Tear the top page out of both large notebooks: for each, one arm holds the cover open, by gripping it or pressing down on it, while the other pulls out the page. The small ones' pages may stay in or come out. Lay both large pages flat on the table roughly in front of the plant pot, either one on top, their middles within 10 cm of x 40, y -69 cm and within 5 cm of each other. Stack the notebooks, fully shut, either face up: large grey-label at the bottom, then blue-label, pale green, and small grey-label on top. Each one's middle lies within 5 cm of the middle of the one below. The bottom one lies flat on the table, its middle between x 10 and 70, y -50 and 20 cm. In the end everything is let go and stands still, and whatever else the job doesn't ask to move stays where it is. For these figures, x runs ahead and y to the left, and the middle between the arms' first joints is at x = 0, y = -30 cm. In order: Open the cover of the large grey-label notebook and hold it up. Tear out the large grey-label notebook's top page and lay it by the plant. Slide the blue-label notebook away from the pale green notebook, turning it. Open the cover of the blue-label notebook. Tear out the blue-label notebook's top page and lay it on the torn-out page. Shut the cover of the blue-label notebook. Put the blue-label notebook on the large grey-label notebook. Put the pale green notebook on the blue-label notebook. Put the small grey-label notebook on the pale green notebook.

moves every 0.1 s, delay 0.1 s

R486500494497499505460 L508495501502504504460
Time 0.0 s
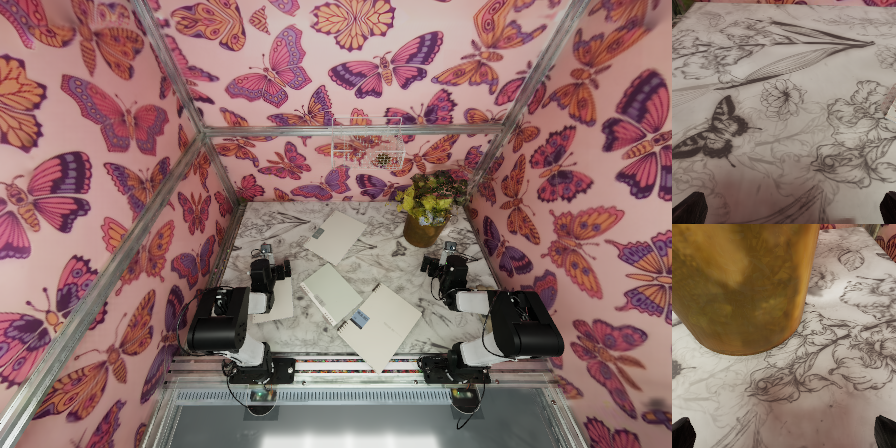C550 R599712373517547586598499481087 L437712375495548587600499507087

R472499488495499511460 L517491503503509507460
R466497485494499514460 L521488504504511509478
R463495484494501516477 L524483505506512511500
R465499482492502517486 L524479506508513512500
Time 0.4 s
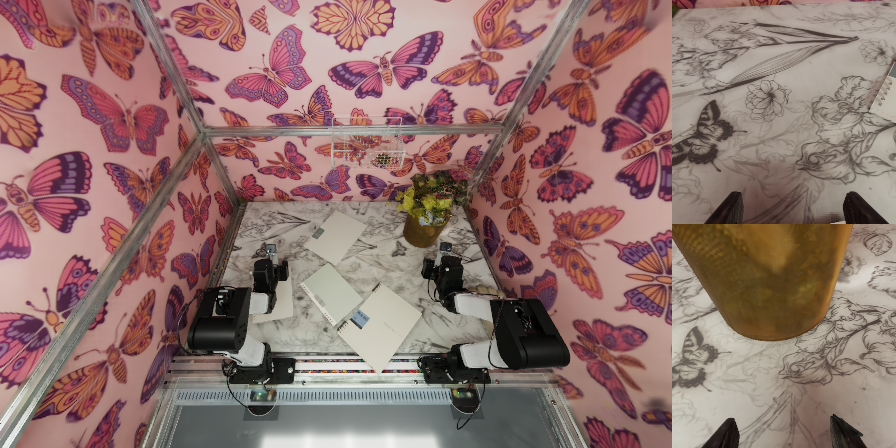C550 R589711370508552585598509485037 L442712375499548588600505498057

R468500483491503517500 L523476507509513511500
R468497485491504517500 L523473508510513512500
R466493486492504518500 L525471509510514512500
R467492488493504517500 L525471510510514511500
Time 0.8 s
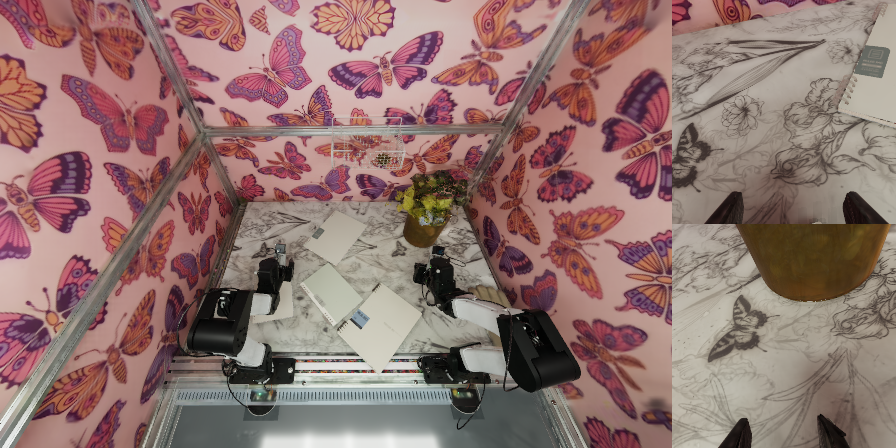C550 R576712364497561579596523485035 L449709376506545589598516486057

R465492490493504518500 L527469511511515511500
R463492493492504519500 L528470510511516512500
R468491497493504517500 L526473509510514511500
R466491504493503518500 L527471509510515511500
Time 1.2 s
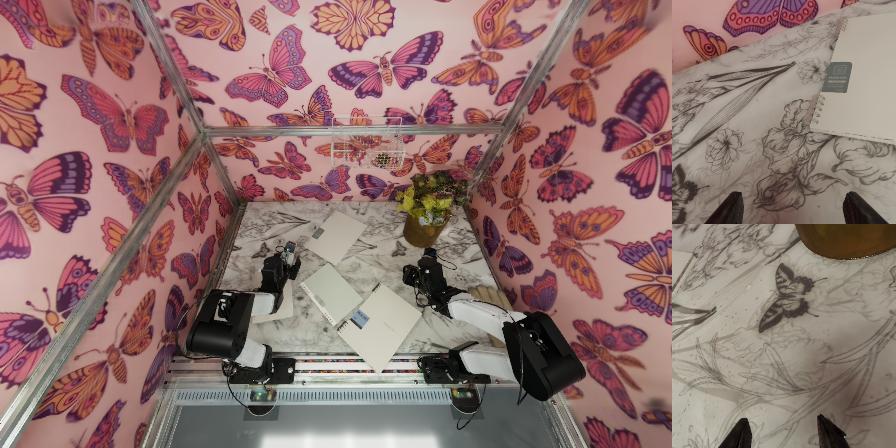C550 R564711361487565575591538483035 L457705377514541590593527474057

R462495509491502519500 L529470509510516512500
R465496509492501517500 L526472508509514510500
R464495514492500518500 L527474506508515510500
R463493520493500519500 L527476505508515511500
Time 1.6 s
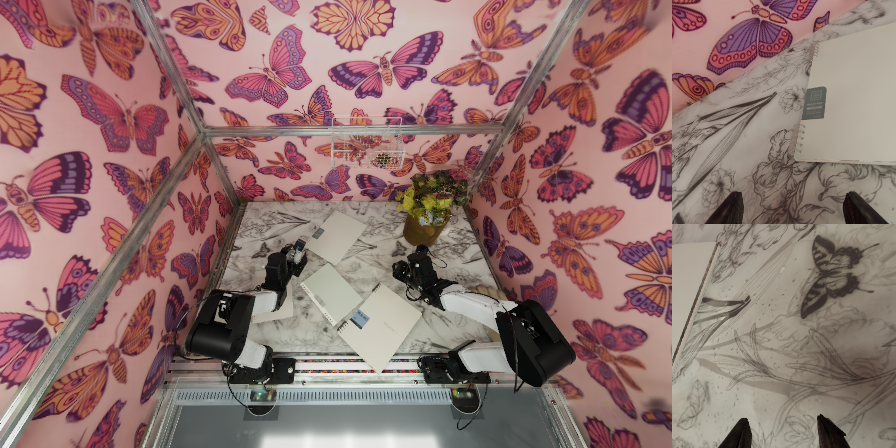C550 R554711364476569569583552477035 L465699379523536590584539463057

R463493522493500518500 L527478505507514511500
R461491524493499518500 L528476505508515511500
R459489525494499520500 L528475505508515511500
R461489525494498519500 L526476504507515510500
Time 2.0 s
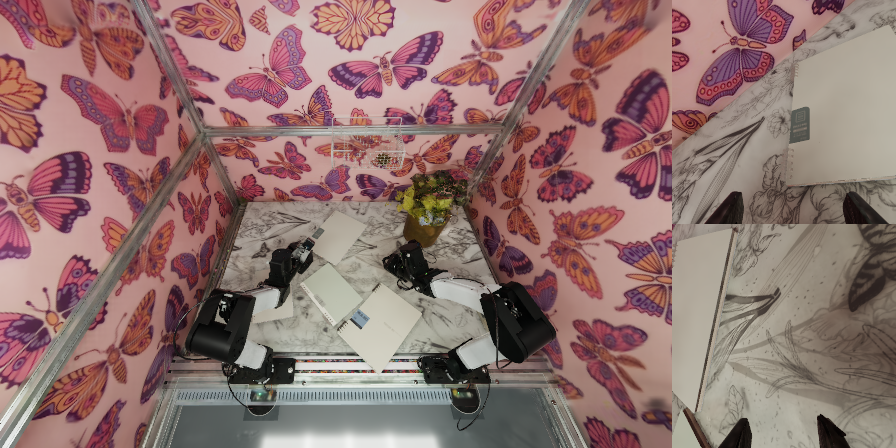C550 R545711371466569564574561473035 L471696380530535589575549456057

R460491525494498519500 L519481503506511507500
R458490527494498520500 L512486501504507504500
R460489526495498519500 L507489500503504502500
R458490527494498521500 L506489500503503501500
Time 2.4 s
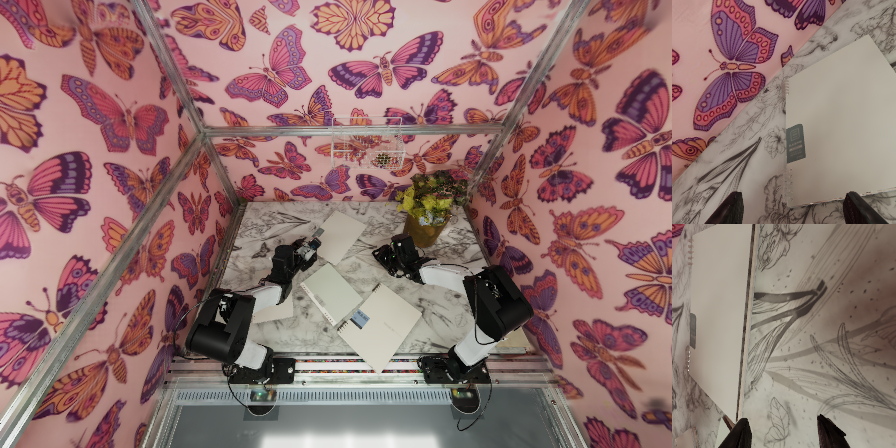C550 R534711379453567558562571467035 L475694381534535587569554451057

R460491524494498522500 L506487501503503500500
R465492521495498519500 L505487501503503500500
R470495517497498513500 L505487502503502499500
R474496516500499508500 L503490501
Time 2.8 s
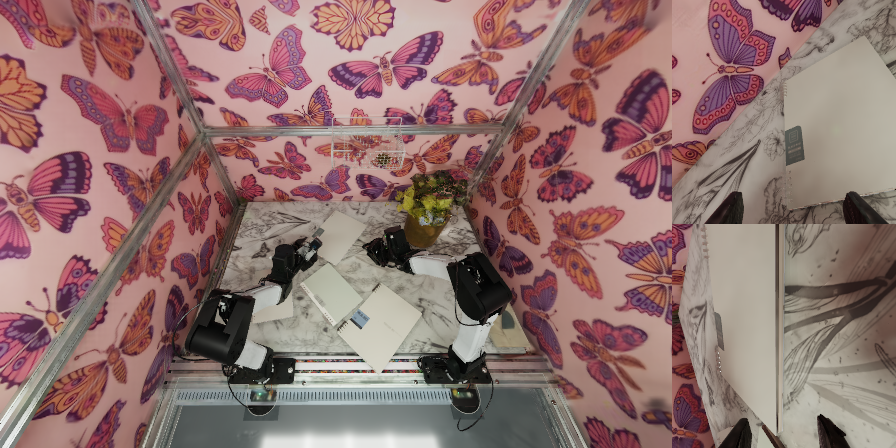C550 R525713385444563553551577462035 L476692381536533587568555451057

R476496516502499506500 L502496500
R480496513502499504500
R484498511502500503500
R487498510503500503500
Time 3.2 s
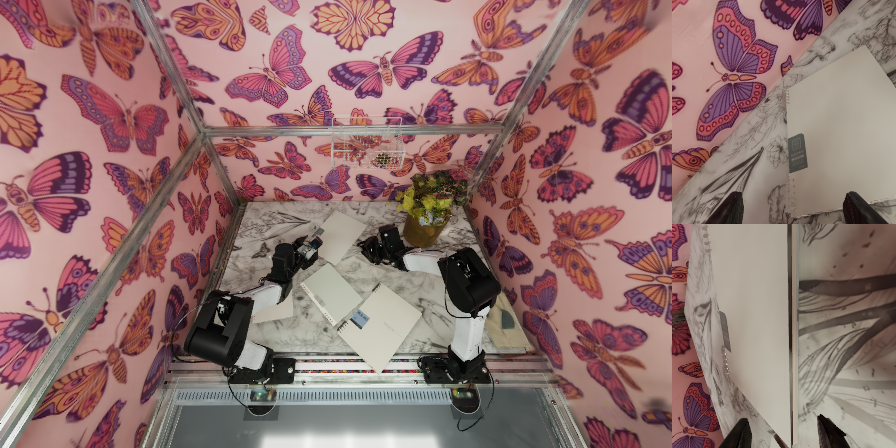C550 R521714387442562552550578462035 L476691381537532587567555451057

R488499510503500502500
R489500510503500502500
R489500511503500502500
R488499511503500502500
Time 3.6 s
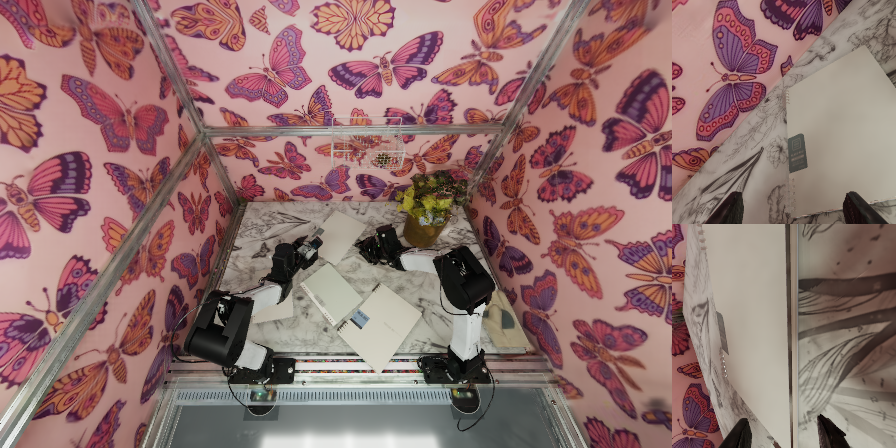C550 R520716388441562552549578462035 L476691381537532587567555451057

R490497509503500502500
R491495508503500502500
R493493507503500502500
R493493507503500501500
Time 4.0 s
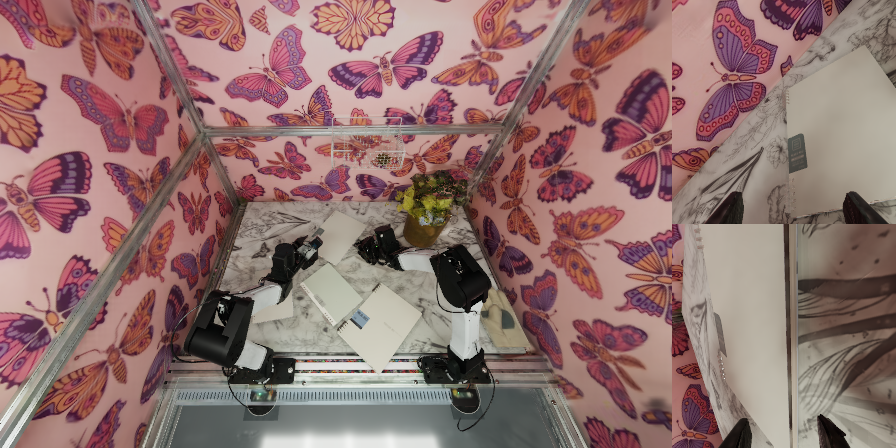C550 R519717389441562552549578462035 L477691381537532587567555451057

R493494507503500501500
R494494507503500501500
R495496505
R498498503
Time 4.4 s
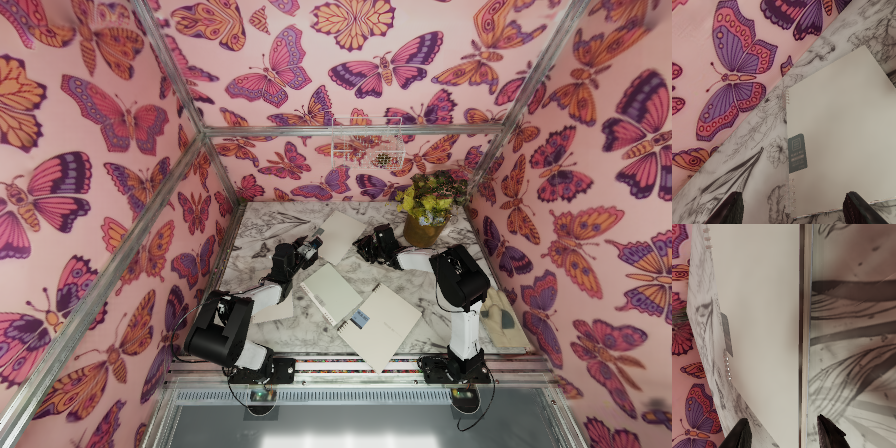C550 R517716390440560553548580464035 L477691381537532587567555451057

R499499502
hold
hold
hold
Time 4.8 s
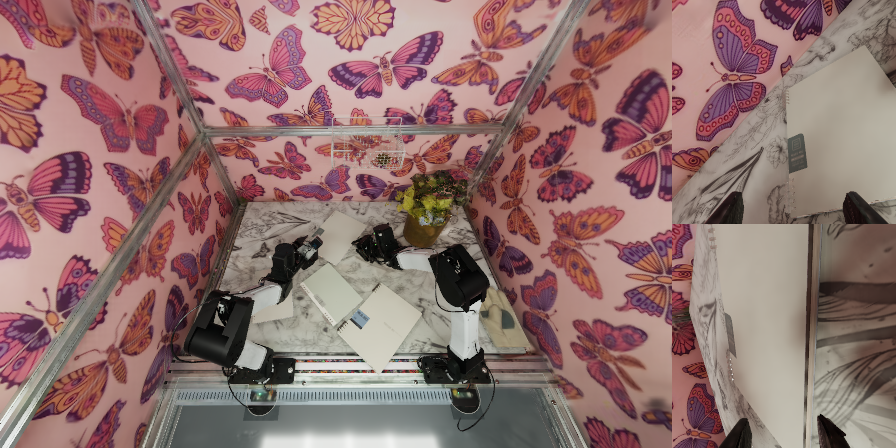C550 R517716391440560553548580464035 L477691381537532587568555451057

hold
hold
R496504503500499500500 L501496503
R492507506500498500500 L503491505500499501500
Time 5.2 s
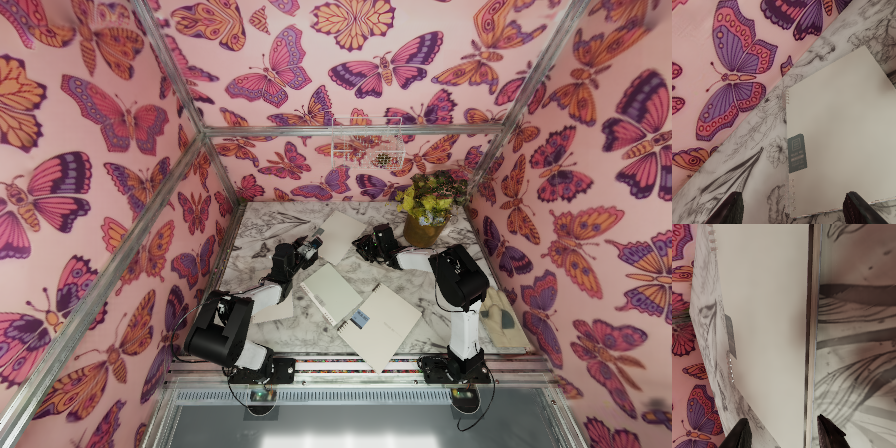C550 R516716391440560554548580464035 L477691381537532587568555451057

R491513507 L503491505
R492517504 L502493504
R493518502 L498498502
R493516502 L497501501
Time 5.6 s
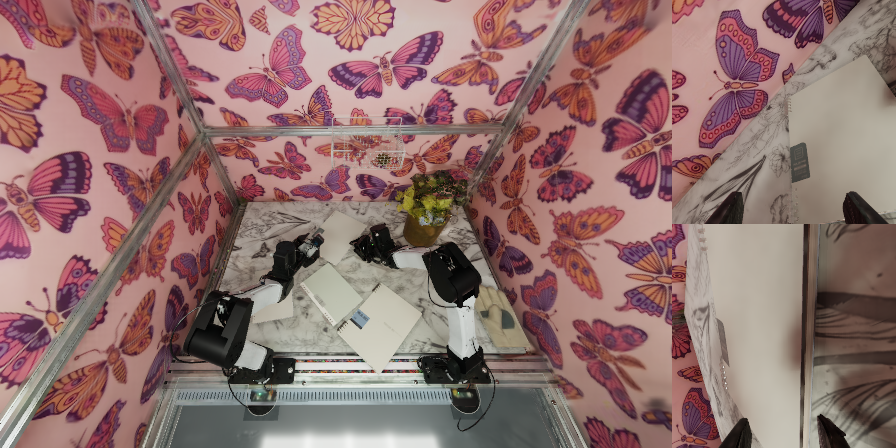C550 R514722393440561552549579463035 L478689382537531587567556451057

R493509503 L498501501
R494504504 L498500502
R495504503 L498499502
R495505503 L499499502
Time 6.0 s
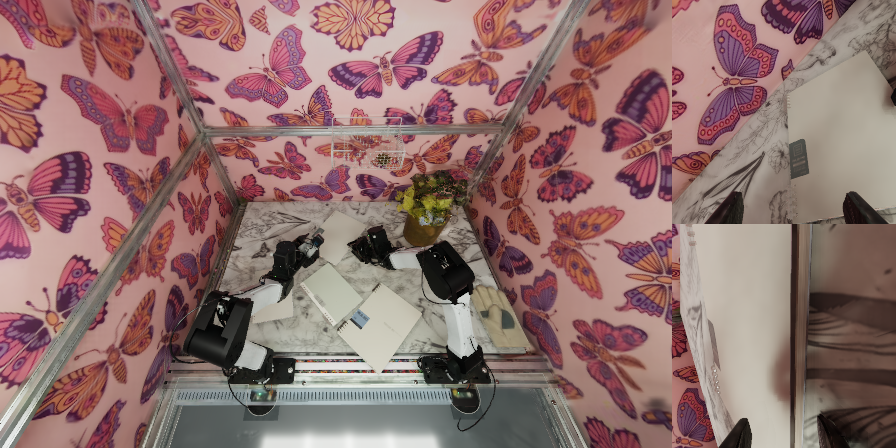C550 R512723395439559553548580465034 L478689382536532587567556451057

R495505502
R496505502
R496504501
R497502501
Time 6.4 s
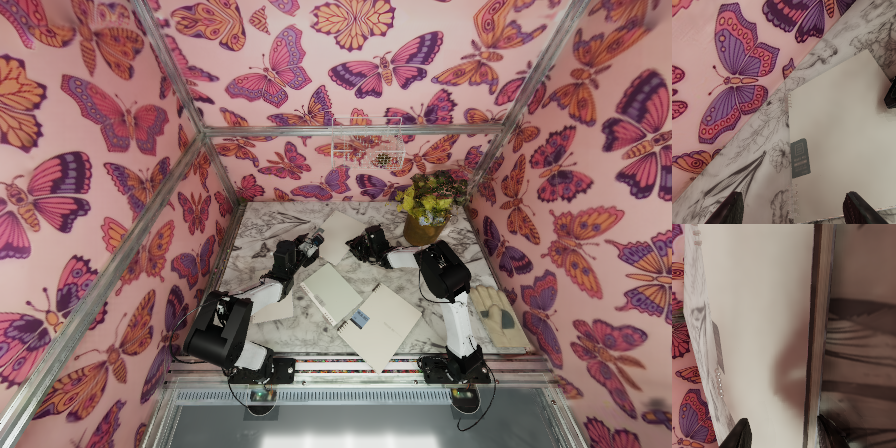C550 R510723396439558554548581466034 L478689382536533587567556451057

R497501501
R496499501
R495498501
R495497501
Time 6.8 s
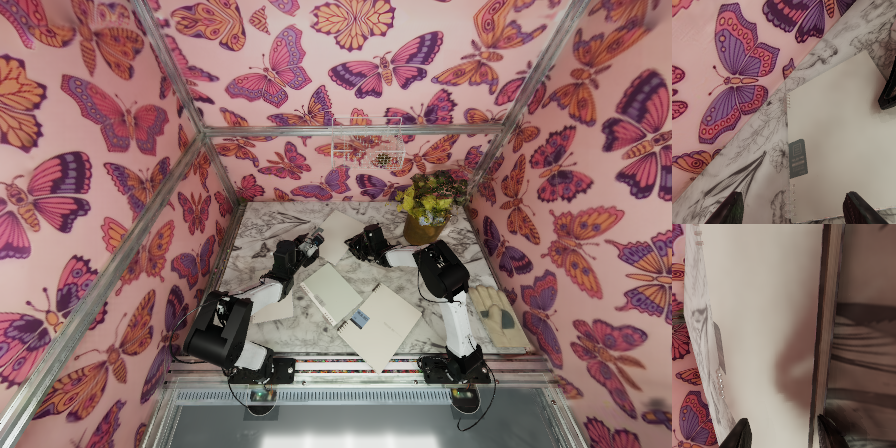C550 R509722397439559553548581466034 L478689382536533587567556451057

R494496501
R495497502
R495497502
R495498501
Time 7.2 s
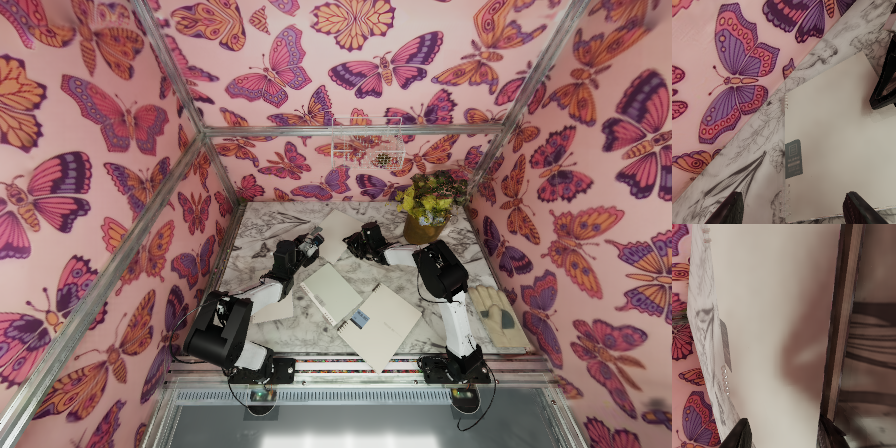C550 R506720399439558554548581467034 L478689382536533587567556451057

R496498500
R497498500497500499500
R496496500497500499500
R496494501497500498500
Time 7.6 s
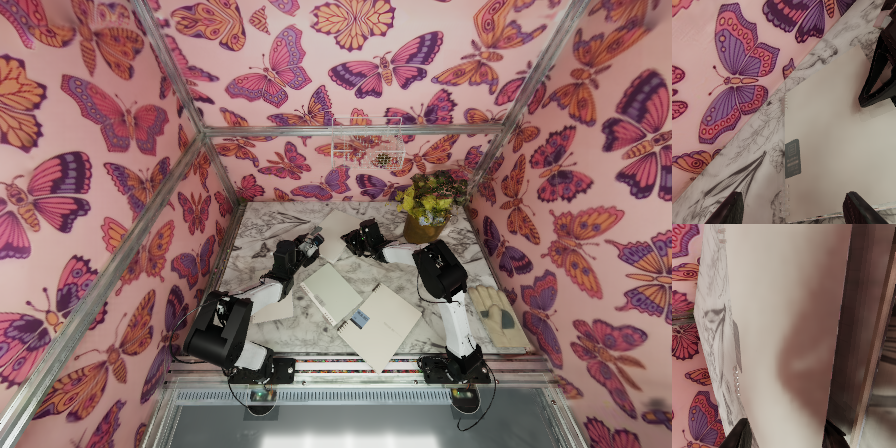C550 R505717400439558554547581467034 L478689382536533587567556451057

R493494502497499498500
R491493503497499498500
R488489505497500498500
R486485506496500498500
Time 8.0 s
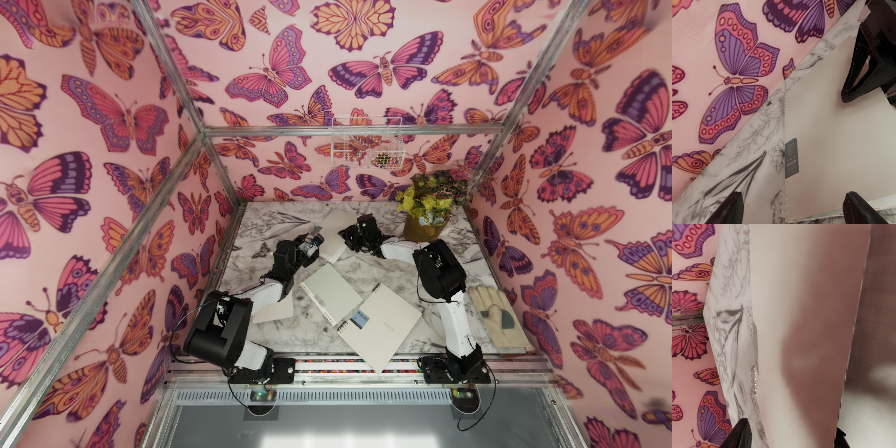C550 R500711403438557554547582468034 L478689382536533587567556451057

R485481506496500498500
R486480506496500497500
R487483506495500497500
R488487506494500496500
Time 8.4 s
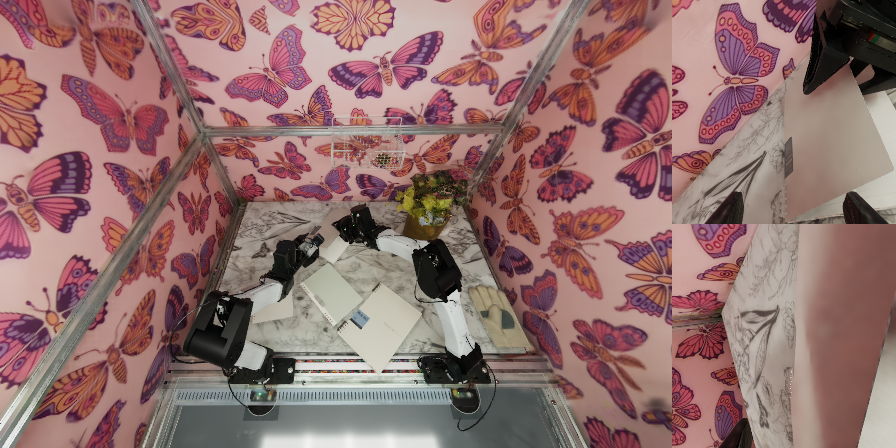C550 R494699408437555555546583470034 L478689382536533587567556451057

R487492506494500496500
R487494505493501495500
R487497504493501495500
R488498504493500495500
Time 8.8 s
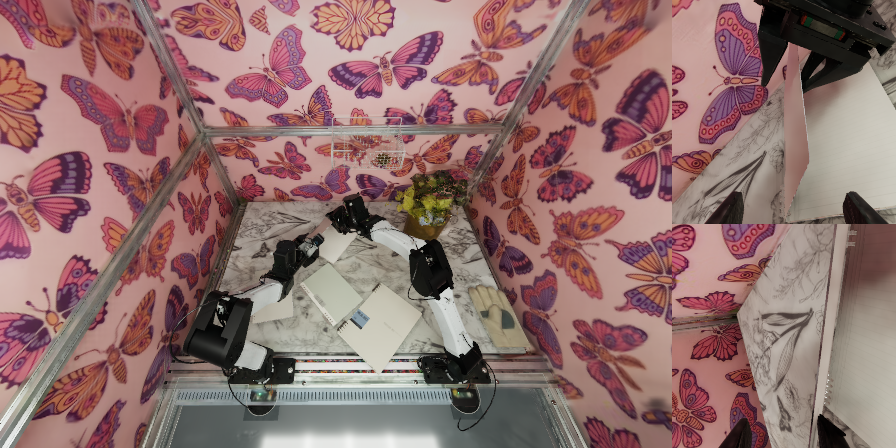C550 R487692413437555555546583470034 L478689382536533587567556451057

R492504501494500496500
R496508500494500496500
R502514497493501495500
R503513497494501496500
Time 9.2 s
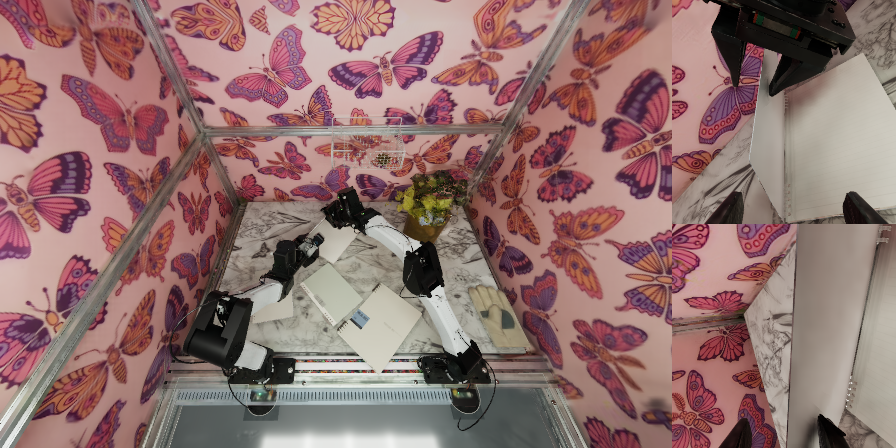C550 R484690415438556554547583468034 L478689382536533587567556451057

R504512495495500496500 L504501507
R503510496496500497500 L507503514
R503508496497500498500 L510505520
R502508497498500498500 L511507519
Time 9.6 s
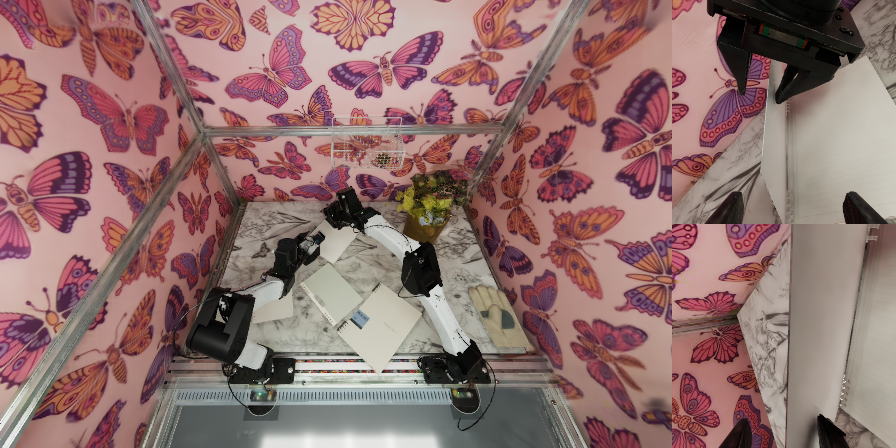C550 R485691414439558553548581466034 L479689386536532588567556452057

R502507497 L510506516
R502507498 L507504512
R501506498 L506503509
R501505498 L505504508
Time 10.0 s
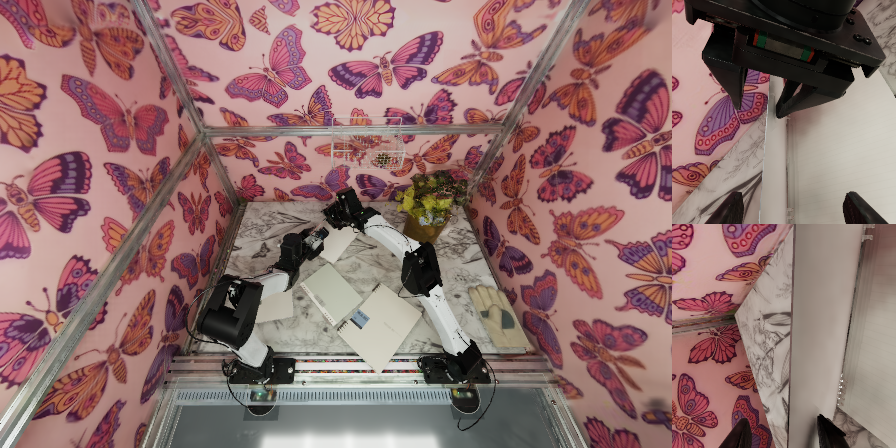C550 R485692414439559553548580465034 L482690391536532588567556452057

R501505499 L506505508
R501504499 L505506508
L505506507
L504505505
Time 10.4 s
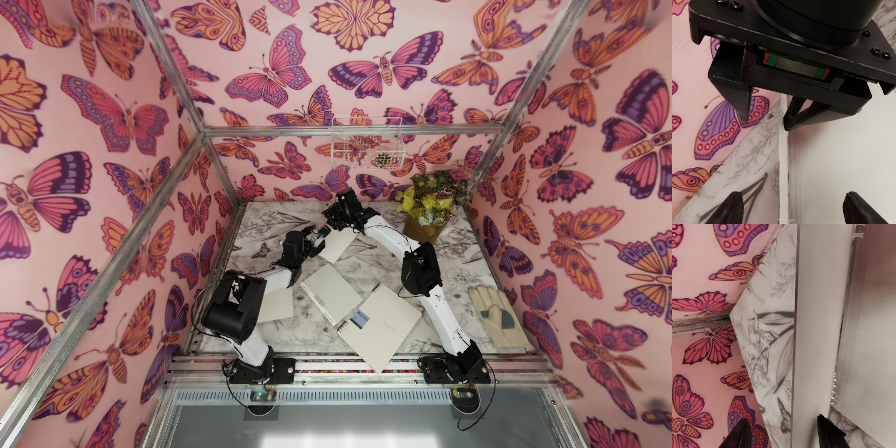C550 R485694413440561552549579464034 L483690394536532588567557452057

R499496501 L504505503
R499496501 L502504501
R499496501 L502505500
R499496501 L501505500
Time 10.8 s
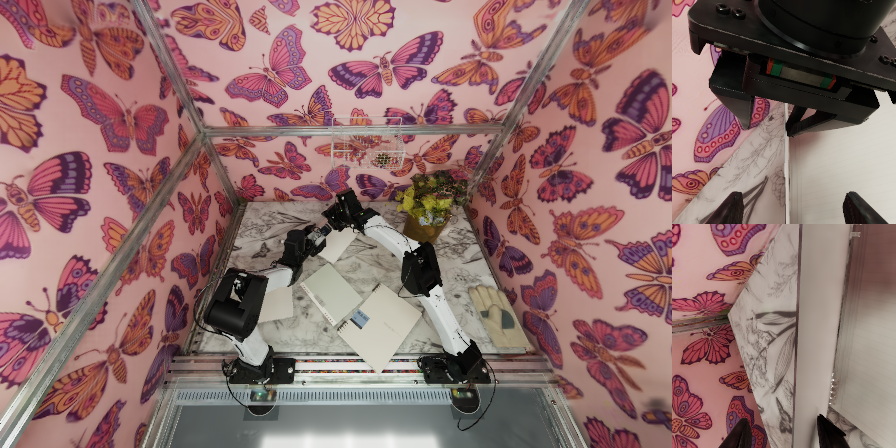C550 R486694413440561552549579464034 L484691394536532588567557452057

R499496501 L501505500
R500496501 L501504500
R499496501 L501503500
R499496501
R499496501
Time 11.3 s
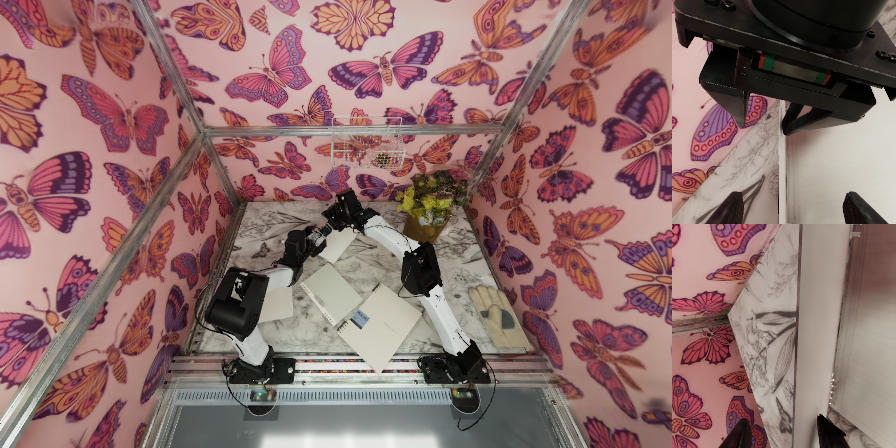C550 R485694413440561552549579464034 L484691394536532587567556451057

R500497501
hold
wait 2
R510492492501501500500 L495497504493497499500
R520484484501503499500 L490494508486495497500
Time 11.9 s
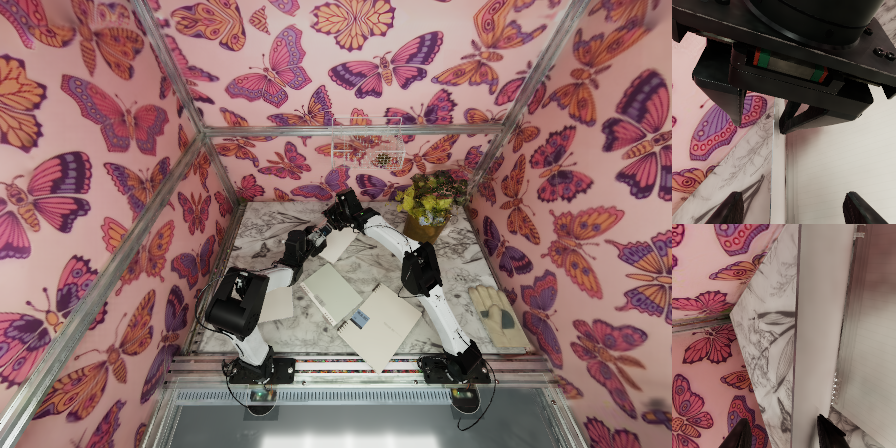C550 R485694413440560552549580465034 L484691394536533587568555451057

R530486474502504499500 L485493510479494497500
R534475473506505501500 L480496507475493497500
R523466485509504504500 L481504499478494498500
R523478486508504503500 L479503498480493498500
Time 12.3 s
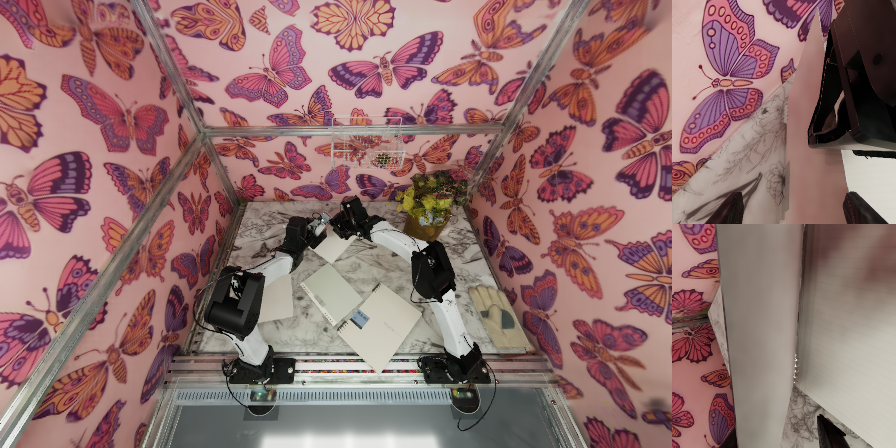C550 R494694403443562554551578463034 L482687400533547581572543445057

R525499483506504501500 L478502499480493498500
R527512479503504500500 L482501499480494498500
R527513479504504500500 L482502500480494498500
R524504483507504503500 L484512497478495499500
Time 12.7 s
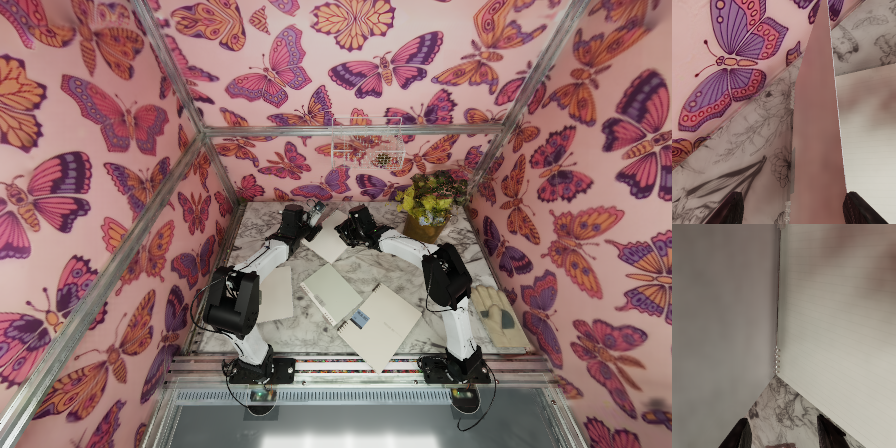C550 R502704395447565554553575461034 L478681404529556578577535447057

R526501482508504504500 L485518495475496499500
R518491490508503504500 L489519491480498499500
R517492490508503504500 L490516493481499497500
R520496489508504504500 L490515496481499496500
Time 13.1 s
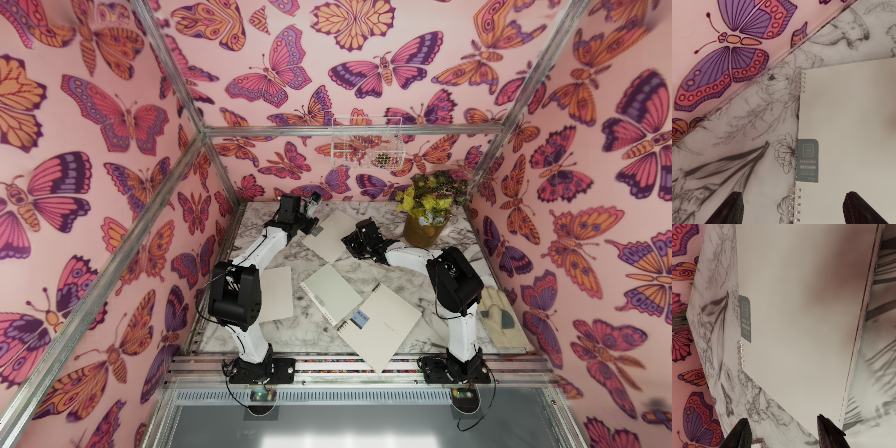C550 R506708389448564556552576462034 L475682405527565571579527445057

R526505481507504503500 L490511502482499495500
R520501488506503502500 L492511499485499496500
R508497500506503503500 L493513501485500493500
R498492510507502504500 L494515506486502491500
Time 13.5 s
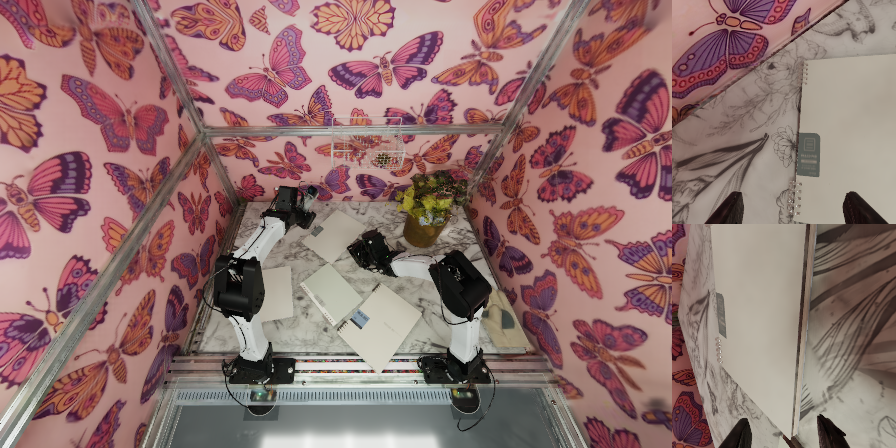C550 R511713384449563559552577463034 L472682411528571564582517445057

R495496511506502504500 L493513512487502490500
R497501508503502502500 L494513504489502493500
R498507507 L498511499490502493500
R498506507 L501509498491503494500
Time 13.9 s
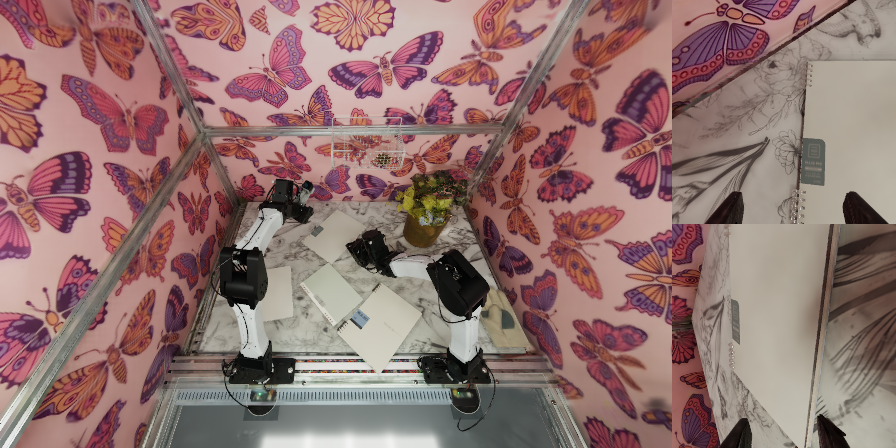C550 R511714386449560561550579464034 L470684416532573560583509444057

R497504507 L500507501492502493500
R497504506 L497508502492502494500
R497504504 L496510499491501494500
R497504504 L497509499491502495500
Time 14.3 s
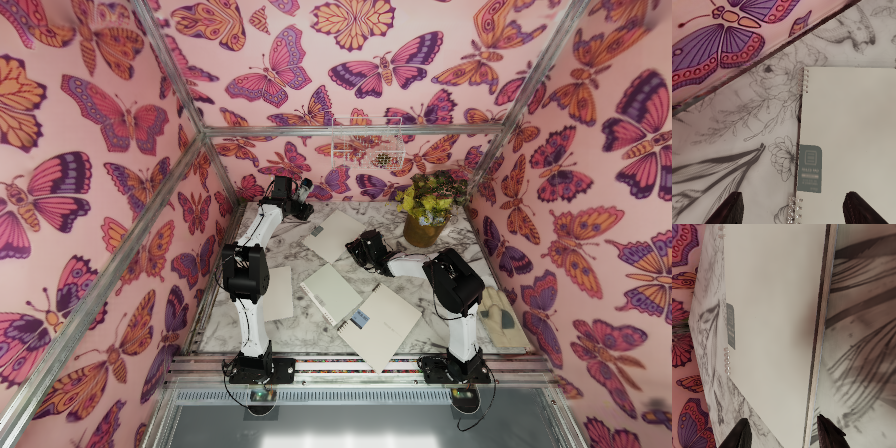C550 R510715387449560562550579465034 L470684419535573559583505444057

R496504504 L498509499492502495500
R496504504 L498509498492502495500
R498502503 L498509494493501496500
L498509492493501497500
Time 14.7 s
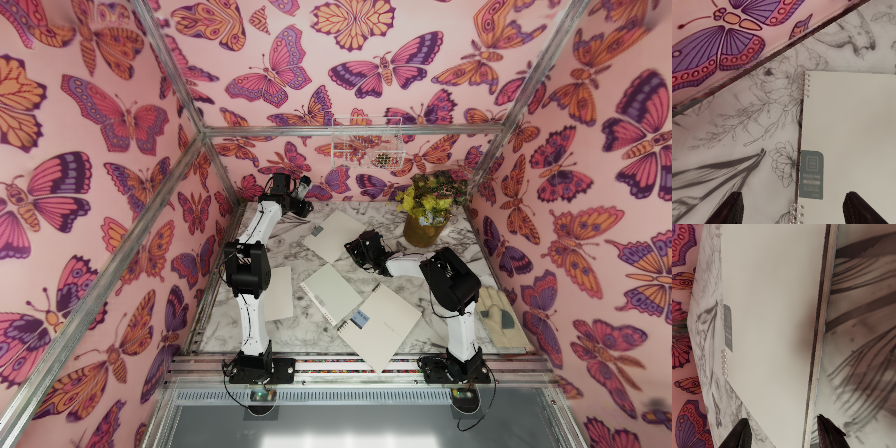C550 R509717388449560562550579465034 L470684422538573557583501444057

L499508491494502497500
L499508492494502498500
L499507493495502498500
L498506494496501499500
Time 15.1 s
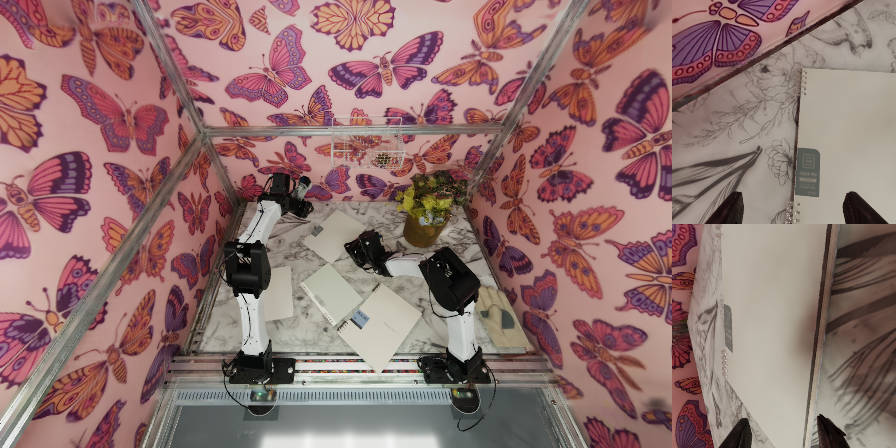C550 R509716388449559562550579465034 L470685421539574554583498444057

L499505495497501499500
L500503497
R500502499 L500503498
R500503499 L500502499
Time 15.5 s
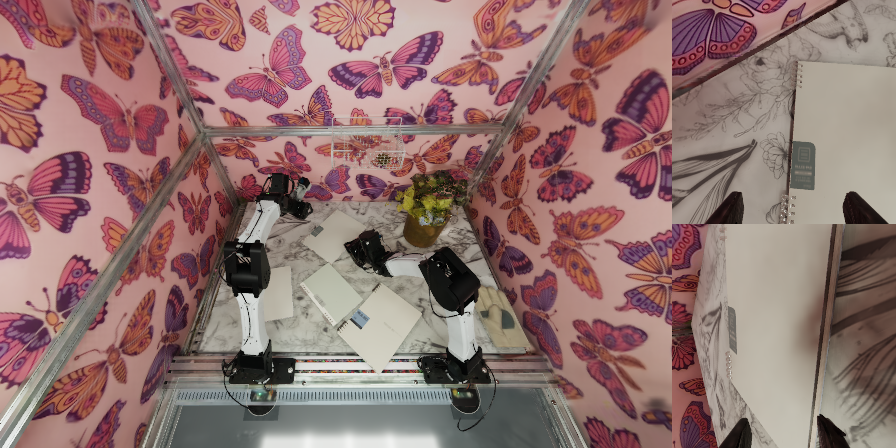C550 R509716389449559563549580465034 L469686420540575552582496443057

R500502499
R500502499
hold
hold
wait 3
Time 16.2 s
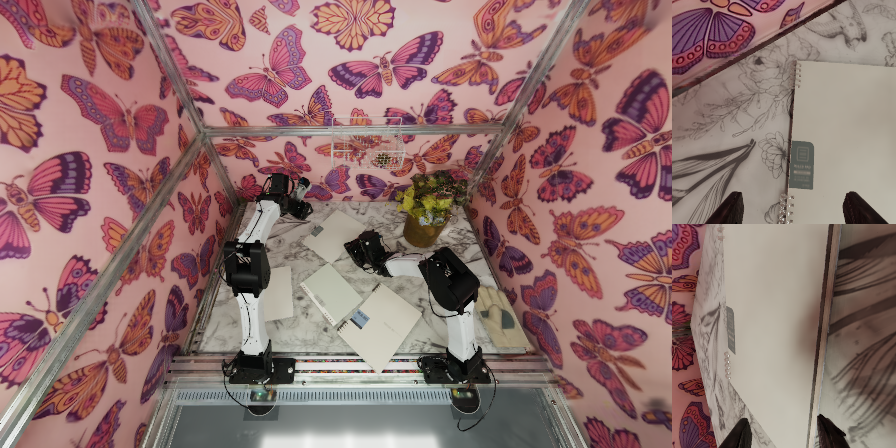C550 R509716389449559563549580465034 L469686419540575552582495443057

hold
hold
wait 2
R512491501497499502500 L502501494506501503500
R523482503494498504500 L503503487511503506500
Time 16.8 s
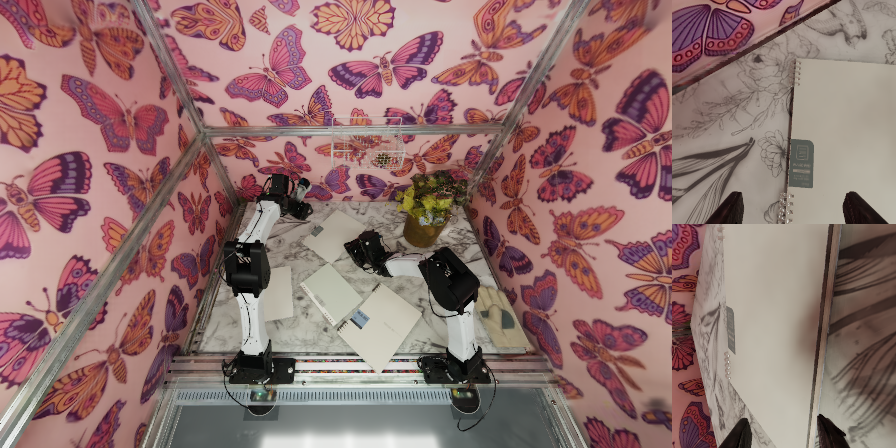C550 R509717389448559562549580464034 L469691418540577551582495443057

R526478502493497505500 L504499483513503507500
R520481505495498505500 L505479486522504509500
R507486505498497504500 L509466490530505509500
R493500504499496503500 L511467486532506511500
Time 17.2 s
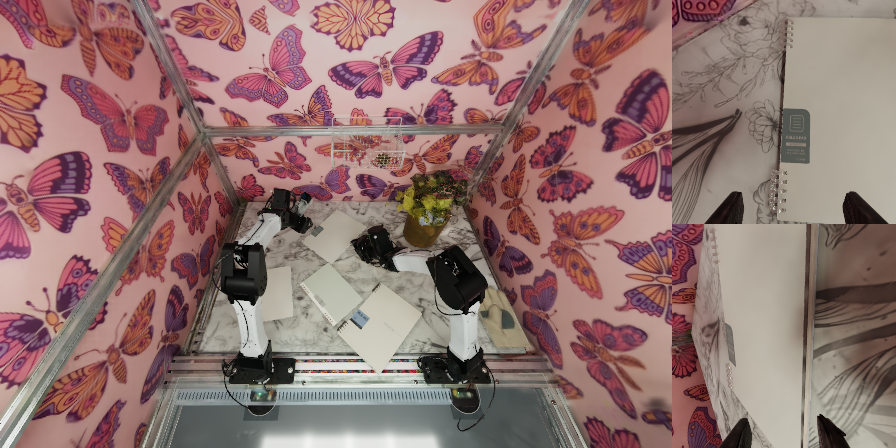C550 R517715392448561560546579459034 L469697409537576554580504440057

R485507506499496502500 L510471487533506511500
R487509507499497502500 L509474489533506512500
R490507504500497502500 L508475489533505512500
R491505503501498502500 L508473489533505512500
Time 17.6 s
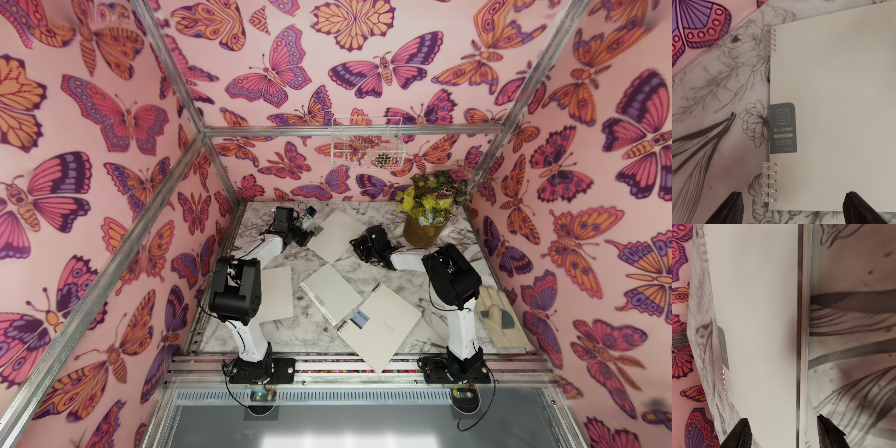C550 R514720393448562558547578458034 L472700399534567566573526436057

R490505506502498503500 L508471488534505511500
R489508507502498503500 L508470488534505511500
R489509507501498502500 L508471487534505511500
R489503507501498503500 L508471487534505511500
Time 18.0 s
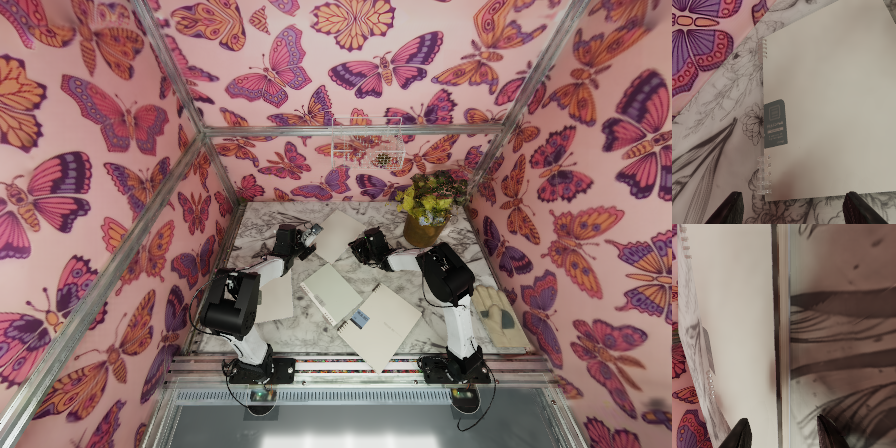C550 R512723395446561559546579460034 L474703389533553578562550439057

R491504505 L508471486534505510500
R492504503 L506467495528503507500
R492505502 L504463503522501503500
R492505501 L503460510517499500500
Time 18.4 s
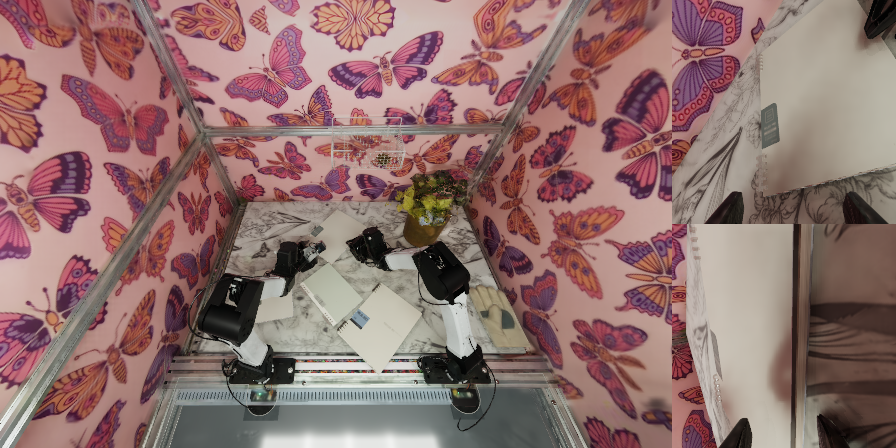C550 R510723397445559560545581461034 L476704384534543584554564445056

R492505501 L502466508513498499500
R493503501 L502474505510498499500
R494502501 L502477504508499499500
R494500501497499499500 L501481503506499498500
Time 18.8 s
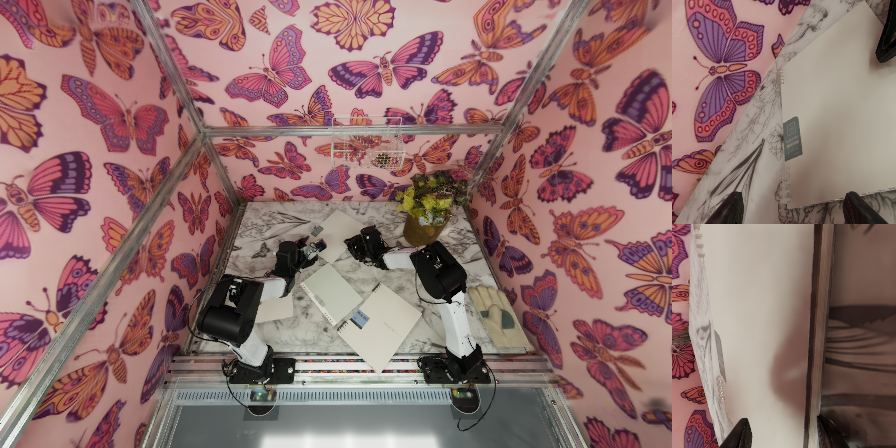C550 R508723398445559559545581462034 L476697386534535587555568452056

R494498501 L500488502503499499500
R493497502 L500495501
R493495503
R492494504
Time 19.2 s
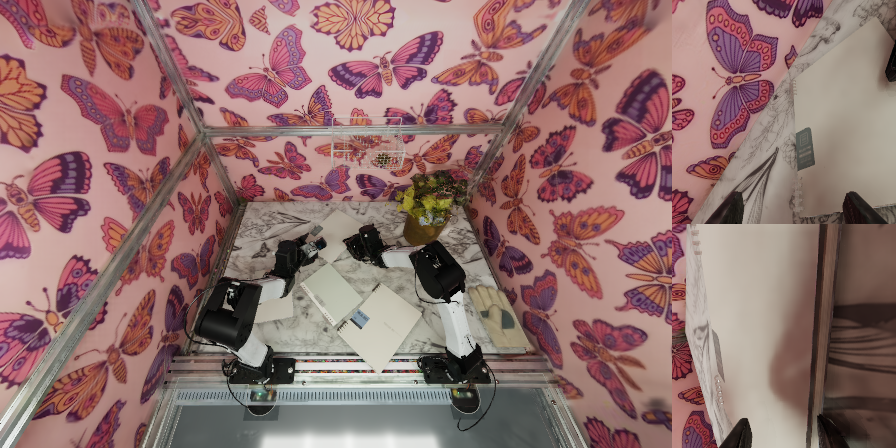C550 R507723399445560558546580461034 L476695386533533589555569454056

R492492504
R492491505
R492491506
R493489506
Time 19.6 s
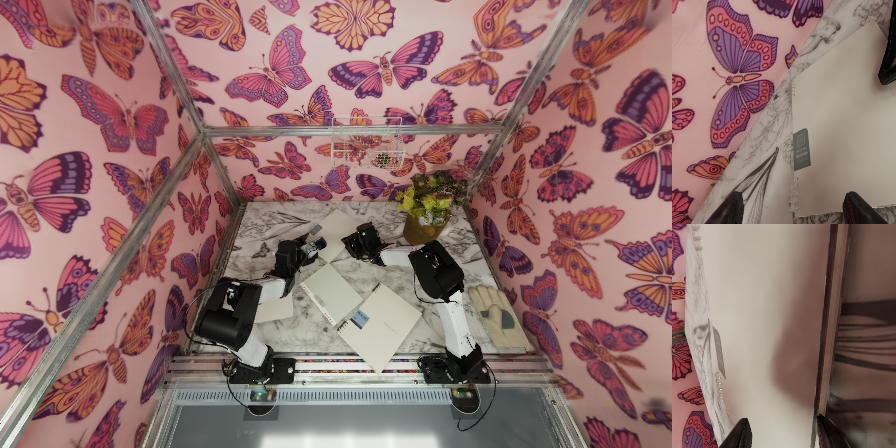C550 R505722400445561558546579460034 L476695386533533589555569454056

R493488506
R493485506
R492482507
R490482508
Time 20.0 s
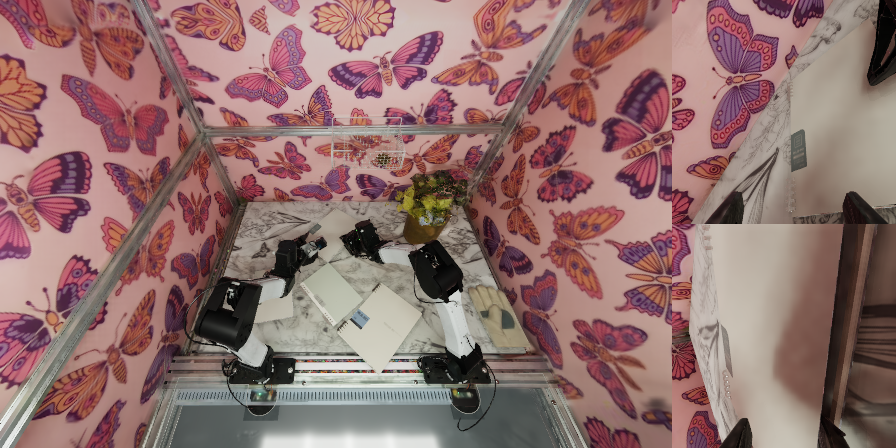C550 R504719402445560558546580461034 L476695387533533588555569454056

R489484509
R486480511
R484477512
R484474511
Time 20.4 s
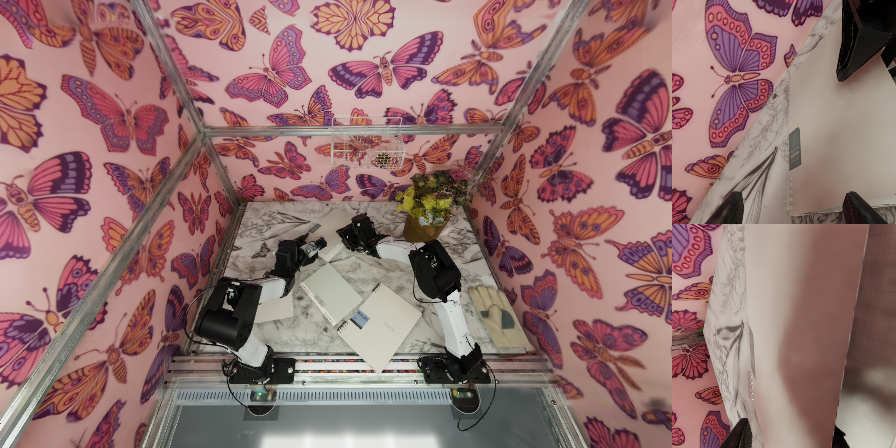C550 R498710407444558559545581463034 L476695386533533588555569453056

R485474510
R487477509497500498500
R488481509496500498500
R488487509495500497500
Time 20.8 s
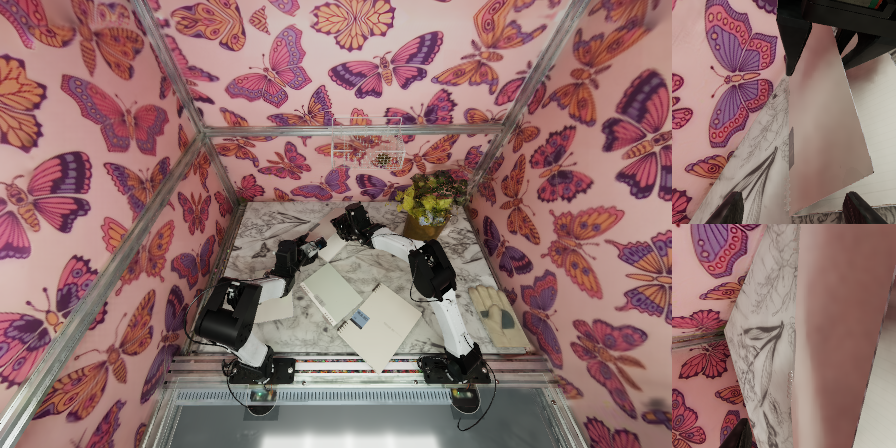C550 R493701411443556560544582464034 L476695386533533588555569453056

R489489508495501497500
R492494505495501497500
R495498501495500497500
R499502499496500497500
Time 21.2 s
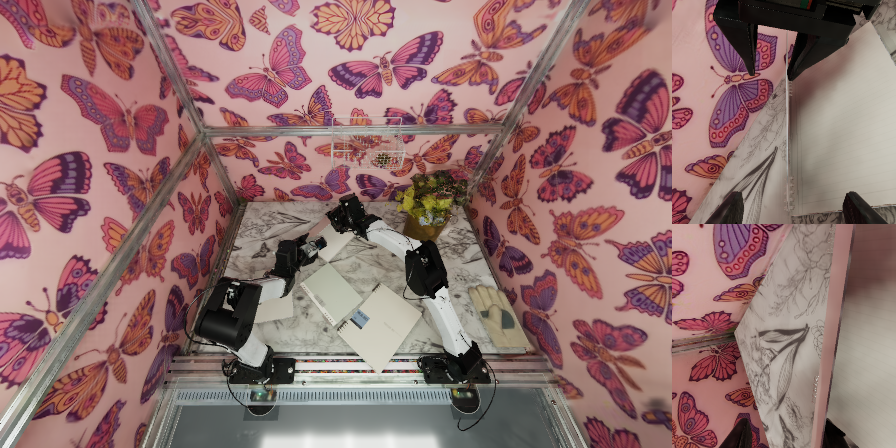C550 R489696415444558559544582463034 L476695386533533588555569453056

R501504498496500498500
R502504497497500498500 L504501507
R501502498 L509502514
L512505520
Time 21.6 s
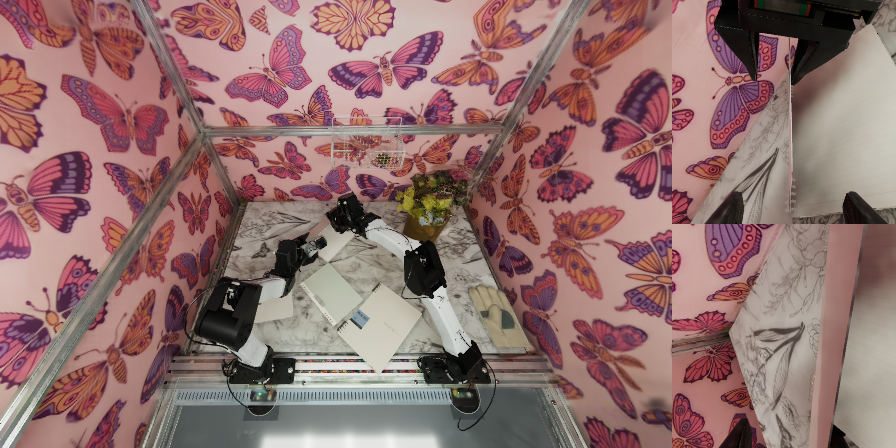C550 R489697414445560558546580461034 L478693389534531589556570454056

L510513520
L507516516
L505513513
L505510511
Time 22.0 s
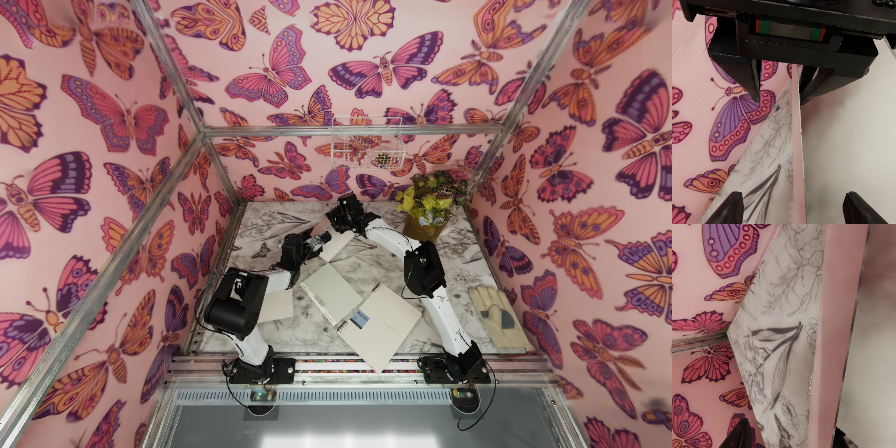C550 R489697414445560558546580461034 L481694394534532589555569454056

L504510510
L503511509
L503513508
L504512508
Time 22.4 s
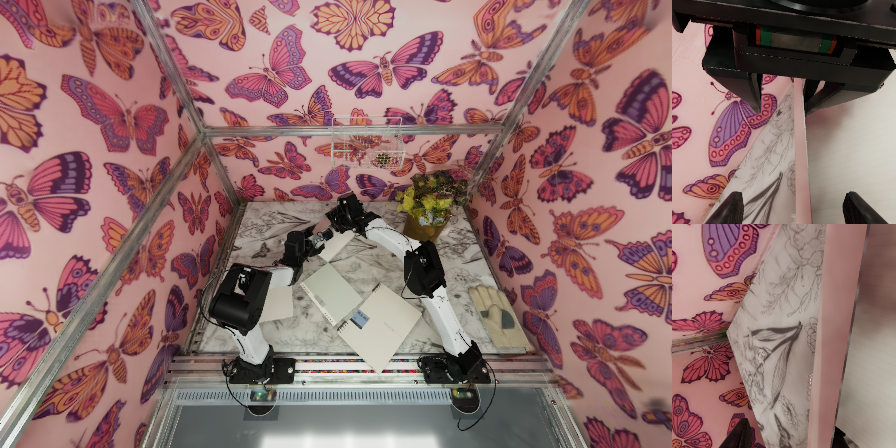C550 R489697414445561558546579461034 L483695397534532589555569454056

L503512507
L502511505
L500512503
L499512501
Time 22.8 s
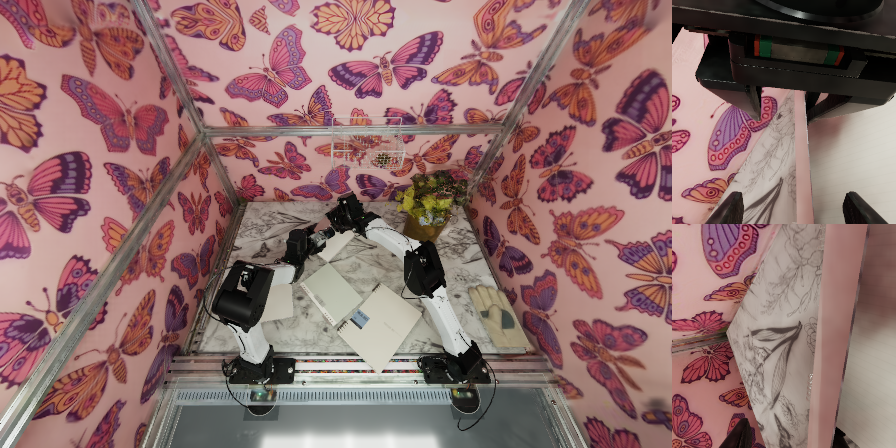C550 R489697414445561558546579460034 L483694398534531589556570454056

L499512501
L499512501
L499512501
L499510501
L500505501
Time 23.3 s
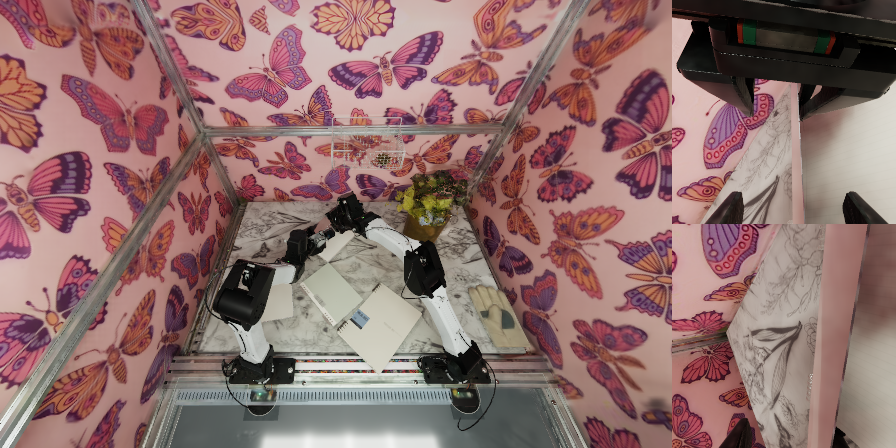C550 R489697414445561558546579460034 L483697398533534588555569453056

L500501500
hold
hold
L500499500501500500460
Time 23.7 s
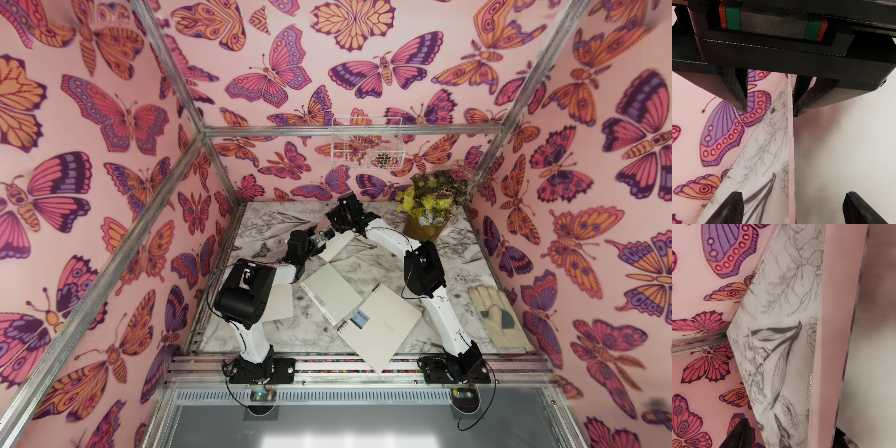C550 R489697414445561558546579460034 L483698398533534588555569453056

L500500500501501500460
L500500500501500500462
L500501500500500500482
L499502499500500500495
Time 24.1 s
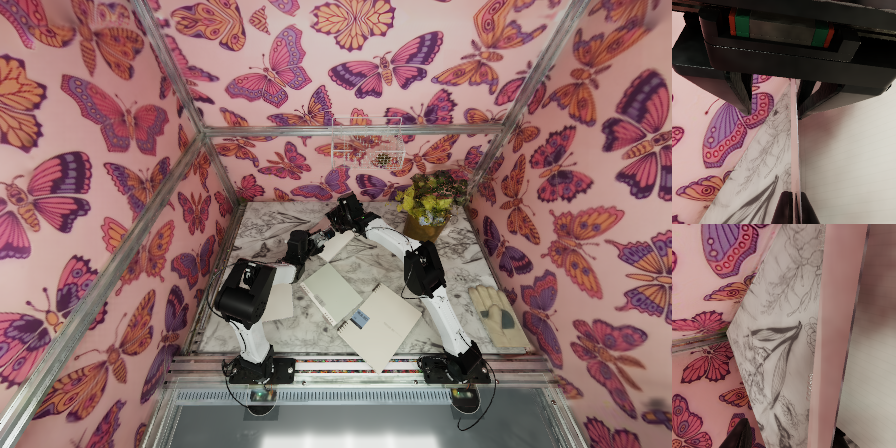C550 R489697414445561558546579461034 L483697398533532589555569454002

hold
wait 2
R508492493
R515485485501499500500
R524484476502499499500
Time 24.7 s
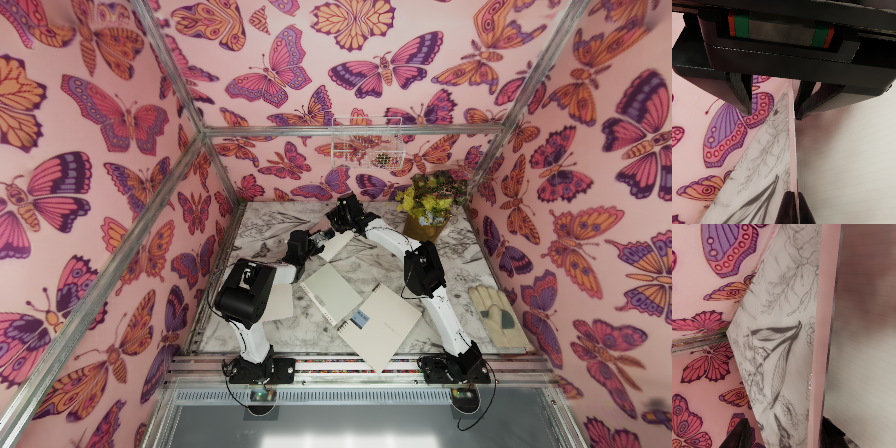C550 R490700413446562556547578459034 L483697398533532589556569454002

R530471472504499500500
R532464473508498502500 L498495502495499494499
R533474471508498501500 L494488506491496488499
R534491472507497501500 L491484508488495484499
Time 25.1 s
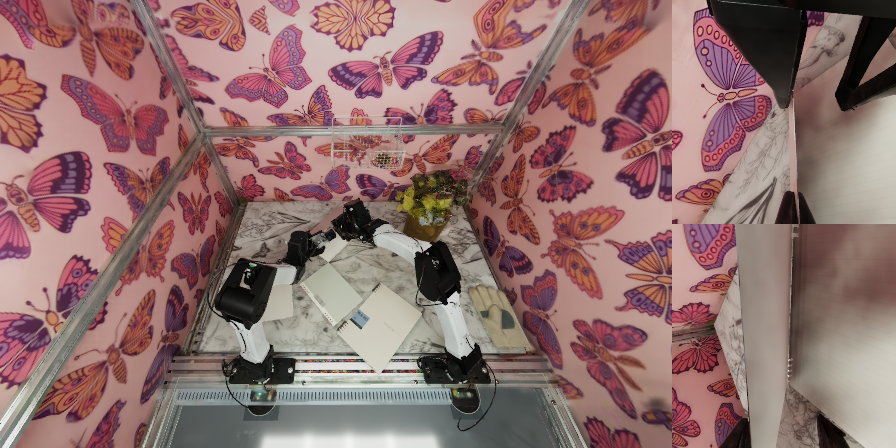C550 R497696402445561557548579462034 L484697398534533588555569453002

R536507472504498499500 L488482508485495482499
R529505480505498500500 L491486504487497485499
R526499482507498502500 L493488501487498485499
R525494482509497503500 L495489500487498485499
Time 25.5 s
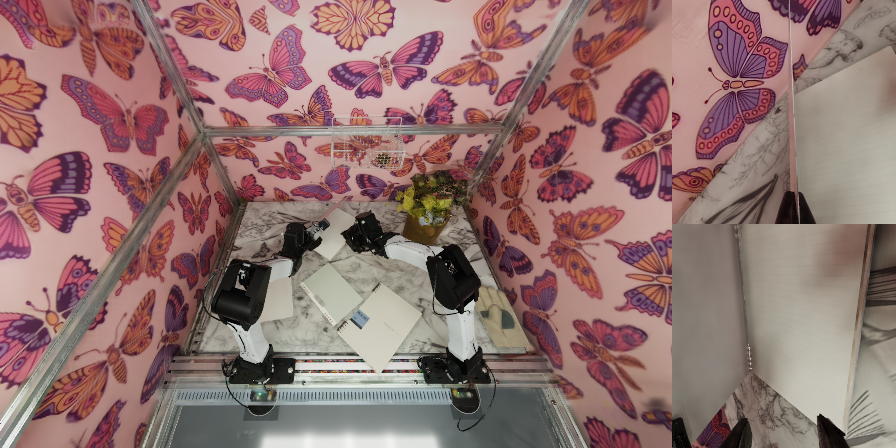C550 R507706393448565555552575460034 L480693402533536587567556452002

R525492482509497503500 L496490499487499485499
R526494482508498503500 L496491498486500484499
R526496482509498503500 L496491497486500484499
R525498481508498503500 L498492496486501484499
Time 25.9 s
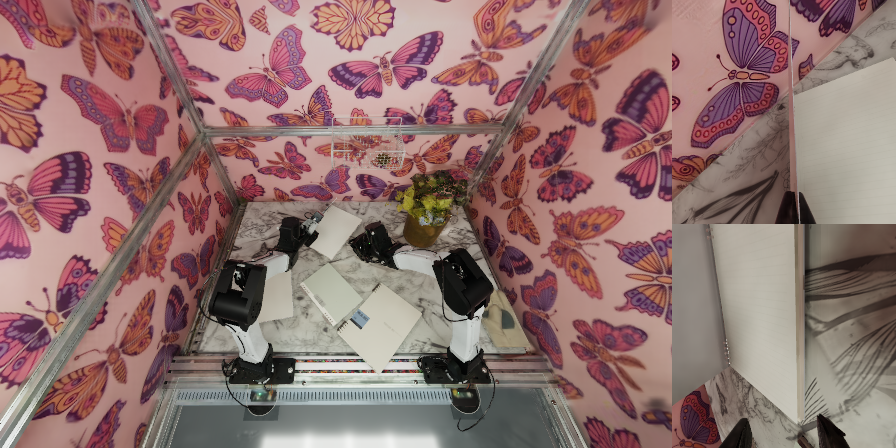C550 R515711386448564556553576462034 L476690405533538586576543451002

R511499492507498503500 L497493495485501482499
R498497503507498504500 L497494495484501481499
R493493507507498504500 L500495493486502484499
R492502506505498502500 L502497492486502485499
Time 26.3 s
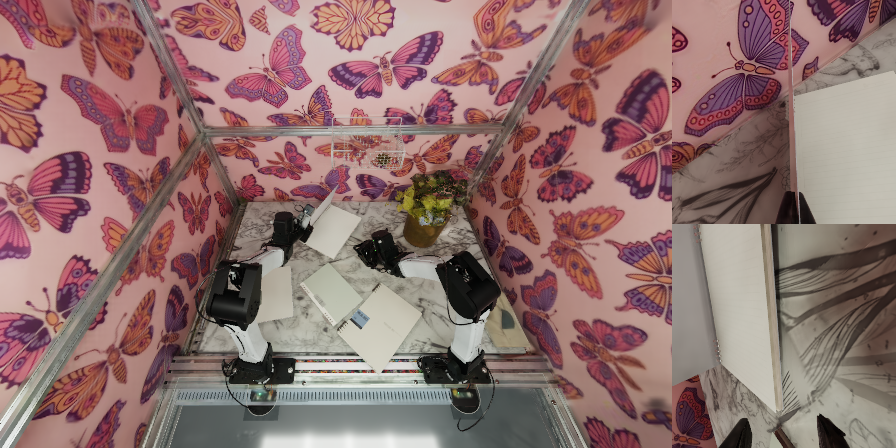C550 R517713384446561559551579465034 L471687408535540584583527452002

R493507505503498501500 L503499492487503486499
R492506506503498501500 L502499492487503486499
R492502505503498501500 L504500491488503487499
R493498504503498501500 L507501490490504490499
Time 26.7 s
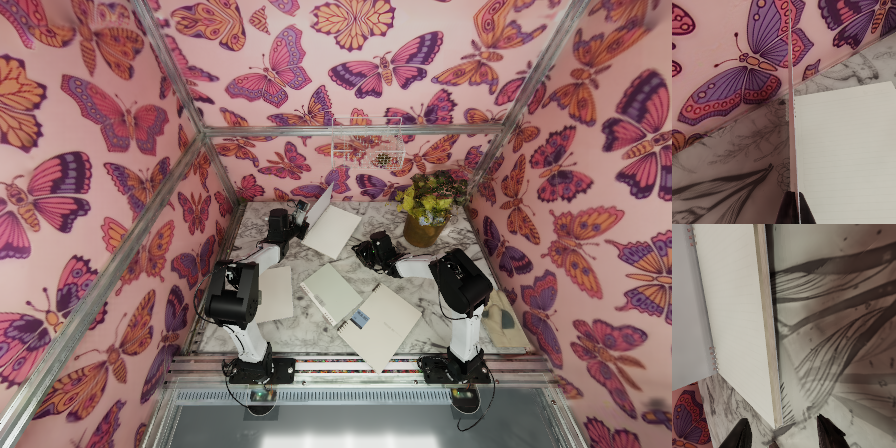C550 R516718386446561558551578465034 L469686408537542583587516453002

R495495502503498501500 L506502491490504489499
R497494501503499501500 L504503492489504488499
R498495500 L502503492488503487499
R498496500 L503504493488504487499
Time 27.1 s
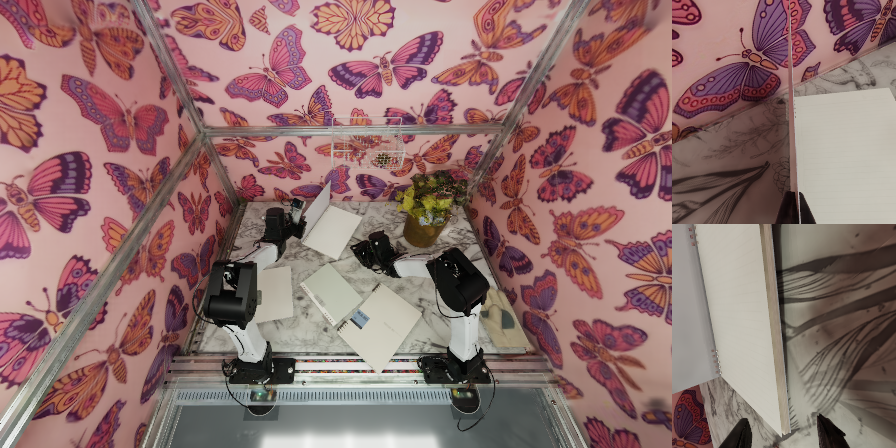C550 R515717386445560559551579466034 L467686408540542582588506454002

R499496500 L506504493490504490499
R500497500 L508504493492505493499
R500498500 L509504493494505496499
L508504494494505497499
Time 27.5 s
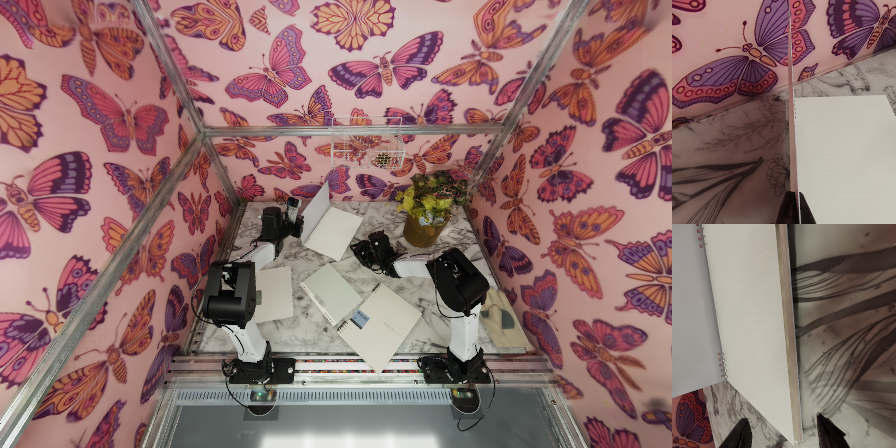C550 R515717386445559559551580467034 L466686408541542581589501455002

L509504494494505497499
L509504494494505497499
L507504494495505498499
L505503496497503499499
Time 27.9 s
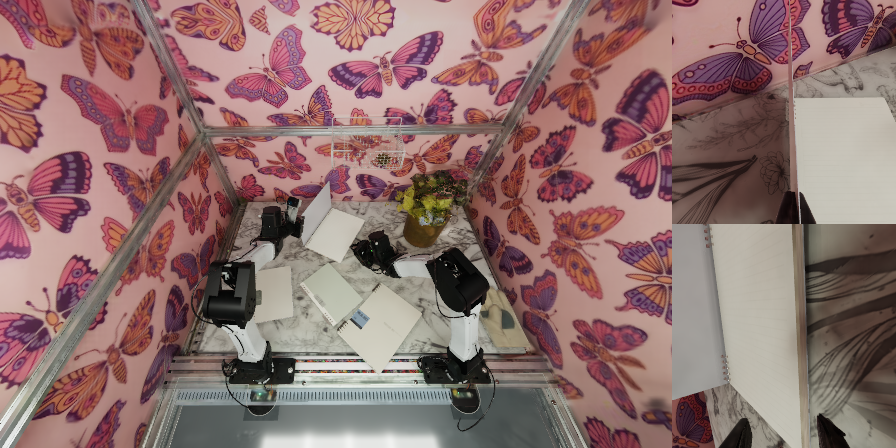C550 R515716387445559559551580468034 L467686408544544578588497452002

L503503497
L501503498
L501502499
L501502499
L501502499
L500502499
L500502499
L500502499
L500502499
L500502499
L500502499
R495507505500497500500 L500502499500500501539
R490515511500495500500 L500502499500500501539
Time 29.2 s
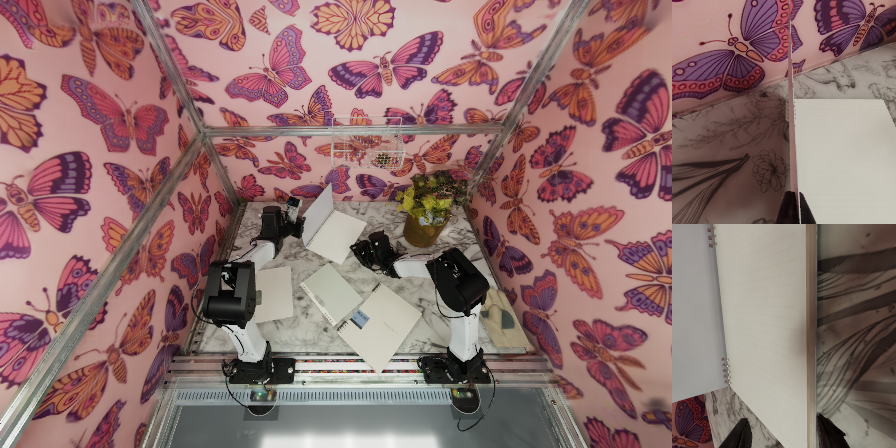C550 R515717386445559559551580468034 L468687407546545576587495451013

R488519512500495500500 L500499503498500502526
R488522512500497500500 L498495509497499504500
R490517509 L499492514496498506500
R491510510 L499487517496498507500
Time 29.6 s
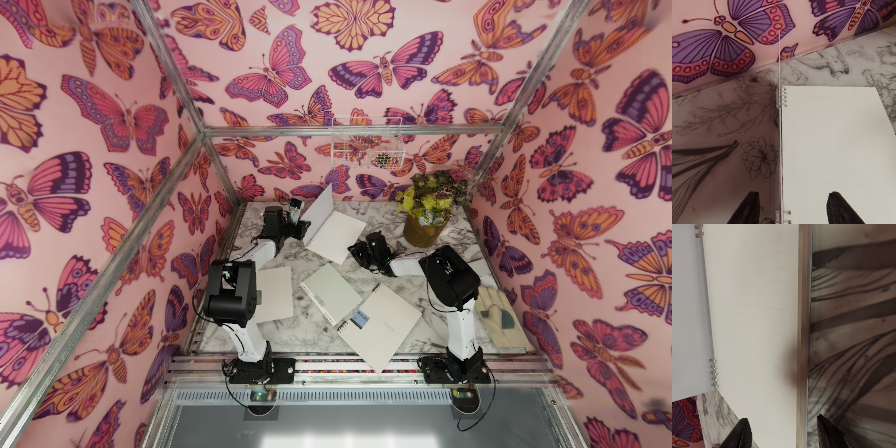C550 R512723388444560557553579469034 L470688407547553571586492449039

R489504511 L498489516495497508500
R489504510 L495492515494497508500
R490503509 L494496514493496508500
R490501508 L494497513493496509500
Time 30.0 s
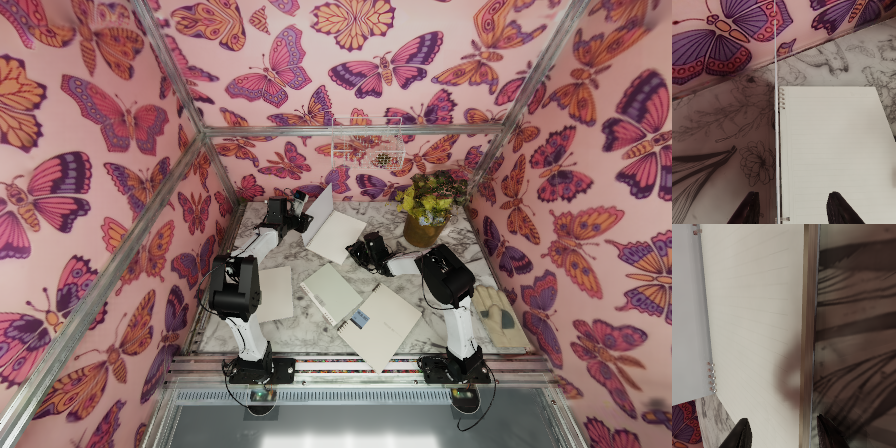C550 R510723390443559557552580470034 L472687410545559567586492449039

R491500507 L495496513493497509500
R492501507 L495495513493497509500
R494504505 L493495510496497508500
R494504506 L492497509496497508500
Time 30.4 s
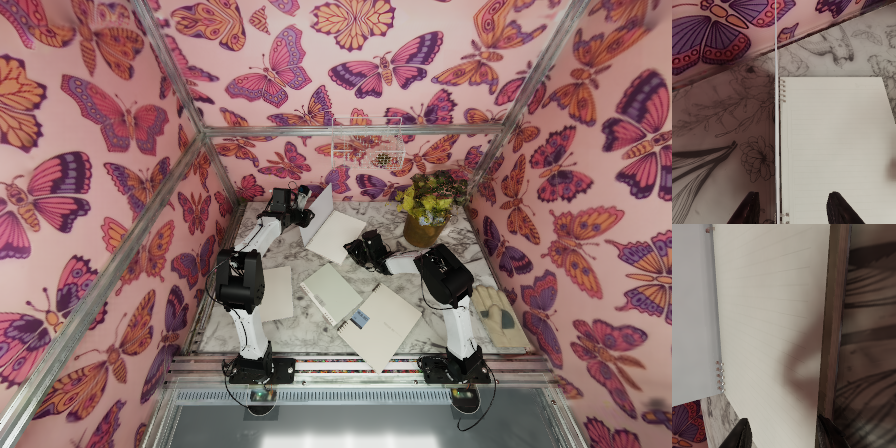C550 R508721391442558557552580471034 L473686413542567561586492450039

R494502506 L492498509495497508500
R493502506 L493495512497497507500
R493501507 L493494510499497506500
R492500508 L492495506501497505500
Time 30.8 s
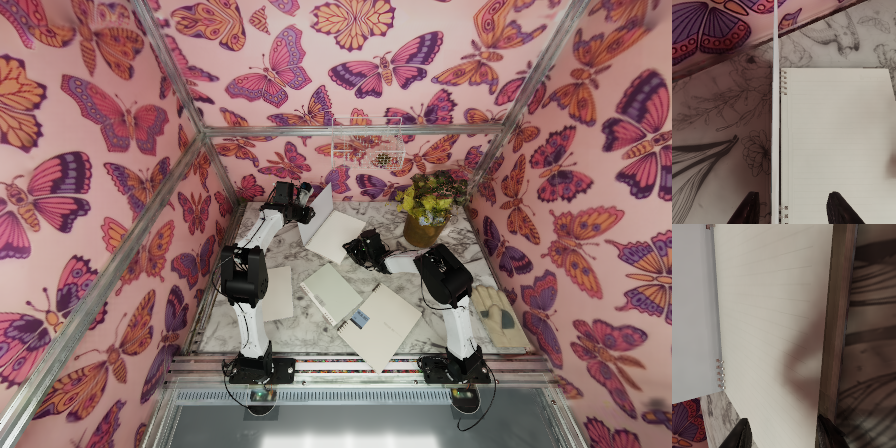C550 R507721391442559556553580471034 L473687414539573556586492450039

R494501508 L492495506503497504500
R495501508 L492494508504497503500
R497502507 L493493509505497503500
R498502507 L493492509505497503500
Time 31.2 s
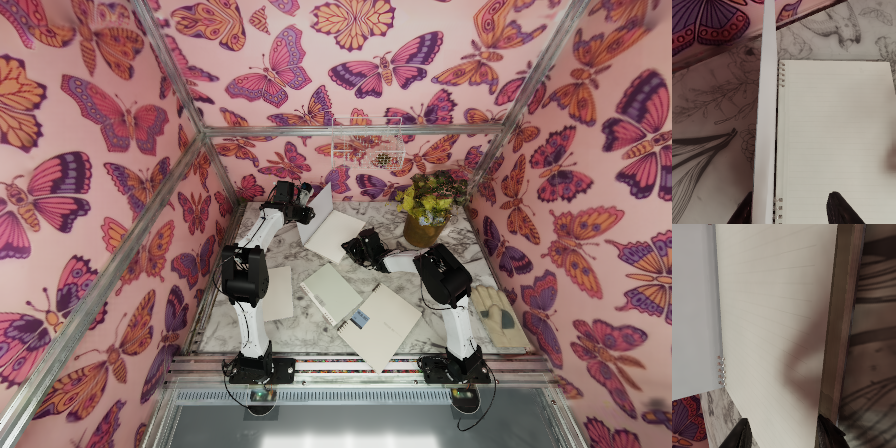C550 R506720391442559556553580471034 L473687414538575555587492451039

R498503507 L494492509505498503500
R498502507 L495492508504499502500
R498502506 L497492507504499501500
R499501504 L499494506503500500500
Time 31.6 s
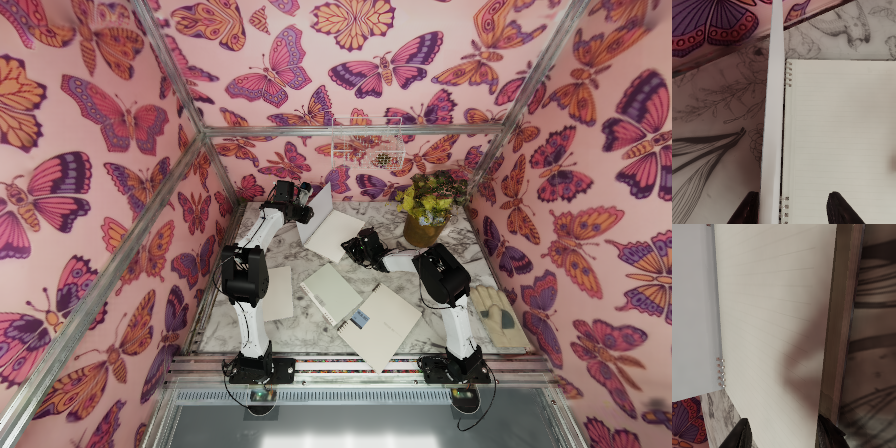C550 R505721392442559556553580471034 L472686415535574557588496452039

R500501502 L500498503
hold
hold
hold
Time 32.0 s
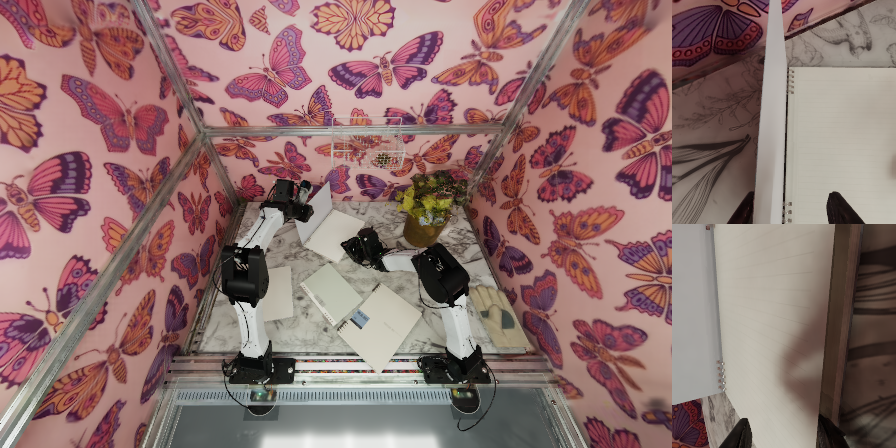C550 R505721393443559557552580470034 L472685416535573558588497452039

hold
L501500499500500500461
L501500499500500500461
R500500500 L500500499500500500482
hold
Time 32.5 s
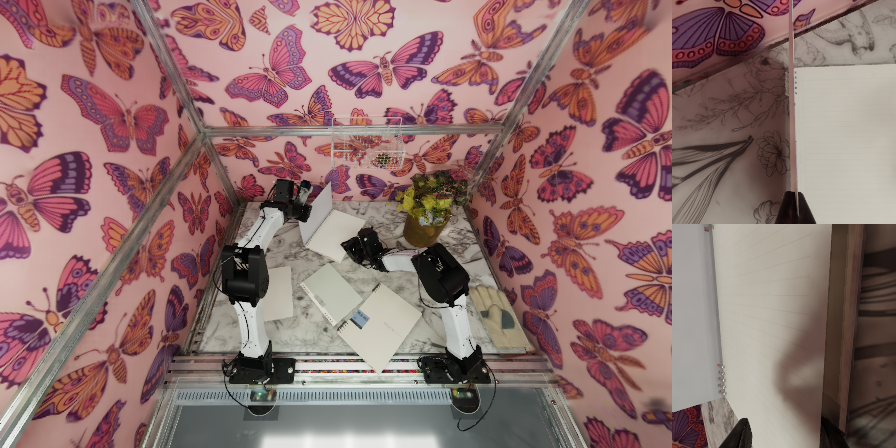C550 R506721393443559557553580470034 L471685416534573559588497452002

R498498500
R497497501 L501500498
R496495502 L501501498
R494494502
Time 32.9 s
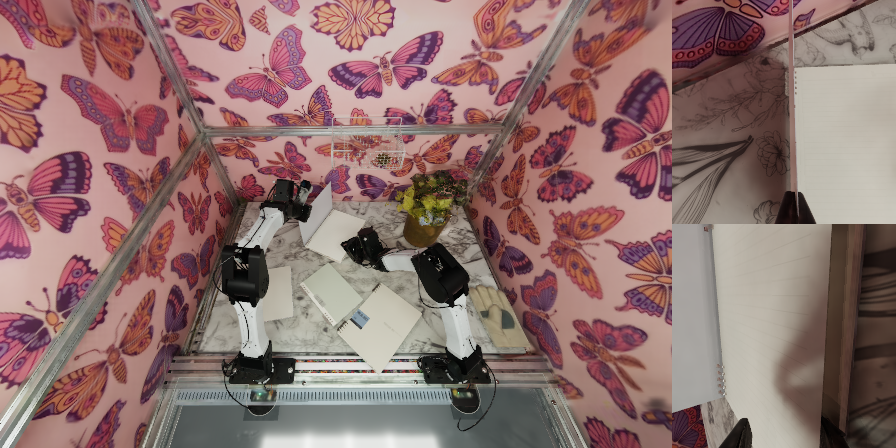C550 R505721393443560557553579469034 L471685416534573559588498452002

R494491502505504504500 L501500498
R494488503510508508500 L501500498
R493484503514511511500 L501501498
R492482503515512512500 L502500498
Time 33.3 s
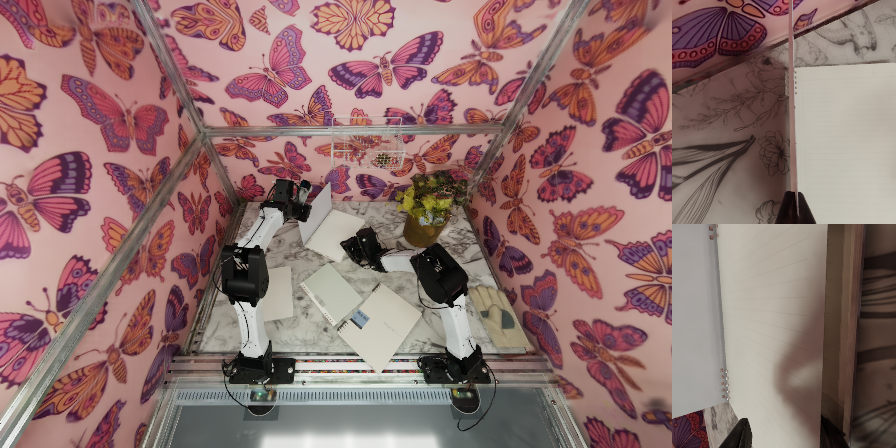C550 R505720394446554564548582471034 L471685417534573559588498452002

R492481504514510511500 L502500498
R492479505512509511500 L502500498
R494479506511508510500 L502500498
R495479505511508510500 L502501498
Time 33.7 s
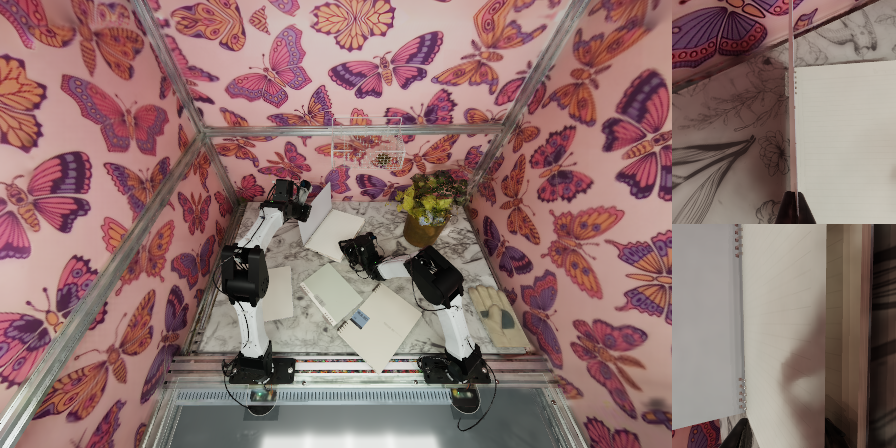C550 R502718395449546573542587474034 L471685417534573559588498452002

R495480504511508510500 L502500498
R497485502509507508500 L502501498
R499489501506504506500 L502501498
R500492500504502504500 L502501498
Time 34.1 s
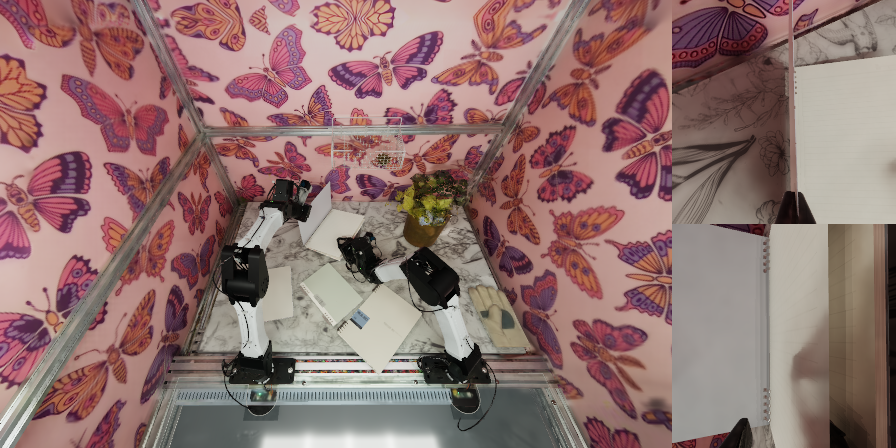C550 R501715396451537579535591479034 L471685417534573559588498453002

R501493499503501503500 L502501498
R501495498502500502500 L502501498
R500496498 L502501498
R500497498 L502501498
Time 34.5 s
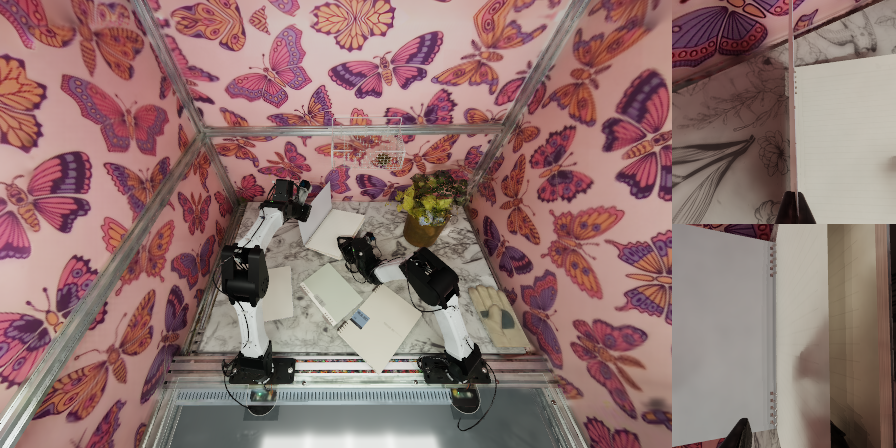C550 R501714396451535580533592480034 L471685417534573559588497453002

R500496498 L501501498
R499497498
R499497499
R499496499
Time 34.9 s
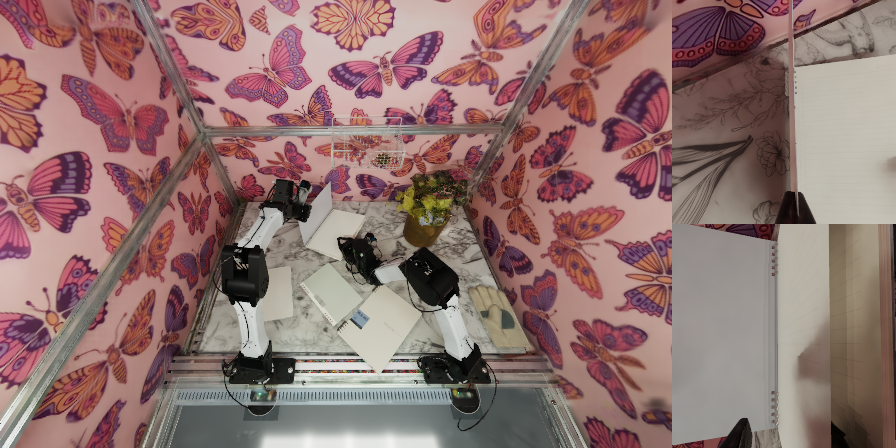C550 R501714396451535580533592480034 L471685416535573559588497452002

R499496499
R499497500
R499497499
R499497500
R499497500
R499497500501500500465
R499497500501500501465
R500497500501500501485
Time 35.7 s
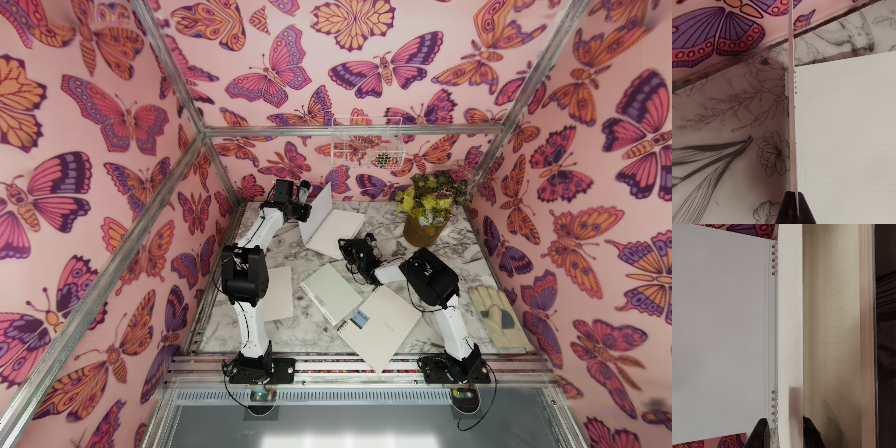C550 R501713396451533581532593482001 L471685416535573559588497452002

R501502500
R501502500
R501502500
R501502500
R501502500
R501502500
R501502500
R501502500
R501502500
R501502500
R501502500
R501502500
R501502500
R501502500
R501502499
hold
R503502499499499499500 L491502502496498492499
R505502498499498499500 L483503506492497485499
R507502497499497499500 L475505508489496478499
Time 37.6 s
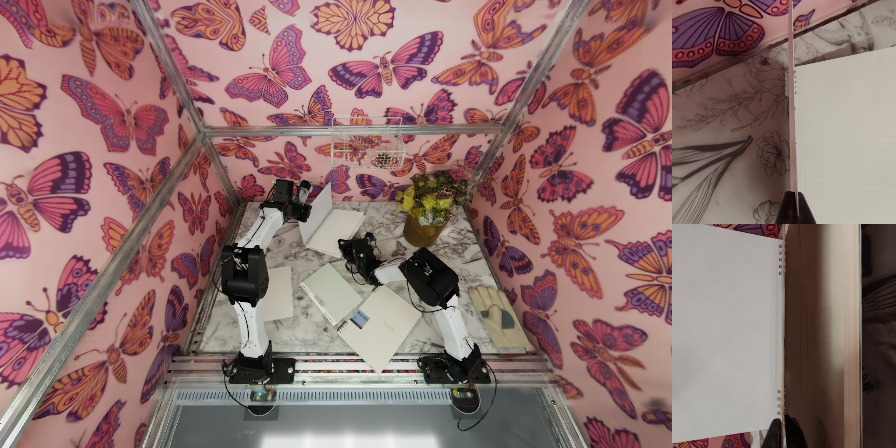C550 R501713395450533580532593482001 L470685416536573558588494453002

R507502497499496499500 L473508511487496473499
R509503498499496499500 L475513511487496472499
R509503499499496499500 L477515511487496472499
R509502499499496499500 L478518509487496472499
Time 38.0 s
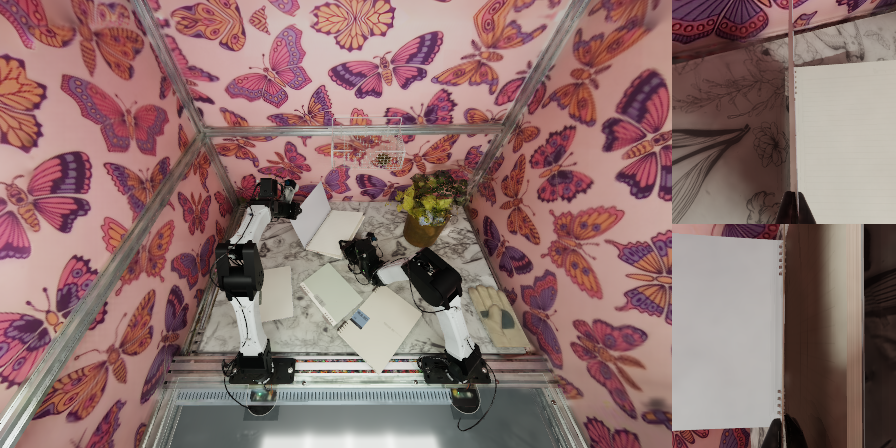C550 R502712394446533578533593483001 L461688418551570551585468459002

R509503498499496499500 L477520509487496471499
R509503498499496500500 L478523507487496471499
R509502498499496500500 L478525507488495471499
R508502498499496500500 L479527505488495471499
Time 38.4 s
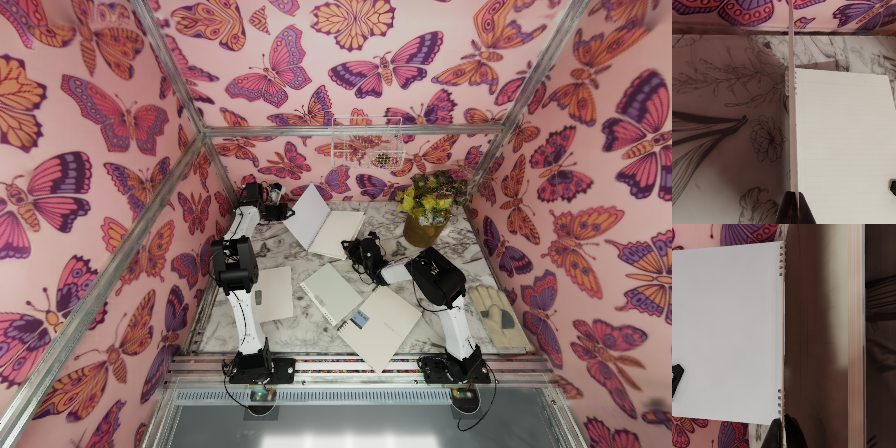C550 R504712393443533575534593485001 L453693419565561546576443468002

R508502498499496500500 L481530504489495470499
R507502498499496500500 L482533502488495469499
R507502498499496500500 L483535501488495469499
R506502497499496500500 L486537500489496469499
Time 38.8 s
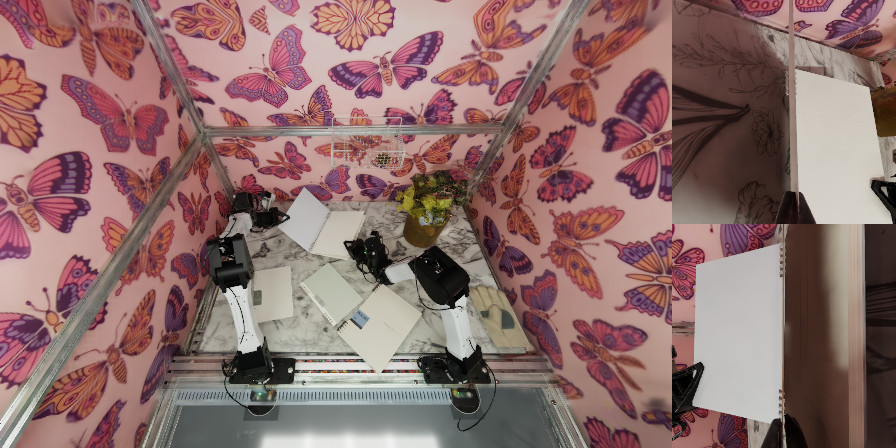C550 R507712393439533572535593487001 L446702419578545545557420481002

R506502497499497500500 L488538499489496469499
R508502497 L488528502492497477499
R509502496 L488517506495499485499
R517502494 L477508511498500492499
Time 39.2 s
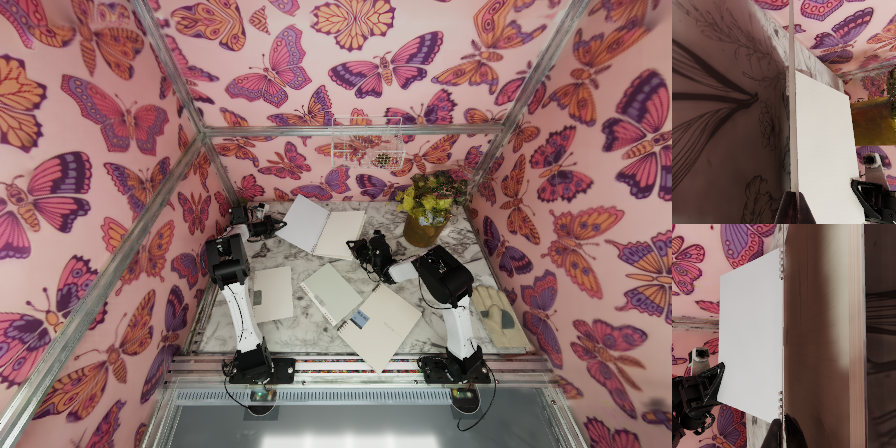C550 R510712393438533571535593487001 L443709418584532544541409489002

R525503491 L464505516499500496499
R529504490 L454503518
R527506493501498496500 L450501517505497502499
R530506494503498494499 L444499517509494506499
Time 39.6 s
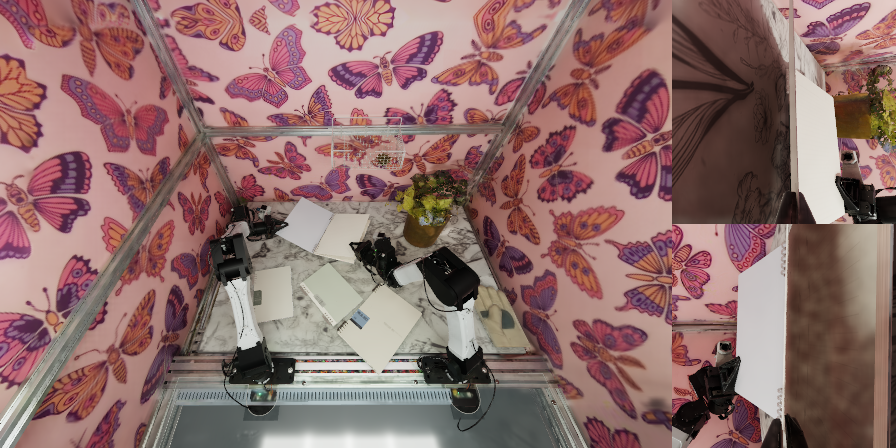C550 R513710389436530570527595484001 L445710419591526533528404497002

R534508495503499492499 L439500517512491510499
R534511495502500490499 L437503519513490512499
R534512497501501489499 L435506520514488514499
R530515500501501488499 L432508522515487516499
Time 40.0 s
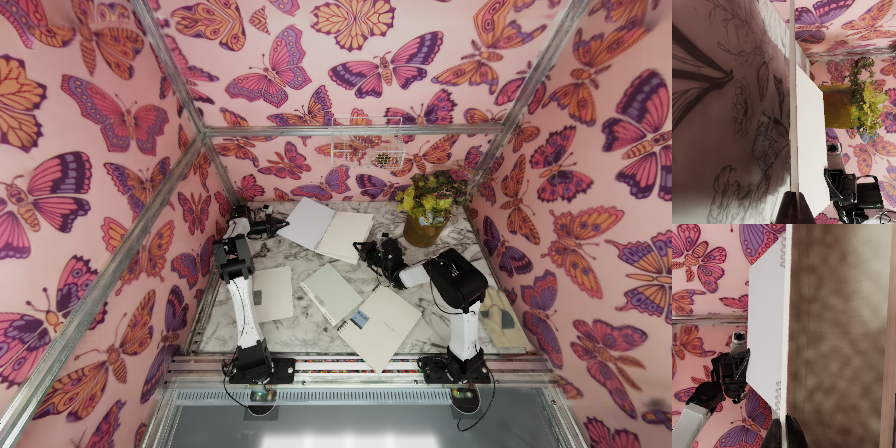C550 R516706387432527569524596486001 L447708418594521528522402499002

R528518501501502488499 L431509522515486516499
R526520503501503487499 L429510523516485517499
R526521503501503487499 L429511523516485517499
R526521503501503487499 L429511523516485517499
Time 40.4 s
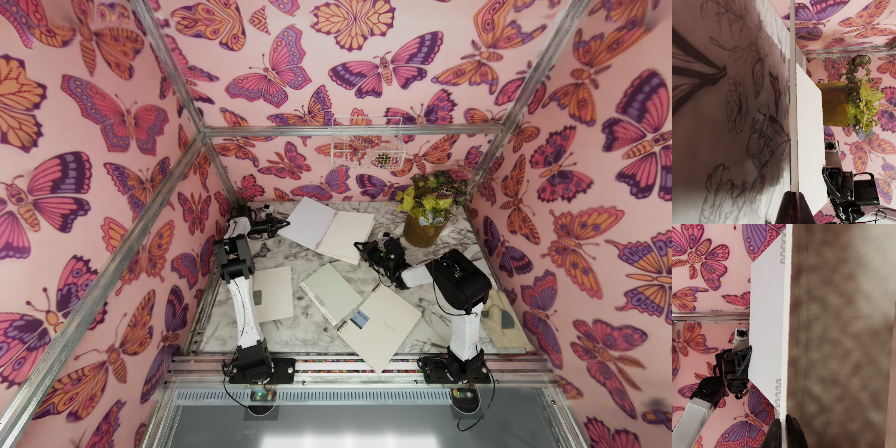C550 R516705386431527568524596486001 L447707418594520528521402500002

R526521503501503487499 L429511523516485517499
R526521503501503487499 L429511523516485517499
R526521503501503487499 L429511523516485517499
R526520503501503487499 L429511523516485517499
R526521503501503487499 L429511523516485517499
R526521503501504487499 L429511523516485517499
R526521504501504487499 L429511523516485517499
R526521504501504487499 L429511523516485517499
R500500500500500500499 L500500500500500500499
hold
L496501501
R502498502 L492498503
R502497502504500498499 L491496504503498500499
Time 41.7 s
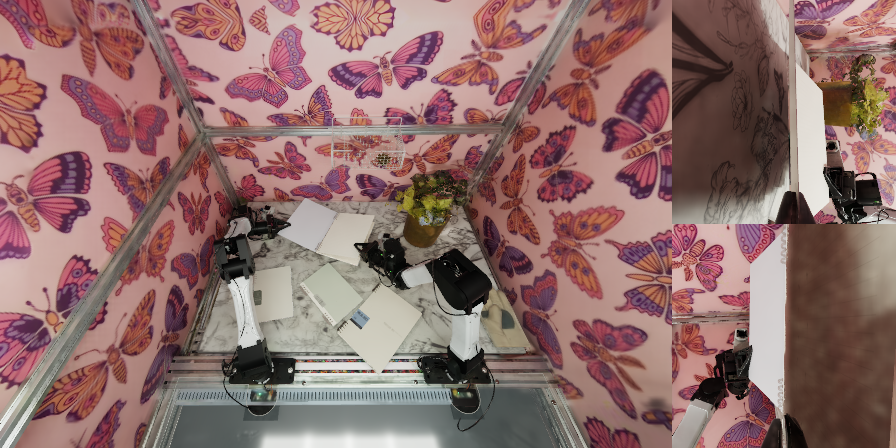C550 R517706386431528567523596483001 L448709417594522527522403501002

R501497502504500498499 L492496504503499500499
R501496502504500499499 L494496504
R501496502504500499500 L494495504503499500499
R501497502504500498499 L494496503
R501498502503500498499 L495498503
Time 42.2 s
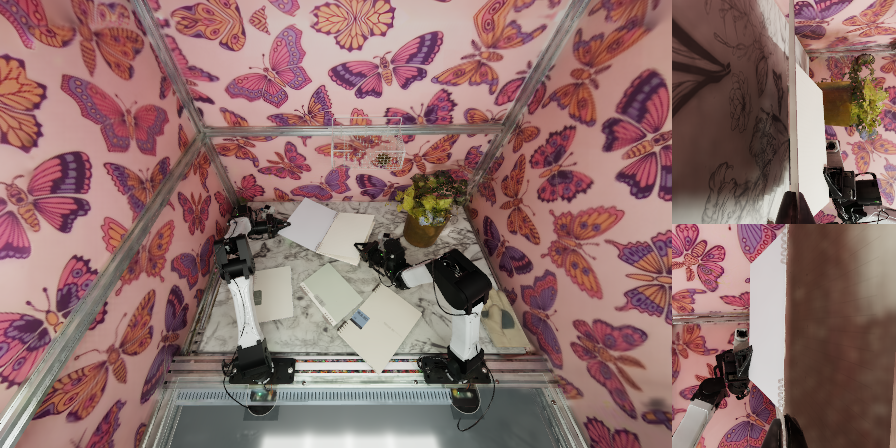C550 R517706386431528567523596484001 L448708418594522527522403500002

R501498502503500498500 L495498502
R501499501 L495499502
L495500501
L495500501
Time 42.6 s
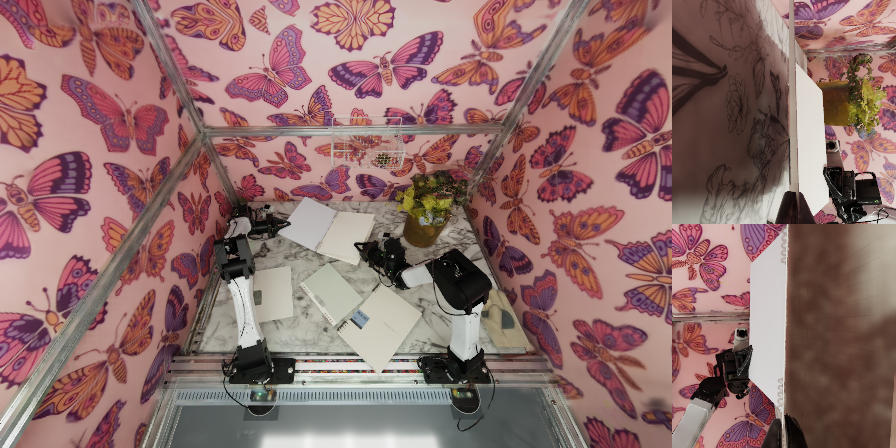C550 R517705386431527568523596486001 L448708418594520527522402499002

L496501500
L495501500
L496501500
L496501500
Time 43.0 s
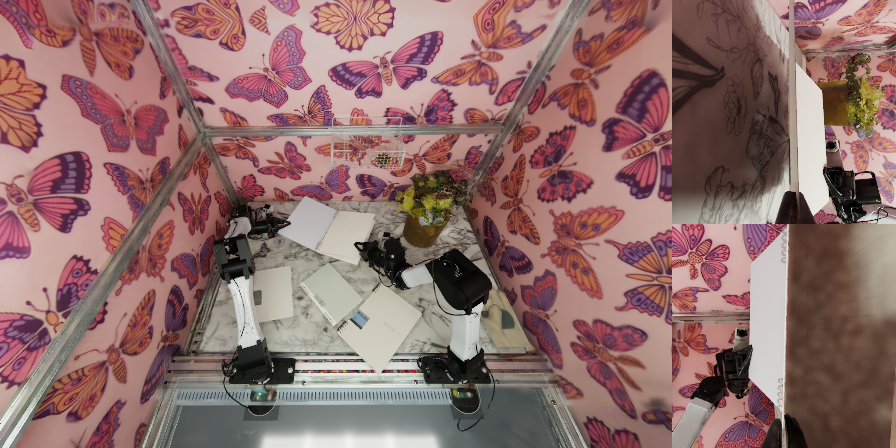C550 R517705386431526568524596487001 L448707418594520527521402498002

L496502500
R513503492 L481502502499494501499
R524504483 L466501503499490501499
R534506476 L452501505499486502499
R532508481 L449496510502485506499
R534513485498501498499 L436495517505480512499
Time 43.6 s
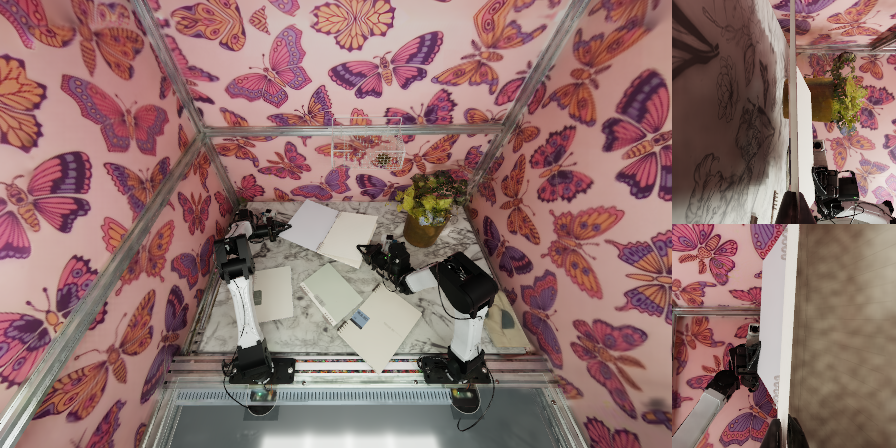C550 R520703380429522567521597490002 L451708414596510525509401505002

R529516491497502497499 L431496520506479515499
R526516494496502497499 L429498521505479515499
R515514492493501500499 L443492515506483509499
R504505488494498504499 L488488509505493505499
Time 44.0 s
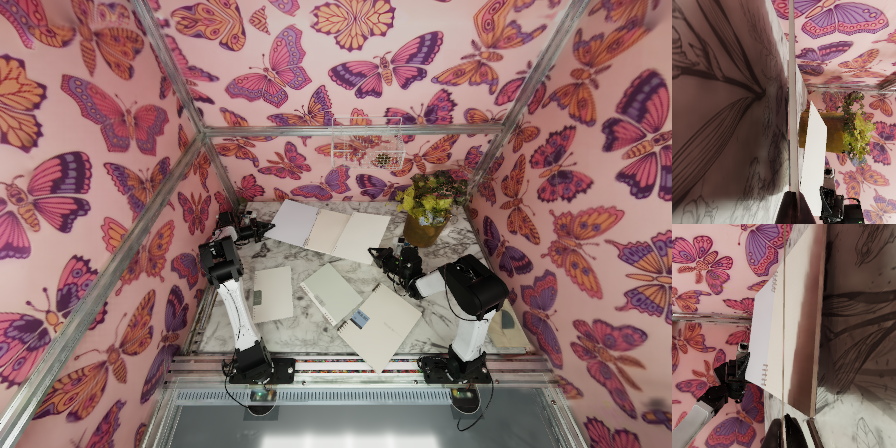C550 R531706380434526571529595492001 L420711418584521550519402510002

R505505485493499506499 L519488510505500503499
R502501488493498507499 L524488510506502503499
R501499490493499508499 L521489508505503503499
R501497490493498508499 L520490506505503504499
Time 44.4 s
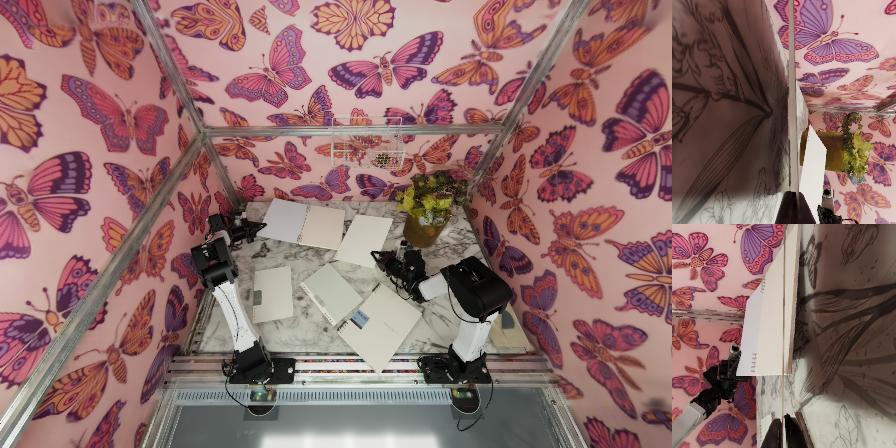C550 R534707376435527571531595492001 L420710419582521553518402511002

R499497491492499508499 L521490506505504504499
R497495493493500505499 L521493505508504509499
R495494494493501502499 L521495504511505514499
R495497494492501502499 L521495504512505515499
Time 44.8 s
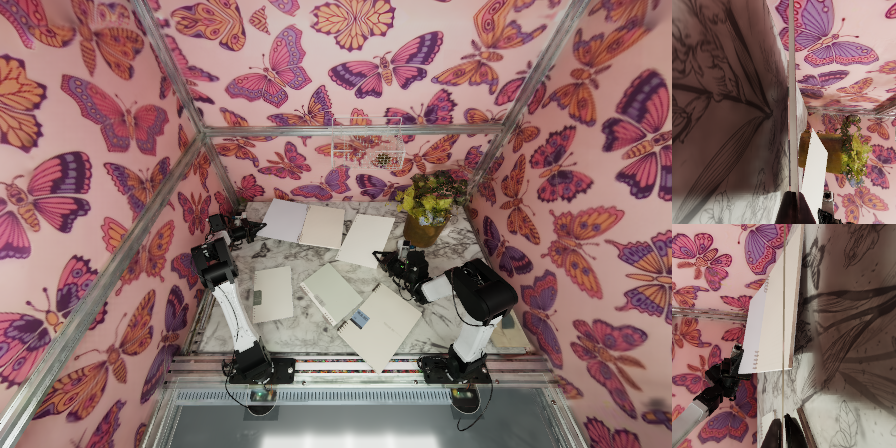C550 R535704376435526571532594495001 L420711420581523554521403510002

R497499496491502500499 L521497503513506517499
R496501496490503498499 L521498502514506519499
R495503496490502499499 L521497502512506517499
R494501498491502502499 L522495502510506513499
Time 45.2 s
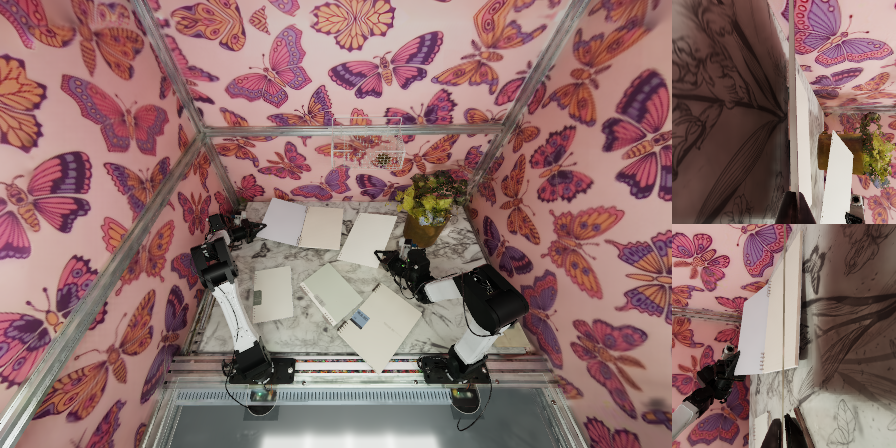C550 R536703374438531572539592494001 L419712419579528555532405503002

R494502500491502505499 L522494503508506510499
R493503500491502506499 L522495503506505508499
R492500500492501507499 L522495502505505506499
R491499500493501508499 L522495502505505506499
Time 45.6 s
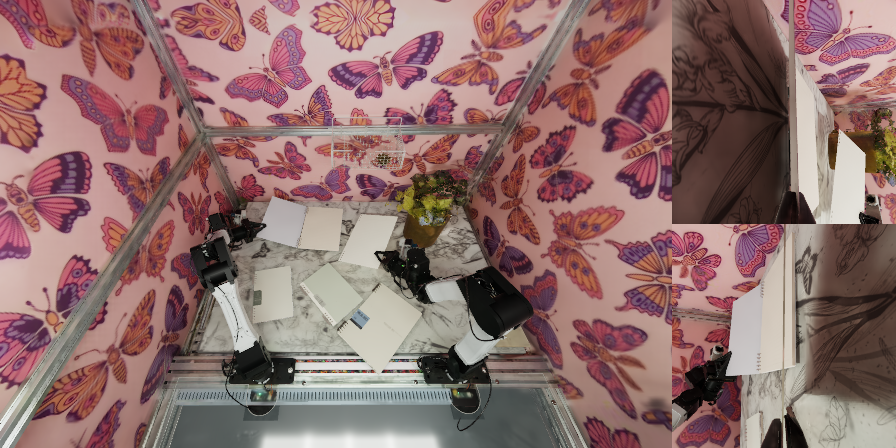C550 R536704374439533572541591492001 L420711420578530555536407500002

R492498500493501508499 L521496502504505505499
R495500500493502507499 L517498501503504503499
R498502500494502506499 L509500500501503500499
R499503500495501504499 L502500499
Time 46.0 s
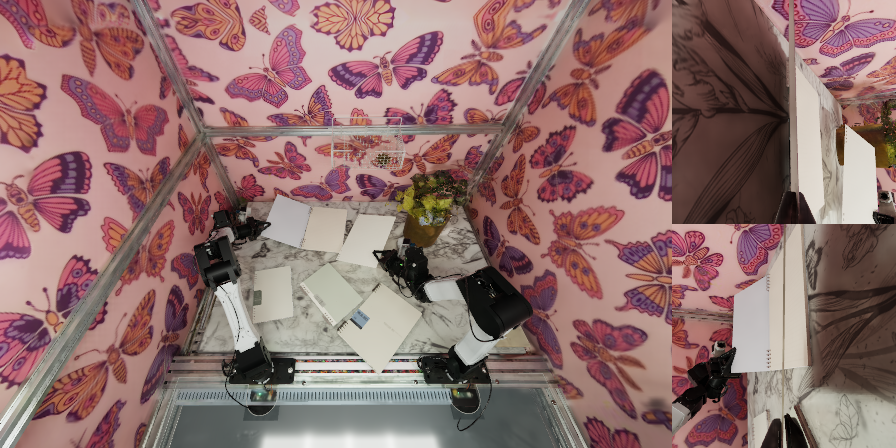C550 R534703375438533571536593489001 L425711420579532553540408495002

R500503500497501503499 L497500499
R500502499 L498500499
R500502500
R500502499
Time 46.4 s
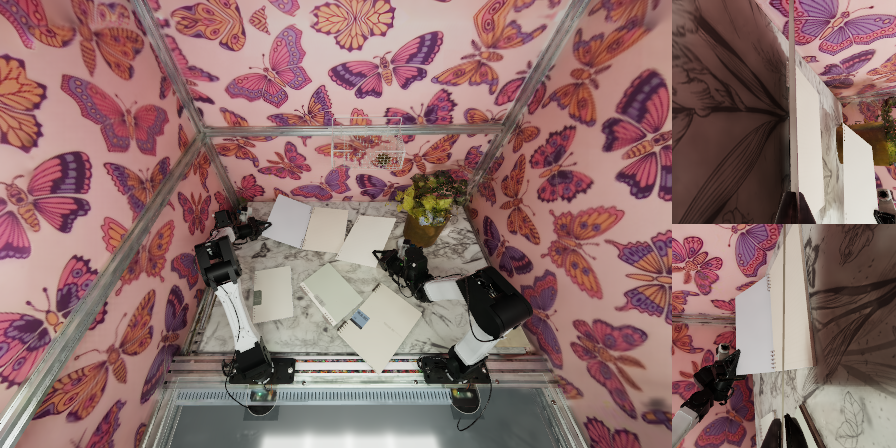C550 R534703375438533571534593486001 L426711420579532552540408495002

R500502500
hold
hold
hold
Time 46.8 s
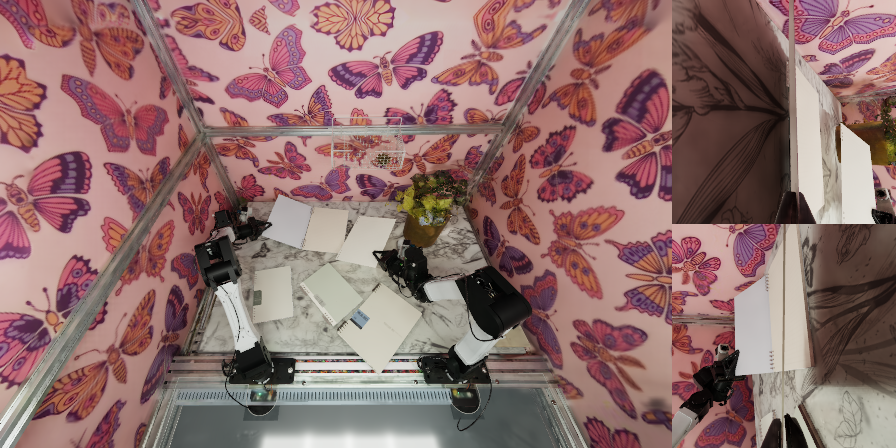C550 R534704375438534571534593485001 L426711420579532552539408496002

hold
hold
R505497486500502497499 L503492501502497504540
R509495472498503496499 L508485502502494508540
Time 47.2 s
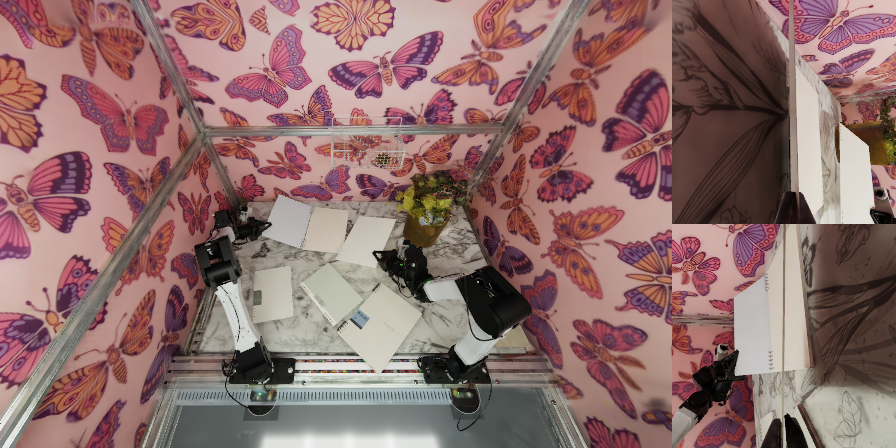C550 R534704373438534571534593485001 L426710419580531552538408497027

R512494461497504494499 L510480503503492512540
R515492457496506494499 L511472506505493518524
R518496458495508493499 L511470509507494523517
R520504459492508492499 L509477507506494524506
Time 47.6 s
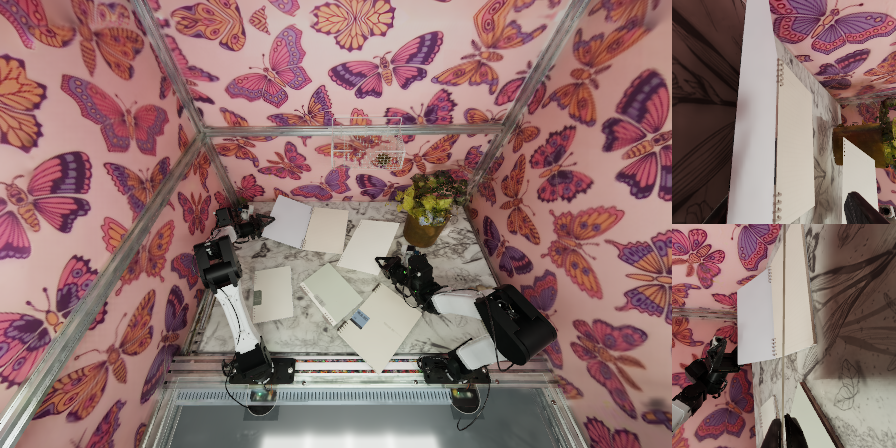C550 R536698362440535572537592486001 L431701419576535555545411495063

R522509458490509491499 L510485503504494525500
R523512457490510490499 L511490500502494525500
R523514457489510490499 L511493499501495525500
R526515457489511489499 L513492498502495526500
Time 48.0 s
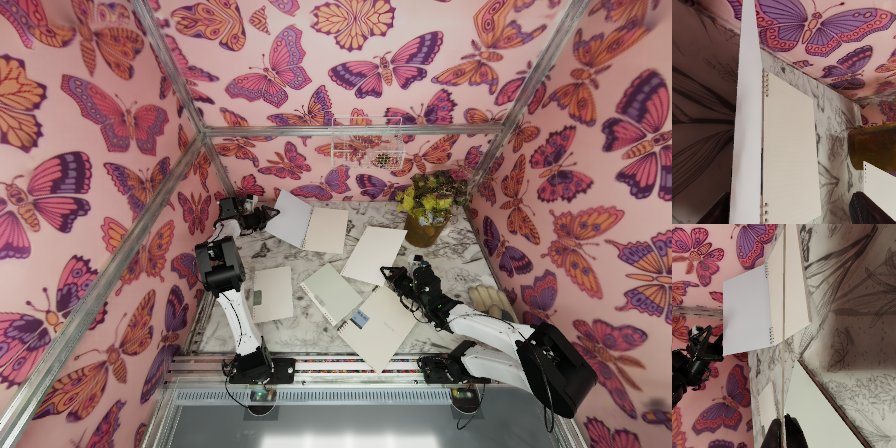C550 R538693349444538574540590483001 L437693419569545557559420491063

R529517457488512488499 L513492498502495527500
R530519461488511488499 L511493498502495526500
R539520465487513487499 L513494497502496528500
R547520470487516486499 L514494496501496531500
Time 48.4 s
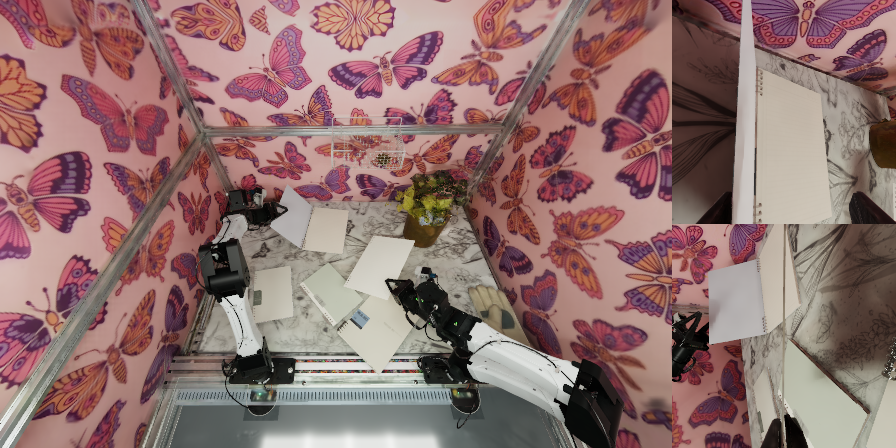C550 R543692335452546574544586475001 L446688418560557557574434488063

R539517479489513488499 L507498498501496526500
R543509489491517490499 L507496499502496527500
R549504496492521492499 L505494500503496528500
R544502497494518493499 L500494501503495525500
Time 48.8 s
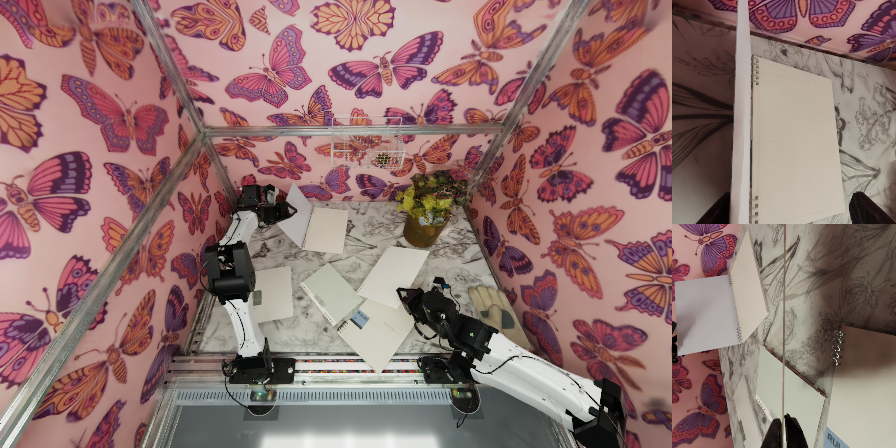C550 R551693331462554575546581464001 L453688416551566555583446487063

R547499502495518494499 L503491501504496526500
R549498508495519495499 L504491501504496526500
R550499510494518495499 L504491501504496526500
R547499508495516495499 L507492500504496527500
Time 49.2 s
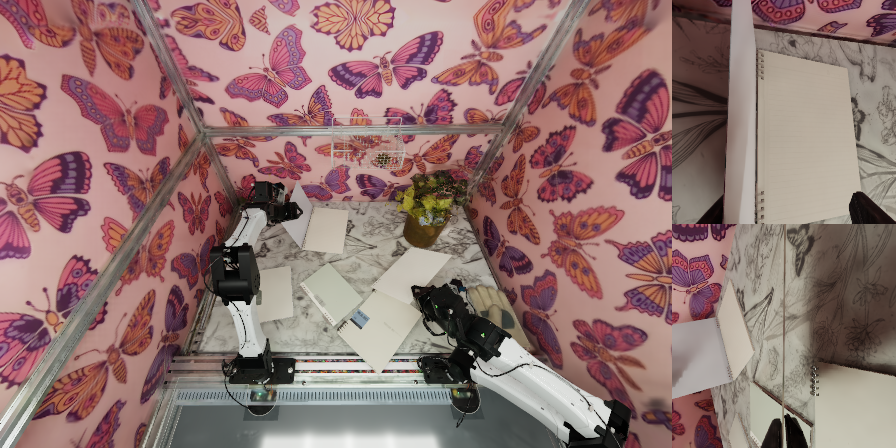C550 R568691336483557580538579451001 L460687415539575554592463485063

R544499506495513496499 L509492499504496529500
R536499504495509497499 L506492499504496527500
R534501506496507498499 L511494498503496527500
R531504507497504498499 L515497498502495528500
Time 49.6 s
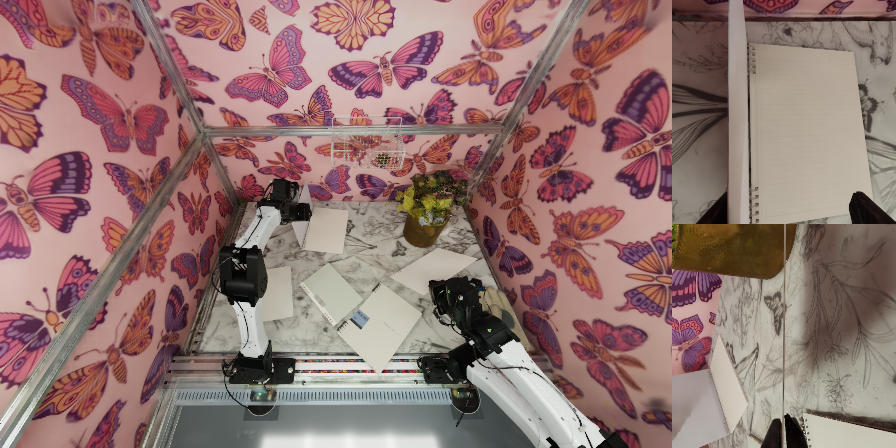C550 R580691339496560580531577444001 L469687413529580553596478481063

R526506507498503499499 L512499499501494526500
R522508509501498500499 L516509498500494525500
R521511511504494502499 L515523498497493523500
R518513510504493502499 L508531499495492521500
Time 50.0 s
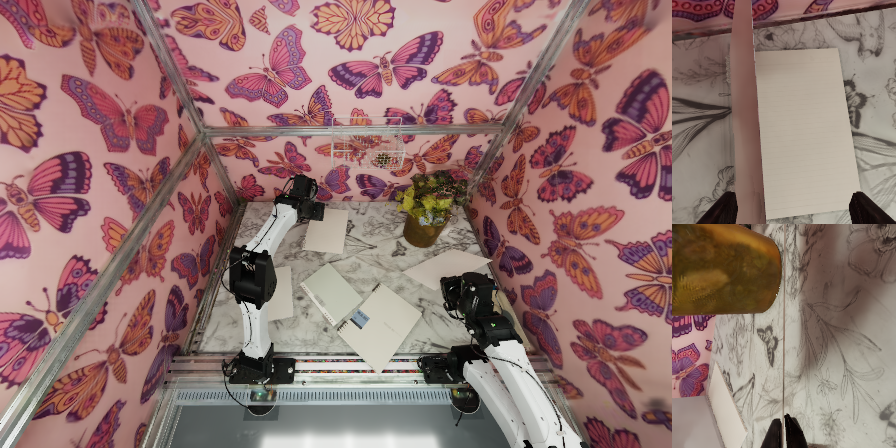C550 R591693342502560580526577442001 L481683410517582554597494478063

R513515510505491502499 L507535499495491520500
R508512512507489503499 L510533499496492520500
R508511512507490503499 L511529499498492519500
R510510513508491502499 L515532500500493517500
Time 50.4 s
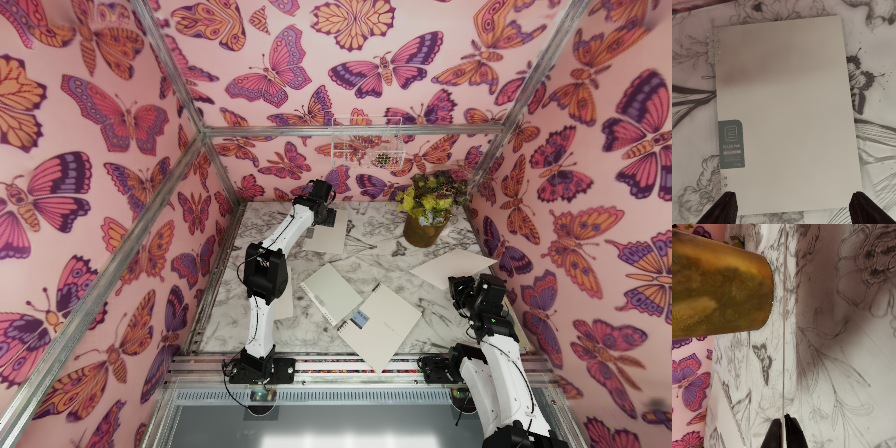C550 R600699345499558581524579443001 L491693408506587548597505478063

R509508514509491502499 L514535499501492516500
R508506512509492502499 L509533502502492515500
R509505511509493501499 L510534504503492513500
R508504510510493501499 L512534505504493511500
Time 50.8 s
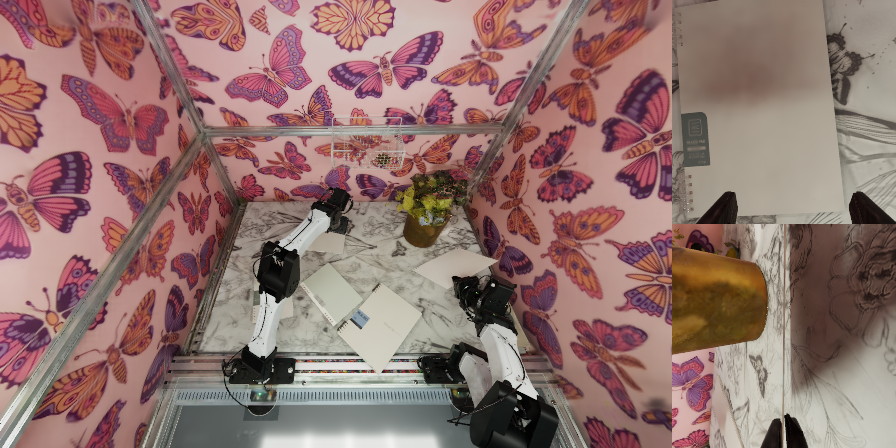C550 R604704348494556583523581447001 L499701405501589546597510478063

R506503509509493501499 L510531506505493509500
R506503508509494501499 L511534507506494506500
R505504507508494501499 L511537508506494503500
R504503505507495501499 L506536508506494502500
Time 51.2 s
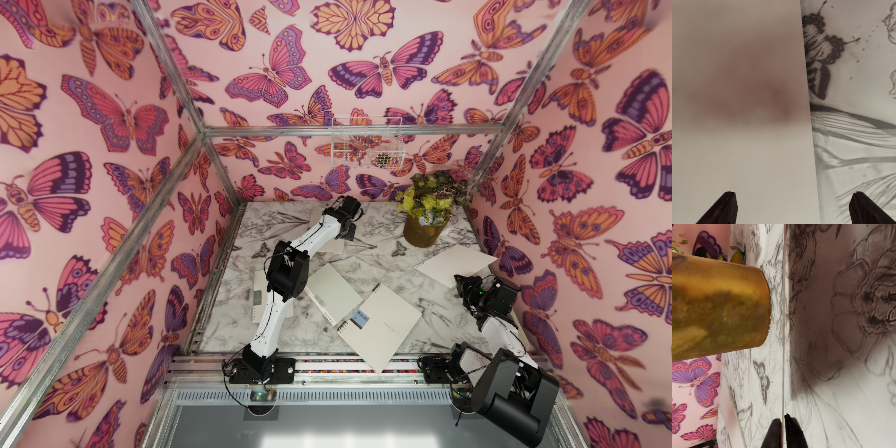C550 R608706351490551586522585452001 L506708404501589545597510479063

R504503504507496501499 L503544507504494501500
R503505504507496501499 L501549506503495499500
R503506503507496502499 L499547507504495499500
R502505502507496502499 L497543507504496500500
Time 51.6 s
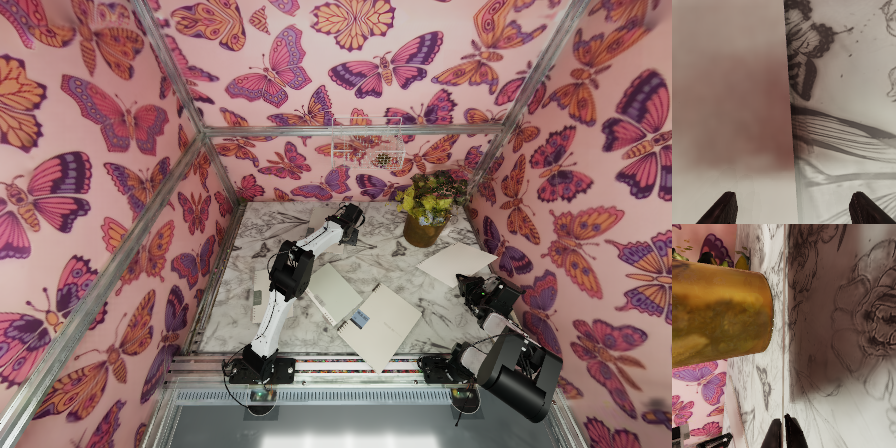C550 R611709353487546588522588457001 L508719403504590544598505481063

R499502500505496501499 L496533508505496502500
R496500499503497501499 L495525509505496503500
R495499498502497500499 L492503507505496505500
R496500497 L489487504504496506500
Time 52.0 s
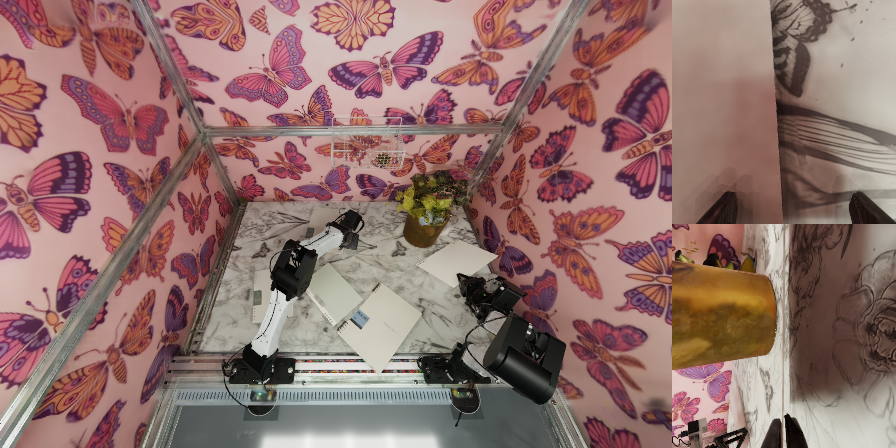C550 R612709354486543589522589461001 L510724404507589545598502481063

R495501496 L488481503503496506500
R496502496 L486467501504496506500
R496502496 L483456499505496505500
R497501498 L480450497506496505500
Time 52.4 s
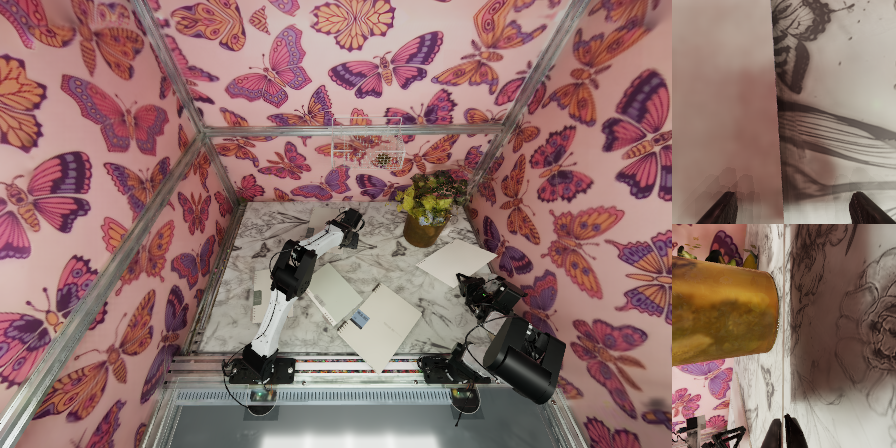C550 R611709353484542589522590461001 L509721402506590543598502481063

L479449498506496505500
L479457499506496505500
L478467499505496506500
L479476498504497506500
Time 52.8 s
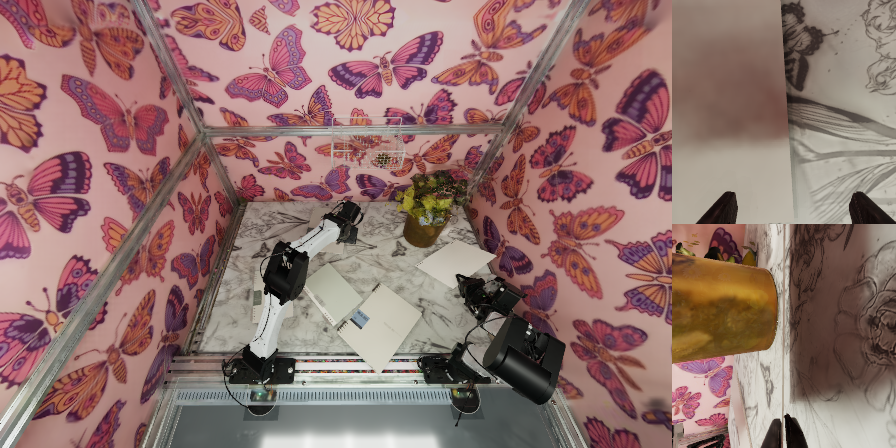C550 R611709353484542589522590462001 L507707400507589544598501482063

L480480499504497506500
L482482500505497506500
L482483501505497507500
L482485501505497507500
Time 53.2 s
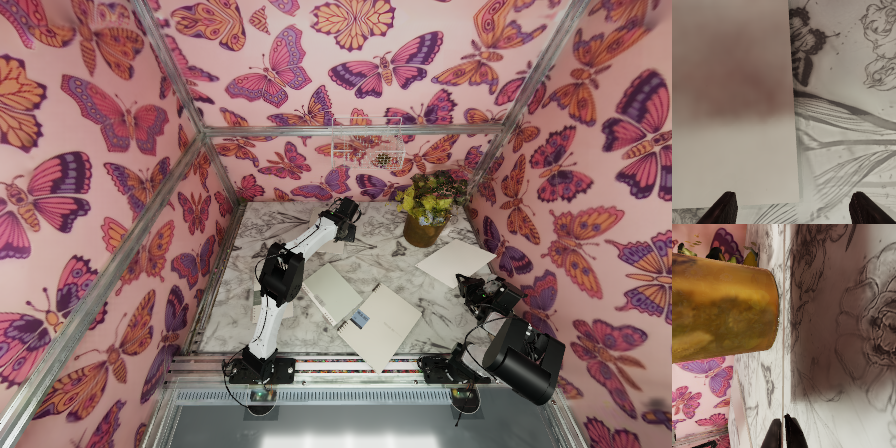C550 R611709353484542589522590462001 L505704399508589544598500482063

L482485501504497507500
L482484501505497507500
L483486502505497507500
L485486504506497506500
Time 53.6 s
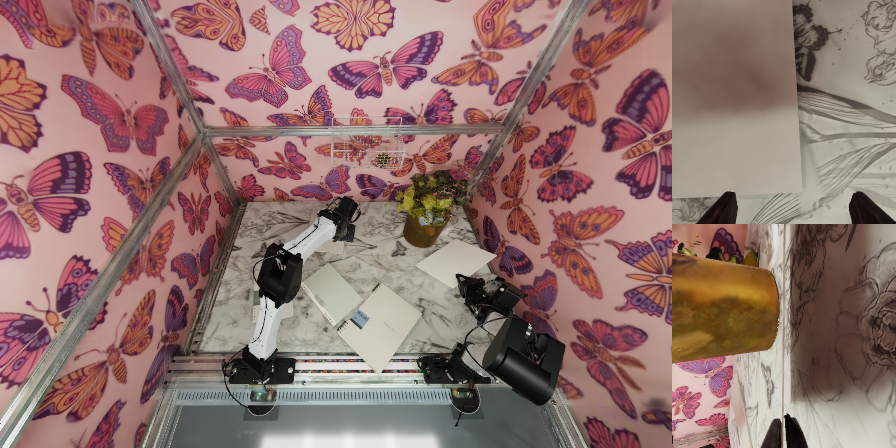C550 R611709353484542589522590462001 L504702398507590543598501482063

L485488505506497506500
L485490505506497506500
L486491505506497507500
L486491505505497507500
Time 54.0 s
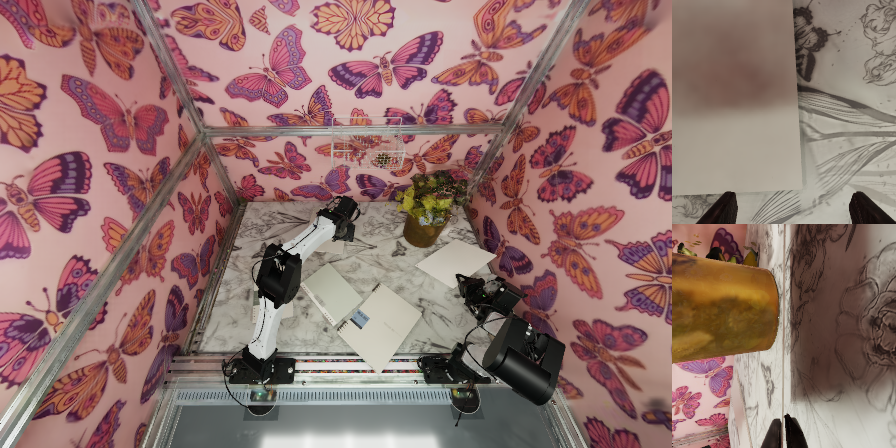C550 R611709353484542589522590462001 L504701398507590544598501482063

L486493505505497507500
L488496505504497506500
L490499504503498505500
L493501503502498503500
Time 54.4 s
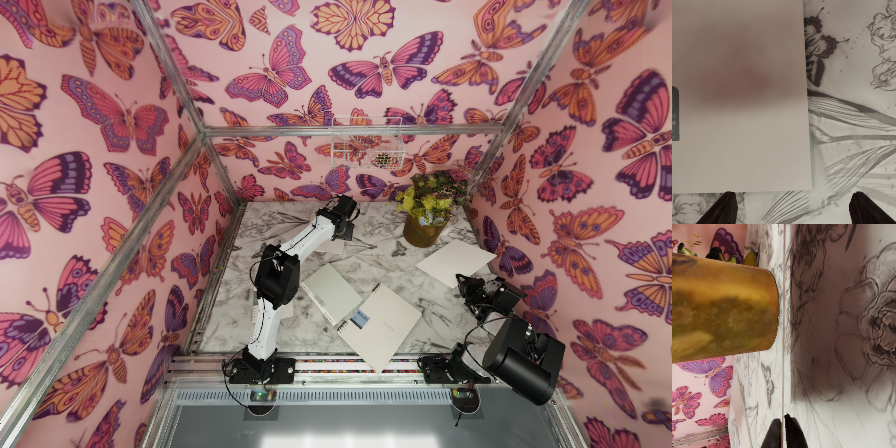C550 R611709353484542589522590462001 L502699398503588547599505484063

L497501502
L500499502
L502498502
L503498502
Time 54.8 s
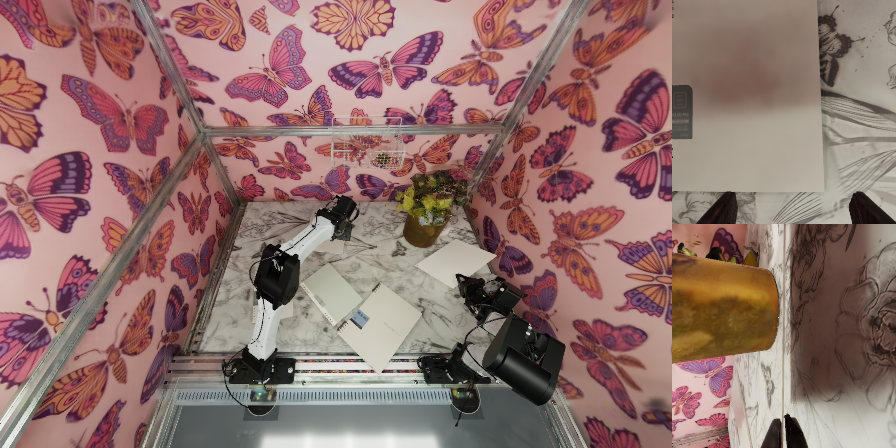C550 R611709353484542589522590462001 L500700399500588548599508485063

L502498501
L502499500
L502499500
hold
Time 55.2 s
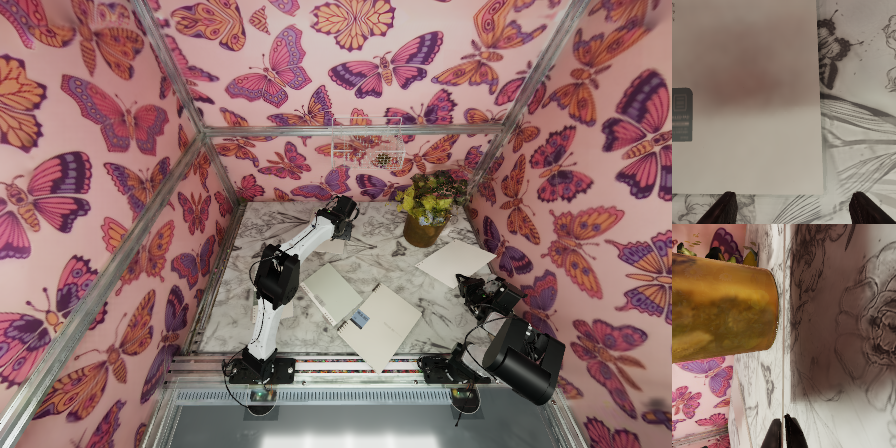C550 R611709353484542589522590462001 L500699399501588548599508485063

hold
R501503500499501499533 L507501485499504498468
R501505500497501498533 L513502472499508497468
R501508500495501497523 L518503460498511496483
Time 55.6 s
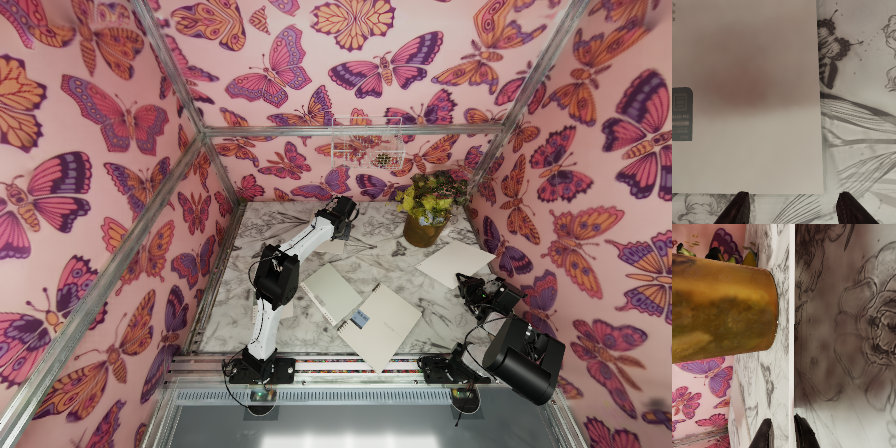C550 R611710352485543589522589460032 L500700394502588547598507483033

R501506500496500497500 L520500471499510495500
R501508500494499495500 L524501472500511495500
R503510501493499493500 L523505470499512494500
R503512501491499491500 L522509460498513495500
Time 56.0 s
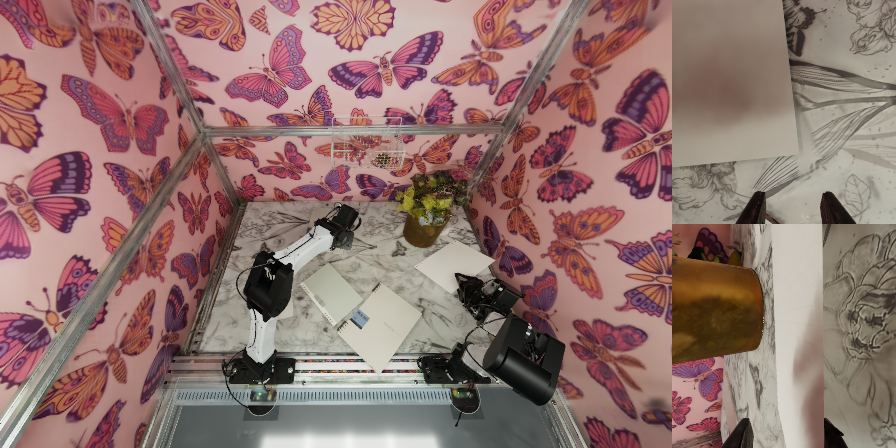C550 R610713351486549586523586455033 L504700385509588547597503475032

R505507503494499492500 L519506470498511496500
R505507503492500492500 L522503471499511495500
R505508503490500491500 L523503469499512494500
R505509503488499490500 L523507460498513495500
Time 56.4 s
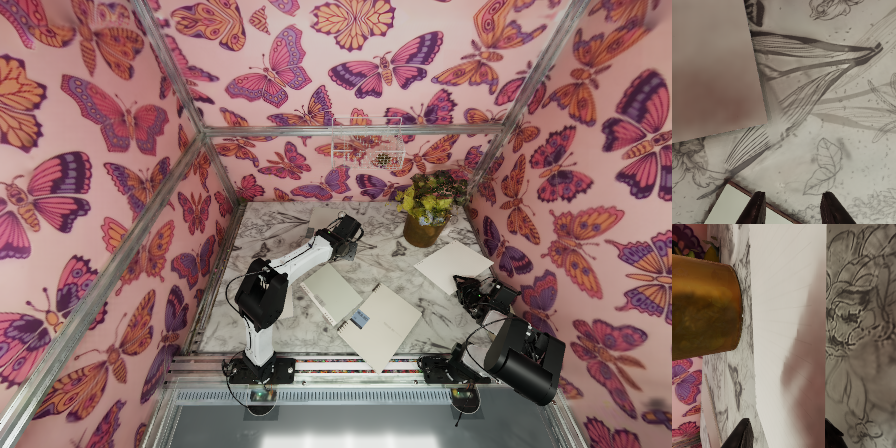C550 R610717351489558581529580447033 L509701373518588544593499464032

R505506503491500492500 L519505469498511496500
R506507501490500491500 L521504470498511495500
R506508500489500491500 L521506467498512495500
R506508500487499490500 L521509459497513495500
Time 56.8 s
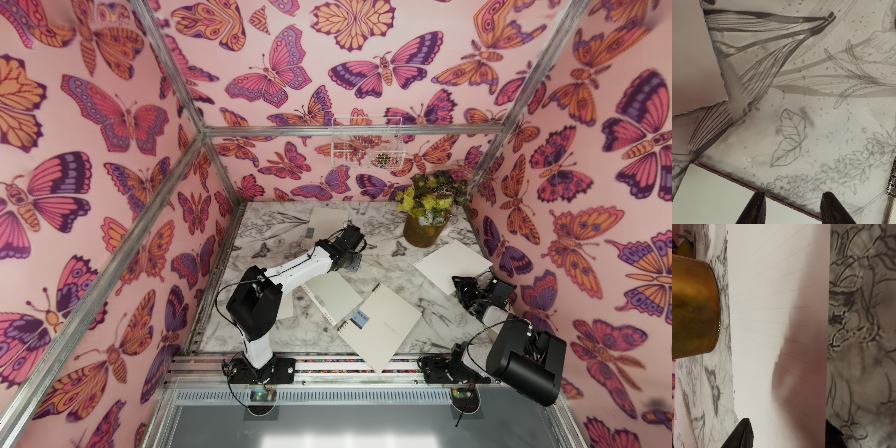C550 R610719351492565575533573440033 L513701365525587542590495457032

R507504501491500492500 L518507468498511496500
R507505497491500492500 L520508469498512495500
R508505494490500493500 L520510468498512495500
R508503494490499492500 L519513464498513495500
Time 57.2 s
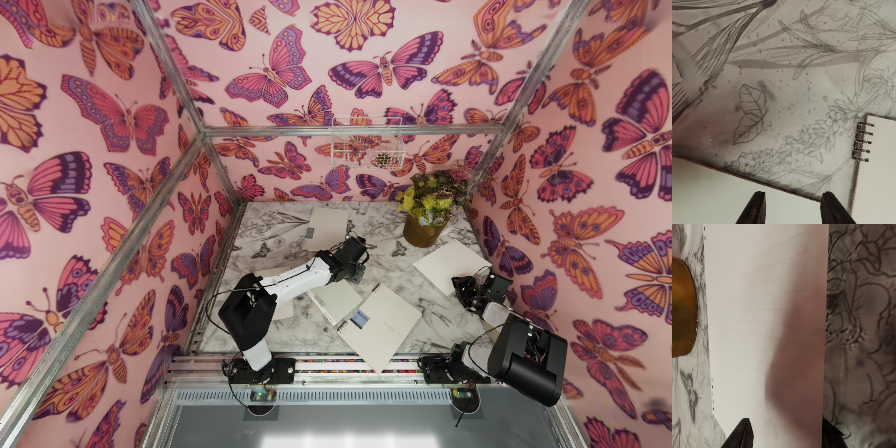C550 R611721349496574568538564433033 L518703352533587537584491447032

R512499492492499493500 L522517461497515494500
R514498487493499493500 L523521463497517493500
R512498487495499494500 L519520471498514494500
R514491485497499495500 L515513482499510495500
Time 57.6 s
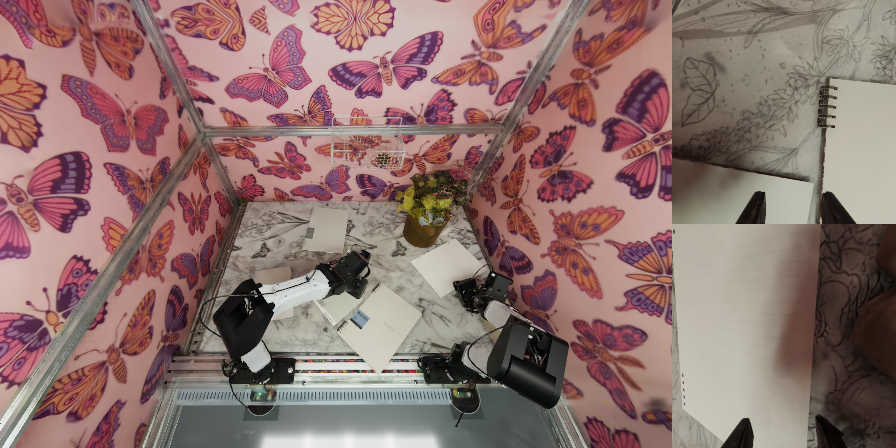C550 R613722345499578563540558429033 L521709342540587530577487437032

R515485484498498497500 L512504491500507496500
R511478488499491501500 L510499497500504496500
R504472496501482505500 L507500497500504498500
R494472501501475508500 L505502496499503499500
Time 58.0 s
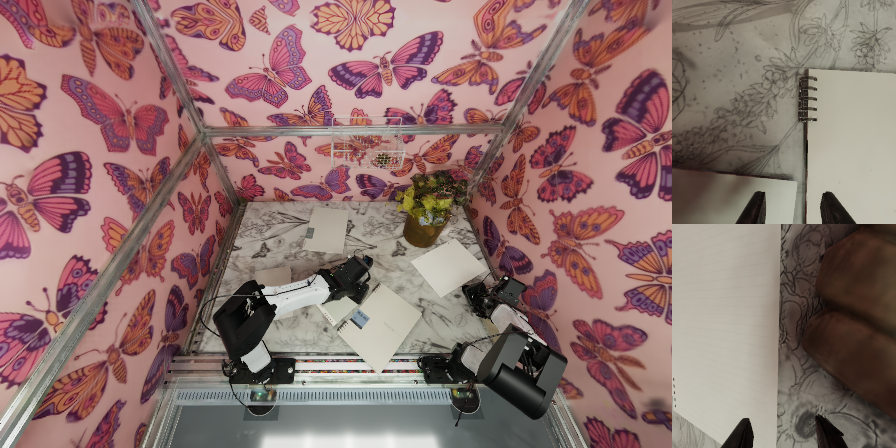C550 R620715341498578562544557430033 L523709341543585530574485435032

R487475499501471510500 L504504495499503500500
R478479495500470512500 L504504496
R474481492501470513500 L503504497
R468483488501470514500 L501504498
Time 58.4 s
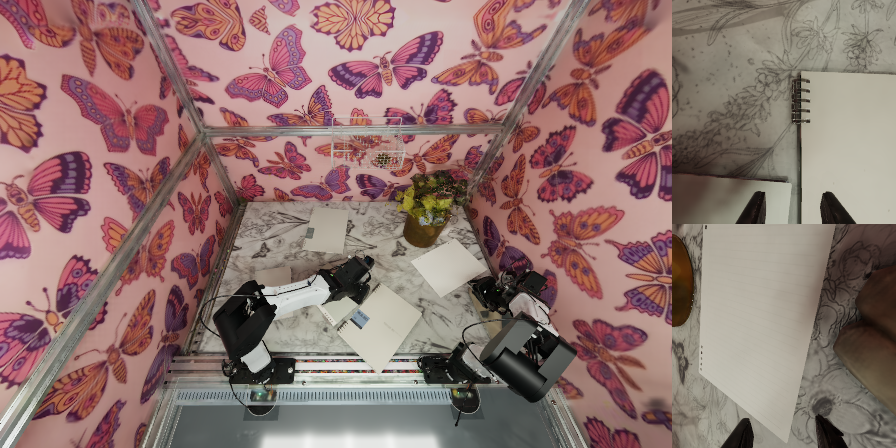C550 R619709341479577560554560441033 L524709340545585529573484433032

R464484485501470514500 L500504499
R460486483502471515500 L500504499
R458486481502472515500 L499504500
R458487480502473515500 L499504500
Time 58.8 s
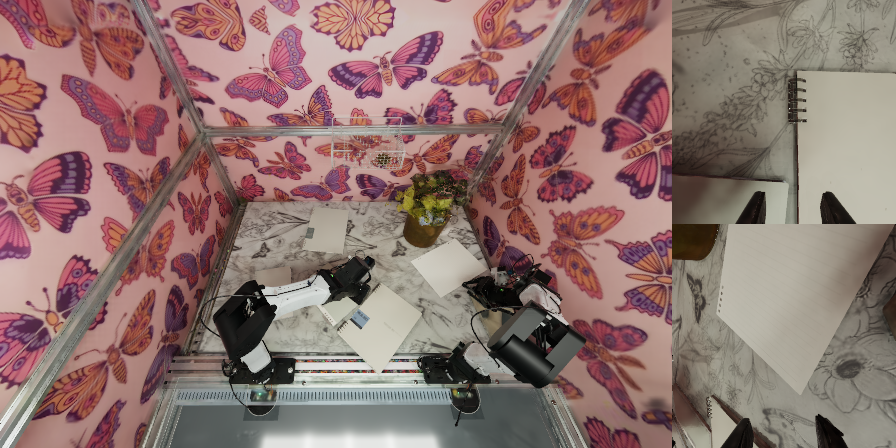C550 R610706338456574551561566457033 L524709340545585528572484433032

R458485480502473515500 L499504500
R468486487503480512500 L499504500
R470486488503482512500 L499502500
R472486489502483511500
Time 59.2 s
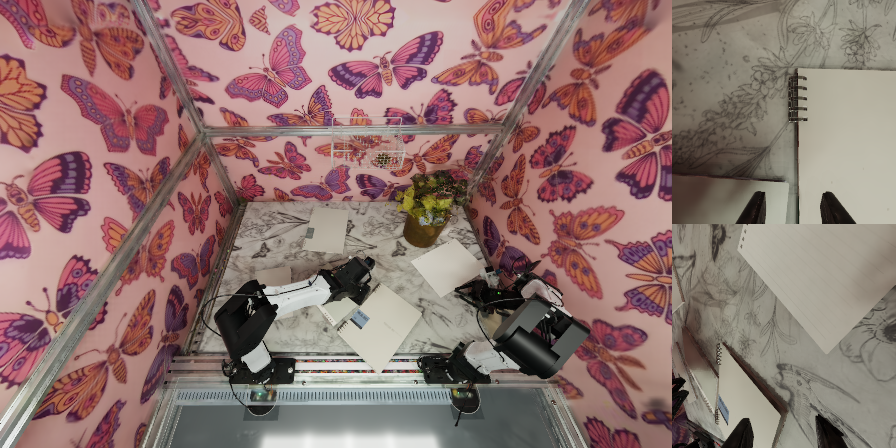C550 R601705332440569540564572472033 L524709340544585528573484433032

R473486489502484512500
R479487493501488510500
R481488493501490510500
R482488494501491510500
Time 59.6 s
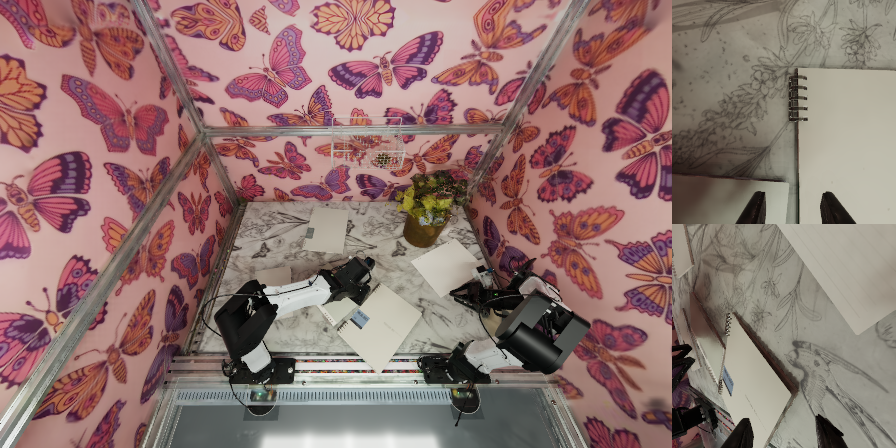C550 R597704330433566533564574480033 L524709340544585528573484433032

R483488495500492510500
R483488495500493510500
R484487495500493509500
R484488495499493509500
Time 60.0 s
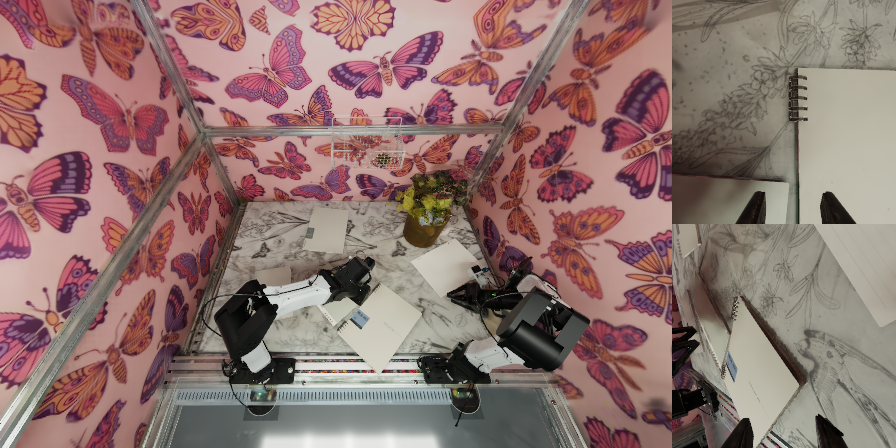C550 R594703328429564528563576485033 L524709340544585528573484433032

R485488495499494509500
R488489497499496509500
R491489498499498508500
R492489499498499508500
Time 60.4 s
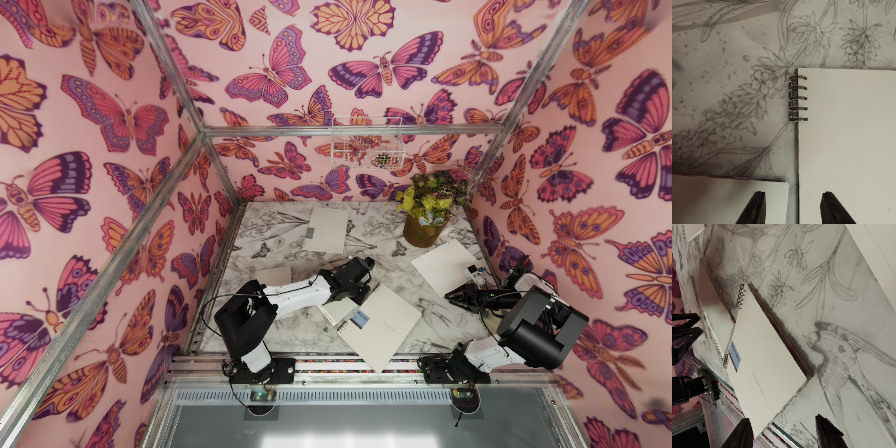C550 R592703327426563525562578489033 L524709340544585528573484433032

R493490500498499507500
R493490500498499507500
R493490500498500507500
R494491499498500506500
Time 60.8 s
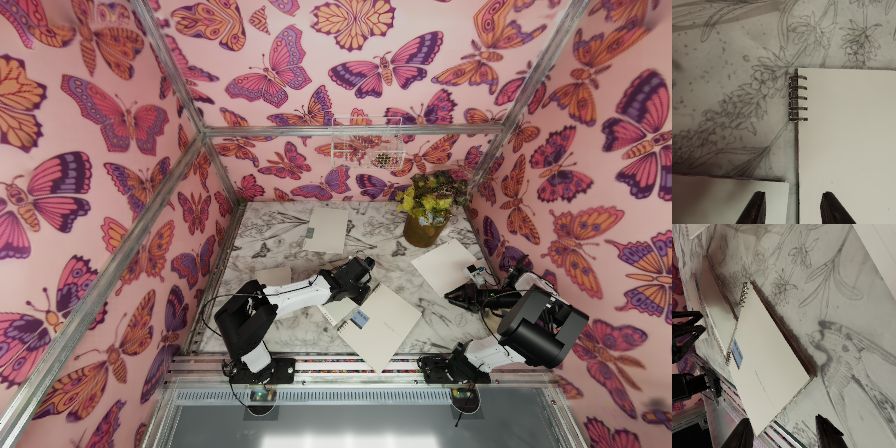C550 R591702328424561524560579489033 L524709340544585528573484433032

R495493499499500505500
R497496499499500503500
R498498499
hold
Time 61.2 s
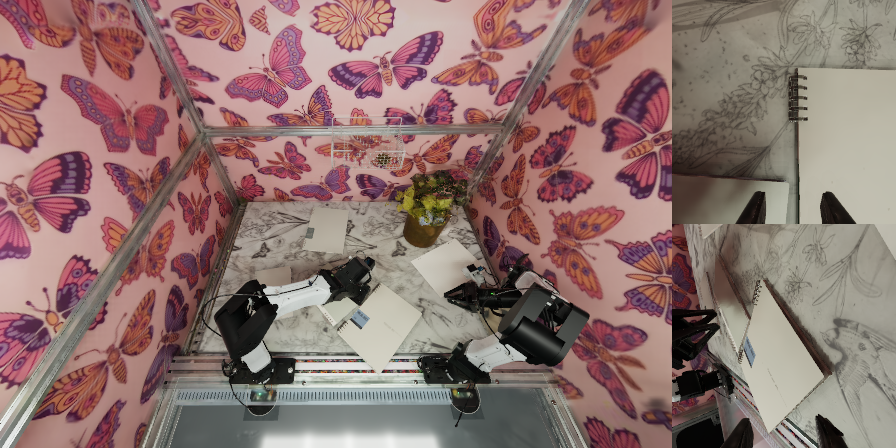C550 R590700327422558524557581488033 L524710340544585528573484433032

hold
hold
hold
L511504510
L522508519500499500500
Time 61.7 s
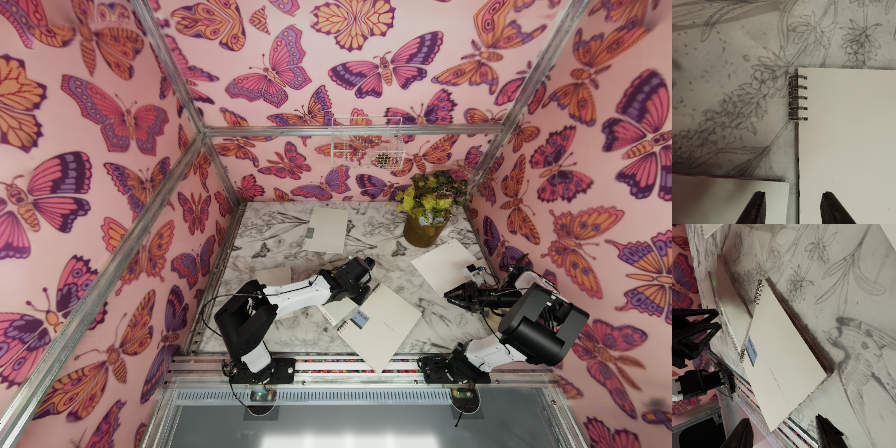C550 R590700327422558524557582488033 L525711340544586527573484433032

L528508524
L533505527501498498500
L532501527502498496500
L531500526502498496500
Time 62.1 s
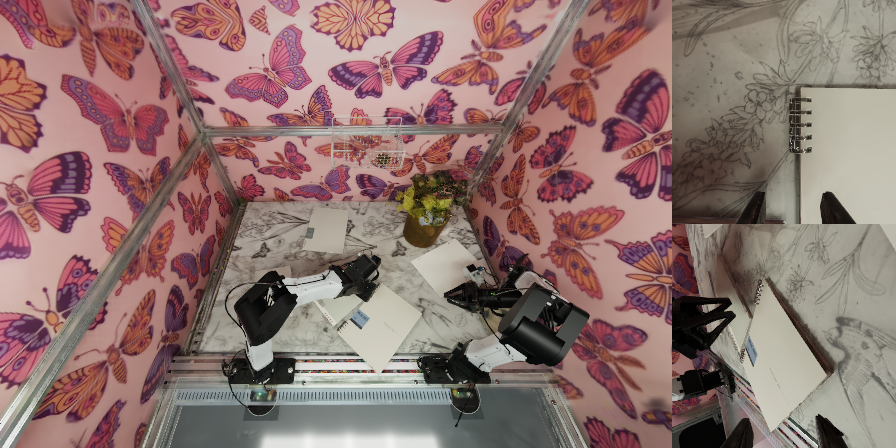C550 R590700327422558524557582488033 L532715346542587526573485434032

L524506520502498496500
L518508515502499497500
L513508512502499497500
L511506510502499497500
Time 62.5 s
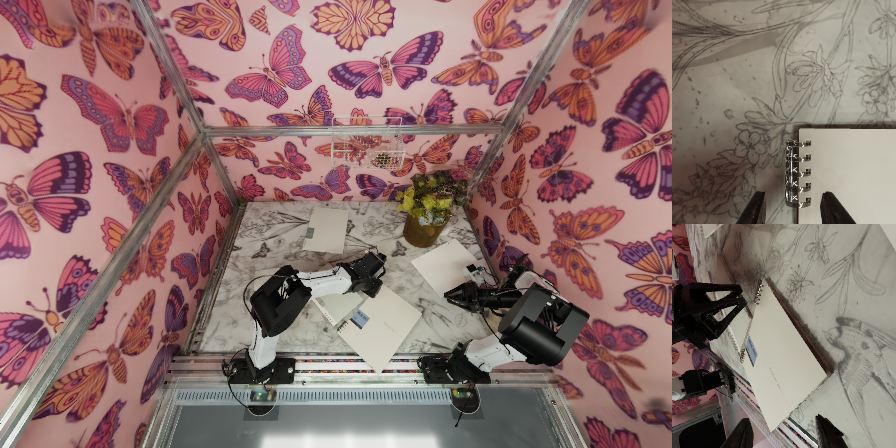C550 R590700327422558524557582488033 L536720349541587526574485434032

L511503510503499496500
L510502509503499496500
L508502508502499496500
L506505506502499497500
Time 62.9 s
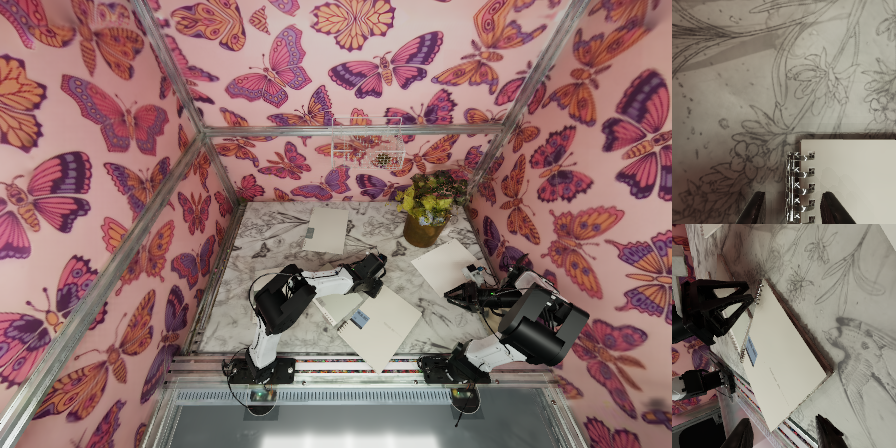C550 R590700327422558524557582488033 L538722350543586527573484434032

L505508505
L503511504
L503510503
L503506503
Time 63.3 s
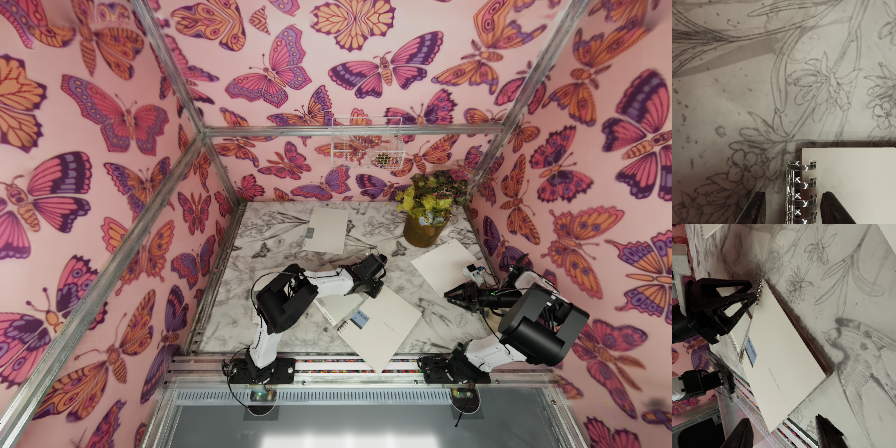C550 R590700327422558524557581488033 L538724350544586527573484434032

L503503504
L503501504
L503502503
L502502503
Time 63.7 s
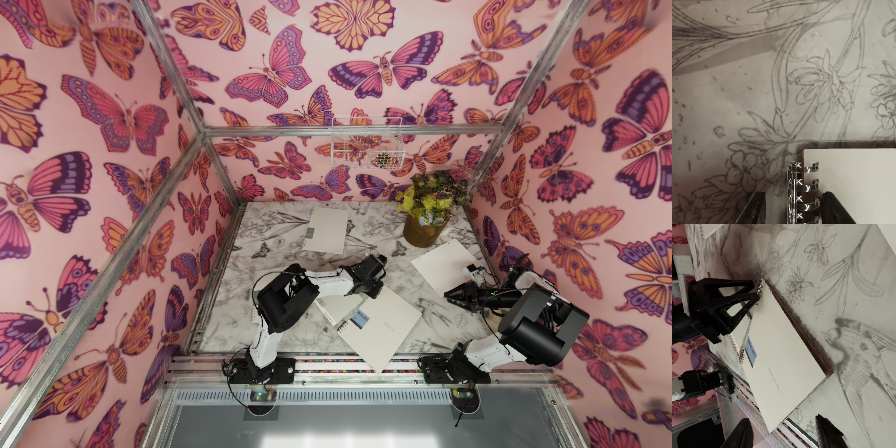C550 R590700327422558524557581488033 L538724351544585528573484434032

L502502503
L501502502
hold
hold
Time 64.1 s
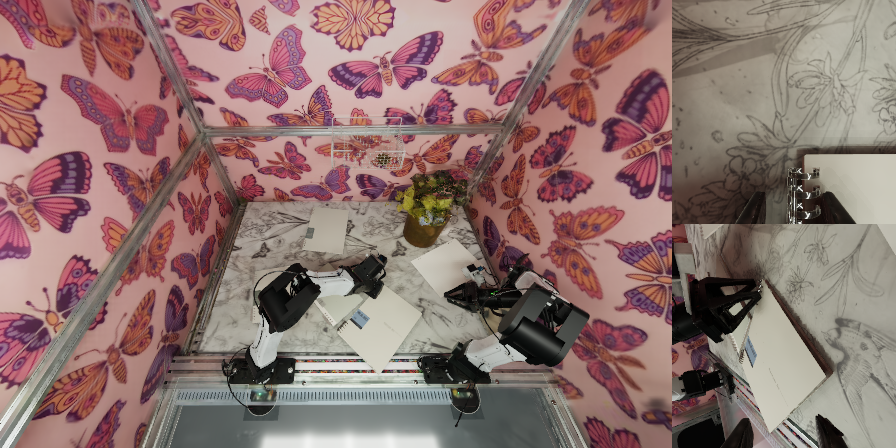C550 R590700327422558524557581488033 L539725351545585528573483434032

hold
hold
hold
L500500501500500501468
L500500501500500501468
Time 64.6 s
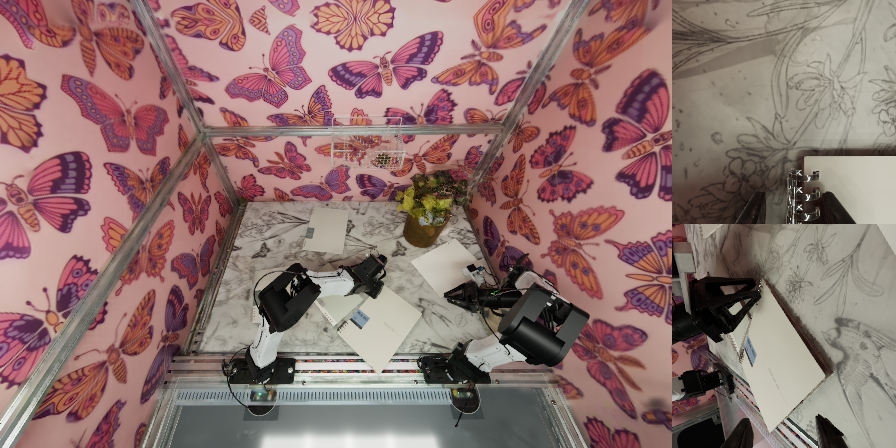C550 R590700327422558524557581488033 L539725351545585528573483434014

L499499501500500501486
L499499500500500501492
L500499500500500501492
L500499501500500501492
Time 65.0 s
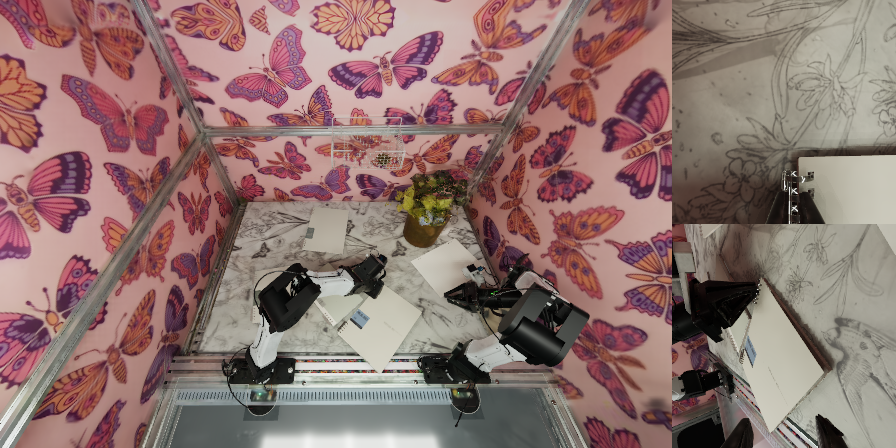C550 R590700327422558524557581488033 L539725351545585528573483434009

hold
hold
hold
hold
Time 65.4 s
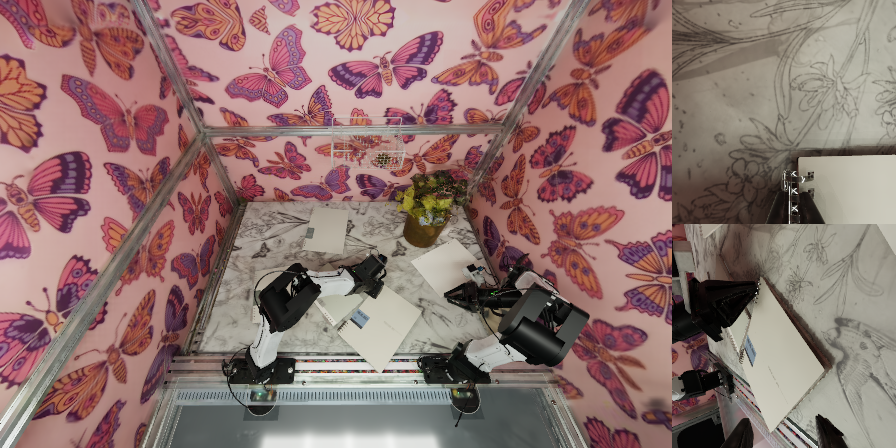C550 R590700327422558524557581488033 L539725351544585529574484434009

hold
L500496505499493499492
L499492511499486499492
L498490514500480499492
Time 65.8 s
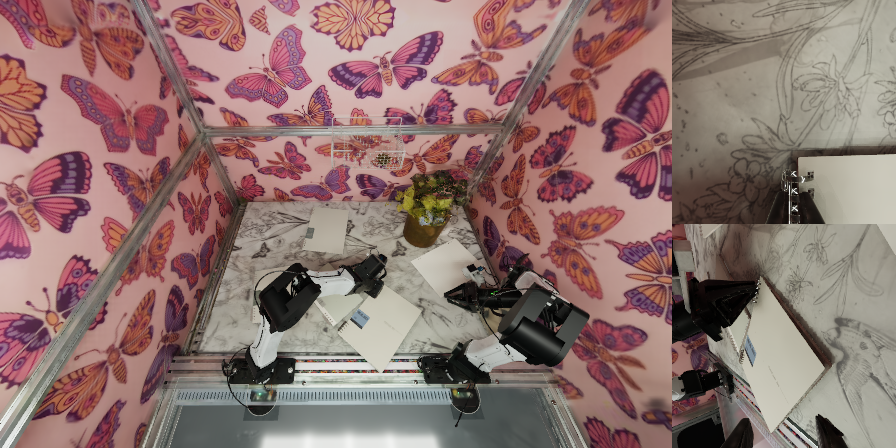C550 R590700327422558524557581488033 L538725352541586530576485437009

L499489515500477498492
L500490510500482497492
L502492508500481497492
L504492506501480496492
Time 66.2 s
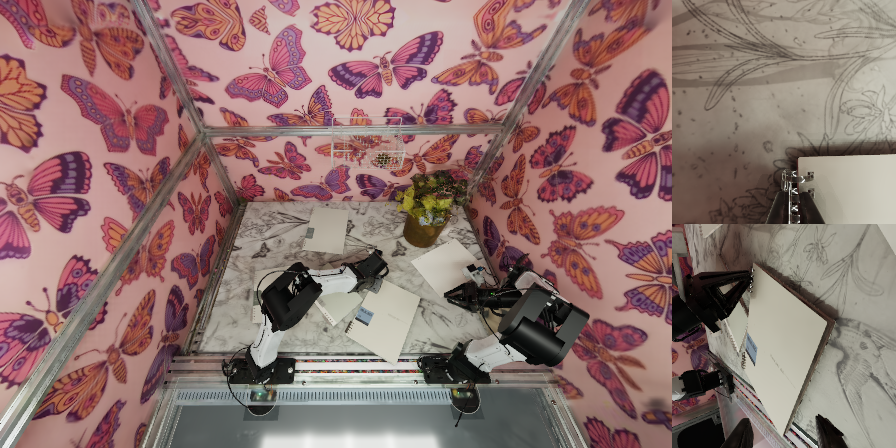C550 R590700327422558524557581488033 L536724357533587538587487453009

L506493506501477496492
L504495506501475496492
L503497506501475496492
L502500505502475496492
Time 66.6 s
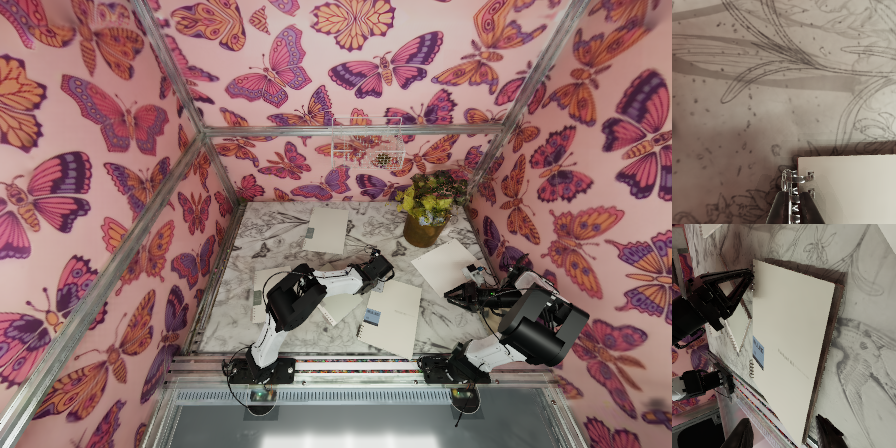C550 R590700327422558524557581488033 L536725358523587544596488474009

L501500504502479497492
L501499503502485497492
L500499503501490497492
L500499502501494497492
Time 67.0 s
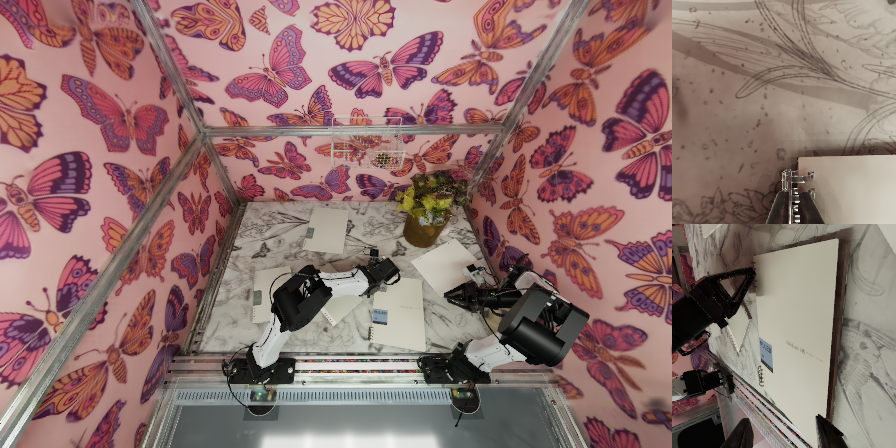C550 R590700327422558524557581488033 L537725359518586548598487485009

L501499502501496498492
L501499501501497498492
L501499501501497498492
L501499501
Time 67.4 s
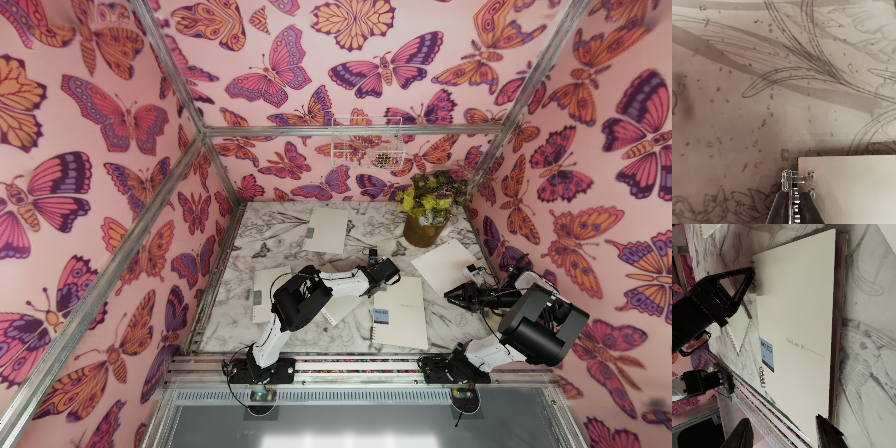C550 R590700327422558524557581488033 L536725359518586549598486488009

L502499501
L502499501
L502499501
L502499501
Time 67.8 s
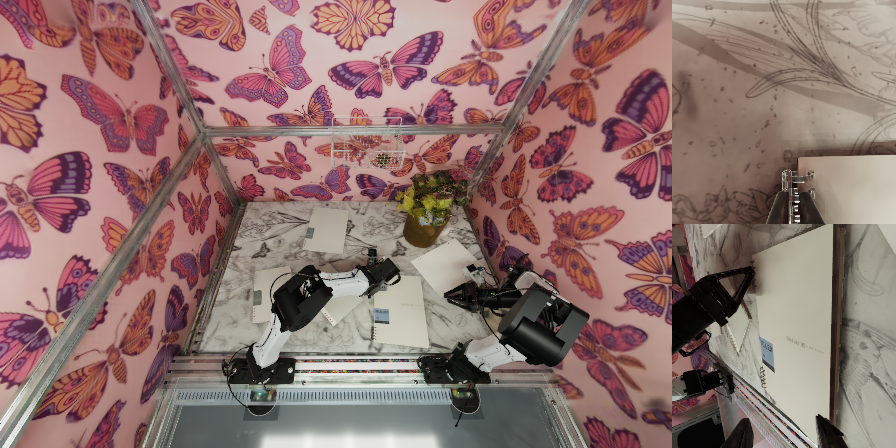C550 R590700327422558524557581488033 L536725359517586549598486489008

L502499501
L502499501
L502496501501500499540
L502493501501501499540
L501480500500501500537
L498467498500502502510
L498455493503501504505
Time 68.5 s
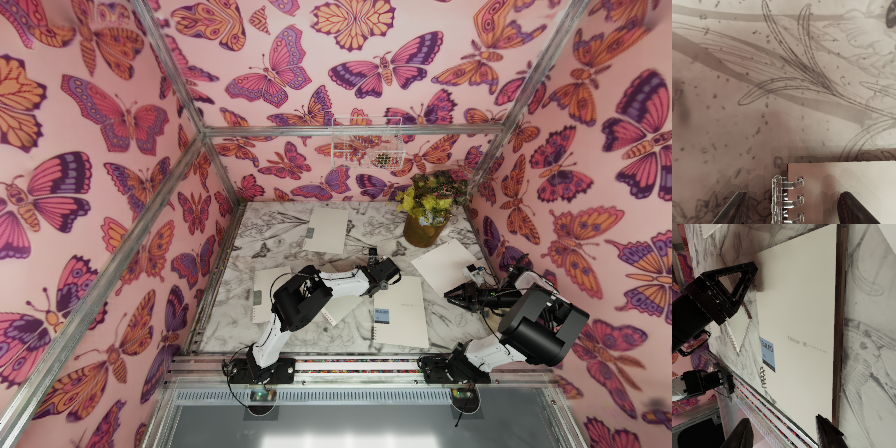C550 R590700327422558524557581488033 L538721360520584551598483490055

L496447486506501506500
L494452483506501506500
L494453479507500507500
L491456477507499508500
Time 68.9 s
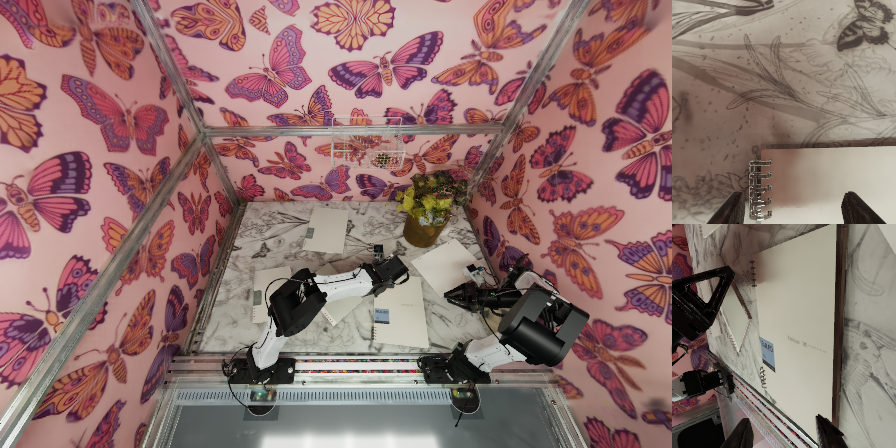C550 R590700327422558524557581488033 L541710356520581555598484488055

L490459476507498508500
L491458471508498508500
L490457469508498508500
L490457467508498508500
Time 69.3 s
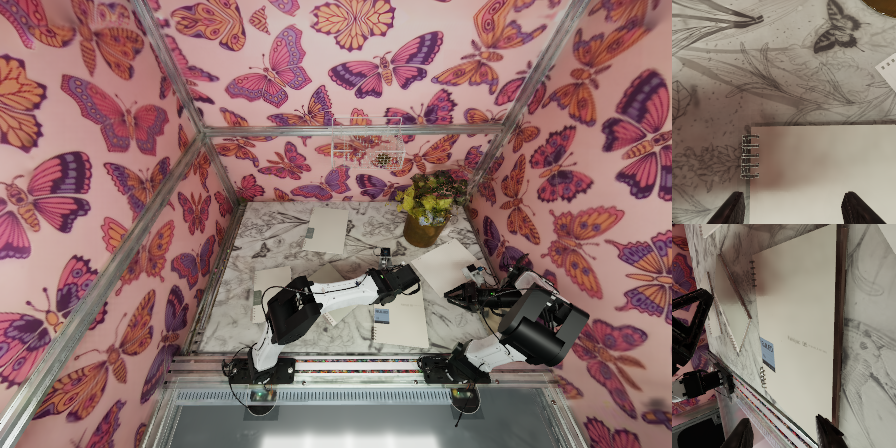C550 R590700327422558524557581488033 L544701348516577562599488488055

L487466477506498507500
L485466478507497507500
L485465475507497508500
L487460471508497508500
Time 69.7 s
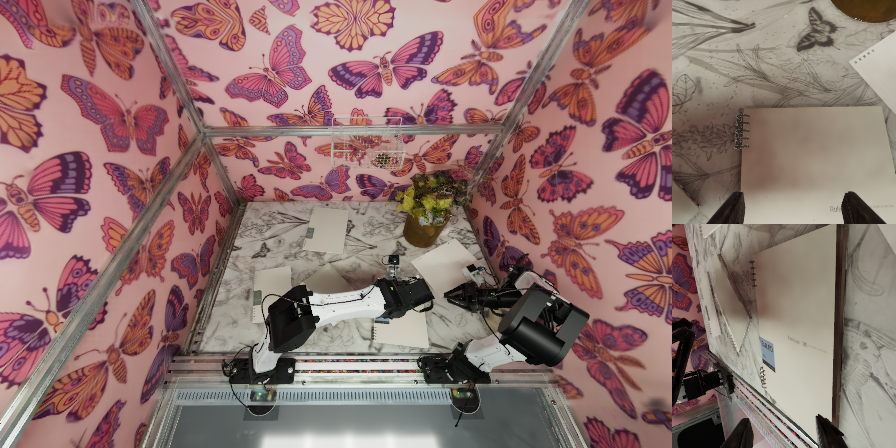C550 R590700327422558524557581488033 L546694340514573567599491489055

L488466476507498507500
R497506505500497500500 L486470476507498509500
R494511510500495500500 L483472476507497511500
R492516515500493500500 L485468473508496511500
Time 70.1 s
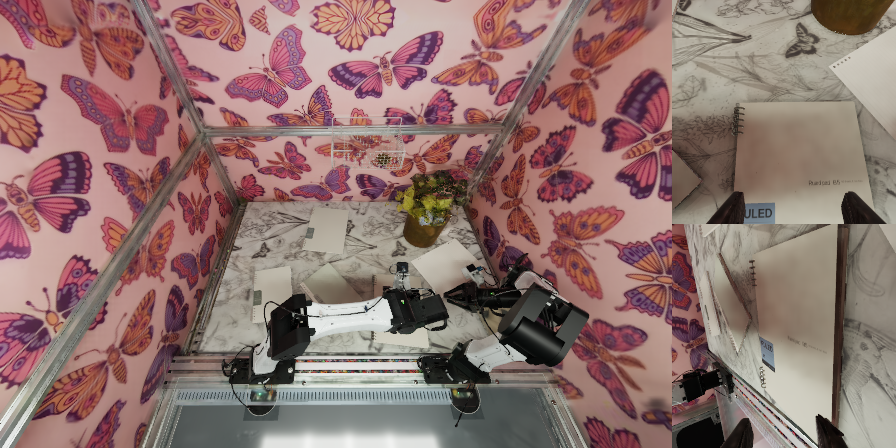C550 R589701328422559522558581490033 L548683330515568572599490489055

R496513513499496501500 L485479479507497512500
R497512512 L483487479506498514500
R498509511 L480491483506497516500
R497509510 L482487485506497515500
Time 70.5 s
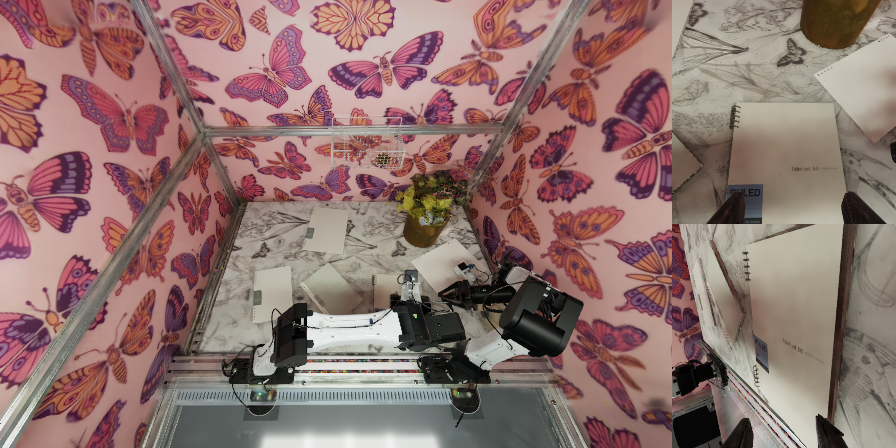C550 R587705330422560517559580492033 L551675321513563576599490490055

R496509508 L483486486506498514500
R496508507 L481488487506499514500
R496507507501502503500 L480491491505499514500
R497505506501502503500 L480495497504499514500
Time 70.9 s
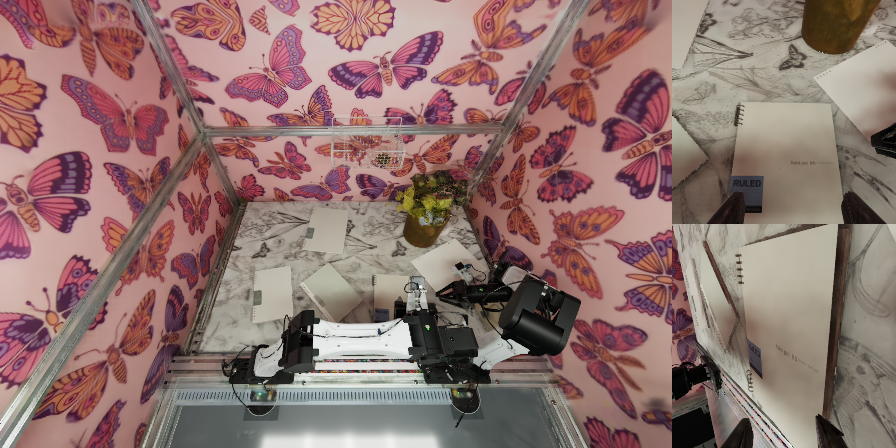C550 R586707331422560517560580492033 L552671316512561578599492491055

R496505506501502503500 L482497501503499513500
R494506506500502503500 L482499503503499512500
R493507506500501503500 L483500503503500512500
R493508506500502503500 L484500503502500512500
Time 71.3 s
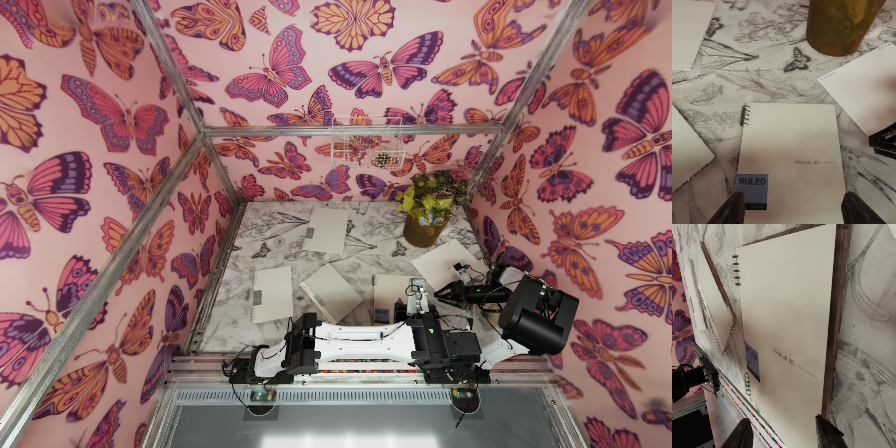C550 R585709331422560517560580492033 L551670316510560579600493493055

R494508506501502503500 L485500502502501512500
R495507506501502503500 L486500502502501511500
R497504506501502503500 L489500502501501508500
R498502506501502503500 L492500501501501506500
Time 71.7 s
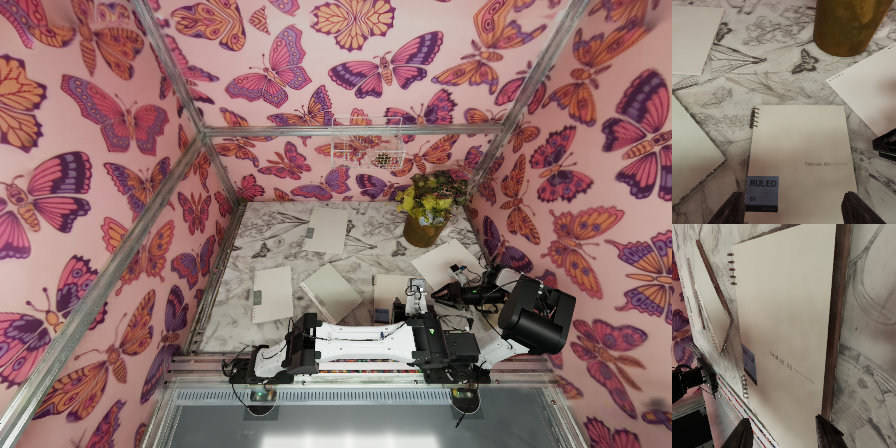C550 R584711331422560517560580492033 L548670316506560580600499493055

R498501506500502503500 L495501501500501504500
R498500505500501503500 L497501500
R498500504500501503500 L498501500
R499500504500501503500
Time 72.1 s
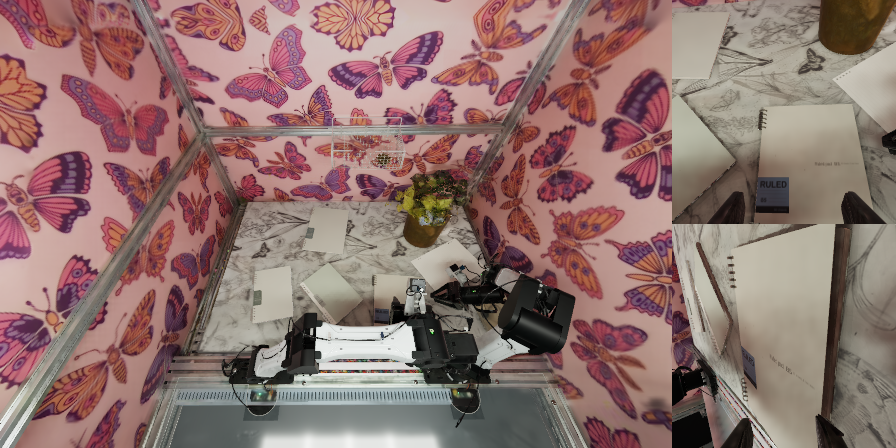C550 R583711332421559517559580492033 L547671316505559580600504492055

R500499503
R500499503 L500498500
R501499502 L500497500
L500497500
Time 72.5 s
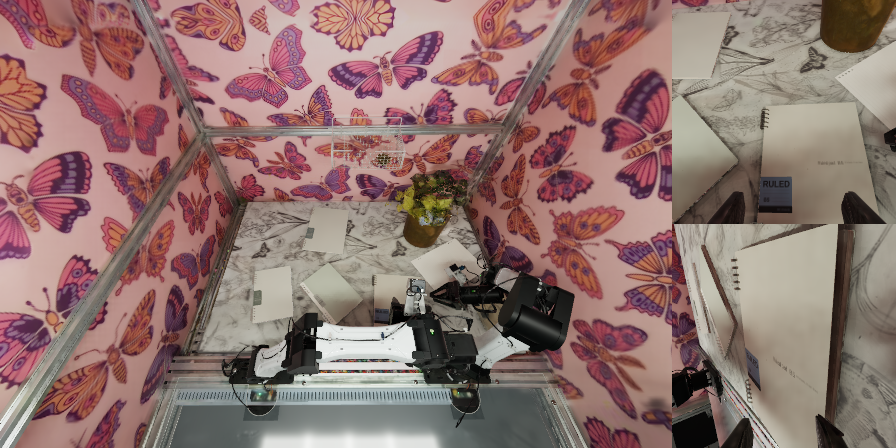C550 R583711332420558518557581491033 L547671316504559580600504491055

L500497499
L500497499
L500497500
L500497500
L500497500
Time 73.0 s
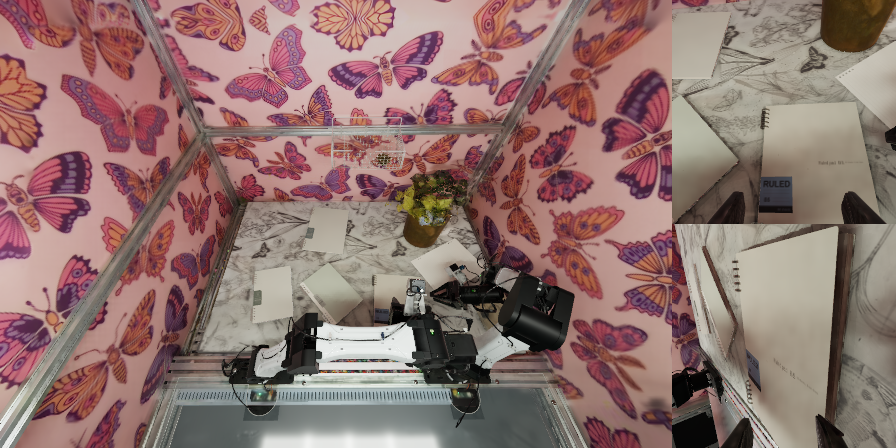C550 R583711333421558518557581491033 L547671316504559580600504491055

L501497499
L501498499
hold
hold
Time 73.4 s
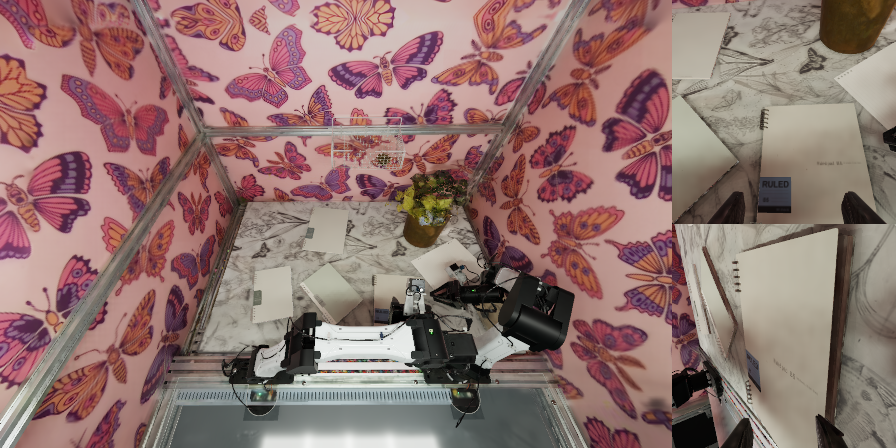C550 R583711333421558518557581491033 L547670316505559580600503491055

hold
R499514503500499500500 L492500501
R498527507500498500500 L484501503
R496531507 L485501502
R493529505 L493499501
R492522502
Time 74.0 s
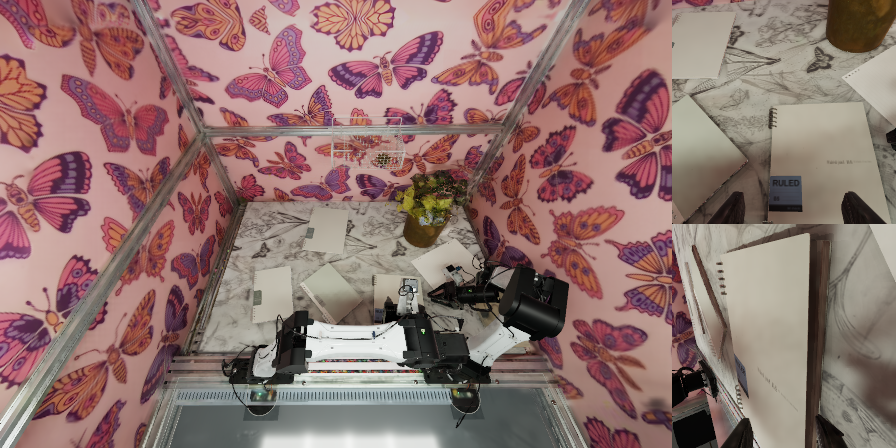C550 R583718334420558516557582492033 L543669316506559580600502491055

R492520501 L501505501
R492515501 L501505501
R492512501 L500505501
R492507501 L500505501
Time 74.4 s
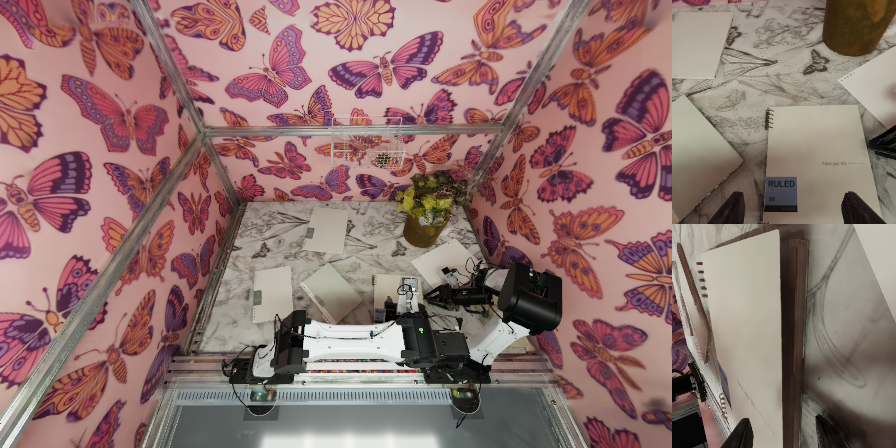C550 R581723335421559516558581493033 L543669316506559580600501491055

R491505500 L500505501
R490504499 L500504501
R490505497 L500503501
R491503497 L500503501
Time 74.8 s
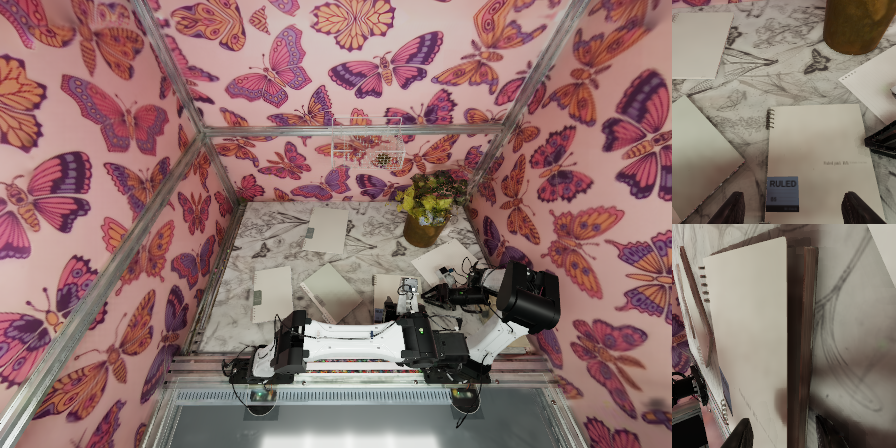C550 R578723336419557517556582493033 L543670316506559580600502491055

R492501497 L501503501
R493500498500500497500 L501503500
R493498498500500497500 L501503500
R493497498 L501503500
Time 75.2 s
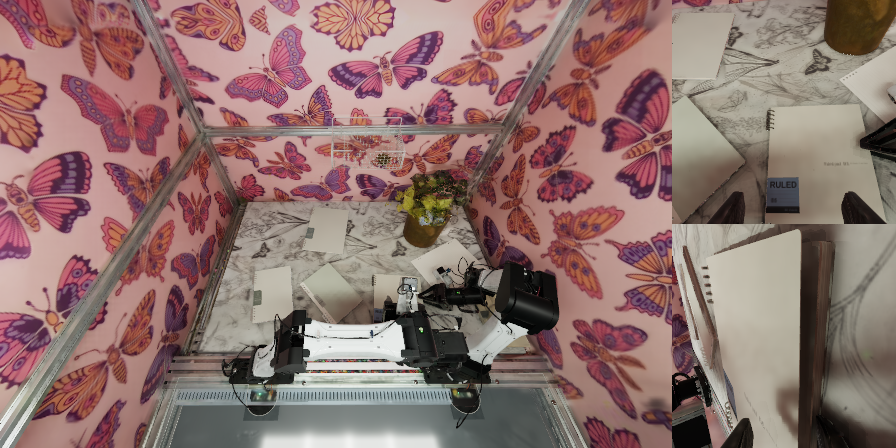C550 R576723336420557517557582493033 L543670317506559580600502491055

R493496497 L501503500
R492495497 L501503500
R492495496 L501503500
R491495496 L501503500
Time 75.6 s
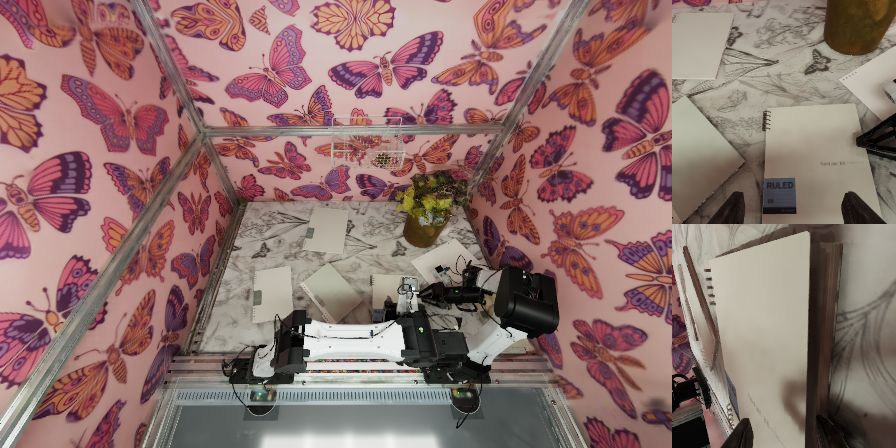C550 R574722336420558517557582493033 L543670317506559580600502491055

R491494496 L500502500
R491493497
R492491498
R492489498
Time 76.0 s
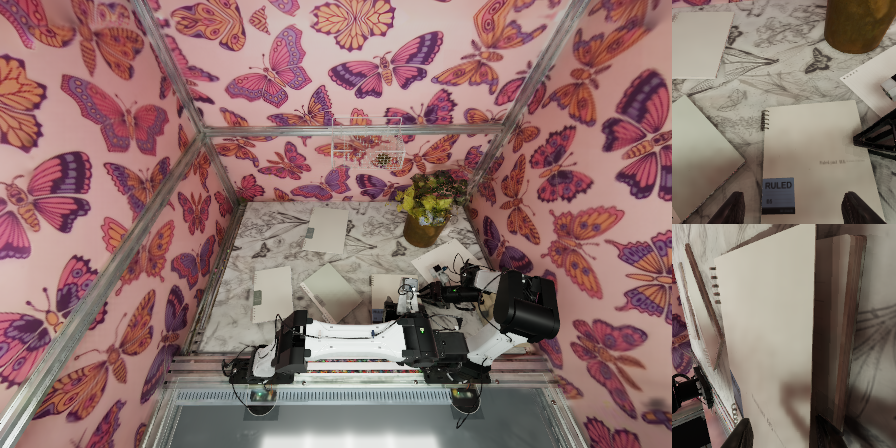C550 R572719336421559516558581493033 L543670317505560580600503491055

R491487498
R487486498
R484485498
R479478498
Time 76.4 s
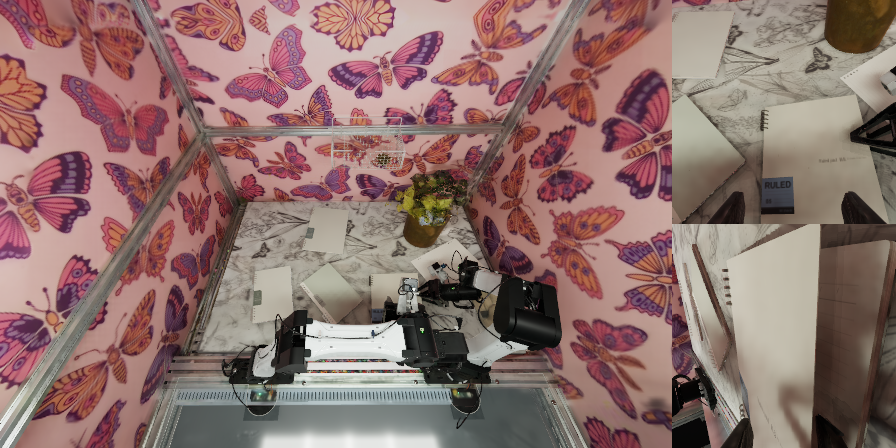C550 R569715337421559516559580494033 L543671317505560580600503491055

R476472499
R475468500
R476467502500503501500
R477468504499503501500
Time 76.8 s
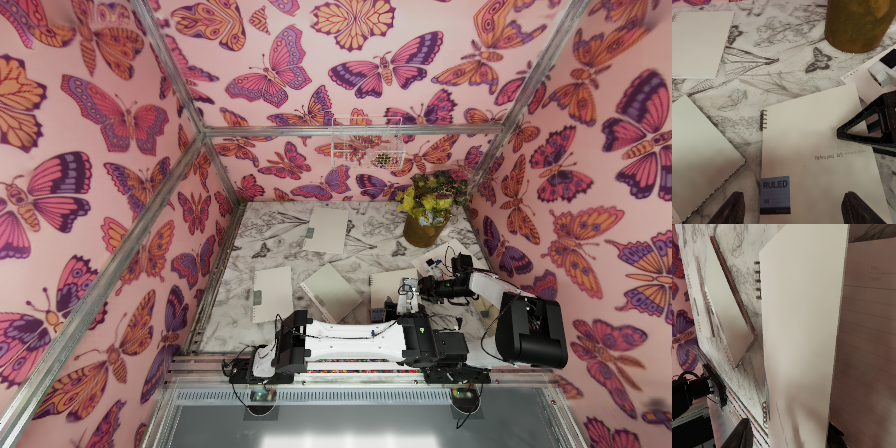C550 R561707336421559515559580494033 L543671317505560580600503491055

R477468507500503501500
R477469508500504501500
R477471507500504500500
R476472509501504499500
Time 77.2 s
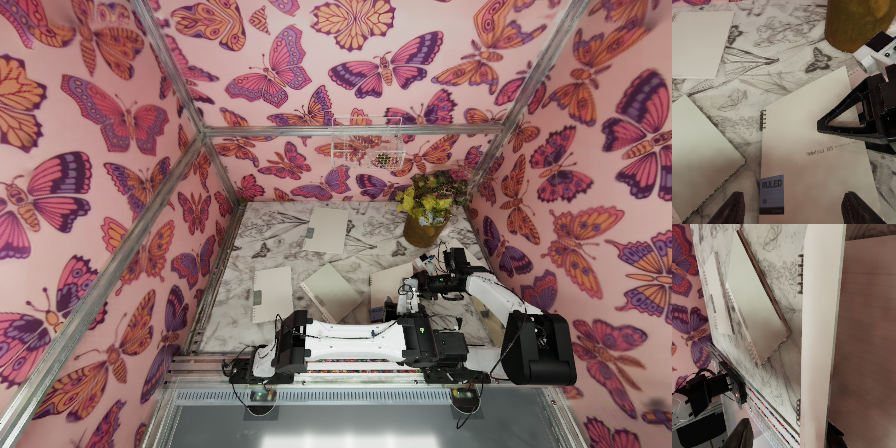C550 R553699336420558513558581492033 L543671317505560580600503491055

R475473511503504499500
R473476513503505499500
R472477514504505499500
R473479515505505499500
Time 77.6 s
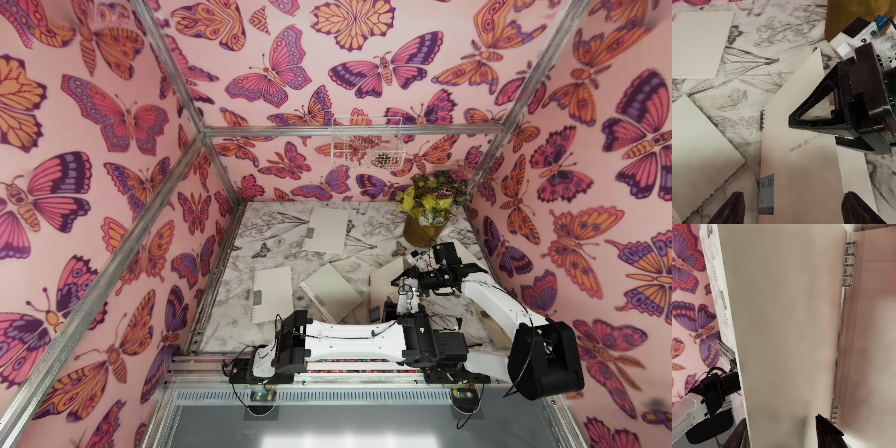C550 R543693335420560509559580490033 L543671317505560580600503491055

R475480517506506500500
R481484517507506500500
R485486517507506500500
R491488516507505500500
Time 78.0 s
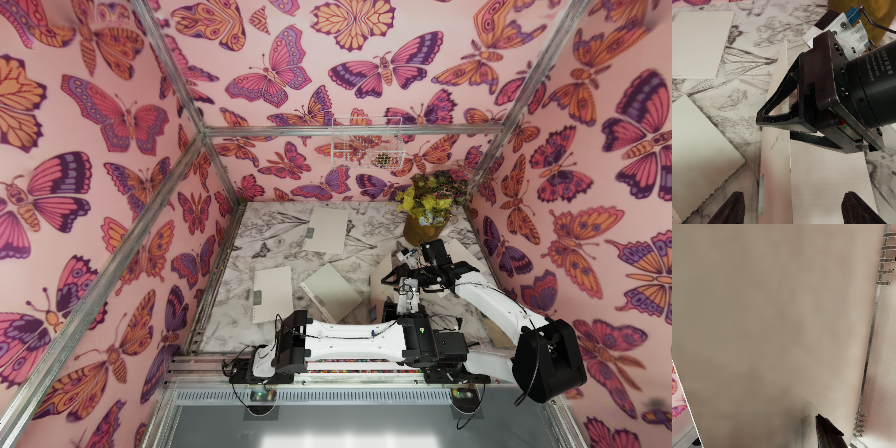C550 R537691336421560510560580489033 L543671317505560580600503491055

R495489516508505501500
R498490515508504501500 L498509500500500502500
R498491514508503501500 L495519500501500503500
R498491512507503500500 L493526500501500504500
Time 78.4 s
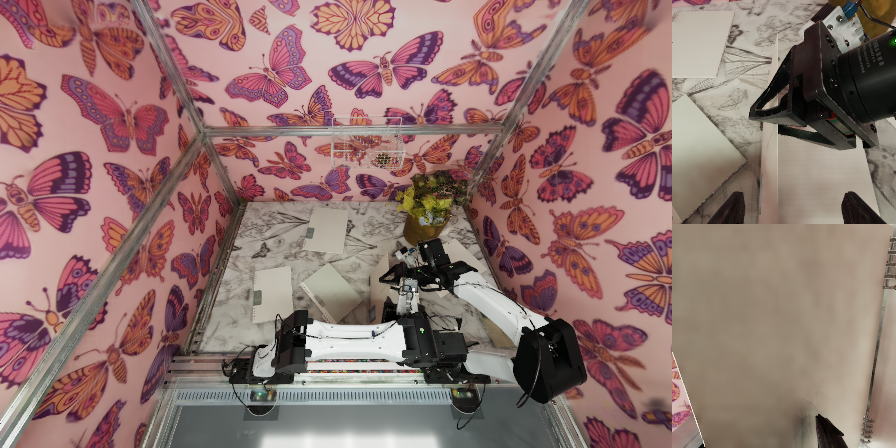C550 R537691337421560511559580488033 L542674317503560580599506491055

R498491512508503500500 L494522500
R498492511507502501500 L498512500501500498500
R499492508506501501500 L500505500501500496500
R499493505504500501500 L500500500501500496500
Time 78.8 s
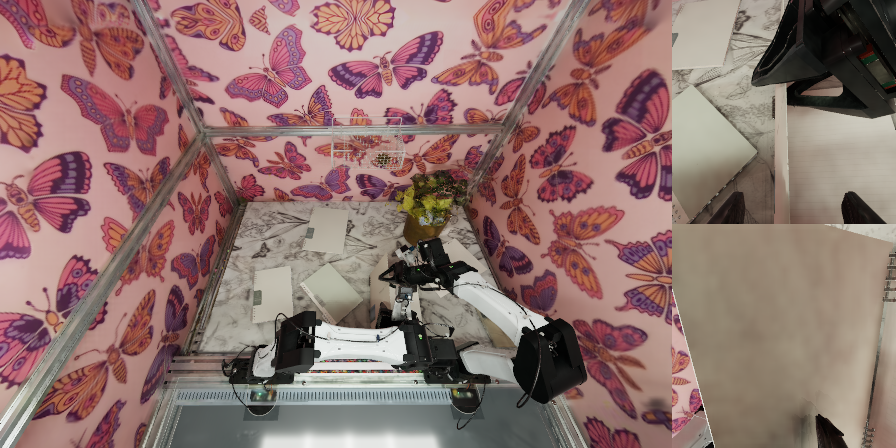C550 R536690340422560516559580490033 L540684317500560580599512491055

R500495502 L499499500501500497500
R500497501 L498498500501500497500
L498498500501500497500
L498498500501500497500
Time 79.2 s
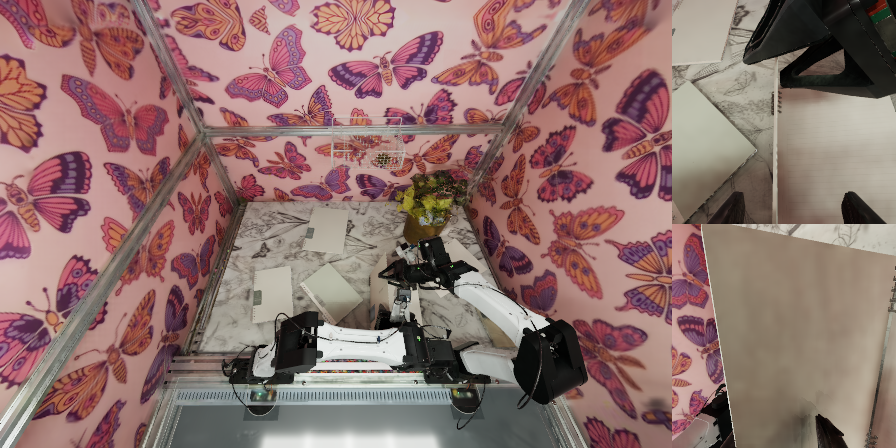C550 R536689340421559517559580492033 L539688317499560580599513491055

L498497500501500497500
L499495500501500497500
L499494500
L499494500
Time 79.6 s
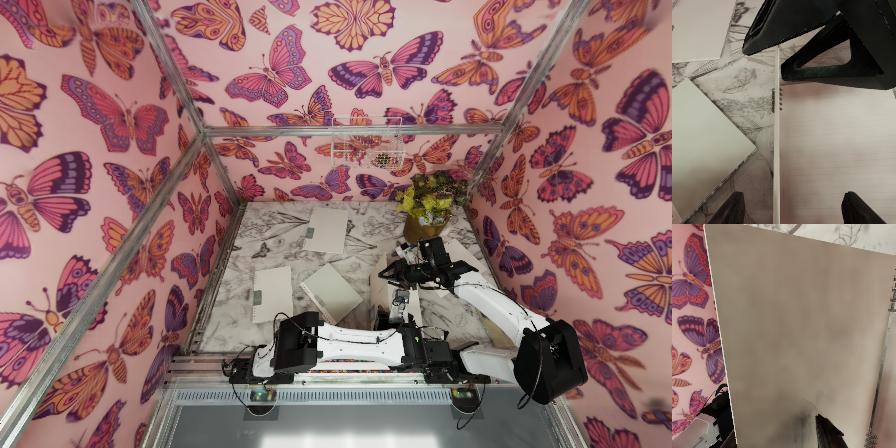C550 R536689340421559517559580492033 L539688317499560580599513491055

L499493500
L499493500
L499493500
L499494500
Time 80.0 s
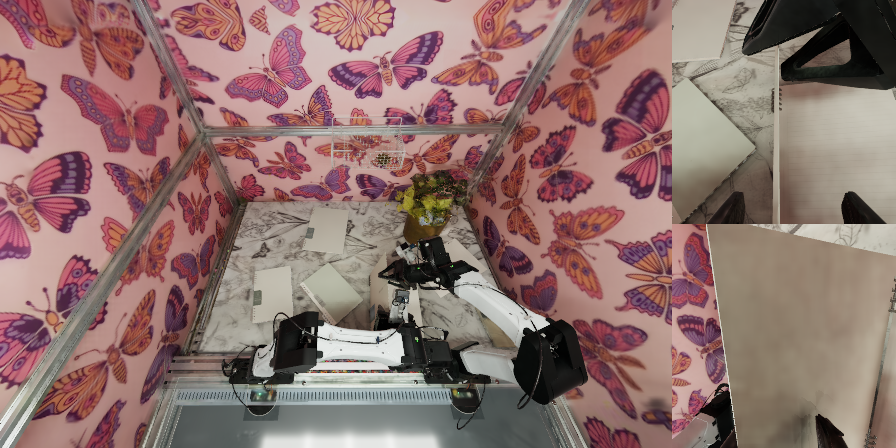C550 R536689340421559517559580493033 L539688317500560580599512491055

L499494500
L500494500
L500494500
L501496500
L501497500
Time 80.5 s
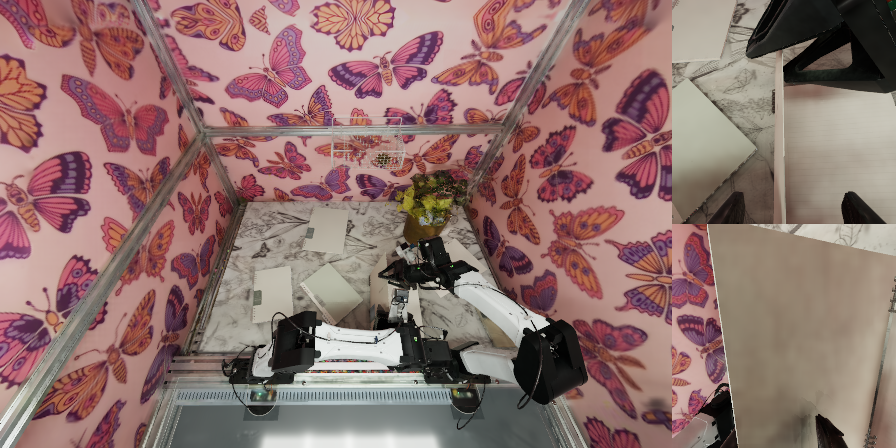C550 R536689340421559517559580493033 L539687317500560580599511491055

L501498500
L501498500
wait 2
R513493497 L495498505494500499500
R525485495 L489497510488499498500
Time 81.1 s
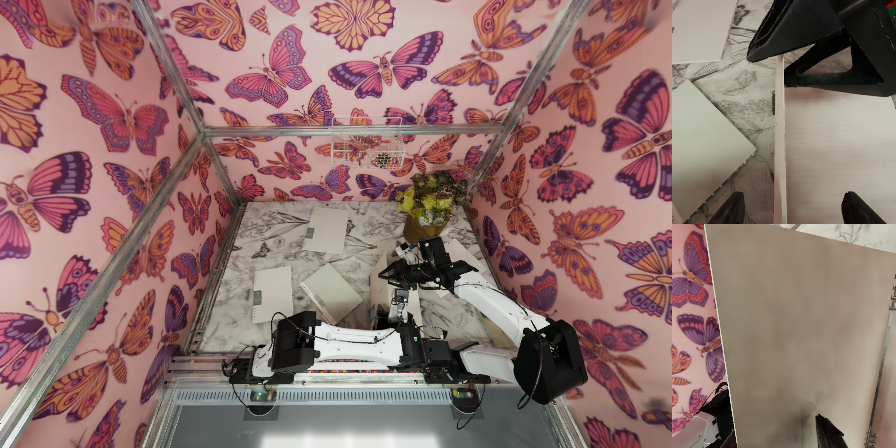C550 R538688340421559516559580492033 L538686317500560580599511491055

R538488493 L485498513481499498500
R542494490 L482501514477499498500
R530503486 L489508506481501500500
R527513484498496500500 L493513504482503501500
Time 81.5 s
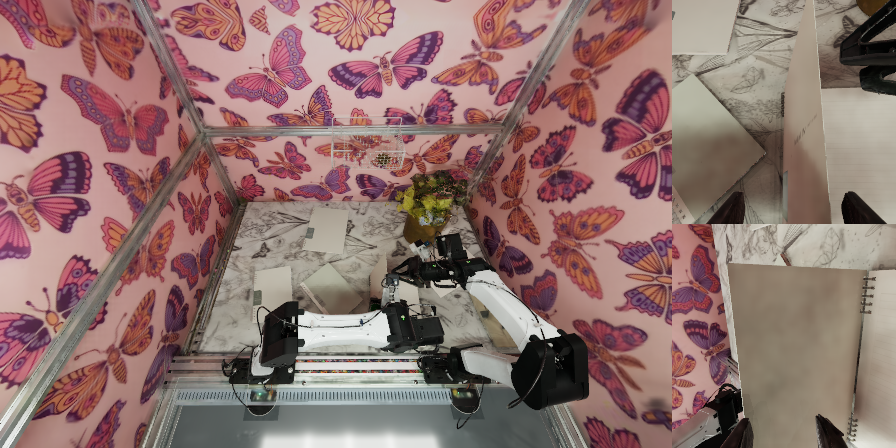C550 R550685341422559521559580490033 L533682324500570571600505495055

R529517486499496500500 L495515506482503501500
R530519488499496501500 L496514507483503501500
R531527487497496500500 L496510514484502499500
R529532484496495501500 L499507514484503498500
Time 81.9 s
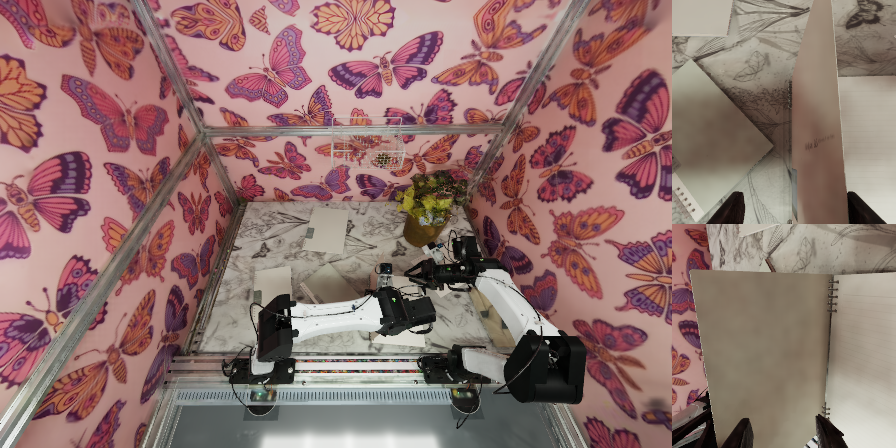C550 R559688340422559521559580493033 L530685328498579562600506494055

R531534483496495501500 L501505516485504497500
R520526484497495502500 L505503510488504497500
R519524484497495502500 L506502510488504496500
R521525484498495502500 L507502512488504496500
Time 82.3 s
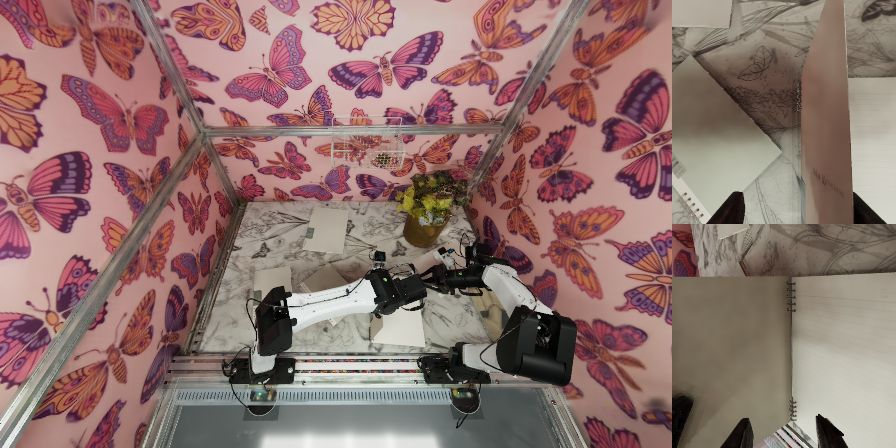C550 R569695339423560520560580494033 L529685334499584554600505494055

R528530484497497503500 L505504517486504496500
R519523484496497503500 L504507513489503498500
R518523483496496502500 L504511511488504499500
R519523482496495501500 L505515510487504500500
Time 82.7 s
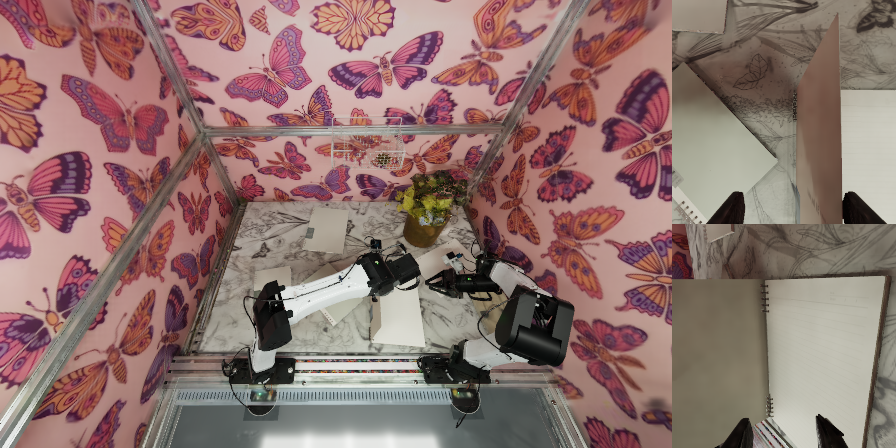C550 R579703339422558521559581495033 L528682341503588547600500494055

R524527483495496501500 L505515512486504500500
R521523484495497501500 L504516513487503500500
R505519487497496500500 L505516505489504501500
R492516488497496500500 L507516497491504501500
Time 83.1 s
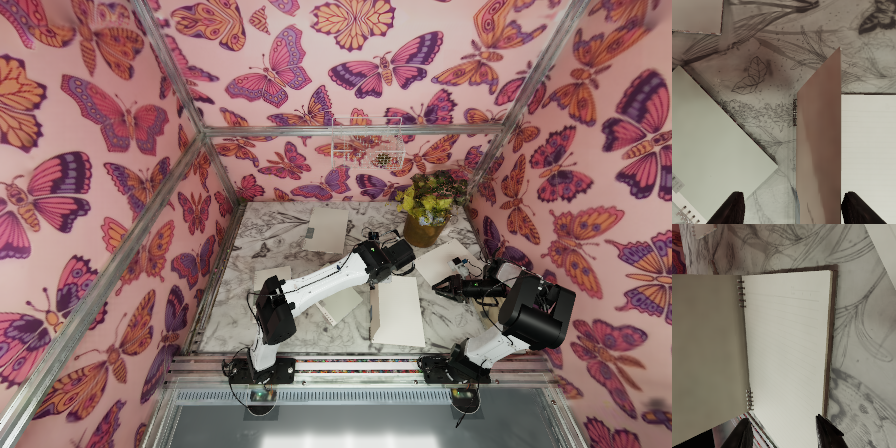C550 R586709337422558521558581494033 L527682346504591542600498494055

R486517489496497501500 L507516494493504501500
R487515488494498502500 L507515495494503501500
R488514489493499502500 L507515496494503501500
R489513490493500502500 L507515496495503501500
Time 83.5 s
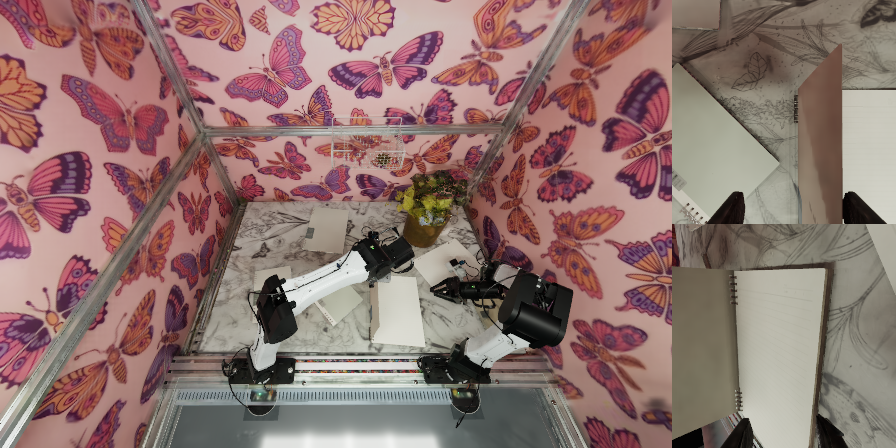C550 R584712338422559521560580498033 L528683345504592539600499492055

R487514489492500503500 L507513497496502501500
R487514489492500503500 L505508499497501500500
R488513489492501503500 L503503499
R488513489493501504500
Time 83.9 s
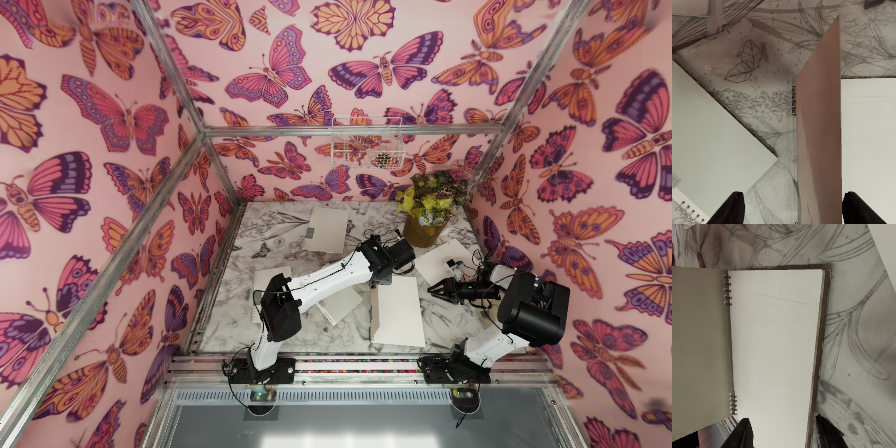C550 R583714338422560520561579498033 L529687344503594535600500491055

R489511489493501504500 L501498501
R491508489493501504500 L500498501
R491506489493501504500
R492505489493501504500
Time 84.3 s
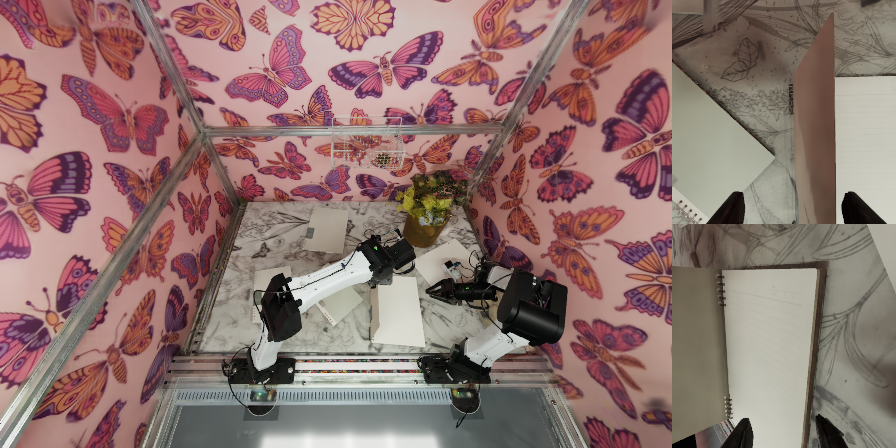C550 R582716338423560520561579498033 L529686344504594535600499491055

R491504488492501504500
R491504488492501504500
R492503489493500504500
R495501493495500503500
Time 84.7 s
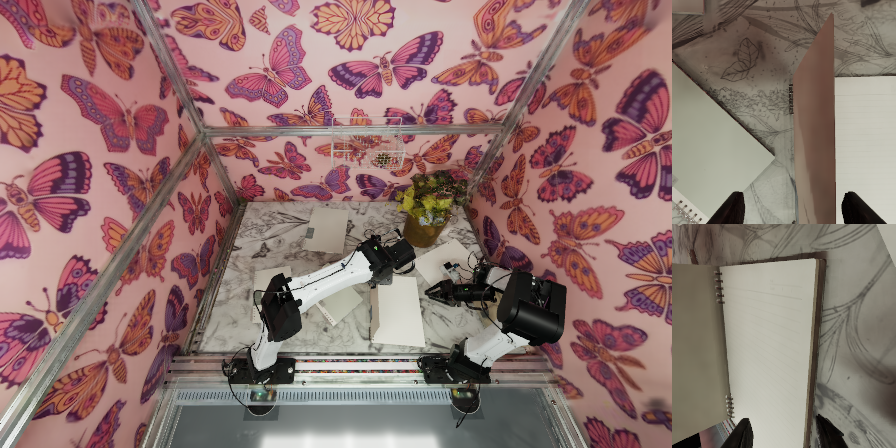C550 R580717336422559518559580494033 L529686344504594535600499491055

R497500496497500502500
R498499497
R499499498
hold
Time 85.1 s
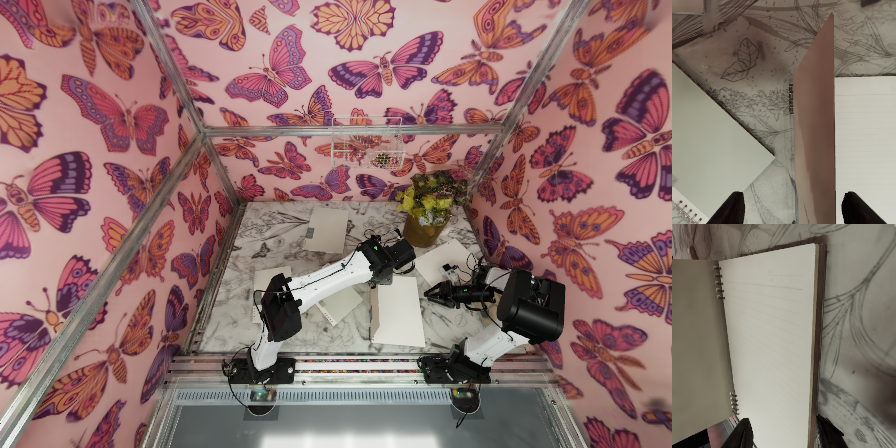C550 R580717335421559517558581493033 L529686344504594535600499491055

hold
hold
hold
hold
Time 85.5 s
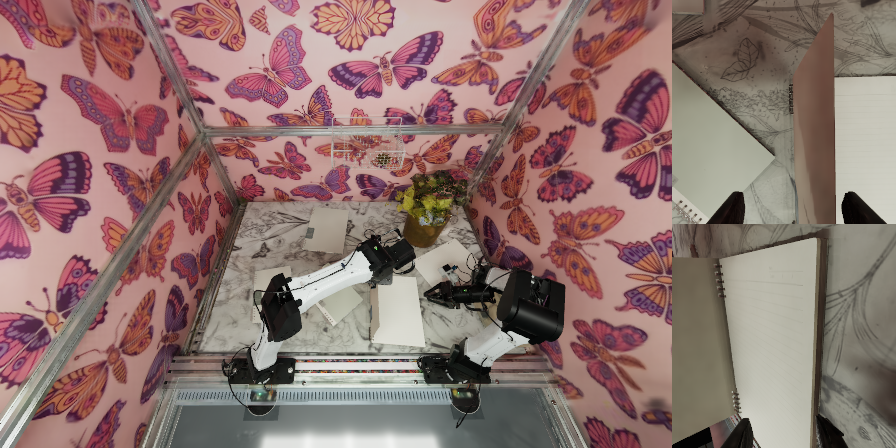C550 R580717335421558517558581492033 L529686344504594535600499491055

R495508501501499500500 L498499499501499500485
R490516502501497500500 L496499497501498500485
R489520503 L496499497501498500491
R492520505 L496499497
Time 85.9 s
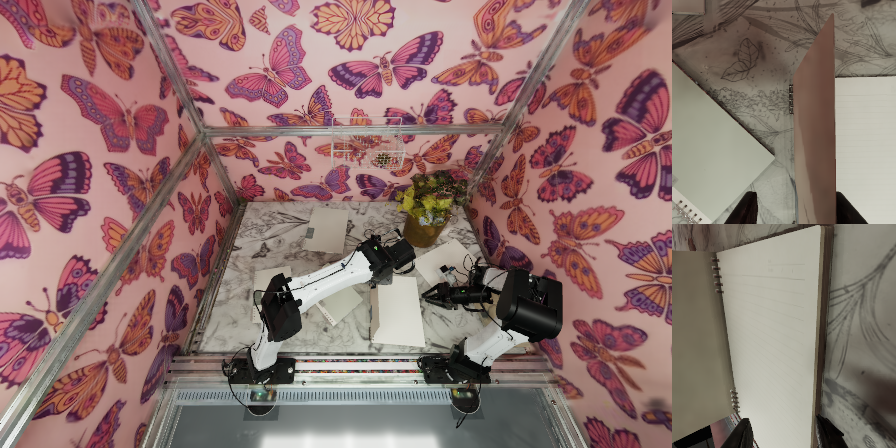C550 R577720333419558513557582493033 L529686344504593535600499491041

R495515508503501499500 L496499497
R496512508503502498500 L496499497
R495508508503502499500 L496499497
R495506507503502499500 L496499497
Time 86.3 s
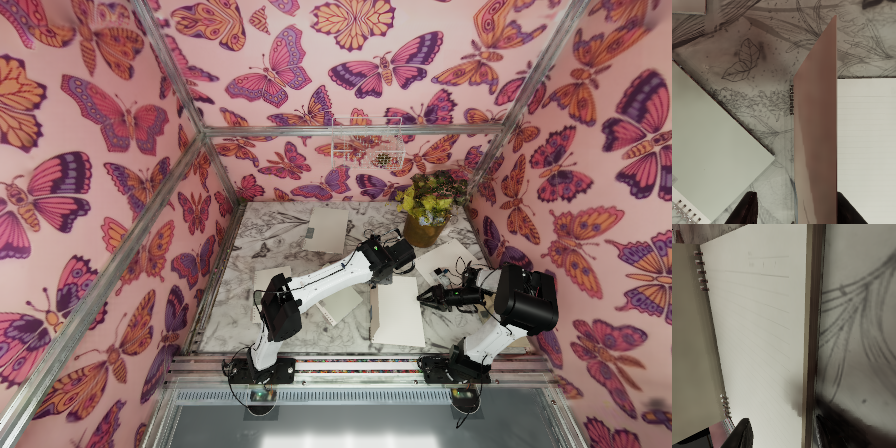C550 R574723334419557513556582492033 L529687344503593535600499492041

R496503507503501498500 L496499498
R497501506503501497500 L497498499
R497500506503500496500 L499497499
R497498505503500496500 L500497499
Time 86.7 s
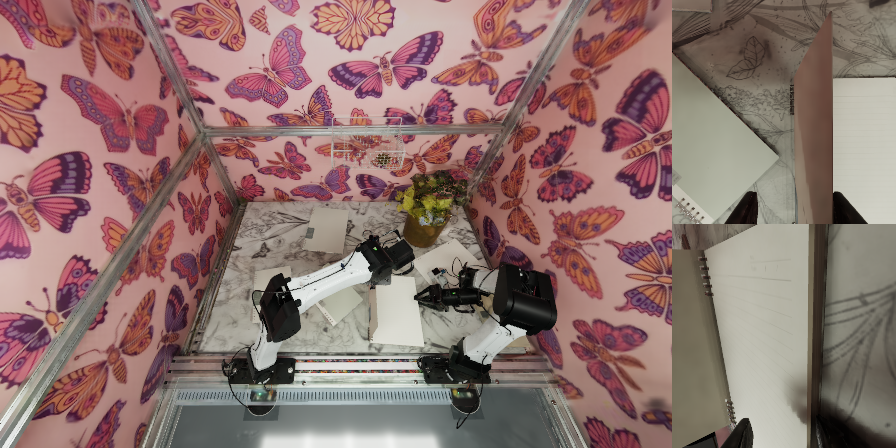C550 R572723334418556514555583492033 L528686344503593536600500493041

R497497505503500496500
R497495505503501497500
R496495505503501497500
R496494505503501497500
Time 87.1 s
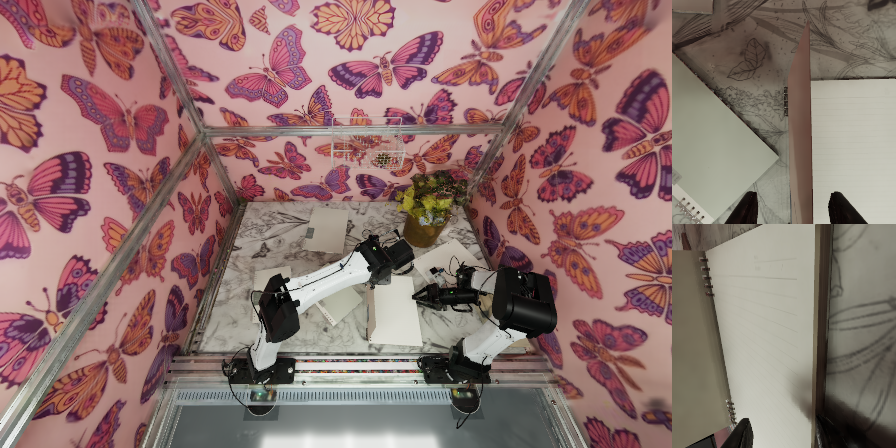C550 R570722335419557513556582492033 L528686344503593536600499493041

R498496505503501497500
R500497505503501498500
R502498505503501498500
R502499505503500498500
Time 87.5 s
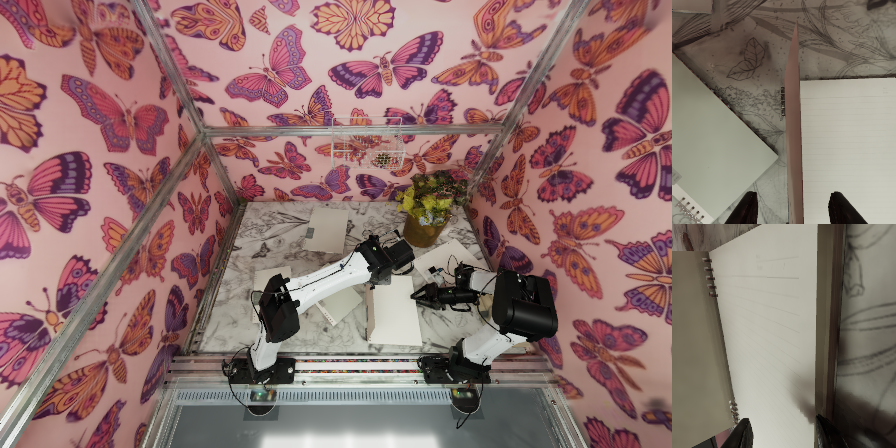C550 R569721335419557513557582491033 L528686344503593536600499493041

R502499505504500498500
R502499505504500498500
R502499505504500498500
R502499504503500498500
R501500503
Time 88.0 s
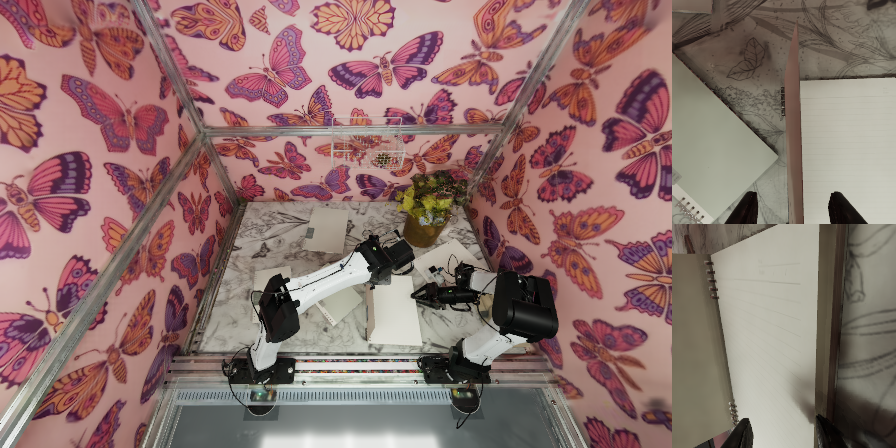C550 R569721336420558515557582493033 L528686344503593536600499493041

hold
hold
L500501501500500500460
L500501501500500500460
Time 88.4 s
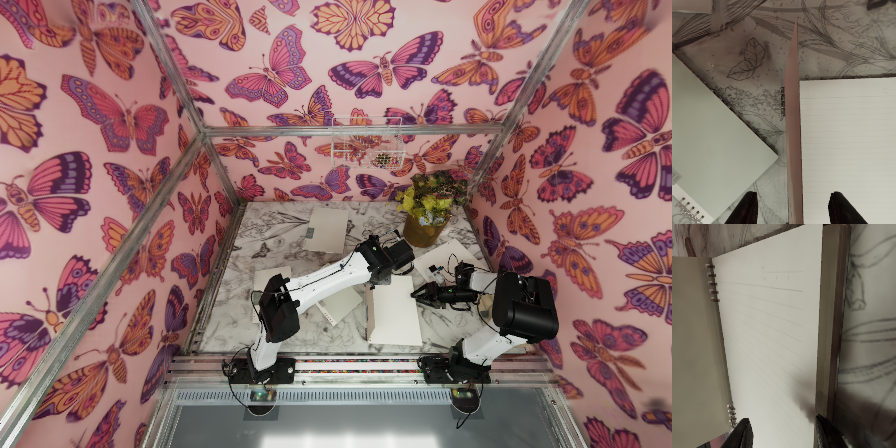C550 R569721336420558515558581494033 L528686344503593536600499493019

L500501500499500500481
R500500499
R499498500
R498497500
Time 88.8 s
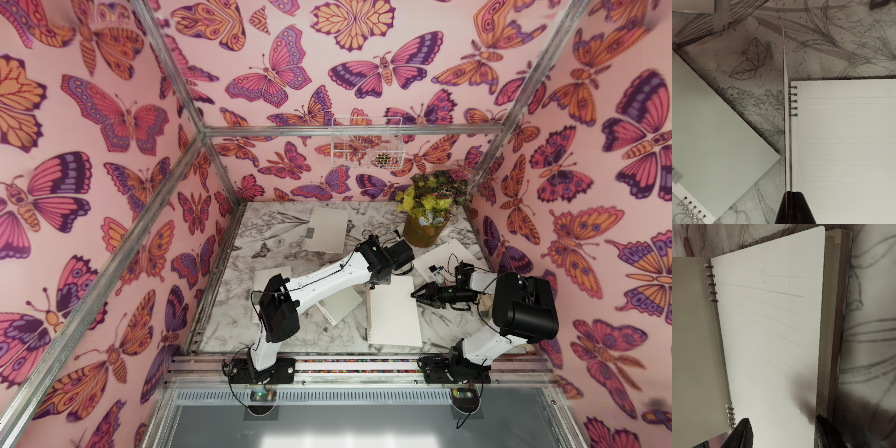C550 R569721336420559515558581494033 L527686344502593536600500493002

R496496500
R495495500 L502501500
R494492500500501506500 L502501500
R494490500500501512500 L503500500
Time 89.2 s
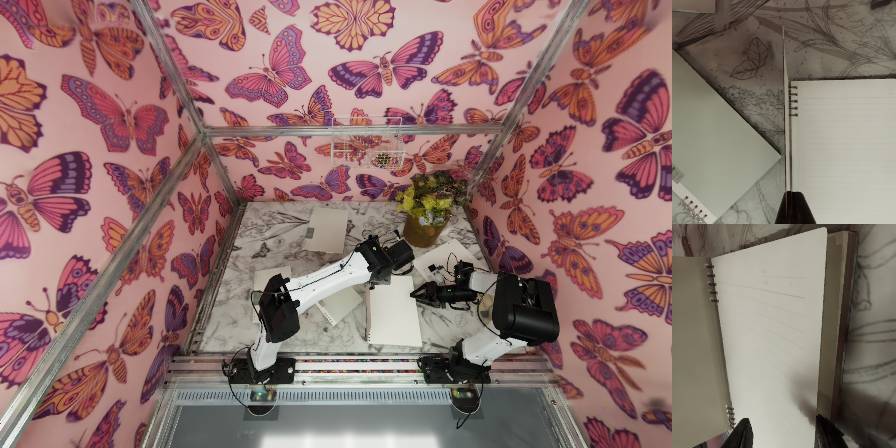C550 R569720336421560515560580494033 L527686344502593536600500494002

R491487500501501516500 L503500499
R489484500501500520500 L504500499
R489484500500500519500 L504500500
R489483501500500518500 L504500501
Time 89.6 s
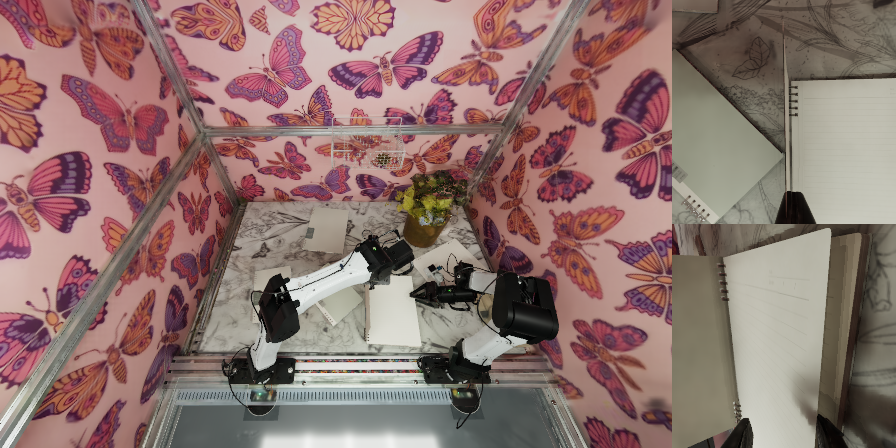C550 R567719335416552514552585495033 L526686343501593536600502493002

R489481502501501517500 L505500501
R490480503501501516500 L506500501
R490480503501502516500 L506500501
R492483503500502515500 L505500502
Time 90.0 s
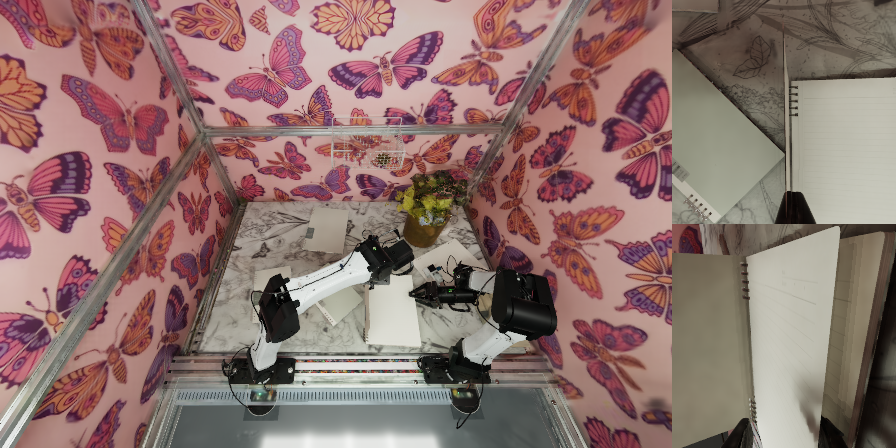C550 R566717336412546515546589497033 L527686343501593536600502493002

R493486503499501513500 L504500501
R495488502499501511500 L504501501
R496490502499501509500 L502501501
R497491503500501507500
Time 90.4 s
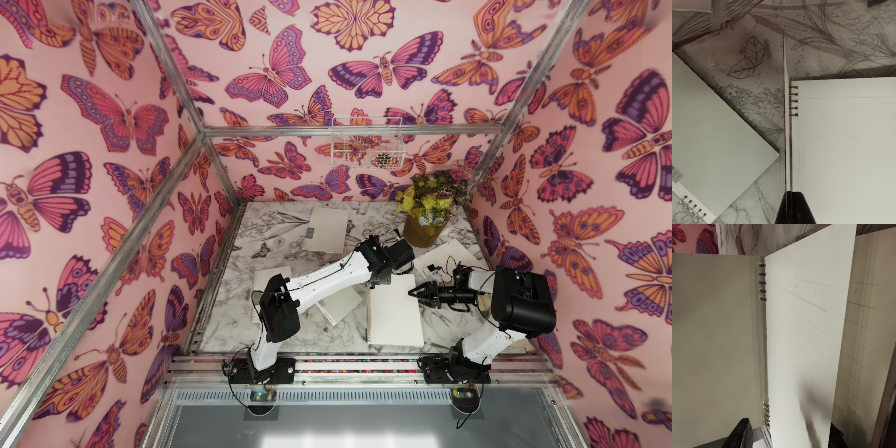C550 R565715336410541516541591496033 L528686343504594535600499492002

R497492503500501507500 L498501501
R498493502500501506500 L498501501
R499495502499501504500 L497501500
R499497501 L497501500
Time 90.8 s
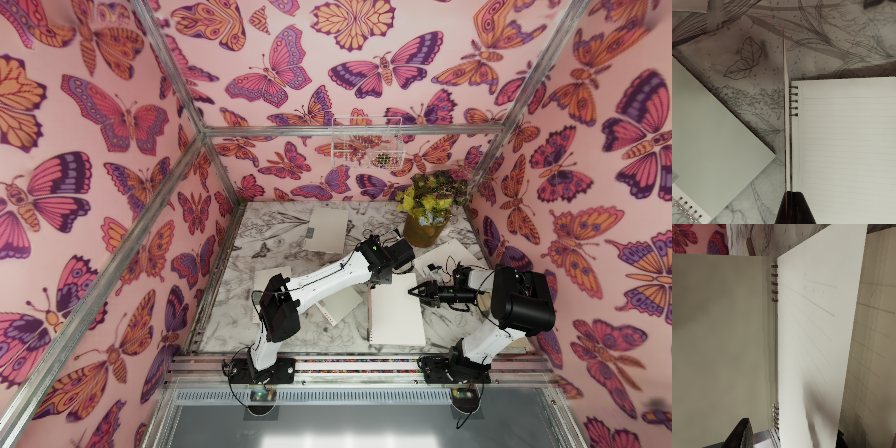C550 R564713336408536516536593496033 L528686344504593535600498493002

L497501500
L497501500
L497501499
L497501499
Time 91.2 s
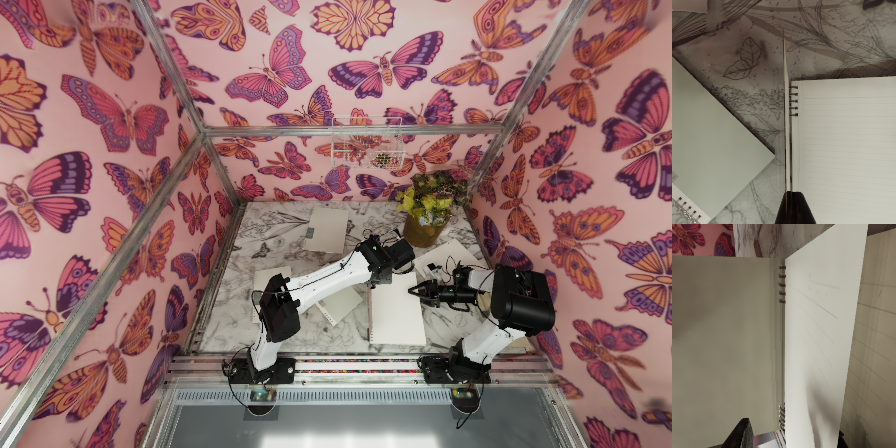C550 R564713337408535517535594496033 L528686344504593535600498493002

L497501499
L497501500
R501501500500500499466 L497501500
R501501500500500499466 L497501499
R501501499500500499486 L498501499
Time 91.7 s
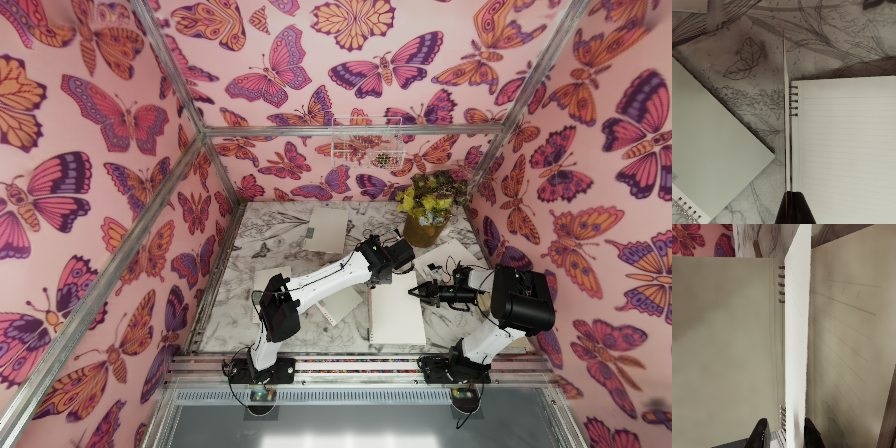C550 R564713337408535517535594496001 L528686344504593535600498493002

L498501499
L497501499
L497501499
L497501499
L497501499
L497501500
L497501499
L498501499
L498501499
L498501500
L498501500
L498501500
R501501499 L489502500500500493499
R502501499 L479503501500500485499
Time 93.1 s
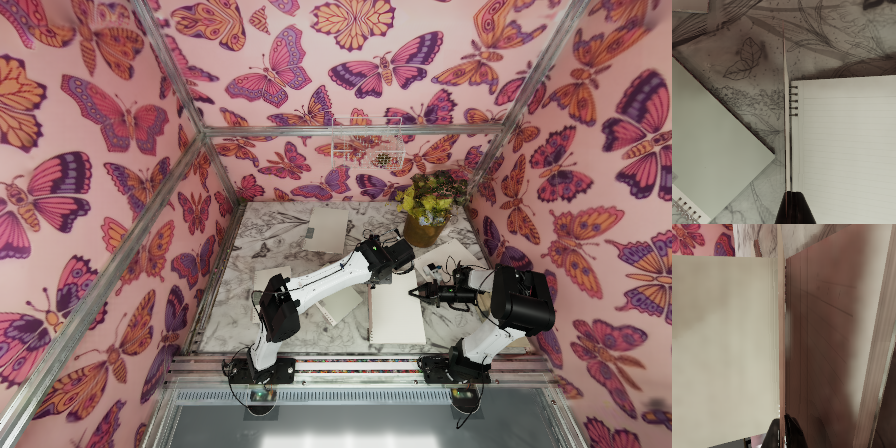C550 R564713337408535517535593497001 L527686344508593536600494493002

R503501498 L473506501499500478499
R504501498 L473508501497501476499
R505501498 L475510502497501475499
R506501499 L476512503497501475499
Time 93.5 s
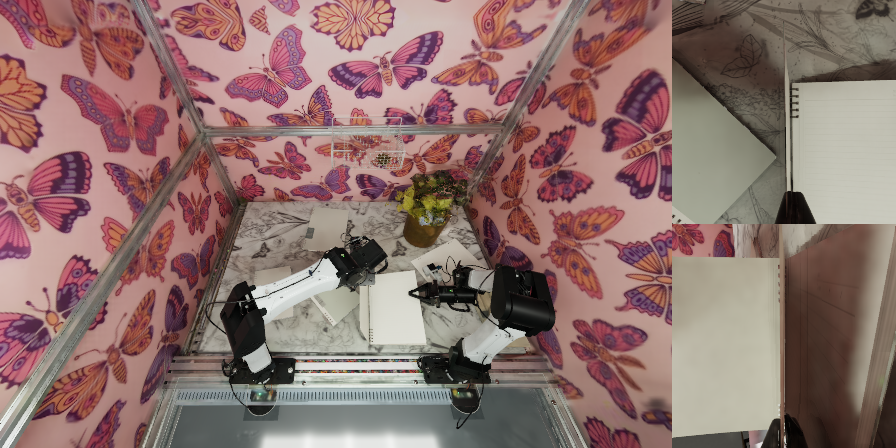C550 R564713336408536516536593497001 L518688343528589536596472494002

R507501499 L478515503497501474499
R507501500 L479517503498501474499
R507501500 L481519503498501474499
R506501500 L482520503498502474499
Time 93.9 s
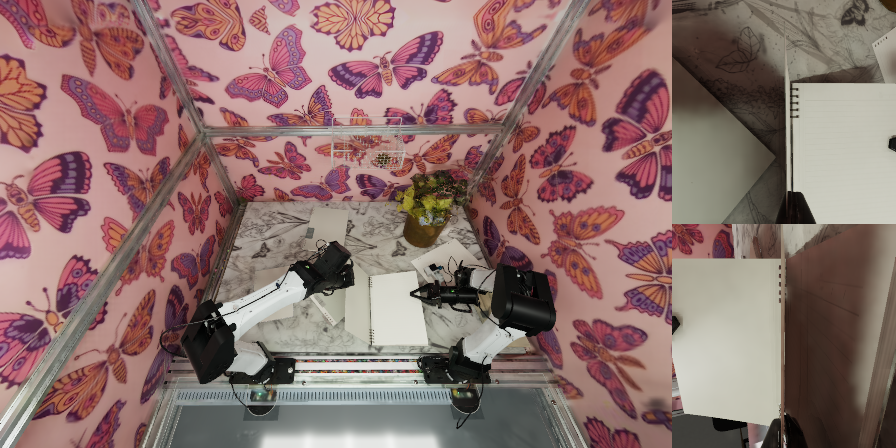C550 R565713335408536516536593498001 L508693344555577534582443496002

R506501500 L484522503498502474499
R506501500 L485524502498502474499
R506502499 L487525501498501474499
R506502499 L489526501498501474499
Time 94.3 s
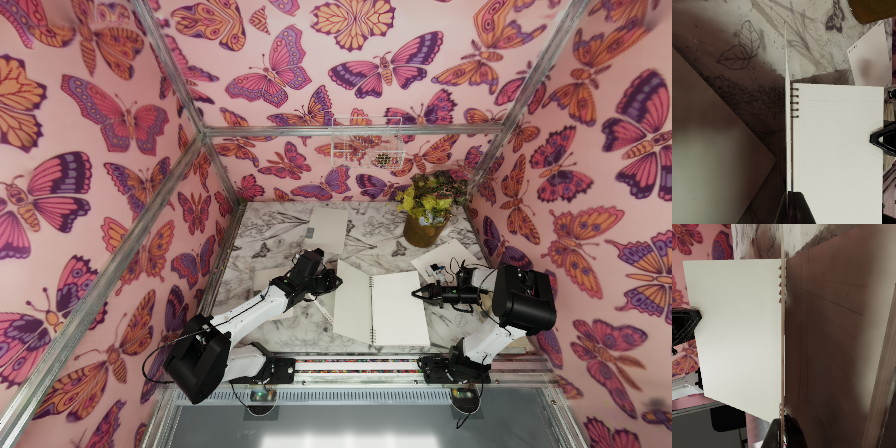C550 R567713335408536517536593498001 L501701344574559533563422497002

R505502499 L491527501498501474499
R505501499 L493528501497501473499
R507501499 L494518501498501481499
R508502499 L495505501500501489499
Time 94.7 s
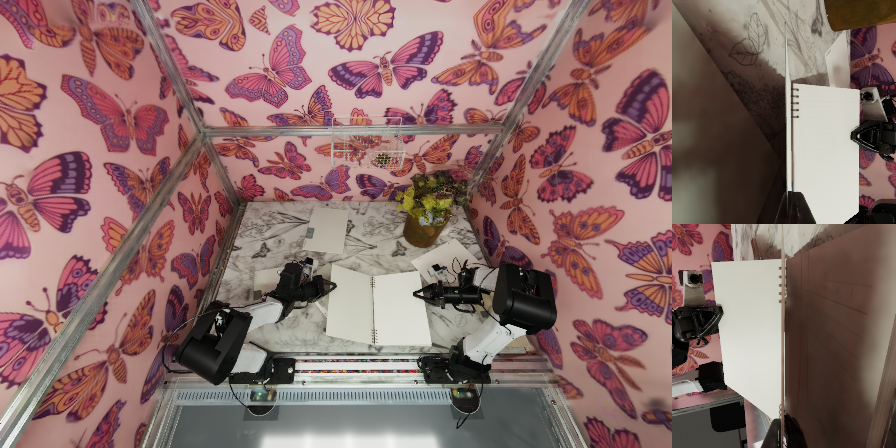C550 R568713335408536517536593497001 L497709345586541532544410499002

R520502498 L482499501499500496499
R530501498 L471499501
R531501501 L470499503
R537502505506499495500 L472502506505498504499
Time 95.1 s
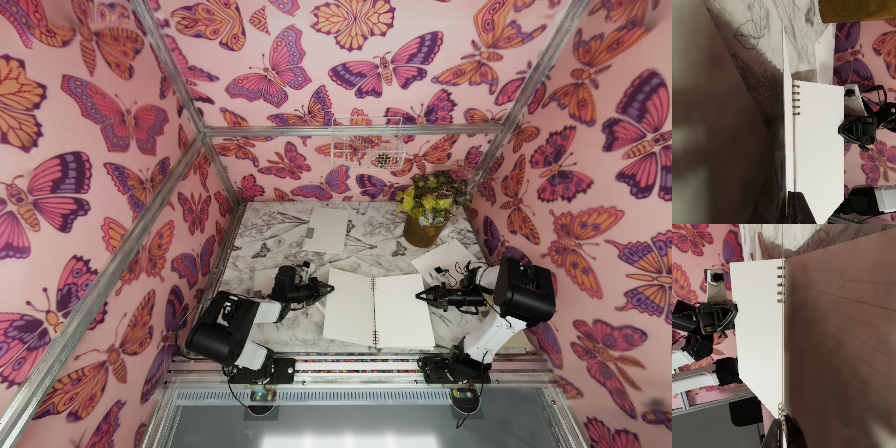C550 R572711333406530515529595490001 L493709342589537525537407506002

R541504508508499492499 L473505512508496507498
R528502501506497495499 L485498510507498503499
R511498492501494499499 L494497506504500502499
R506495491500495500499 L496497506504500502499
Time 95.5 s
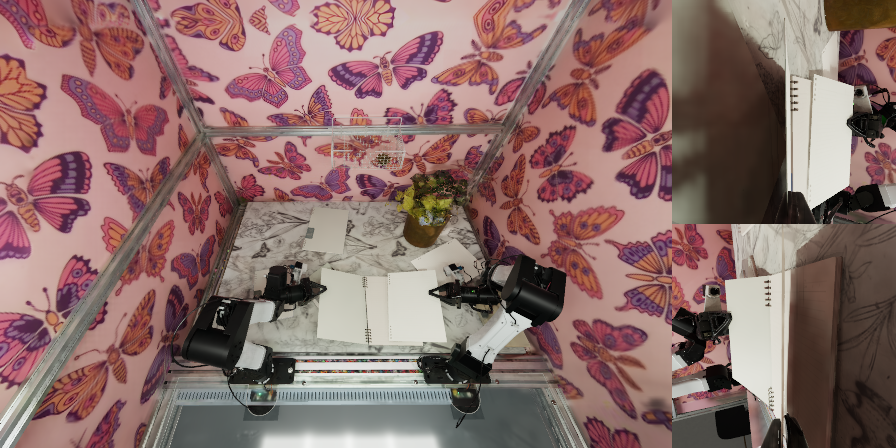C550 R581711335409536519535593495001 L489710343588539529539408503002

R507493495501496501499 L497497506503500501499
R507494497 L497496506503500501499
R506494497 L497497506503500501499
R504493497 L498497506503500501499
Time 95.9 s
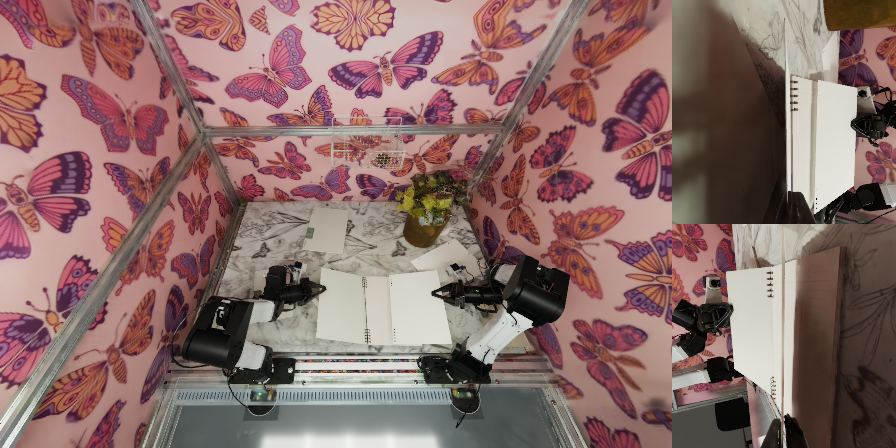C550 R583709334408536517536593496001 L488710343588539529540408502002

R504492497 L499497505
R503492498 L499497505
R503494499 L499497504
R502496499 L499498504
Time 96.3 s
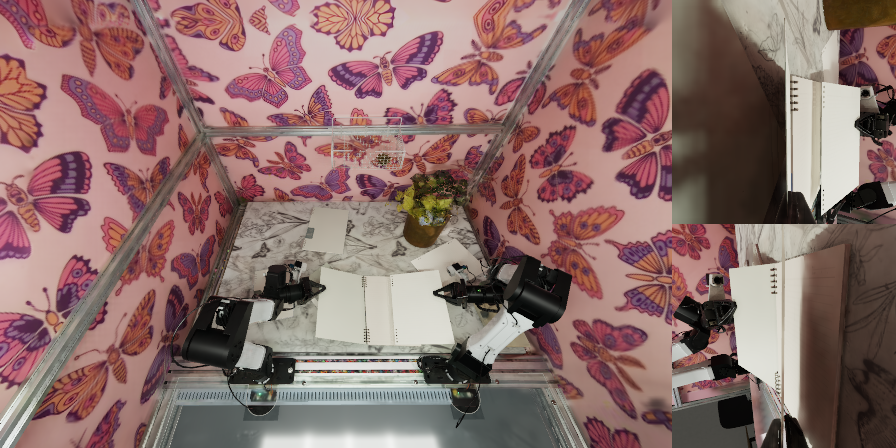C550 R584707334408535517535594494001 L488710344588539529540408501002

R502497500 L499498504
R502498500 L499498503
R502498500 L499498503
R502499500 L500498503
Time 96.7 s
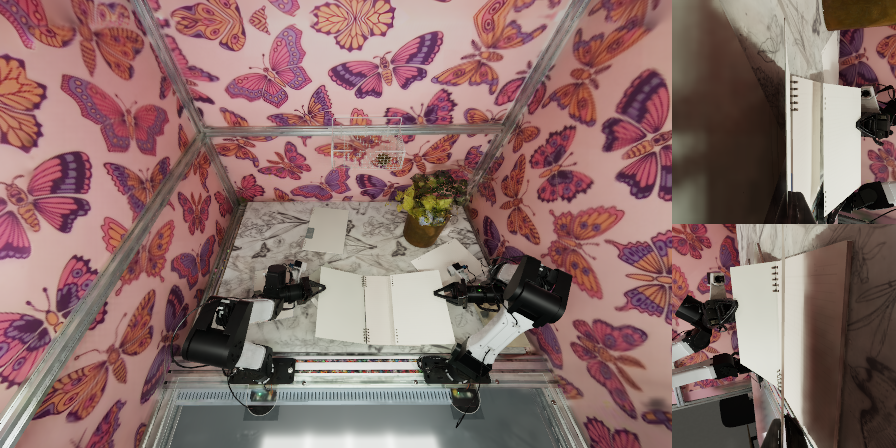C550 R584707334408535516535594495001 L488710344588539529540408501002

L500498503
L500498503
L500498502
L500499502
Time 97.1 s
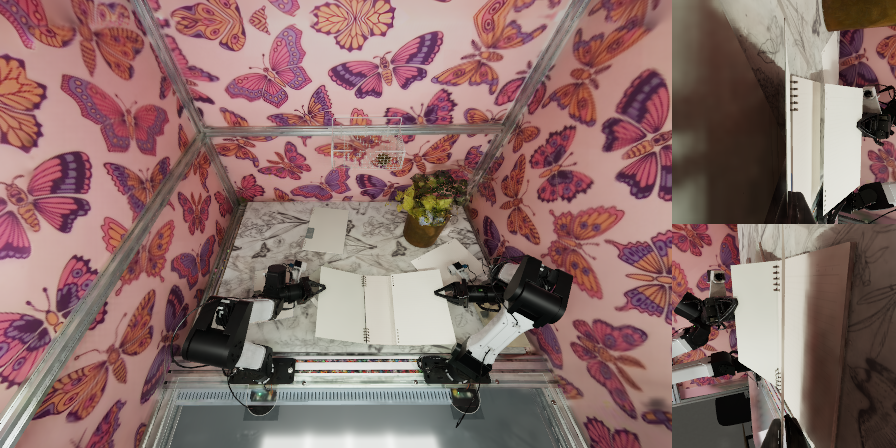C550 R584707334408535516535594497001 L488710344587539529540409500002

L500499502
hold
hold
hold
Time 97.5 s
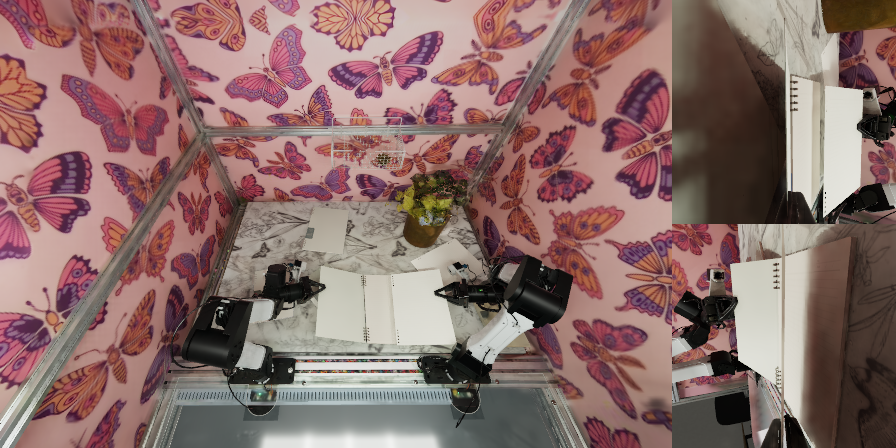C550 R584707334408535516535594498001 L488710345587539530541409500002

hold
hold
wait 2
R509491510498508497499 L507487498500498507540
R519482520497516494499 L513475497500495513540
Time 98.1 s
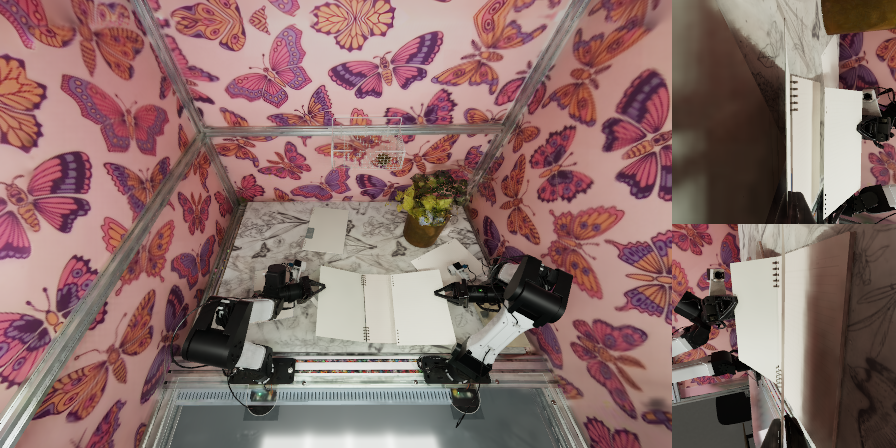C550 R585707334408535516535594496001 L487710346585541533543410502014

R528477526498523492499 L521464495501497519540
R532475529500527490499 L523468491497499522524
R532481527500529494499 L521484489491499526517
R532487526500530497499 L520495486489499529506
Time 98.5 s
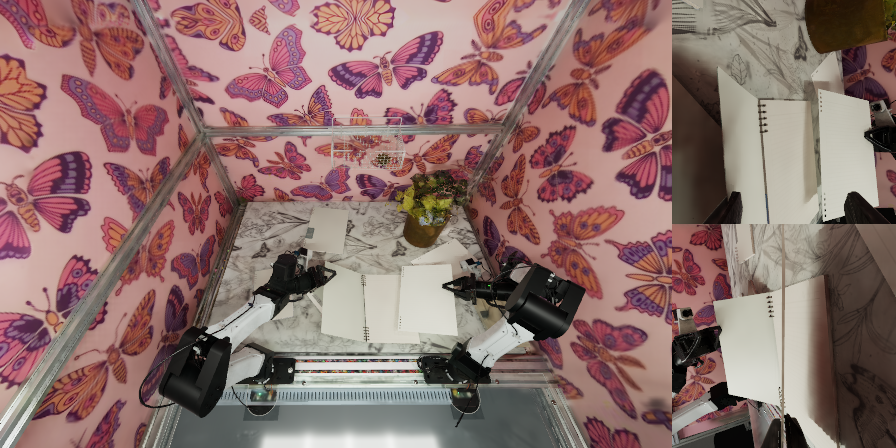C550 R595700340419545538541589481001 L498691348574554540560420495063

R533492524501530499499 L520498484490499530500
R533495521501530500499 L521500484491499530500
R534495520503529499499 L520503482493498530500
R534494520504529499499 L519504481494497530500
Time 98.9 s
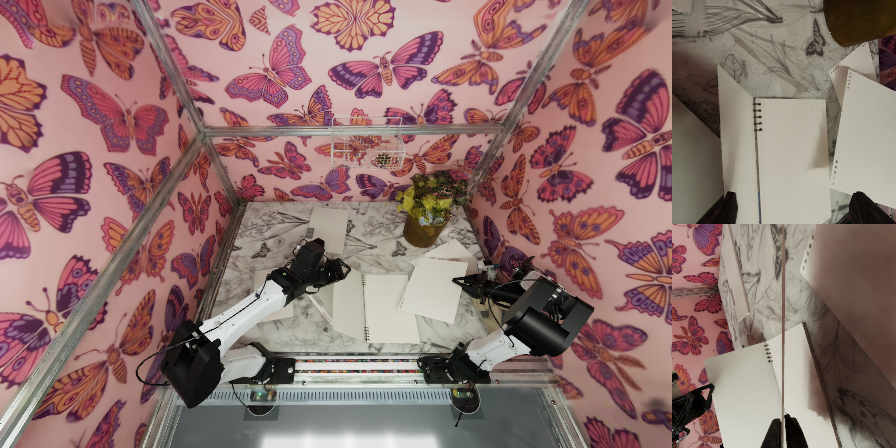C550 R603701344432548555536587467001 L507685347560570539577436495063

R534493521505528498499 L518506480496496530500
R534492521506527498499 L517507481498496530500
R535491521506525497499 L516509481499496530500
R535491520506524496499 L515509481500496530500
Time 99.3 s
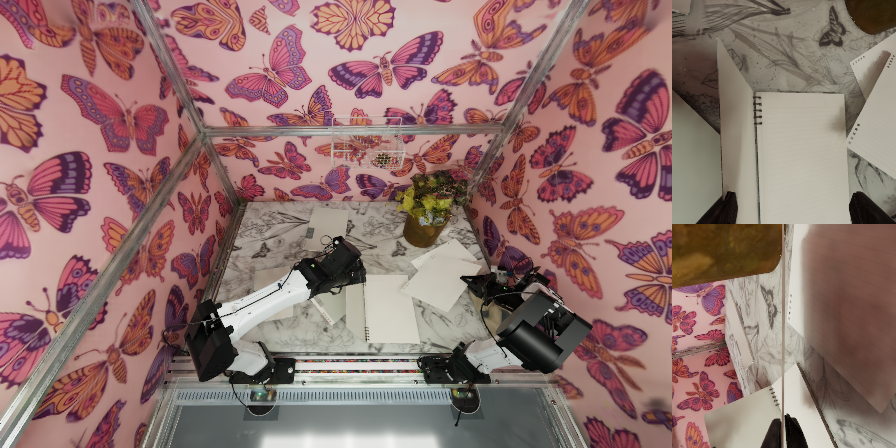C550 R612701347450550571524587456001 L519682343537582544592461496063

R534492520506523495499 L517510481501496530500
R532494519505523494499 L517511480501497530500
R528495519505520494499 L520513479502497525500
R525495520506518493499 L521514478503497519500
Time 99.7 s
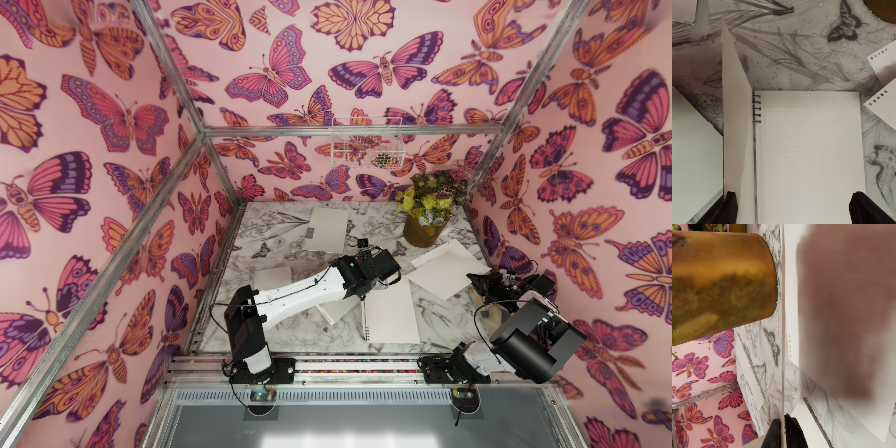C550 R618703350464551578514586451001 L530682340519585549598480496063

R522494519507515492499 L516514479502497514500
R518494518508511492499 L518516479503497510500
R516493519509508492499 L522519480503498508500
R514492518510506491499 L520520481503499507500
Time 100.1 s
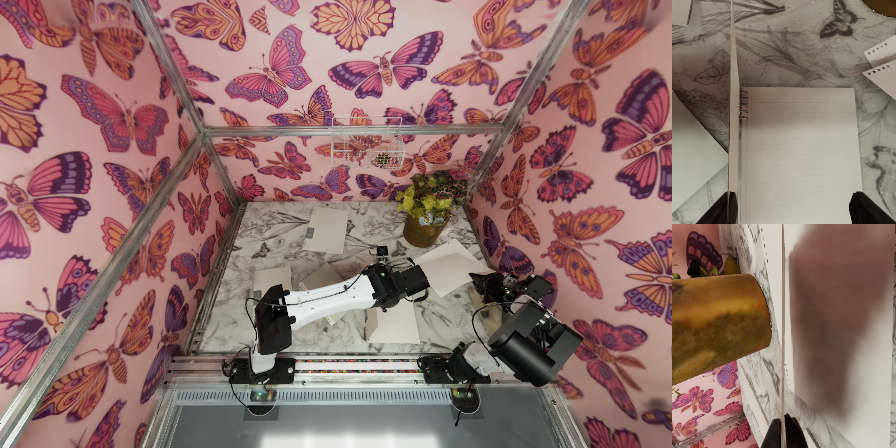C550 R622705353475552582508585449001 L541684335512582556599487497063

R511495517509504492499 L523525480503499507500
R508498516509504493499 L524527480503499506500
R508498515508503493499 L524527481503499505500
R506498515509503493499 L524533484501500506500
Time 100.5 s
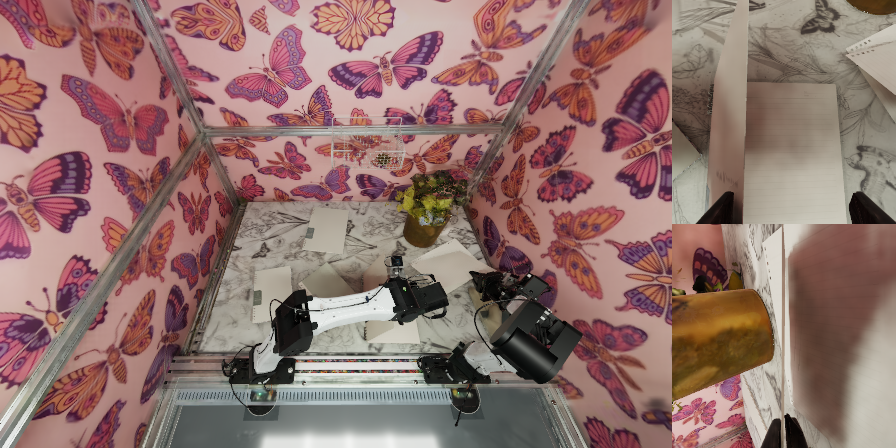C550 R623707355478550584508586450001 L549689331511579560599488498063

R506499514508503494499 L525536489500500506500
R504500512508503494499 L521533492499500505500
R504501511507503494499 L521537492498500506500
R503502510506503495500 L521538491498500505500
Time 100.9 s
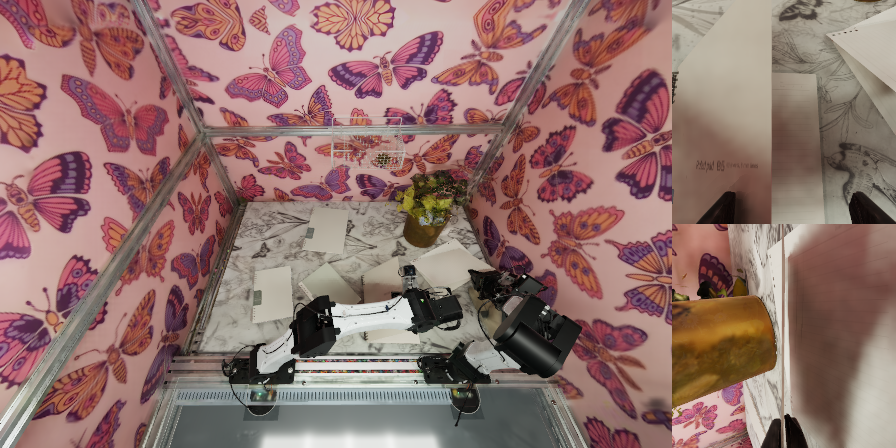C550 R623709357480547586508588454001 L558697330510578562599489499063

R502502509505503495500 L521536490497501505500
R502500507504503496500 L517543488497502506500
R502499505504503496500 L516546489497502507500
R502498504503502497500 L513543489497502506500
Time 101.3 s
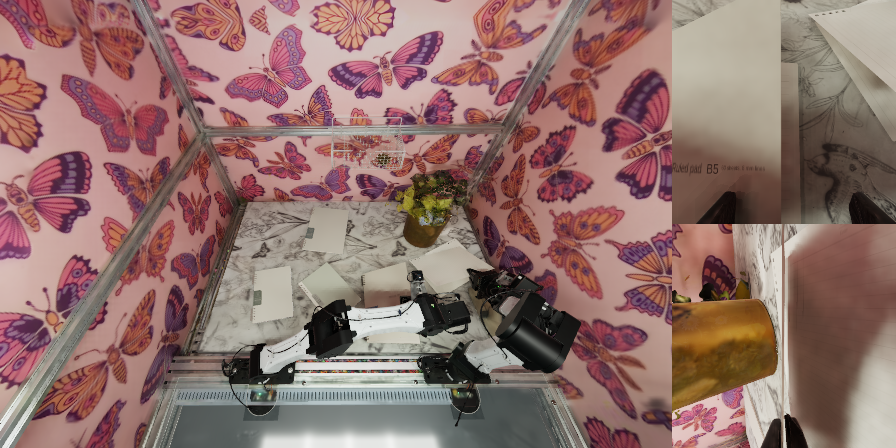C550 R623710359481545587509589456001 L566705330510577563599488499063

R502498504503502497499 L510547489497502506500
R502497504503502497500 L505551489497502506500
R502497503503502497500 L503548490497502505500
R502497503502501497500 L500546489497502505500
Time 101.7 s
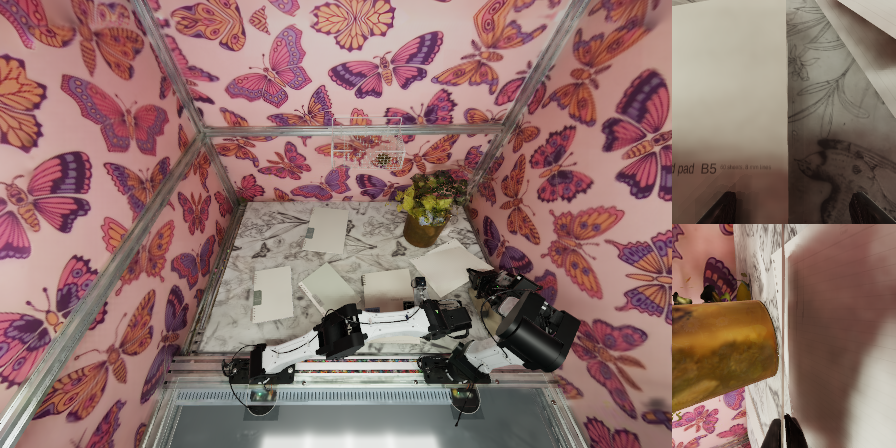C550 R623710359482545588509589456001 L570716330510577562599488499063

R503497503502501497500 L495540489497502506500
R503497503502501497500 L494534489497502506500
R502497502502500498500 L492514488496502506500
R501497501 L490496488495502506500
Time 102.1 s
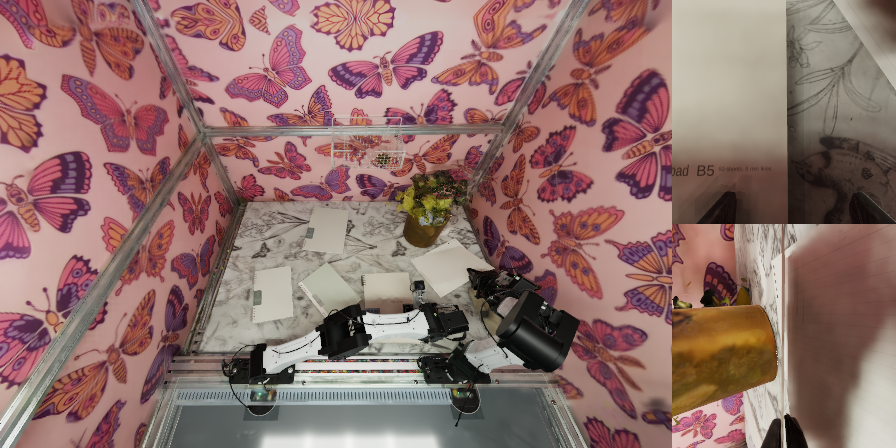C550 R624710359485545588509589456001 L571720330511577563599487499063

R500497501 L479489484495502506500
R500497501 L470482482494503504500
R500497501 L459480478493503503500
R500497501 L458478476493503499500
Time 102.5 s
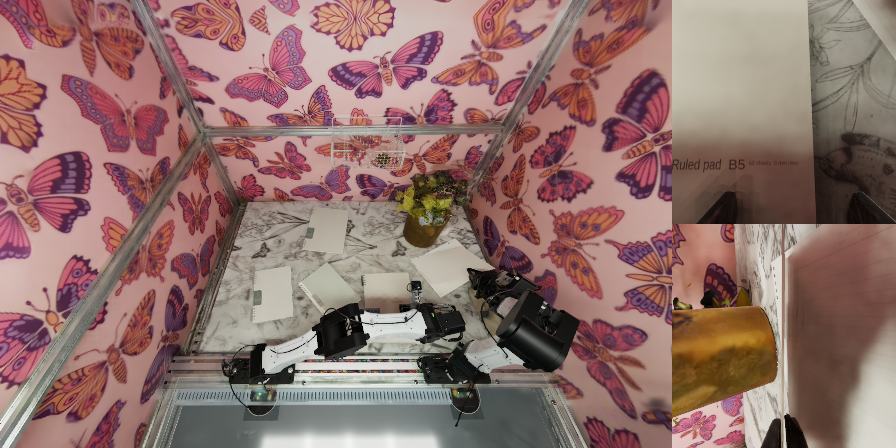C550 R624710359485545588510589456001 L561716328507579561600492500063

R500497501 L473484479493503498500
R500497501 L473493477493503498500
R500497501 L470500476493503499500
R499497501 L466505475493503501500
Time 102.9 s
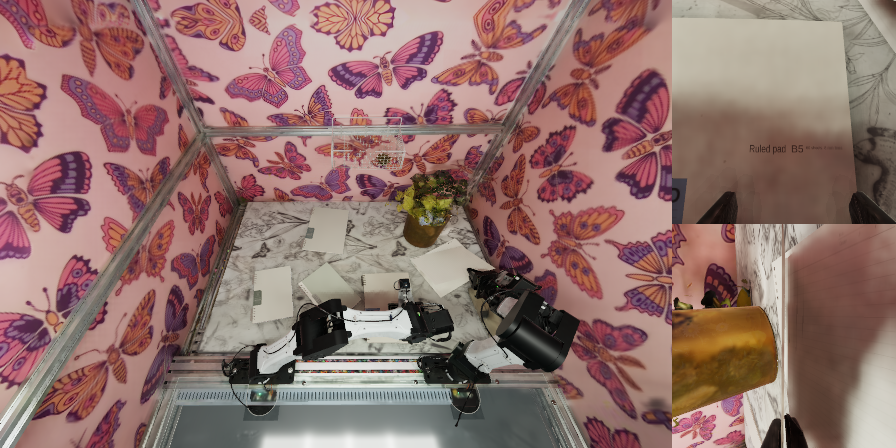C550 R624710359484545588510589456001 L551713325509579560599489500063

R499497501 L464500475492503500500
R500498501 L465496475493503498500
R501498501 L467498476493503499500
R501498501 L466499476493503499500
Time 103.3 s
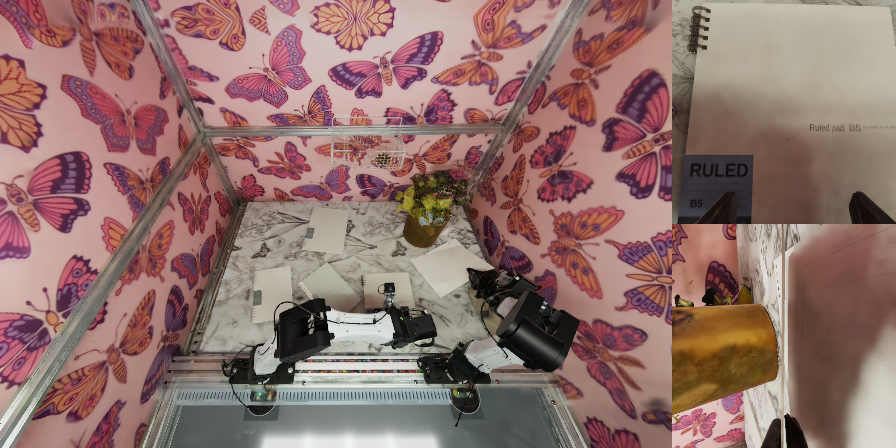C550 R623710359484544588510590457001 L541711322510580559599488500063

L467501477492503500500
L465503477492503501500
L475503480493503501500
L479504480493504501500
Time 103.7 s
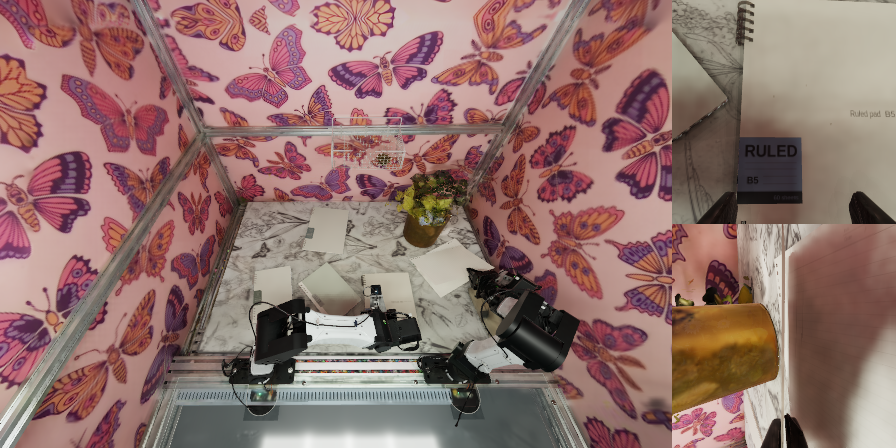C550 R623710359484544588510590457001 L532709319513581558599485500063

L480506481493504502500
L478507481493503503500
L480505482493503503500
L482505483494503503500
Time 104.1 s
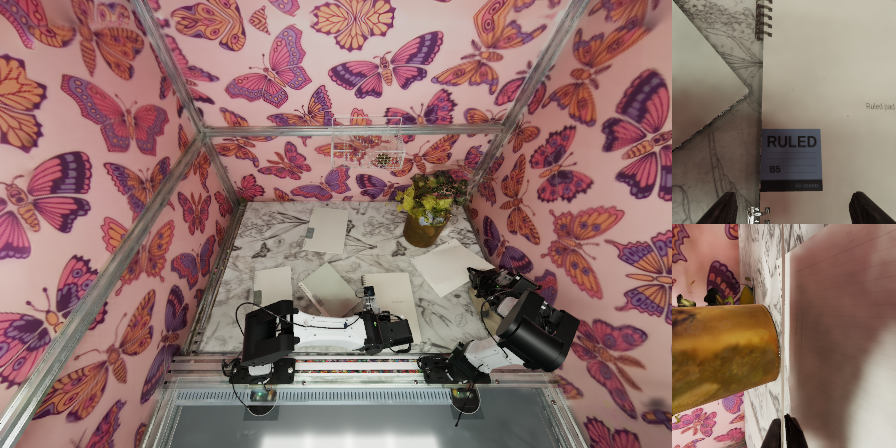C550 R623710360484544588511590457001 L528709318513581557599484500063

L482506483494503503500
L483507483494503503500
L483507484494503503500
L484507484494503503500
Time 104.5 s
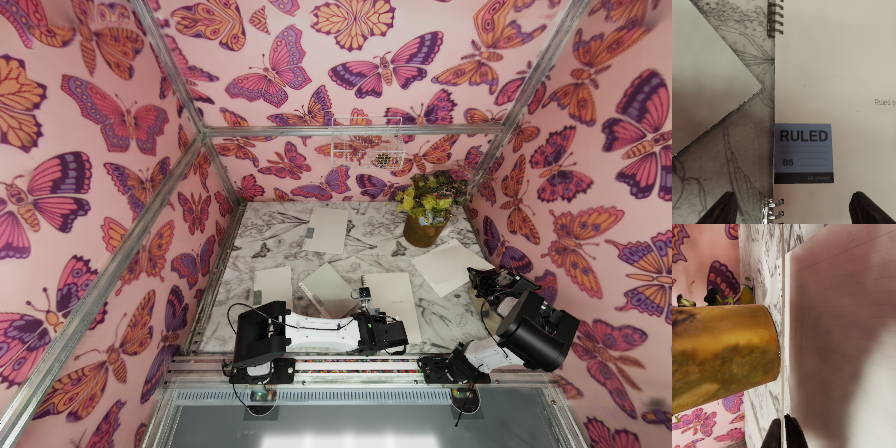C550 R623709360484544588511590457001 L525708317514581557599483500063

L486507485494503504500
L489507486494503504500
L491508486494503504500
L490508487494503504500
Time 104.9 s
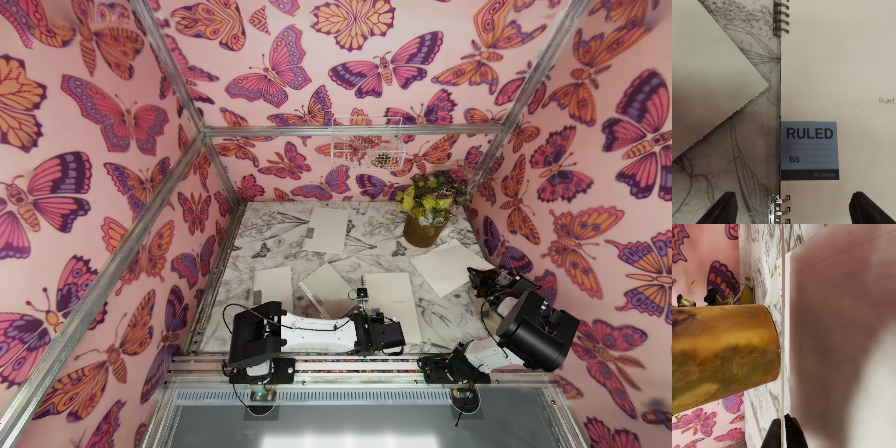C550 R623709360484544588511590457001 L524708317514581557598482500063

L490508487494503504500
L490508487494504504500
L492507488495503504500
L494505492496502503500
L496503496498501503500
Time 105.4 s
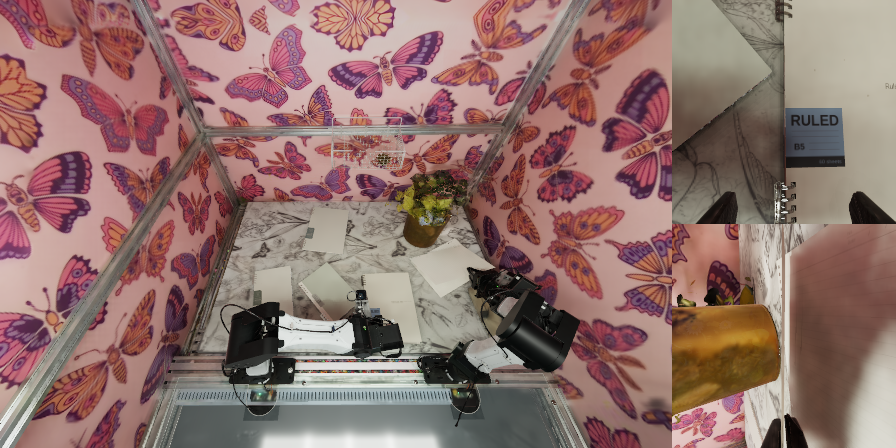C550 R623709360484544588511590457001 L523709313515584552599484499063

L496502499
L498501500
hold
hold
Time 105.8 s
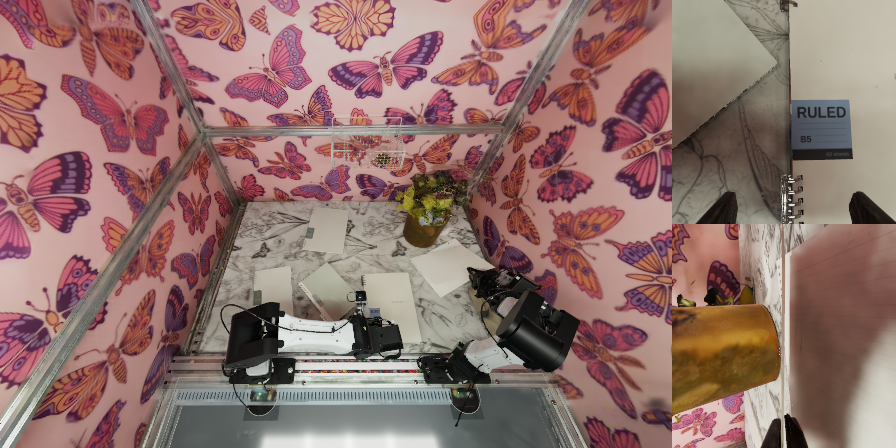C550 R623709360484544588511590457001 L522710313513585552599485498063

hold
hold
R500503500496500499533 L503509501500499500468
R500506500492501497533 L504519500500498500468
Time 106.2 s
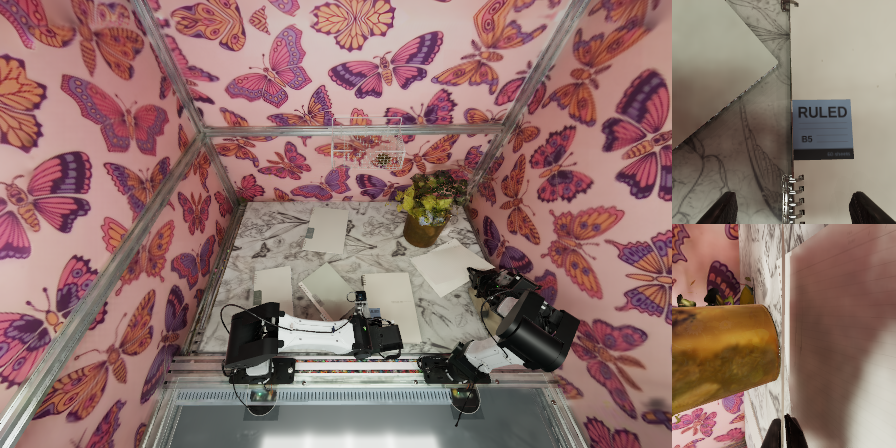C550 R623709360484544588511590457010 L522710313513585552599485498050

R501514498486501495523 L506527500500497500482
R500521496481501494500 L506533499500497500500
R500524494477501493500 L506529500501497499500
R500526492475501492500 L506523501501498498500
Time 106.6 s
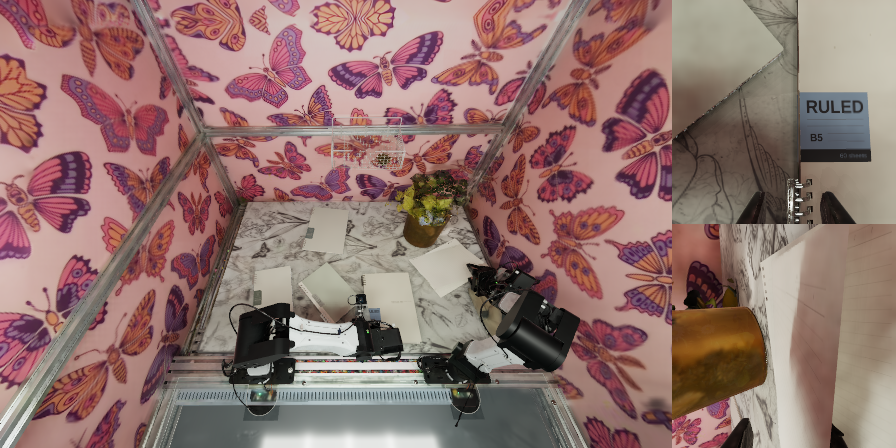C550 R624712361486556582515583446033 L522717312511585551599487500032

R500527489473501493500 L506519502501498498500
R501528486472502493500 L505519502
R502527480473502494500 L503516502
R502524476474502495500 L502512502
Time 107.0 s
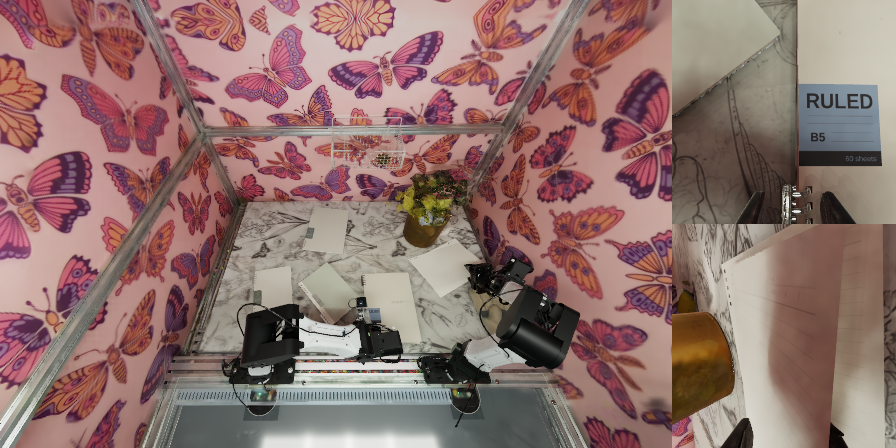C550 R625716360491574567521567429033 L523722312511585551599486501032

R504520469479502496500 L502507502
R505516465482501497500 L502506502
R505506463487501498500 L501506502
R506494463492500499500 L500506502
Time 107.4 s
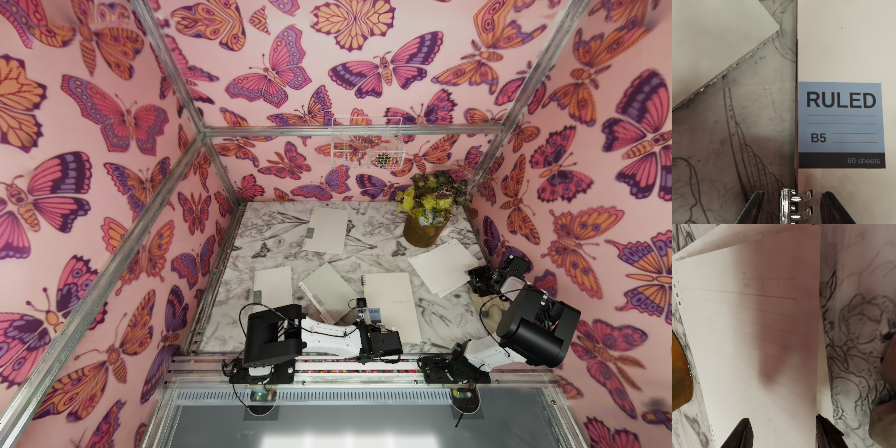C550 R625720354492583556522556420033 L524723312512585551599485501032

R502476473495500498500 L500504502
R496465483496499499500
R492473491497499500500
R490472490496499501500
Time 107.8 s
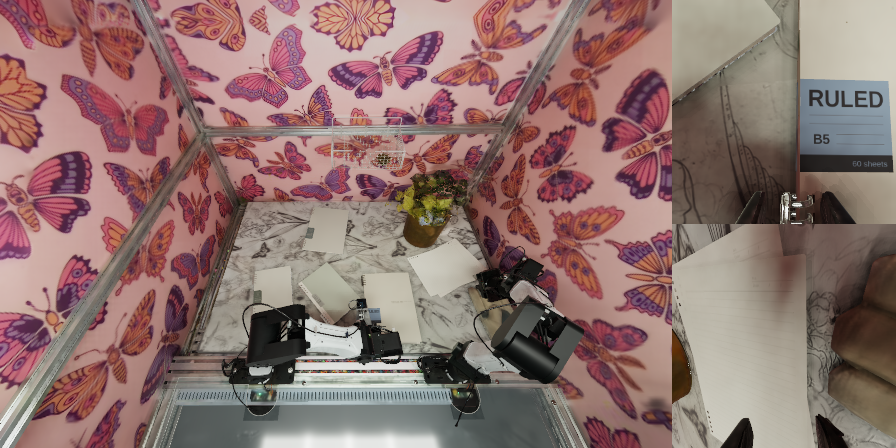C550 R628709350496582556523556420033 L524724313512585552599485502032

R486473486495499503500
R487475487495500503500
R488468488496500501500
R486469487495500502500
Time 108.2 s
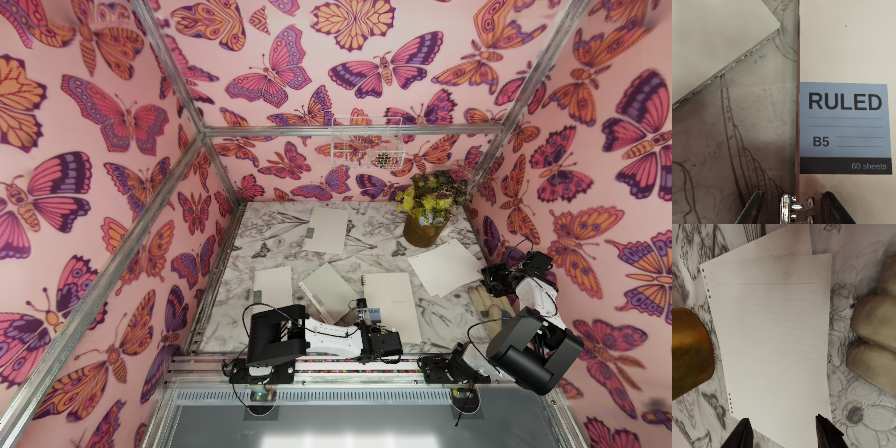C550 R626699348495583556524556420033 L524724313512585552599485502032

R486470486495501502500
R488474486495501502500
R488481486495502503500
R490486487494502503500
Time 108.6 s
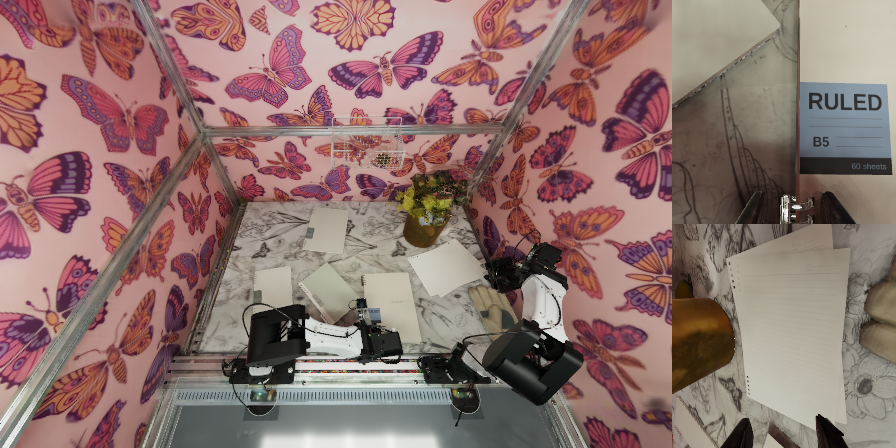C550 R624688347495583556524555420033 L524724313512584552599485502032

R491489488495502502500
R492491489496501501500
R493492490497501501500
R494492491497501501500
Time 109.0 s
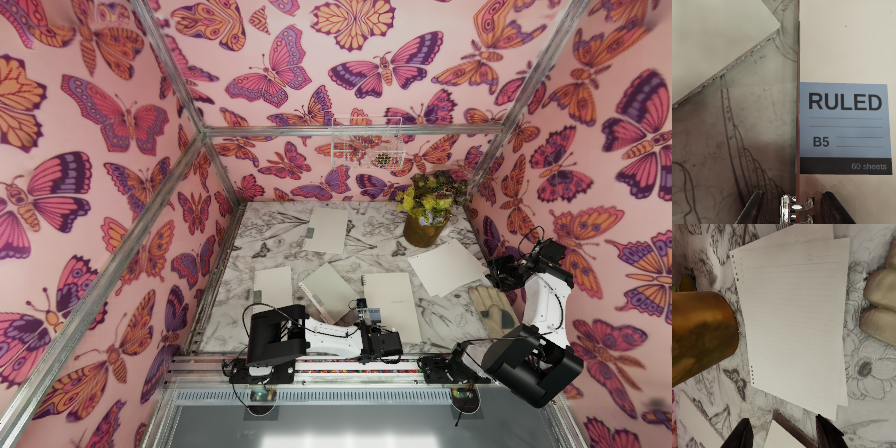C550 R622685346494584555524554419033 L524724313512584552599485502032

R495491493497501501500
R495491493497501500500
R495493493
R496497493497502500500
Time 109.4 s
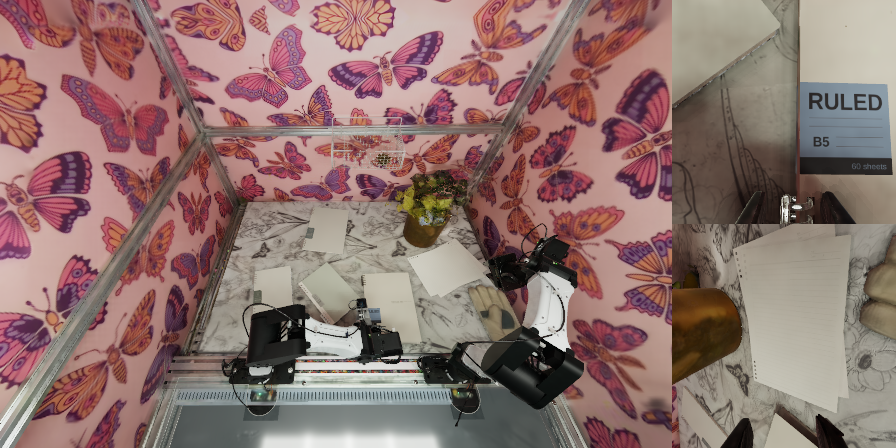C550 R622682345493584554524554419033 L524724313512584552599485502032

R497499493497502501500
R498500494
R498499495
R498499496
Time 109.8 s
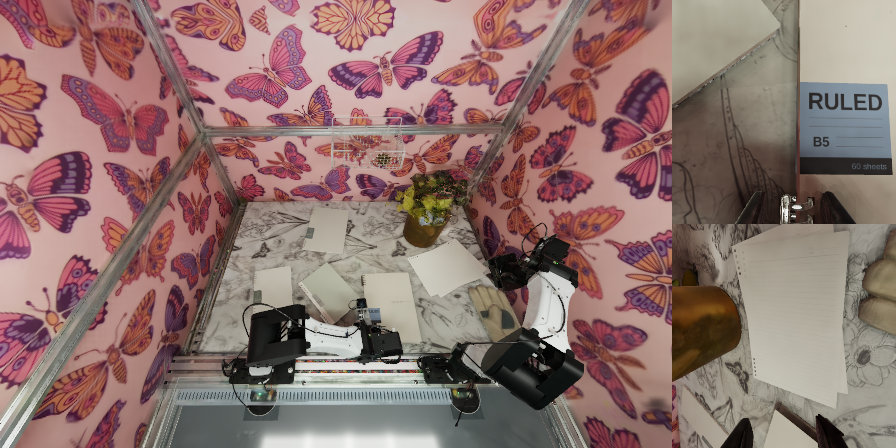C550 R621682345493584553523553419033 L524724313512584552599485502032

R499500496
R499500497
hold
hold
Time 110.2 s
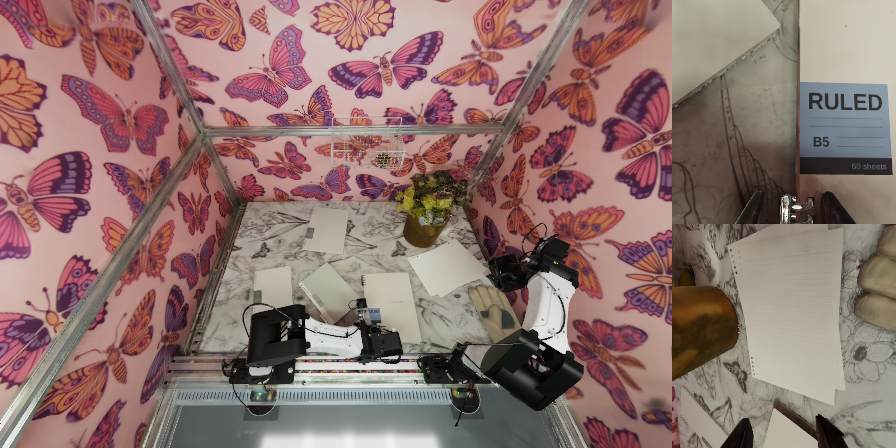C550 R621682343494585552522552418033 L524724313512584552599485502032

hold
hold
hold
L500499500500500500468
L500499500500500500468
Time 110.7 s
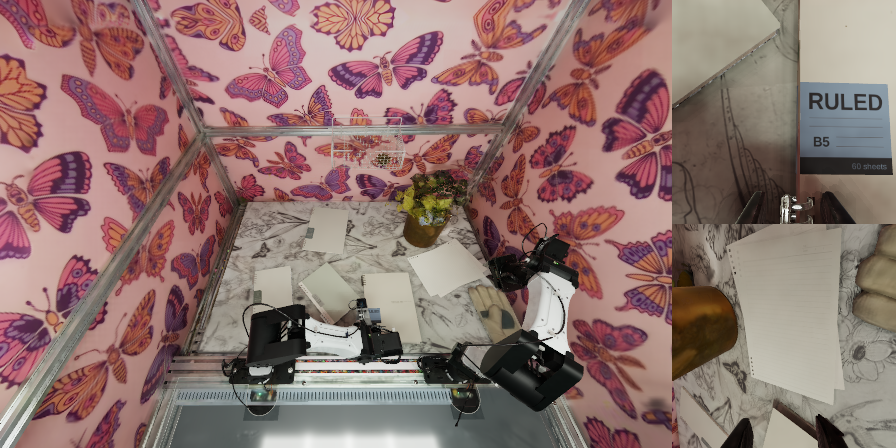C550 R621682343494585552522552418033 L524724313511585552599486502013

L500499499500500500487
L500499500500500499492
L500499500500500499492
L500499500500500499492
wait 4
L500486500
L500473500
L500452500
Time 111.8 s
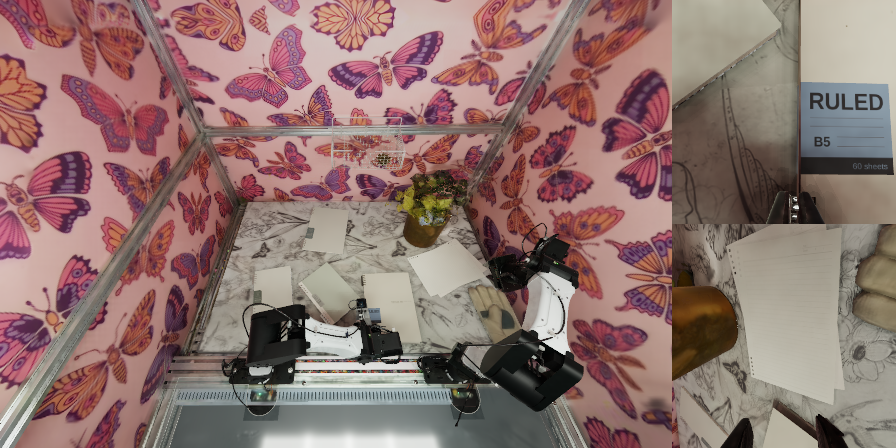C550 R621682343494585552522552418033 L522722313509585552599488502008

L504432500
L508441502501500496492
L509457503502500495492
L504479502502500497492
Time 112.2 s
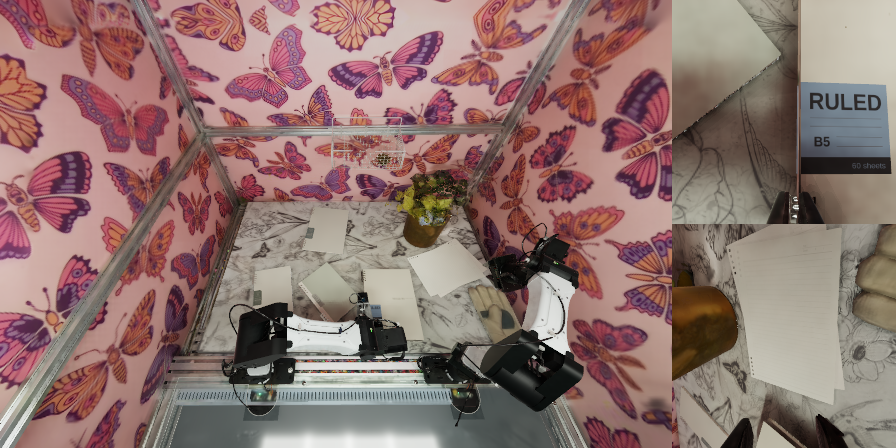C550 R621682343494585552522552418033 L523709312510585551599487502008

L501489502
L505489503502500497492
L508488503502500495492
L509488503502500495492
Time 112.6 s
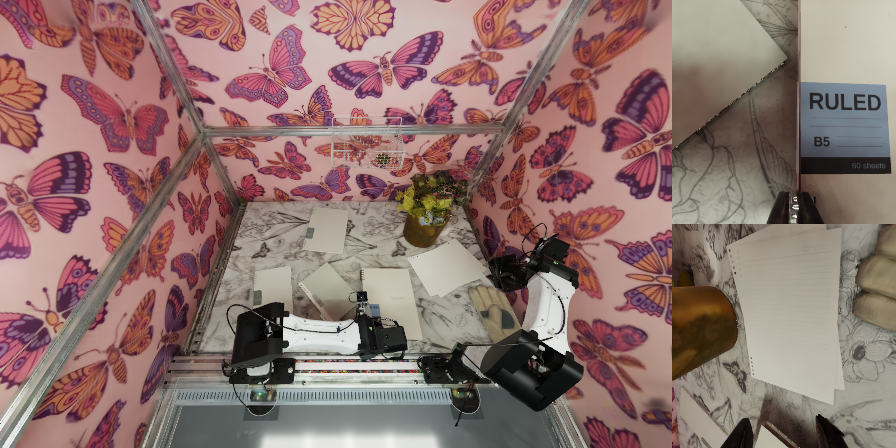C550 R621682343494585552522552418033 L522709312508586551599490501008

L509488503502500495492
L508489503502500495492
L506491502502500496492
L504495502502500498492
L502498502
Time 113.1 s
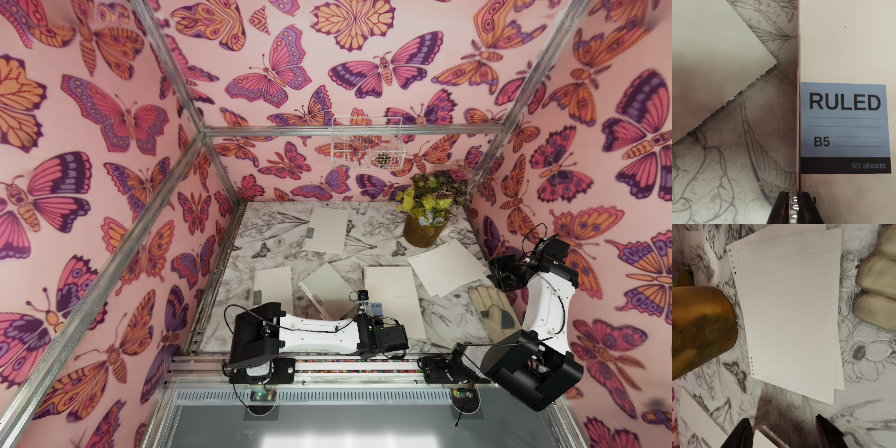C550 R621682343494585552522552418033 L523706312511585551599486501008

L501499502
L500500502
hold
hold
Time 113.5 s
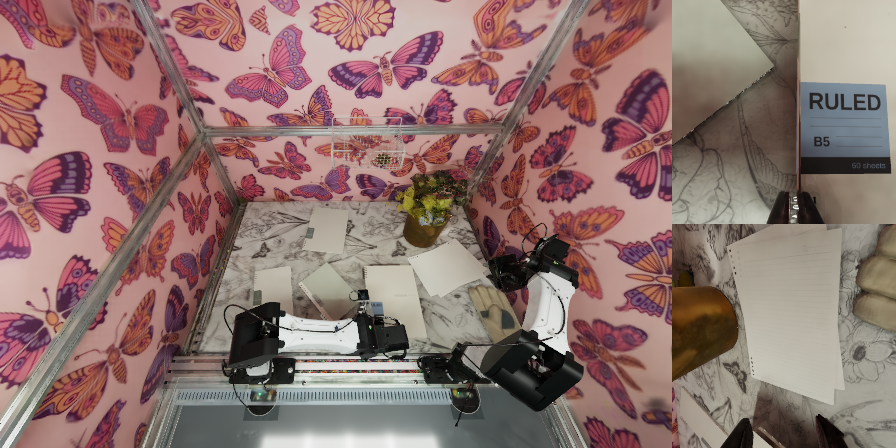C550 R621682344494585552522552418033 L523706313511585552599486501008

hold
hold
hold
L492499513
L484497525
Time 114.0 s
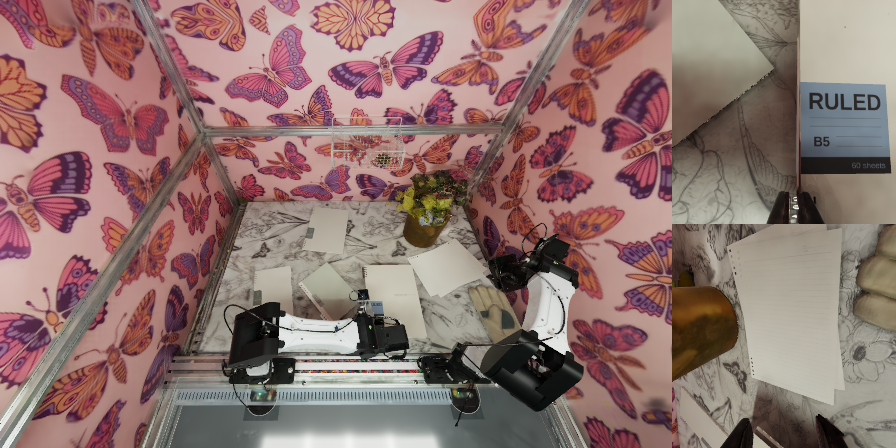C550 R621682344494585552522552418033 L524706313511584552599486501008

L477494535499501500493
L479496526
L481499523498504500492
L483502521497506500492
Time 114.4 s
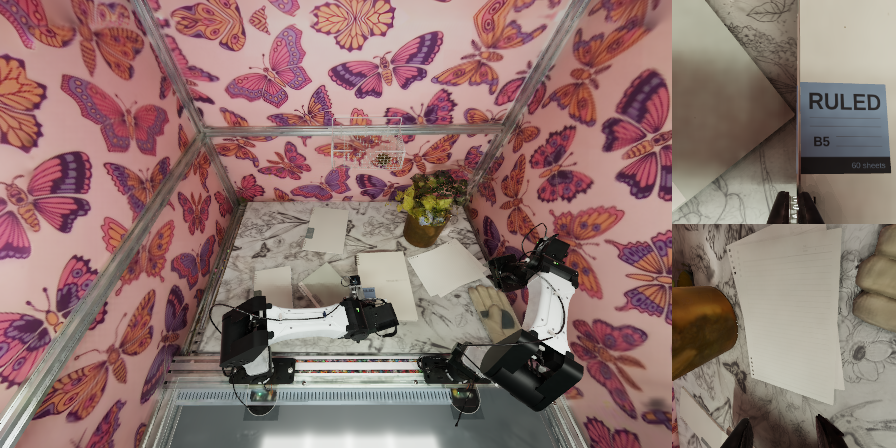C550 R621682343494585552522552418033 L517702326510583555599486502008

L479503526496506500493
L484502520496504500492
L487502520496505498493
L489504521496507498493
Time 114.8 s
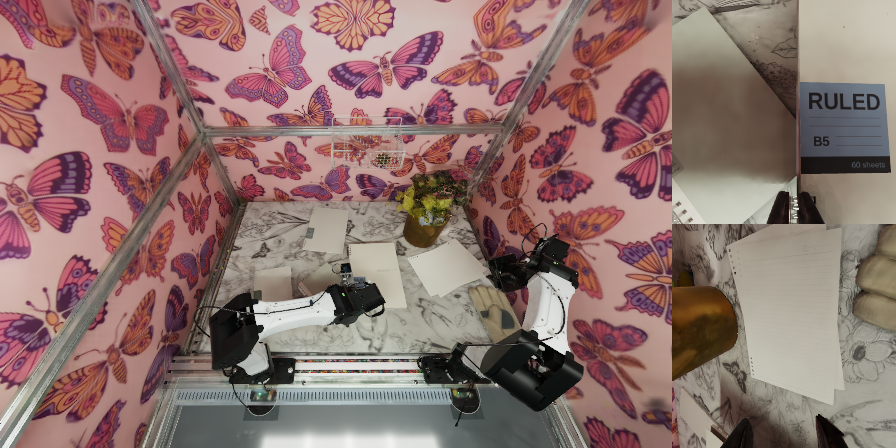C550 R621682343494585552522552418033 L510701335509583555599488502008

L485505525495508497492
L489504520496506497492
L492504519496507496492
L494505521496508495492
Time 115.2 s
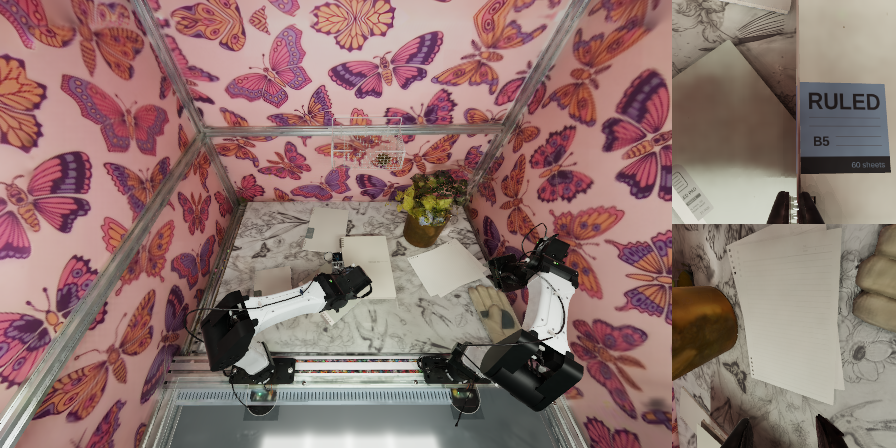C550 R621682343494585552522552418033 L503701344507584555599490503008

L491506526496508495493
L493505520497506495492
L495505520497507494492
L496506522497509494492
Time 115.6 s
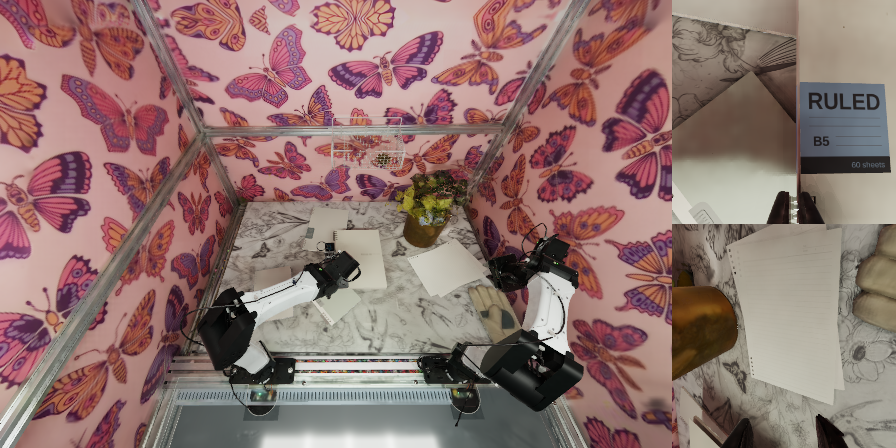C550 R621682343494585552522552418033 L496701353506584554600491502008

L493507529497509493492
L497507523497507494492
L500508524497508494492
L502509526497509493492
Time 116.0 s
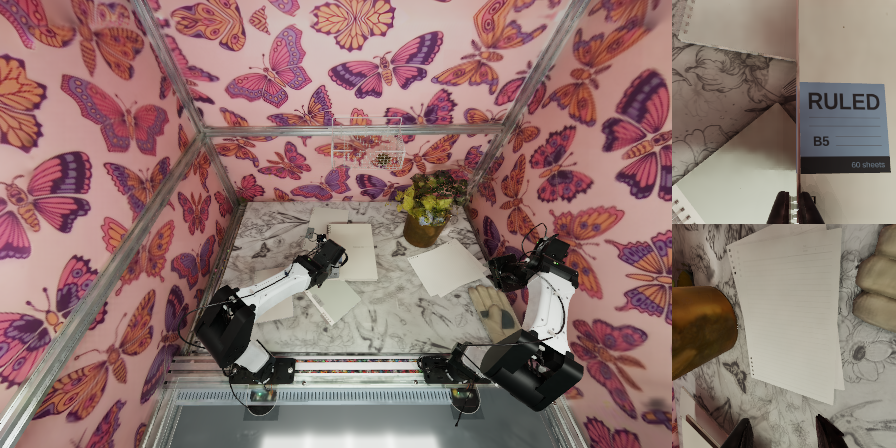C550 R621682343494585552522552418033 L489703362506585552600493501008

L500506534498510492492
L503501530500507491492
L504499532501508491492
L505499534501509490492
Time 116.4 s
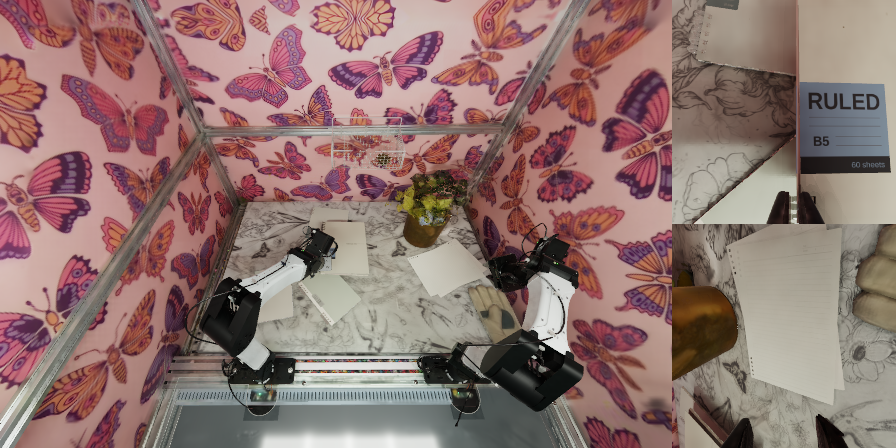C550 R621682343494585552522552418033 L482704370505586551600494501008

L502500539500510490492
L503501531500508491492
L503501531501508491492
L504501533501509491492
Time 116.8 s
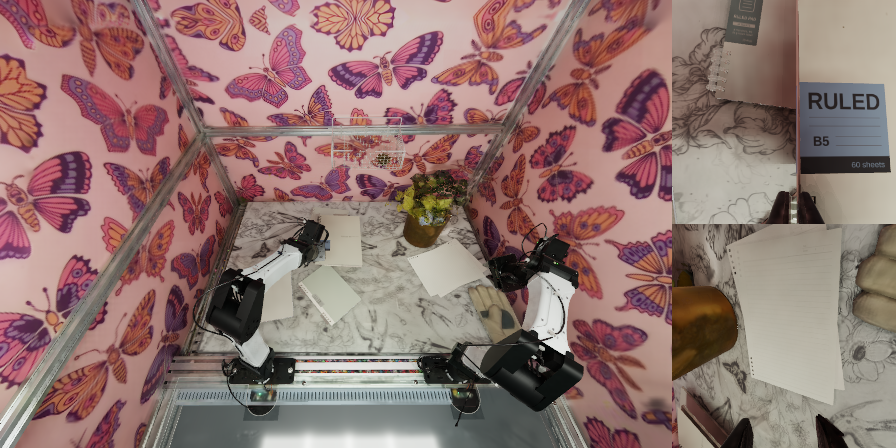C550 R621682343494585552522552418033 L476705381506587550600493499008

L501501540501510490492
L504501532501509490492
L501501532501508490492
L503503533501509490492
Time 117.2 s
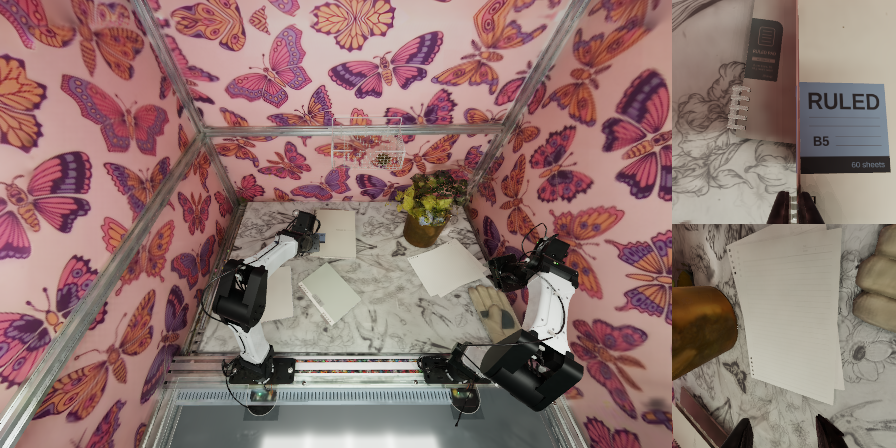C550 R621682343494585552522552418033 L471705390506587550600493499008

L502504537501510490492
L498512536500510490492
L497518533500509491492
L505517524500509491492
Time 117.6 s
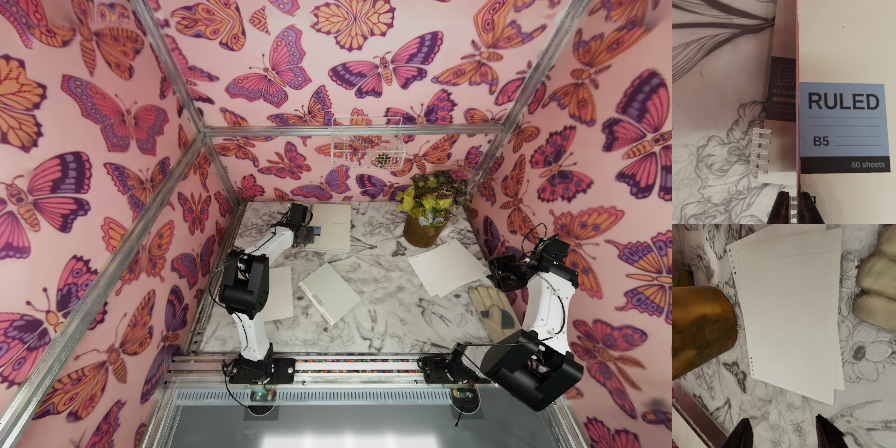C550 R621682343494585552522552418033 L464709401507587549600493497008

L512520518500509490492
L516519515502509489493
L517518516503508489493
L516514515503507489493
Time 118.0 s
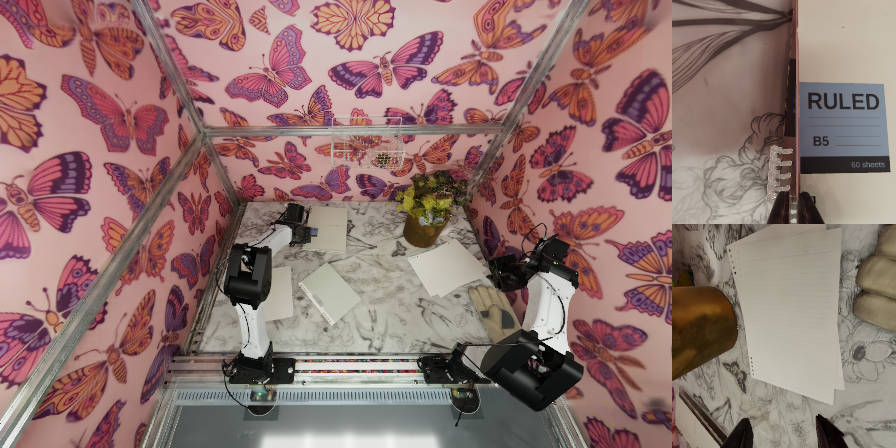C550 R621682343494585552522552418033 L463715404508588547600494495008

L515513511503506489493
L516513508502506490493
L516515505502506490493
L516517503501506490493
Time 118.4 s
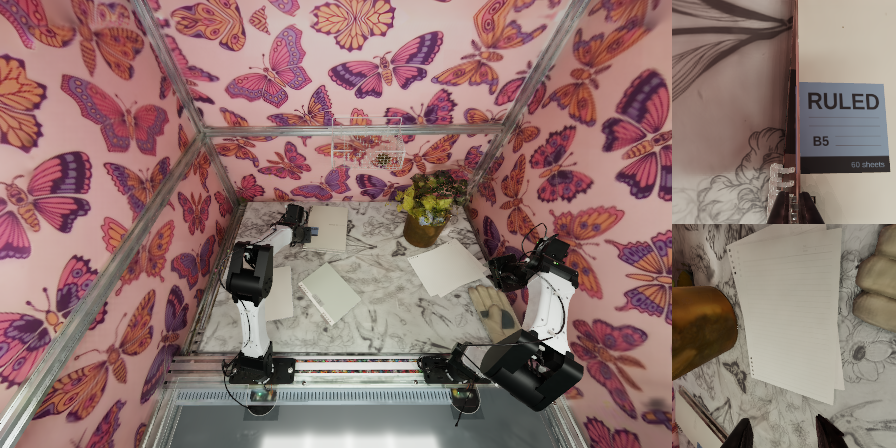C550 R621682343494585552522552418033 L463716406509587549600493494008

L515519501500506490493
L515520500500506490493
L515522499499506490493
L515521498498506490493
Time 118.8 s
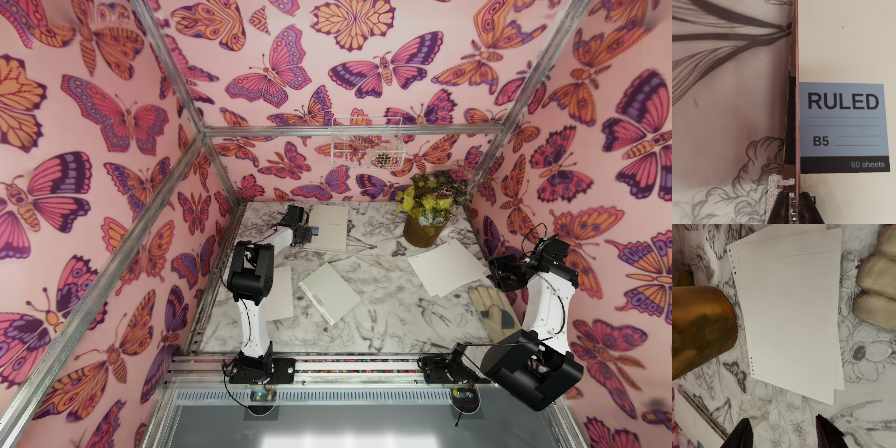C550 R621682343494585552522552418033 L464718407510585551600492494008

L514519497498506491493
L514518495497505491493
L513517494497505491493
L513517494497505491493
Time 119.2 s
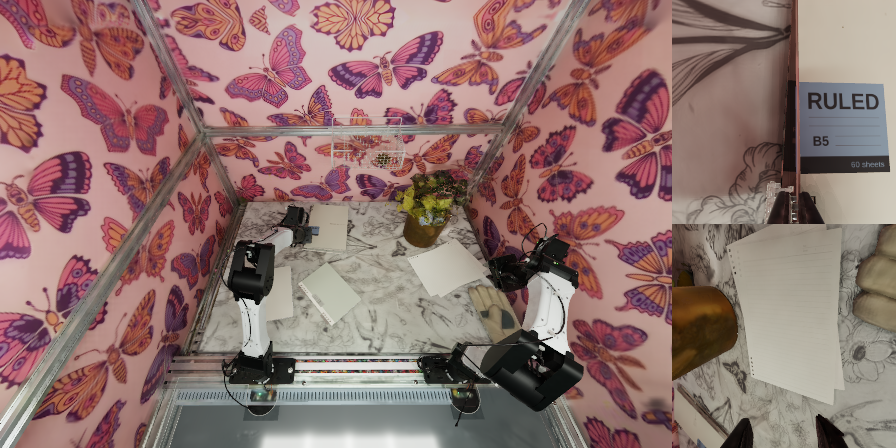C550 R621682343494585552522552418033 L464719408510585552599492493008

L513517494497506491493
L513515494496505492493
L513511493496505493493
L511508493496504495493
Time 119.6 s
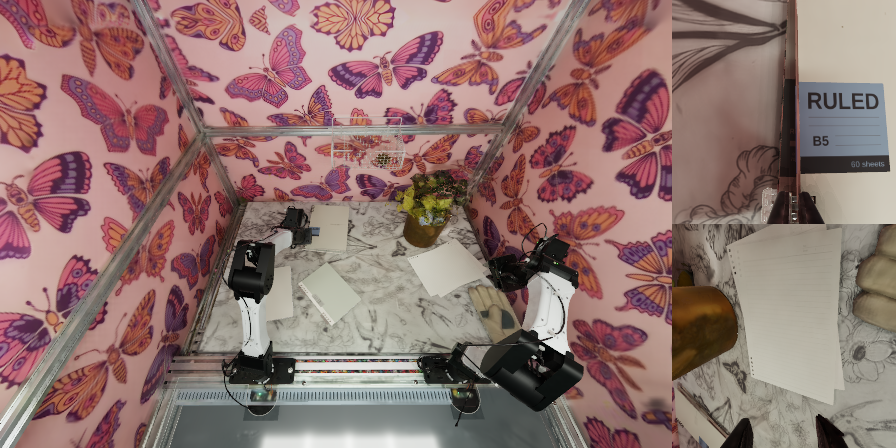C550 R621682343494585552522552418033 L465721408514584552599488492008

L509507492496504496493
L507506493497503497493
L504503495498502498493
L503503495
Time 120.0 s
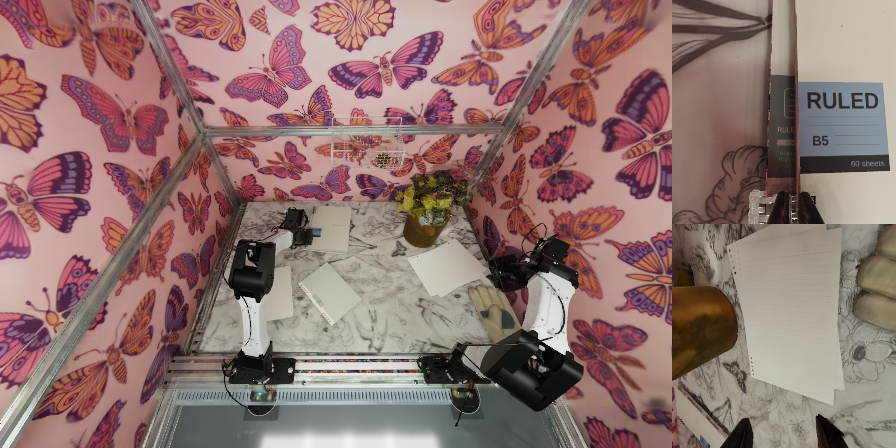C550 R621682343494585552522552418033 L466722408518584551598485490008

L502503495
L501503495
L501503495
L501503495
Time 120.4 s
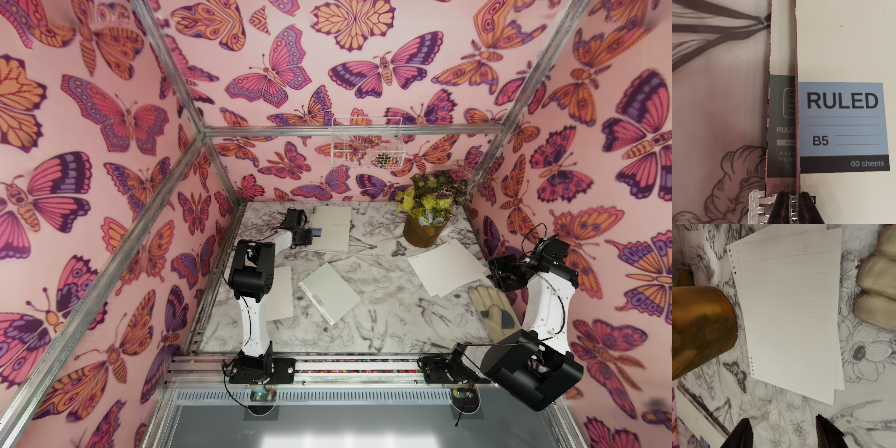C550 R621682343494585552522552418033 L466722408519584551598484490008

L501503495
L501503496
L501503495
L501503496
L501503496
L501503496
L501500496497500501523
L501497496497500501523
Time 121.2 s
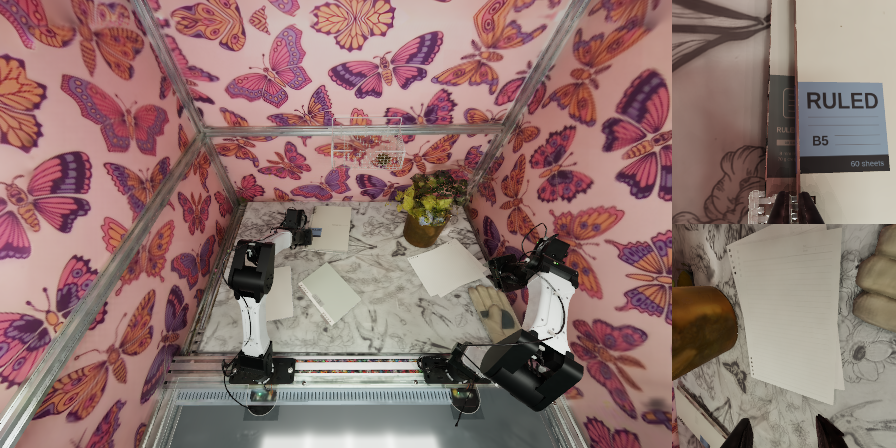C550 R621682343494585552522552418033 L466722407520584550598484489012

L500482498499500501518
L498465504
L498453499502493502500
L498443496503487503500
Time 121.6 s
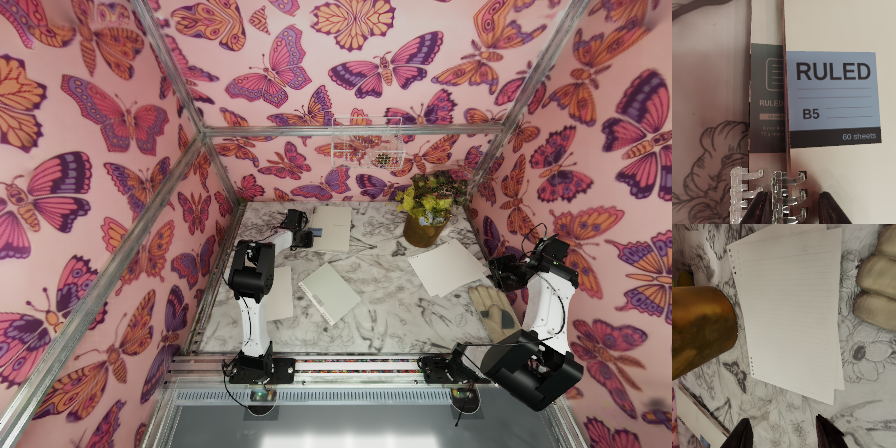C550 R621682343494585552522552418033 L469721400522589540598481489029

L498440491507482503500
L498441487508480503500
L493455492509481504500
L490470487507481504500
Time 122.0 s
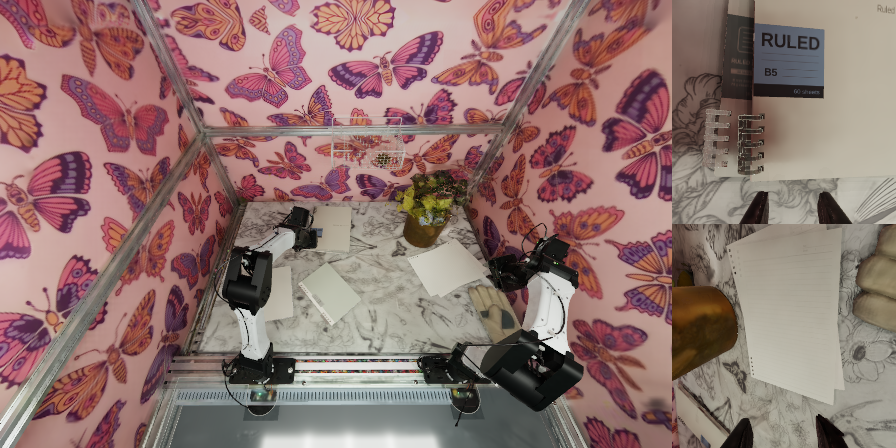C550 R621682343494585552522552418033 L474710392519589541598480499029

L490479483507480505500
L492480477507480505500
L496474478509481504500
L496471481511480504500
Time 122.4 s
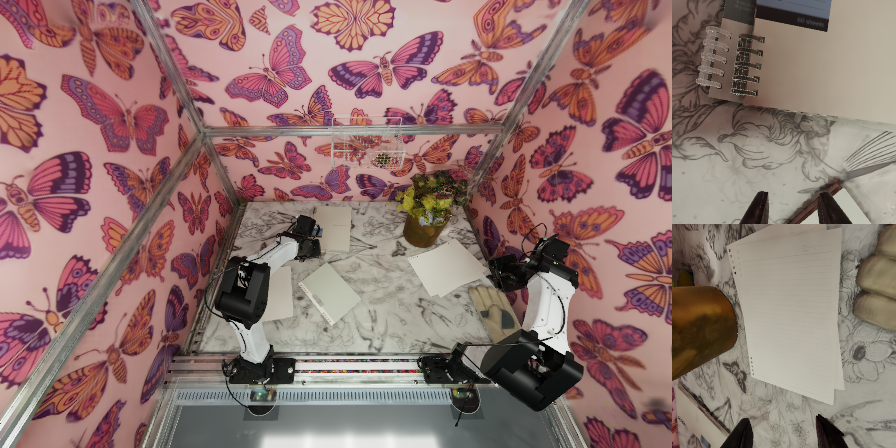C550 R621682343494585552522552418033 L476712379513592538598482509029

L494472481511479504500
L495475479510479504500
L495477478510479504500
L495478478510479504500
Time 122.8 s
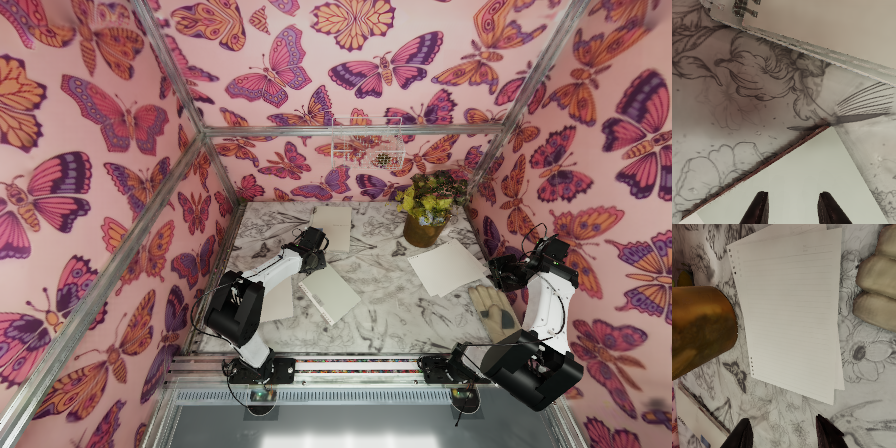C550 R621682343494585552522552418033 L480711363507592538597484521029

L495478478510478503500
L495479478510478503500
L495479477510478503500
L496480477510478503500
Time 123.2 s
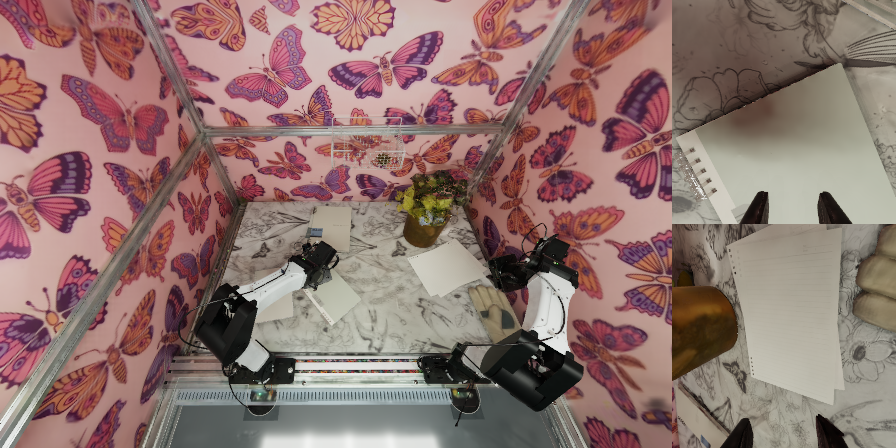C550 R621682343494585552522552418033 L482710351502593537594486531029

L496480476510478503500
L496481477510478503500
L496483476510477502500
L496485478510478502500
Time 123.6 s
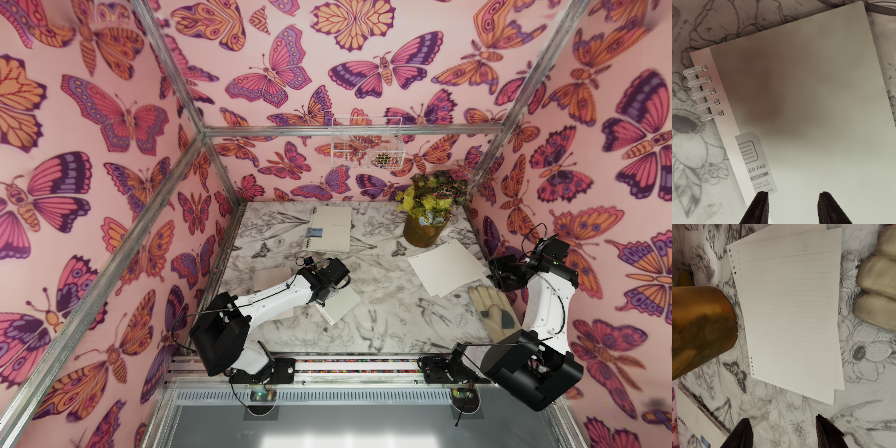C550 R621682343494585552522552418033 L486710336495594535589488543029

L495486482511479502500
L493485493511482502500
L493486499512483501500
L494488502511485501500
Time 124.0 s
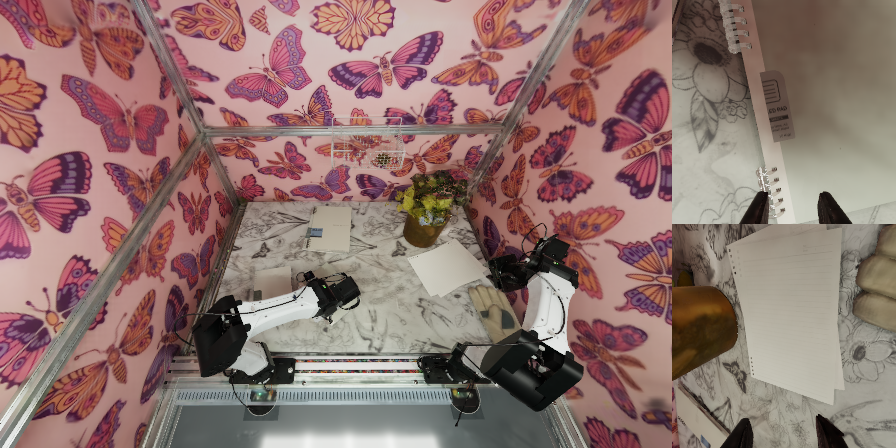C550 R621682343494585552522552418033 L486710327490594533584490554029

L496490504511487501500
L497491505511490502500
L496492507511491502500
L496492509511492503500
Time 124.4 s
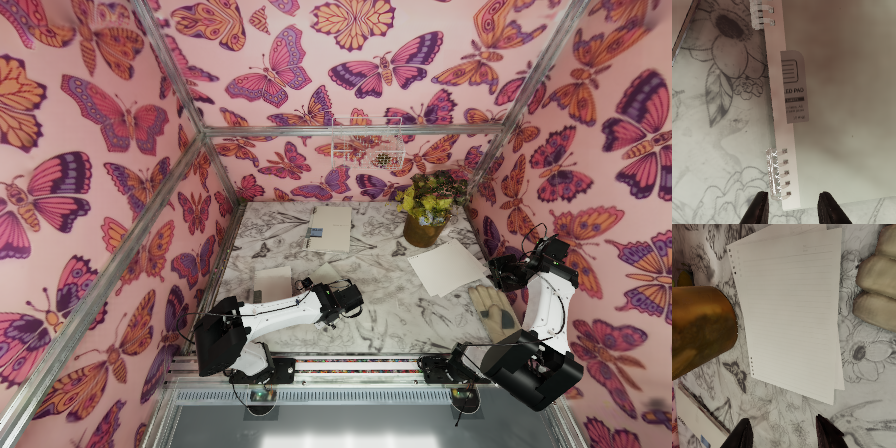C550 R621682343494585552522552418033 L487711322488594532580489559029

L497492510511492503500
L497492510510493503500
L498491510510493502500
L498489513511495502500
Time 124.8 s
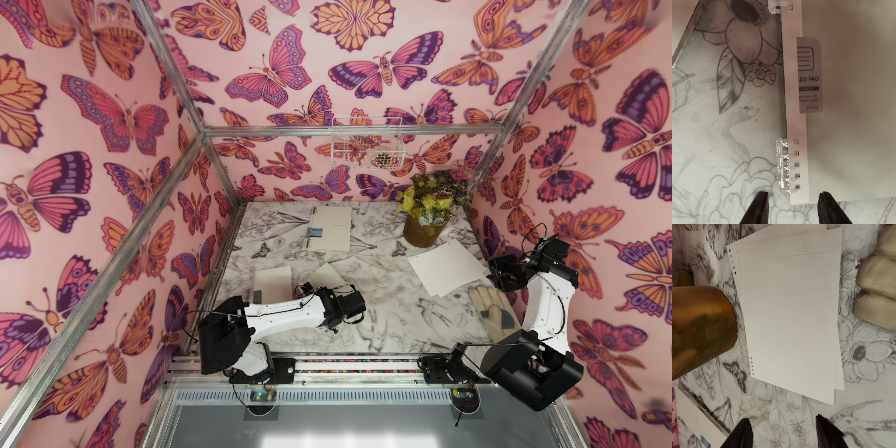C550 R621682343494585552522552418033 L487712320486594532577490563029

L498488515511496502500
L497488517511497502500
L497488518511497502500
L497488518511497502500
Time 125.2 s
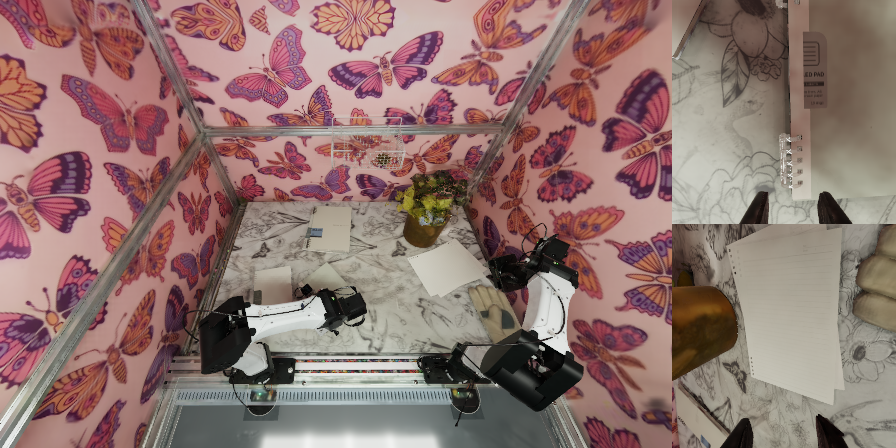C550 R621682343494585552522552418033 L487712320486594532576490564029

L497488518511498502500
L498489516510498502500
L499490514508499502500
L500491511506499501500
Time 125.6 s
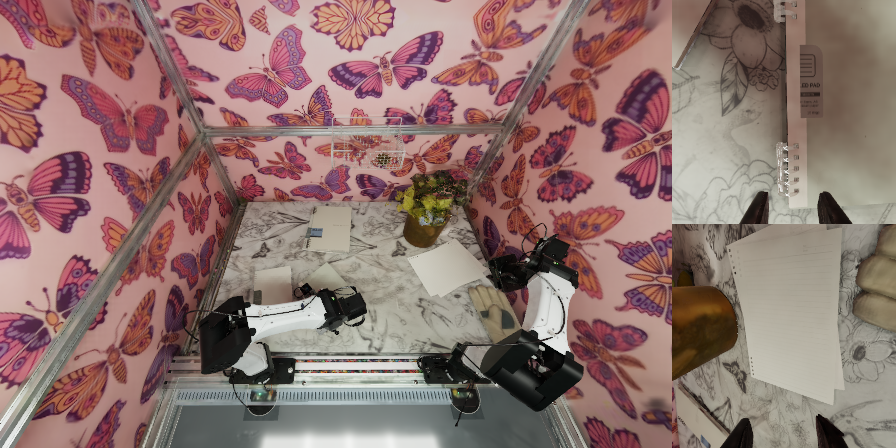C550 R621682343494585552522552418033 L486711322484592536576488564029

L501493508505500500500
L500497505
L499499502
hold
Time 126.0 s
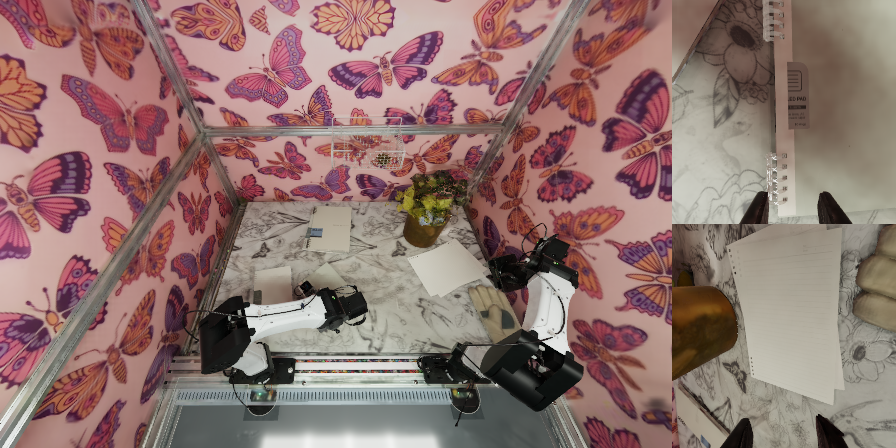C550 R621682343494585552522552418033 L486709324484590540576485563029

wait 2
L498510500499499500500
L496520500
L496520499
L496524499499499500500
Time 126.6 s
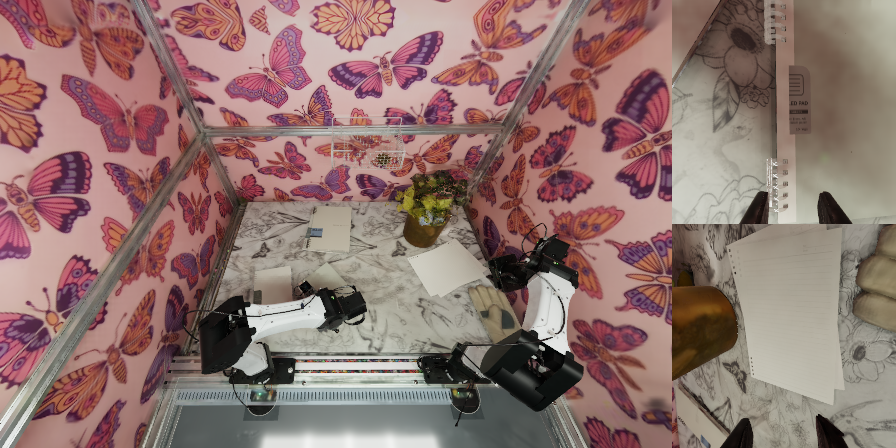C550 R621682343494585552522552418033 L484713324482590540575486564029

L499522500
L499522500500498499500
L500521500
L502518500
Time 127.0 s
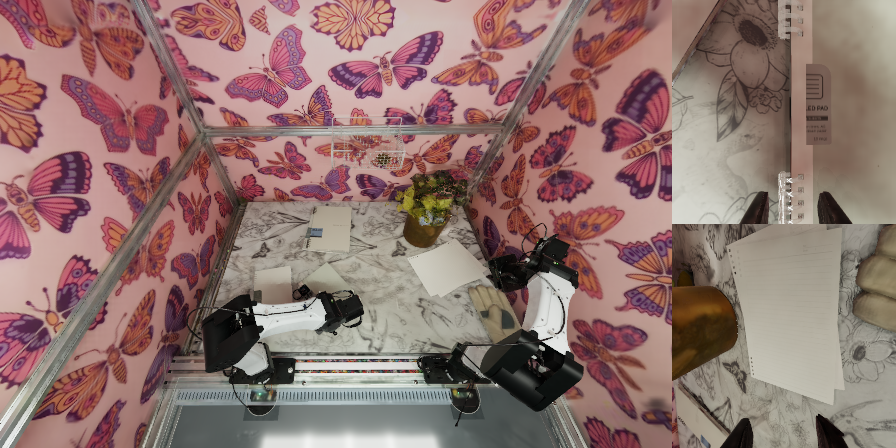C550 R621682343494585552522552418033 L484718324482590540574486565029

L501516500
L501513499
L500512499
L500513499
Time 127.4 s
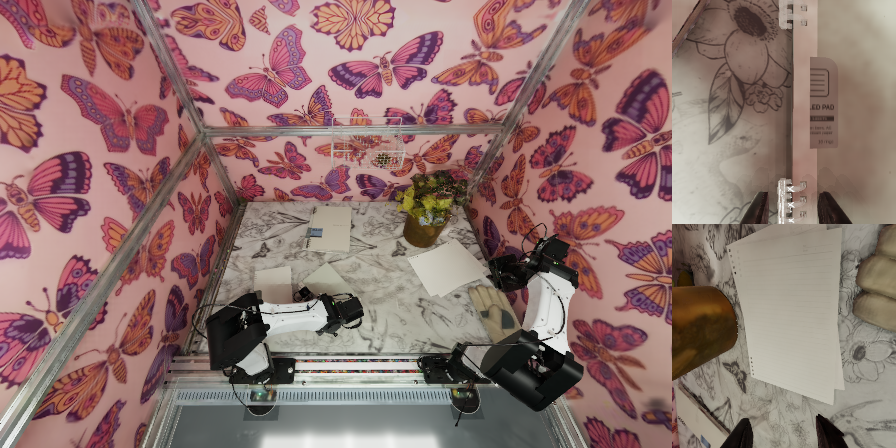C550 R621682343494585552522552418033 L484721324483590540574485566029

L499514499
L499513499
L499510499
L499507499
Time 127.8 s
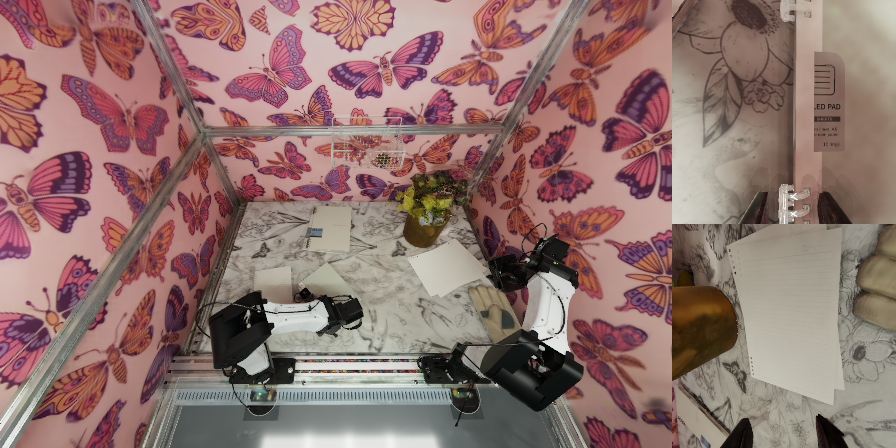C550 R621682343494585552522552418033 L484723324483590540574485566029

L499506499
L498506498
L498505498
L498505498
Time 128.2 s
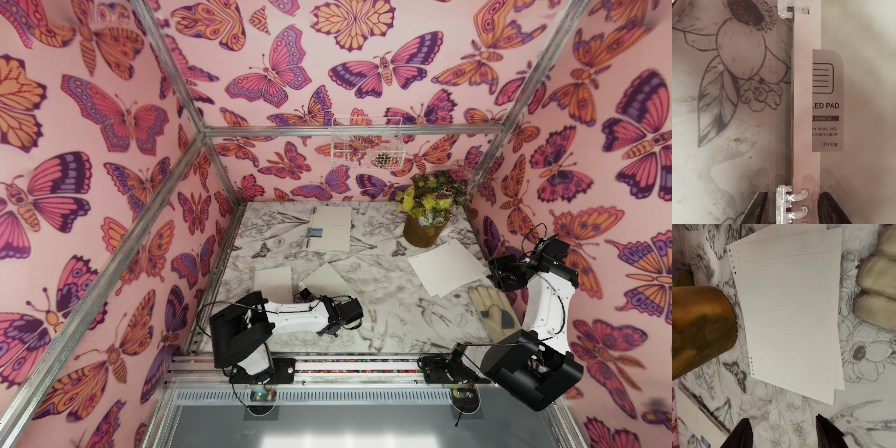C550 R621682343494585552522552418033 L484724324483590540574485566029

L499503499
hold
hold
hold
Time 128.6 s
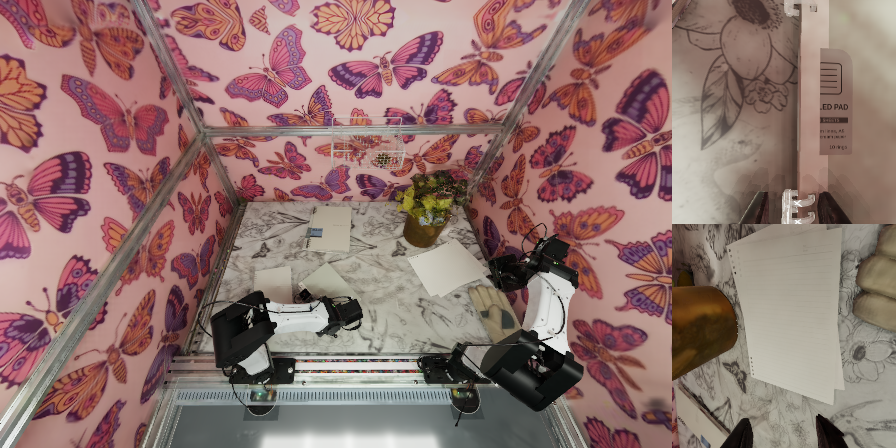C550 R621682343494585552522552418033 L484724324482590540574485566029

hold
L500500499499500500470
L500500499499500500470
L500500499499500500488
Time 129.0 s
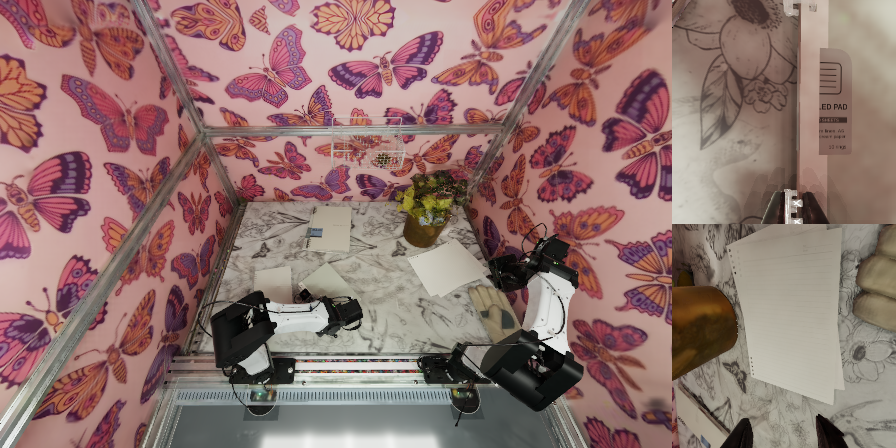C550 R621682343494585552522552418033 L484724324482590540574485566008

L500500499499500500492
L500500499499500500492
L500500499499500500492
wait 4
L500489499
L500479499
L501462500
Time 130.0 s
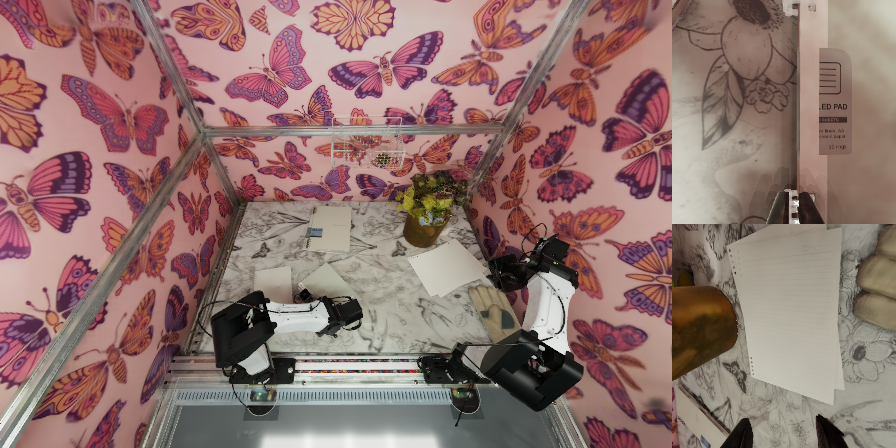C550 R621682343494585552522552418033 L483724323481590538574487566008

L501448501
L502455504503501498492
L499471503504501499492
L495487502503501501492
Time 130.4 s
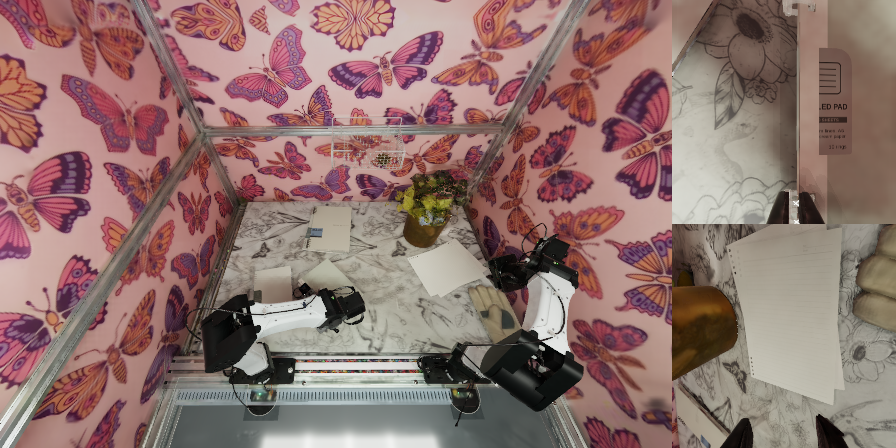C550 R621682343494585552522552418033 L485713323484591537573486567008

L496492502503501502492
L500492504504501500492
L501492504504501499492
L502492505504501499492
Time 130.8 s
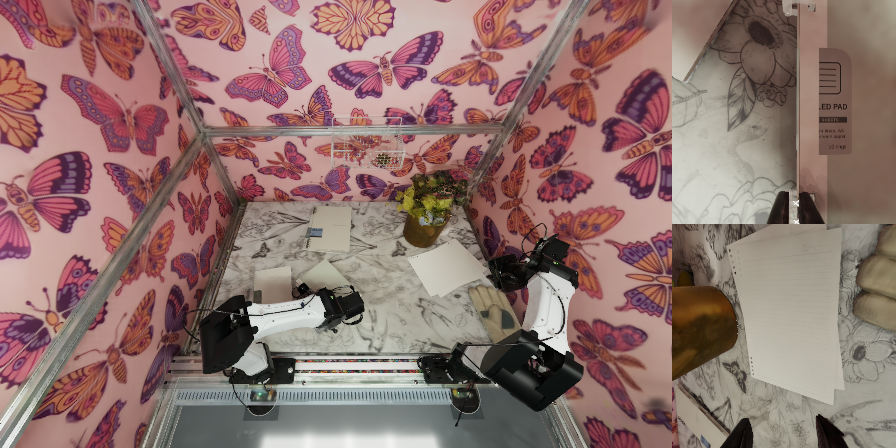C550 R621682343494585552522552418033 L483713323482591536574488567008

L502493505504501499492
L502494505504501500492
L502495504503501500492
L502496503
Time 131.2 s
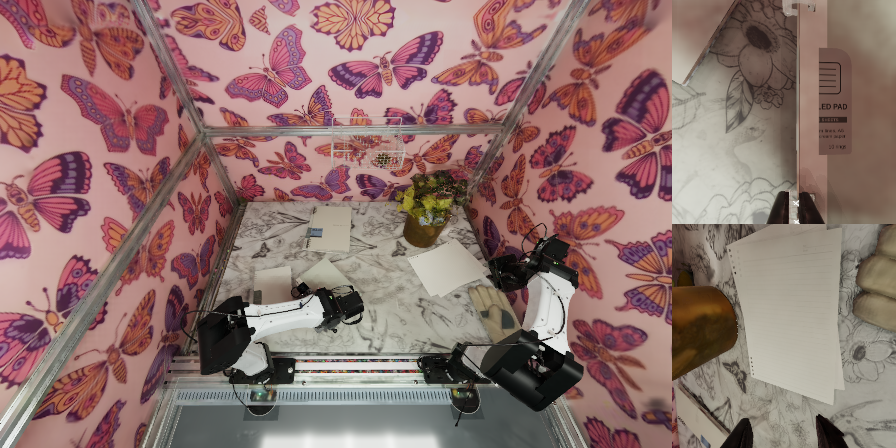C550 R621682343494585552522552418033 L483712323482591538574487566008

L501497502
L501498501
hold
hold
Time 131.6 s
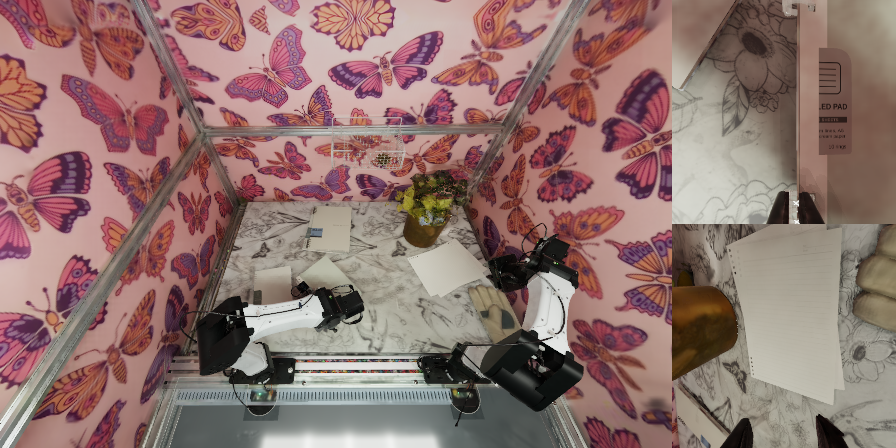C550 R621682343494585552522552418033 L484711324482590539574486566008

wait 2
L498494513500504500492
L497488527500508500492
L496482538500511499492
L500485531500510498492
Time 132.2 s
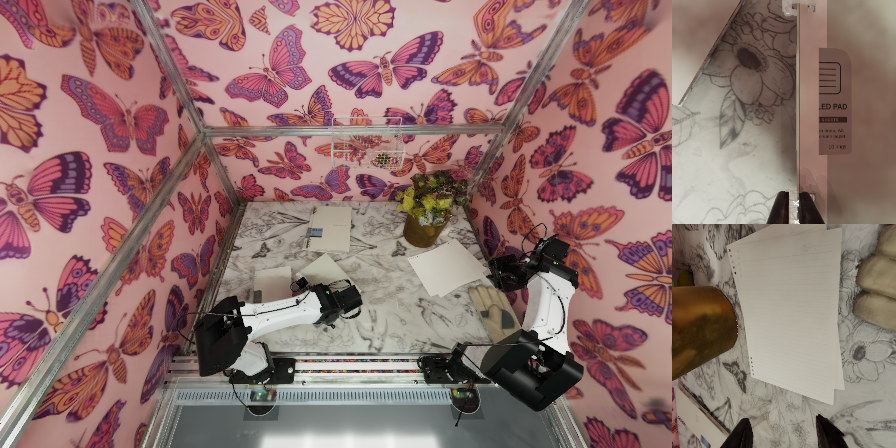C550 R621682343494585552522552418033 L481708330482590540576487564008

L504488531500513498492
L505490533499515498492
L505489541499517497492
L507492532499513496492
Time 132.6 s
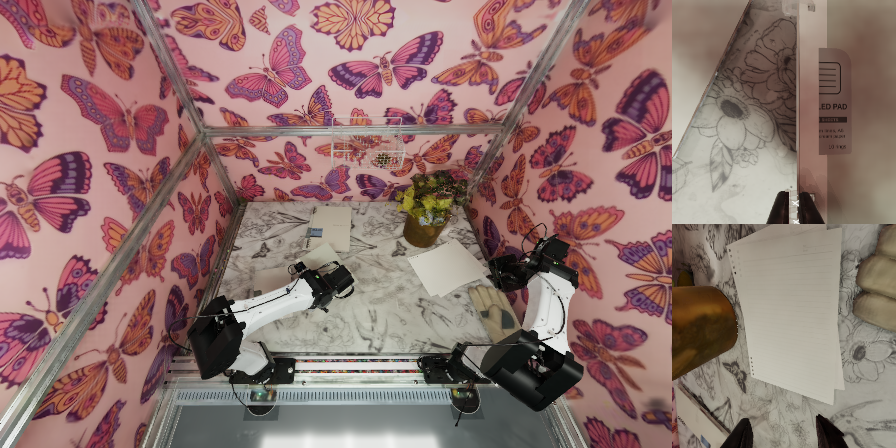C550 R621682343494585552522552418033 L478703340484590541582489556008

L511495533499515496492
L511499536498516496492
L511500545498518495492
L511501536499514495492
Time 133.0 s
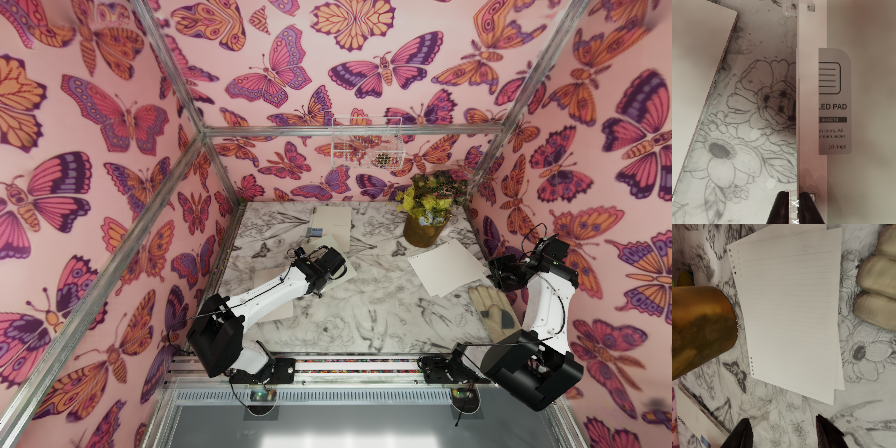C550 R621682343494585552522552418033 L476701352488591541588491547008

L514502537500515494492
L515503540500516493492
L514504549500517493492
L513503542501514493492
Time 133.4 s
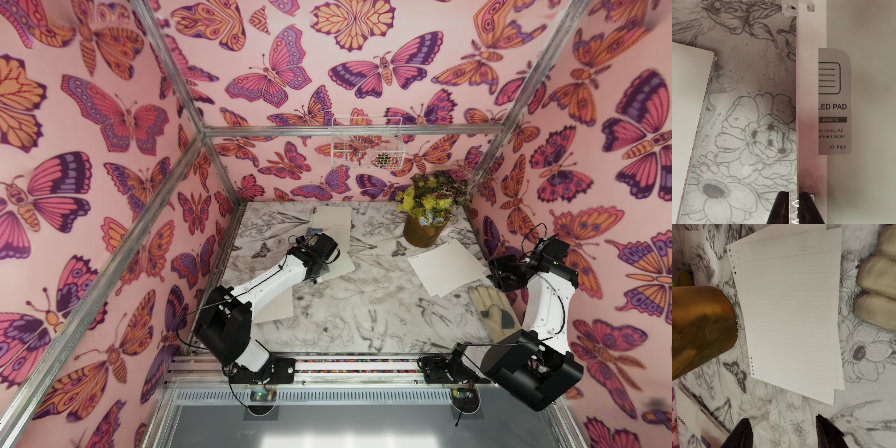C550 R621682343494585552522552418033 L475701361491592539592493538008

L515503542502515492492
L515502544502517492492
L514503552502518491492
L513502544503514492492
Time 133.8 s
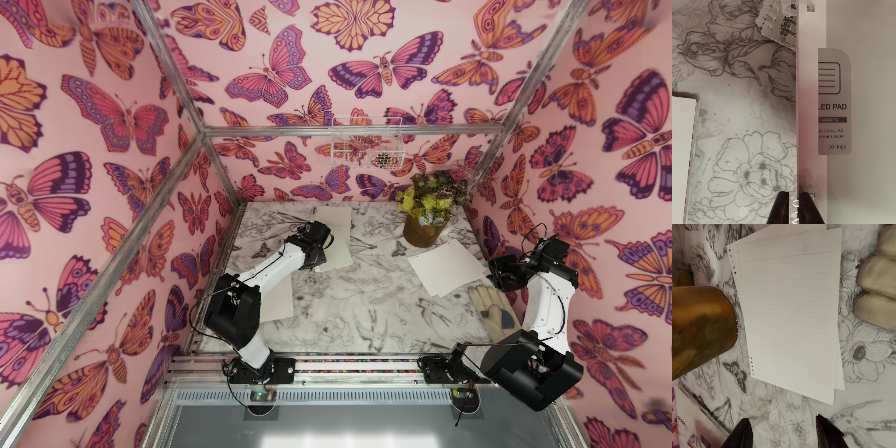C550 R621682343494585552522552418033 L474702372496592538596493528008

L514502544503515492492
L515502545503516492492
L514502553503518491492
L511503542503514491492
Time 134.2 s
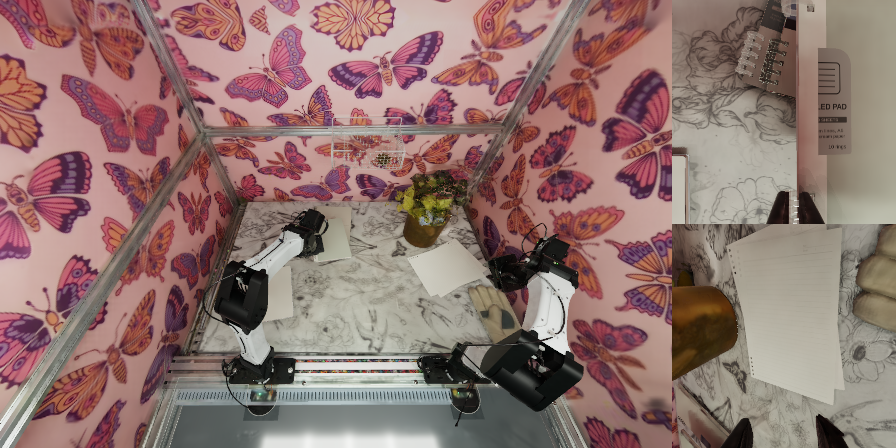C550 R621682343494585552522552418033 L473703385501593538598492516008

L511504542503515492492
L513505543502517492492
L514505551502518491492
L510513551502519491492
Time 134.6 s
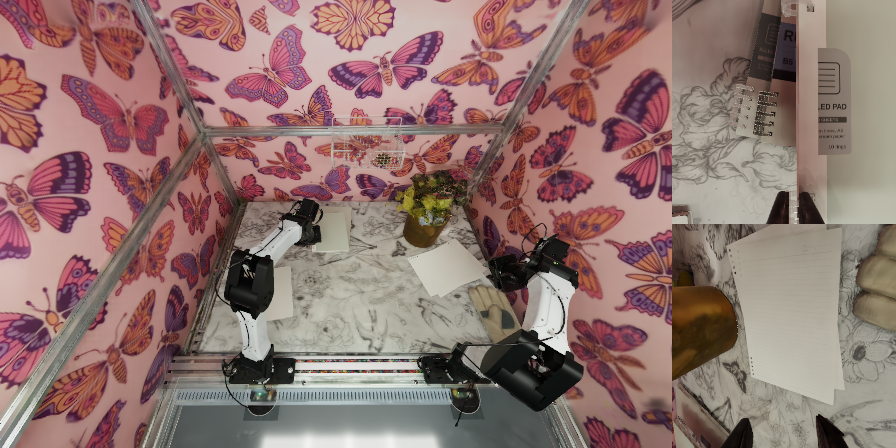C550 R621682343494585552522552418033 L473703396506592538599492506008

L508520544501519492492
L511519531500516492492
L514523522500513492492
L516523517501509492492
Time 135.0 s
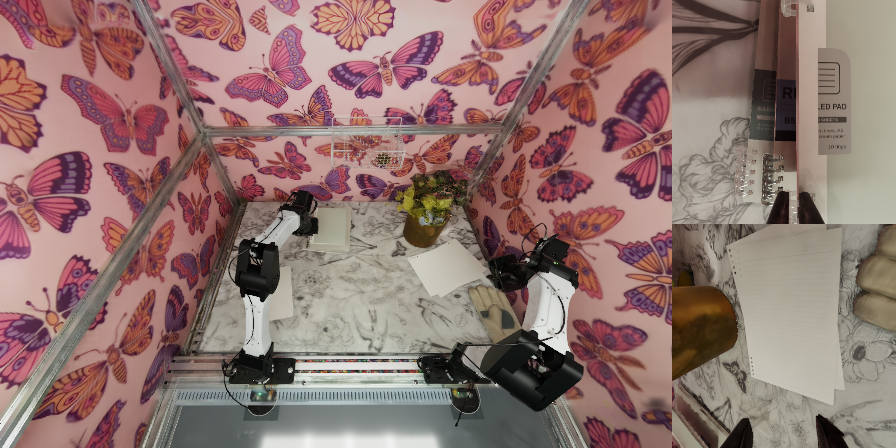C550 R621682343494585552522552418033 L471709406509593535600492495008

L515523517502507491492
L514518518503505491492
L514515518505504490492
L514512517505503490492
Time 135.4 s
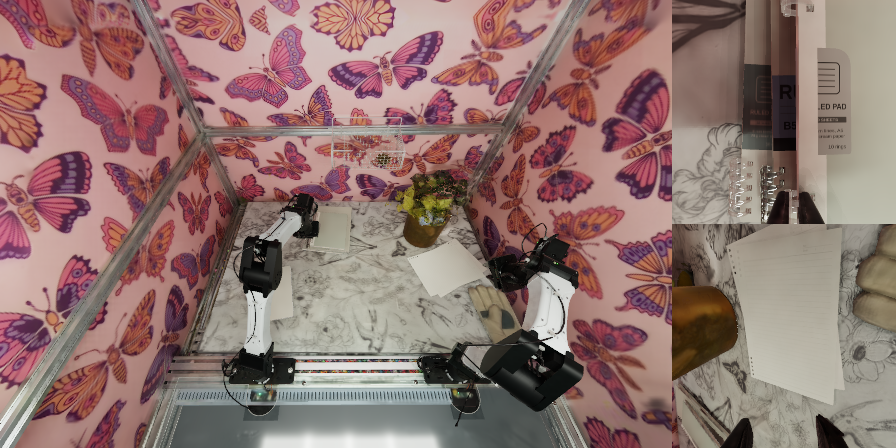C550 R621682343494585552522552418033 L471714406510594532599492492008

L514514515505503491492
L513518512504503491492
L512521510503503491492
L512522508502503491492
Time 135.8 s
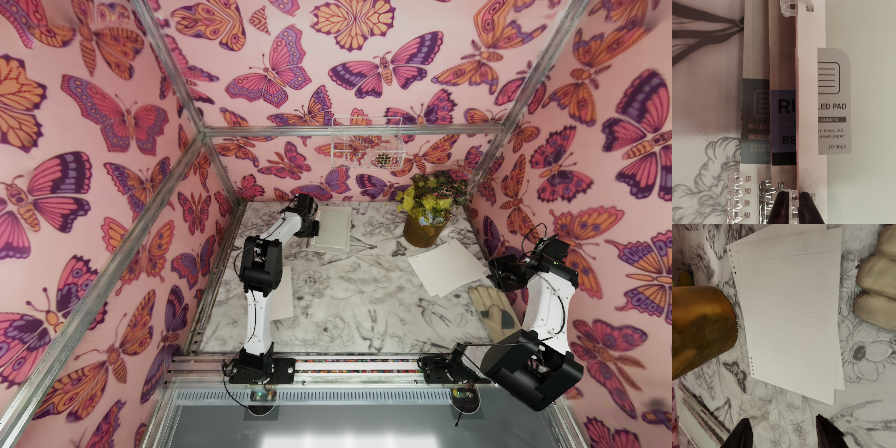C550 R621682343494585552522552418033 L472715408510593535599492492008

L512521509502503491492
L512519508502503492492
L511518507501503492492
L511517506501503492492
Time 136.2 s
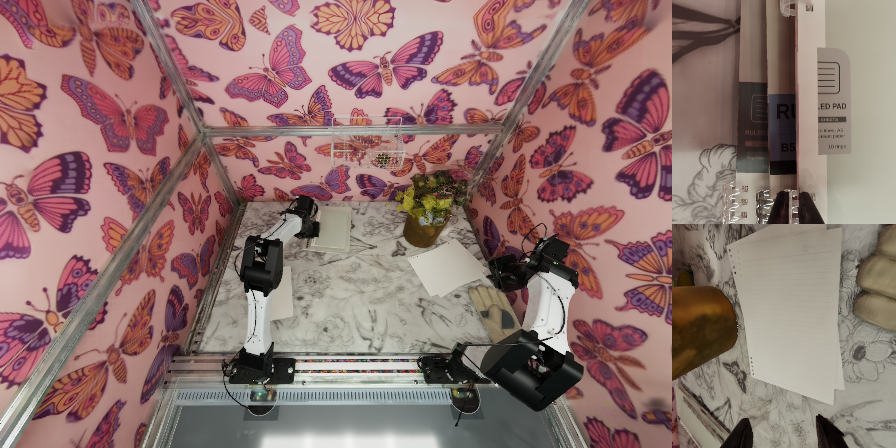C550 R621682343494585552522552418033 L472717409511592536599491491008

L511516505500503492492
L511516504500503492492
L510516504500503492492
L510514503500503493492
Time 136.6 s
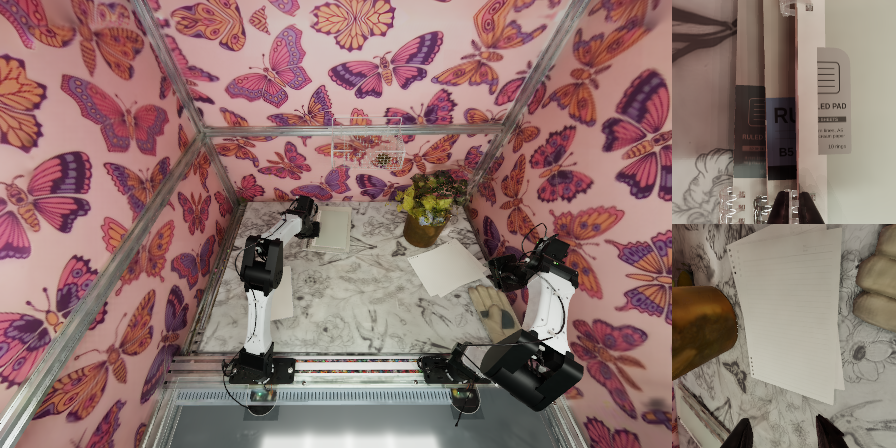C550 R621682343494585552522552418033 L473718410514592537599489491008

L508510502500502495492
L507506499499502497492
L505504497498501497492
L504503496
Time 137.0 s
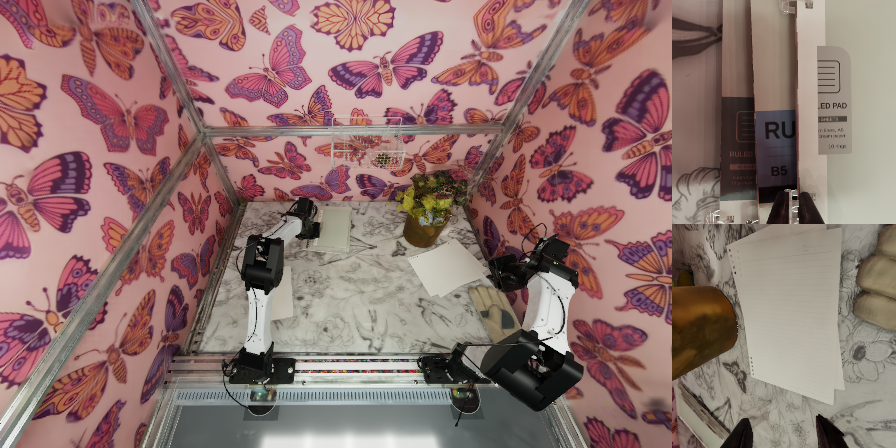C550 R621682343494585552522552418033 L474720411517591538598486489008

L503502496
L502502496
L501502497
L500502497
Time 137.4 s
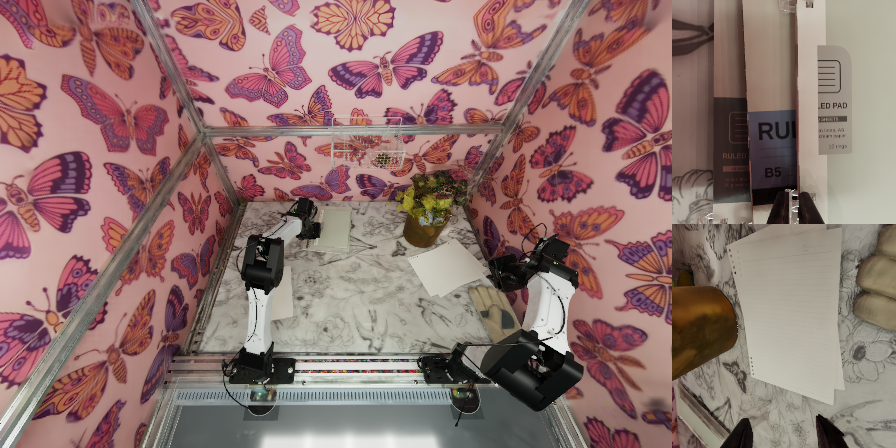C550 R621682343494585552522552418033 L475720411519591537598484489008

L500501497
L500502497
L500501497
L500501497
L500501497
L500501498
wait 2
L499498499500500501523
L499494499500500501523
L499480501501500501518
L498462507504499501500
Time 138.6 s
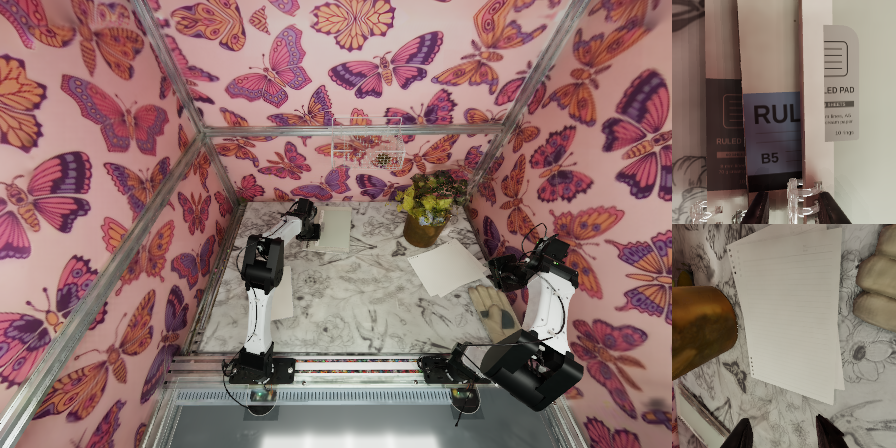C550 R621682343494585552522552418033 L475721408520593532598483489029

L493452503506497501500
L488447498508495502500
L480450485509494502500
L474451478511493502500
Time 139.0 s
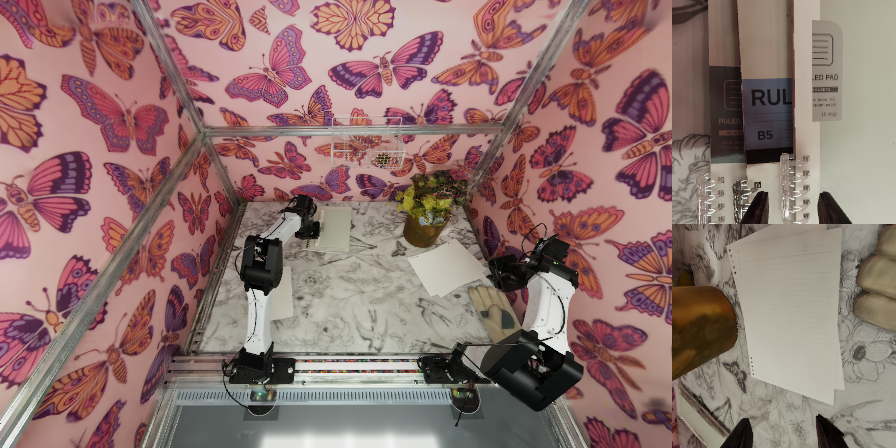C550 R621682343494585552522552418033 L474713402520594529598482491029

L474458484512494503500
L472466487513494503500
L471473488513494503500
L468478481513494503500
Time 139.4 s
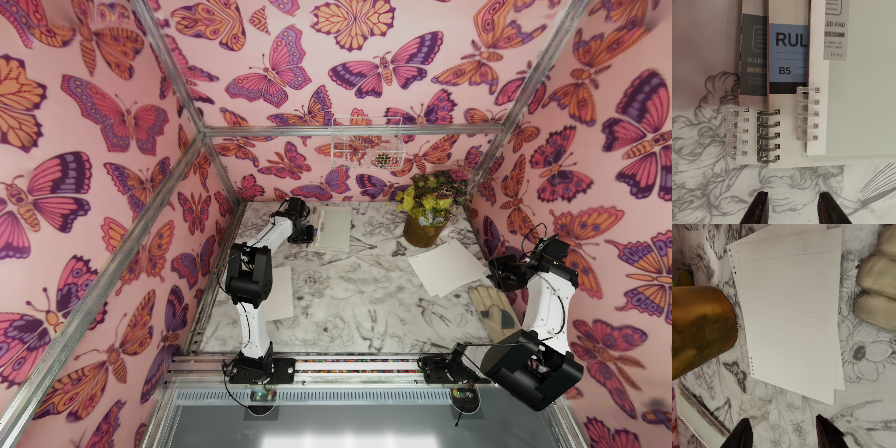C550 R621682343494585552522552418033 L468710393519594529598482495029

L474475494514495503500
L475472496516495504500
L474473494517496504500
L469477483515495504500
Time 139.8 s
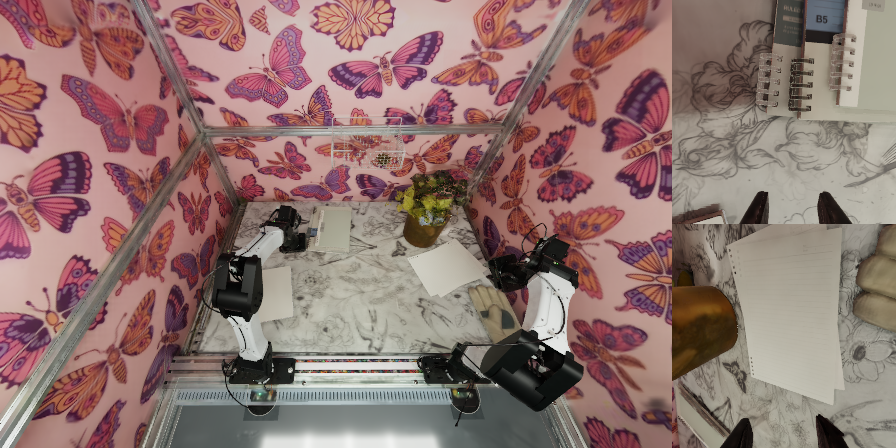C550 R621682343494585552522552418033 L461710384518593531598481499029

L473477492514496504500
L474476494515496505500
L474479491515497505500
L468482481514497505500
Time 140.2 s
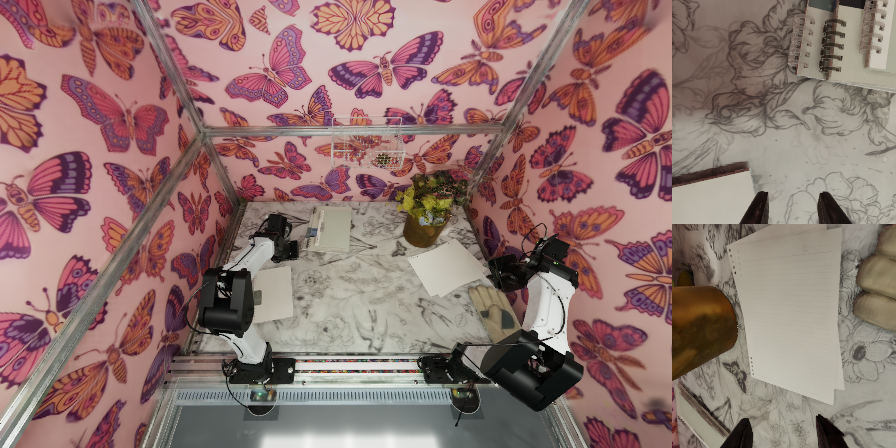C550 R621682343494585552522552418033 L453709373516593534598482504029

L473479491514497505500
L474479492515498505500
L475481489514498505500
L470484479513497505500
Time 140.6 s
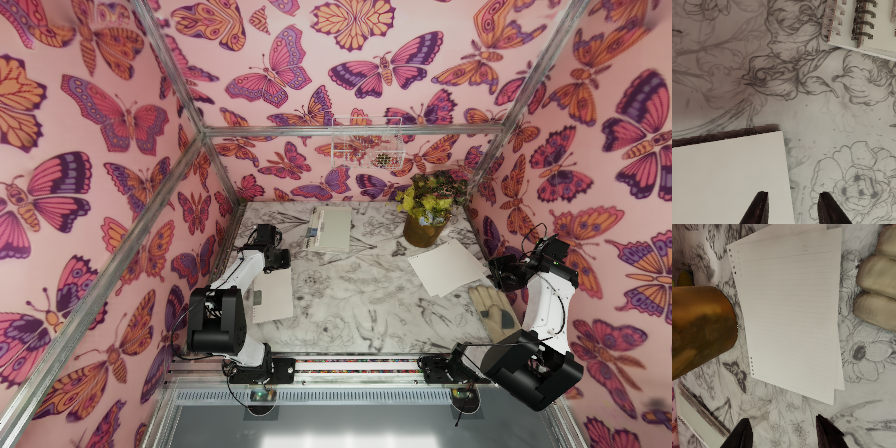C550 R621682343494585552522552418033 L447708366515592537598482506029

L475483488512498505500
L476484488512499505500
L475487484511499505500
L470489474510498505500
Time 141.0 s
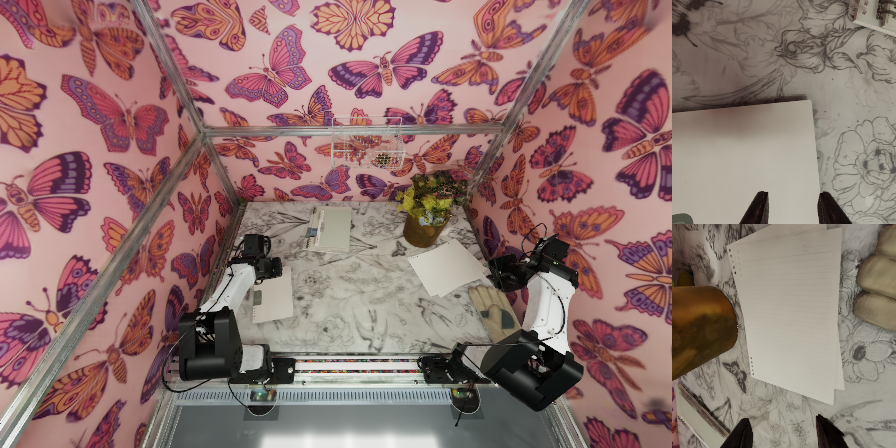C550 R621682344494585552522552418033 L439707356513590541598481511029

L476487483510499506500
L477487483510500506500
L476491480509500506500
L470493471508499506500
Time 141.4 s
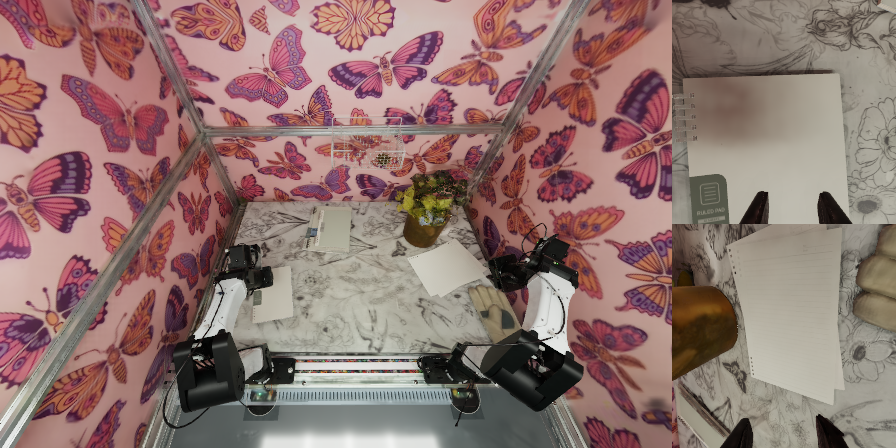C550 R621682344494585552522552418033 L434706350512589544597480513029

L477492480507500506500
L479493480507501506500
L479497479507501506500
L476499475507500506500
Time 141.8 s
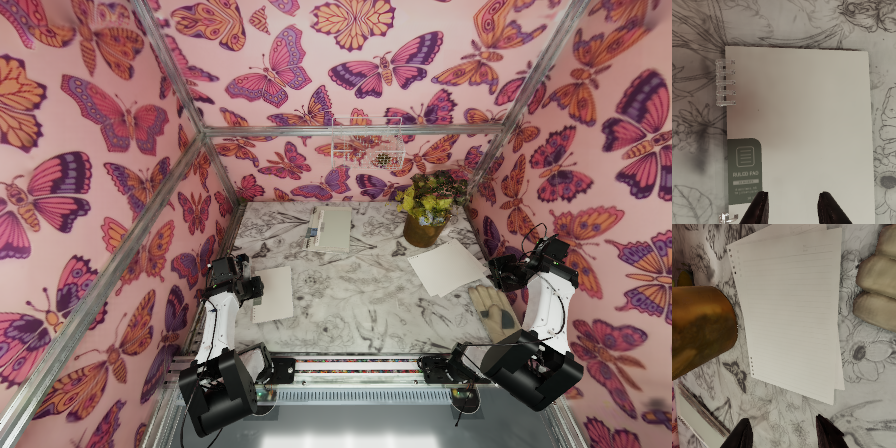C550 R621682344494585552522552418033 L427706341511588546596479517029

L481497481507502507500
L486498487506503507500
L488500490506504507500
L487501490506502508500
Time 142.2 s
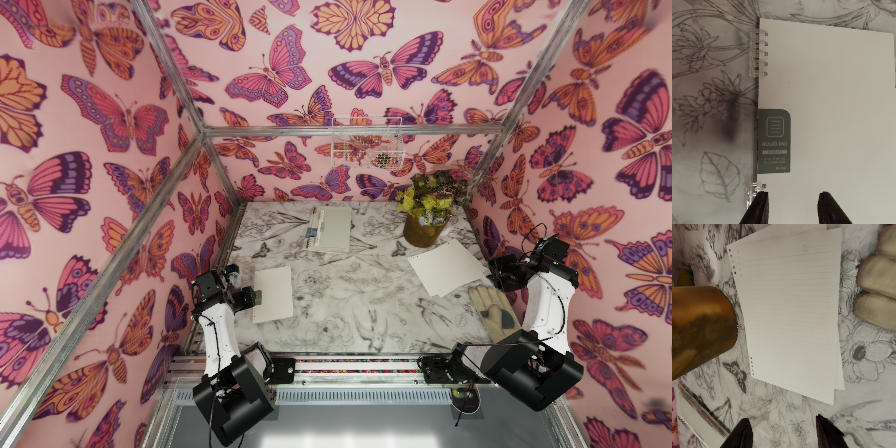C550 R621682344494585552522552418033 L422708333511587548596478519029

L487500492506502508500
L488499495506502508500
L488498497505502508500
L489499497505502508500
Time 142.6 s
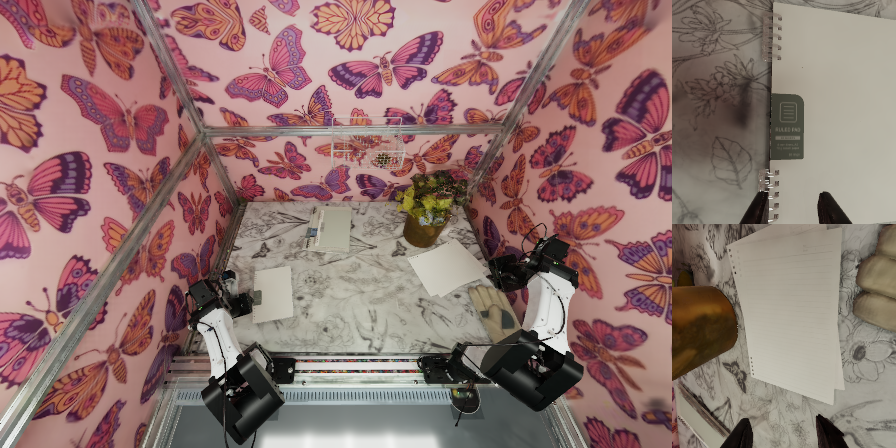C550 R621682344494585552522552418033 L420709331510586549595477520029

L489499497505502508500
L488499496504502508500
L490498498504502508500
L491497501504502508500
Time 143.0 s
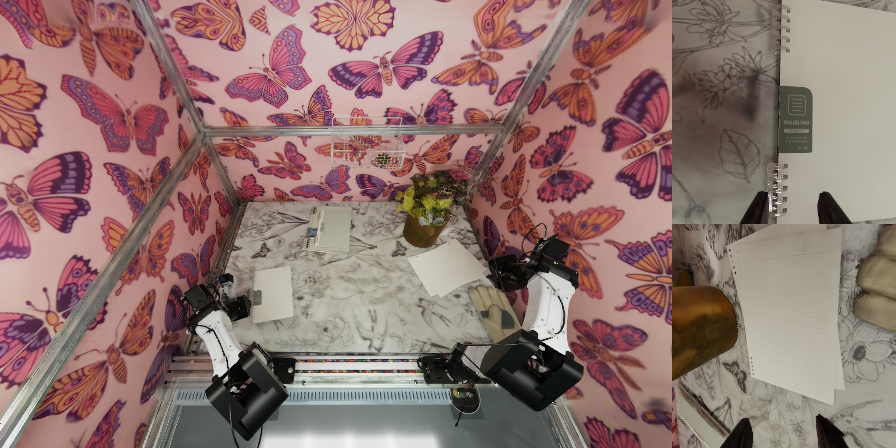C550 R621682344494585552522552418033 L419710329510586550595477520029

L493497502504502508500
L492496502504502508500
L492496502504501508500
L492496503504501508500
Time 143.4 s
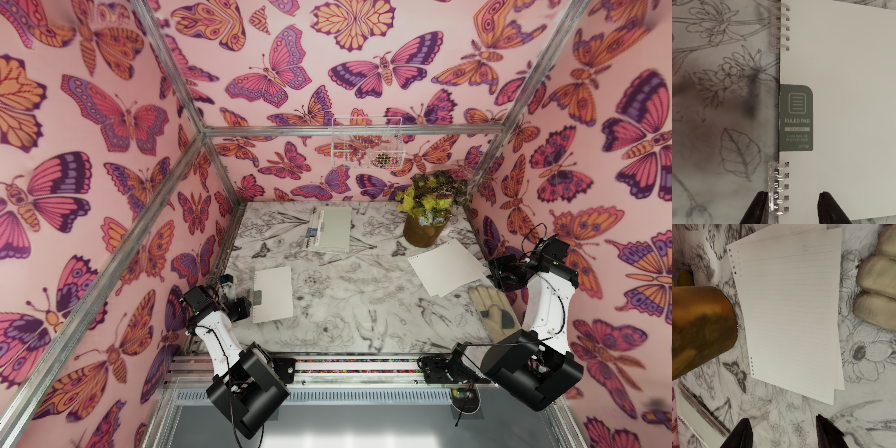C550 R621682344494585552522552418033 L419709328510586551596478518029

L492496503503501507500
L492497503502500506500
L494498502501500504500
L495499501500499503500
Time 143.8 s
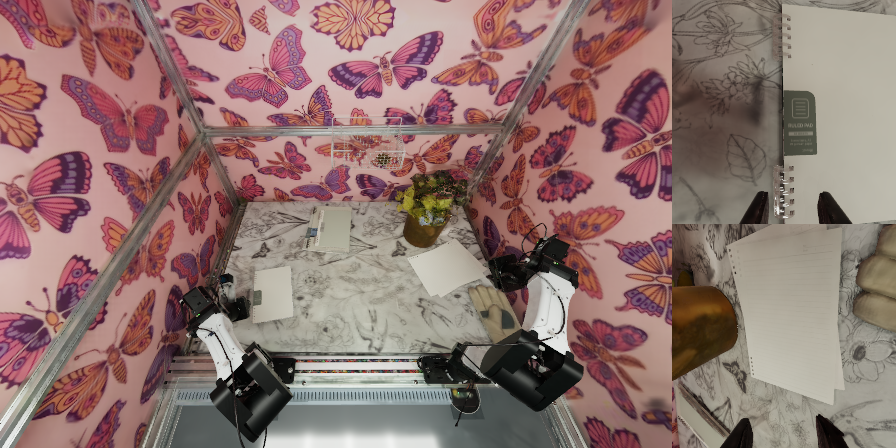C550 R621682344494585552522552418033 L418708329507584553597482517029

L497500500
L498501499
hold
hold
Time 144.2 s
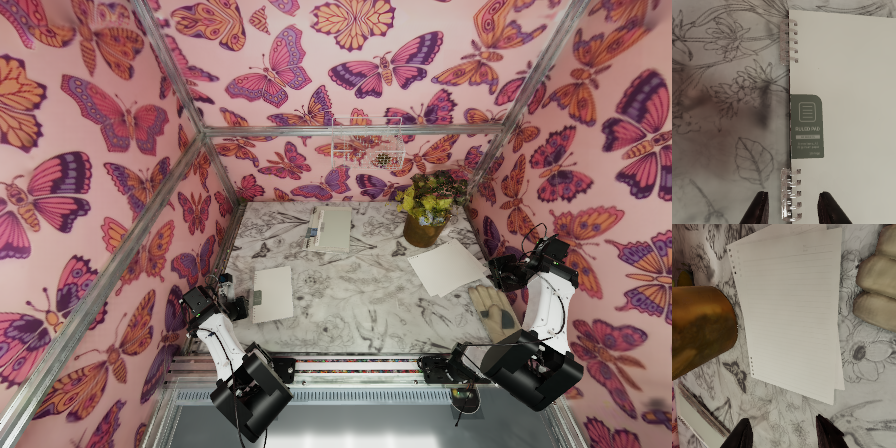C550 R621682344494585552522552418033 L417709329505585553597484517029

hold
hold
L502510500
L504520500500499499500
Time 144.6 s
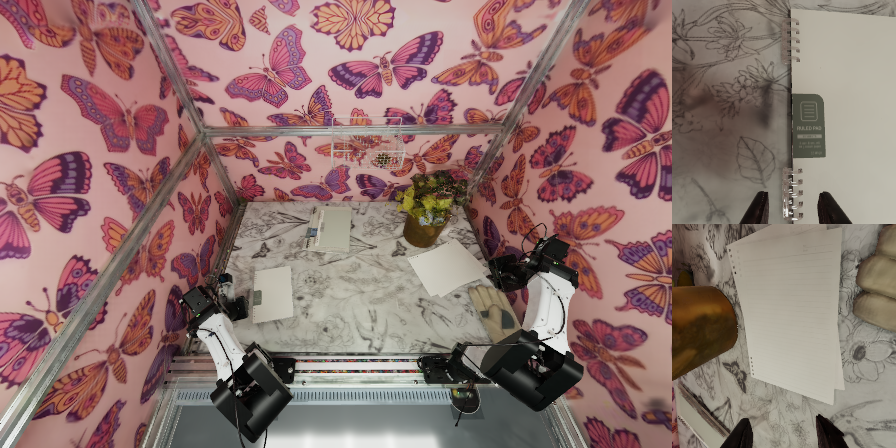C550 R621682344494585552522552418033 L417709329505585553597484517029

L503519500
L502517502
L498514505502498501500
L499515504
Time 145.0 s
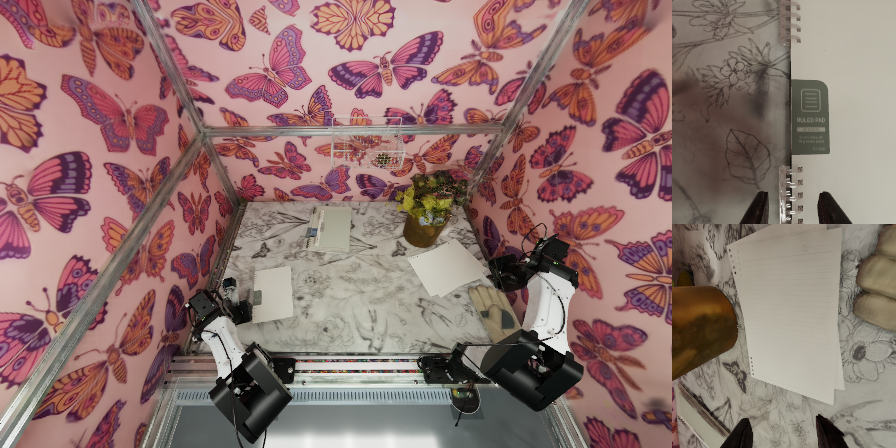C550 R621682344494585552522552418033 L418716328505585552597483518029

L499514503
L498511504
L498510504
L498507504
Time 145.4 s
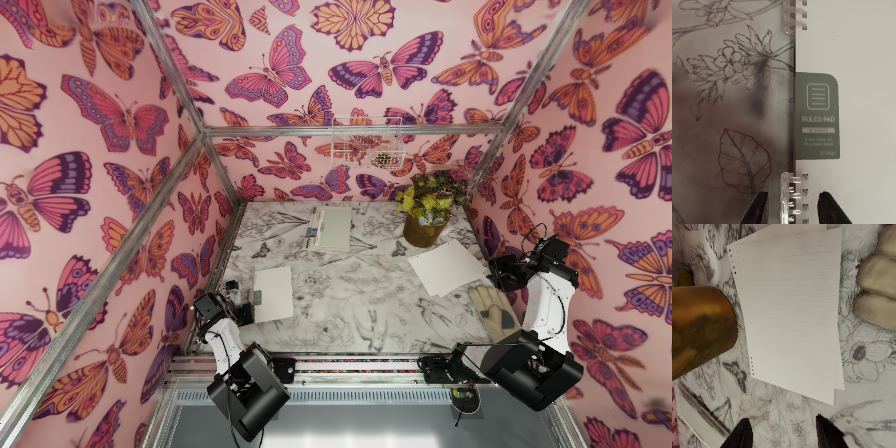C550 R621682344494585552522552418033 L419721328505585552597483519029

L498506503
L498506503
L500509502
L500508501
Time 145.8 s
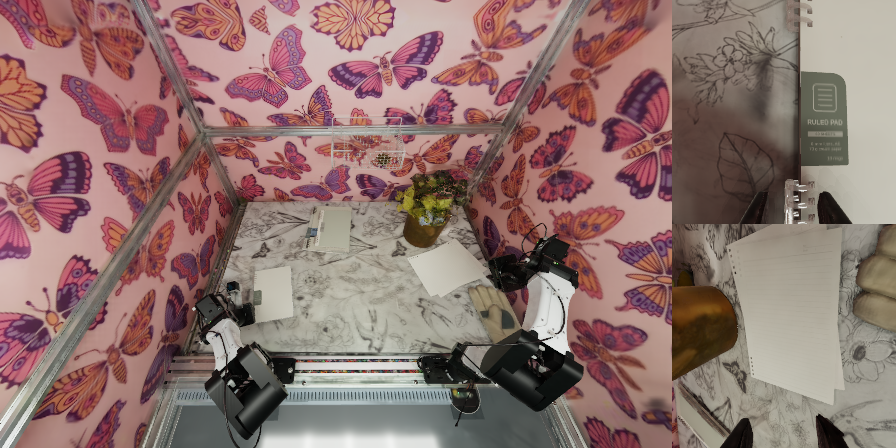C550 R621682344494585552522552418033 L418723329504585553597483519029

L500505501
L499501502
L499500502
hold
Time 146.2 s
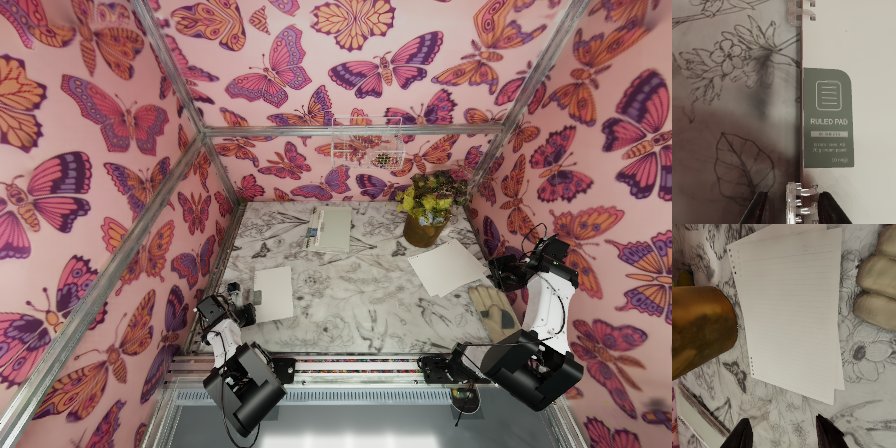C550 R621682344494585552522552418033 L418724329504585553597484519029

hold
hold
hold
hold
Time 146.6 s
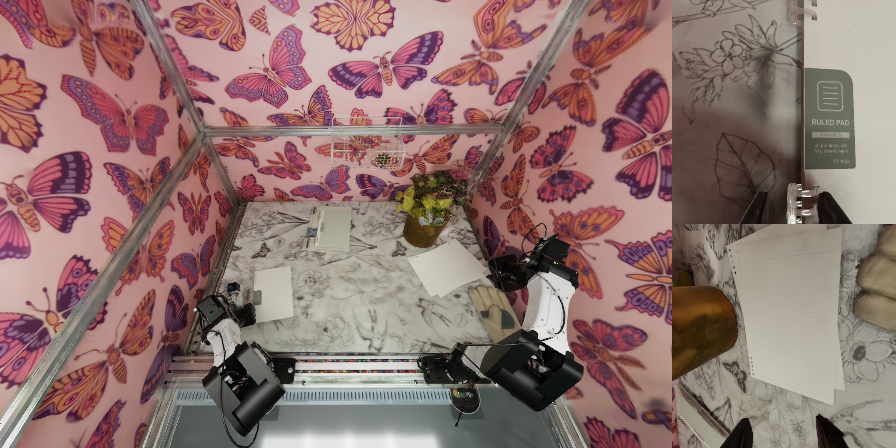C550 R621682344494585552522552418033 L418724329504585553597483519029

L500500501500500500470
L500500501500500500470
L500500500500500500488
L499500500500499500493
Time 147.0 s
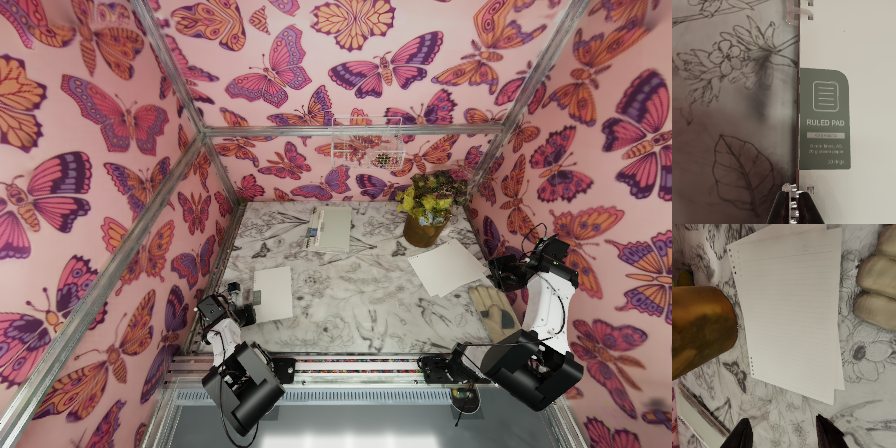C550 R621682344494585552522552418033 L419724329504585553597483519008

L499500500500500500493
L500500500500500500493
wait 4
L500489500
L500479500
L500462500
L500448502
L502458503
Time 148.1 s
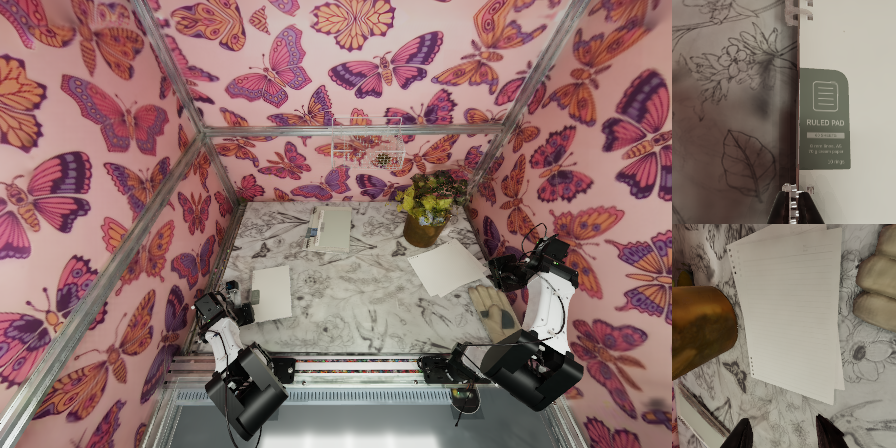C550 R621682344494585552522552418033 L417714330501585553597486520008

L505477500
L509494497499501496493
L508497497499501497493
L505495501
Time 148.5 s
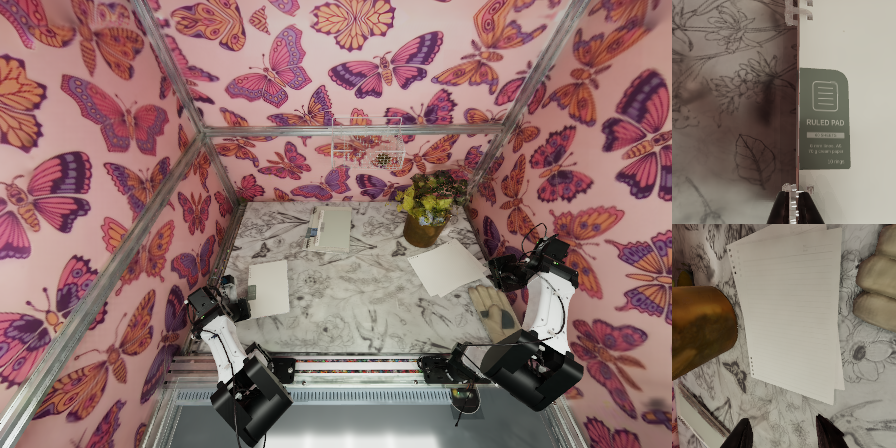C550 R621682344494585552522552418033 L418712329503586551597484520008

L503494502
L501493503
L500493503
L499494504
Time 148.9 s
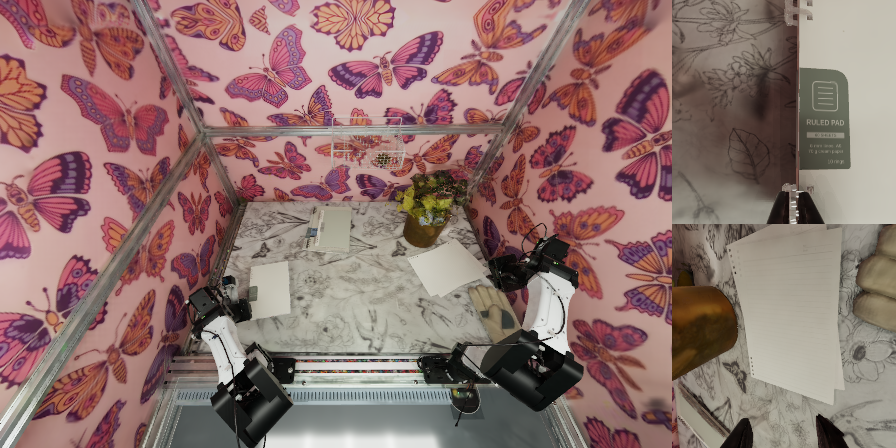C550 R621682344494585552522552418033 L418711328503586551597484520008

L499495504
L500497503
L501498502
L501499502
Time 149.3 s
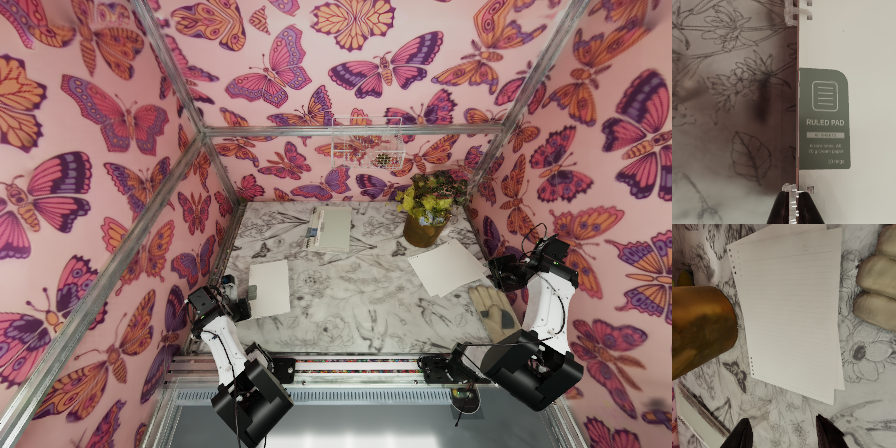C550 R621682344494585552522552418033 L418710329503585552597484520008

hold
hold
hold
hold
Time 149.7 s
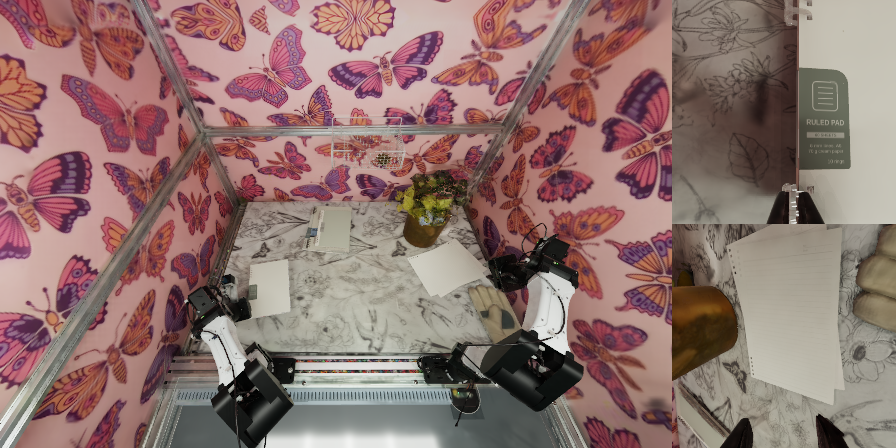C550 R621682344494585552522552418033 L419710329504585552597484520008

hold
L507493511
L515486522501502500493
L519481529500502501493
L515481531500499502493
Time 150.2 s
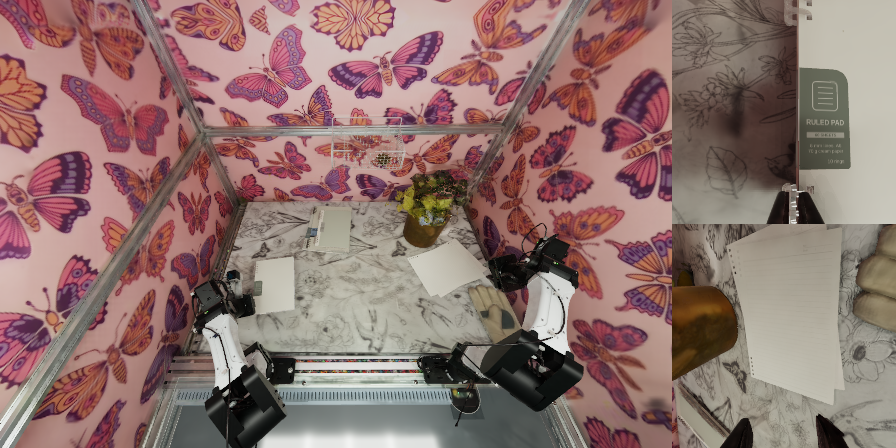C550 R621682344494585552522552418033 L425706335510584553598482511008

L512484531499497502493
L509486530498495502493
L509488533499495503493
L510488535500495504493
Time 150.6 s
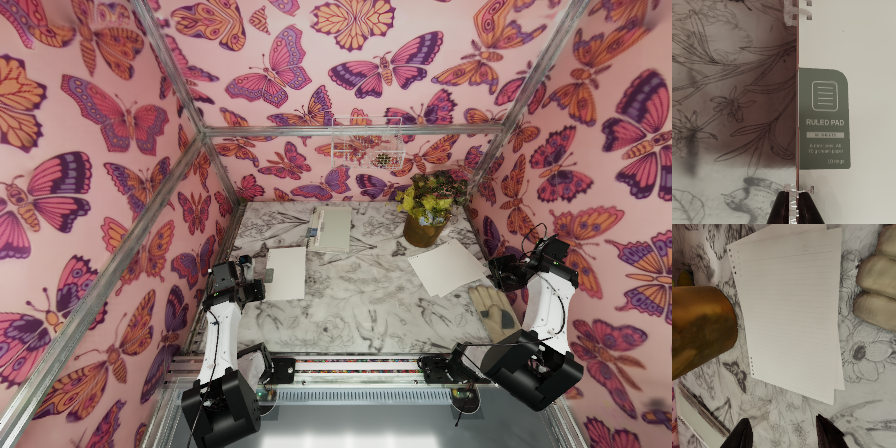C550 R621682344494585552522552418033 L434701344513585551598480507008

L510490535501496504493
L510492537501496504493
L510494540502496505493
L511495540502497505493
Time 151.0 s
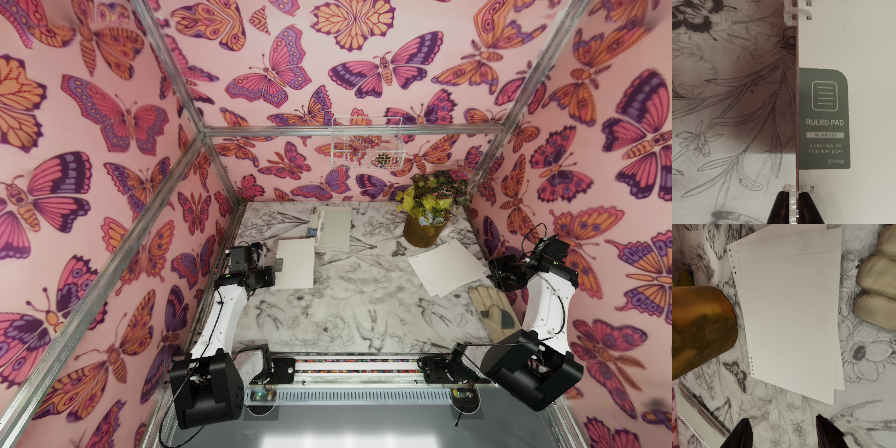C550 R621682344494585552522552418033 L442699354515586549598480504008

L511497541503497505493
L511497542504497505493
L512498543504498505493
L514498544504498505493
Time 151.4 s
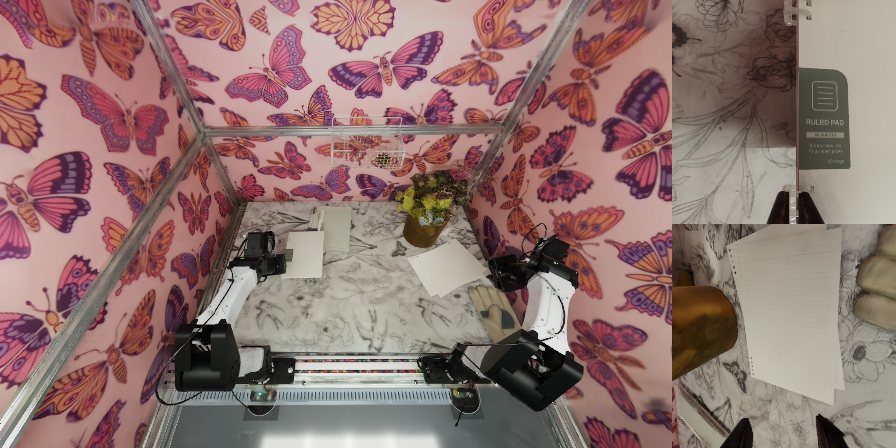C550 R621682344494585552522552418033 L451700366517587547598481501008

L514498545504498505493
L514499544505498505493
L514499544505499504493
L515500543504499504493
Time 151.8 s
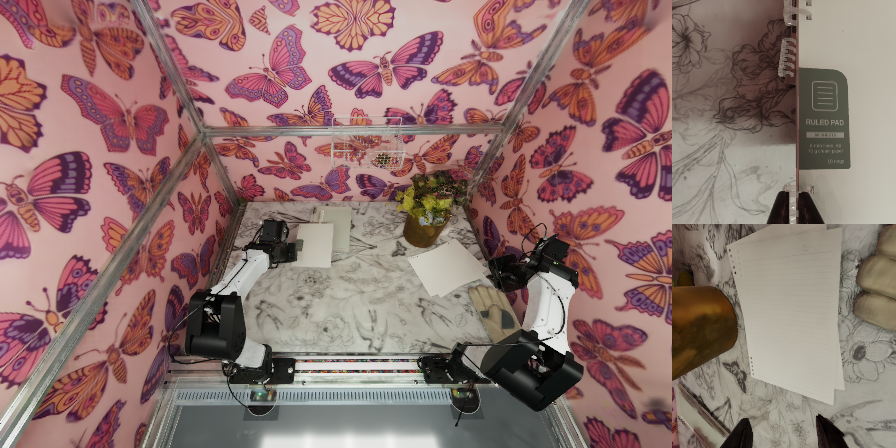C550 R621682344494585552522552418033 L458700377518586547598481498008

L515500544504499504493
L516500544504499505493
L516501543504500505493
L516501542503500505493
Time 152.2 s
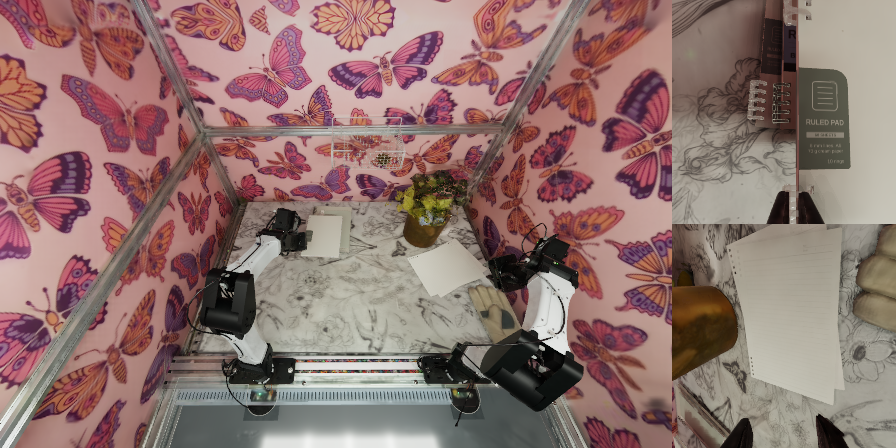C550 R621682344494585552522552418033 L468700391521585548598480493008

L516504540503500505493
L516507539502500505493
L512510532501500505493
L510518530500499505493
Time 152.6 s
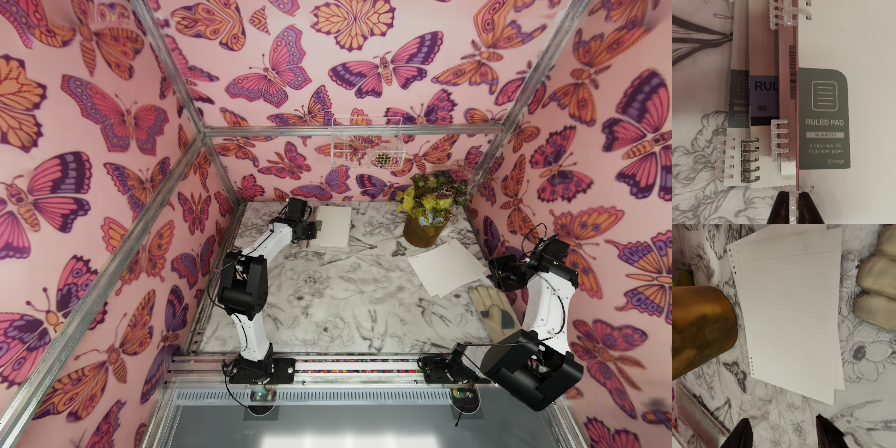C550 R621682344494585552522552418033 L476701402523584549597480489008

L507523526499499505493
L503521519500498505493
L500524514500498505493
L497524510501497505493
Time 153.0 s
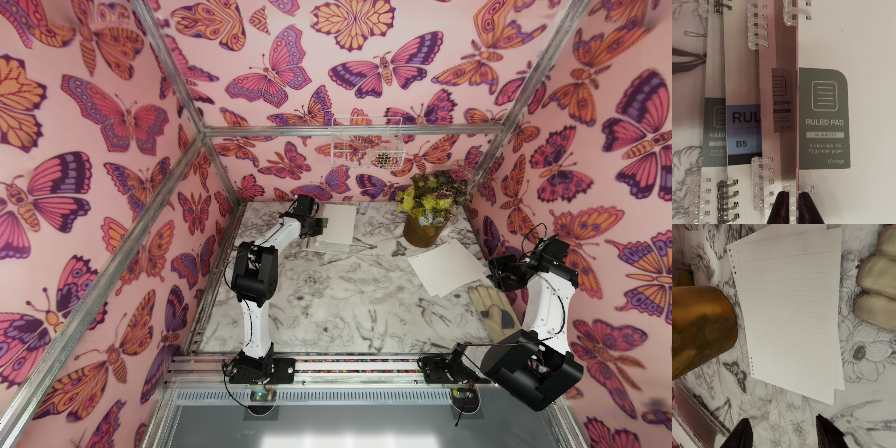C550 R621682344494585552522552418033 L480707407523586546597481488008

L497523513502497504493
L496519513503497504493
L494517511503497504493
L494515509504497504493
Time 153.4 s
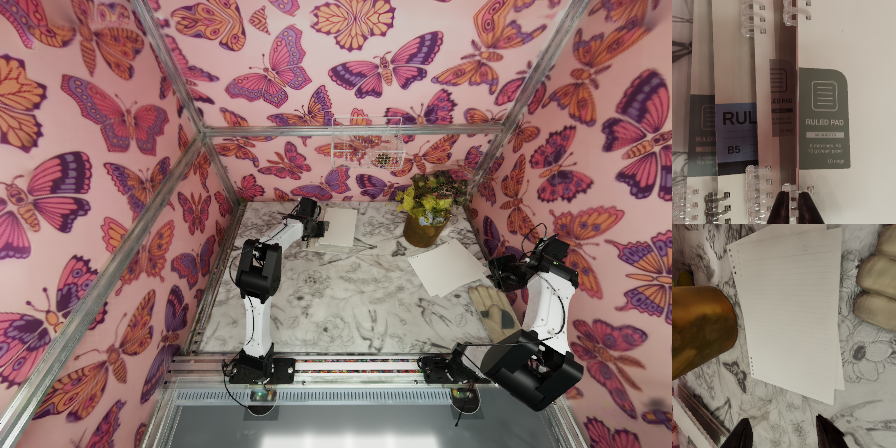C550 R621682344494585552522552418033 L480712408523586545597481488008

L493515508504497504493
L493518506503497504493
L492522503501497505493
L492523502501497505493
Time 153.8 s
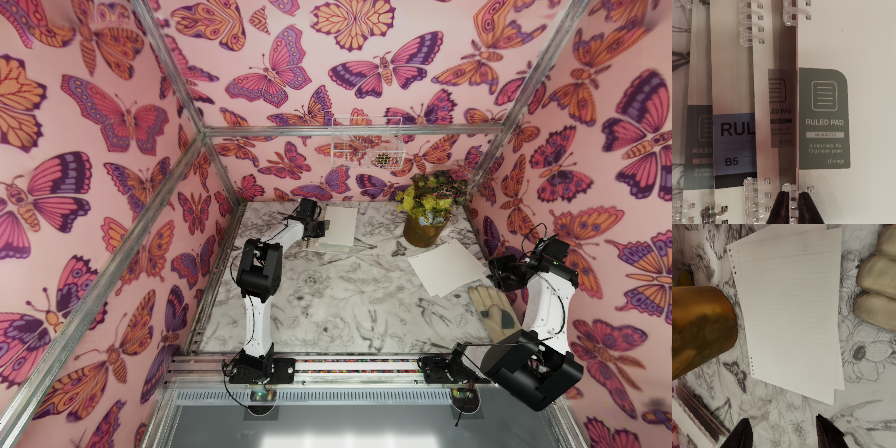C550 R621682344494585552522552418033 L481713410524585548597480487008

L492523502501497505493
L492519502501497505493
L492516503501497505493
L492513503501497505493
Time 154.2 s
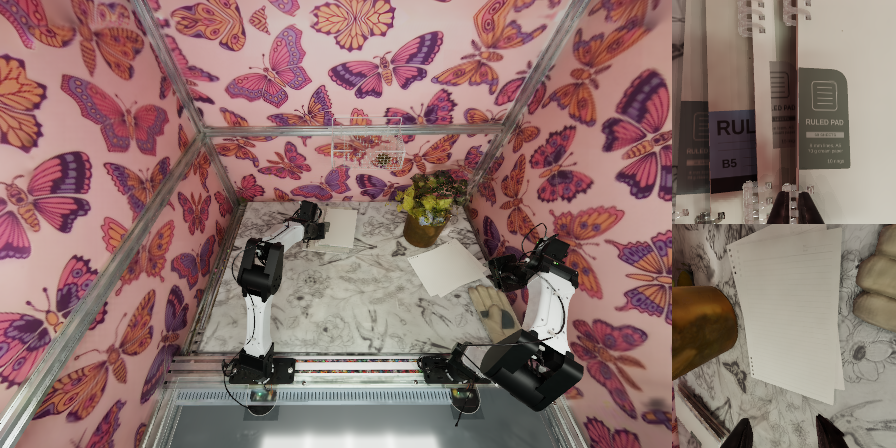C550 R621682344494585552522552418033 L481715409524585547597480487008

L492512502501497505493
L492512502501497505493
L491513502501497505493
L492512502501497504493
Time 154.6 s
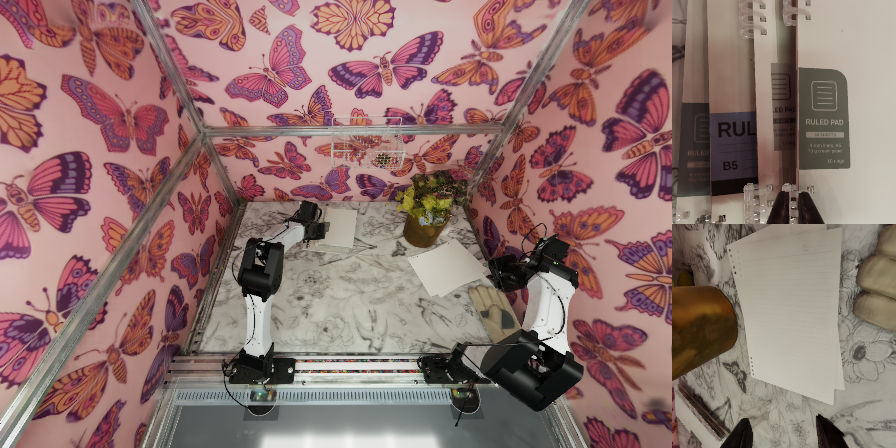C550 R621682344494585552522552418033 L480716410522585548598482488008

L494509501500498503493
L495505500
L496505498
L496504498
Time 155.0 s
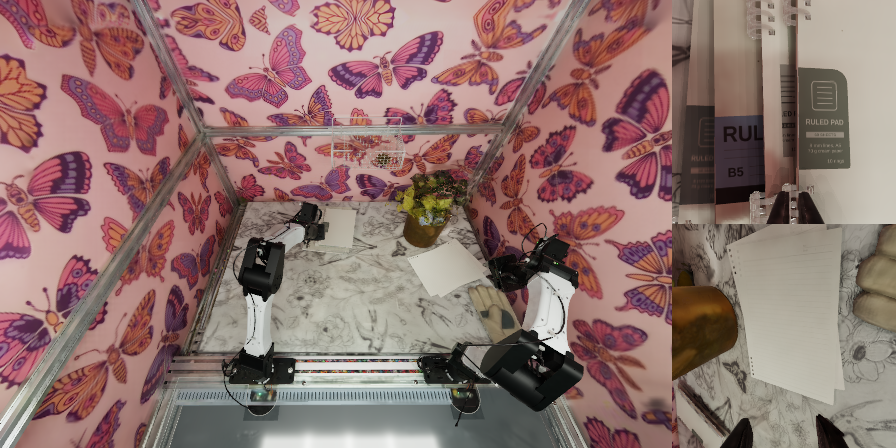C550 R621682344494585552522552418033 L480717410520584550598483489008

L496504498
L497504498
L497504498
L497504498
L498504498
L498503497
L499503497
L498503497
L499503497
L499503497
L499503497
L499503497
L499503497
L499500497499500501523
L499497498499500501523
L500484498499500500518
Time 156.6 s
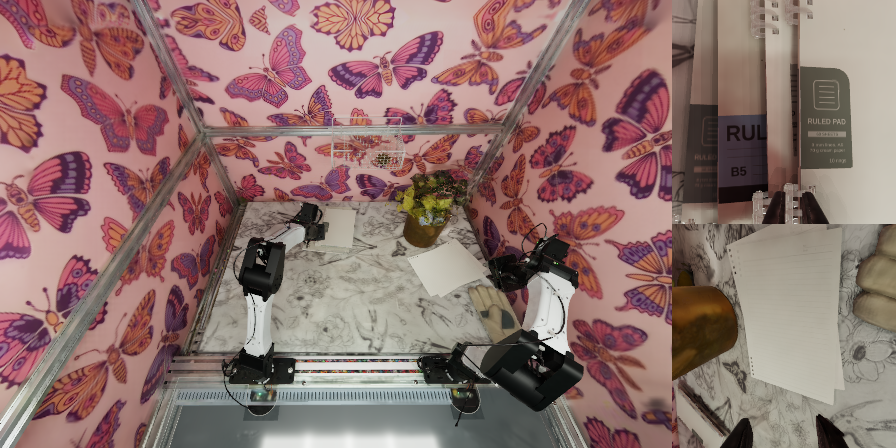C550 R621682344494585552522552418033 L479718410517586549598486490029

L503468500
L504451498501502497500
L504437495503502496500
L502426487505502496500
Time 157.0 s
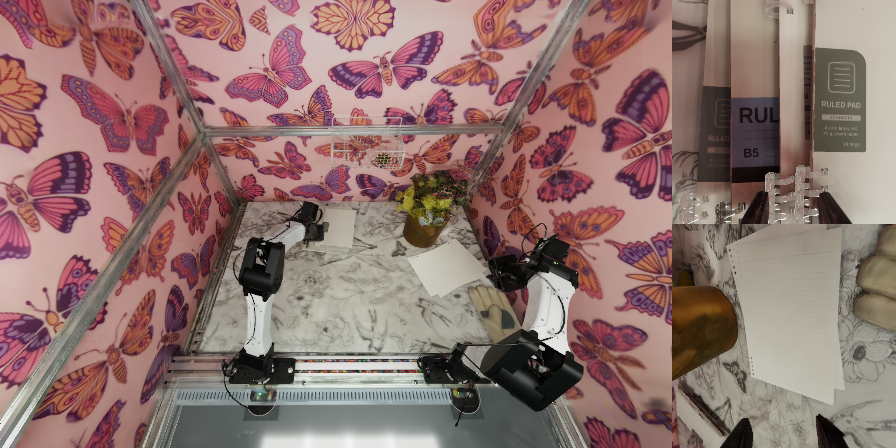C550 R621682344494585552522552418033 L477715407515589543599488491029

L501417480506502495500
L502429486507502495500
L500435478507502495500
L497441469505502496500
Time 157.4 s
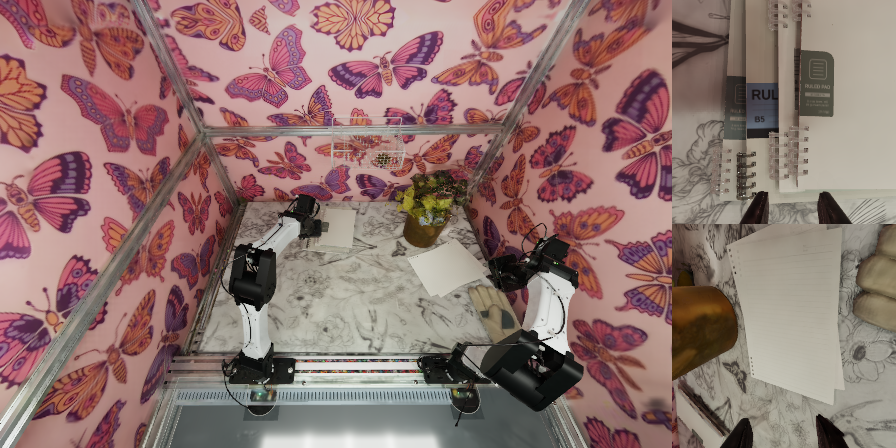C550 R621682344494585552522552418033 L476700402515588546599487491029

L494439457504502496500
L492434452505502496500
L492434450505502495500
L491439449504502496500
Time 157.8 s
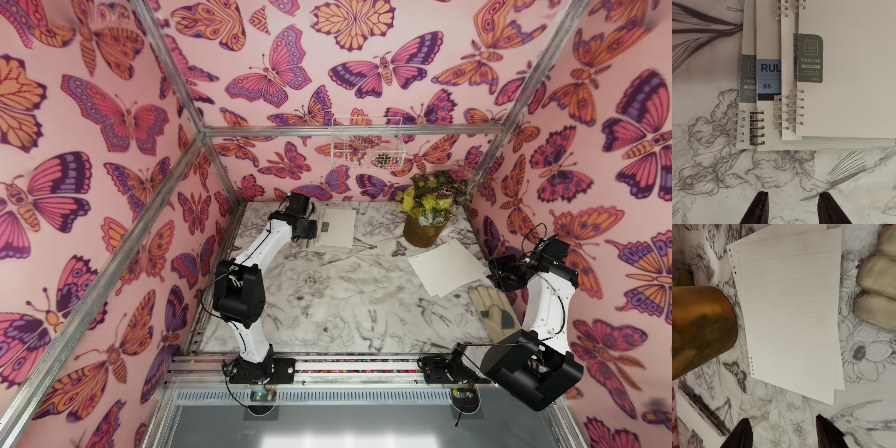C550 R621682344494585552522552418033 L472684387516587547599487491029

L495456464503502496500
L499473478502502496500
L502485490501502497500
L504490495501502497500
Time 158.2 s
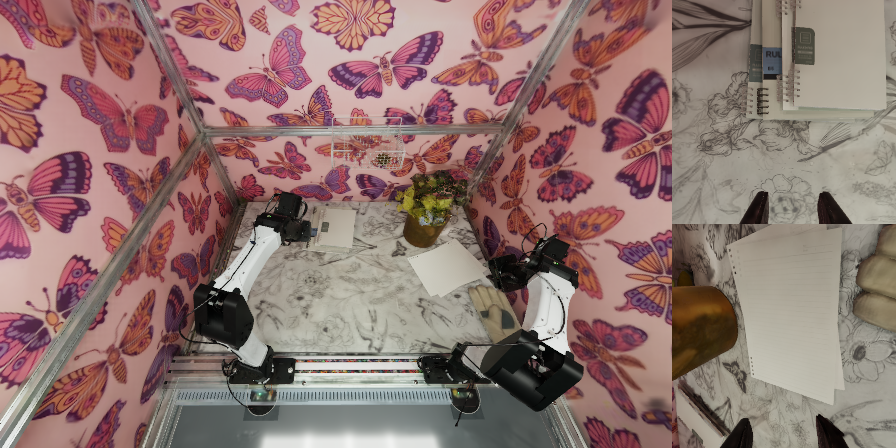C550 R621682344494585552522552418033 L470678380515587547599487491029

L504487497503502496500
L505486499503502496500
L505486499504502496500
L504486499504502496500
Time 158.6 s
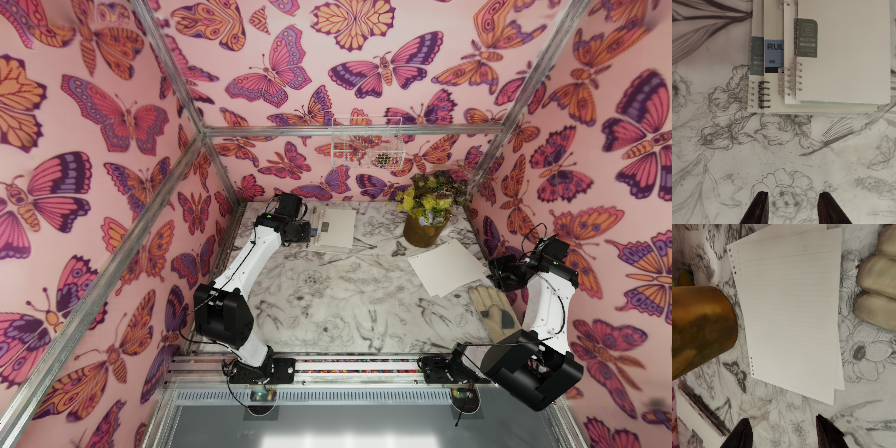C550 R621682344494585552522552418033 L470678380516587546599487491029

L504487500503502497500
L503491501503501498500
L501496502
L501497503
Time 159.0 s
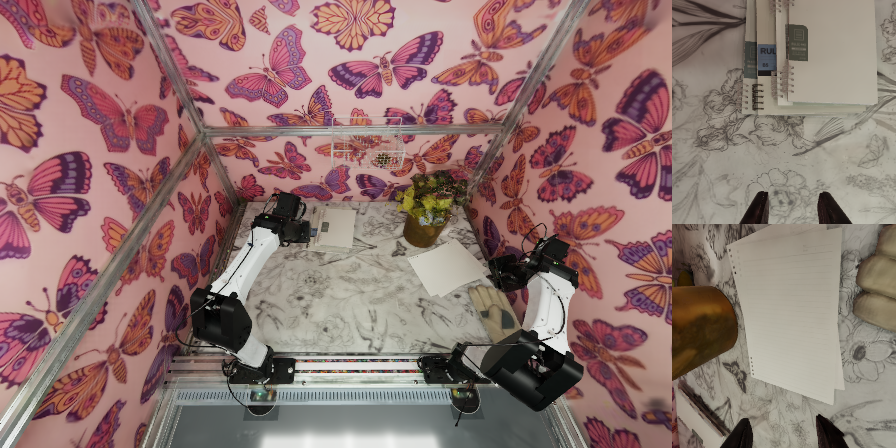C550 R621682344494585552522552418033 L470676379519586548598485490029

L500497503
L500497503
L500497503
L500497502
L500498502
L500498501
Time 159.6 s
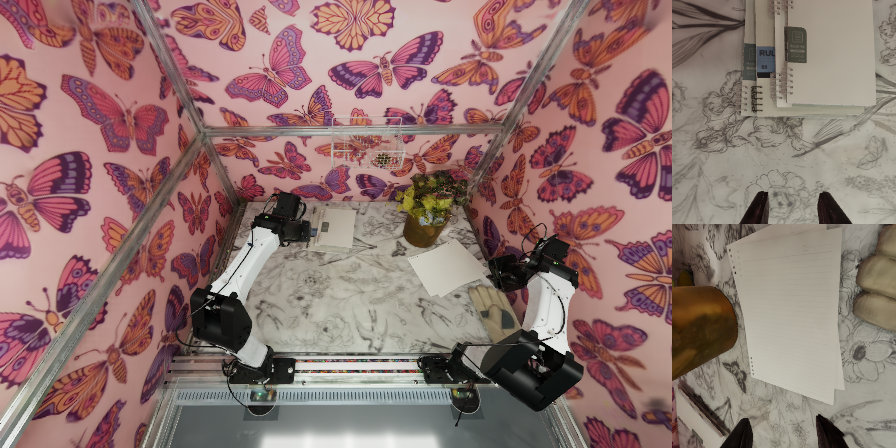C550 R621682344494585552522552418033 L471675379519585549598484489029

hold
hold
hold
hold
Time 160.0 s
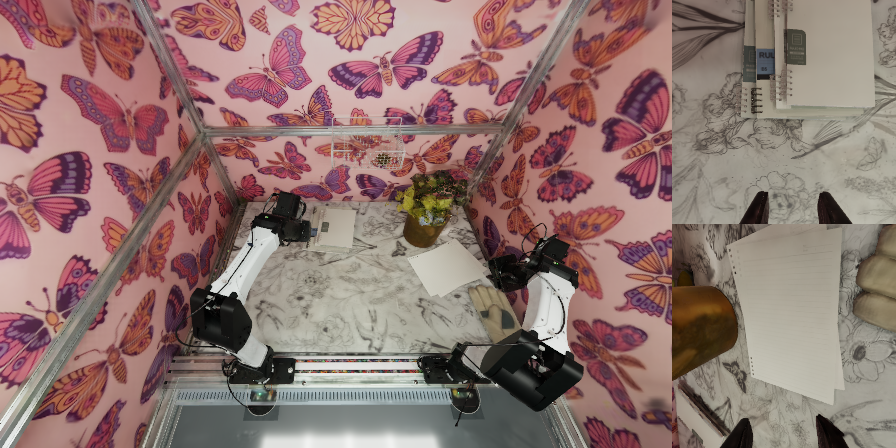C550 R621682344494585552522552418033 L471675380519585549598484489029

hold
hold
hold
hold
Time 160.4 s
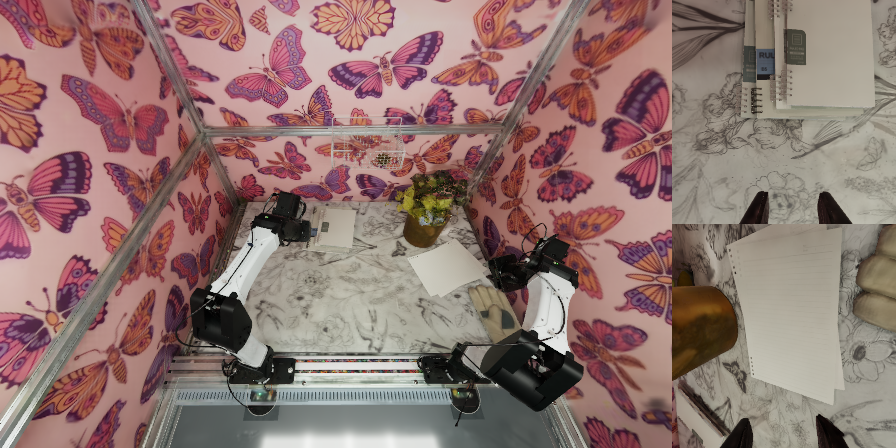C550 R621682344494585552522552418033 L471675380519585549598484489029

hold
hold
hold
hold
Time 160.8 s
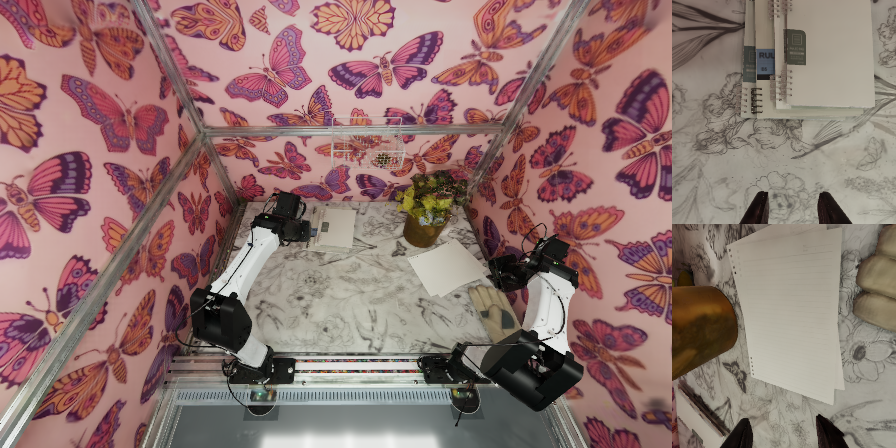C550 R621682344494585552522552418033 L471675380519585549598484489029

done
